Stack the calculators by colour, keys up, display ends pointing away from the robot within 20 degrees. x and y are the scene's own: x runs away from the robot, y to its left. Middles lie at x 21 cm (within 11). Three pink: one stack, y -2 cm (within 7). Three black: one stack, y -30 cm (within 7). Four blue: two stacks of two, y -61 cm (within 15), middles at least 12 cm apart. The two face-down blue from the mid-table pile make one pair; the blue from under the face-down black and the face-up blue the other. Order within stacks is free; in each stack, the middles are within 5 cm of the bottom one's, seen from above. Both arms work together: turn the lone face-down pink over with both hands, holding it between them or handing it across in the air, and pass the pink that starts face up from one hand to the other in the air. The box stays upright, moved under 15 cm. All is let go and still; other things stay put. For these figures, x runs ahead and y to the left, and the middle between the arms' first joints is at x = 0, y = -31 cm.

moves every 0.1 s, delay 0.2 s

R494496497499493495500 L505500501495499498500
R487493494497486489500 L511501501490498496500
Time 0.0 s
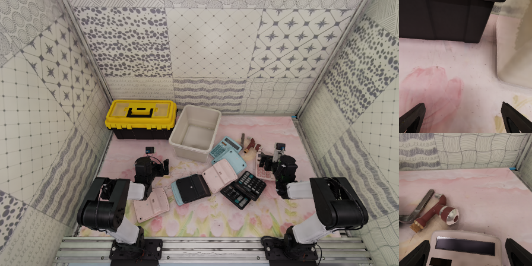C552 R592703383506538592600499493092 L447713375509551585599489496093

R478486488497476482500 L518496499482496494500
R471481484497469477500 L525488496478494493500
R465479476498462472500 L526481483473491494500
R462482469498458469500 L522483468468488496500
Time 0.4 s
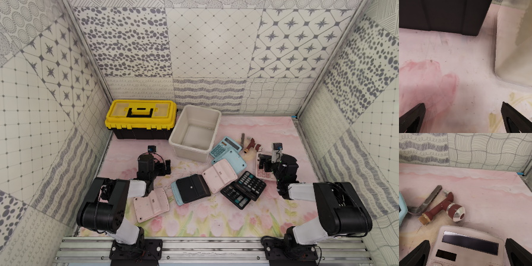C552 R588701382498539592599490507092 L451713376510559580599486498093

R459482462501455468500 L515487447463486500500
R459482457503453469500 L508489433460484503500
R458481450507451470500 L498494416458481509500
R459481445510450472500 L491497404457479515500
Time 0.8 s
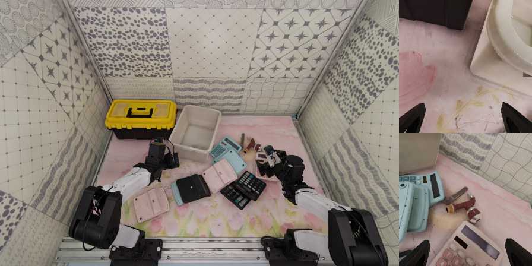C552 R578693373474541587583463542092 L461703371510576564598481508093

R459481437514450474500 L479502397458477524500
R460480432516450476500 L469503395461475532500
R462480427519451480500 L464513415470478533500
R464480425521452483500 L462523434478482531500
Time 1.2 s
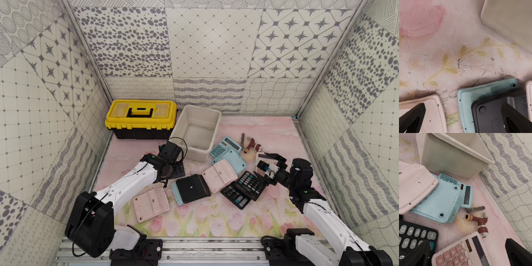C552 R566685358448541575544437564092 L465700347494594533597498526093

R470484428520457487500 L467527460488487523500
R474487433519462490500 L474528475494491516500
R479488442517468494500 L483516488498495510500
R482490448514473496500 L491506495500497506500
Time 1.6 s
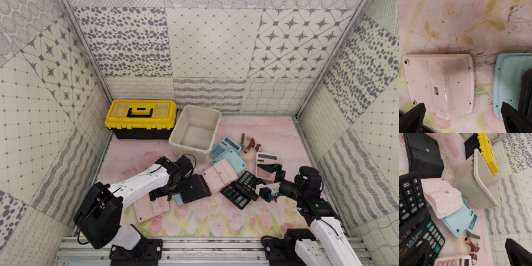C552 R557678337427536558504418556092 L459707329469594509589526536093

R488492463509481498500 L494499499501499504500
R492493476505488500500 L493498497500499505500
R495495486501493501500 L493498496499500505500
R497496491500496501500 L492498495499500505500
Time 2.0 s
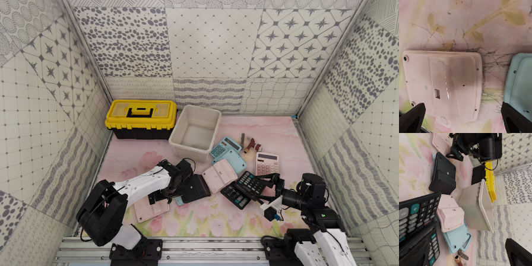C552 R553675325417533545488410543092 L458711328466594508588528539093

R498495492500497501500 L492498495498500505500
R498495493 L493498495498500504500
R498495494 L495499495498500503500
R499496497 L497499497
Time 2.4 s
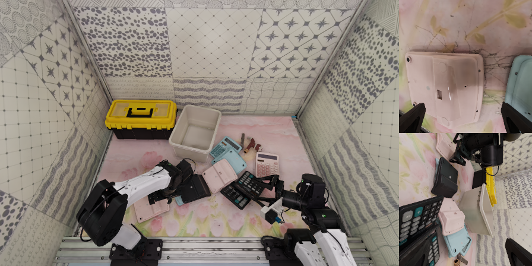C552 R552675323415533542486410541092 L457710328464593509587530539093

R499498498 L499500498
hold
hold
hold
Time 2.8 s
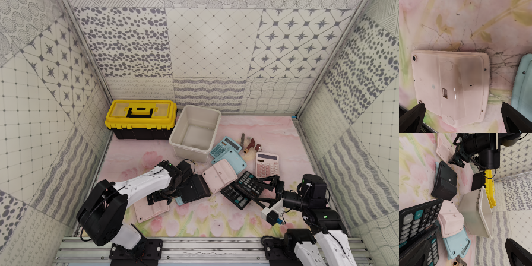C552 R552674322414532541486410541092 L456710327462592507586533539093

R493500498504496500492 L499507498
R485499496508492499492 L498514496
R473497490515485499477 L496519498
R466499488519483500482 L497519502
R467499487520484502476 L499515507502500497500
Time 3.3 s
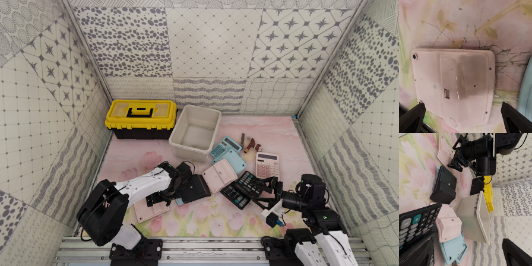C552 R548673319411530536483408535080 L455712325460592505586535538093

R469495489521487504485 L500513509503501497500
R476491493518491506491 L500510509503501497500
R480490494516494506500 L501508508502501497500
R489494501510499505500 L501506507502500498500
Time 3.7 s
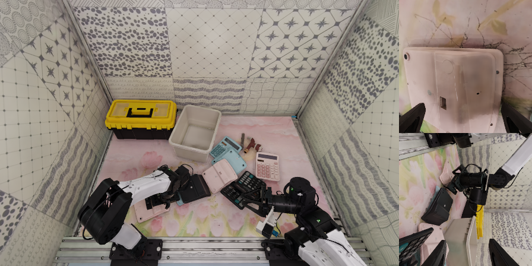C552 R537672311404523518479403514052 L454717325461592505586535539093

R495498504506501503500 L500505507
R499501508503504502500 L500504505501500498495
R500504507501504501500 L499504505501501498495
R500505506500504500500 L499504505501500498493
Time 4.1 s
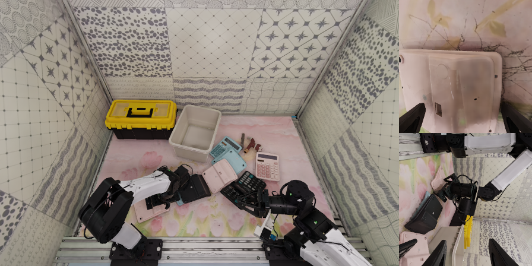C552 R534669308402517513483401502052 L454718325461592506586534539092

R500506506500503500500 L499503504501500499495
R500505505 L499503503501500499494
R500503504 L499502502
R500501502 L499502502500500499460
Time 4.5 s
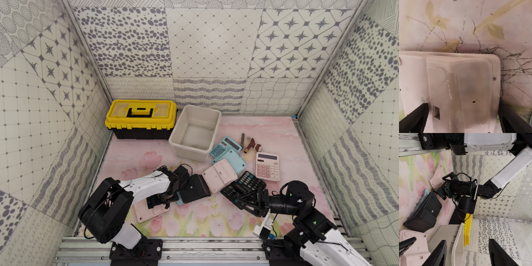C552 R534670309403516515484401502052 L454719326462592507586533539083

L499501501500500500460
L500492502500500499460
L500483502500500499460
L501471502500500499460
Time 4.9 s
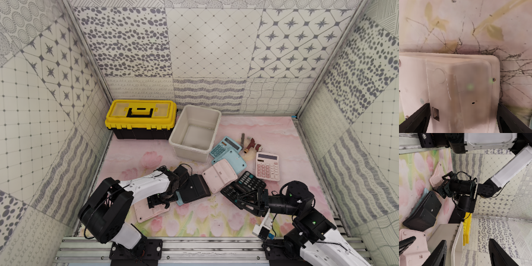C552 R534670310403516516484401501052 L453719326462592507586533538078

L502461501
L503459501
L500463497
L510468496496508497490
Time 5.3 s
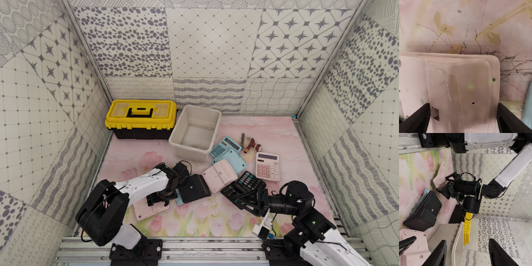C552 R534670310403516516484401501052 L454713328463592508586532539078

L522470499494516494490
L541463502491529488490
L555457502489539484490
L563452497488547481490
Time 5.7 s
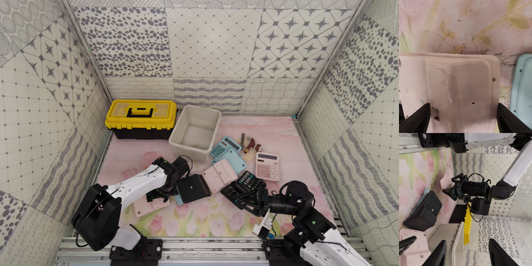C552 R534670310403516516484401501052 L456705329466594508590530532078

L565452491488552481490
L563457483489555481490
L562461478491556480490
L561468475493557479490
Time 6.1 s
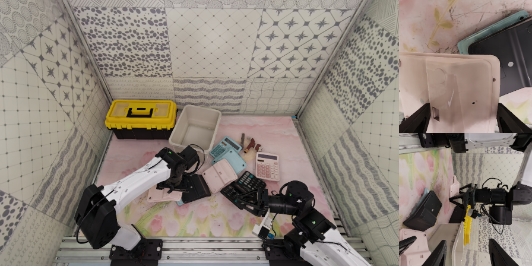C552 R534670310403516516484401502052 L474692332487599512598514489078

L562471475495557478490
L563475474498557477490
L565476474501556475490
L561476475503552474490
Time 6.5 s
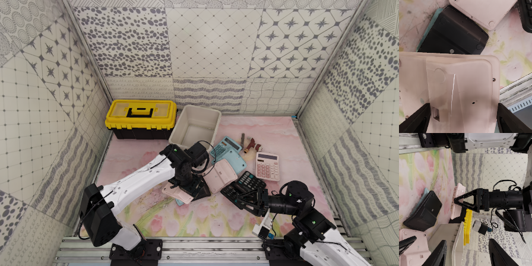C552 R534670310403516516484401502052 L490685328508600505580496440078

L558474478504547473490
L550473482505539475490
L544474484505532477490
L534477488503522481490
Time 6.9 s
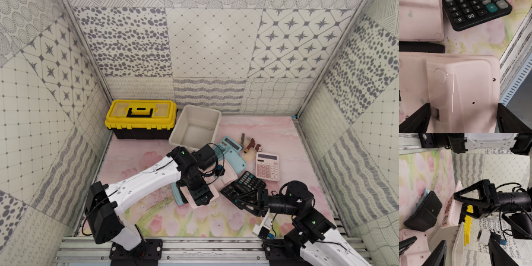C552 R534670310403516516484401502052 L503683322525597496542486411078

L527479493502514485490
L522480496501509488490
L520481496501506489490
L519481496501505489490
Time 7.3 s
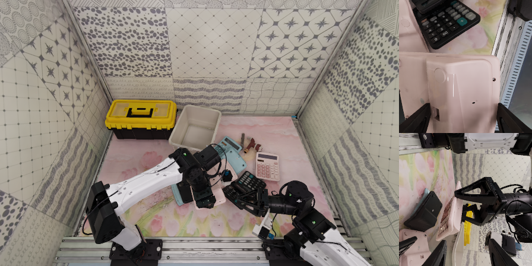C552 R534670310403516516484401502052 L509681319532594492523484404078

L518481496501504490490
L515483497501504491490
L511487498501502493490
L505494499500501496490
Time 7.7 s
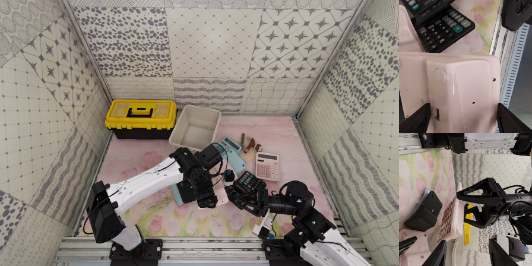C552 R534670310403516516484401502052 L512679319536593492519484403078

L501497498
L499498499
L498499500
L498499500
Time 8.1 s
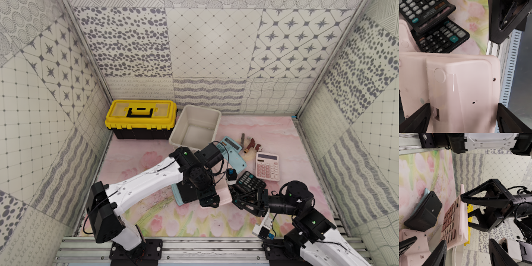C552 R534670310403516516484401502052 L514677319540591491517483403078

hold
hold
hold
L499502500
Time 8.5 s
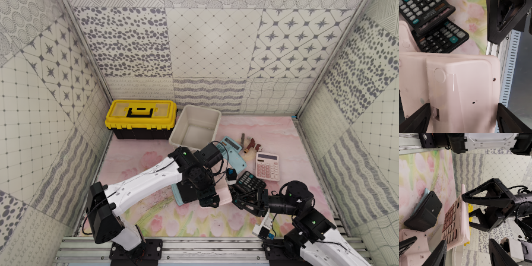C552 R534670310403516516484401502052 L514677319541591491517483403078

L499502500
L499502500
R494503503 L499502500
R488506506499498500500 L499502500
R481507509 L499502500
R477507510 L499502500
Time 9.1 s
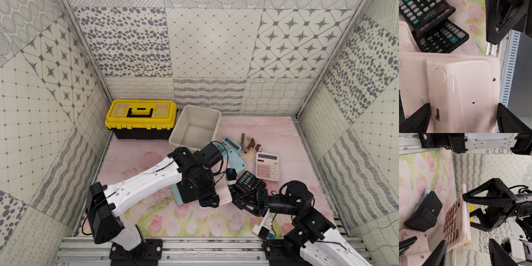C552 R533671310403517515483401502052 L514677319541591491517483403078

R476502508501501502500
R476497509503502503500
R484494509503504504488
R492492508503504504488
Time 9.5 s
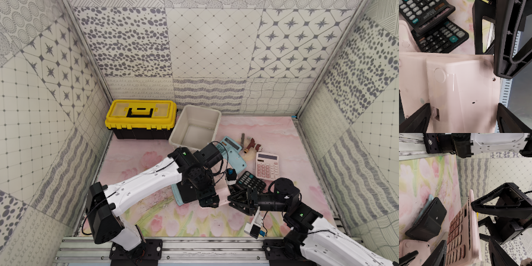C552 R526675311403520510480402505052 L514677319541591491517483403078

R498490507503504504460
R500491504502503504460
R500494502501503503476
R500498502500502501486
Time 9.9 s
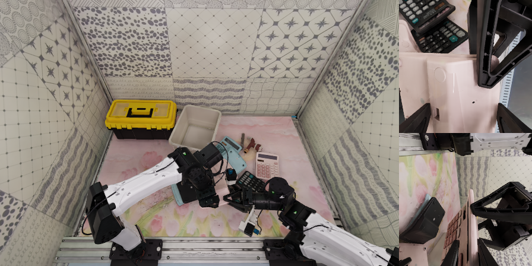C552 R523675313402519511481402503019 L514677319541591491517483403078

R500498501500502501486
R500498501500501501486
R500498501 L499500501500500501515
R500498501 L499500501500500501515
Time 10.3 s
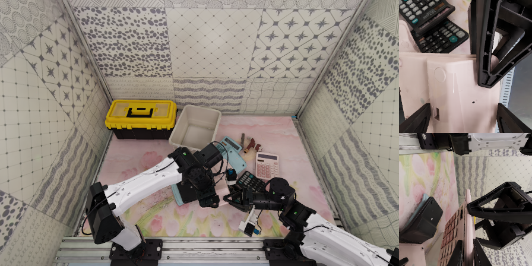C552 R523674313402518512482402503014 L514677318541591491517483403078

R500498501 L494488502500500501513
R500496500 L489477504
R499496499 L483468507501499500500
R499496499 L477467509501498500500
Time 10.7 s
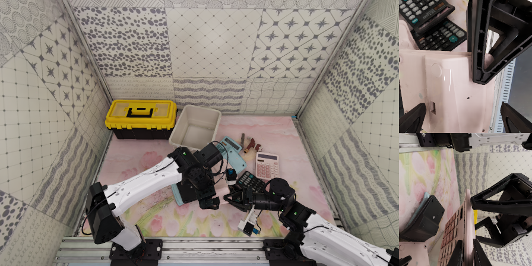C552 R523675314403519514482402506014 L513675319541591491517483403091

R499496499 L468476515503493500500
R499496499 L464482521505490499500
R491487505492500501490 L452486532510483497500
R482479511482500502490 L443489540514478496500
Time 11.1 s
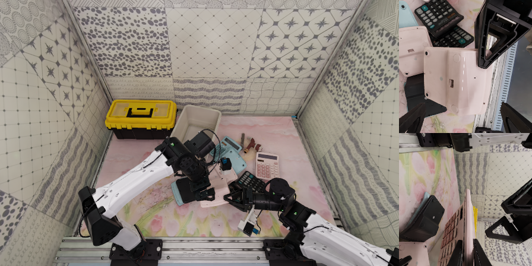C552 R523675314403519514482402505014 L508665323544590498522487403091

R469468520469502502490 L433491542518473497500
R460465526459503502490 L431489544521471497500
R451468530450505501490 L431489545523470498500
R446473532444506500490 L430490548524469500500
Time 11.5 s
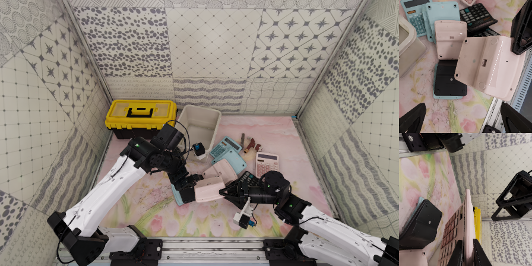C552 R517670318403520511483404522014 L487659334547585523547498412091

R441483534440507499490 L431490551524468502500
R438494534438508497490 L432488554525468504500
R436506532437509495490 L431484556524469505500
R434513530436509494490 L429482557524469505500
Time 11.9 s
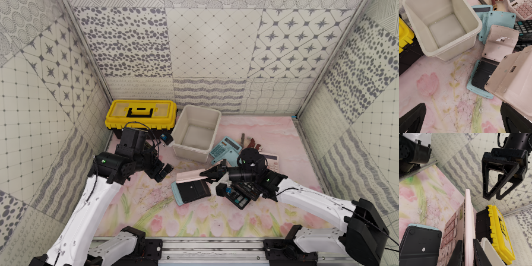C552 R498661331403524505485426566014 L463655345533576557575516436091

R434523528436510493490 L425478552524469506500
R434530527436511492490 L424477546524470507500
R435541522437511490490 L428476536522473507500
R436548518437512489490 L433475529520475507500
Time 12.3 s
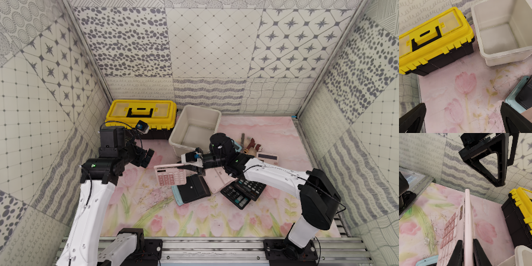C552 R476666344404530499491475596014 L439651358505562578591529470091

R441555512439512488490 L445478521517480507500
R445560508441512487490 L455482516514483506500
R455557503447511488490 L471490512509490504500
R462553500453511488490 L483494510505494503500
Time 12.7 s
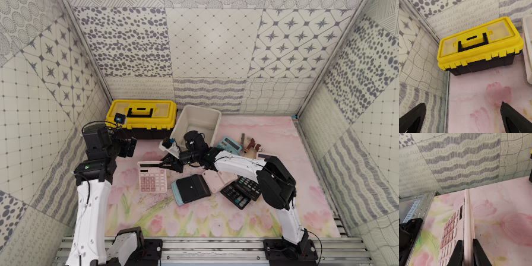C552 R455682353407535491503531595014 L420645363481548586593538499091

R472546496460509489490 L491498509503497502500
R476540495465508491490 L493501508502498501500
R485526494475505493490 L494501507
R492516494484503495490 L495502507
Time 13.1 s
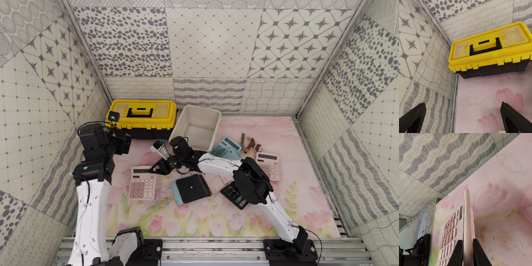C552 R443699355409540486517566574014 L416643364475543587592540506091

R497507494490501497490 L495503505
R497502495494500499490 L496503503
R497501495496499499490 L498501501
R497501495497498499490
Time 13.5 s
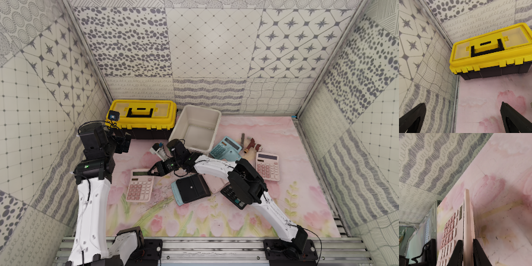C552 R441704354410541484523575562014 L415643366474542587591540508091

R497503495498498499490
R499506495
R500509496
R501508498
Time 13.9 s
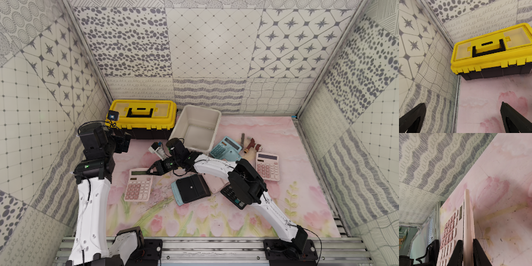C552 R440702354410540483522576561014 L415643366474541587591540509091

R501505500
hold
R500497501
R500497501
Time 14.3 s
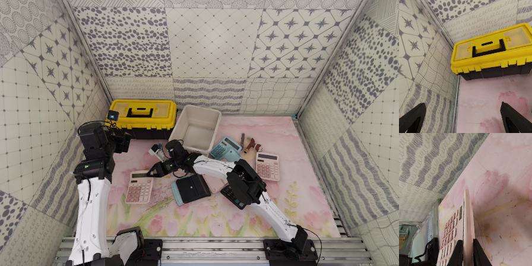C552 R440705353411542481523577560014 L415643366474541587591540509091

R500497501
R500497501
R500497501
R500497501
R500497501
R500498501
R500498501
R498497502500501498490
R497495502501502496490
R496495502501502493490
R496499501501502490490
R498505498500502488490
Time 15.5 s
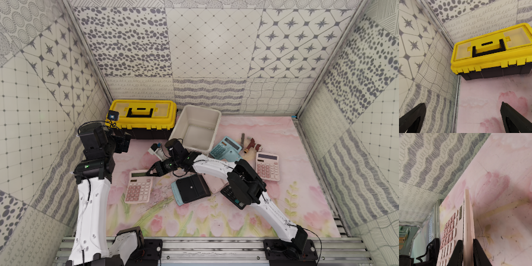C552 R440703353411542482524576560014 L415643366474541587591540509091

R502514496499502485490
R505529496498502486490
R506538497498502488490
R506540498498502490490
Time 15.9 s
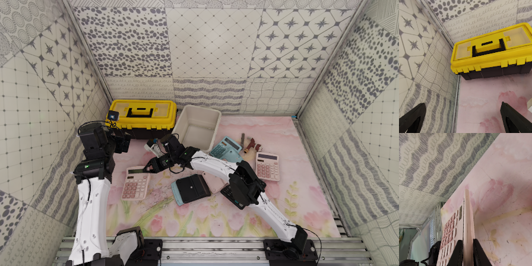C552 R438697354413547484528573562014 L415643366474541587591540508091

R505538499499501492490
R504533498499501494490
R504530497499501495490
R503525498499501496506
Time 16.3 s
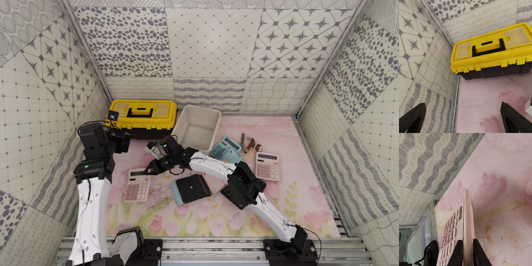C552 R438702354416551485533572561014 L415643366474541587591540508091

R501518499500500497500
R504519499500500498514
R508524499
R512530498500500497496
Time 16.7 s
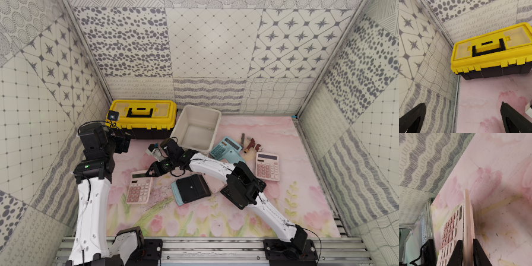C552 R439706353417553484534572560016 L415643366474541587591540508091

R514529499500500497490
R512519502
R510513503502500501505
R508507503502501501510
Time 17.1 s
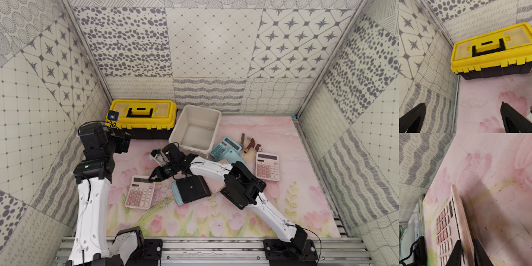C552 R442716351418555483536572559017 L415643366474541587591540508091

R508505502502501499508
R508502501501501497518
R508501501501502497515
R519495503501502497508
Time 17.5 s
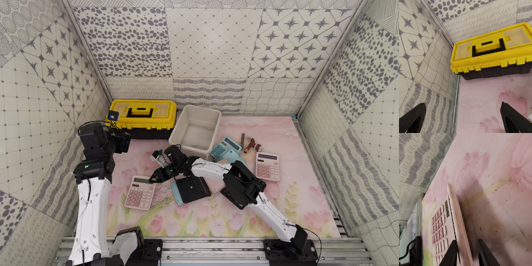C552 R442717352416552483533573560030 L415643366474541587591540508091

R529489506501502497500
R531472508
R528458511
R521453502505500498500
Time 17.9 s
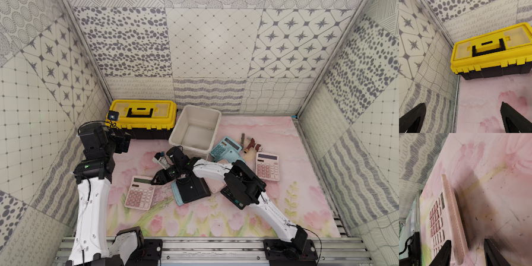C552 R446718351418554482535572559041 L415643366474541587591540508091

R517456489506498495500
R519470466514495486500
R523484448522494478500
R534492434531490472500
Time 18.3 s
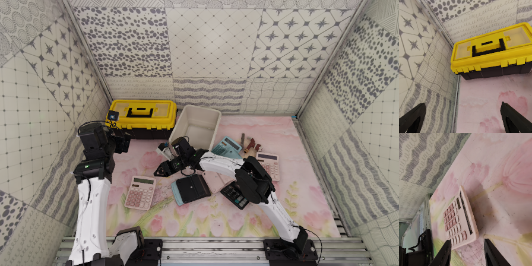C552 R451703354416553486534569564041 L415643366474541587591540508091

R545495431537488468500
R561495442541486466500
R572494455544485465500
R582495467545484464500
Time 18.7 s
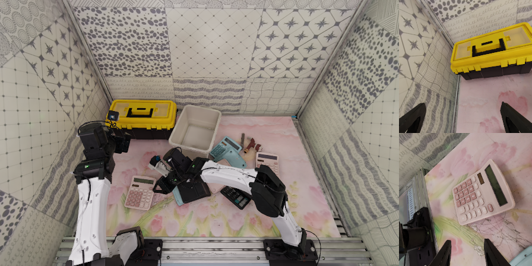C552 R456695331430571494534542584041 L415643366474541587591540508091

R587494473545482464500
R591493479544480463500
R594489485544479463500
R593486492543479463500
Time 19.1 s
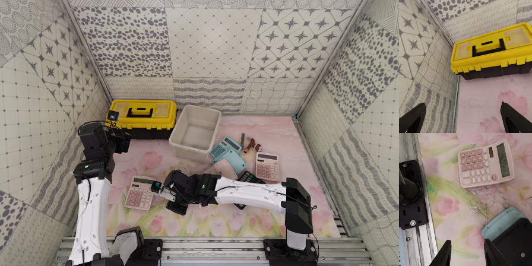C552 R473689314448584514520496598041 L415643366474541587591540508091

R592484498543479464500
R583484504539481467500
R576485508536484469500
R565486512531487472500
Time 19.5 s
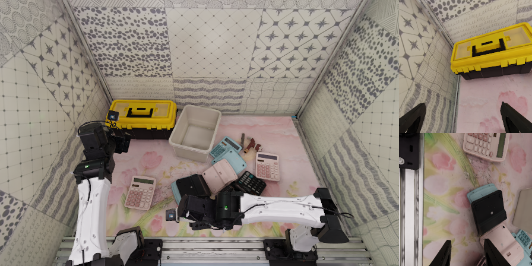C552 R495682306464585538491457590041 L415643366474541587591540508091

R557488512528489475500
R544494512521493480500
R533498512515497484500
R524500511510499488500
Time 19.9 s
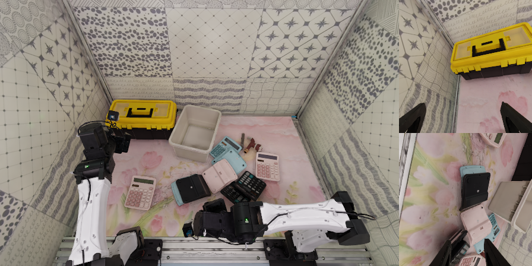C552 R509677306471579554469439573041 L415643366474541587591540508091

R520502509508500490500
R518502508507501491500
R518503507506501492500
R516502506505501493500
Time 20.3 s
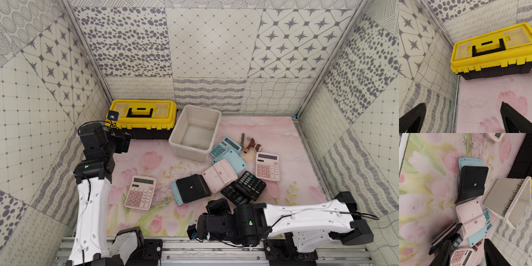C552 R511676307474577558464436568041 L415643366474541587591540508091

R511501504503500495500
R506499502
R502499501
hold
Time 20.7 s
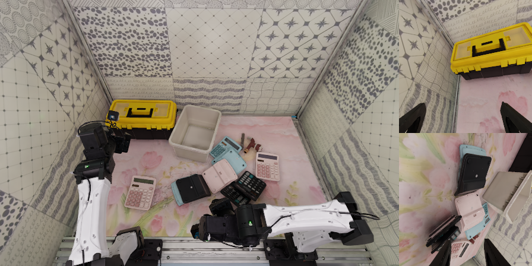C552 R515677308479576562460436566041 L415643366474541587591540508091

hold
hold
R506494498505496496500 L513505505495507504500
R514487497511492492500 L527511510490513508500
R522479496519487488500 L549519514483524514500
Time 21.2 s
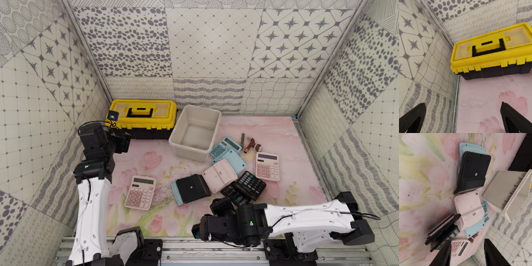C552 R516677309479575562460435565041 L415643366474542587591540508091

R528473498524485485500 L563523515479532519500
R526473502523486485500 L572525509477538523500
R522475504522489486500 L574527502477541526500
R514484506515493490500 L575529496477543528500
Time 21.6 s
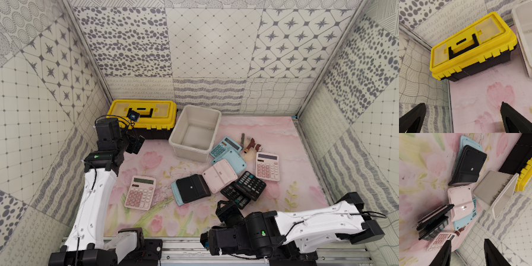C552 R521671306476567571446431548041 L431649372490553584584550478091

R508492505510497493500 L574529492479545528500
R504497504505499496500 L574530491480546528500
R502498503503500497500 L574530491482546528500
R501499502502500498500 L576531491484546528500
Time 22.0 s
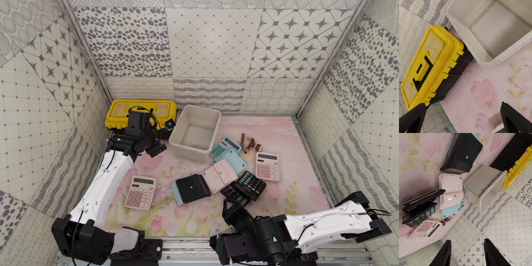C552 R525666306476559577437430533041 L457657374510571570549558435091

L576533491485546527500
L573536489486544525500
L571538488487543524500
L568541482488542522500
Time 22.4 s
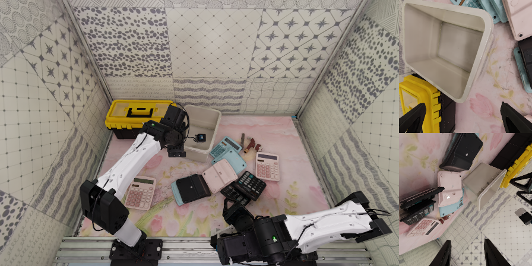C552 R526666307476558578436430532041 L485666374520584550496552415091

L567543478489541521500
L562547471489540521500
L559548468490539520500
L549546466490535519500
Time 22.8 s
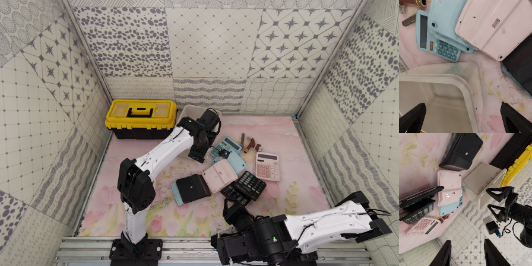C552 R526666307477557579436430532041 L511679371519592533451538422091

L541543465491532517500
L528535469492526515500
L519530472493521513500
L507519480494513510500
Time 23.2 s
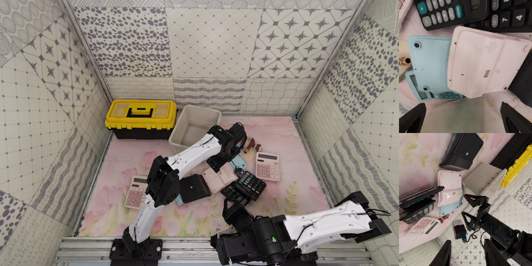C552 R526666307477557579435430532041 L532693363515597521422524443091

L499512487495507507500
L494507491496504505500
L494506493496502505500
L494506493497502504500
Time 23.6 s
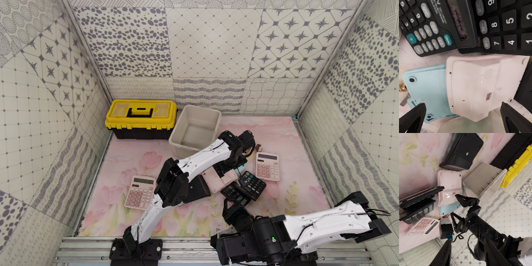C552 R526666307477557579435431532041 L537698359512598517413518453091

L494506493496501504500
L495506494497501504500
L496506495497501503500
L498504497
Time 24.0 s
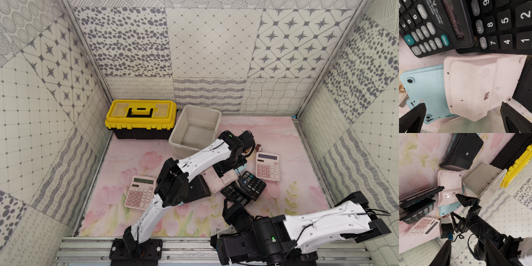C552 R526666307477557579435431532041 L536698358510598516413516454091

L500502498
hold
L502499500
L502499500
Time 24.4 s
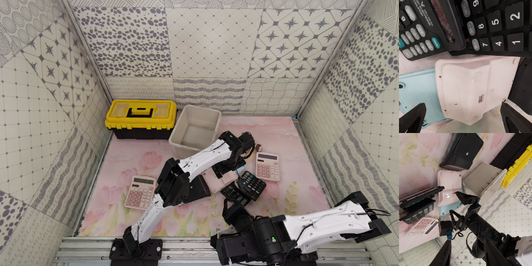C552 R526666307477557579435431532041 L535700357507599514412513454091

L502499500
hold
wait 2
L502508499499499501500
L504516498498499503500
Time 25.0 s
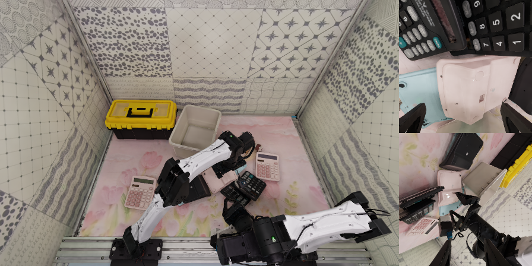C552 R526666307477557579436430532041 L535699357508599514412513454091

L504521499498499503500
L503522499
L501517500
L500513501
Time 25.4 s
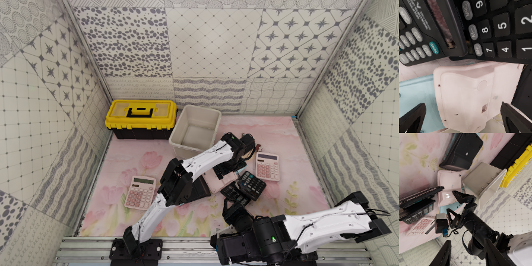C552 R526666307477557579436430532041 L536704357506599512411510455091

L500511501
L500509502
L500507502
L500506502
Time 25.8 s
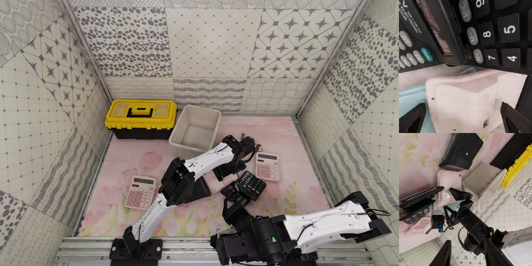C552 R526666307477557579436430532041 L536708357505599511411509455091

L499505501
L499505501
L498505500500498500492
L498504500500498500492
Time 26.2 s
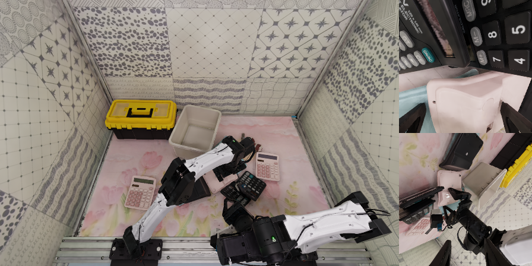C552 R526666307477557579436430532041 L537709357506599512411511455091

L497504500500498501493
L498502500
L498501500500499500460
L498501500500499500460
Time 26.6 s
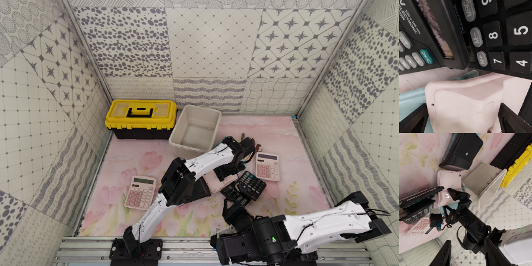C552 R526666307477557579436430532041 L537709357506599512411510455082

L500492501500499500460
L500483502500499500460
L500472502500499500460
L500462501
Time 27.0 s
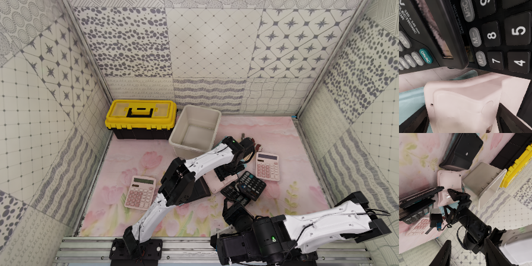C552 R526666307477557579436430532041 L536709357505599512412510454077

R500485499 L496463498
R500470499 L492469495
R493472502505495496507 L483478488497500504490
R489484505510490491507 L478482484497501504490
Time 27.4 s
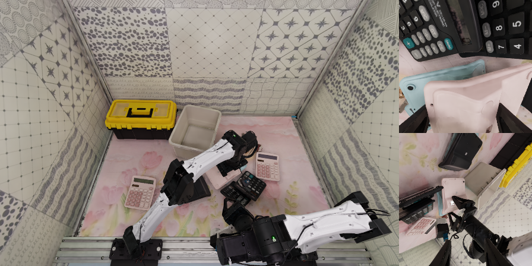C552 R525663307476557579436430532041 L538699359508599514413514454077

R490517514510490489508 L467480476498498502490
R489538522508493492500 L459467470500496499490
R493544524505496495500 L459455476501479492490
R492533519503496501500 L462453484501463489490
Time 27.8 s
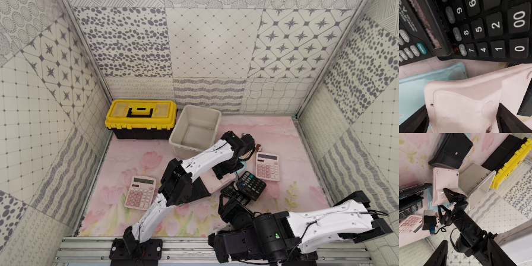C552 R522661309474554580431432524050 L530701353500600507412503452077

R489513509502496505500 L470465493498451488490
R491503503501496506500 L472477498495445490490
R493499500500497504500 L476481500493442492490
R498500499500498503500 L479480498492441492490
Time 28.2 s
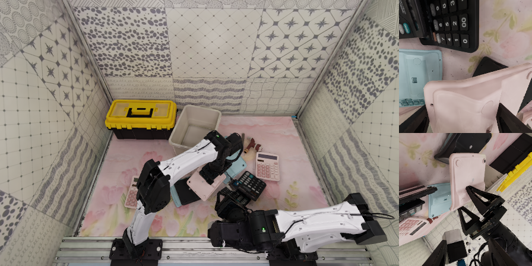C552 R521672315476552582427434521051 L517691346503600506432507427077

R501502499 L480477496492441492490
R502502499 L478475493491440493490
R502502500 L477475492490440494490
L478476491489440495490
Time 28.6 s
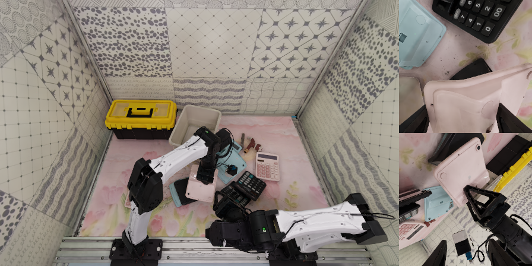C552 R520672315473551582429432519051 L509690347505600501483502401077

L478477490488440496490
L479477489488440496490
L479477488487441497490
L479477488487441497490
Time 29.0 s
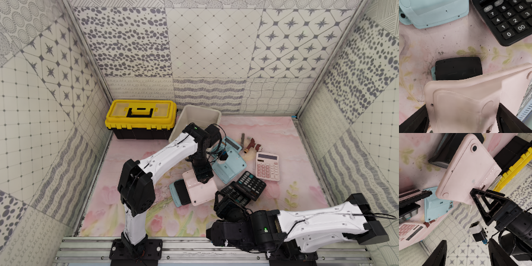C552 R520672315472551581429432519051 L501687346509600495540492409077

L481478488486441498490
L482479487485441498490
L485480487484441499490
L487481487483441498490
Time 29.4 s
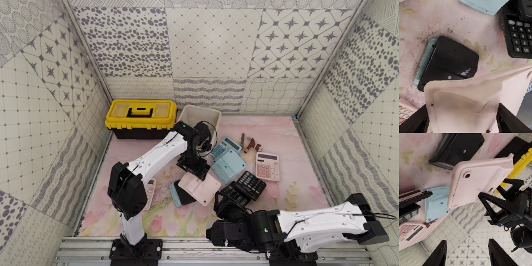C552 R520672315472551581429432519051 L494684342513599489583483447077

L491483488482442498490
L493484488481442497490
L500485489480443496490
L505487491479444495490
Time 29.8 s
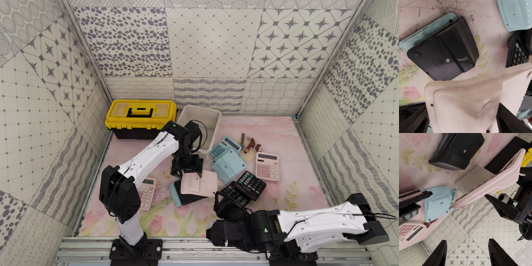C552 R520672315472551581429432519051 L490682338520596482598480504077

L523493494477447490490
L537498497476451485490
L553503498477462480490
L563502499479471476490
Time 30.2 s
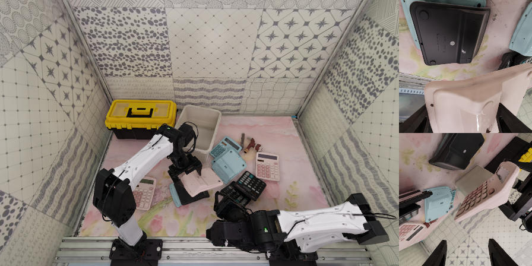C552 R520672315472551581429432519051 L492683334533591475581486558077

L561497498484481476490
L555495497485487477490
L538492500491492483490
L524489503495496488490
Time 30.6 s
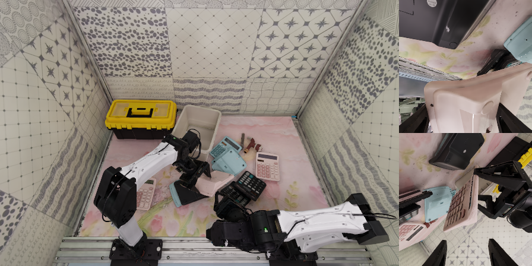C552 R520672315472551581429432519051 L506689331554578470558491581077

L515486503499498491490
L510487502500500493490
L508489501500501494490
L506490500500501495490
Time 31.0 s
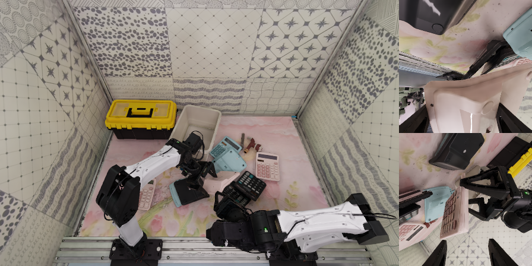C552 R520672315472551581429432519051 L512689331562572469552492585077

L505491500501501496490
L504492501501501497490
L503493501
L502494501
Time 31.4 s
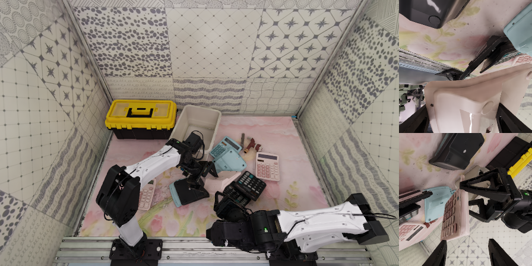C552 R520672315472551581429432519051 L513688331564569468552491585077

L501496501
L500498501
L500499500
hold
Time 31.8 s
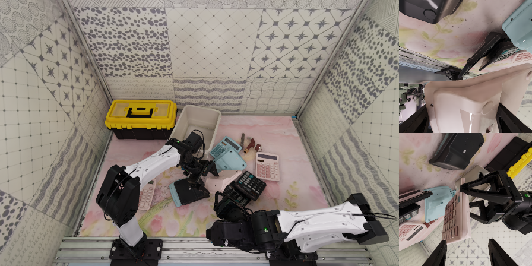C552 R520672315472551581429432519051 L514687331565569468552490585077

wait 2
R499506511498501500500
R497513521496502500500
R493517528497502501500
R486516526
R483510515499496502488
R483504506500495502488
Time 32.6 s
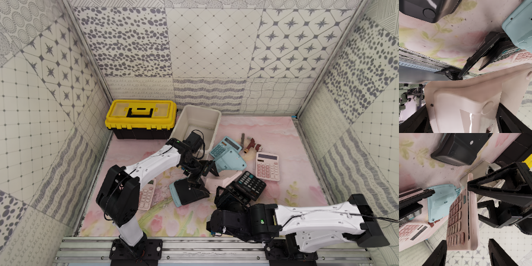C552 R522676322478554581430433525051 L514687331565569468552490585077

R485501500500496501460
R489502499500497500460
R492503499500497500477
R492503499500497499485
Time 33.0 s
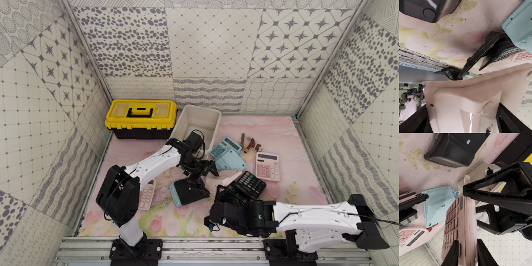C552 R520677325475553581431432524019 L514687331565569468552490585077

R492503499500497499485
R493502499500498499485
R494502499 L500498499499500499515
R495501498 L501497499499500499515
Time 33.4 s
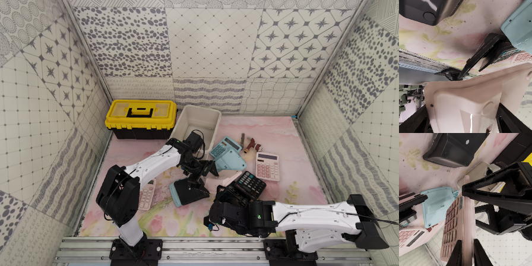C552 R520678326476553581431432524015 L514687332565570469552490585077

R496500498 L493489502499500499514
R500496500 L483482507
R502494500501501503490 L475477514502498501500
R503495501 L467476519503497502500
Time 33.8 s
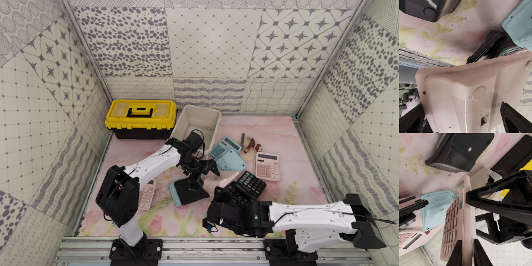C552 R517679325474554580428434522015 L514685331565568467553489584091

R504494502501502502490 L461487522506494505500
R504494503501503502490 L459497524509491507500
R504480503501503502490 L450502534516486510500
R503467503501502502490 L442503545523481513500
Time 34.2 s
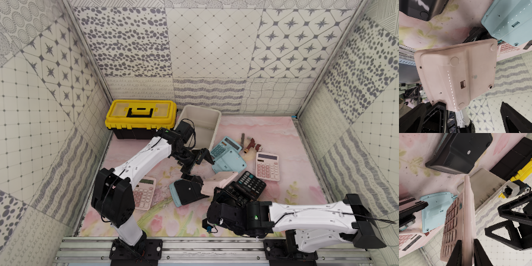C552 R517679324473555579428434522015 L507675339570568476548481585091

R486458503493505511490 L431503552527476516500
R469456503485507520490 L425502556529472518500
R450472504474510528490 L420498554529470519500
R438494503467511531490 L416495552528469520500
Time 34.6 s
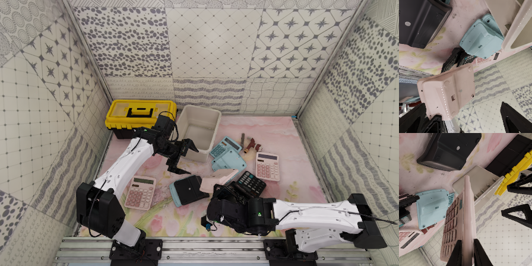C552 R515670325471555578433429524015 L491671350568573505533464587091

R432508502461511532490 L413490547527467521500
R428509500458511534490 L411487542526466521500
R426503501456511536490 L408483533525465521500
R425500502455512537490 L406478527524464521500
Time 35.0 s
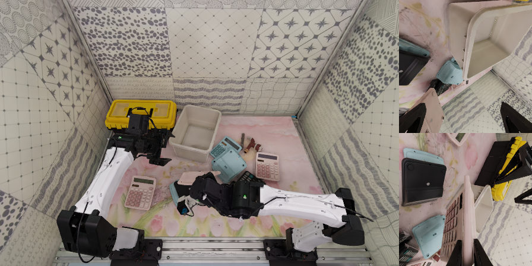C552 R496664328461564566461424551015 L469665362551574545513442581091

R424505503453512537490 L406474518523464520500
R423511505452511536490 L408472512522464520500
R423519508450510535490 L416475505519466518500
R423522510449509535490 L424476500517468517500
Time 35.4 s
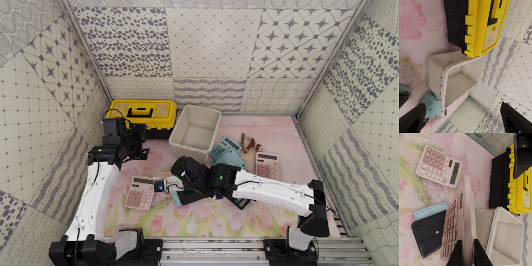C552 R475665331446571544493443582015 L445655367521564574499424566091

R426527513448508534490 L435481498513472514500
R429530515447507534490 L442483496511475513500
R437533515447504532490 L457492499507481510500
R444534516447502531490 L469499501503486508500
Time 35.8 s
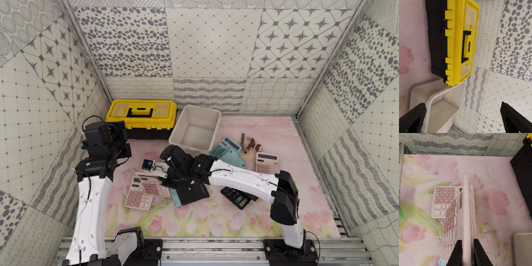C552 R457677338431570520516488598015 L427647365494550586493414550091

R457529514451499528490 L478505504501490506500
R466522511455497526490 L480507504499491505500
R476511506463495523490 L482507504499492504500
R482503504470494520490 L482507504499492504500
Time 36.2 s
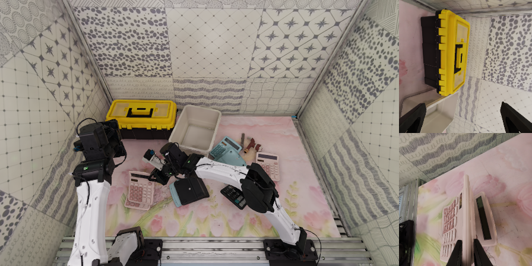C552 R445697345419558496524539589015 L422644364485545588493411545091

R487494500480493516490 L484507504499493504500
R489487496489493512490 L489506503499495503500
R491484495494494510490 L494503502499497502500
R492484496497494509490 L497499500
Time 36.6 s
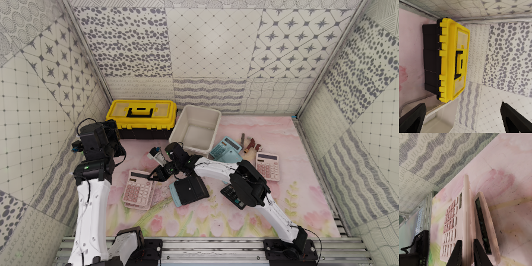C552 R442704348413545483520565573015 L419645365480546587493411545091

R493489497498495507490
R494491497499495506490
R495494498499496505490
R498500499499497503490
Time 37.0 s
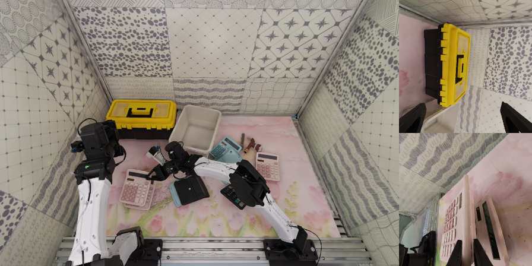C552 R440701348411541480515568572015 L417646365477546586493411545091

R500504499
R501505500
R501502500
hold
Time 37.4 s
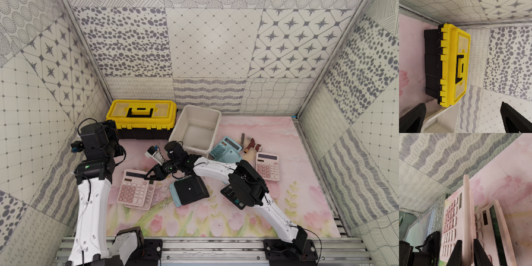C552 R439699347410537476509569572015 L417646365477546586493411545091

hold
R507506500499499499490
R514512498498497499490
R514520497498497499490
R512526497
R506519497
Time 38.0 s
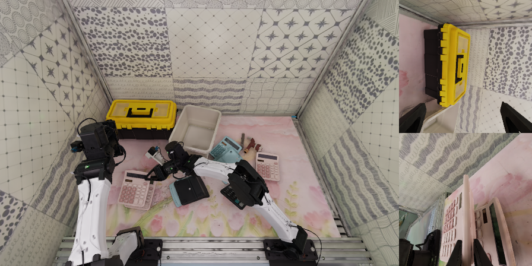C552 R441702346410537475509570571015 L417645365477545586493411545091

R503515497
R502516496
R503518496
R504517496
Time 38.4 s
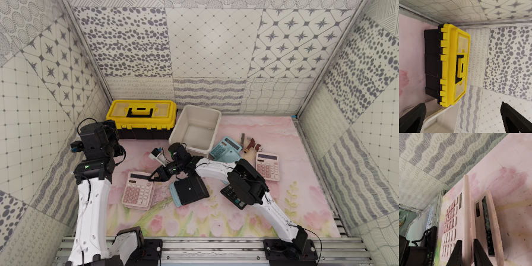C552 R442705347410536474508571570015 L417645365477546586493411546091

R504514496
R504512496
R504511496
R504511496
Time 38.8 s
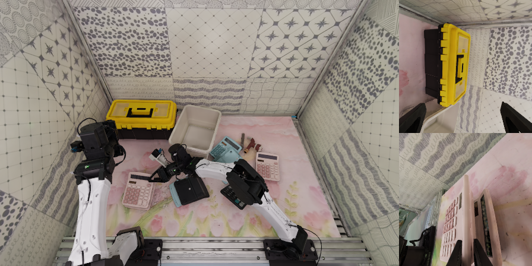C552 R442706347410536474508570571015 L418646365477546586493411546091

R503510496
R502507498
R501503498
R501502499
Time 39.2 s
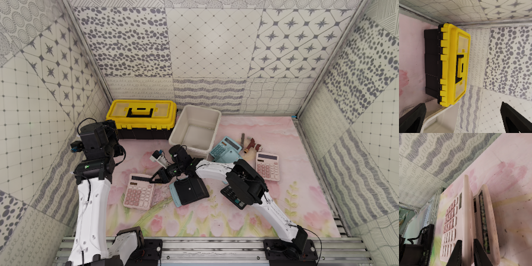C552 R443708347411537474508570571015 L418645365477546586493411546091

hold
hold
hold
R500497499
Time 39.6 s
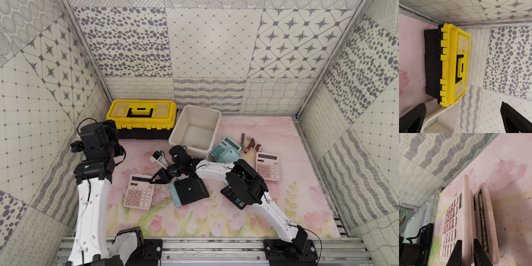C552 R443709346411537474508570571015 L418645365477546586493411546091

R500494499
R500494498
R499493496
R499494496
R499496496
R499497496
R499499496
R499499496
R499500496
R499500496500500500506
R499500497
R499501497500501499509
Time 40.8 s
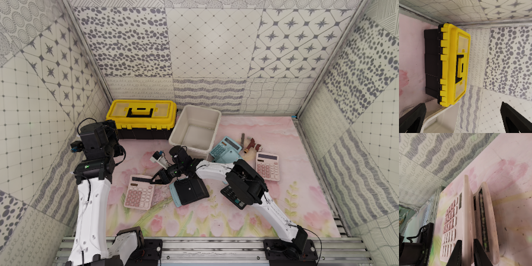C552 R443709346411536473507570571015 L418645365477546586493411546091

R499502497
R499502497500501499514
R499502498
R499501499500501499496
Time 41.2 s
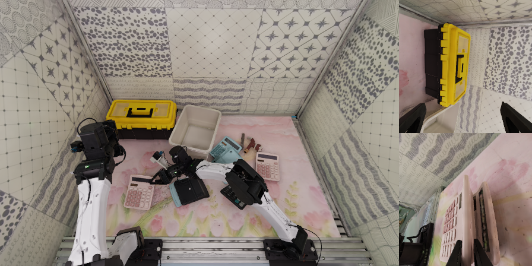C552 R443710346411536473507570571018 L418645365477546586493411546091

R499501500500501499491
R500500500
R500500499500501499505
R500499499500501499511
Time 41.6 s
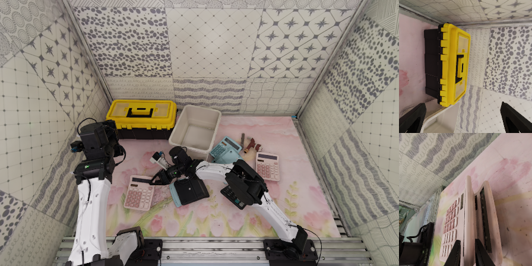C552 R443710345411536473507570571019 L418645365477546586493411546091

R500499498500501499509
R500498499
hold
R508494504
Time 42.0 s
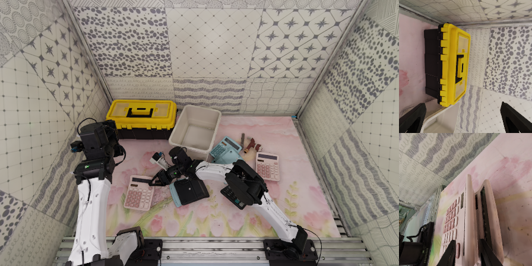C552 R443710345411536472507570571030 L418645365477546586493411546091

R517491507
R523483509
R524471512
R519461514502502502500
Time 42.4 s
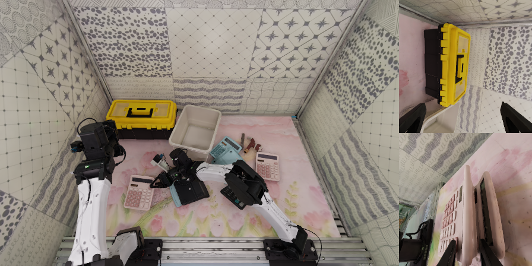C552 R445712343412537471507571570030 L418645365477546586493411546091

R513453510503501502500
R511451506503501502500
R511453504
R517454508503504500500
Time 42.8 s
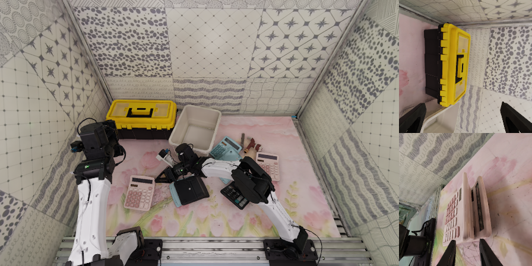C552 R451706348411538474510571570030 L418645365477546586493411546091

R523456513503506499500
R535449519505511499500
R545442526507515498500
R557437526508519497500
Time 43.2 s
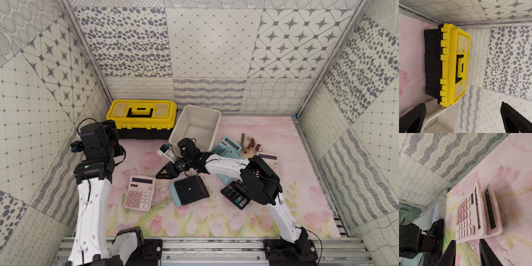C552 R454695348410538477511570571030 L418645365477546586493411546091

R563433525509521497500
R569439519509522496500
R573446516509522495500
R552468511506516495500
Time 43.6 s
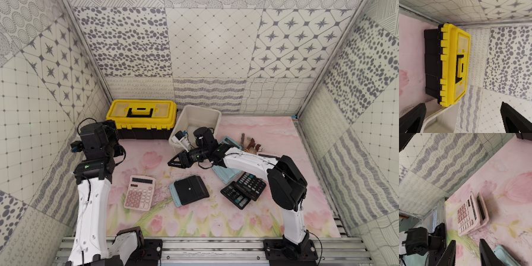C552 R471677355408540495524564573030 L418645365477546586493411546091

R530487508503510496500
R512503505500505496500
R506511501498503495500
R505508501499502496500
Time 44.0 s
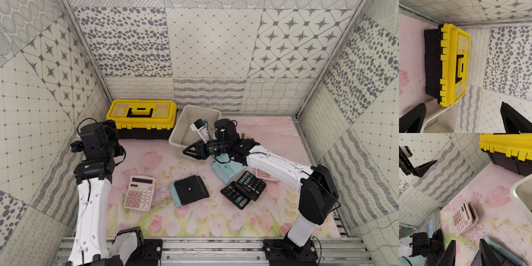C552 R486663359409540512535559573030 L418645365477546586493411546091

R504504502499502497500
R503502501
R502501501
R501499501
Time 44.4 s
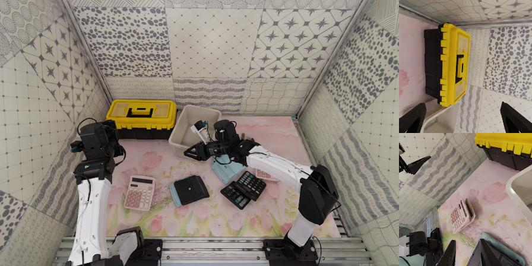C552 R486666359411543513538559571030 L418645365477546586493411546091

R501497501
R500497501
R500497501
R500496501
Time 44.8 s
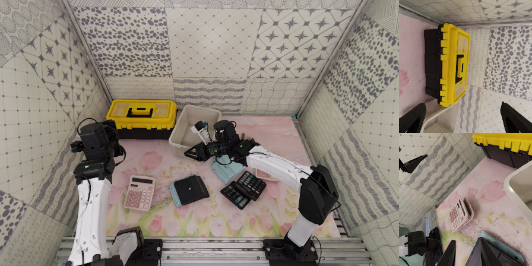C552 R487666359411544513540559571030 L418645365477546586493411546091

R500496501
R500497500
R500496500
R525485501504507500500
R550474503506514498500
R573466503508522497500
R582462504510526496500
R582472505510529494500
R582486508507532491500
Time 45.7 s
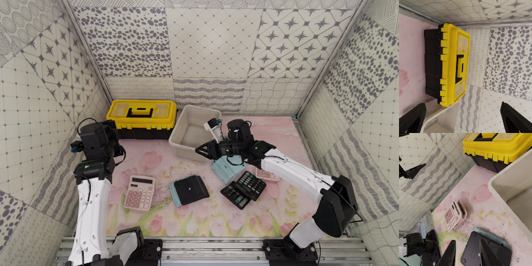C552 R502658360414543528550554568030 L418645365477546586493411546091

R582495512505534490500
R583496514504536490500
R577496510503534491500
R571497506503531492500
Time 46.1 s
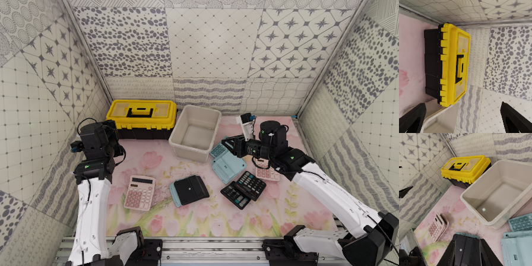C552 R528646361429541558571544555030 L418645365477546586493411546091

R557501502501526493500
R547505500500522494500
R529509501498514496500 L513505505497507507500
R517512502497509497500 L525511510494514514500
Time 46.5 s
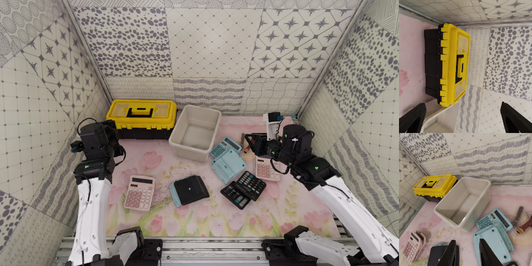C552 R549641363452539579587536535030 L418645365477546586493411546091

R509512502496505498500 L541517514491523523500
R504511501497504499500 L549522515490527529500
R503510501497503500500 L555526513490531536500
R502509502498503500500 L558531510490533540500
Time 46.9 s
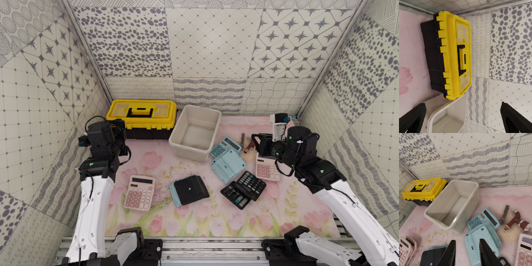C552 R554641362459540582590533528030 L426647368485547587510413549091

R502507502 L560533505491535543491
R500504501 L560533502493536544491
L560533497496537545488
L560532493497538546493
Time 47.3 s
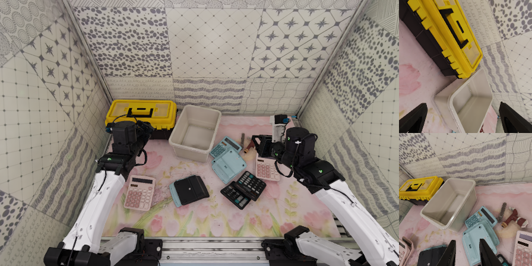C552 R555643363462542582591533525030 L446654371500552585556429543085

L559533488500538546490
L558532485502539545494
R499498500 L555532480504539545491
R499498500 L554531477506539544494
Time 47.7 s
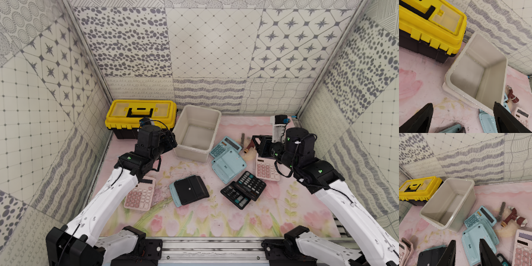C552 R555643363463543582591533524030 L466661369514557581591460513072

R499498500 L553531473508540543491
R499499500 L551531470509540543493
R499499500 L548530466511540542490
R499499500 L546530463513540541494
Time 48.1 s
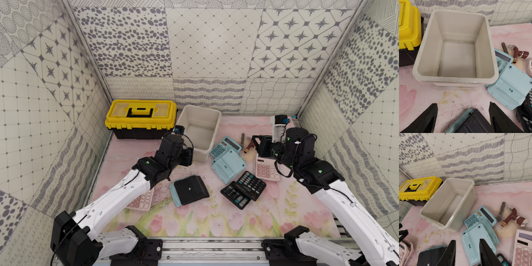C552 R555643363463542582591533524030 L486668362525560576595497470061

L542530460515541540491
L539530458516541540494
L536529456518541539493
L534528453519542538500
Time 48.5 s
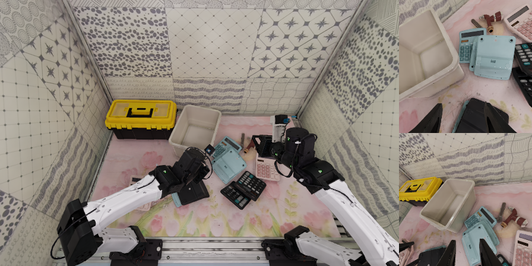C552 R555643363463542583591533524030 L503674351535563569568534435050

L530528451521542536500
L527528450522542535500
L524529449523542534500
L521529450524541533500
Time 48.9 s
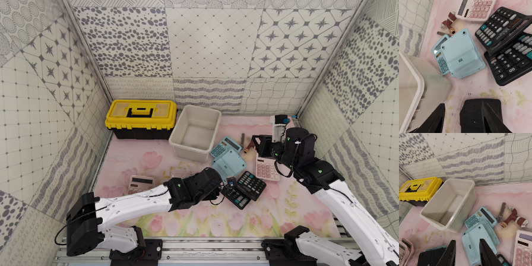C552 R555643363462542583591533524030 L517680335544564562518562423045

L520534462522535528500
L519538475519530524500
L516538495514519516500
L513534506509511510500
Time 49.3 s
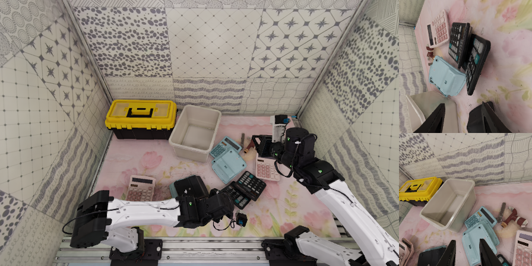C552 R555643363462542583591533524030 L527687319551566555470574440045

L508522507506505504500
L504512504503503502500
L499507501
L497507500
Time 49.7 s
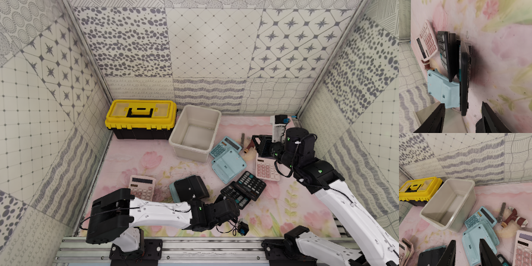C552 R555643363462542583591533524030 L532696319551567555455575451045

L495508500
L495508499
L495508499
L496506498
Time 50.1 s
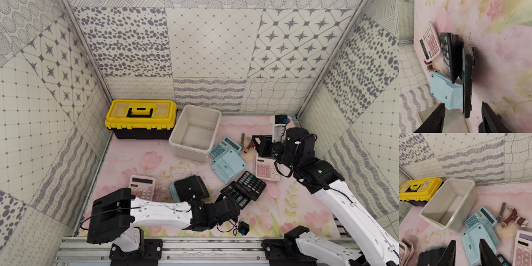C552 R555643363462542583591533524030 L533696320552565555456576452045

L498504499
L498503499
L499502499
hold
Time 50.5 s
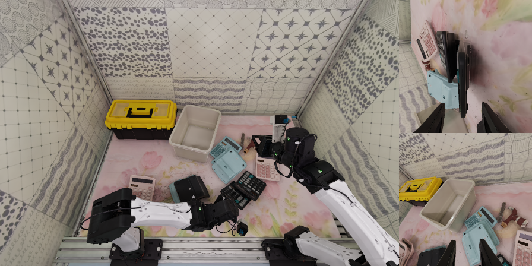C552 R555643363462542583591533524030 L532697320551566555454575452045

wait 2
L506506506500498499500
L512510513499496497500
L516514517499497497500
L519511518500498495500
L520502514501499494500
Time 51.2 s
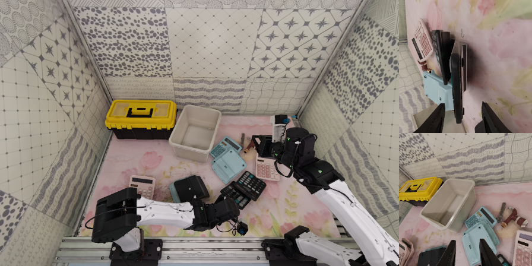C552 R555643363462542583591533524030 L532701321548568555453573451045

L519496510501500493500
L517492508501500494500
L516490507501500494500
L514489506501500495500
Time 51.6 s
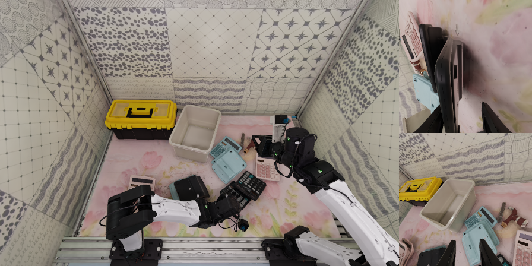C552 R555643363462542583591533524030 L534707325547568556454573449045

L511489504501500495500
L510489504501500496460
L509490504501500496460
L508490503501500496475
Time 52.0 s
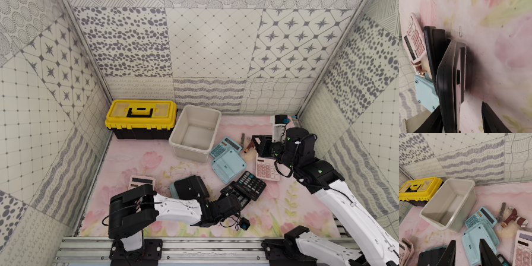C552 R555643363462542583591533524030 L536707326548568556455574449035

L503498500500501499486
L503497500500500499486
L502497501500500499486
L502497501
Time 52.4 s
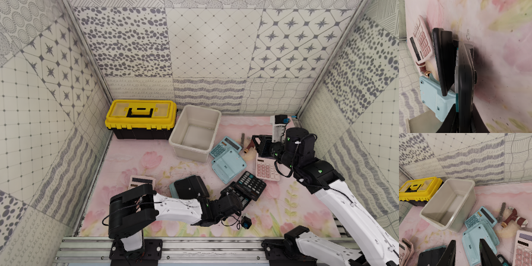C552 R555643363462542583591533524030 L537705327550566556457575450015

L502497501
L496497493
L489496486
L483492480
L478488476
L480478479
L484469486501498498490
L486467491502497498490
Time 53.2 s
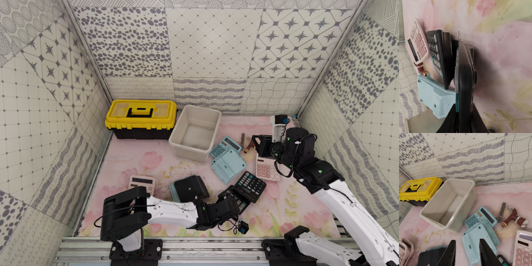C552 R555643363462542583591533524030 L534704321551567554455574450015

L486468493502497498490
L491475495502497498490
L494481498502497498490
L497486500502497498490
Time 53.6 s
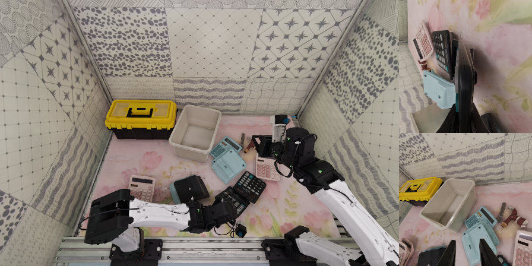C552 R555643363462542583591533524030 L530698318551568554455574450015

L499487501502497497490
L501486501502498496490
L502486501503498496490
L502486501502498496490
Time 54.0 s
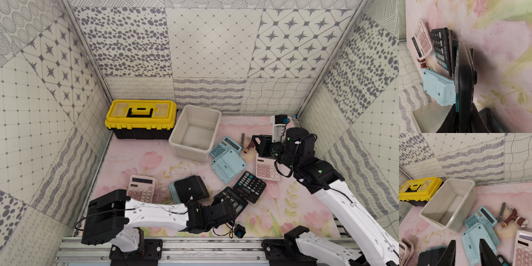C552 R555643363462542583591533524030 L529697317549569554454573449015

L502489501502498496490
L502492502501499497490
L502495502
L502497501
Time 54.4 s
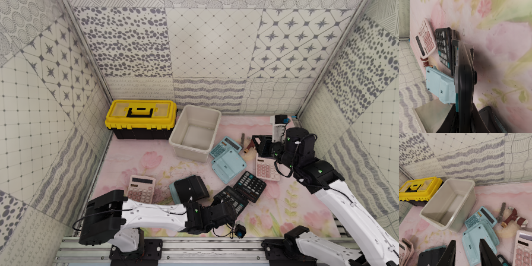C552 R555643363462542583591533524030 L529695317549567555456574450015

hold
hold
hold
hold
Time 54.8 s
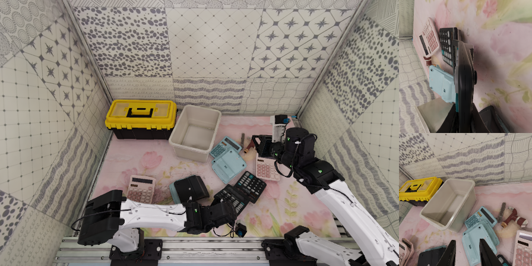C552 R555643363462542583591533524030 L529693317550566556458575450015

hold
L500502500
L500502500
L500502499
L500502499
R503510509496498494500 L496503499501492502490
R507521518491496489500 L493503499502484503490
R515538529484492482505 L488499498508471502490
R522553533479489477505 L482498498514462502490
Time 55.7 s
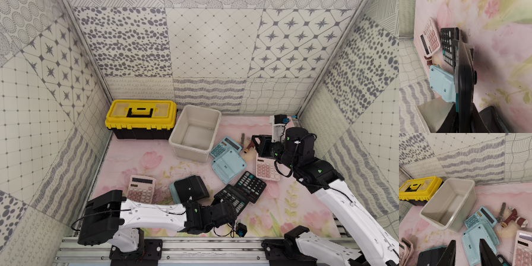C552 R555644364462544582591532525030 L529692317550565558460576449015

R529563530475484478509 L477501497524459497490
R532568526472480480507 L473503497533460492490
R537568519471477486510 L474516500533469490490
R539567513470475492507 L479524502530479490490
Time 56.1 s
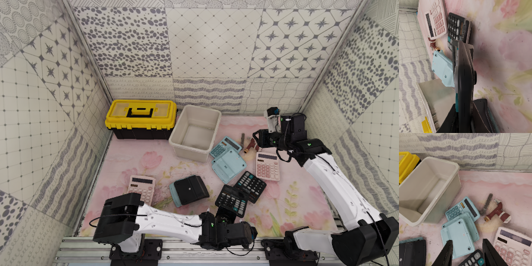C552 R563658378469566569595519525039 L530692312532557576477582448015

R542566503471475500510 L483524506523487492490
R543564498472475507506 L484525507517492496490
R543560491475477515507 L487515505512495499490
R542556487478479521500 L489507504510497501490
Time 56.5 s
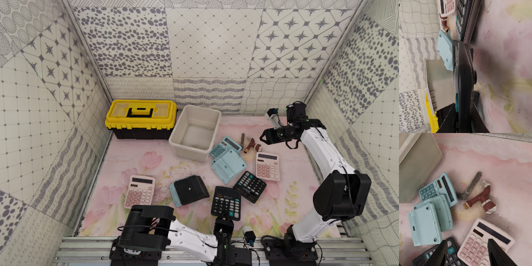C552 R579679388466584542592519536051 L527701311520537591493593463015

R536546482483483524500 L490501504509498502490
R530537481487486526500 L489501503509499504490
R519525480491489525500 L488502503508499506490
R513517482494492523500 L486503503508499507490
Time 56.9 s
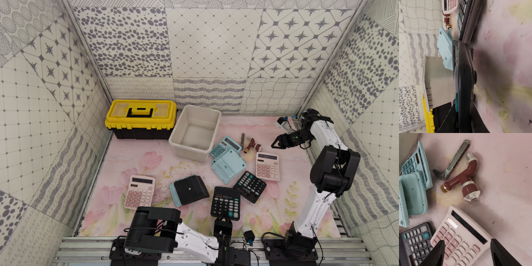C552 R598698390450584521582538542056 L527703311520534592500594465015

R502508482495494518500 L488502503507499507490
R493501485495496514500 L491502502506500506490
R489497487495497511500 L494500502504500504490
R489497489495499509500 L497499501
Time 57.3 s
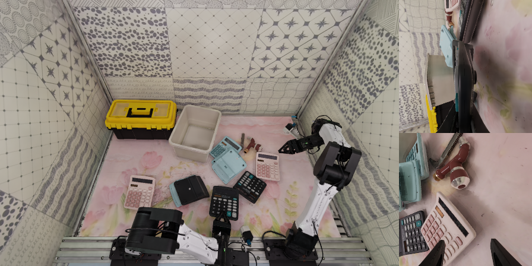C552 R606705388438577515573550546056 L525703311518530594498595470015

R490499488494499508500
R491500488493500508500
R492501489493500507500
R494502491494500505500
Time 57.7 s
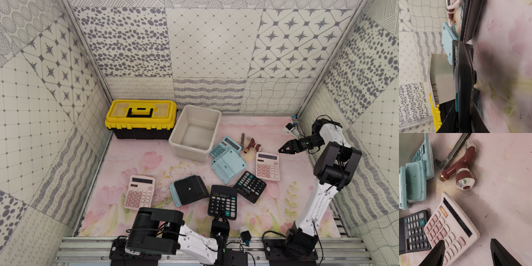C552 R605704388435574515571552548056 L524703312517528595496596473015

R497501494496500503500
R499499496
R500499498
hold
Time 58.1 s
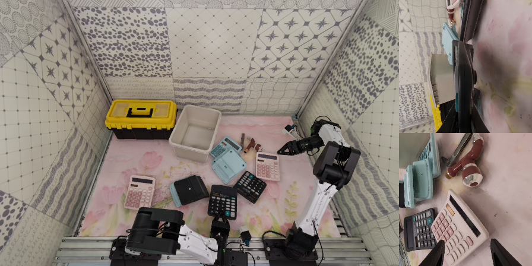C552 R603705385431572511567558545056 L524703312517528595496596473015

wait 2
R501513500499501499500 L501507499
R501525499498501498500 L501513499
R496534500498501498500 L501518499
R490538502498502498500 L500520499
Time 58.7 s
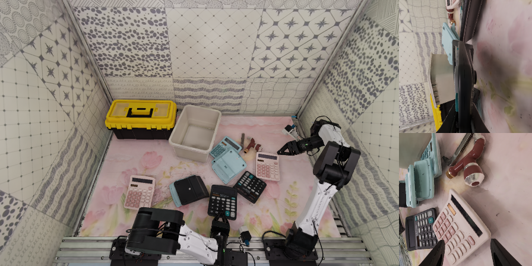C552 R603705385431571510567559545056 L524704312517528595495596473015

R491532504 L501517499
R491523506 L502514499
R495515507502501497500 L503510499
R498512505 L502508499
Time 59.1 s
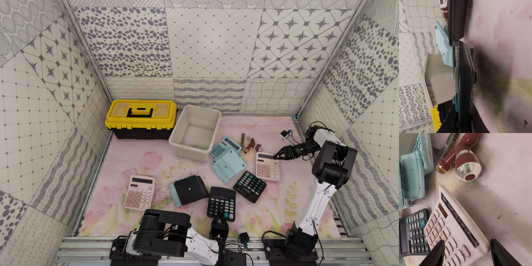C552 R600714384430571509567560543056 L523709312517528595493596473015

R499510503 L501506499499500499506
R499507503 L501504499
R500507503500500499460 L500503496499500500514
R500507502499500499460 L499502492499500500511
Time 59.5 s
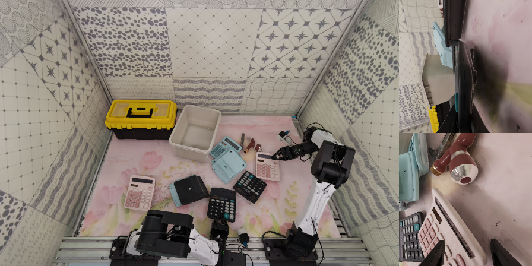C552 R599716385431572511568559544056 L524711311517528595494596473015

R500507502499500499461 L500503491499500499519
R502507502499500498478 L500503492498500499511
R504510504500499496479 L498502489498499499507
R506512504501499494481 L498501485
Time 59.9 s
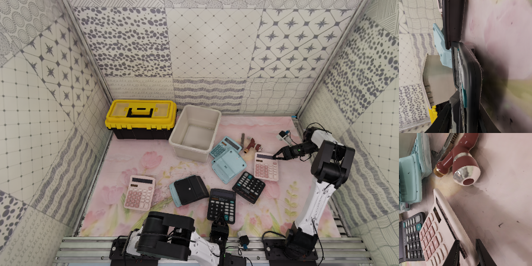C552 R598715385429570510567562542020 L524711309518527595494596473033

R506504500502499494481 L497499480
R506495496502499494481 L494499479
R505484491502499494490 L491488484
R504475486502499494490 L490479489499497501500
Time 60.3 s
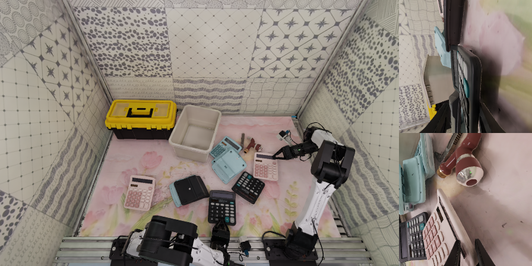C552 R598715385428569510566563541019 L524711304519527594495596473037

R503466482502499494490 L490474495498497501500
R502460478502499495490 L491473498498497501500
R499458475501499497490 L492479499498497500500
R496455472 L494485499497498500500
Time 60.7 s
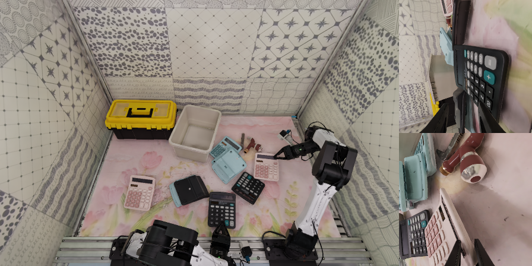C552 R599711383431572510568559543018 L523706300519526595494597474037

R494454470 L495492499497498500500
R492453469498500503490 L495495500497498500500
R491454469498501503490 L496495500497498499500
R490457470498501504490 L497496500497498499500
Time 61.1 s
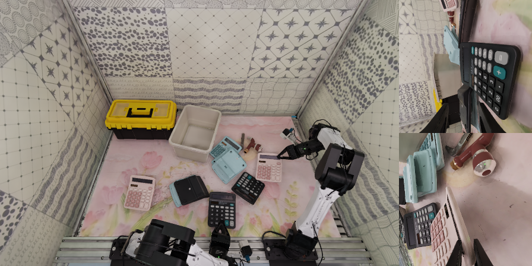C552 R599703378434575510570556545016 L523702300518526595494597475037

R491465475499501504490 L498496499496499499500
R492473481499501504490 L499498499497499499500
R493479486499501504490
R493482488498502504490 L499503499
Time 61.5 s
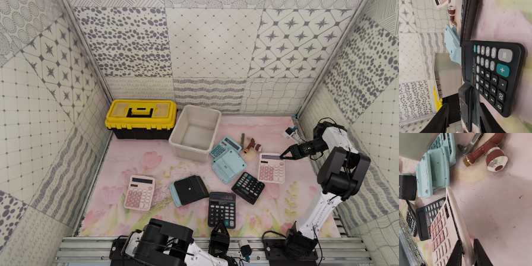C552 R599696373434575510570556545016 L522701300518526595495596474037

R494482488499502503490 L499503499
R494482489499502503490 L500503500
R494483490499502503490
R495486494500502503490
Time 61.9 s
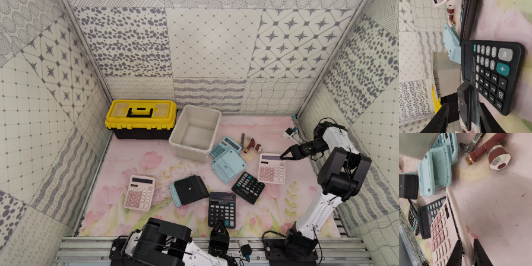C552 R598695372434574509569556545016 L522701300517528594496596472037

R496493498500501503490
R497498500
R499501501
R499502502
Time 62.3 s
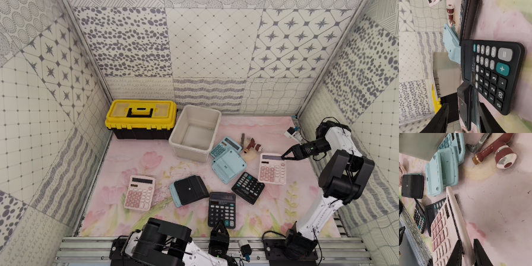C552 R597691369433574510569557544016 L522701300517528594496596472037

R500502502
R500502501
R500503501
R501503501
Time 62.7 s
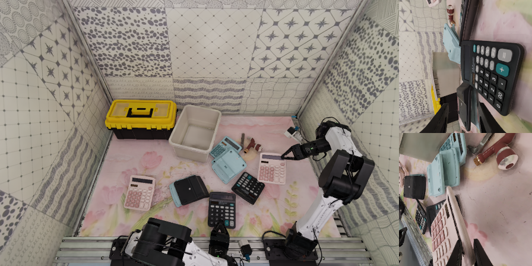C552 R597691370432573510569558544016 L522701300517528594496596472037

R501503501
R501502501
R501502501
R501502501
R501502501
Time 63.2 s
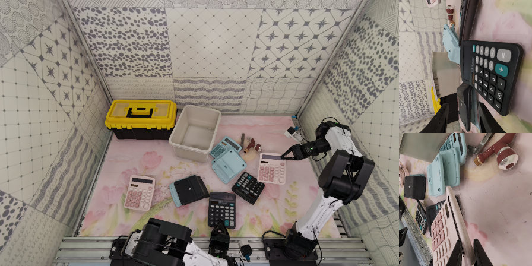C552 R597691369432573510568558544016 L522701300517528594496596472037

R501502501
R488497503498501499490 L493494511495497501500
R476492504497502498490 L487488523491494502500
R456482504496504497490 L477478538483491501500
R441472502497506497490 L471467549478489499500
R433460497498508497490 L466463549475493496506
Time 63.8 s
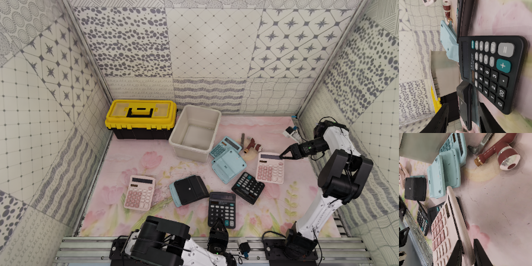C552 R593691370432573508569560541015 L519701304514532594493595469037

R432454495500511498490 L465466545474499495506
R431457495499513501490 L465469537478507493507
R430463496497514503490 L468468532482512491500
R428468502497514506490 L471463526490518489506
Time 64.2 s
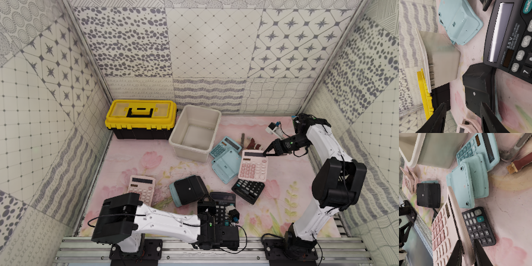C552 R571682368434575507571560537015 L506688322504551586504586449043

R426471507497514508490 L474458523496521486500
R424473512497514510490 L474453517506524486500
R423473516497513512490 L476448513514525487500
R423472516498512514490 L481449506520524490500
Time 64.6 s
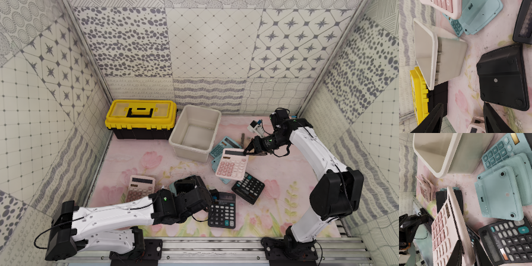C552 R547675364432573505571565526015 L490677333517559579509579440049

R422472516498511515490 L485450503523522492500
R427472515498509515490 L491455500523518494500
R432471514499508515490 L493458498523515495500
R445470512502507514490 L502469497517512496500
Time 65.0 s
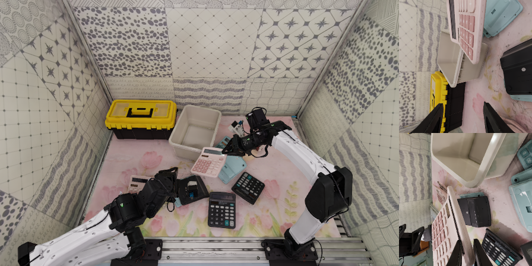C552 R523673362426567502567573513015 L478664335534543584508587452049

R454469511503506513490 L506476498512509495500
R469471513506504510490 L508481499508507495500
R480474515508503508490 L507483500506505494500
R487476515509502507490 L505483500505504493500
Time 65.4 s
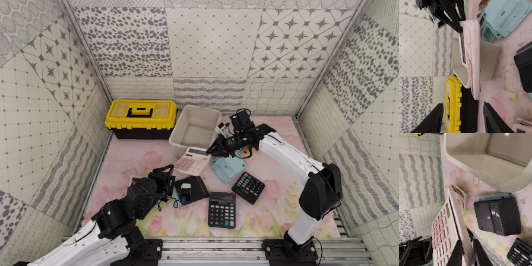C552 R508671361422562500562578503015 L476659335540533585503593463049

R490478514510502506490 L505483500505503493500
R490478514510501506490 L504484500504502493500
R490478514511501506490 L504488500503502495500
R491480512510500506490 L502493500502501497500
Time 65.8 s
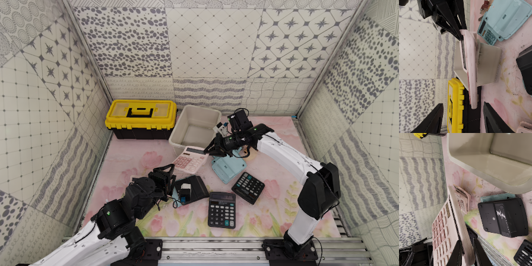C552 R507670361421561501561579501015 L476657335543530585503594465049

R493486509508500504490 L500496500
R496491506506500502490 L499498500
R498495503504500501490
R499498502
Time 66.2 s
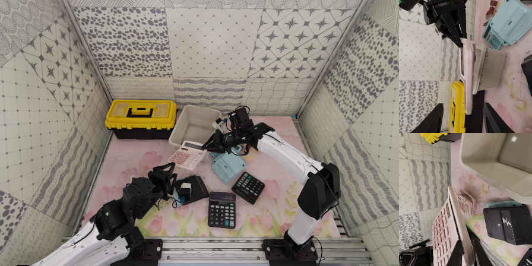C552 R505666364418557505557582506015 L477654334546526585506594467049

hold
hold
hold
hold
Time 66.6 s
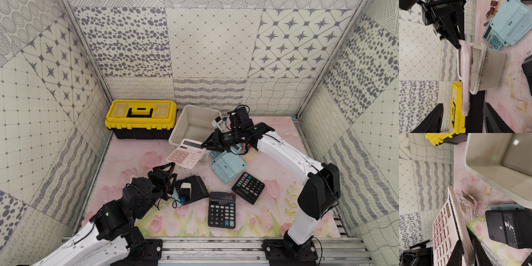C552 R504665365417556506556582508015 L477654334546526585507594467049

hold
hold
hold
L504505507
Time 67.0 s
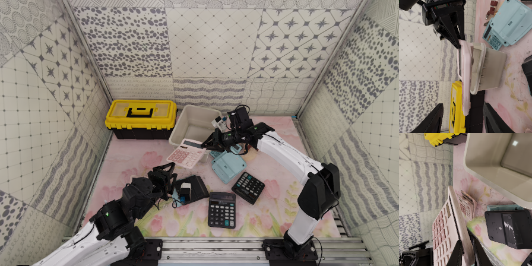C552 R504665365418556507557582508015 L477654334546526585507594467049

L508508515
L512510522
L517510524
L518505521502503497500
L518501519503504496500
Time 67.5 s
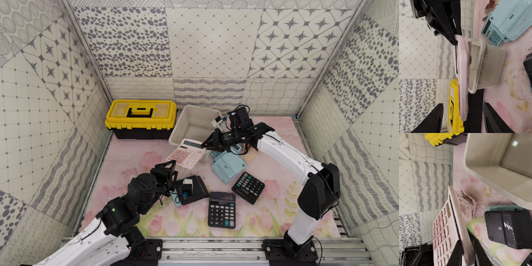C552 R504665365418556507557582508015 L478658339542529586505594465049

L513496512504504496490
L510493506504503496490
L507493501503503497460
L505496500502503498460
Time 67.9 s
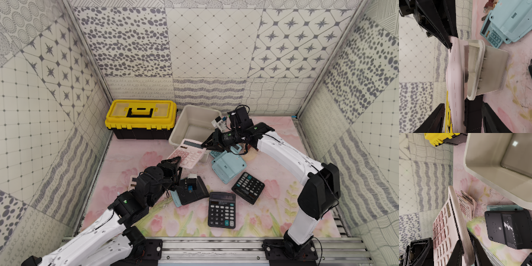C552 R504665365418556507557582508015 L482661345543530585505593465043

L504497499502502498477
L504498499501503499486
L505499499501503499486
L504499499501503500486
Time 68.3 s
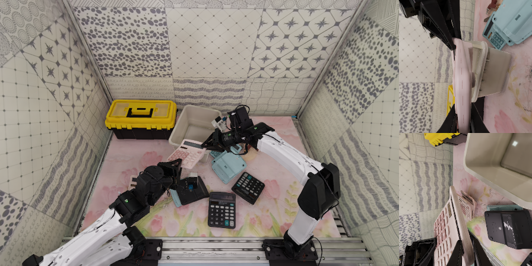C552 R504665365418556507557582508015 L482660346543528586507594466014

R501500499499500500525 L504498498
R501500499499500500525 L504498498
R501500499499500500521 L503498499
L499496501
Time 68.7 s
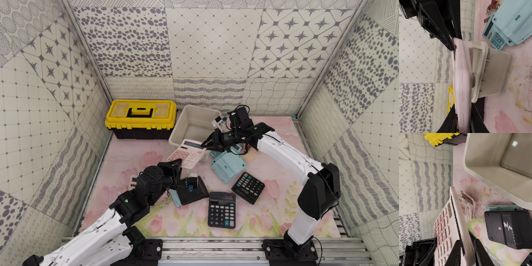C552 R504665365418556507557582508028 L483661346545528585505594466014

R510495499 L498495502501497498490
R518489499 L497495502501497498490
R527483499 L498494513501492495490
R531479501501500500500 L500492523501488491490
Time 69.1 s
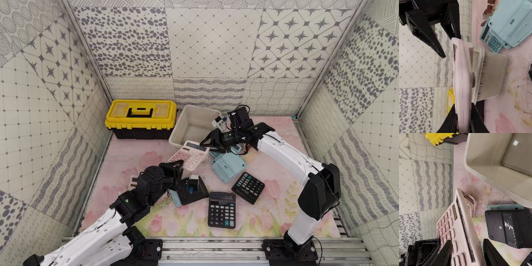C552 R504664364418556506557582508039 L484661345547529584504594466014

R520480515505500504505 L500490533502483486490
R506483528509499507505 L500489539502480483490
R494488539512499510510 L498485536504480482490
R487493548515499512507 L496480531506481482490
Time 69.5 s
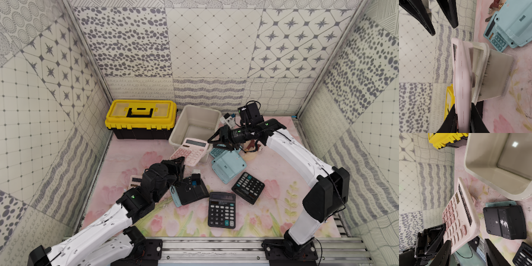C552 R512659366417555508555583508042 L485663351541528587510593465014

R486500549514499511505 L494476521507486485490
R488502546512499509500 L494477514506490488490
R492499533509500506500 L495479508505494491490
R495496523507500504500 L496483506504495494490
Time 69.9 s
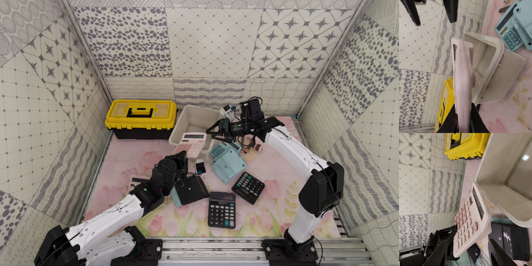C552 R510656376412545513547587518051 L485664358531524592524592468014

R497497514505500503500 L496486505503496495490
R498499513503500502500 L496487504502496496490
R499502512 L497488504502497497490
R499503511 L498491503502498498490
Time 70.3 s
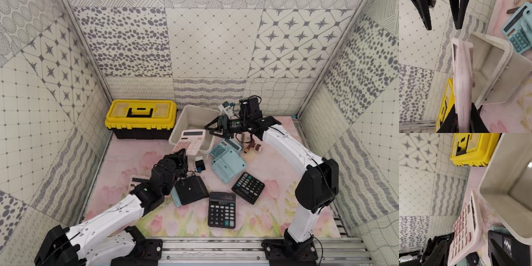C552 R509655380410541515543587523051 L484662359529521593528591471014

R499505510 L499496502
R499505507
R499504504
hold
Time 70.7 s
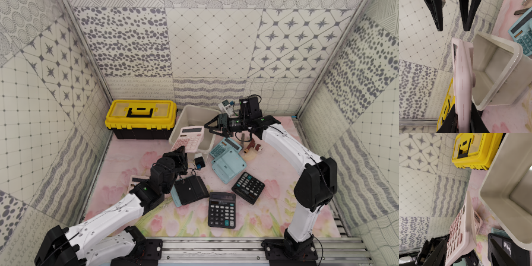C552 R508655382409539515542587524051 L484659360527518594532591473014

hold
hold
hold
hold
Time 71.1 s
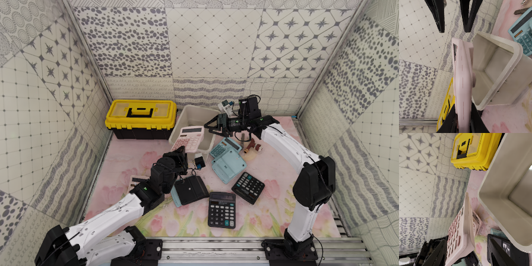C552 R508656383409539515542587524051 L484659360527518594531591473014

hold
R491504501502503499500
R482508502503505499500
R475513505502505499500
R471518503500504498500
R481517505498504498488
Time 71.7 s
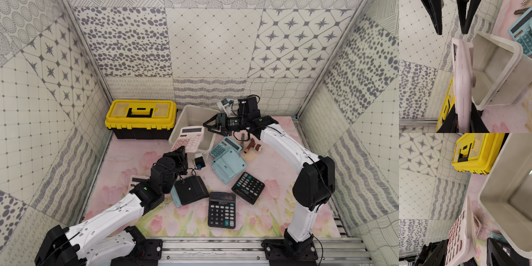C552 R506655384410539518542586527051 L484659360527518594531591473014

R491514505497504498488
R498507504498504499460
R499502502499503500460
R499502501499502500477
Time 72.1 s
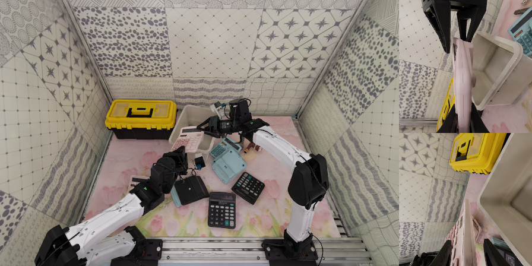C552 R500659384410540519544586527031 L484659360527518594531591473014

R499503501499502500486
R499503501499502500486
R499503500499502500486
R499503500 L500501499499500500529
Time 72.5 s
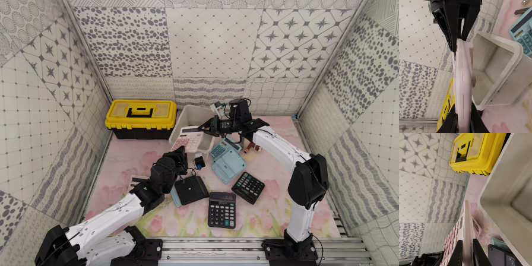C552 R500659385410540520544586526014 L484659360527518595531591474014

R500502499 L501501499499500500529
L501501499500501500523
R500497498
R499495497 L496499487
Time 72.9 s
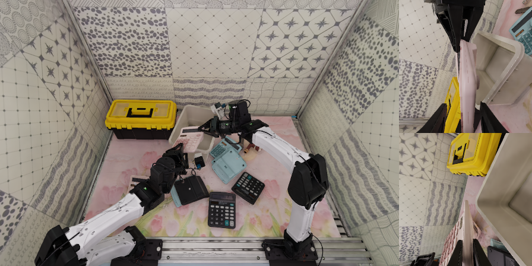C552 R500661385411541522545586524014 L483659360527518595531591474041

R499495497 L493498475
R485495497506495501490 L486494469498499501500
R472496497512493501490 L482497469496496502500
R452497497521491502490 L471489487495490503500
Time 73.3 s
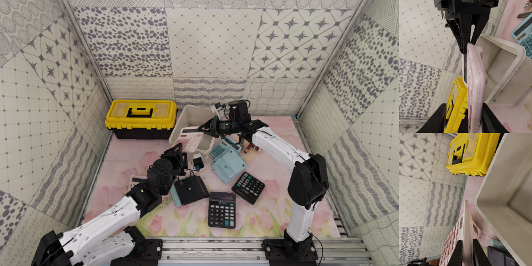C552 R500661385411540521545586523014 L483655356529515595533591476042

R437500499527490503490 L464479503496485503500
R427503495531490505490 L452465514496480503500
R424501493534490507490 L442460518495476503500
R428505489535492510490 L434462513494474504500
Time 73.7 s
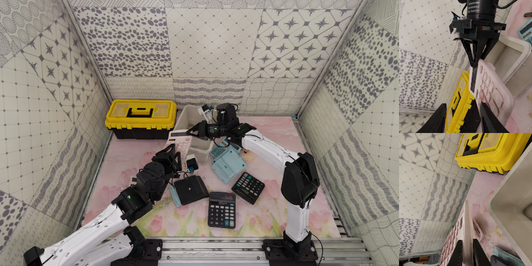C552 R484663381408537517540582540014 L475645352522513597537591480042

R431509488535493512490 L430467508493473504500
R440517483534495513490 L424483499491472504500
R446526479532496514490 L420494494490470504500
R458528476528497513490 L425506488490471504500
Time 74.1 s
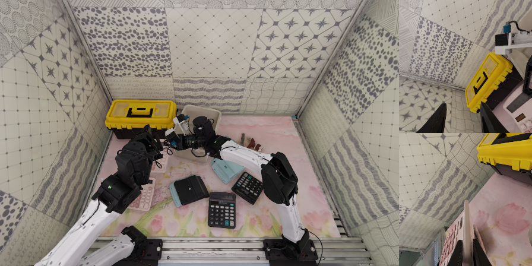C552 R460670372404526513528570566014 L454625357494510599543590493042

R465526477525498513490 L432510484491473503500
R476516482521499512490 L447512483492479502500
R482506487518501512490 L457509483494483501500
R491497496514502510490 L476507488495490500500
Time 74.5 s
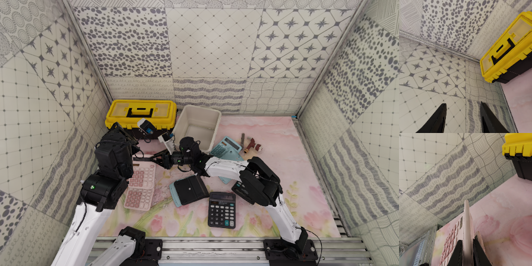C552 R446683360402516508516556581014 L430622354464514592542591503042

R497493503510503507490 L489507493496495500500
R500494507507503505490 L497507496496498500500
R501498508505503503490 L498507497496498500500
R501501508503503502490 L498508498496498500500
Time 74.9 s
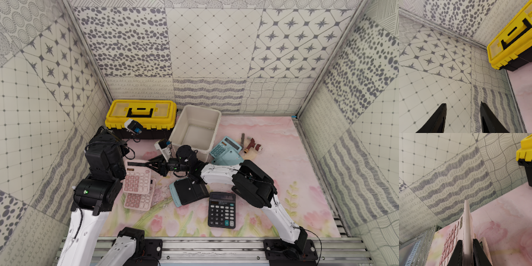C552 R442683356401507508510549587014 L422621350454514588541591507042

R501503508503503501490 L498507499496498500500
R501504507502503500490 L498507500497499500500
R501505505 L499505500
R501504503 L500503500
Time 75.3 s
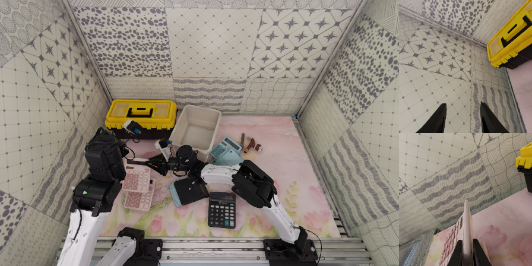C552 R442682357401505509510546588014 L422622349453516587542591506042

R501501502
hold
hold
hold
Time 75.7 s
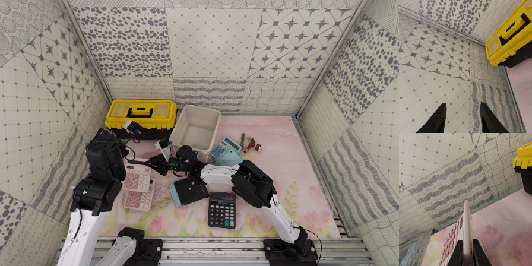C552 R442683358401505511512545588014 L422623349453517586542591504042

R501506500
R502512500500499501490
R503516500
R504518500
R504514499500498501490
R503507499501498502490
R502502499501498503490
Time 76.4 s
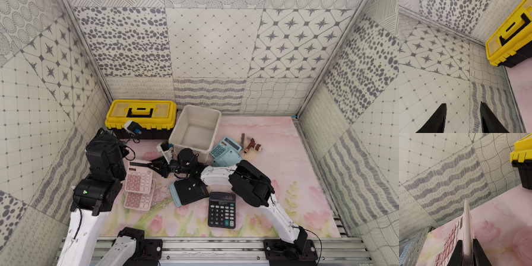C552 R443689358401506511513546588014 L422623349453517586542591504042

R502501498501498503490
R501500498
R500500498
R500500498
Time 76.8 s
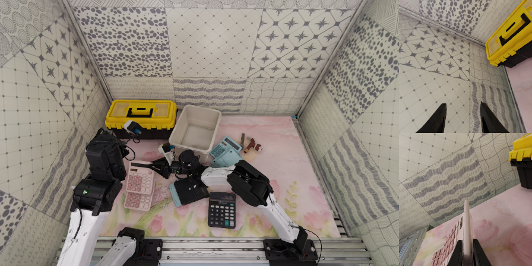C552 R444690358401504511512545589014 L422623349453517586542591504042

R500500498
hold
hold
hold
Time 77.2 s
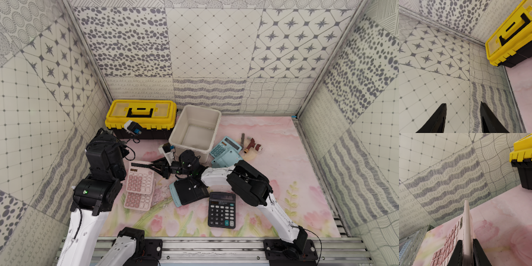C552 R444690358401503511511544589014 L422623349453517586542591504042

hold
hold
hold
hold
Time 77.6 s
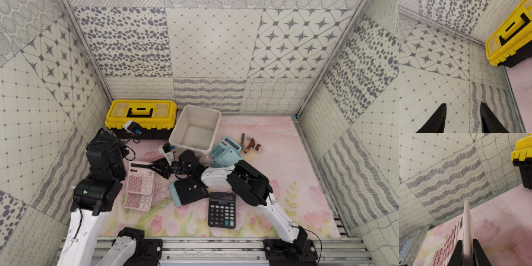C552 R444690358401503510510544589014 L422623349453517586542591504042

hold
R500500499
hold
R500500498
R500500497
R500500498
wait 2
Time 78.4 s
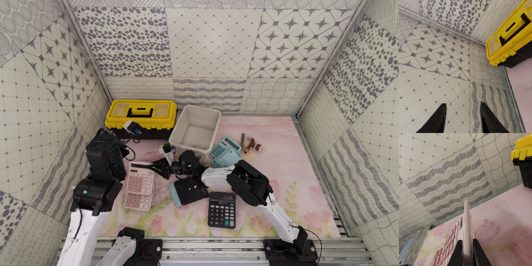C552 R444691358401503510510545589014 L422623349453517586542591505042

hold
R500499499
R500499498
R499499497
R499500497
R499499497
R499499497
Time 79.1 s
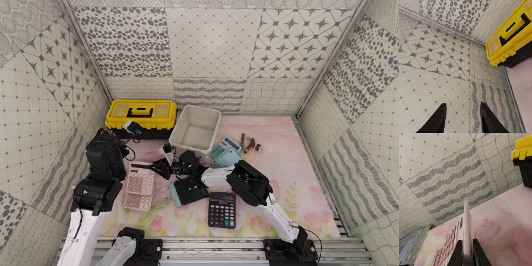C552 R444691357400502510510545589014 L422623349453517586542591505042

R499500497
R499500497
R499499497
R499499498
R499499499
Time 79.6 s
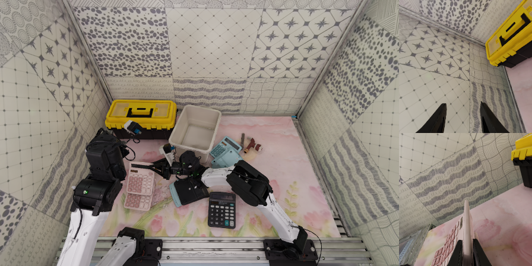C552 R444691357400502510510545589014 L422623349453517586542591505042

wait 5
R500499500
hold
R500498501
R500498501500500499506
R500498501
R500498501500500499509
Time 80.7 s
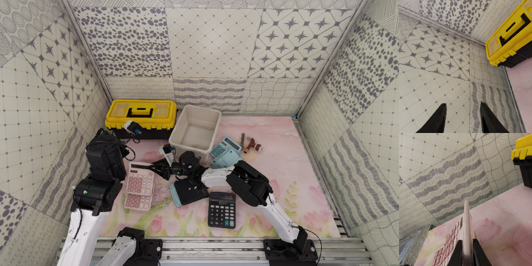C552 R444691357401502510510545589014 L422623349453517586542591505042

hold
R500499501500500499514
hold
R500497501
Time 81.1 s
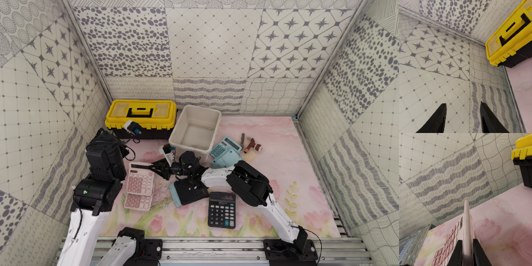C552 R444691357401503510510545589017 L422623349453517586542591505042

R500494501501500502492
R500493501501500502495
R500493501
R500493502501500502505
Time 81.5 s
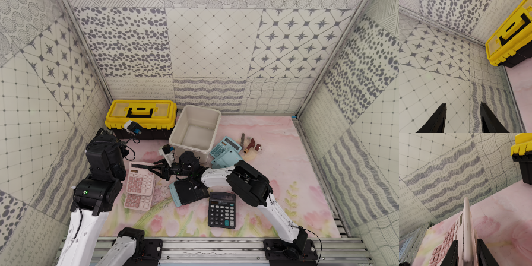C552 R444693357401505510511545588023 L422623349453517586542591505042

R500493502
R500493502501500502506
R500494502
R500496502501500502507
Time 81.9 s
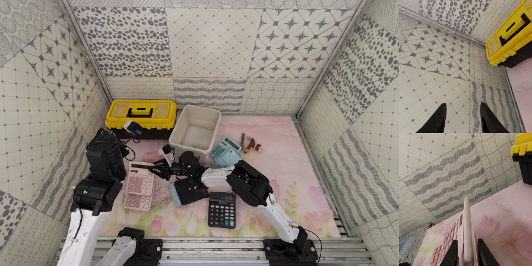C552 R444692357401505510511545588026 L422623349453517586542591505042

R500497503500500501505
R501499503500500501509
R501502502500500500507
R501504500
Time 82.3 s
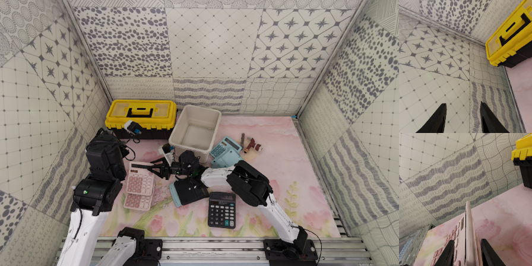C552 R444690357401503510510544589035 L422623349453517586542591505042

R500504500
R510504499
R519504498
R525498498
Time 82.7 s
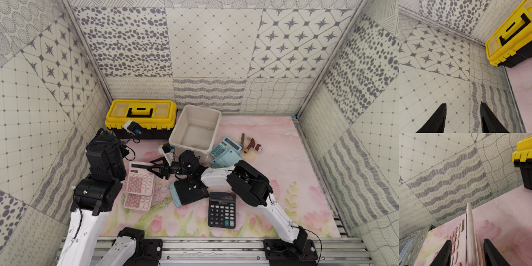C552 R444690357400502510510544589040 L422623349453517586542591505042

R525489498
R517478498
R511473496499500500500
R508475497493503496500
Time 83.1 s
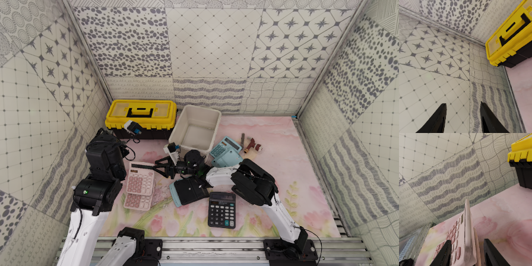C552 R450688358401503510510544589040 L422623349453517586542591505042

R507484498485506492500
R512489498475513486500
R516493498468518482500
R532493492461526477500
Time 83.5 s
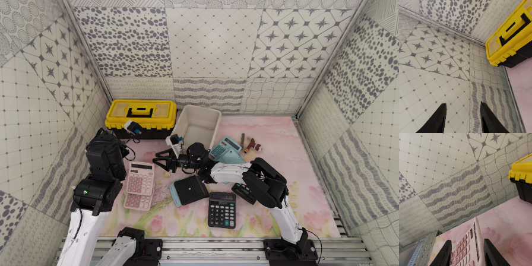C552 R453673358401500513512547588040 L422623349453517586542591505042

R547493488456531474500
R566499483457536472500
R579507480460538471500
R586517478465537471500
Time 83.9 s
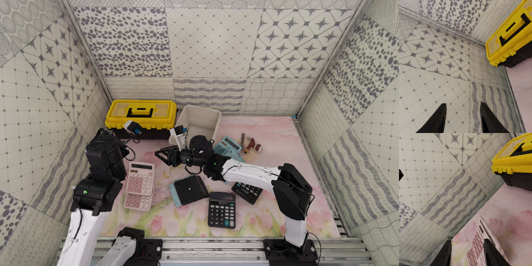C552 R462658355407519530535568565040 L422623349453517586542591505042

R590523477469536472500
R593524476475534473500
R595521475479532474500
R595517474484529476500
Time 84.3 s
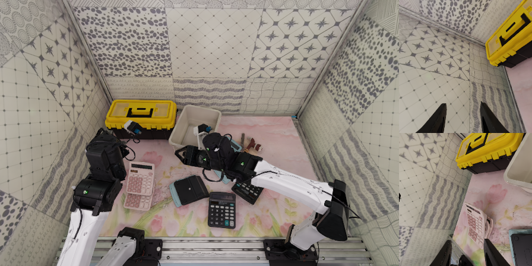C552 R485651347425546547562574527040 L422623349453517586542591505042

R594513475488528478500
R586514478491524480500
R577514481493521481500
R566514485494518482500
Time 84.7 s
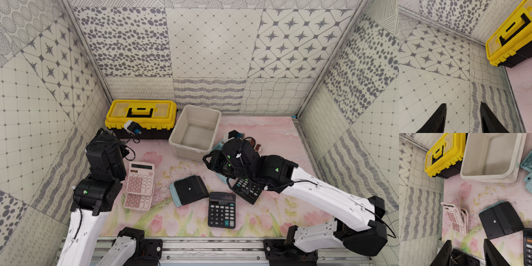C552 R512648339446562556575566499040 L422623349453517586542591505042

R558514486496516483500
R541514491497511485500
R527514495498508488500
R515513499498505490500
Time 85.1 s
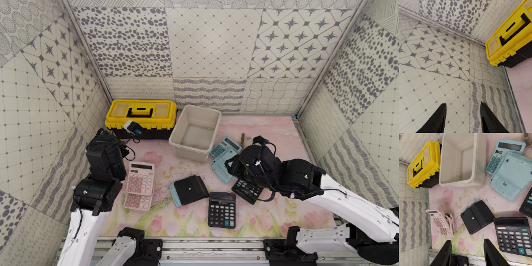C552 R530647333461569561579559484040 L422623349453517586542591505042

R509513500499503491500
R507511500499502492500
R506511501499502492500
R505510501499502493500
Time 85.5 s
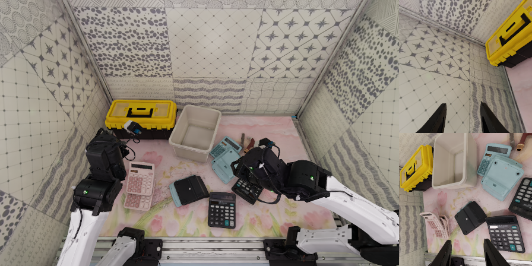C552 R534648332465571561581556481040 L422623349453517586542591505042

R502508501499501495500
R501504501500501497500
hold
hold
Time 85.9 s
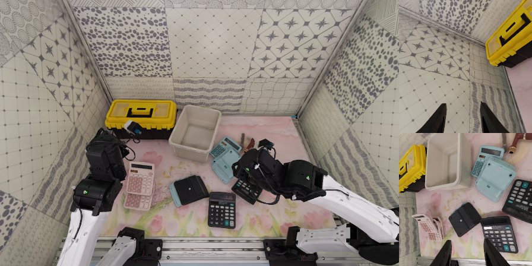C552 R535650333471573561583551479040 L422623349453517586542591505042

hold
hold
hold
L510506510497505502500
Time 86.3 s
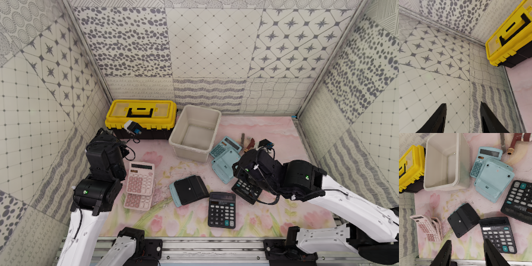C552 R535651333472573562584550479040 L422623349453517586542591505042

L520513520494510504500
L534522532490516507500
L547529540488521508500
L557534541487526509510
L563535539487528510510
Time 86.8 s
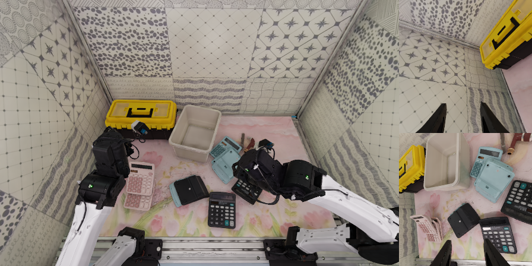C552 R535651333472573562584550479040 L427627355460522589538593494042

L567537534488530510513
L570536529489531510508
L571538522490532510512
L573541518490532510508
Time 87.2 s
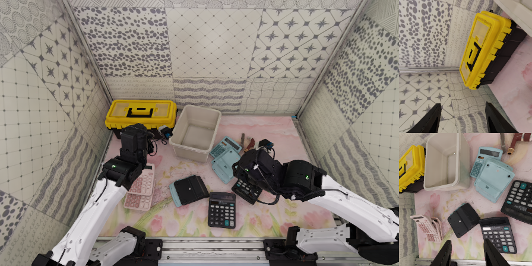C552 R535651333472573562584550479040 L446641368482535592522592469056

L574544511491532510512
L574544506491532510508
L574545499492533510512
L572545495492533509508
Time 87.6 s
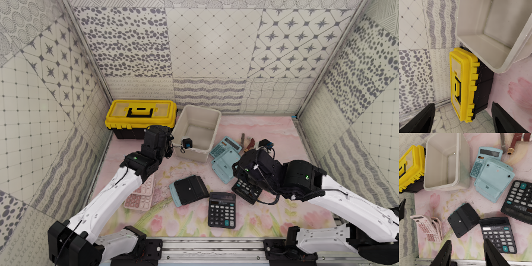C552 R535651333472573562584550479040 L468656374507547588500588453071

L571547487493533509512
L570548483493533508508
L568550475493533508508
L565550472493533507500
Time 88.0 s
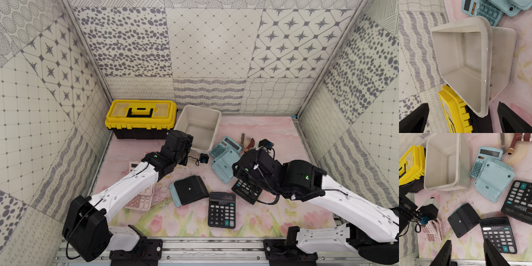C552 R535651333472573562584550479040 L490672372528558577474582448086

L561550467493533507500
L558551464493533506500
L551549473495527505500
L545548483496521503500
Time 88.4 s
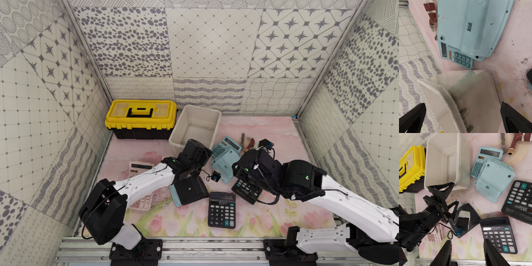C552 R535650333471573562584551479040 L510688364545567559451574454091

L534539496498513501500
L526531504499507499500
L518515504500504498500
L514504503501503497500
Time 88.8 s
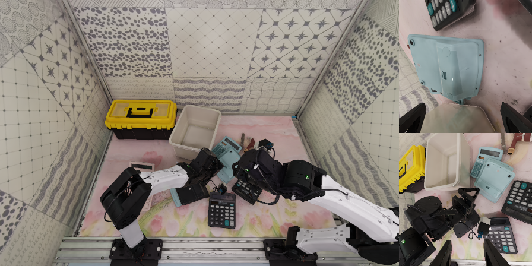C552 R535650333471573562584551479040 L521704359551572546439568461091

L511497500501503497500
L509497499500503498500
L508499498
L507500497
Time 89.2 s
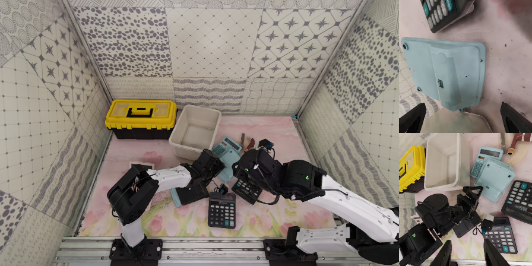C552 R535650333471573562584551479040 L524707361552571547439570462091

L506500498
L504501498
L502502499
L500502499
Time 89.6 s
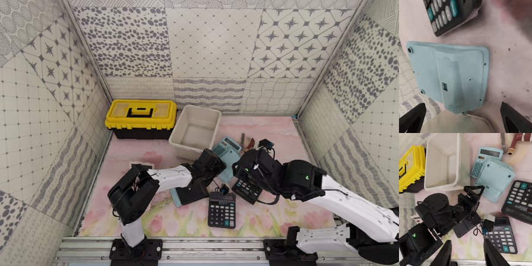C552 R535650333471573562584551479040 L525706361554570546439571463091

hold
L498501499
hold
hold
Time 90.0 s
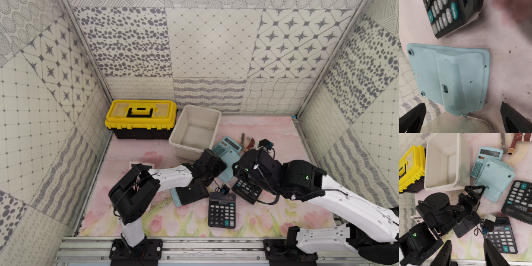C552 R535650333471573562584551479040 L526706360555571545439570463091

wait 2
R514506502501503497500 L505504504
R529512505502507495500 L510509507
R548519507504512491511 L513514510
R562524509506515488511 L514515511
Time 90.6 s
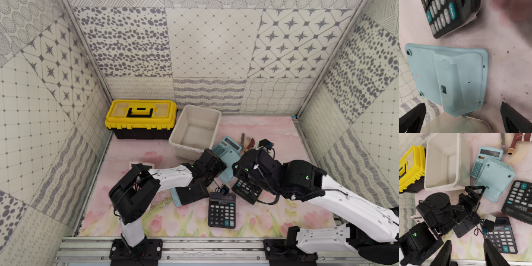C552 R536651333472573562584550478040 L526707361554571544439570463091

R559521508506515488507 L512510510
R552519506505513488500 L511504510502499498500
R534512504504508491500 L509500508502499497500
R522510502502505492500 L507501507
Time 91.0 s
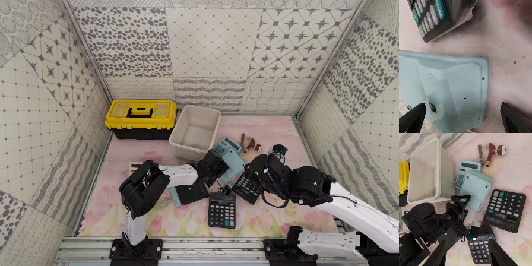C552 R550657335485572567583546469051 L529713363553573543437568462091

R514506501501503494500 L505503505
R511506500501502494500 L506504505
R511506500501502494500 L505505505
R511506500500502494500 L504506504
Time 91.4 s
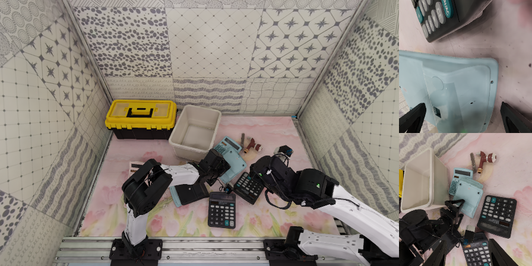C552 R555658335490571569583544467051 L531713364554572544438569463091

R510506500500501495500 L502506502500499500492
R507503499500500497500 L501506500499499500492
R504502499 L500505500499499500492
L500504500
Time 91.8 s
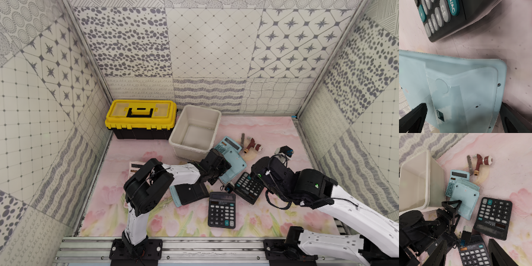C552 R557659335493571570584541466051 L532713365555571545439570463086

L500503500500499500460
L501503500500499500460
L501493501500499500460
L501483501500499500460
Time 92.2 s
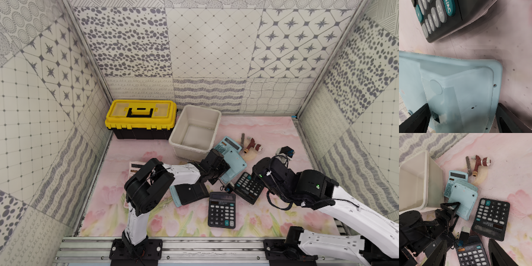C552 R558659335494571570585540466051 L532714365554571544438570463077

L500472501500499500460
L500462501
L500457501
L500452502503499497490
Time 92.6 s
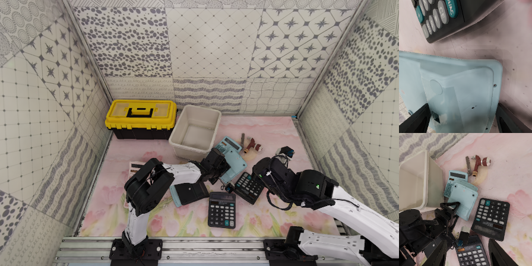C552 R558659335494571570585540466051 L532713365553573543437568461077

L498454500499494491490
L496459496493490487490
L494462489484483480490
L492463483477479475490
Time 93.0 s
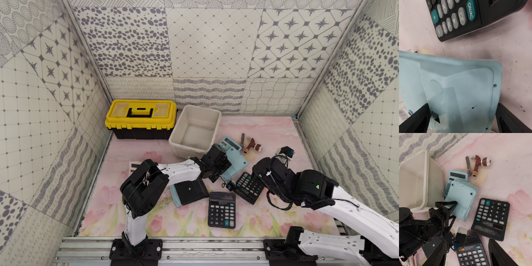C552 R558659335494571570585540466051 L532706364552574542439567458077

L489464477470475471490
L487465475465473470490
L486465475462472470490
L487465474460472470490
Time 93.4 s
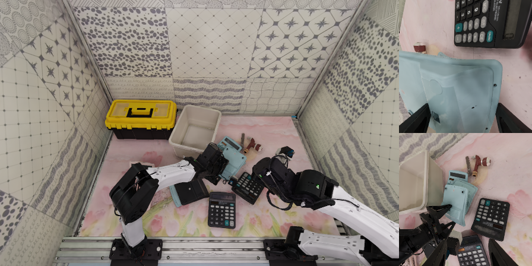C552 R558659335494571570585540466051 L529700359559572537462565434077

L488467472458472471490
L489467471457473472490
L493468473455474473490
L496468476455475474490
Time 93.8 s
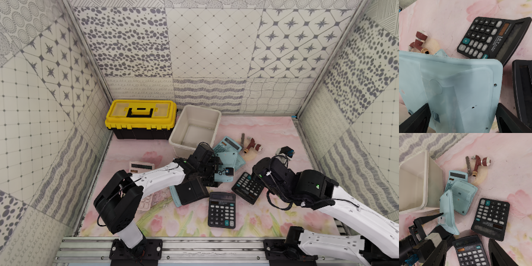C552 R558659335494571570585540466051 L525694351567569528499538408077

L501469480453476476490
L504469483452477477490
L509469488451478479490
L513467491451479480490
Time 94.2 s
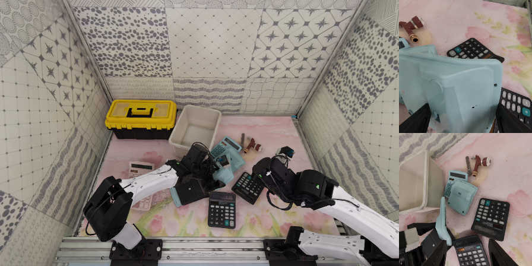C552 R558659335494571570585540466051 L524690344575564517528492404077

L520465497451480482490
L526463503451481482490
L533465510451482484490
L536467511450484486490
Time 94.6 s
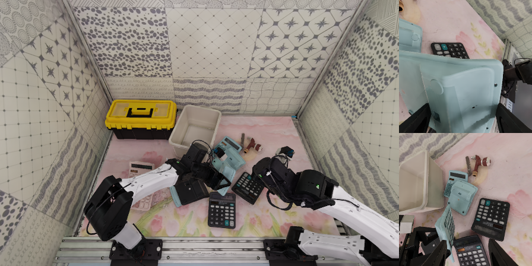C552 R558659335494571570585540466051 L527687340581559504544444430077

L538470512449486488490
L538470511449487489490
L536473507449489491490
L536475504449491493490
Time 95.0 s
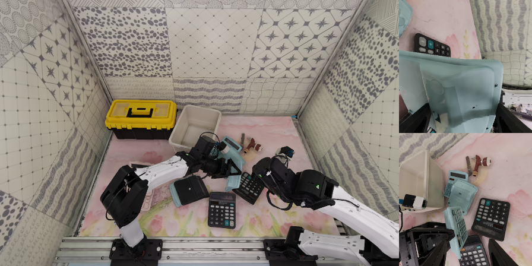C552 R557659335494571570585540466051 L537685344586551493548415477077

L532477503453494495490
L528478503457495496490
L521479501466497497490
L516480500472498497490
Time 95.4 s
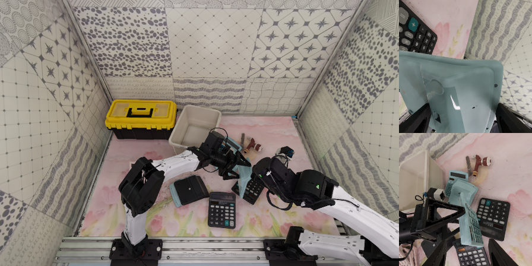C552 R557659335494571570585540466051 L548684345589542480546415527077

L510481499483500496490
L505482498491501496490
L503482498497502495490
L502482499500502495490
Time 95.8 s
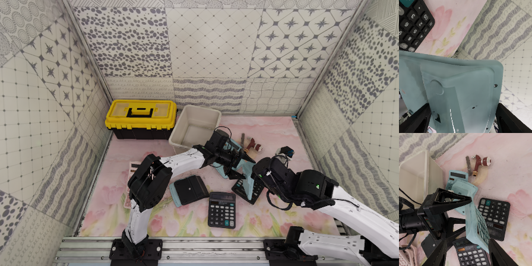C552 R557659335494571570585540466051 L553683346589536474545427551077

L502483500501502495490
L502483500502502495490
L501485500503502495490
L500489500502501497490
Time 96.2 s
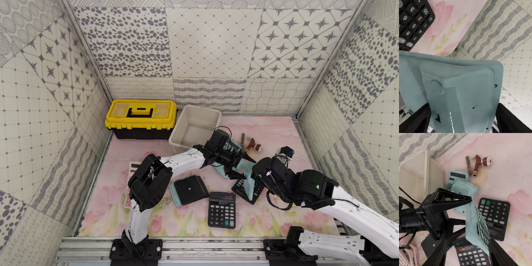C552 R557659335494571570585540466051 L553681345590535472544428554077

L499493500
L499495500
L499495500
L499496501
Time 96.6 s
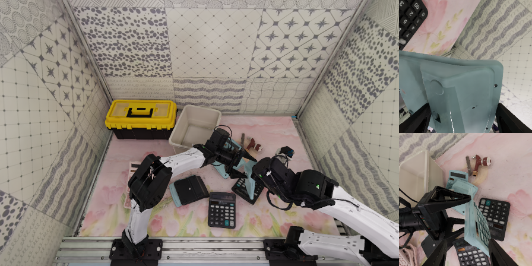C552 R557659335494571570585540466051 L554680345590532471543427553077

L499496500
L499496500
L499496501
L499496501
L499496500
L499496500
L500497500
L500500501
L500502501
L500503501
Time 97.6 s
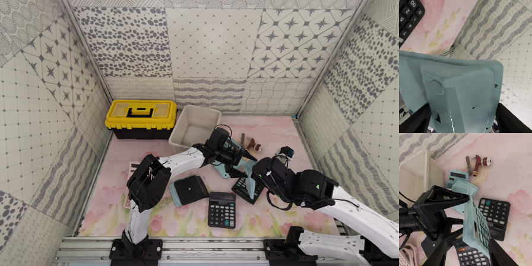C552 R557659335494571570585540466051 L554678345590532471543426552077

L500503501
L500503501
L500503501
L500503501
L500502501
L500502500
R501506506499501499500 L500502500
R501513511498502499500 L500502500
R500519516498501498500 L500502501
R496521517 L500502501
R494518517 L500502501
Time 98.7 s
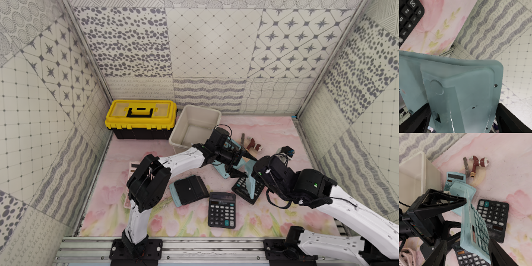C552 R559661337497572569584540463051 L554678345590532471543426552077

R493514517500497500500 L500502500
R492507512501497501488 L500502500
R492502508501497501488
R493499504501497500460
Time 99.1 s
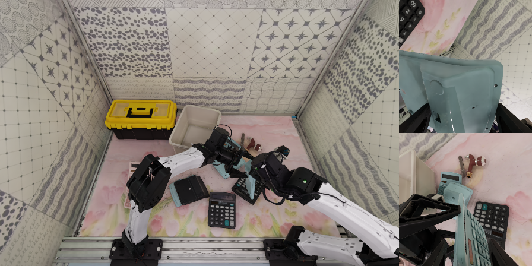C552 R559668342499573568584538461049 L554678345590532472543426552077

R496499502500497500460
R496500501500497499476
R498501501500498499487
R498500500500498499487
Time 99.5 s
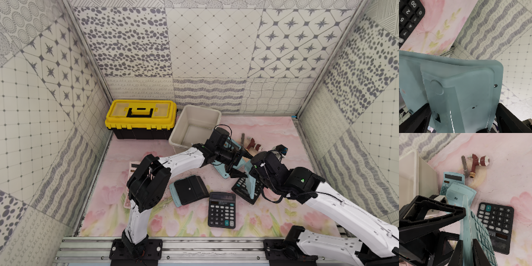C552 R558668343497573569583540462013 L554678345590532472543426552077

R498500501500498499487
L500501500500500500515
L500501499500500500515
L491498502500500500514
L481495505
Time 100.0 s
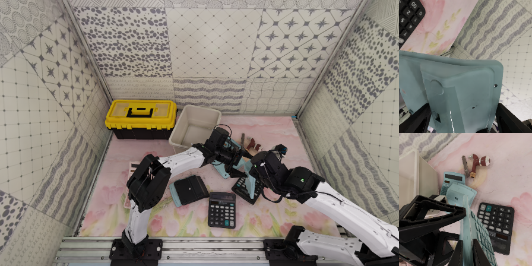C552 R558668343496573568584539463013 L554678345590532472543426552084

R513504503498506495490 L471492506
R525510506495511490490 L463489507
R545517508489518480490 L460484497
R561518509486524474490 L461483486499503501500
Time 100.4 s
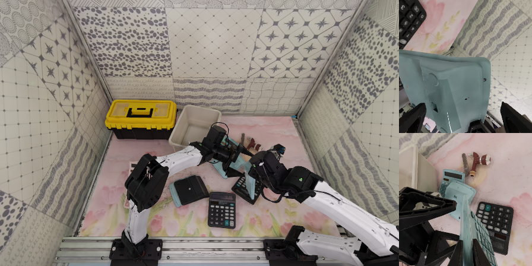C552 R558670344498575567586535463013 L550676348591532473541426552091

R573516505483527468490 L462482474498504501500
R579514500481527465490 L462482470498504501500
R581519491479525463490 L466487472497503502500
R580522486477524463490 L471491475497502502500
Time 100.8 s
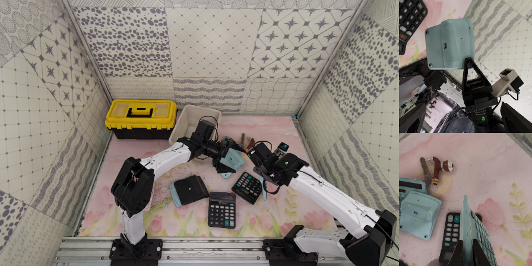C552 R575679347531582549580505441013 L539668347591531474540424551091

R576526478475521465490 L481500482497502503500
R573531472473518466490 L488507487496502503500
R564526467474514470490 L492510492496502503500
R556519467476511473490 L494510494496501502500
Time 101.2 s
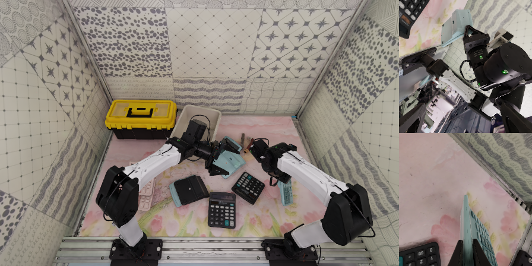C552 R597690345564575516559466427013 L532662341591531473540423550091

R544508471481507477490 L494509495497501502500
R536502475483505480490 L495508495497501501500
R524495483489502485490 L496505496
R515490489492500489490 L497502497
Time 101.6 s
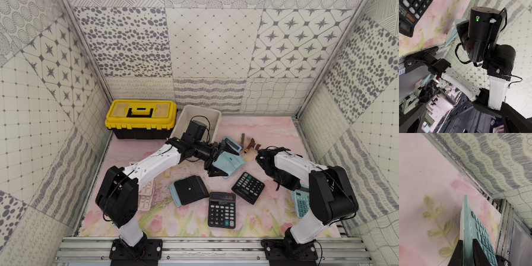C552 R612701337578562490540439431013 L531664341591532472542425551091

R510487491494499491490 L498499498
R509488492495499492490 L499498499
R508488492495499492490
R508488492495499492490
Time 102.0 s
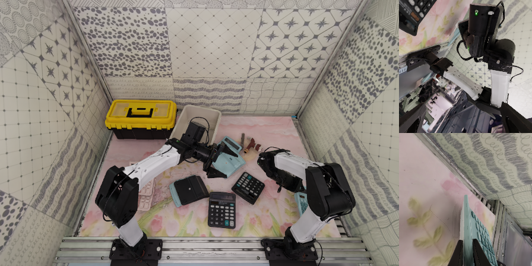C552 R615702335581558487536435433013 L530665340590532471543426552091

R507489491494499493490
R506492491494499495490
R504494492494499497490
R502497494496500498490
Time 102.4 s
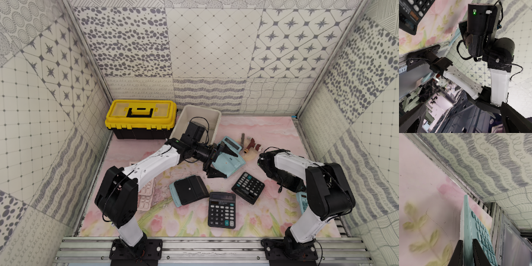C552 R616700335583554487533433433013 L530664340590531471542426552091

R500498497
hold
hold
hold
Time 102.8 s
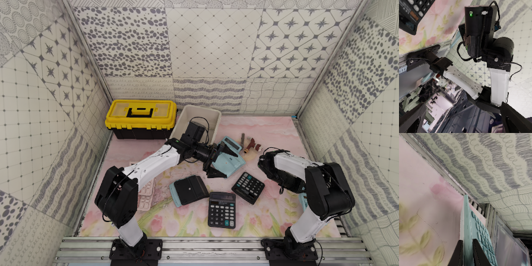C552 R617698333585551485531429437013 L530664340590531471542426552091

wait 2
R499507502 L493492498
R499513502 L486483495500500501500
R499517503 L474468489
R499520503503500501490 L467455483
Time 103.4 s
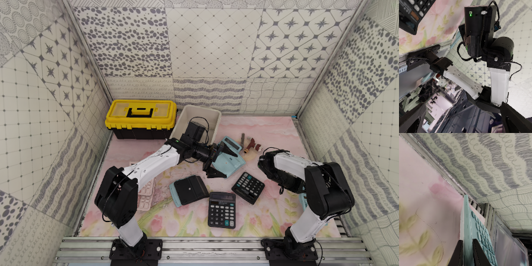C552 R617699333585550485531429437013 L529664340590532471543426552091

R499518503504501501490 L463446476
R498517504505501501490 L461446470
R498514504504501501490 L464456467
R498512504504500501490 L468466467497502501500
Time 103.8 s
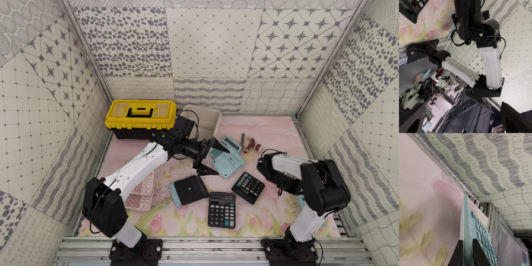C552 R617703332585550484530428438013 L519651336591532474541425551091

R499509503504500501506 L475476471496502502500
R499506502503500501500 L480481476496502502500
R495510502503500501514 L489487485497502501500
R490515502 L494493491
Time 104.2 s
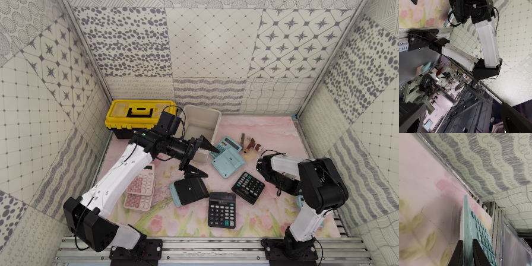C552 R617705333585550485530429436013 L509639327591532473541424551091

R487520502502500501496 L498497495
R485524502503501502490 L499496497
R486525501504502503500 L500496499
R486527501505503503505 L500496499
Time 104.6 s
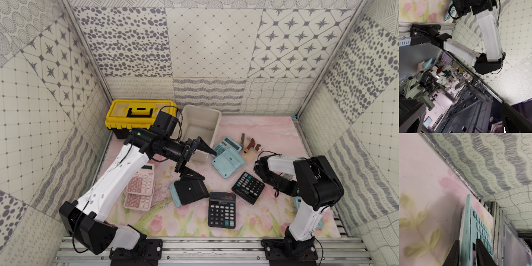C552 R615708333586548485530427438018 L507638325590533472543426552091

R489521500504503504511 L500495500
R492516499504503504509 L500496500
R494510499504503504521
R495508498504503504517 L501501501
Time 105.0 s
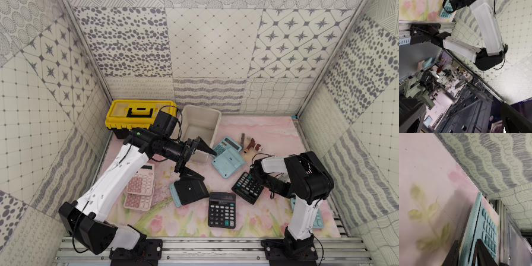C552 R613713334587547486529427438024 L507637324590532472543426551091

R483502500504502504509 L501502502
R471496502503502504500 L501502502
R470480503502502504500 L501502502
R477467502500503504500 L501502502
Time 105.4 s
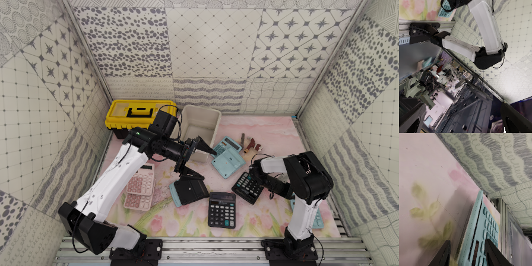C552 R611713334587548487530429437042 L507636324590532471542425551091

R479468496492503510500
R475471494485500518500
R462480496478493529509
R453487496472488538509
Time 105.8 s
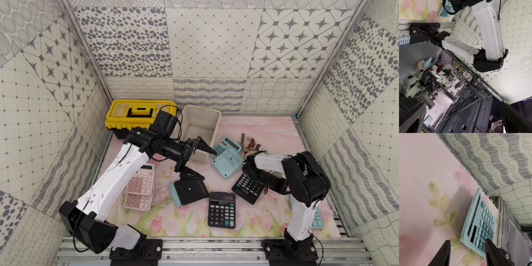C552 R603706337584552487534430437042 L507637324590532471543426552091

R445492500470481543516
R439494505471475547512
R435496517475469549518
R432497527478465550512
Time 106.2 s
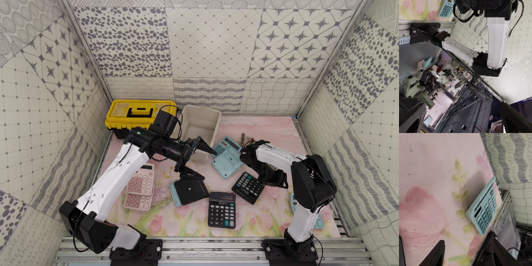C552 R591702339566573481561434457059 L507637324590532471543426552091

R431500543484461550517
R431507555488458548511
R436513565494456546513
R438514573500455545507
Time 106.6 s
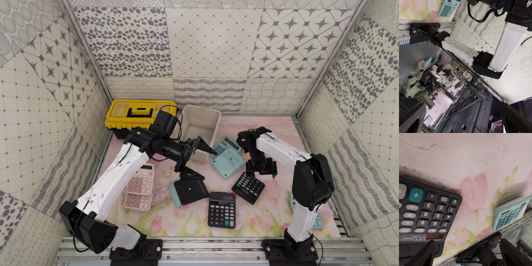C552 R573700349535592482593463492081 L507637324590532471543426552091

R444511571506457541500
R448507569511459538500
R457503556512465532500
R463500548512470527500
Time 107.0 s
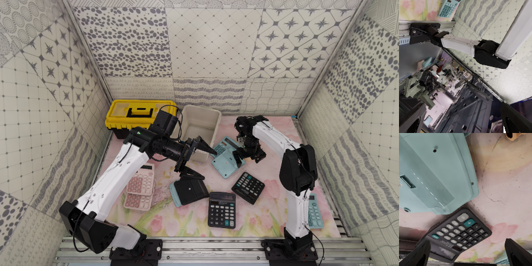C552 R558705369506599485596499530091 L507637324590532471543426552091

R473498533510479520500
R479498522508486515500
R484498514506491511500
R486497513505495509500
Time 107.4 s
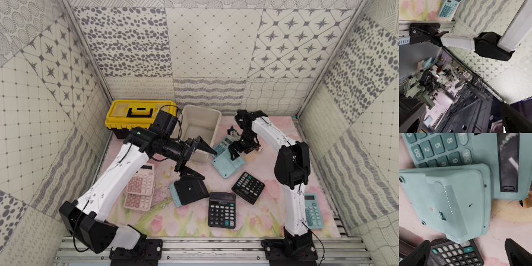C552 R551706380490599491584514552091 L507637324590532471543426551091

R487498513505496508500
R487498513505497508500
R489498512504498507500
R492499509503499505500
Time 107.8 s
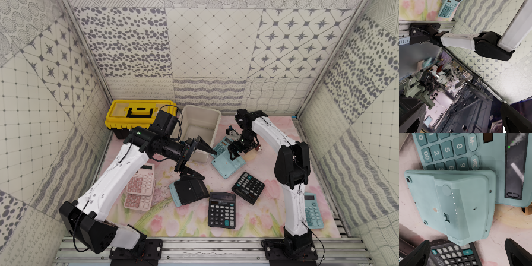C552 R550706381487599492581516556091 L507637324590532471543426551091

R496499505502500503500
hold
hold
R501500498
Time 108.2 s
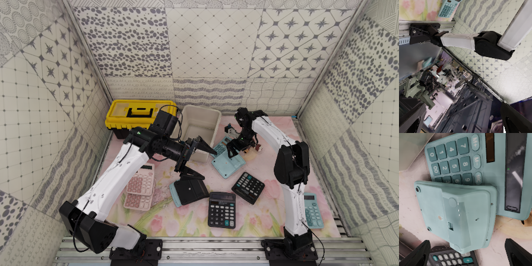C552 R547706384481598495579518558091 L507637324590532471543426551091

R502500498
R502500498
R502500498
R502500498
R501500497
R501500498
R501500498
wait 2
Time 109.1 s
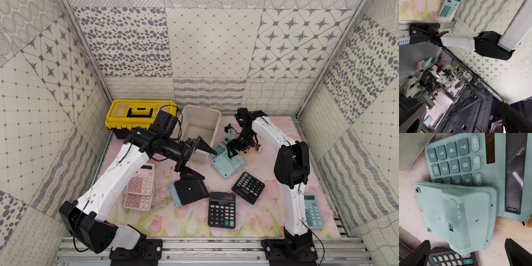C552 R547706384481598495579519558091 L507637324590532471543426552091

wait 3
R500507500 L505511499510503503500
R500517500501500499500 L510522499519505506500
R498522501 L514534500530509509500
R496522505 L516541500536511511500
R494515509504500501500 L516548502543515514500
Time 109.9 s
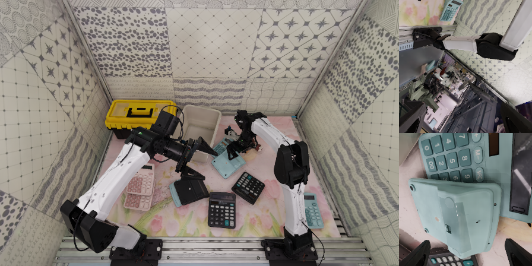C552 R548710382482598492580519557091 L509639324589536472545423544091

R493512508504500501500 L516552504548517515500
R494509507503500501500 L515552505551521516492
R494510504 L512551506553523516492
R494507504 L510548508553525516490
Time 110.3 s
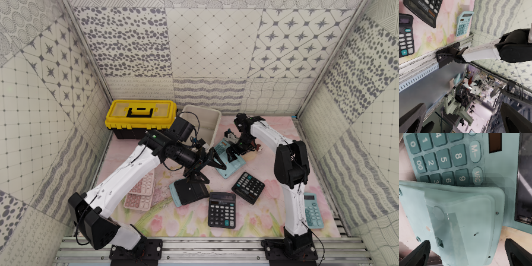C552 R548714383482598494580518557091 L514651323579556475559419506090

R495507503 L509545510552526516494
R495506502 L508541511552528516492
R496506501 L507538512551529517495
R496506501500499500493 L506533512550530518492
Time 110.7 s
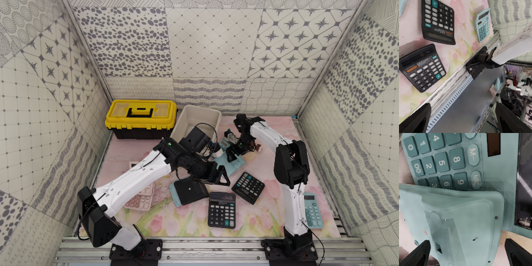C552 R547715383482598495580518557091 L518664324565575488564437456078

R496506501500499500493 L506529512550531518494
R496505501500499500492 L506525512549531519492
R497505501 L505523512548532520495
R499505500500500499460 L506518512547532521492
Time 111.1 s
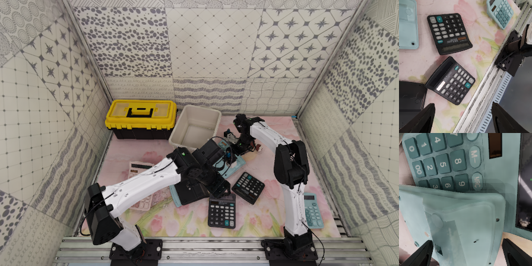C552 R547715383482598495580518558084 L521673325551586506551475417068

R500504500500500500460 L505515512547532522494
R500493501500500500460 L506510510546532523492
R500484501500500500460 L505507509546531524495
R500472501500500500460 L506502508546531525494
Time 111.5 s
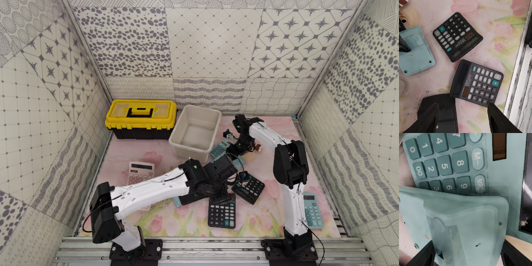C552 R546716383482598495580518558077 L525677325541588526520520404058

R500462501 L505499507546530526500
R500459499 L505495505546529527500
R501463495 L505492504545527528500
R502466480496508503490 L504488501545525529500
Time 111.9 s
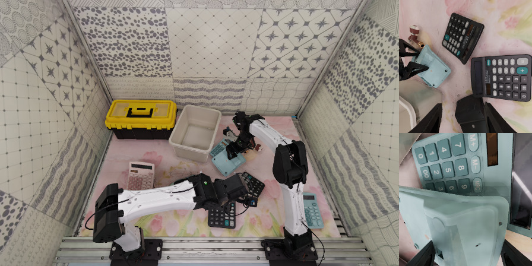C552 R546711385482598496580517558077 L528678323535581548480556420052

R503464468494515506490 L504485499544523529500
R504455448490527511490 L502484498540519526500
R504442435489536516490 L500484499535515522500
R501438427487544519490 L499484499532512520500
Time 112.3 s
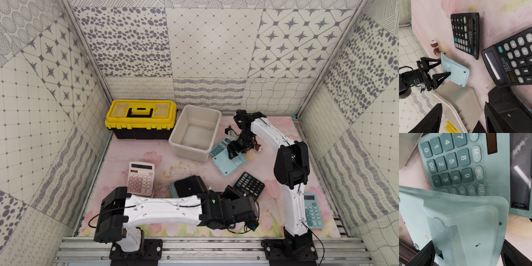C552 R547707380482598491584520550077 L532676319532567567445571456052

R498443426486549521490 L499484497530510519500
R489457435481551522490 L499486498522506514500
R481468444477551522490 L498491500516503509500
R471473462472550522490 L496494503510500505500
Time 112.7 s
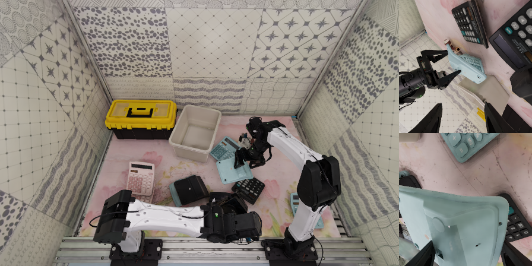C552 R550695355467593487593535510077 L534673316533554578428567484052

R465474473469548521490 L496495503508499503500
R463472482470543520490 L497496502506499502500
R464470484471537519490 L497496501506499502500
R470470487476530517490 L498498500504500501500
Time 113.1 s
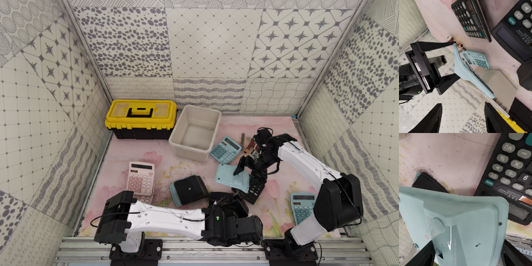C552 R545692340447583483579541455077 L534672317532550581424565490052

R476471490480524515490 L498499500
R483474493487515512490
R489477496494508510490 L500498500
R492479498499504508490 L500497500
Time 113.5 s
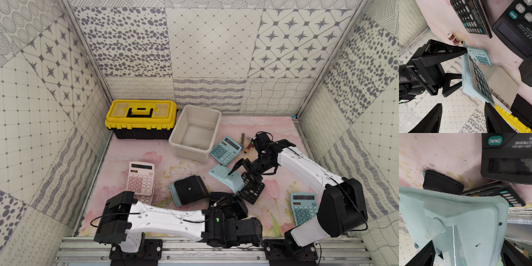C552 R538690336434573481557532425077 L533672317531547583423564493052

R494481498501502507490 L500498500
R495482497502501507490
R496482497503500507490
R496484497503499506490
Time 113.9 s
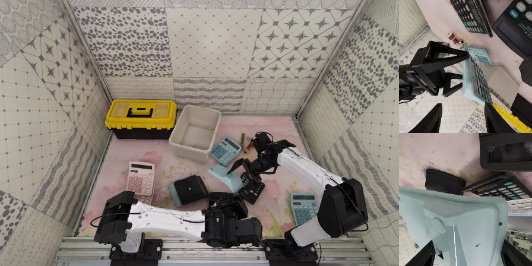C552 R537688336432570481552529419077 L533671317531547583423564493052

R498489498502499504490
R499496500
hold
hold
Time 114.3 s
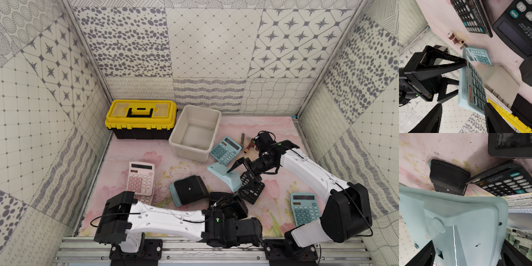C552 R535684335428567482550533420077 L533671317531546583423564493052

hold
hold
hold
hold
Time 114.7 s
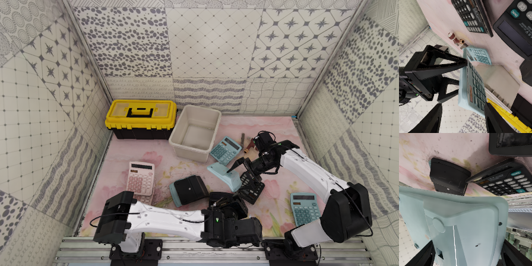C552 R535684335427567482550533420077 L533671317531546583424564493052

hold
L503506511499499500500
L505511522499498500500
L508516529
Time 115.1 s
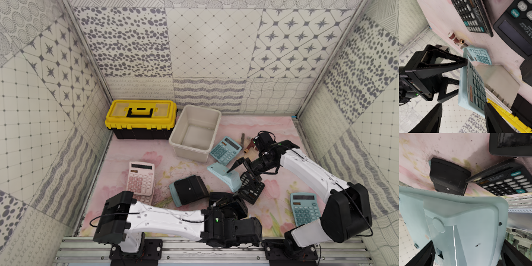C552 R535684335428567482551534421077 L533671317531546583424564493052

L510520532
L512518520500501501488
L511515510500502502488
L509511503500502502460
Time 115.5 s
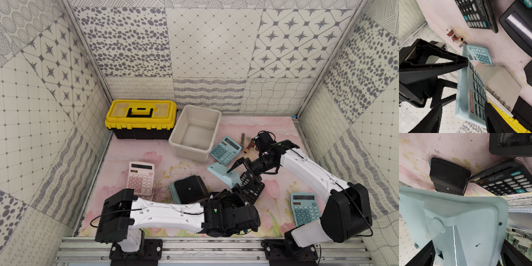C552 R535684335428567482551534421077 L533673325529546584425565490049

L506509501499501501460
L504510501499500502476
L504510501499500501486
L504509501499500501486
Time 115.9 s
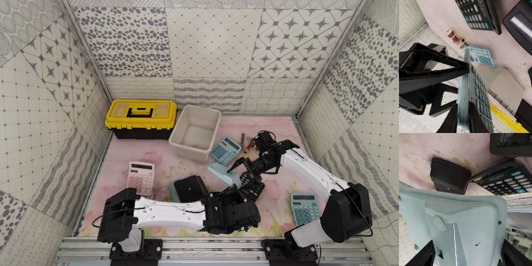C552 R535684335428567482551534421077 L535674327531546583425565491015

L503508500499501501486
R498498499500501500515 L502506499
R498498499500500501516 L501505499
R507489501500500501514 L501504499
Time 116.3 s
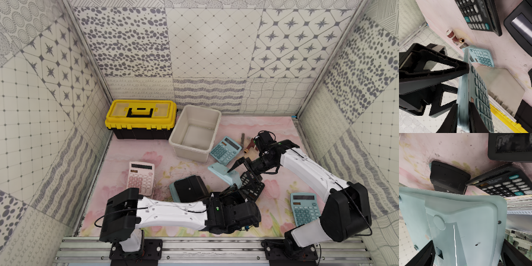C552 R536685335429568483551534421077 L536675327530546584425565491015

R518481504 L499498501
R527475507503501499500 L498495501
R534477505503501497500 L497493502
R542482502510504491500 L497493502502498499490
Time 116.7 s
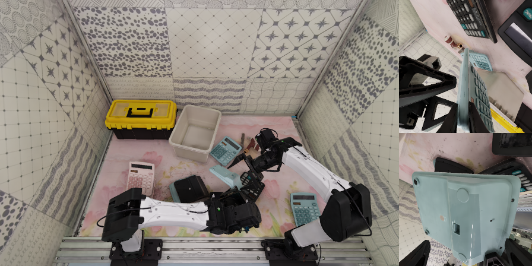C552 R538680337427566485549536421091 L537678326531549581423564491015

R549482503517507487500 L498492502502498499490
R561477506528513479500 L500478502502498499490
R571470510536518474500 L501463503502498499490
R578470519539524470500 L505438503500498496490
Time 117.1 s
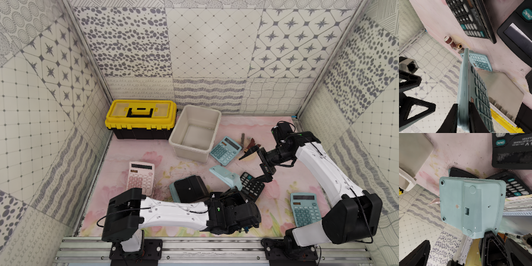C552 R549672342428570499544544422091 L536678326531549581423563491015

R583473528539528468500 L506422503498497493490
R585479541536531468500 L519445501487495482490
R587483550534532468500 L533479500477493473490
R588485553531533470500 L547521499467493469490
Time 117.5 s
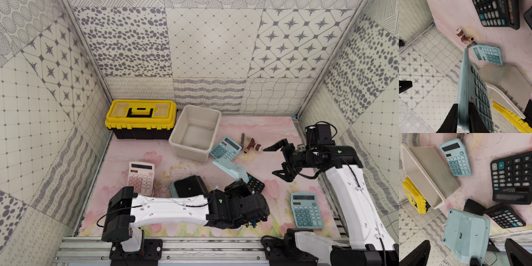C552 R570659346450575543538564433091 L540659327534546582429569490015

R589481553530534471500 L558543497461493466490
R585474545529533474500 L564540494457493461490
R580467536529531476500 L570525493456492455490
R568467524525527479500 L573511494455491451490
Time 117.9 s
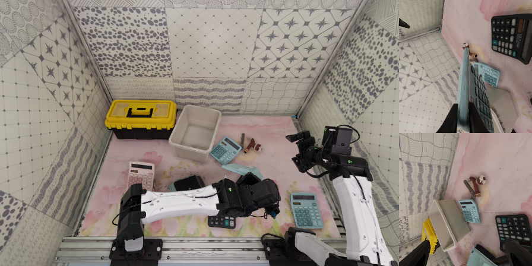C552 R593654359485566573534573441091 L551663329540557571450579465015

R557468516521524482500 L574505494453490451490
R540476510515517486500 L573504494451491453490
R528484505510512490500 L572503494449492455490
R520492501506509493500 L568500493448494457490
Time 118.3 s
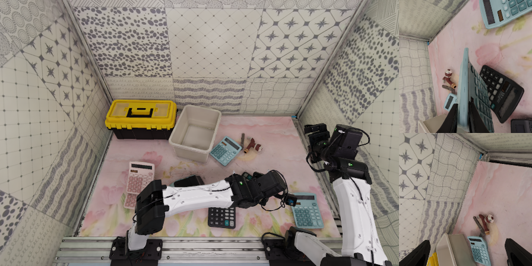C552 R610647367511550586534579449091 L567673331556564552486569429015

R516496499504507494500 L565496493446496459490
R514498499503507495500 L561492493445498461490
R514498498502506495500 L558488493443500463490
R511498499502505495500 L551487493442503466490
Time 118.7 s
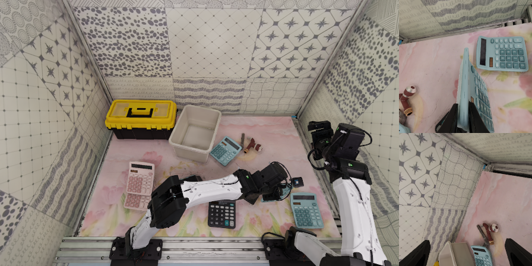C552 R612645368516546588534581452091 L582682333572562530515529406015

R508498499502503496500 L545486492441506469490
R504499500501502498500 L540494490442510473490
L538500489443513476490
L539511485458513481490
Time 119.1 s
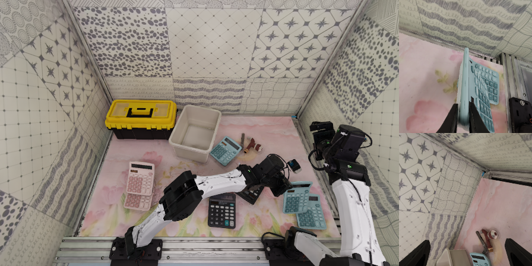C552 R615644367522543588535580452091 L595688335586550505522473406015

L539519481473511486490
L532516479485509490490
L528509478492508490490
L519494479496508491490
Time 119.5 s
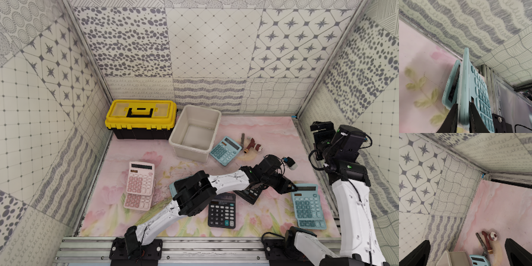C552 R616644367523543587535580452091 L605701335591538486515436424015

L514485483499507491490
L508483488499506492490
L507483491499505492490
L506484491499505493490
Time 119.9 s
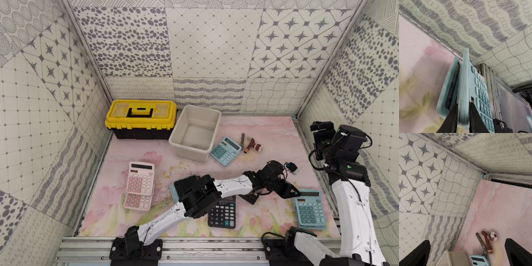C552 R616644367523543587535580452091 L609706332592536483512433427015

L506486491499505493490
L505488491500505494490
L504493493500504496490
L502499494500503498490
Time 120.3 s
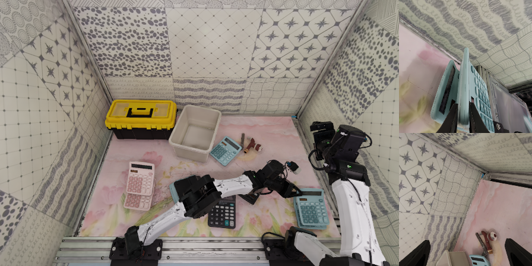C552 R616644368523543587535580451091 L610703332593532481508432427015

L501502496
L500503498
L499503500
L499502501
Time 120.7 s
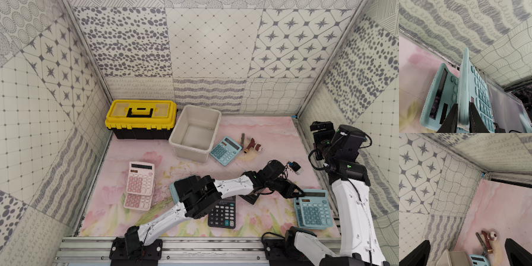C552 R616644368523543587535580452091 L611701330593528478503432427015

L499502502
L499502502
L499502502
L499502501
L499502501
L499502501
L499502501
L499502501
L501511502501500502490
L502519502502500502490
L503521502503500502490
L504519502503500502490
L504509503504500501490
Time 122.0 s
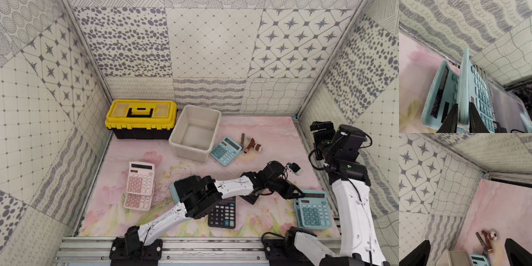C552 R616644368523543587535580451091 L611704330593530477504432427015

L504499503504500499490
L503499502504500499506
L502500501
L502501501502500500509
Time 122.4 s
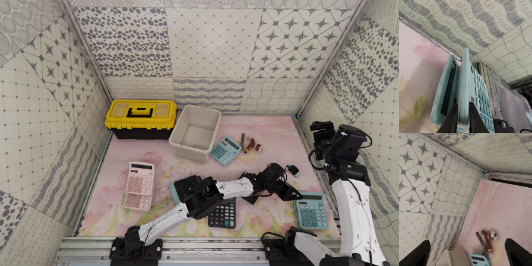C552 R616644368523543587535580451091 L612709330592531478505433426015

L502502501
L502502501502500500514
L502502501
L502502501502500500496
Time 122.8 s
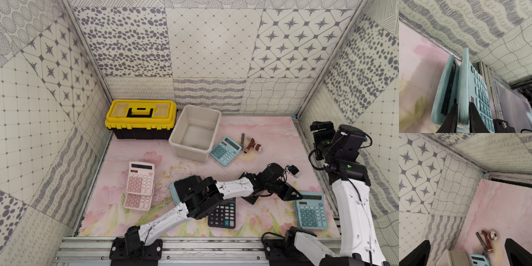C552 R616644368523543587535580451091 L612709330592531478505433426017

L502502501502500500491
L502503501
L501504501502500501505
L500506500501500502514
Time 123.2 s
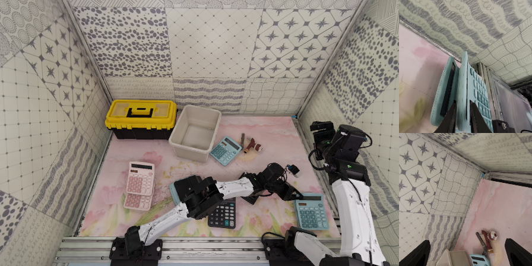C552 R616644368523543587535580451091 L612708330593531478504433425018

L499506499500500502512
L499506499500500502506
L499505498
L494503500
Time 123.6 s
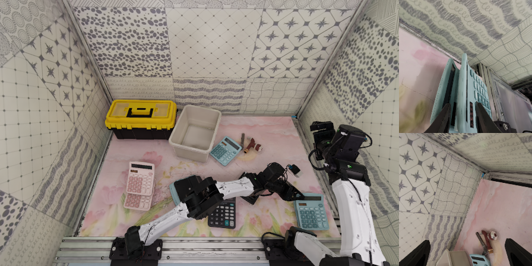C552 R616644368523543587535580451091 L612708331593530478504435424031

L489502502
L483500503
L480488505
L481472506
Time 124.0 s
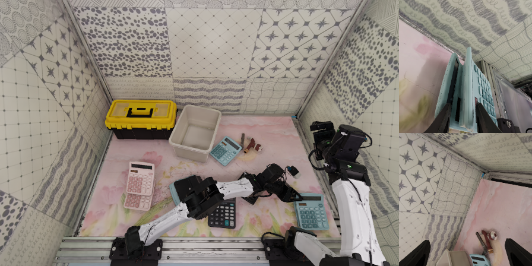C552 R616644368523543587535580451091 L611711330592532478505435424032

L482466509
L486455510
L489445507501499497500
L490443496504499501500
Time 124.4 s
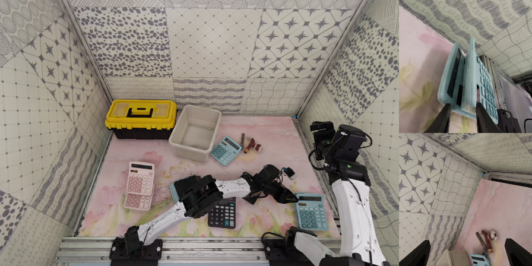C552 R616644368523543587535580451091 L607712330591535478507434425032

L489447486507497506500
L478454471514495516500
L469461455519495524500
L452466446524497530500
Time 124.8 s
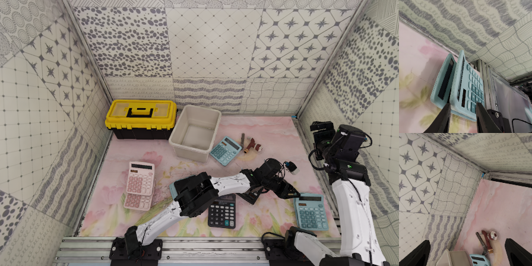C552 R616644368523543587535580451091 L605700330591538481510438423032

L437471449528498534500
L420482462530499536500
L410491473532500537500
L403499482532502537500
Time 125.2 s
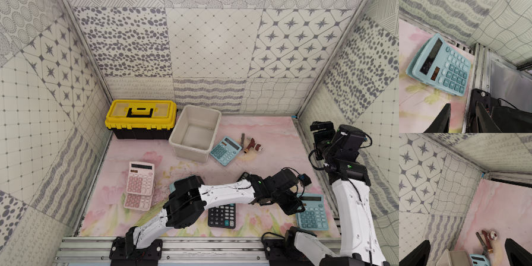C552 R616644368523543587535580451091 L595687311579561492522461411032

L400501486532505536500
L398499490532507535500
L396496494533509534500
L396493500533511532500
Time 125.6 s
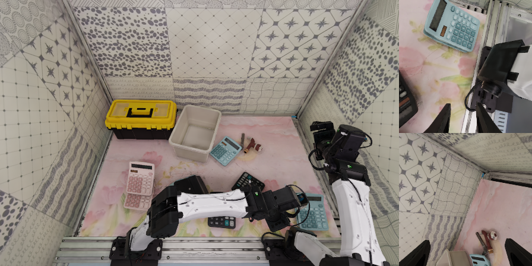C552 R616644368523543587535580451091 L571683301555583511523497403032

L396491504533513532500
L397488510534515532500
L399485514534516531500
L407484517532516529500
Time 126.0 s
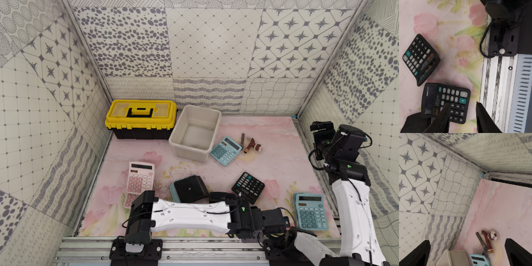C552 R616644368523543587535580451091 L545681297532589531505531405032

L416482519530515527500
L432482519526512523500
L442484518522510519500
L458488516516506513500
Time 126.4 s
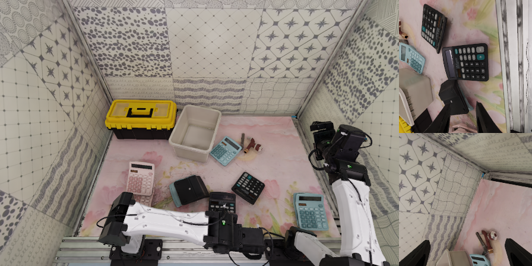C552 R616644368523543587535580451091 L522677298517584551477554419032

L470491513511503509500
L480492510507501505500
L483494507505500504500
L484495506504499503500
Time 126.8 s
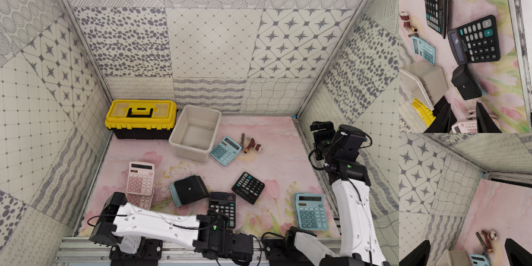C552 R616644368523543587535580451091 L514675300513579561465561429032

L484495506503499503500
L487496505502499502500
L491497503
L495499502
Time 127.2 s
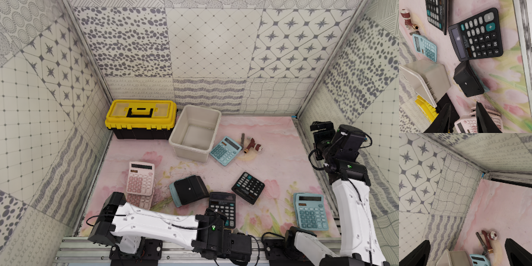C552 R616644368523543587535580451091 L512674301512577562463562431032

L498500501
hold
hold
hold
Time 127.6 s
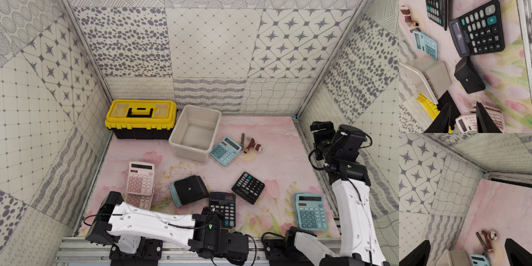C552 R616644368523543587535580451091 L510673301510577563462562431032

R487507506497494499500 L500501508494493495500
R474514512494488498500 L498502517489487491500
R455525518490479497500 L496500529481478483500
R442533521487472496500 L497498535475473477500
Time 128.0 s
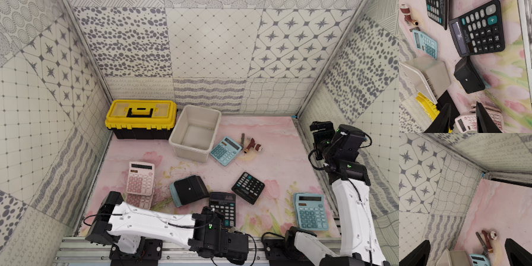C552 R615645368521544587536580451091 L510673303510577563465562429032

R431539517486467495500 L499492539472472469500
R425541513486464494500 L502488540472472464500
R421542504486463494500 L503477543475474457500
R419543499486462494500 L503469546478476453500
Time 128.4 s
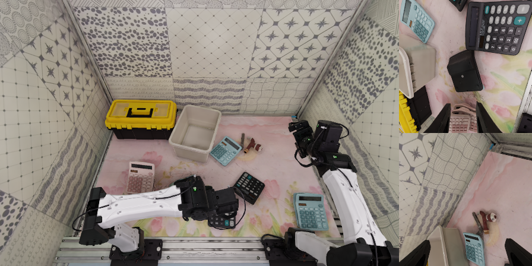C552 R597655376499554584551573454091 L503672318508587549503549413032

R420543490487462494500 L499458547485479451500
R421542485488462494500 L496449548491482450500
R422541476489461494500 L491442544498487452500
R424542471488461495500 L487436542504490454500
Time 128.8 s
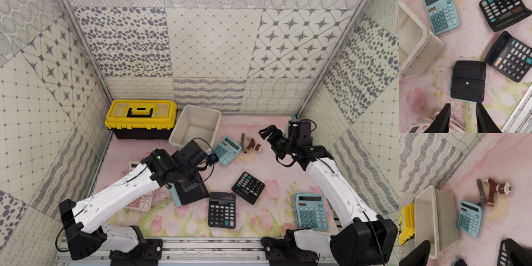C552 R571668377472566570569564467091 L494663336529586541551523417032

R427542463488461495500 L487438532508494460500
R429541458488462495500 L488440525511498466500
R432538450489461496500 L492447517513501472500
R435537446490461497500 L493452514513502477500
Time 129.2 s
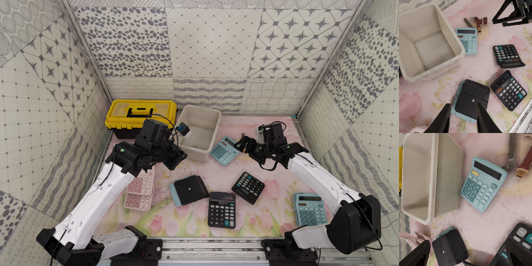C552 R546680369453575547581558490091 L482649349549570552573500432032

R441537441490462497500 L501464508511505484500
R445539439489463497500 L507474505509506489500
R454541446490470498500 L511482503507507493500
R461543455492476499500 L510485503506506494500
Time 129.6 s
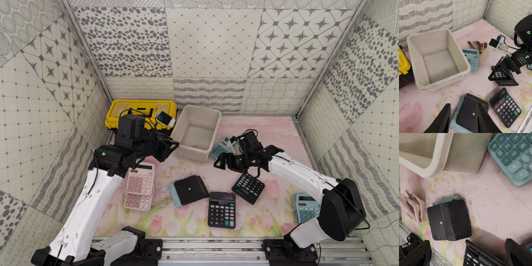C552 R524692354443580519582555517091 L476640353557556560576492435032

R472538471495485500500 L508486504506505495500
R479537482497491500500 L508486504506505495500
R489528489497496500500 L506488504505504496500
R495518492498497500500 L504492504504502498500
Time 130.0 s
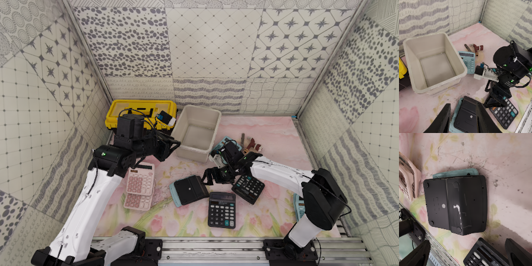C552 R511703342442582501578555531091 L478638353561553559574490433032

R500511492 L502496503
R501509491497499500500 L501498502
R503510489496499499500
R504511488496498498500
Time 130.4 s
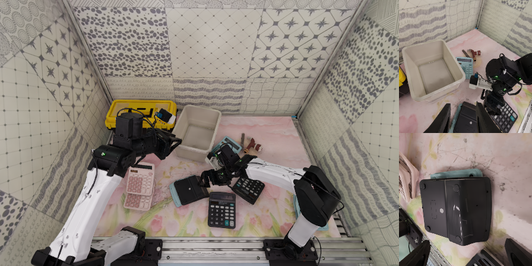C552 R509706343441581501576555533091 L479636353564549560572491431032

R503509489496498498500
R501505493497499499500
R502504495
R502504496
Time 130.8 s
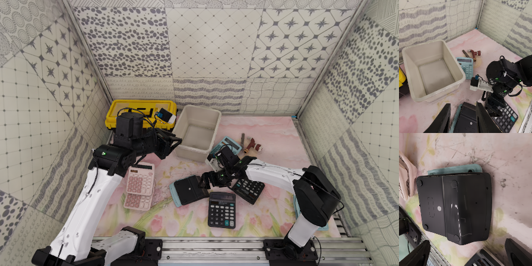C552 R509708341442581499576555533091 L479636354564549559572490431032

R502503497
R501502499
hold
hold
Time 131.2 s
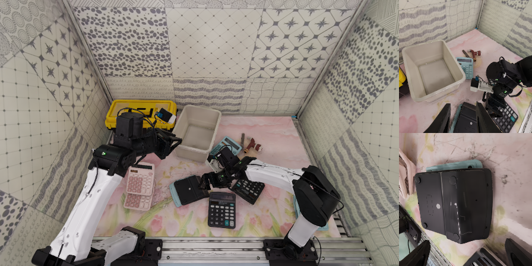C552 R509709340442581497576555533091 L479636354564549559572491431032

hold
hold
hold
hold
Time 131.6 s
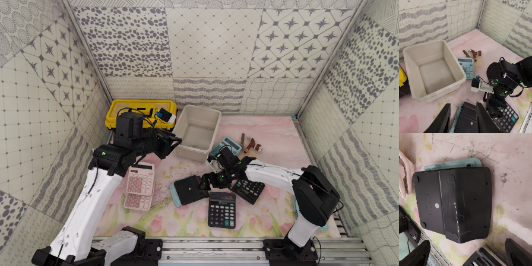C552 R509709340442582497577555532091 L479636354563549560572491431032

hold
R495506499501500500500
R491513499502500500500
R487518499
R487520502503501500500
R488514506504502501500
R490509508504502502500
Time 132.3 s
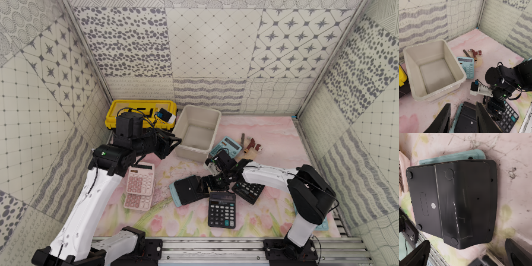C552 R507713337443582495577555533091 L479636354563550560572491432032

R493505508504502502500
R494504507503501501500
R495504506503501501500
R495504505503501500500
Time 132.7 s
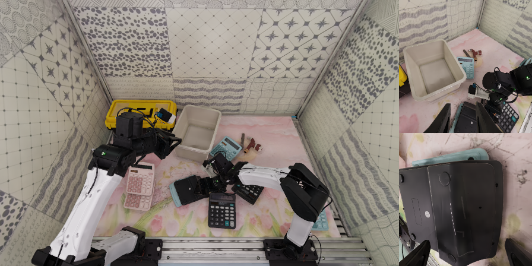C552 R505717338443582496577555533091 L479636354563550560572491432032

R495504505503501500500
R495504505503501500500
R497504505502501500492
R498504505502501500492
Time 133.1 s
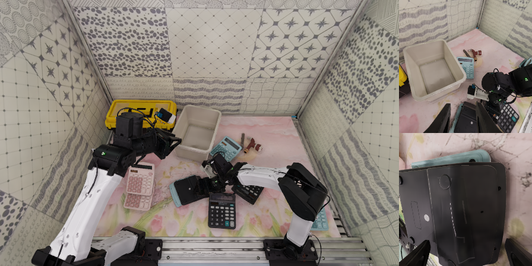C552 R503717338442582497576555533091 L479636354563550560572491432032

R499503505502501500493
R499501504
R499501504502501500460
R499501504502501500460
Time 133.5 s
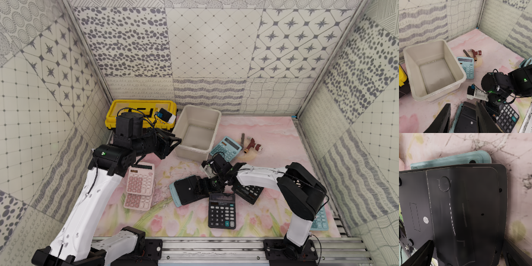C552 R503718338442582497576556533082 L479636354563550560572491432032

R494493503502500500460
R489485503502500500460
R484475502501500500460
R480467503
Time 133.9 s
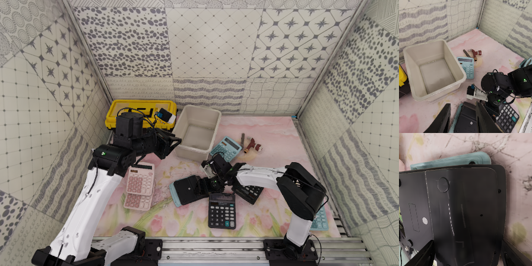C552 R503718338442582497577555533078 L479636354563550560572491432032

R481464503
R484466502
R491465504506502506490
R495461507512504510490
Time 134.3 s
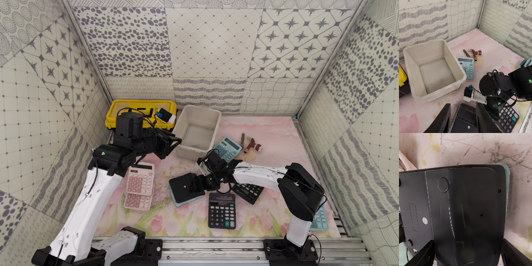C552 R497712339443582498577554534077 L479636354563550560572491432032

R498441512522506519490
R498420517531509527490
R498402525538511535490
R499394533541513541490
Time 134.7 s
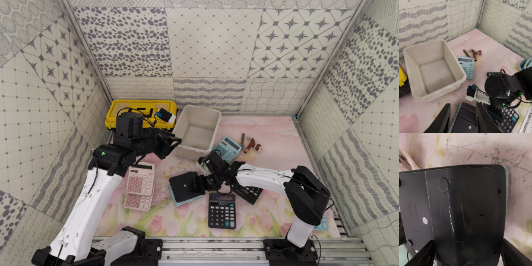C552 R499707338441580507577554535077 L479636354563550560572491432032

R507399544542514542490
R514405552542515543490
R525411558542516540490
R532412556543515538490
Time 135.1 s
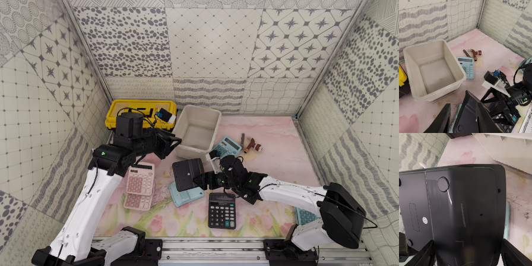C552 R502689344423553535564562546077 L479636354563550560572491432032

R535411543543512534490
R536413531543509530490
R532424517538507524490
R528434507534504519490
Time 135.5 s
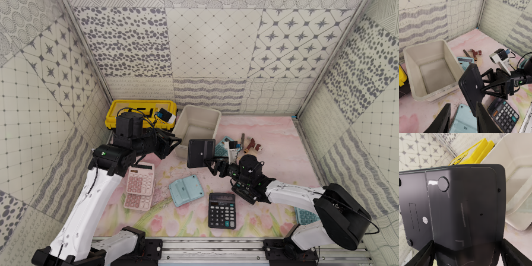C552 R513677361422518560556563554077 L479636354563550560572491432032

R517445500526502514490 L512502500499504498507
R509454497520500510490 L524503499497507497507
R504463496515499507490 L538506497496510495516
R504470497512500505490 L546507496494512493512
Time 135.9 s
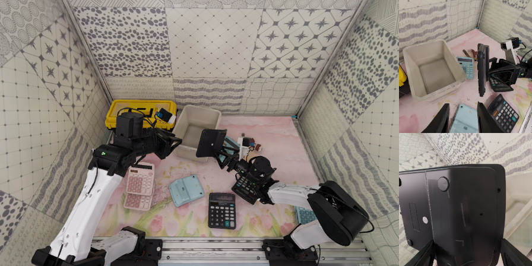C552 R520666365425494566551558564077 L480636354564550559571491431036

R504474497510500504490 L541505496495510493508
R504476497509500504490 L535505496495508493500
R503478497508500504490 L522504498496504495500
R503482498506500503490 L513504499496502496500
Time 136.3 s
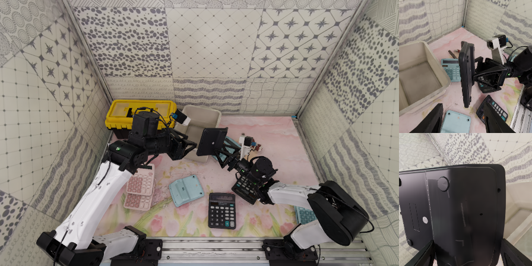C552 R521663365425488565549555567077 L492638352572549549562486423051

R503486498505500502490 L506505501497501498500
R502490499503500501490 L504506501497501499500
R501493499 L504506500497501499500
R500497500 L504506500497501499500
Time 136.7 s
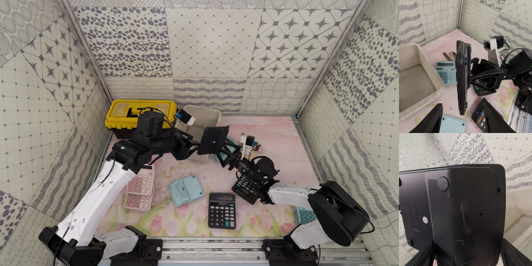C552 R521659364425483564548553570077 L496637352574548547560483422051

L503505500
L503505500
L502504500
L501502499
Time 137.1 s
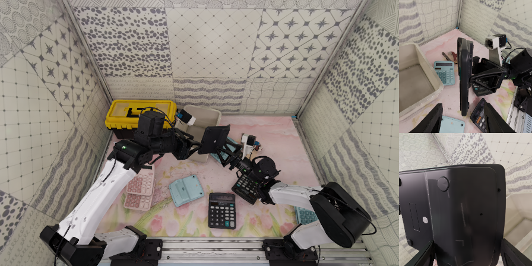C552 R521658364425482564548552571077 L496638352575548546559481422051

hold
hold
hold
hold
hold
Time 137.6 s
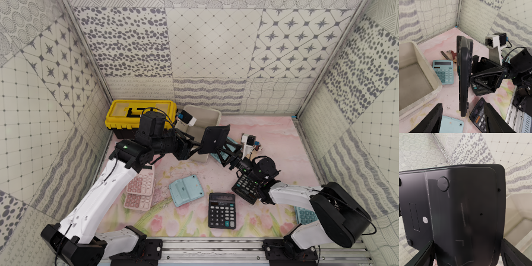C552 R521658364425482564548552571077 L497639352575548545559480422051

hold
hold
hold
hold
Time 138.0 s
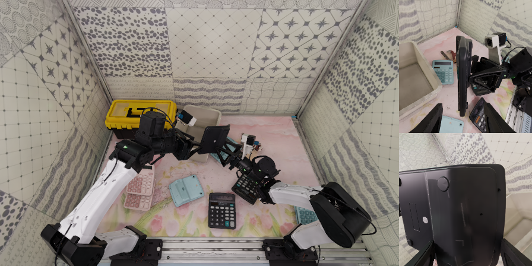C552 R521658364425482564548552571077 L497639352575548545559480422051

L505501506499501499500
L510503512498503498500
L517507516498503498500
L521507518498502498500
L521502515
L520499512502501498500
L512496510503499498488
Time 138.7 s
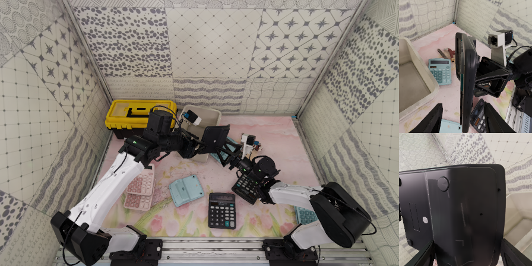C552 R521658364425482564548552571077 L502644356576550540557477421051

L505494509503498499488
L500493508503497499460
L499495507502498499460
L499495506502498500477
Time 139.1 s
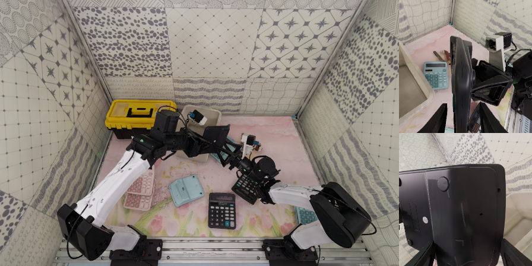C552 R521658364425482564548552571077 L506644357578549539555476420032

L501495504501499499486
L501495504501499499486
L501495504501499499486
R499501499500500500515 L500496503
R500501500500500500515 L500496503
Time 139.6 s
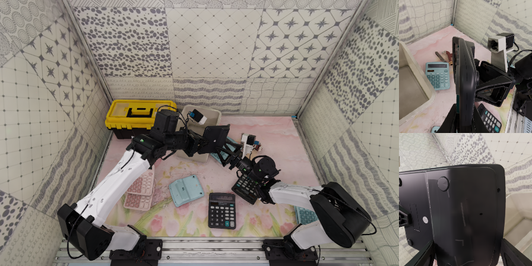C552 R521658364425482564548552571077 L506644358577549540556477420015

R509503492500500500514 L500495502
R518507484 L500495502
R525509477 L499494501
R528511475 L500494500
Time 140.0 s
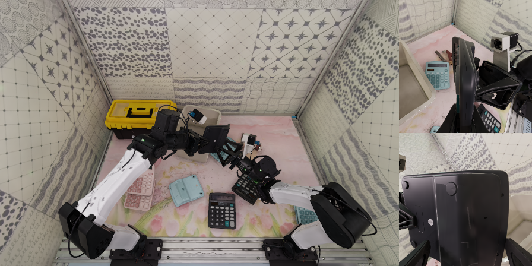C552 R522656364425480564547552571091 L506645358577550540557476421015

R518498484495499497493 L500496500
R508487492492498495493 L499496500
R499503498481494488487 L491499498509503502490
R494524503471492482490 L483501497516506505490
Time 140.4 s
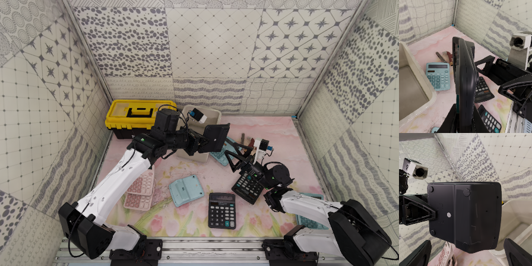C552 R531651357426476563547549573087 L506644359577549541557476421015

R495553499460489476486 L472506492528510510490
R498572492452487473490 L463511489536513514490
R506576483447484474486 L465517486542516518490
R512571475445483477490 L470520485546519521490
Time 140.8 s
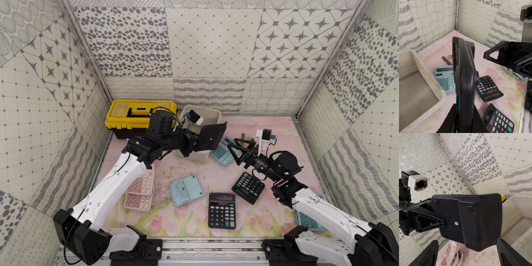C552 R530645357421493561548555569069 L500644359576546546555492417015

R518561476441482484489 L488526487547520523490
R521554477438482490494 L501531489548519525490
R522544481440484499500 L521535489549518525490
R521531478444486506500 L533536489550515525490
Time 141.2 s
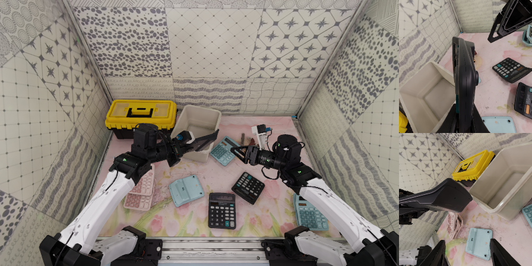C552 R535656357417531546552571547053 L491649355575540553539538416015

R515517476453489510500 L536530488547511521490
R511505478462491512500 L531522490545507517490
R504503478473493510500 L521511494539502511490
R500504480481494507500 L514504495534500508490
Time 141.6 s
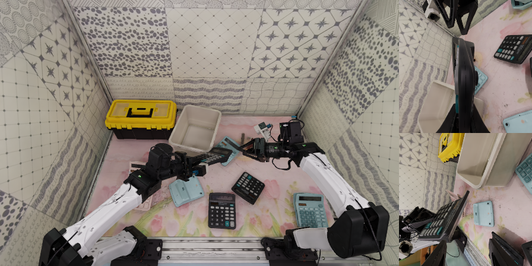C552 R543662358413544523548587515052 L503662347578535552509576435015

R497506482487496505500 L505498499523498504490
R498506488490497503500 L500496502515497501490
R498507490491498503500 L496496504508497500490
R499507491491498502500 L496500502505498500490
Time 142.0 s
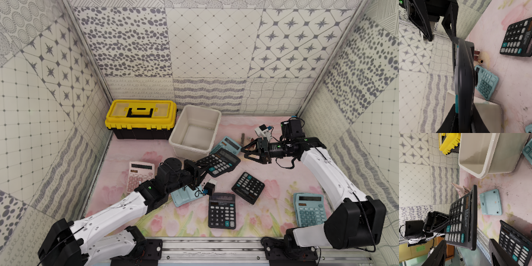C552 R544662355410542514543590506052 L509664344577526558499591459015

R499507493492498502500 L497505499
R499507495494499501500 L497506499
R500505497497499500500 L498507498
R500502498 L499504499
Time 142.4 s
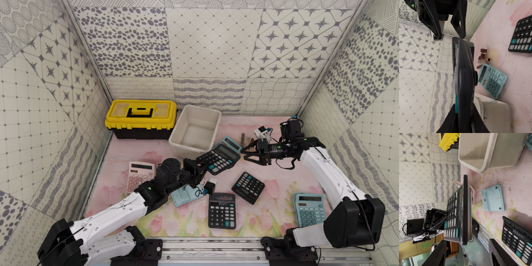C552 R543662354409541510541591501052 L509662345577522560501594465015

R500502499
hold
hold
hold
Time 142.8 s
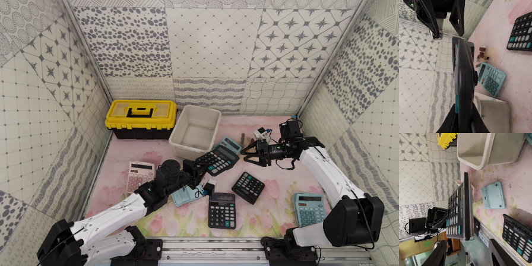C552 R543663353409541509541591500052 L508664345576523561500594465015

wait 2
R495503499501501499500
R489505498502502498500
R482507499502503498500
R477504501504503498500
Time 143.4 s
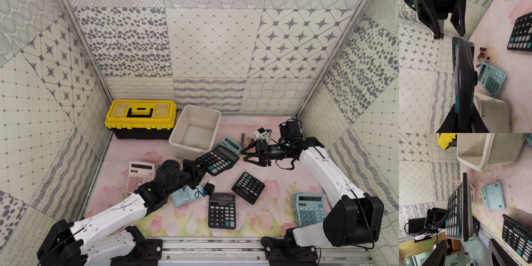C552 R543664353409541509541591499052 L508663345576522561500594465015

R478500505505504499500
R479500509505505499500
R487498509504505500488
R493495508505505500488
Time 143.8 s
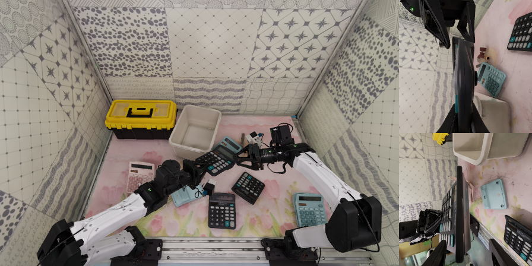C552 R536668351410542507542591499052 L508663345576522561500594465015

R499493508505504500460
R500493506504503499460
R500493504504503499476
R502495505503504498485 L500497501
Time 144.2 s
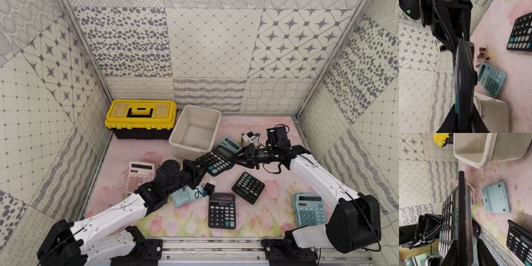C552 R533669352409541508541591499019 L508664344576523561500594465015

R502495505503504498485 L500498501
R501496504503503499485
R501497504502502499490 L500499501499499500529
R501498504 L499500501499499501529
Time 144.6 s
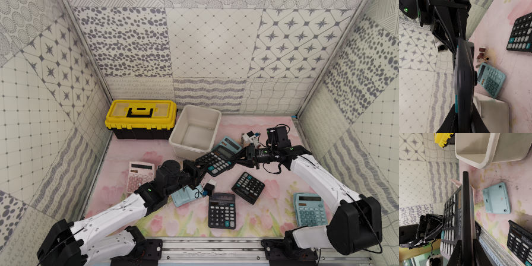C552 R533668352409541510541591500015 L509664344576522561500594465015

R500499503 L499501500499499501523
R498496499501498502490 L500502500
R497495498501497503490 L493500495
R497495497501497503490 L487498490
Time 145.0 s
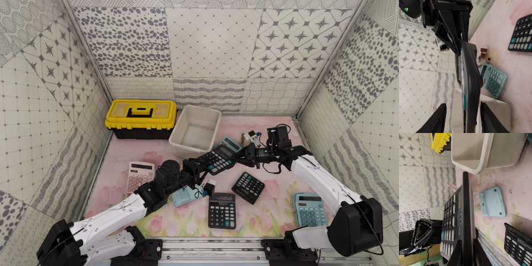C552 R534669354412545514545589499015 L509663344576521561501594466042

R497508491505491500490 L480497484
R496521485509485497490 L476500482498500502500
R498544475516475492490 L478507484496500503500
R499565465519468489490 L480510486496500503500
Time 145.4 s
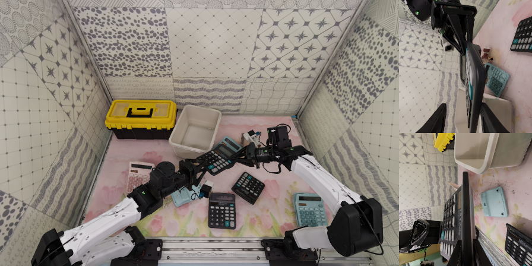C552 R533668353410542513543590504015 L505659341577519561503595468042

R501573451521460490490 L488519491495501505500
R503569443523455493490 L494525495493501506500
R504554442523456499490 L498527498493501506500
R505543443521459503490 L499525498494501506500
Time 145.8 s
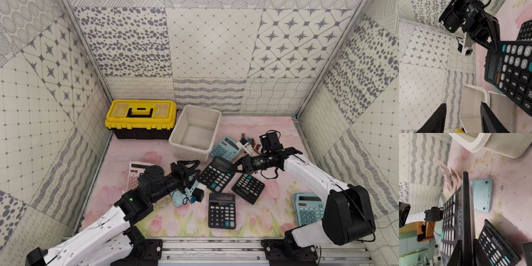C552 R533684346414550497546582534015 L500654337577515562506595470042

R506532449515465505490 L499523499495501505500
R505523455511471506490 L499522499495501505500
R504514466504480505490 L499518499496501504500
R503507472499488504490 L500510499498500502500
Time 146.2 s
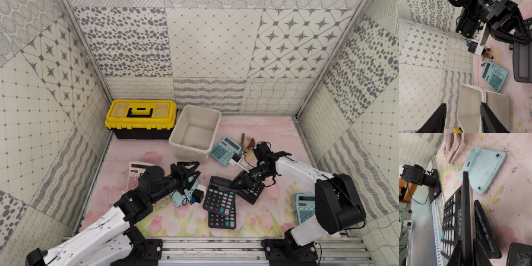C552 R533696334419554479528569567015 L499656337577518562503595468042

R502503478495493502490 L500504500
R501502480492496501490
R501502481490497501490
R501502481489498500490
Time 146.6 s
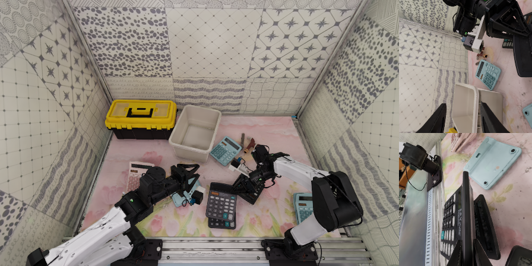C552 R534699331420555474518562576015 L499660336576522561501594465042

R502502483490498500490
R502501487492499500490
R501500492494500500490
R500499496497500500490
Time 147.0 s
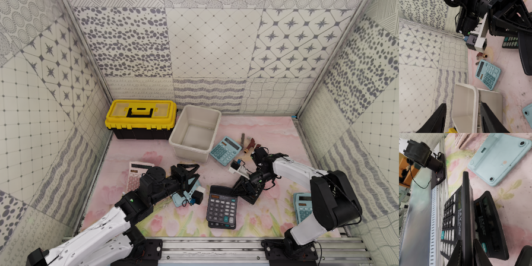C552 R534699328421553470516566574015 L499660336576522561501594465042

hold
hold
hold
hold
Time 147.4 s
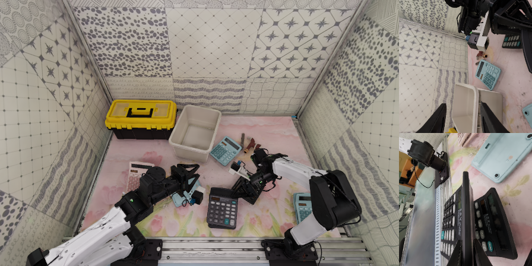C552 R534699326421551468515569571015 L499660336576522561501594465042

hold
R500511502499499496490
R499522503498499493490
R499524504498498492490
R500520506500499492490
R501514507503499493490
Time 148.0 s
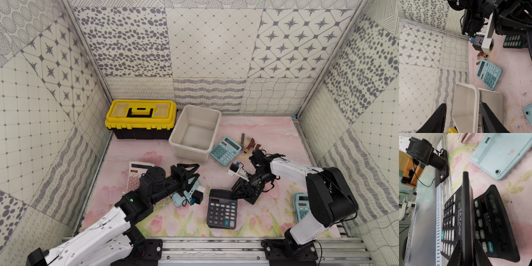C552 R533702325422551464516571568015 L499660337576521561501594466042

R501510508504500495490
R501507508504500496490
R501505508504500496490
R502504507504500496490
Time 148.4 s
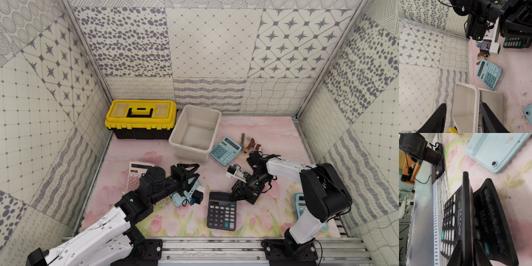C552 R533706325424554462518572567015 L499660337576521561501594466042

R502504507504500497490
R501503507504500497490
R501502507503500498490
R500501506503500498490
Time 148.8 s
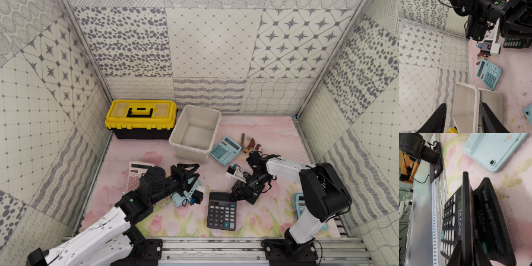C552 R533707325425555463519571567015 L499660337576521561501594466042

R500501504
hold
hold
hold
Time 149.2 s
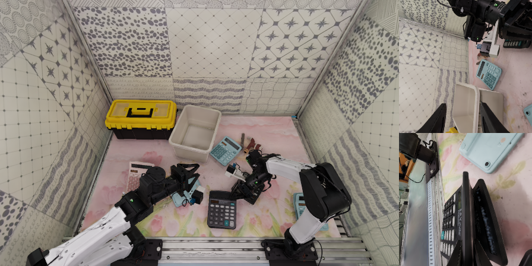C552 R534707327426557464520569569015 L499660337576521561501594466042

hold
R500496500
R500493500
R500492500
R501492500
R501495498
R501498498
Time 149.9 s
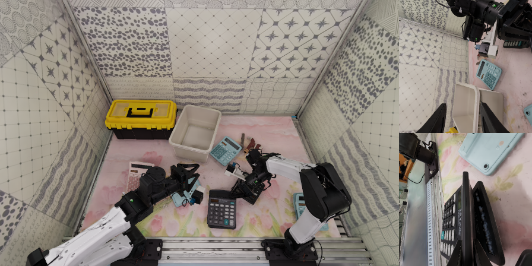C552 R533706328426558465520568570015 L499660337576521561501594466042

R501500497
R501502497
R501503497
R501503497
R501504497498500501506
R502503497
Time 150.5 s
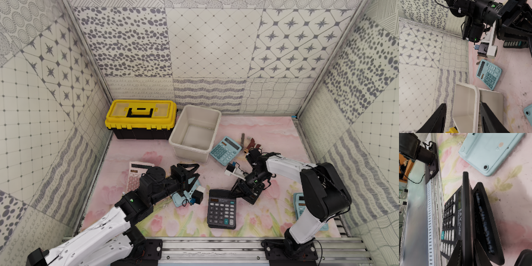C552 R533706328427558465520568570015 L499660337576521561501594466042

R503506497498500500509
R504507497
R505510498499500501514
R506512498
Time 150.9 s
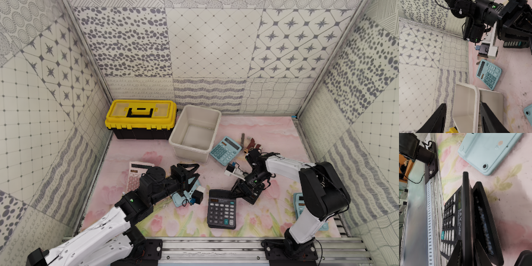C552 R533707328427558464520569570015 L499660337576521561501594466042

R505511497
R504507496499500501491
R503505495500500501494
R503505495
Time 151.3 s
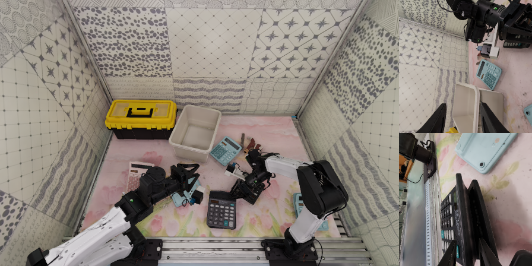C552 R534709329427558464521569569026 L499660337576521561501594466042

R503504494499500501506
R503502494499500501505
R502500495499500501508
R501498497500500501506
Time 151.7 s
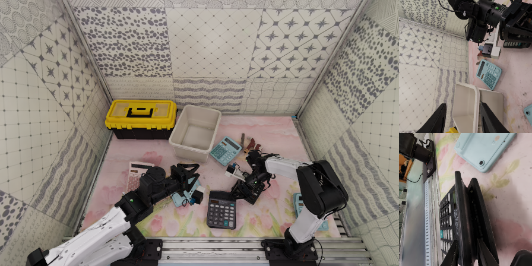C552 R534710328427558464521569569025 L499660337576521561501594466042

R500498497
R501498497
R509493502
R517488507
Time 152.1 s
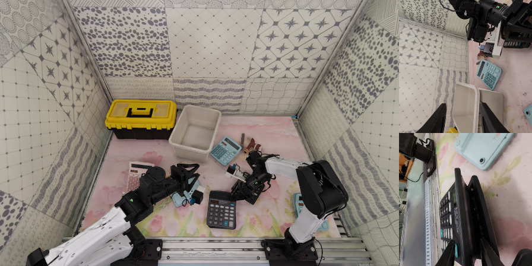C552 R534710327427558464521570569032 L499660337576521561501594466042

R523482510
R524480510
R519476502499497499500
R514473496497496498500
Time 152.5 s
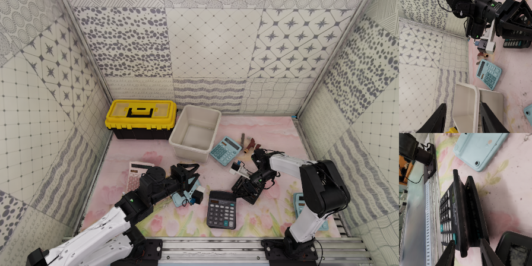C552 R539707331425557467521569570032 L499660337576521561501594466042

R510471493497496498500
R508468492498497498500
R507476491498498497500
R506483492499498497500
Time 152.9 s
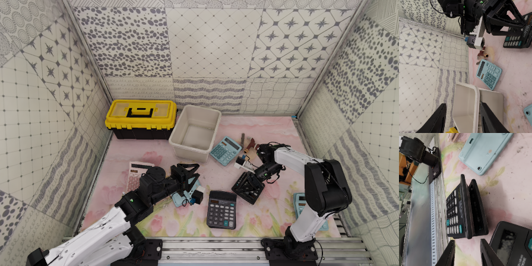C552 R542700334424556466519569570032 L499660337576521561501594466042

R505490493499498497500
R504494495
R504495496
R504495497
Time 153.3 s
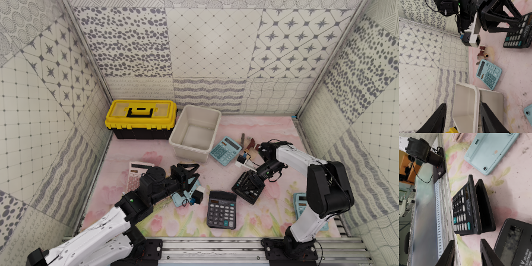C552 R543696332425556464519570569032 L499660337576521561501594466042

R503495498
R502496499
R501497499
hold
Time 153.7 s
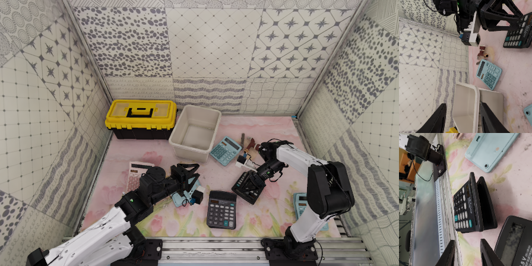C552 R544695332426557463520570569032 L499660337576521561501594466042

hold
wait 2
R510501509500506501500 L509501503494500503500
R519501518500511501500 L518503506489499506500
R535501527500519501500 L534506510481497510500
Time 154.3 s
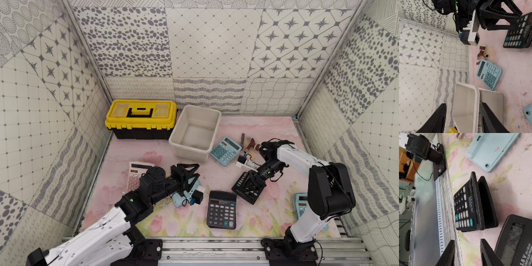C552 R544694332427557463520569569032 L499660337576522561501594466042

R544500531500523501500 L544506511477495512500
R554500531500527501500 L550513509475491516500
R560500529500529501500 L550523506475488520500
R562500523500529501500 L550532499478487523500
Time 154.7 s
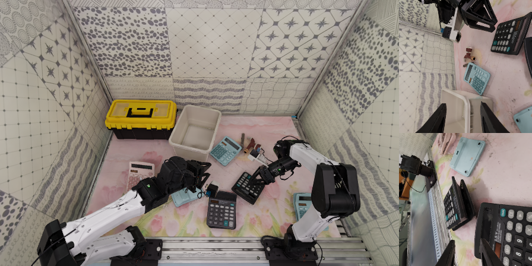C552 R557694341420558481535569563032 L512664340572542555489585449042

R562500518500528501500 L547540495480486525500
R555500511500524501500 L544549487484486528506
R549500507500521501500 L541552482488486529506
R537500503500516501500 L536554475493486529500
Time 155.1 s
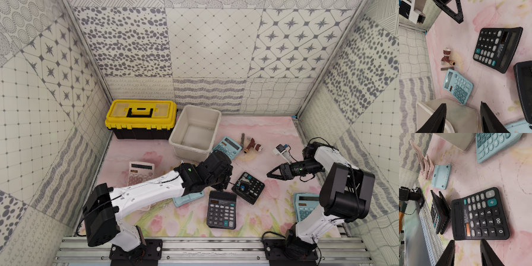C552 R580694349419558510555569548032 L534674341556567548476569432043

R529500502500513501500 L530555471497487530500
R516500501500507501500 L519550472501489527500
R506500501500503501500 L512544474504490525500
L502534479505492521500
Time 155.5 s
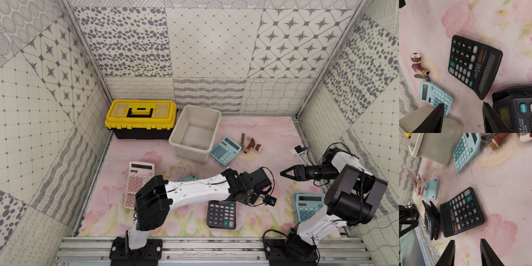C552 R593694351423558525563569536032 L552692332532583545464555425047

L500527483506493517500
L493515491505494512500
L490506497504495509500
L490500501503496506500
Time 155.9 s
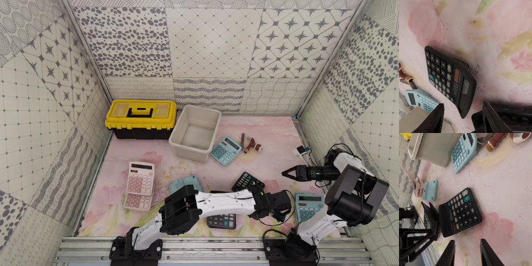C552 R594694351423558527564569535032 L558704324515586549457550425047

L493498502503497504500
L494500502502498503500
L494501501502498504500
L496501500501499503500
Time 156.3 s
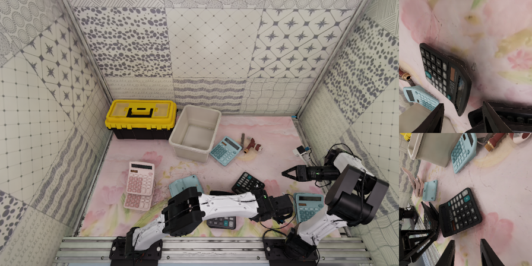C552 R594694351423558527564569535032 L557704324511585551458550425047

L497501500
L498501499
hold
hold
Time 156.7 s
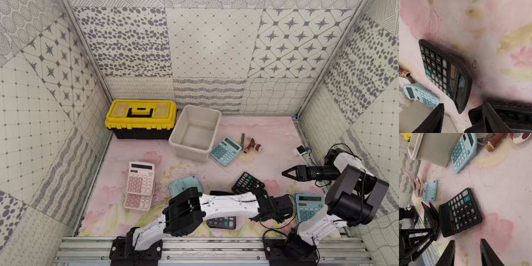C552 R594694351423558527564569535032 L556704324508585552458550425047

hold
hold
hold
hold
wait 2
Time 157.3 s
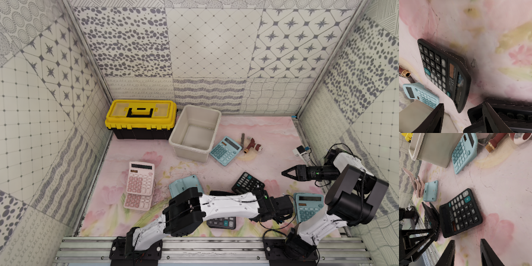C552 R594694351423557527563569535032 L556704324508585552457550425047

hold
L501510505499500500507
L501520511499499500507
L501527515
L500532517
L499527517
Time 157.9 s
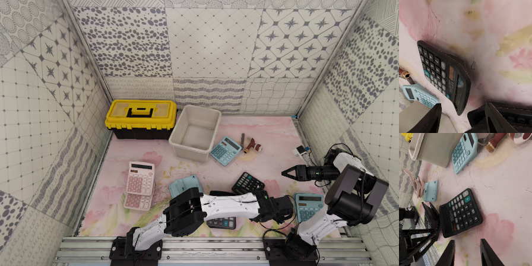C552 R594694351423557527563569535032 L557706325508585552458550425054

L500520513
L501512508
L501509506
L499509504
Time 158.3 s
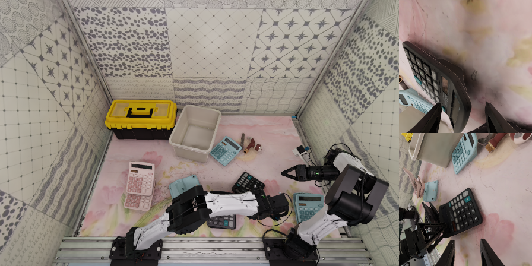C552 R594694351423557527563569535032 L557713329507585552458550424054

L497509504
L496508504498500501460
L496508504498500502460
L496507504498500502463
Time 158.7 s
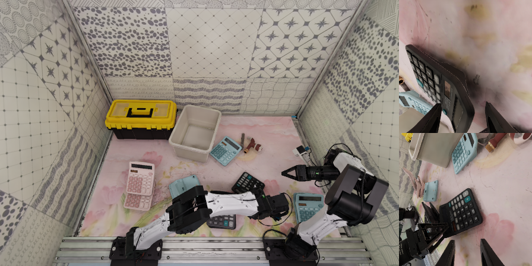C552 R594694351423557527563569535032 L558714329509585553458551425045

L496507503498500502482
L495508500497500502484
L494509498496500502485
L493509497495500503485
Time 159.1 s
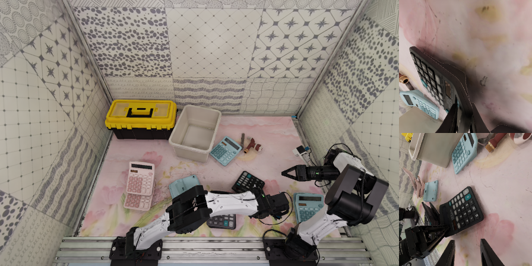C552 R594694351423557527563569535032 L559713331510583555459554427016

L493510496495500503490
L495500495495500503490
L496490495495500503490
L497480495495500503490
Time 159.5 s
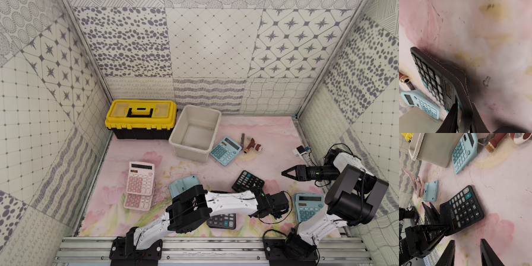C552 R594694351423557527563569535032 L559713331510582556459554427015

L497472495497500503490
L497467494
L497464494
L497462494501501501488
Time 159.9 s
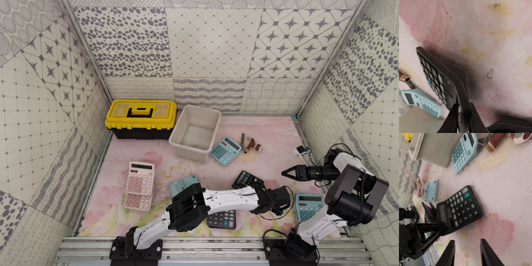C552 R594694351423557527563569535032 L559708332509585552459550424013

L499456497503500499489
L500453499505500498489
L502450502507500496490
L504457505510499495490
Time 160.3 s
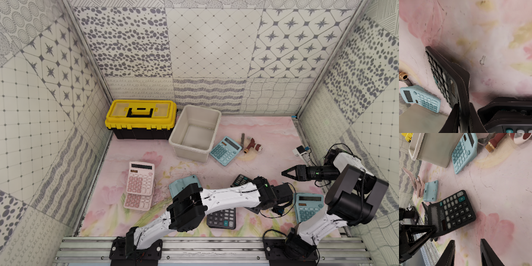C552 R594694351423557527563569535032 L556703329505589545456542421011

L506464506511499495490
L507469507511499494490
L510470508511499493490
L512470508512499492490
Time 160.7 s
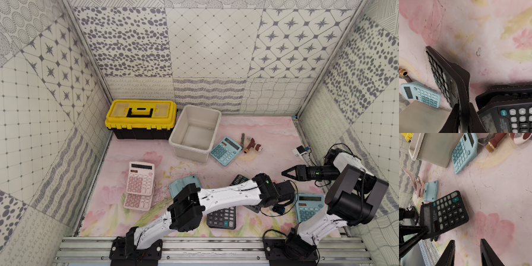C552 R594694351423557527563569535032 L555698328503590543454539420011

L512470508512499492490
L511472510512499492490
L507478509510499495490
L504482506508500496490
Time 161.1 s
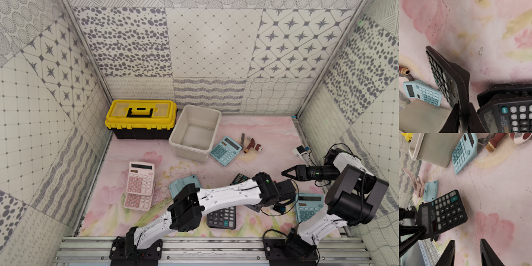C552 R594694351423557527563569535032 L555696329504590544456541420011

L503484505507500497490
L501488504505500498490
L499490503503500498490
L499491502
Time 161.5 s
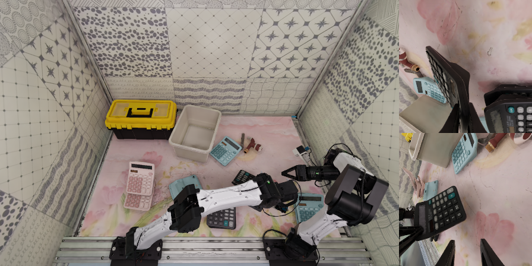C552 R594694351423557527563569535032 L557694330506587550457547423011

L499494501
hold
L498506500
L498508499
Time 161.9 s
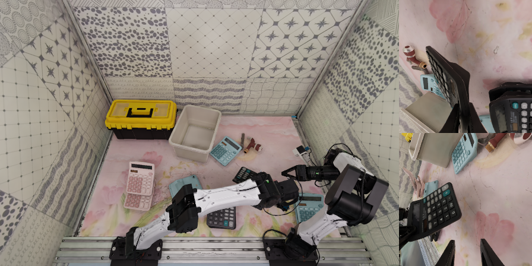C552 R594694351423557527563569535032 L557689331509585552459551424011

L499506499
L500504500
L500504500
L500504500
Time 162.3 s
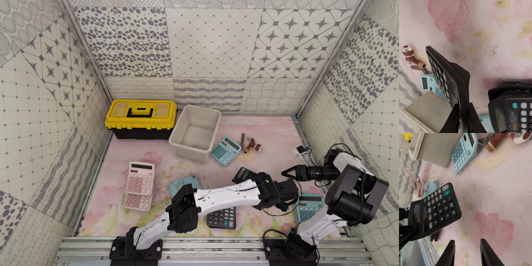C552 R594694351423557527563569535032 L557690330508585552458550424011

L500504500
L500503500
L500503500
L500499506497492495490
L499496511495483488490
L499491518493473480490
L499485524492465475490
L498478528491459469490
L498471528490455465490
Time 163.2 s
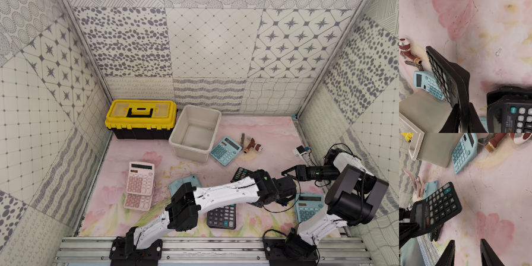C552 R594694351423557527563569535032 L556691333508586550473550417011

L499464528490453462490
L499461528489452460490
R497496504506497495500 L498461528488451460490
R493492508512494490500 L498461529487451460490
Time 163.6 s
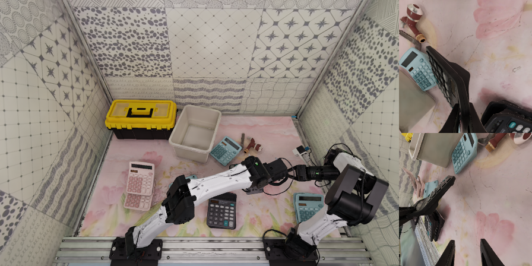C552 R594694351423557527563569535032 L552687343511588547523543413011

R487482515522489483500 L497462529486451460490
R485473519531486477500 L497460529486452459490
R482463522538484473508 L497455529486452458490
R481458525543484472508 L496452529486452458490
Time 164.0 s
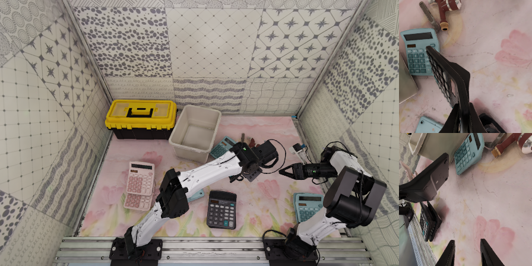C552 R590692353425560527565560547032 L548681352517588544572519433011

R479450525546485473509 L494452529485453458490
R477443525549485474505 L493452529484454457490
R475435520550487477507 L491450528484455457490
R473429516551488479505 L491448528484455456490
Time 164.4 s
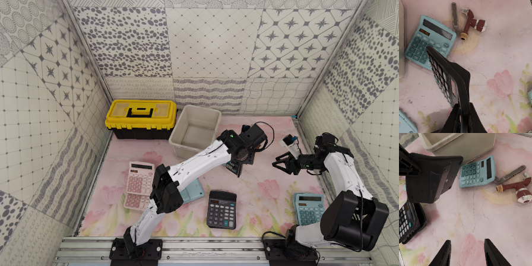C552 R580678358433564539562519576042 L544674361526587543595484475011

R472425511551489482506 L490448526483457456490
R471423506551491485500 L490450525483458457490
R472435510544494489500 L490452522484464460490
R473447514539496492500 L491454519486468463490
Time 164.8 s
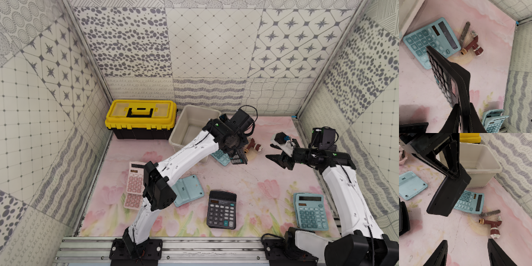C552 R568658358436553555548473583050 L539665369535582544585452522011

R479472523526500495500 L494456515489473466490
R485492528517504498500 L495456513491477469490
R495496524511506499500 L499463508495485476490
R501494519509506500500 L502471505497491483490
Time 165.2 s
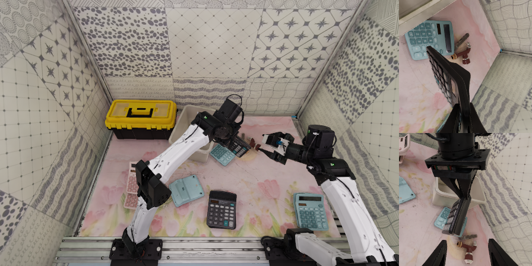C552 R557645359432540562536445575051 L535658375542578546556438555011

R505488514509506500500 L504477502500496488490
R504487510508505501500 L505479501501498490490
R504489508507504501500 L505479501502499492490
R503489507507503501500 L505479501503500492490
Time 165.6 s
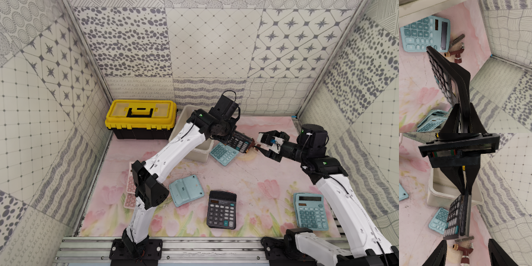C552 R556647362434539565537442573051 L534655376545576547543435563011

R502491506506503501500 L504480502503500493490
R502492504505502500500 L502484501503500495490
R501493502504501500500 L501489501502500497490
R501494500 L500493501
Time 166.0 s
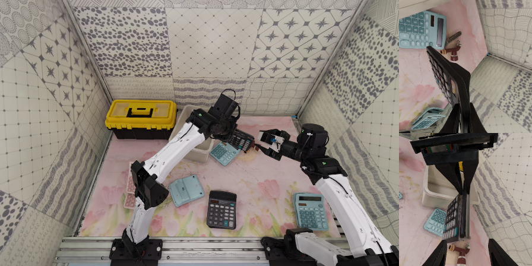C552 R556646364436536567539440570051 L535652376549573548539433563011

R500497499 L499497501
hold
L499504500
R500502499 L500504500
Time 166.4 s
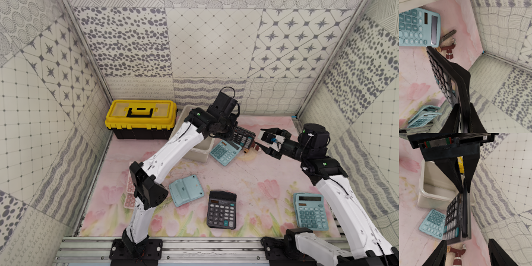C552 R557644365436534569540438567051 L535649376551571549537431562011

L500504500
L500504499
L500504499
L500504499
L500504499
L500504499
L500503499
L500502499
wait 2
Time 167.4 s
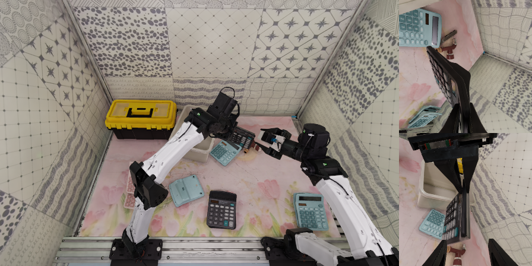C552 R557644364436534569540438567051 L535650376550571549537431562011

hold
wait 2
R493506508499501502500
R486513517499502503500
R480515525499502503500
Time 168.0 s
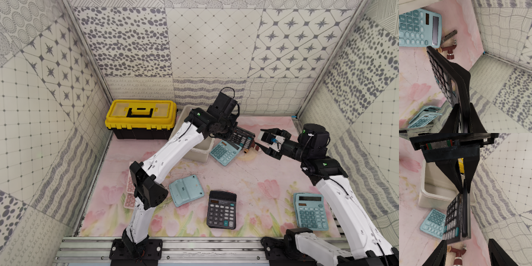C552 R556645364436534569540438568051 L535650376550571549537431562011

R479514531500503502500
R487504525502504502488
R495496517503505502488
R500492510503505502460
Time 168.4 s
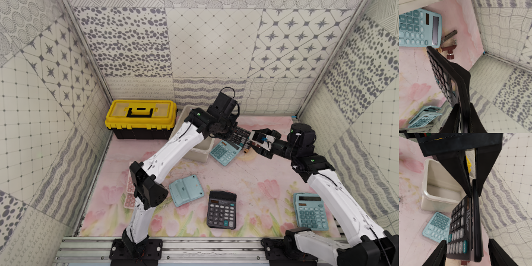C552 R550651369434536566539441571049 L535650376550571549537431562011

R501493508503504502460
R500495506502503502477
R499496504501501501487 L501498502
R499496504501501501487 L501498502
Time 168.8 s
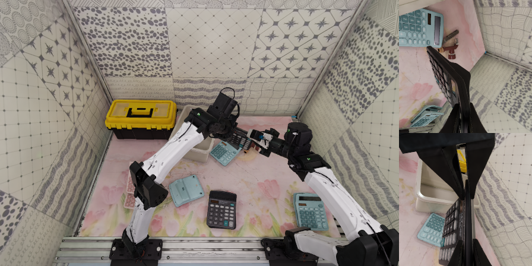C552 R550651371436535568541440569014 L535650376550572548538432563011

R499496504501501501487 L501498502
R499496504 L501498502501500499529
R499496504 L501498502501500499529
R500495503 L501499501500500499523
R500493501 L500504499
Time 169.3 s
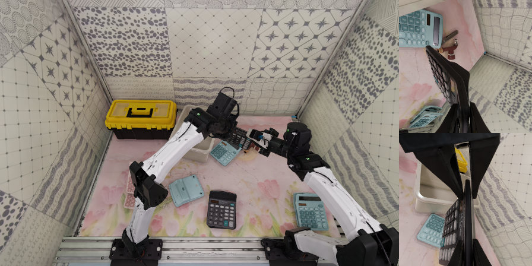C552 R549651372436535569542441569014 L535650376550571549537431562027

R500491500504500500490 L492499492498501502500
R500492500503500500490 L486490485498501502500
R495499487497496501490 L477484478498501504500
R490507475490493503490 L471482474498502505500
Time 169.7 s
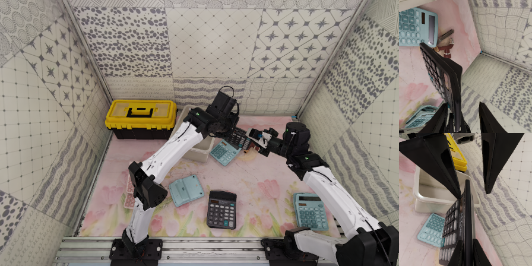C552 R549652372437535569543442569014 L535648376552569550535429561039

R483517452479488505490 L461503476497505512508
R479524433470484507490 L453526480496509518508
R477535421460481508490 L443552479493514525515
R478545416453480508490 L438565477492517528511
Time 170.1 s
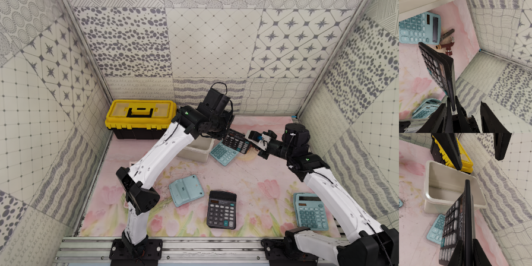C552 R547653367433539563540448576014 L527640370552570550538430560044

R479559429446480509490 L442571472491520526516
R481568442442481511490 L446570468492522523511
R485569458443484512490 L453570466493521519517
R488564467446488513490 L458569466494520515511
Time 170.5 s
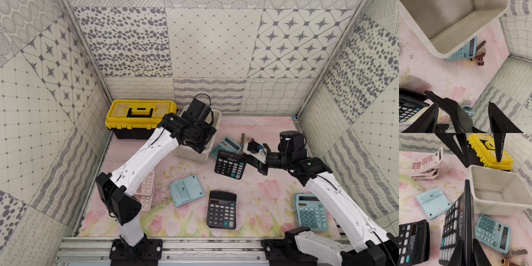C552 R540662349420551533528482594014 L506658363538585538560447560064

R493542472456492514490 L462569466494519512517
R494526475465494514490 L464568466495517510511
R496511477475495512490 L466566465495516508509
R498503478482496509490 L468564463495516507500
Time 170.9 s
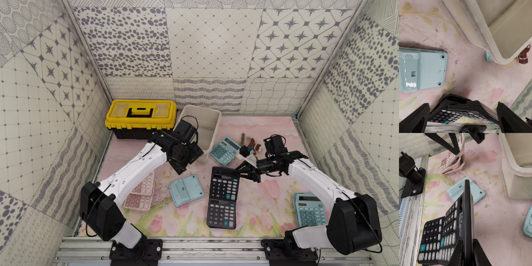C552 R536683344415552502518527595014 L491680351529593524576463553085

R500500479486497507490 L471557465495514505500
R501500481487498506490 L474551466496513504500
R501501482488498505490 L480540472497511503500
R501502482488498504490 L484532476497509503500
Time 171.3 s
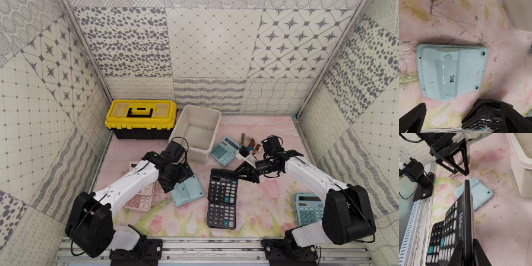C552 R535684343412548496515536592014 L479699338525596515584471545090

R501502483489498504490 L491519486497507502500
R501502487491499502490 L495512491497505502500
R501501491494499501490 L496507494497503502500
R500500495497500501490 L496508493497502502500
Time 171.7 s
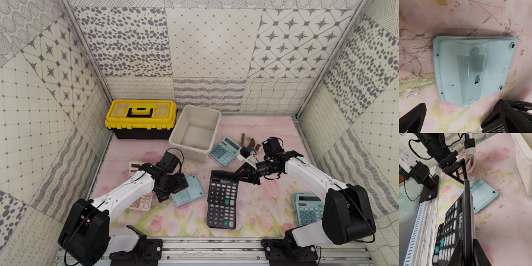C552 R535684340411544492513542590014 L475707332525596512587472540090

L495508492496502502500
L495508491496502502500
L495507492496502502500
R500499502 L496506493496501502500
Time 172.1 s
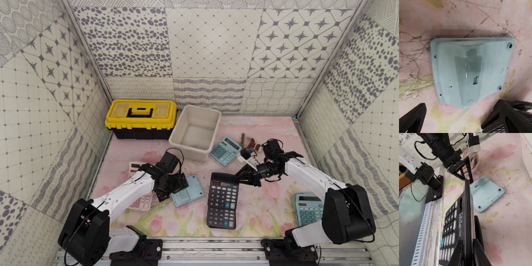C552 R535685338410543489511546588014 L475708333525596513588472538090

R500499502 L497504494497501502500
R500499502 L498503496497500501500
L499503497
L499502499
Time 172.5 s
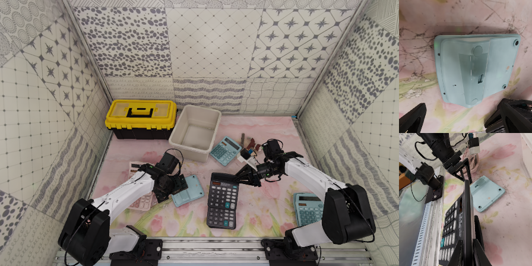C552 R535685338410543489511546588014 L474708331524596511589473538090

hold
hold
hold
hold
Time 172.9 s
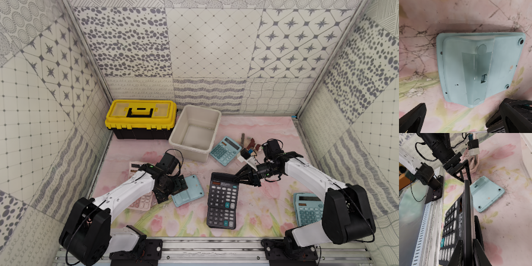C552 R535685338410543490512546588014 L474709331524597509589474538090

R501506500501499499490
R501512501
R501516501
R501521500
R501520501501498498490
R501518501
R501514502
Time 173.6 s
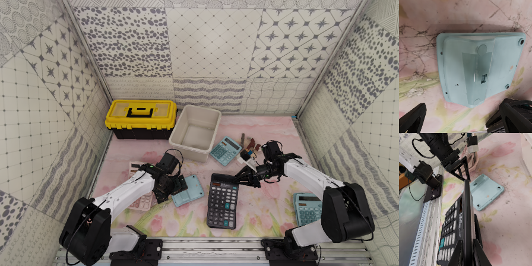C552 R536688338410543489512546588014 L474709331524597509589474538090

R501513501
R501511501
R501510500
R501508500
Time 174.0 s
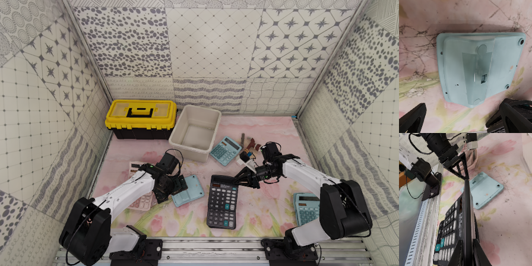C552 R536690339410543489511545589014 L474709331524597509589474538090

R501508500
R501508500
R501508500
R501507500
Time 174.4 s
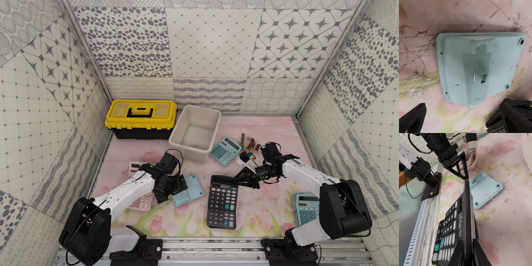C552 R535691339410543489511545589014 L474709331524597509589474538090

R501505500
R501503500
hold
hold
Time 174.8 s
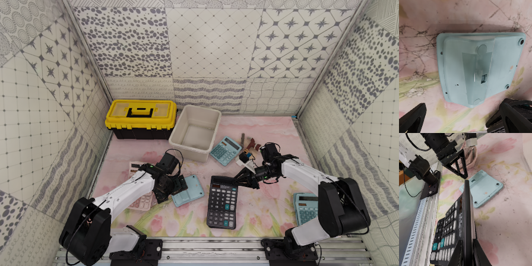C552 R536692339411544489511544589014 L474709331524597509589474538090

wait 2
R500500498
R500501497
R500501496
R500501495
R500501496
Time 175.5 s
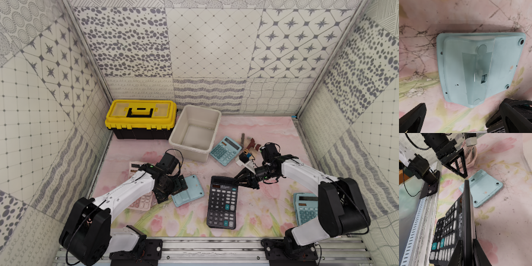C552 R536692339411544489510544589014 L474709331524597509589474538090

R500500496
R501500497
R501500497
R501500497
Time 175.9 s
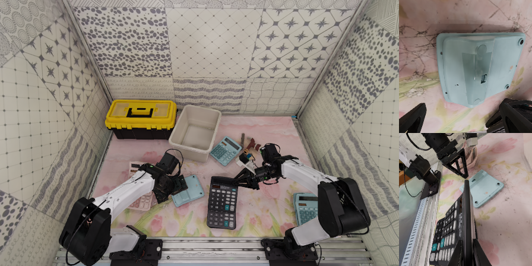C552 R536692338410543489510545589014 L474709331524597509589474538090

R501500497
R501500498
hold
hold
hold
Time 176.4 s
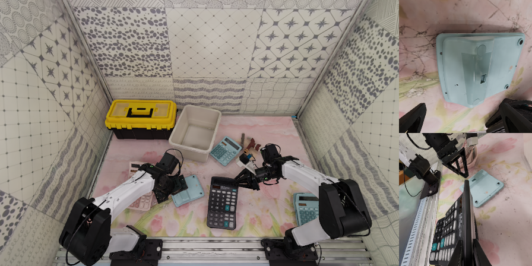C552 R536692338411543489511544589014 L474709331524597509589474538090

hold
hold
hold
R500501498
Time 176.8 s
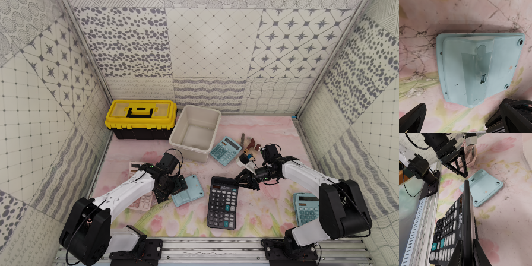C552 R536692338411544490511544589014 L474709331524597509589474538090

R500501496
R499501495
R499501495
R499501497
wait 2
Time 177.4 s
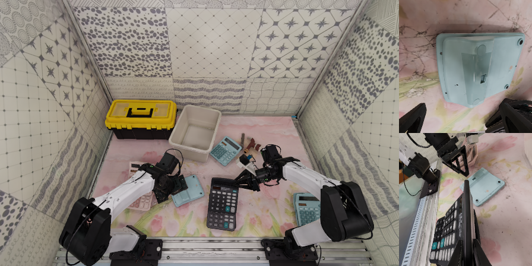C552 R536692337411545490511544589014 L474709331524597509589474538090

hold
R499501500499500501506 L502509501
L505518503501500499500
R499501500500500501509 L506525503
L507528501
R499500500500499500514 L506523501
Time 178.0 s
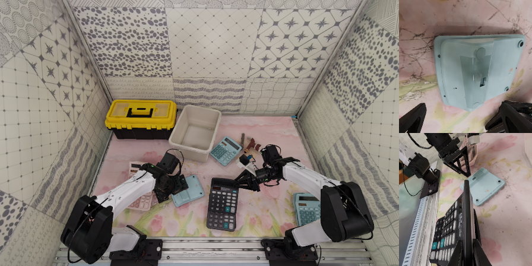C552 R536693337411545490512544589014 L474711332524597509589474538090

L507517502
L507512501
R500500502501500500492 L505511499
R501500502501500500495 L504510497
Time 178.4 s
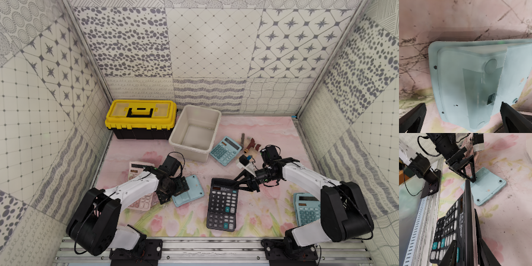C552 R536693336411544489511545589027 L475717333524596510588474539090

R501500503 L502510496
R500500503501500500505 L502509495
R500500503 L501509495
R500499503500500500506 L501508494499500501493
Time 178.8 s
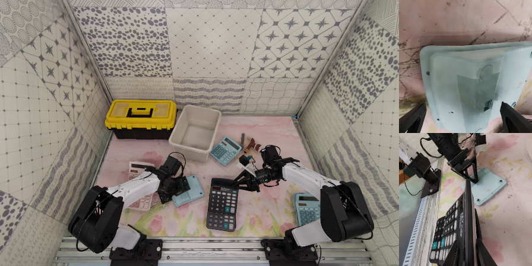C552 R536693336411544489511545589022 L476718334525596511588473538090

R501498503 L501508493499501501493
R501499503500501500507 L500507493499501501493
R500499502500500500505 L500507493
R500500501500500500510 L500506494499500501460
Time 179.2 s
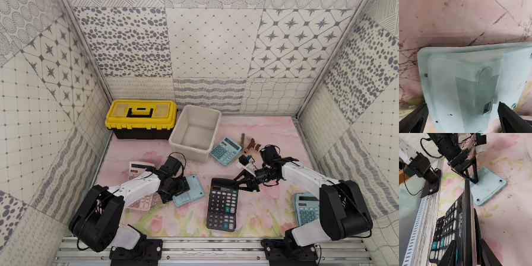C552 R536693336411545488511545589030 L477719334525596511588472538084

R500500501500500500507 L500506494499500500460
L499495495499500500460
L498487494498500501460
R506497502 L497476494498500502460
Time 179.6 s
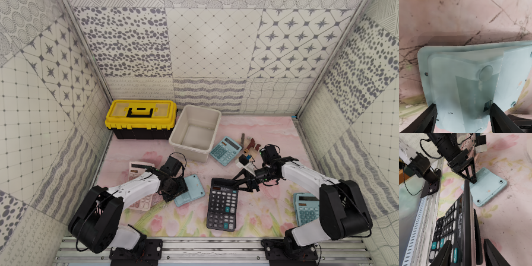C552 R535693337411545488511545589040 L477718334526596512588471537063

R512495502 L499465496499500501460
R517491502 L500461500
R518490499 L501463501
R514485496 L500463501
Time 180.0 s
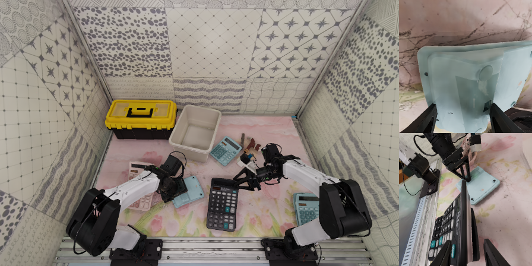C552 R538692338411545490512544589040 L477714332525597508589474538063

R510480494 L501460501
R505475492497498501500 L502444502
R502472491496499501500 L502431501
R496472490489500500500 L511434490513507497490
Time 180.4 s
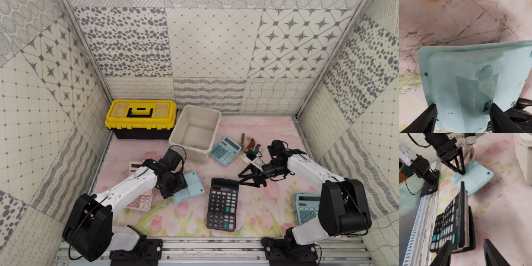C552 R542687340411545490512542590040 L477704333525597508589474538063

R490470488484501499500 L520445479522513495490
R480469486474502496507 L530470468529518491490
R471469482465503493507 L536488471533518487490
R468472479460505491508 L535497479532514484490
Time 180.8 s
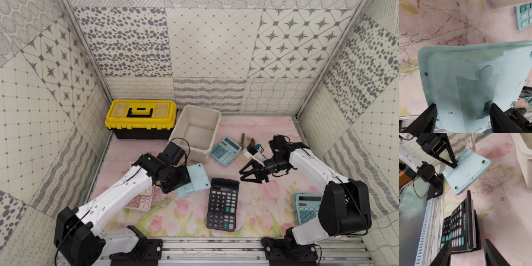C552 R541679340412545487512548587041 L483686330531593519591465524063

R470477480458507488505 L537491488532511479490
R476483481462507488500 L534479498528506476490
R481486484467506488500 L532473502525504476490
R490493489476505491500 L524471508518500481490
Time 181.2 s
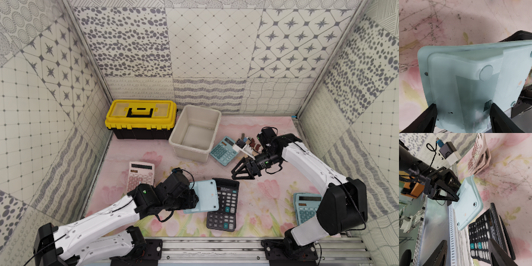C552 R531670335415545474517571569051 L491691317546583532589454494063

R496498492484504494500 L517473511512498485490
R499501494490503496500 L511475513509496489490
R499501495494502497500 L508479511507497491490
R499501496496501498500 L507482509506497492490
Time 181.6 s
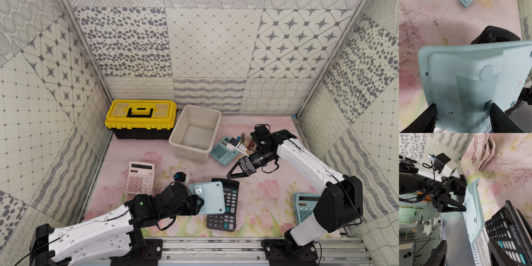C552 R527667333417546468524582552051 L496689316556573539582445483063

R499501496497500499500 L506482508506498492490
R500501496 L506485507505498493490
R500501497 L504489505503499495490
R500501498 L503495503
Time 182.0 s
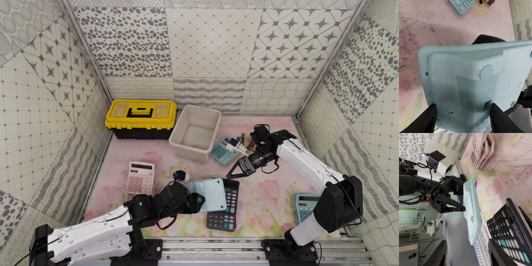C552 R527667333417546467526583549051 L497687317559569543580442483063

R500501498
hold
hold
hold
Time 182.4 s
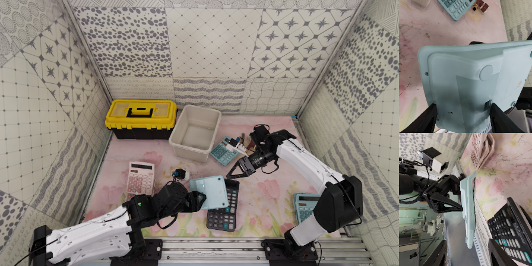C552 R527667332417546467527583549051 L498685318561565545578440482063

hold
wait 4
R495507497500499501500
R490515494499498502500
R483518493499498503500
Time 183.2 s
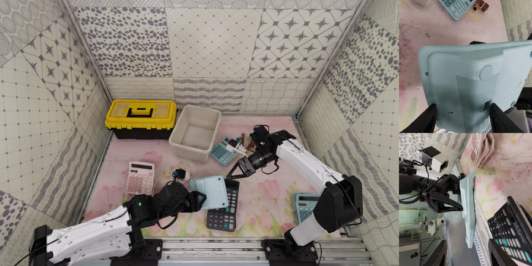C552 R527668332418546467527584548051 L498685318561566545578440482063

R479514495501499504500
R477507498502500504500
R477502500503501505500
R484495503504502505488
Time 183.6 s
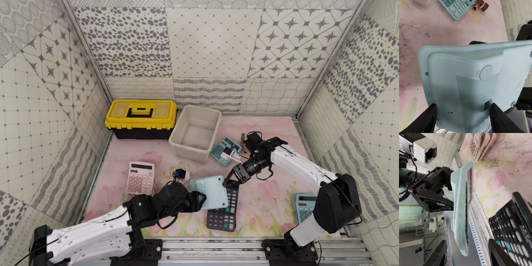C552 R523676327420545461526585545051 L498685318561566544578440482063

R490493505504502505488
R495491507503502504460
R497492506503502504460
R497493504502501503477
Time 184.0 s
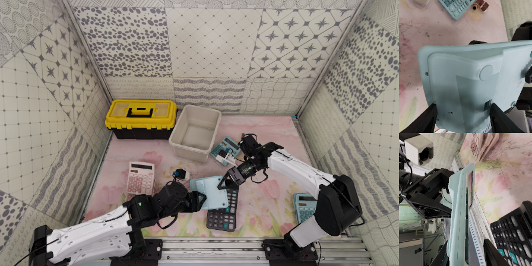C552 R519677326419545462526585546031 L498685318561566544578440482063

R498495505503501502486
R498494506503501502486
R498494505503501502486
R498495505503501502490 L500499500501500500530
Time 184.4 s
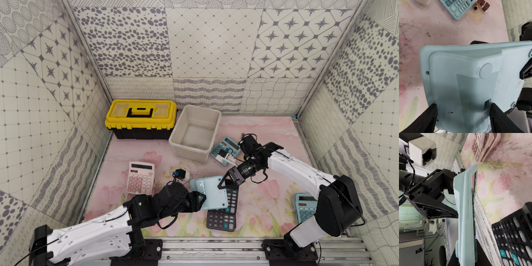C552 R519677326419544462525586545014 L498685318560566544578440483063

R498495505503501502490 L500499499500500500530
R498496504503500502490 L491491493500500500526
R500497500 L481483488
R507488502 L475479483
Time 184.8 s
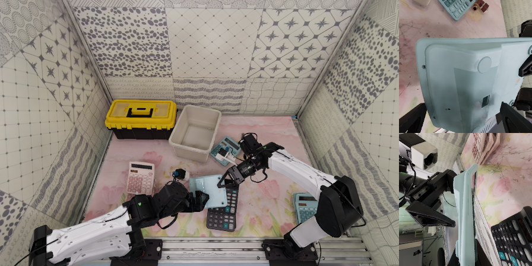C552 R518676327418544464524585547014 L498684318561566545578440482090

R513478506 L472484482499500503500
R522465502508497497490 L478500487498499507500
R528462494514494493490 L484511493497498509500
R529473479524490487490 L489517497497498509500
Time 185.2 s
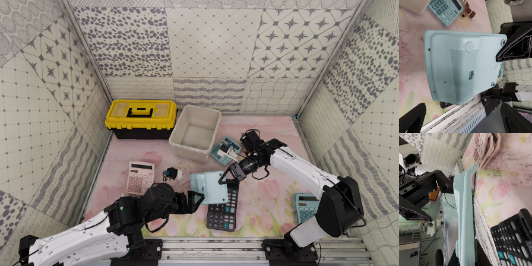C552 R520671330417544466524583550014 L494673314567559546572434479091

R529483470534488482490 L492514499498498507500
R529490469541489480490 L494511500499498505500
R527493477546491480490 L495509501499498505500
R529490491548496482490 L496508501499499504500
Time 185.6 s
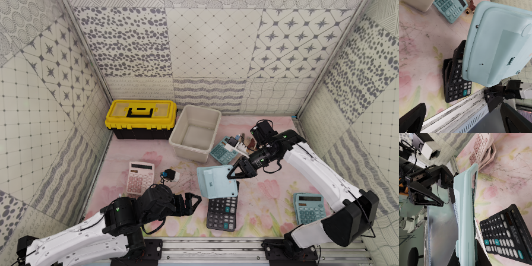C552 R526659327423559477526563573014 L491674312564562545575437480091

R529487502550500483490 L497506500499499503500
R535488511551507482490 L499503500
R540489517551512481490
R551509525543520474490
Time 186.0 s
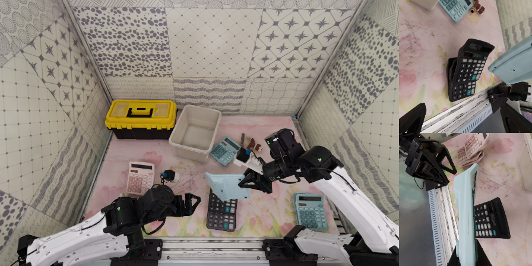C552 R535651319432573506526517595014 L490676313561565545577439482091

R559526532537527467490
R563548536527531458490
R564559534520532453490
R566557531519531449490
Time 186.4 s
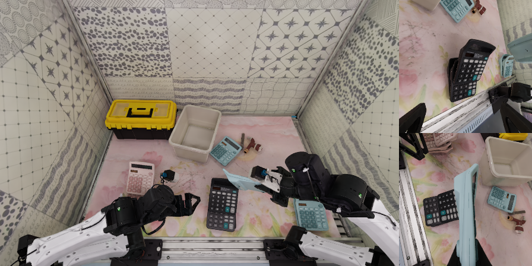C552 R549652318450575544535471589014 L490676313561565545578440482091

R569549525520528447490
R563534523527521447490
R559523523532514448490
R543530522532507456490
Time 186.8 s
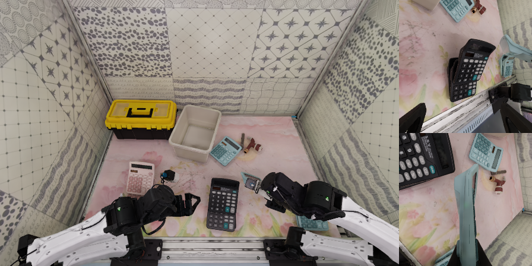C552 R565672324499580560533444576014 L490676313561565545578440482091

R530539522530503465490
R517542517524501478490
R508541514519500488490
R504530512516499495490
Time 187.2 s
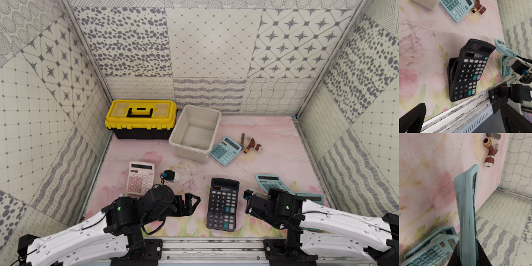C552 R577689327534561572508422562014 L490676313561565545578440482091

R504524510513499497490
R504509509512499496490
R504499508510499494490
R505492507509499492490
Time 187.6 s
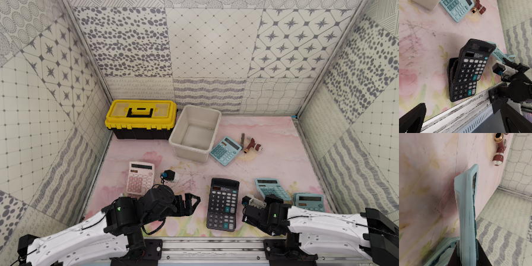C552 R579703328535556576507418557014 L490676313561565545578440482091

R508491506508499491490
R510492505508499490490
R510492505508499490490
R510492505507499490490
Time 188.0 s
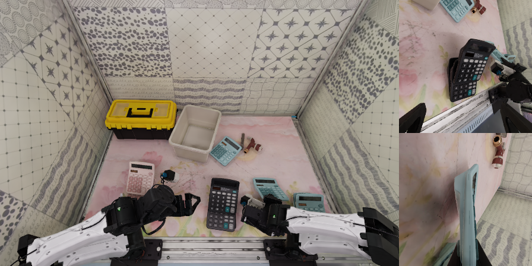C552 R577704328533555577510417555014 L490676313561565545578440482091

R507492504506499492490
R504492503505499494490
R504495502503500496490
R503497501
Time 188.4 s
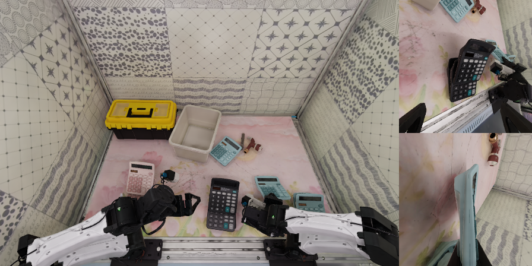C552 R579703329536549579504414551014 L490676313561565545578440482091

R502499500
hold
hold
hold
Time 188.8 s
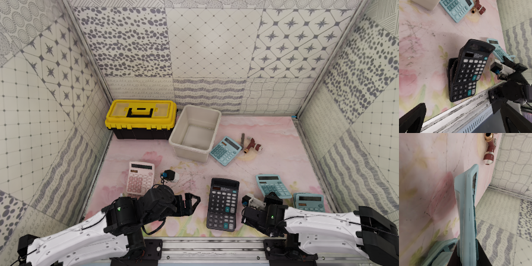C552 R580701330537546581502413549014 L490676313561565545578439482091

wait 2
R500506500498501500490 L506494502502507504500
R501512501497501500490 L511487504505513509500
R501517502496501499490 L523474510508524514500
R500519503495501499490 L529465515511533517500
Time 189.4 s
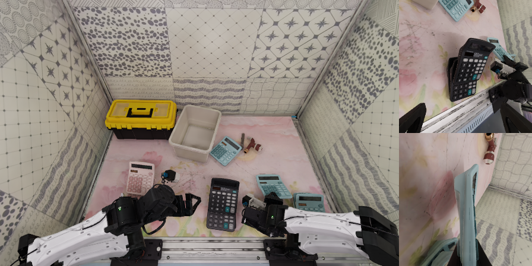C552 R580702330538546580501413549014 L491676313561566544578441480091

R497518503495501500490 L534465522513541517500
R495516503495500502490 L536469524514547517500
R494514502496500502490 L535477527514550513500
R494513501496500502490 L533479529514552509500
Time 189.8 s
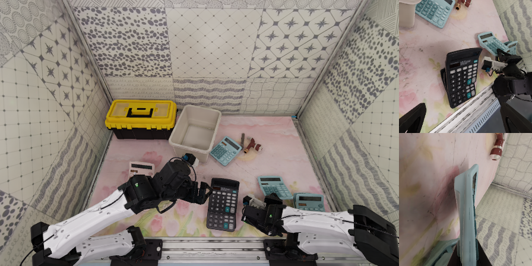C552 R582706331541546578499414551014 L502666322559573534578457456091

R494510501496500502506 L527484529512548504500
R495508500497500503500 L522488527511544501500
R496510493497499503514 L515493519509536498500
R495513487497499503511 L510494513507530497500
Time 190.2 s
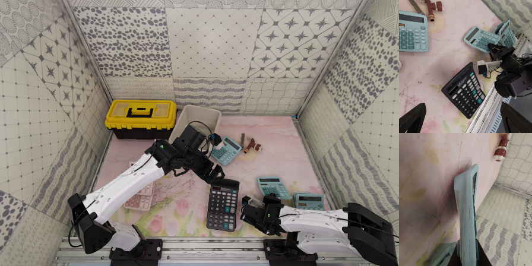C552 R582708331542547578499415552014 L514660338563576517556471422091

R497517483497500502518 L504495503504521497500
R500520482497501502511 L500495497502514497500
R502522484497503503518 L497496493500509498500
R503523486496504503512 L497496494499506498500
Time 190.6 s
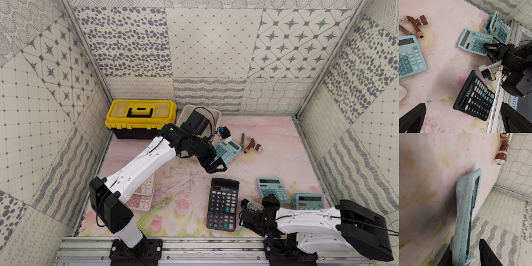C552 R580710329540547579497415552033 L519659346567574507535477409091

R499518483495504503506 L496496495498504499500
R494513479495503504500 L497496496498502499500
R491502475496503504500 L497497497
R490493473496505504500 L499498498
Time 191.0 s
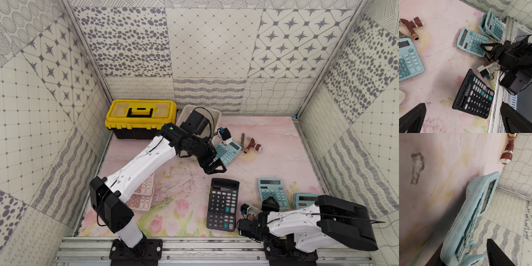C552 R580714325540546579496414552047 L519658345568574504530477407091

R497480478495510503500
R507471482493515502500
R515473487487524502500
R519478489483530504500
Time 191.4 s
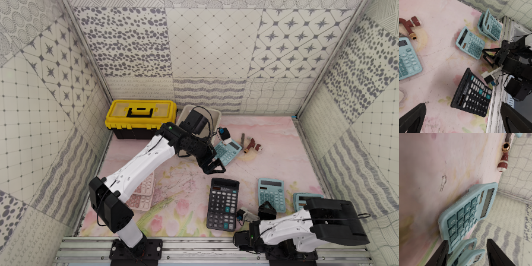C552 R574711320535549580501414552047 L518658344568573502529476407091

R520483492477537508500
R518485491474539512500
R514482493473539518500
R510480493473537523500
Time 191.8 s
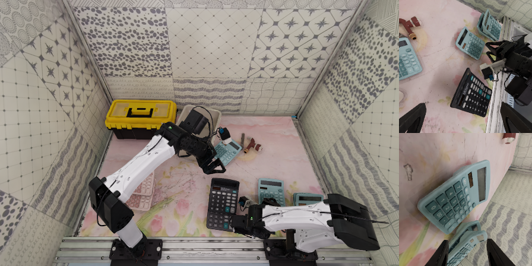C552 R578703321552561560528422555047 L518658344568573502528476407091

R505480497476534529500
R498481500480532535500
R485489514486527541500
R472496528493524546500
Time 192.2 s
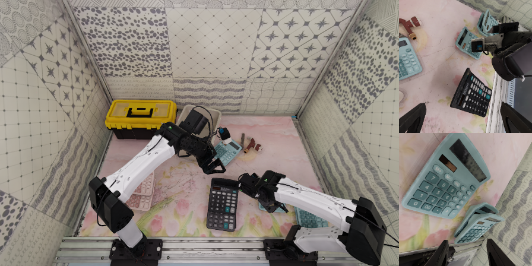C552 R584695324553581524569442544047 L518658344568573502528476407091

R458507548500519549500
R447513566507515550500
R442519580512510549495
R440519589517507548495
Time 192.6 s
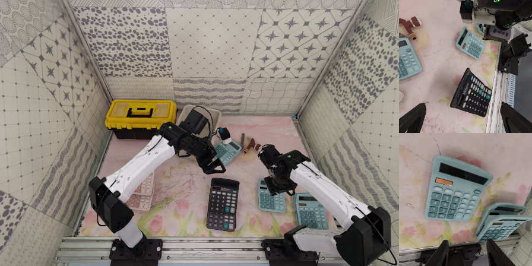C552 R583693333524597508595475517047 L518658344568573502528476407091

R441517595521505547500
R443515598524503546500
R449512600527501547500
R454510599529499548500
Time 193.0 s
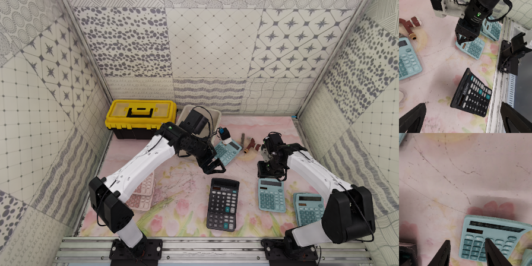C552 R573703354490598517600509502043 L518658344568573502528476407091

R463505589530496546500
R469497580531493543500
R474488563529491537500
R478481550528490531500
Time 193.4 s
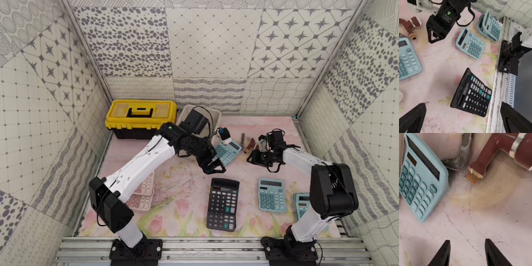C552 R567713379459584536590544500043 L518658344568573502528476407091

R480478532522490523500
R482479519516490516500
R484481510512491511500
R486486506509492509500
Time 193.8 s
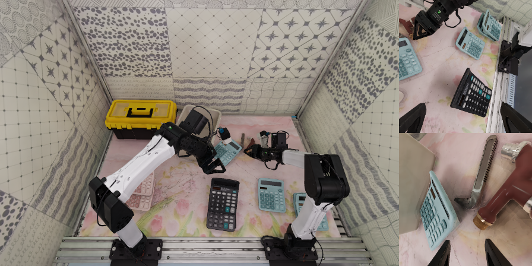C552 R564713392442565550578562510043 L518658344568573502528476407091

R487489504507493508500
R488491503506493507500
R490493502504494506500
R492496500503495505500
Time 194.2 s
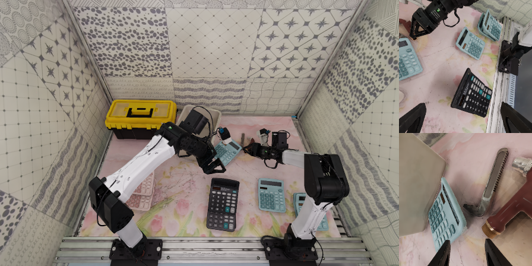C552 R563711394438560552575564516043 L518658344568573502529476407091

R494496500502496503500
R497496500501498502500
R499498500
hold
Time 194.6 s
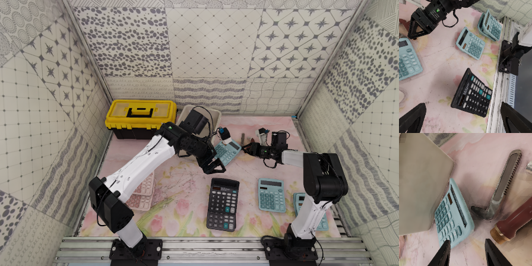C552 R561710394434555550571567520043 L518658344568573502529476407091

hold
hold
R494506507
R486512513501500499500
R481516518
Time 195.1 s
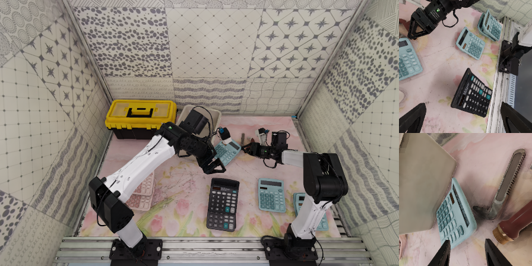C552 R560709394433555550571568521043 L518658344568573502529476407091

R477514521
R482506519503501499500
R489500518503502499500
R494498514503503499500
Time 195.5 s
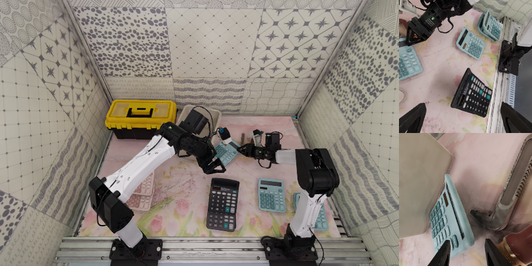C552 R555716397432556547570568521043 L518658344568573502529476407091

R496499512502503499500
R496499509
R497499507
R499499507501502499460
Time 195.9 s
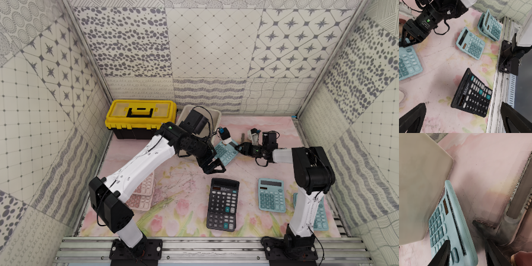C552 R553717399432555549570568522043 L518658344568573502529476407091

R500500506501501499460
R500500506501501499478
R501502505501501499482
R501502505501502499482
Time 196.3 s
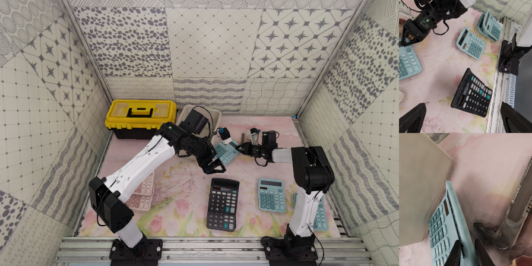C552 R553717400432554549570568522019 L518658344568573502529476407091

R501502505501502499482
R505493503
R509484501
R512474498
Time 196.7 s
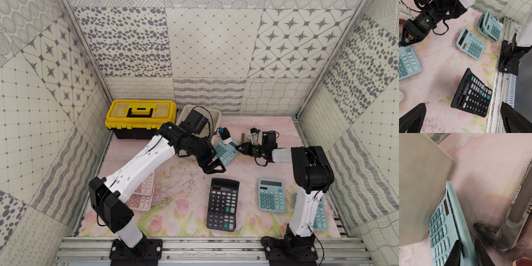C552 R553717400432554549570568522018 L518658344568573502529476407091

R514465496
R516457494
R514453493
R511450492504499499490
R509449491504498500490
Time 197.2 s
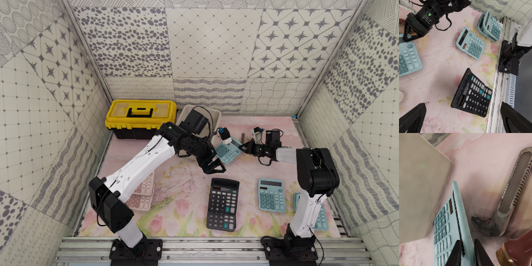C552 R557713398434557549571568518017 L518658344568573502529476407091

R508450491505498500490
R507452490505498501490
R502461492505497502490
R499469495504497502490
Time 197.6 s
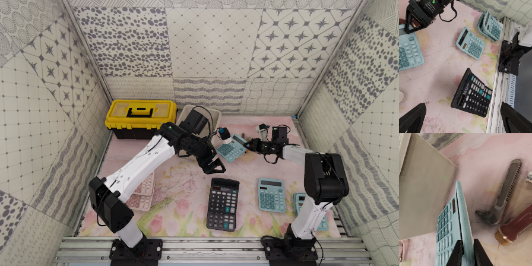C552 R561704396435558550573567517016 L518658344568573502529476407091

R496475498504497502490
R496476500505497502490
R496475501506497502490
R496474502506497502490
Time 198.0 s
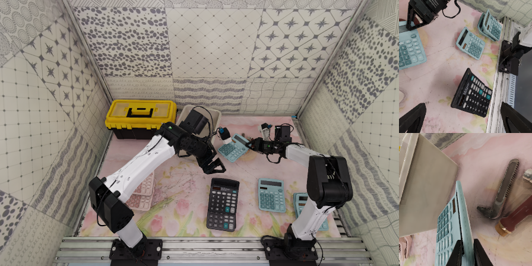C552 R562702394435559548573567516016 L518658344568573502529476407091

R497476502506498502490
R498481501505499501490
R499491500
hold
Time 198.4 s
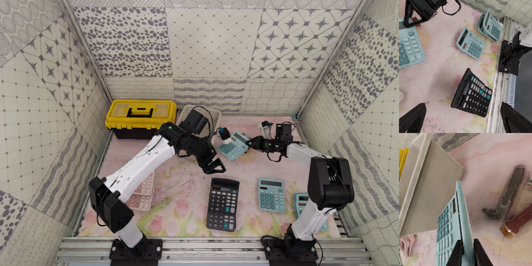C552 R562696395433556549571567520016 L518658344568573502529476407091

R500504501
R500504501
R500504501
R501504501
R501504501
R501504501
R500504501
R500504501
R501504501
R501504500
R501504500
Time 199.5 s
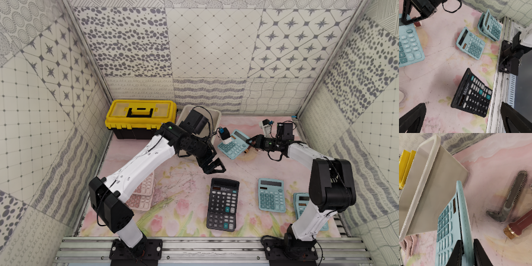C552 R561694395433554550571567522016 L518658344568573502529476407091

R500504500
R506498488503496496490 L508500508502505498500
R513491476507491493490 L516500517505509496500
R520482454513484488490 L529503530509516493482
R523471434518478485490 L537507537512522491482
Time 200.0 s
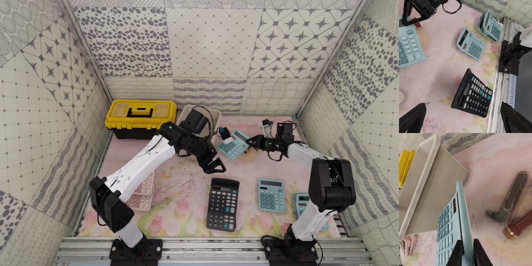C552 R562695394433555550572565524016 L519657345568573502528477407091

R517462420525470482490 L542511541515527488476
R510461414528465481490 L543514541518529486485
R500469428530461481490 L537515535518528485484
R493476443530459481490 L531514529517526485492
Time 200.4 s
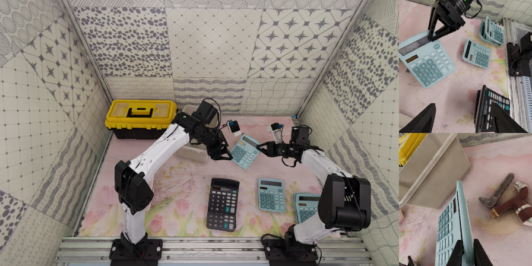C552 R571686380435556551576545547015 L531661359573568497510486401064

R488483464528461484490 L524511521514522487500
R487479479528464486490 L519509516512519488500
R487478488525470490490 L511505506508514491500
R489482491520475493490 L506503500504510494500
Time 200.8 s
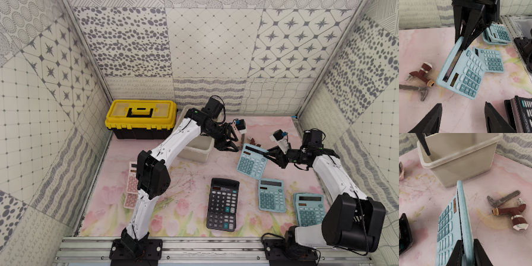C552 R572678367430556545559509580015 L541667371579561491488502401052

R490490489511483497490 L502500496501506496500
R491494488504489501490 L502500497500504497500
R492496488500493503490 L501502497499503498500
R492495489498496504490 L501502497498503498500
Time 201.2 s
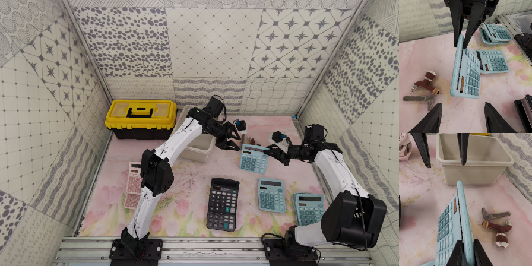C552 R571673367428555542541485590015 L543667372581558489481509402052

R493495490497497505490 L501502498498503499500
R493495490497497505490 L500503498
R494495491497498504490 L500504499
R496496494498499503490 L499502498
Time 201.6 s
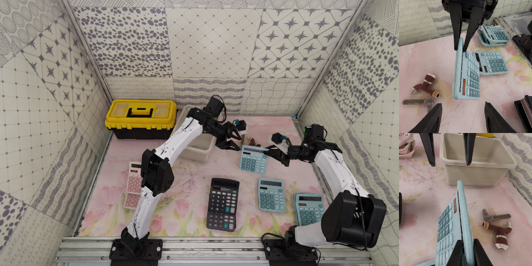C552 R570673366427554541538484591015 L544667372582556487478509403052

R497497496 L499501498
R498497498
R499498499
hold
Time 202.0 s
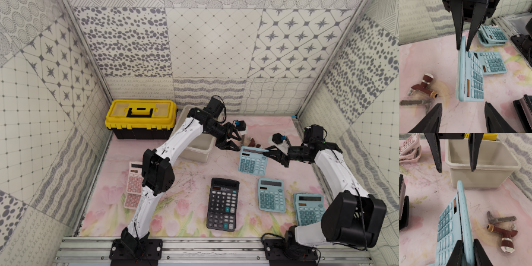C552 R569673365424553538537487592015 L543668372582556486477508403052

hold
hold
hold
hold
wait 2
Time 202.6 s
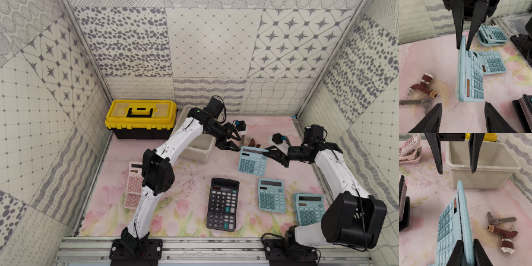C552 R569672364424553538537487592015 L543668372582556485477508403052

hold
L507505501
L514509501500502499500
L521514501
L525516498
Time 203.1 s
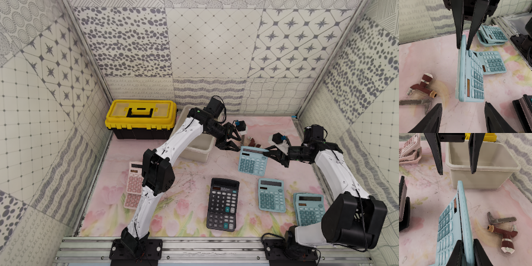C552 R569672364424553538537487592015 L544668372582556485477508403052

L526514493
L525510491
L517509495500500500487
L510510499499499501487
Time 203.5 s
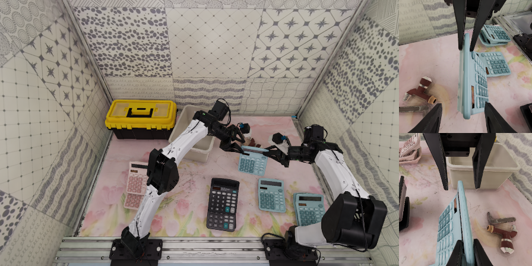C552 R569672365424553539537486592015 L549672372582555484475508403052

L505509501499499502460
L504507500499499501460
L503503500500499501476
L503502500500499501486
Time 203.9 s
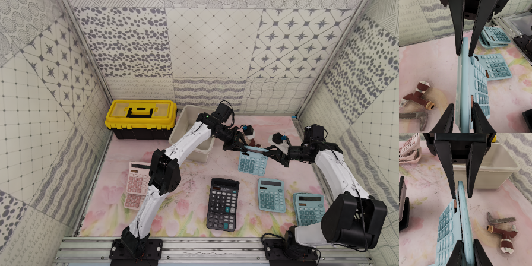C552 R569672365424553539537486592015 L552674371582555483475507403019

L502502500500499501486
L502502500500499501486
R500501500500500500525 L502502500
R500501500500500500525 L502502500
R500501499500500500521 L502501500
L501498499
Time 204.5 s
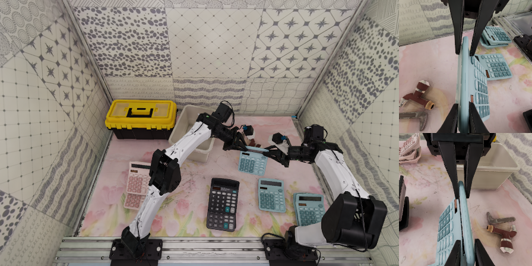C552 R569672365424553539537486592028 L552675371581556484476507403014

R509496494 L500496499
R518490490 L500495499
R526484487 L508502494494499499490
R529478486 L517510487486498500490
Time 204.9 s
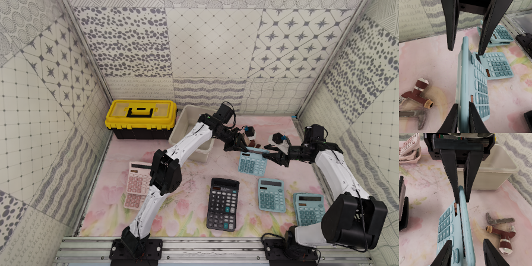C552 R570671364424552539537486592039 L553676371581557484477506403014

R528475489499501500500 L530523476474495503490
R527475491497503501500 L540535466465494505490
R529473494495506501500 L545542459458492508490
R531470495495509502500 L545542456455491510490
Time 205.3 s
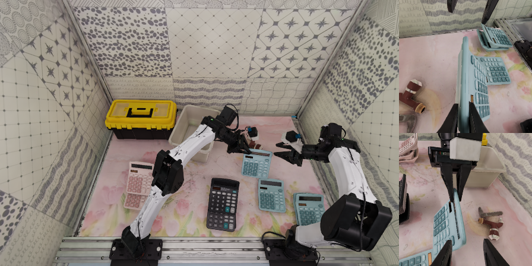C552 R580663362427552544541482589039 L558680368580556481481494402014

R527473495495509502500 L538534459458491510490
R522479494494508503500 L531527464462492510490
R512491494494504503500 L523516472469493508490
R506500496494502503500 L518509477474495506490
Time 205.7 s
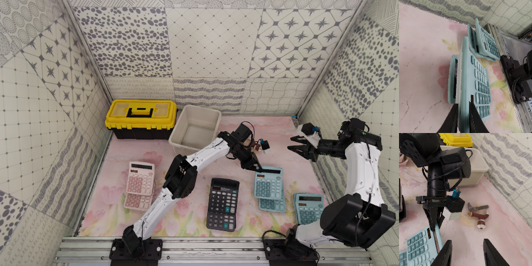C552 R590651362432552552549480585039 L571697354576555465492455411014

R503505498495500503500 L512499487483497502490
R503505499496500502500 L508492493490498499490
R503505500496500502500 L505487497495500497490
R503504500497500502500 L503487498498501496490
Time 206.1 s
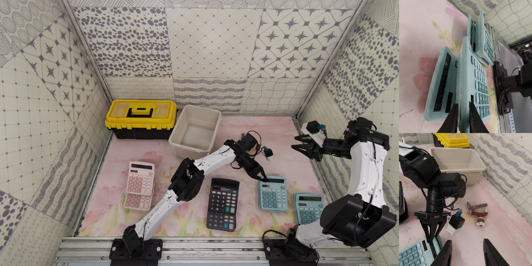C552 R591649361433552553552482584039 L576705348573553457503435424014

R503503501 L502488498498502496490
L502489498499502496490
L501489498499501497490
L501493499
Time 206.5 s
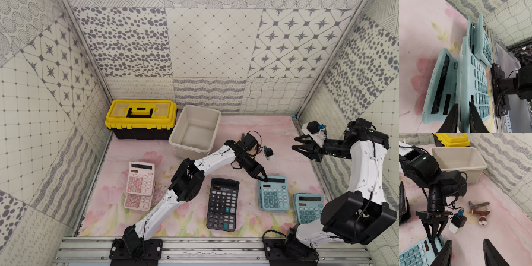C552 R592651361432553551552486584039 L576704347574552457503433426014

L500496499
L500496500
L500497500
L500497500
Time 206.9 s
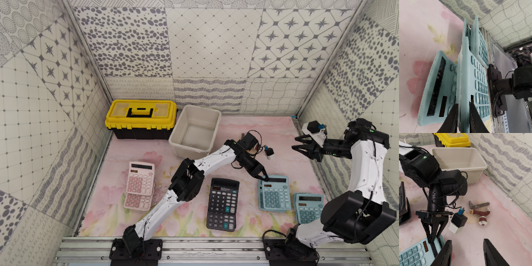C552 R592650361432552551552486584039 L577702347574550455502432427014

L500497500
L500497500
L500498500
L500498500
L500498500
L499498500
L499498500
L499498500
L499498500
R503508502494505498500 L499503501
R506516503488510496500 L498508502501500499490
R513528506480520493511 L498511502
R519537508474528490511 L497511503
R526538510473537488518 L499507505502499497490
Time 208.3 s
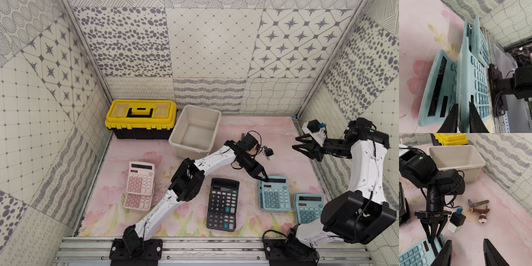C552 R593652362435555551556490582041 L577704347574550455502432427014

R533533513475545487513 L499505506503499496490
R539526514481552488519 L499502506503499496490
R543520517486556489512 L500499507502499496490
R545511518493558490517 L500497506502499497506
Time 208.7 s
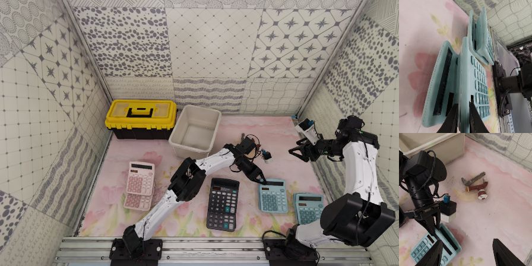C552 R598663365455574550578505563064 L576709346574550455502431427014

R546504519499558492511 L500498505
R542498517505554493506 L499499505501499499509
R539492515508549494500 L499500505
R533488512511541495500 L499500504501499500514
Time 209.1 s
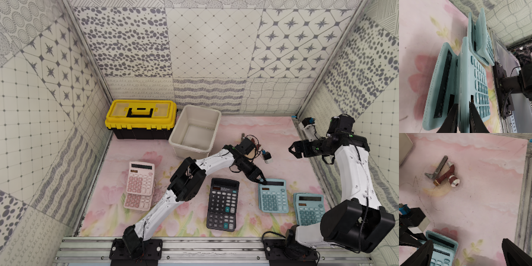C552 R608669369487583554598504518084 L576709346575548456500432426014

R529485511512535495500 L498500504
R522487507510525496500 L498501504500499500496
R516488506508516496500 L497502504500499501491
R512489504507510495500 L497504504
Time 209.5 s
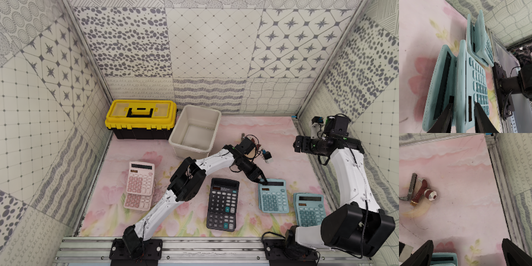C552 R615669371508581558598503482084 L577708346576548456499433426025

R509491503506507495500 L497505504500499502505
R508491502505505495500 L497504503500499502515
R506491502505504495500 L497504502500499502513
R505492502505503496500 L498503502500499502506
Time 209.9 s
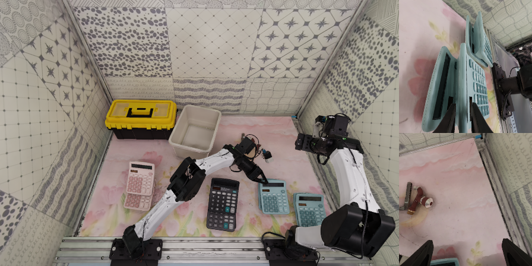C552 R617668372513580559597503474084 L577708346576547456499433426023

R503494502503502497500 L499503501
R502497501 L491499505
L484495510
L480488512
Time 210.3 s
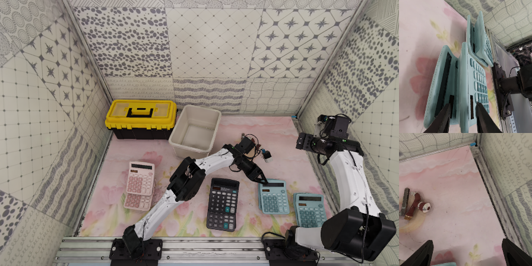C552 R619666372518577561596501471084 L576708347576548456499433426032

L480480512
L485474506
L491469501
L491468502502501499500
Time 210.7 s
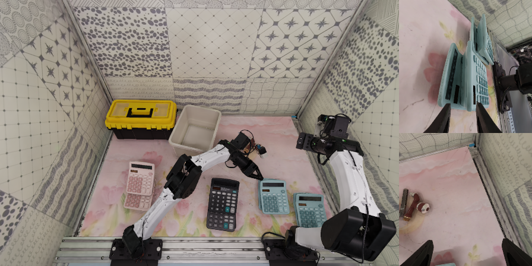C552 R619666372519577561596500471084 L571705351576549458503432426032

L488468505502499499500
L480471511503496501500
L475475517503494502500
L463476524504490504500
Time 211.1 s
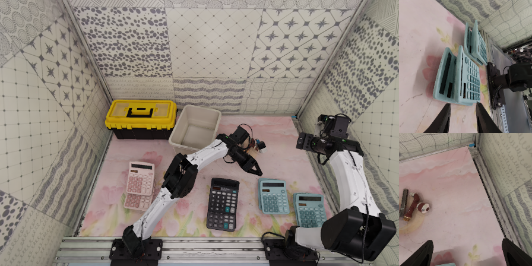C552 R619666372519577561596500471084 L568696353577549459503433425032

L453478529506487506500
L440476532507483508508
L433472534509481509508
L428473529509480510512
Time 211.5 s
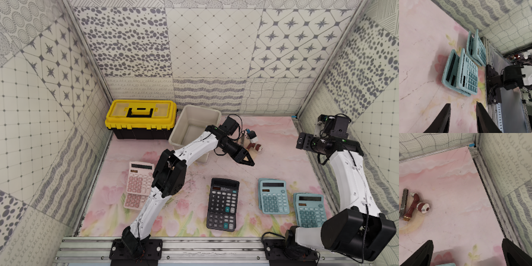C552 R619666372519577561596500471084 L556686360580551469512435425033

L426476525509480510508
L423484516508480512512
L421489512507479513508
L419494507507478514512
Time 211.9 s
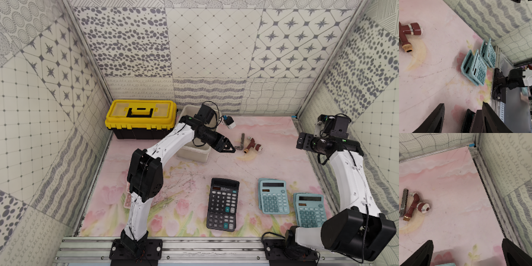C552 R619666372518577561596500471084 L531673369581558491532443424048

L418496504507477514508
L417502502506476515512
L416505502506475516508
L414511504505472517512
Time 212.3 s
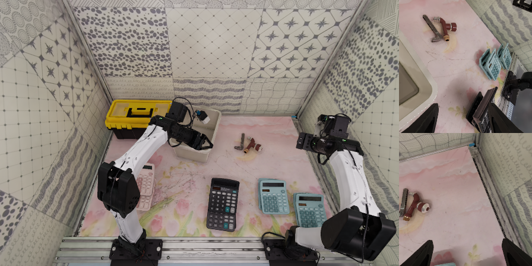C552 R619666372518577561596500471084 L504666370575565514554452431063

L413514505504470518508
L412515509503468519512
L412515513503466519508
L411513517502464519505
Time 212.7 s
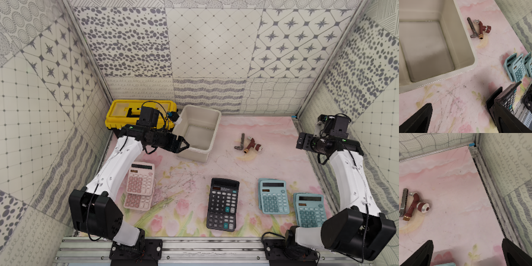C552 R619666372518577561596500471084 L477665368558572538578465447078

L410513519501463519500
L409507518502463519500
L408505514502462518500
L415502507502465517500
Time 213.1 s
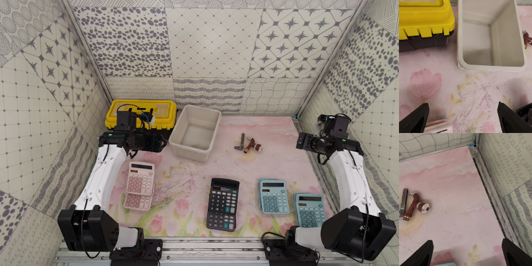C552 R619666372518577561596500471084 L450666371529578556595481477084

L422500503502468515500
L437499500502474513500
L448499499501478511500
L467501500500485508500
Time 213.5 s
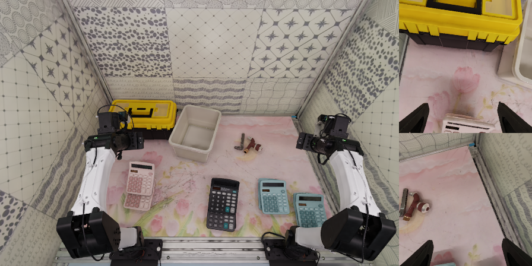C552 R619666372518577561596500471084 L426665371498578562599495510084

L479502502500490506500
L488502504500494504500
L490502504500495503500
L491502504500496503500
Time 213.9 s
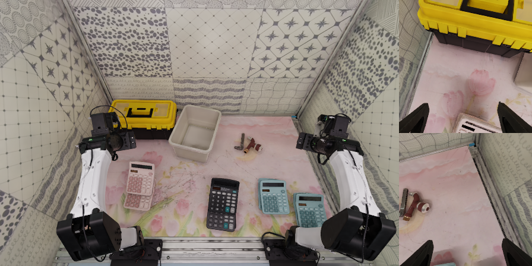C552 R619666372518577561596500471084 L417665369486578562598500522084

L492502504500496503500
L493503504500497502500
L495503503
L497504503
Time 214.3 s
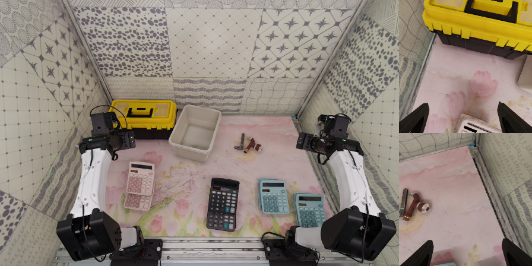C552 R619666372518577561596500471084 L416664370483577562597502524084

L499505502
L500505501
L501503500
hold
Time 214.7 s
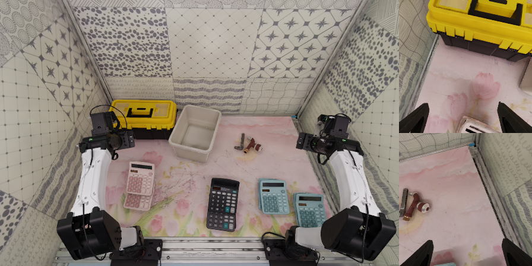C552 R619666372518577561596500471084 L415665370482577561597503526084

hold
hold
hold
hold
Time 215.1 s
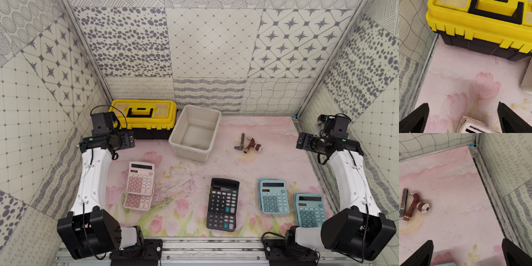C552 R619666372518577561596500471084 L415665370482577561597503526084

hold
hold
hold
hold
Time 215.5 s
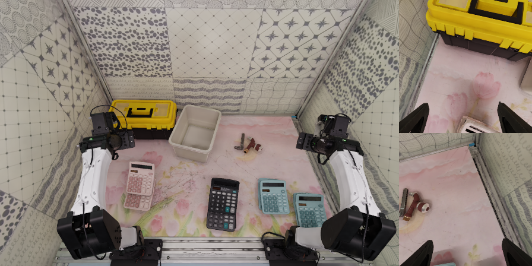C552 R619666372518577561596500471084 L415665370482577561597503526084

hold
hold
hold
hold
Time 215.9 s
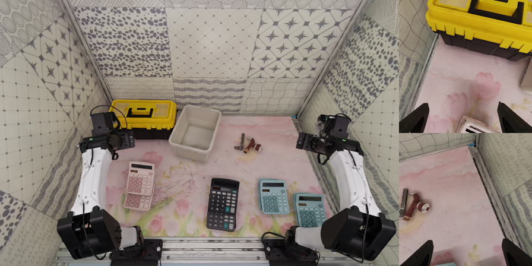C552 R619666372518577561596500471084 L415665370482577561597503526084

done
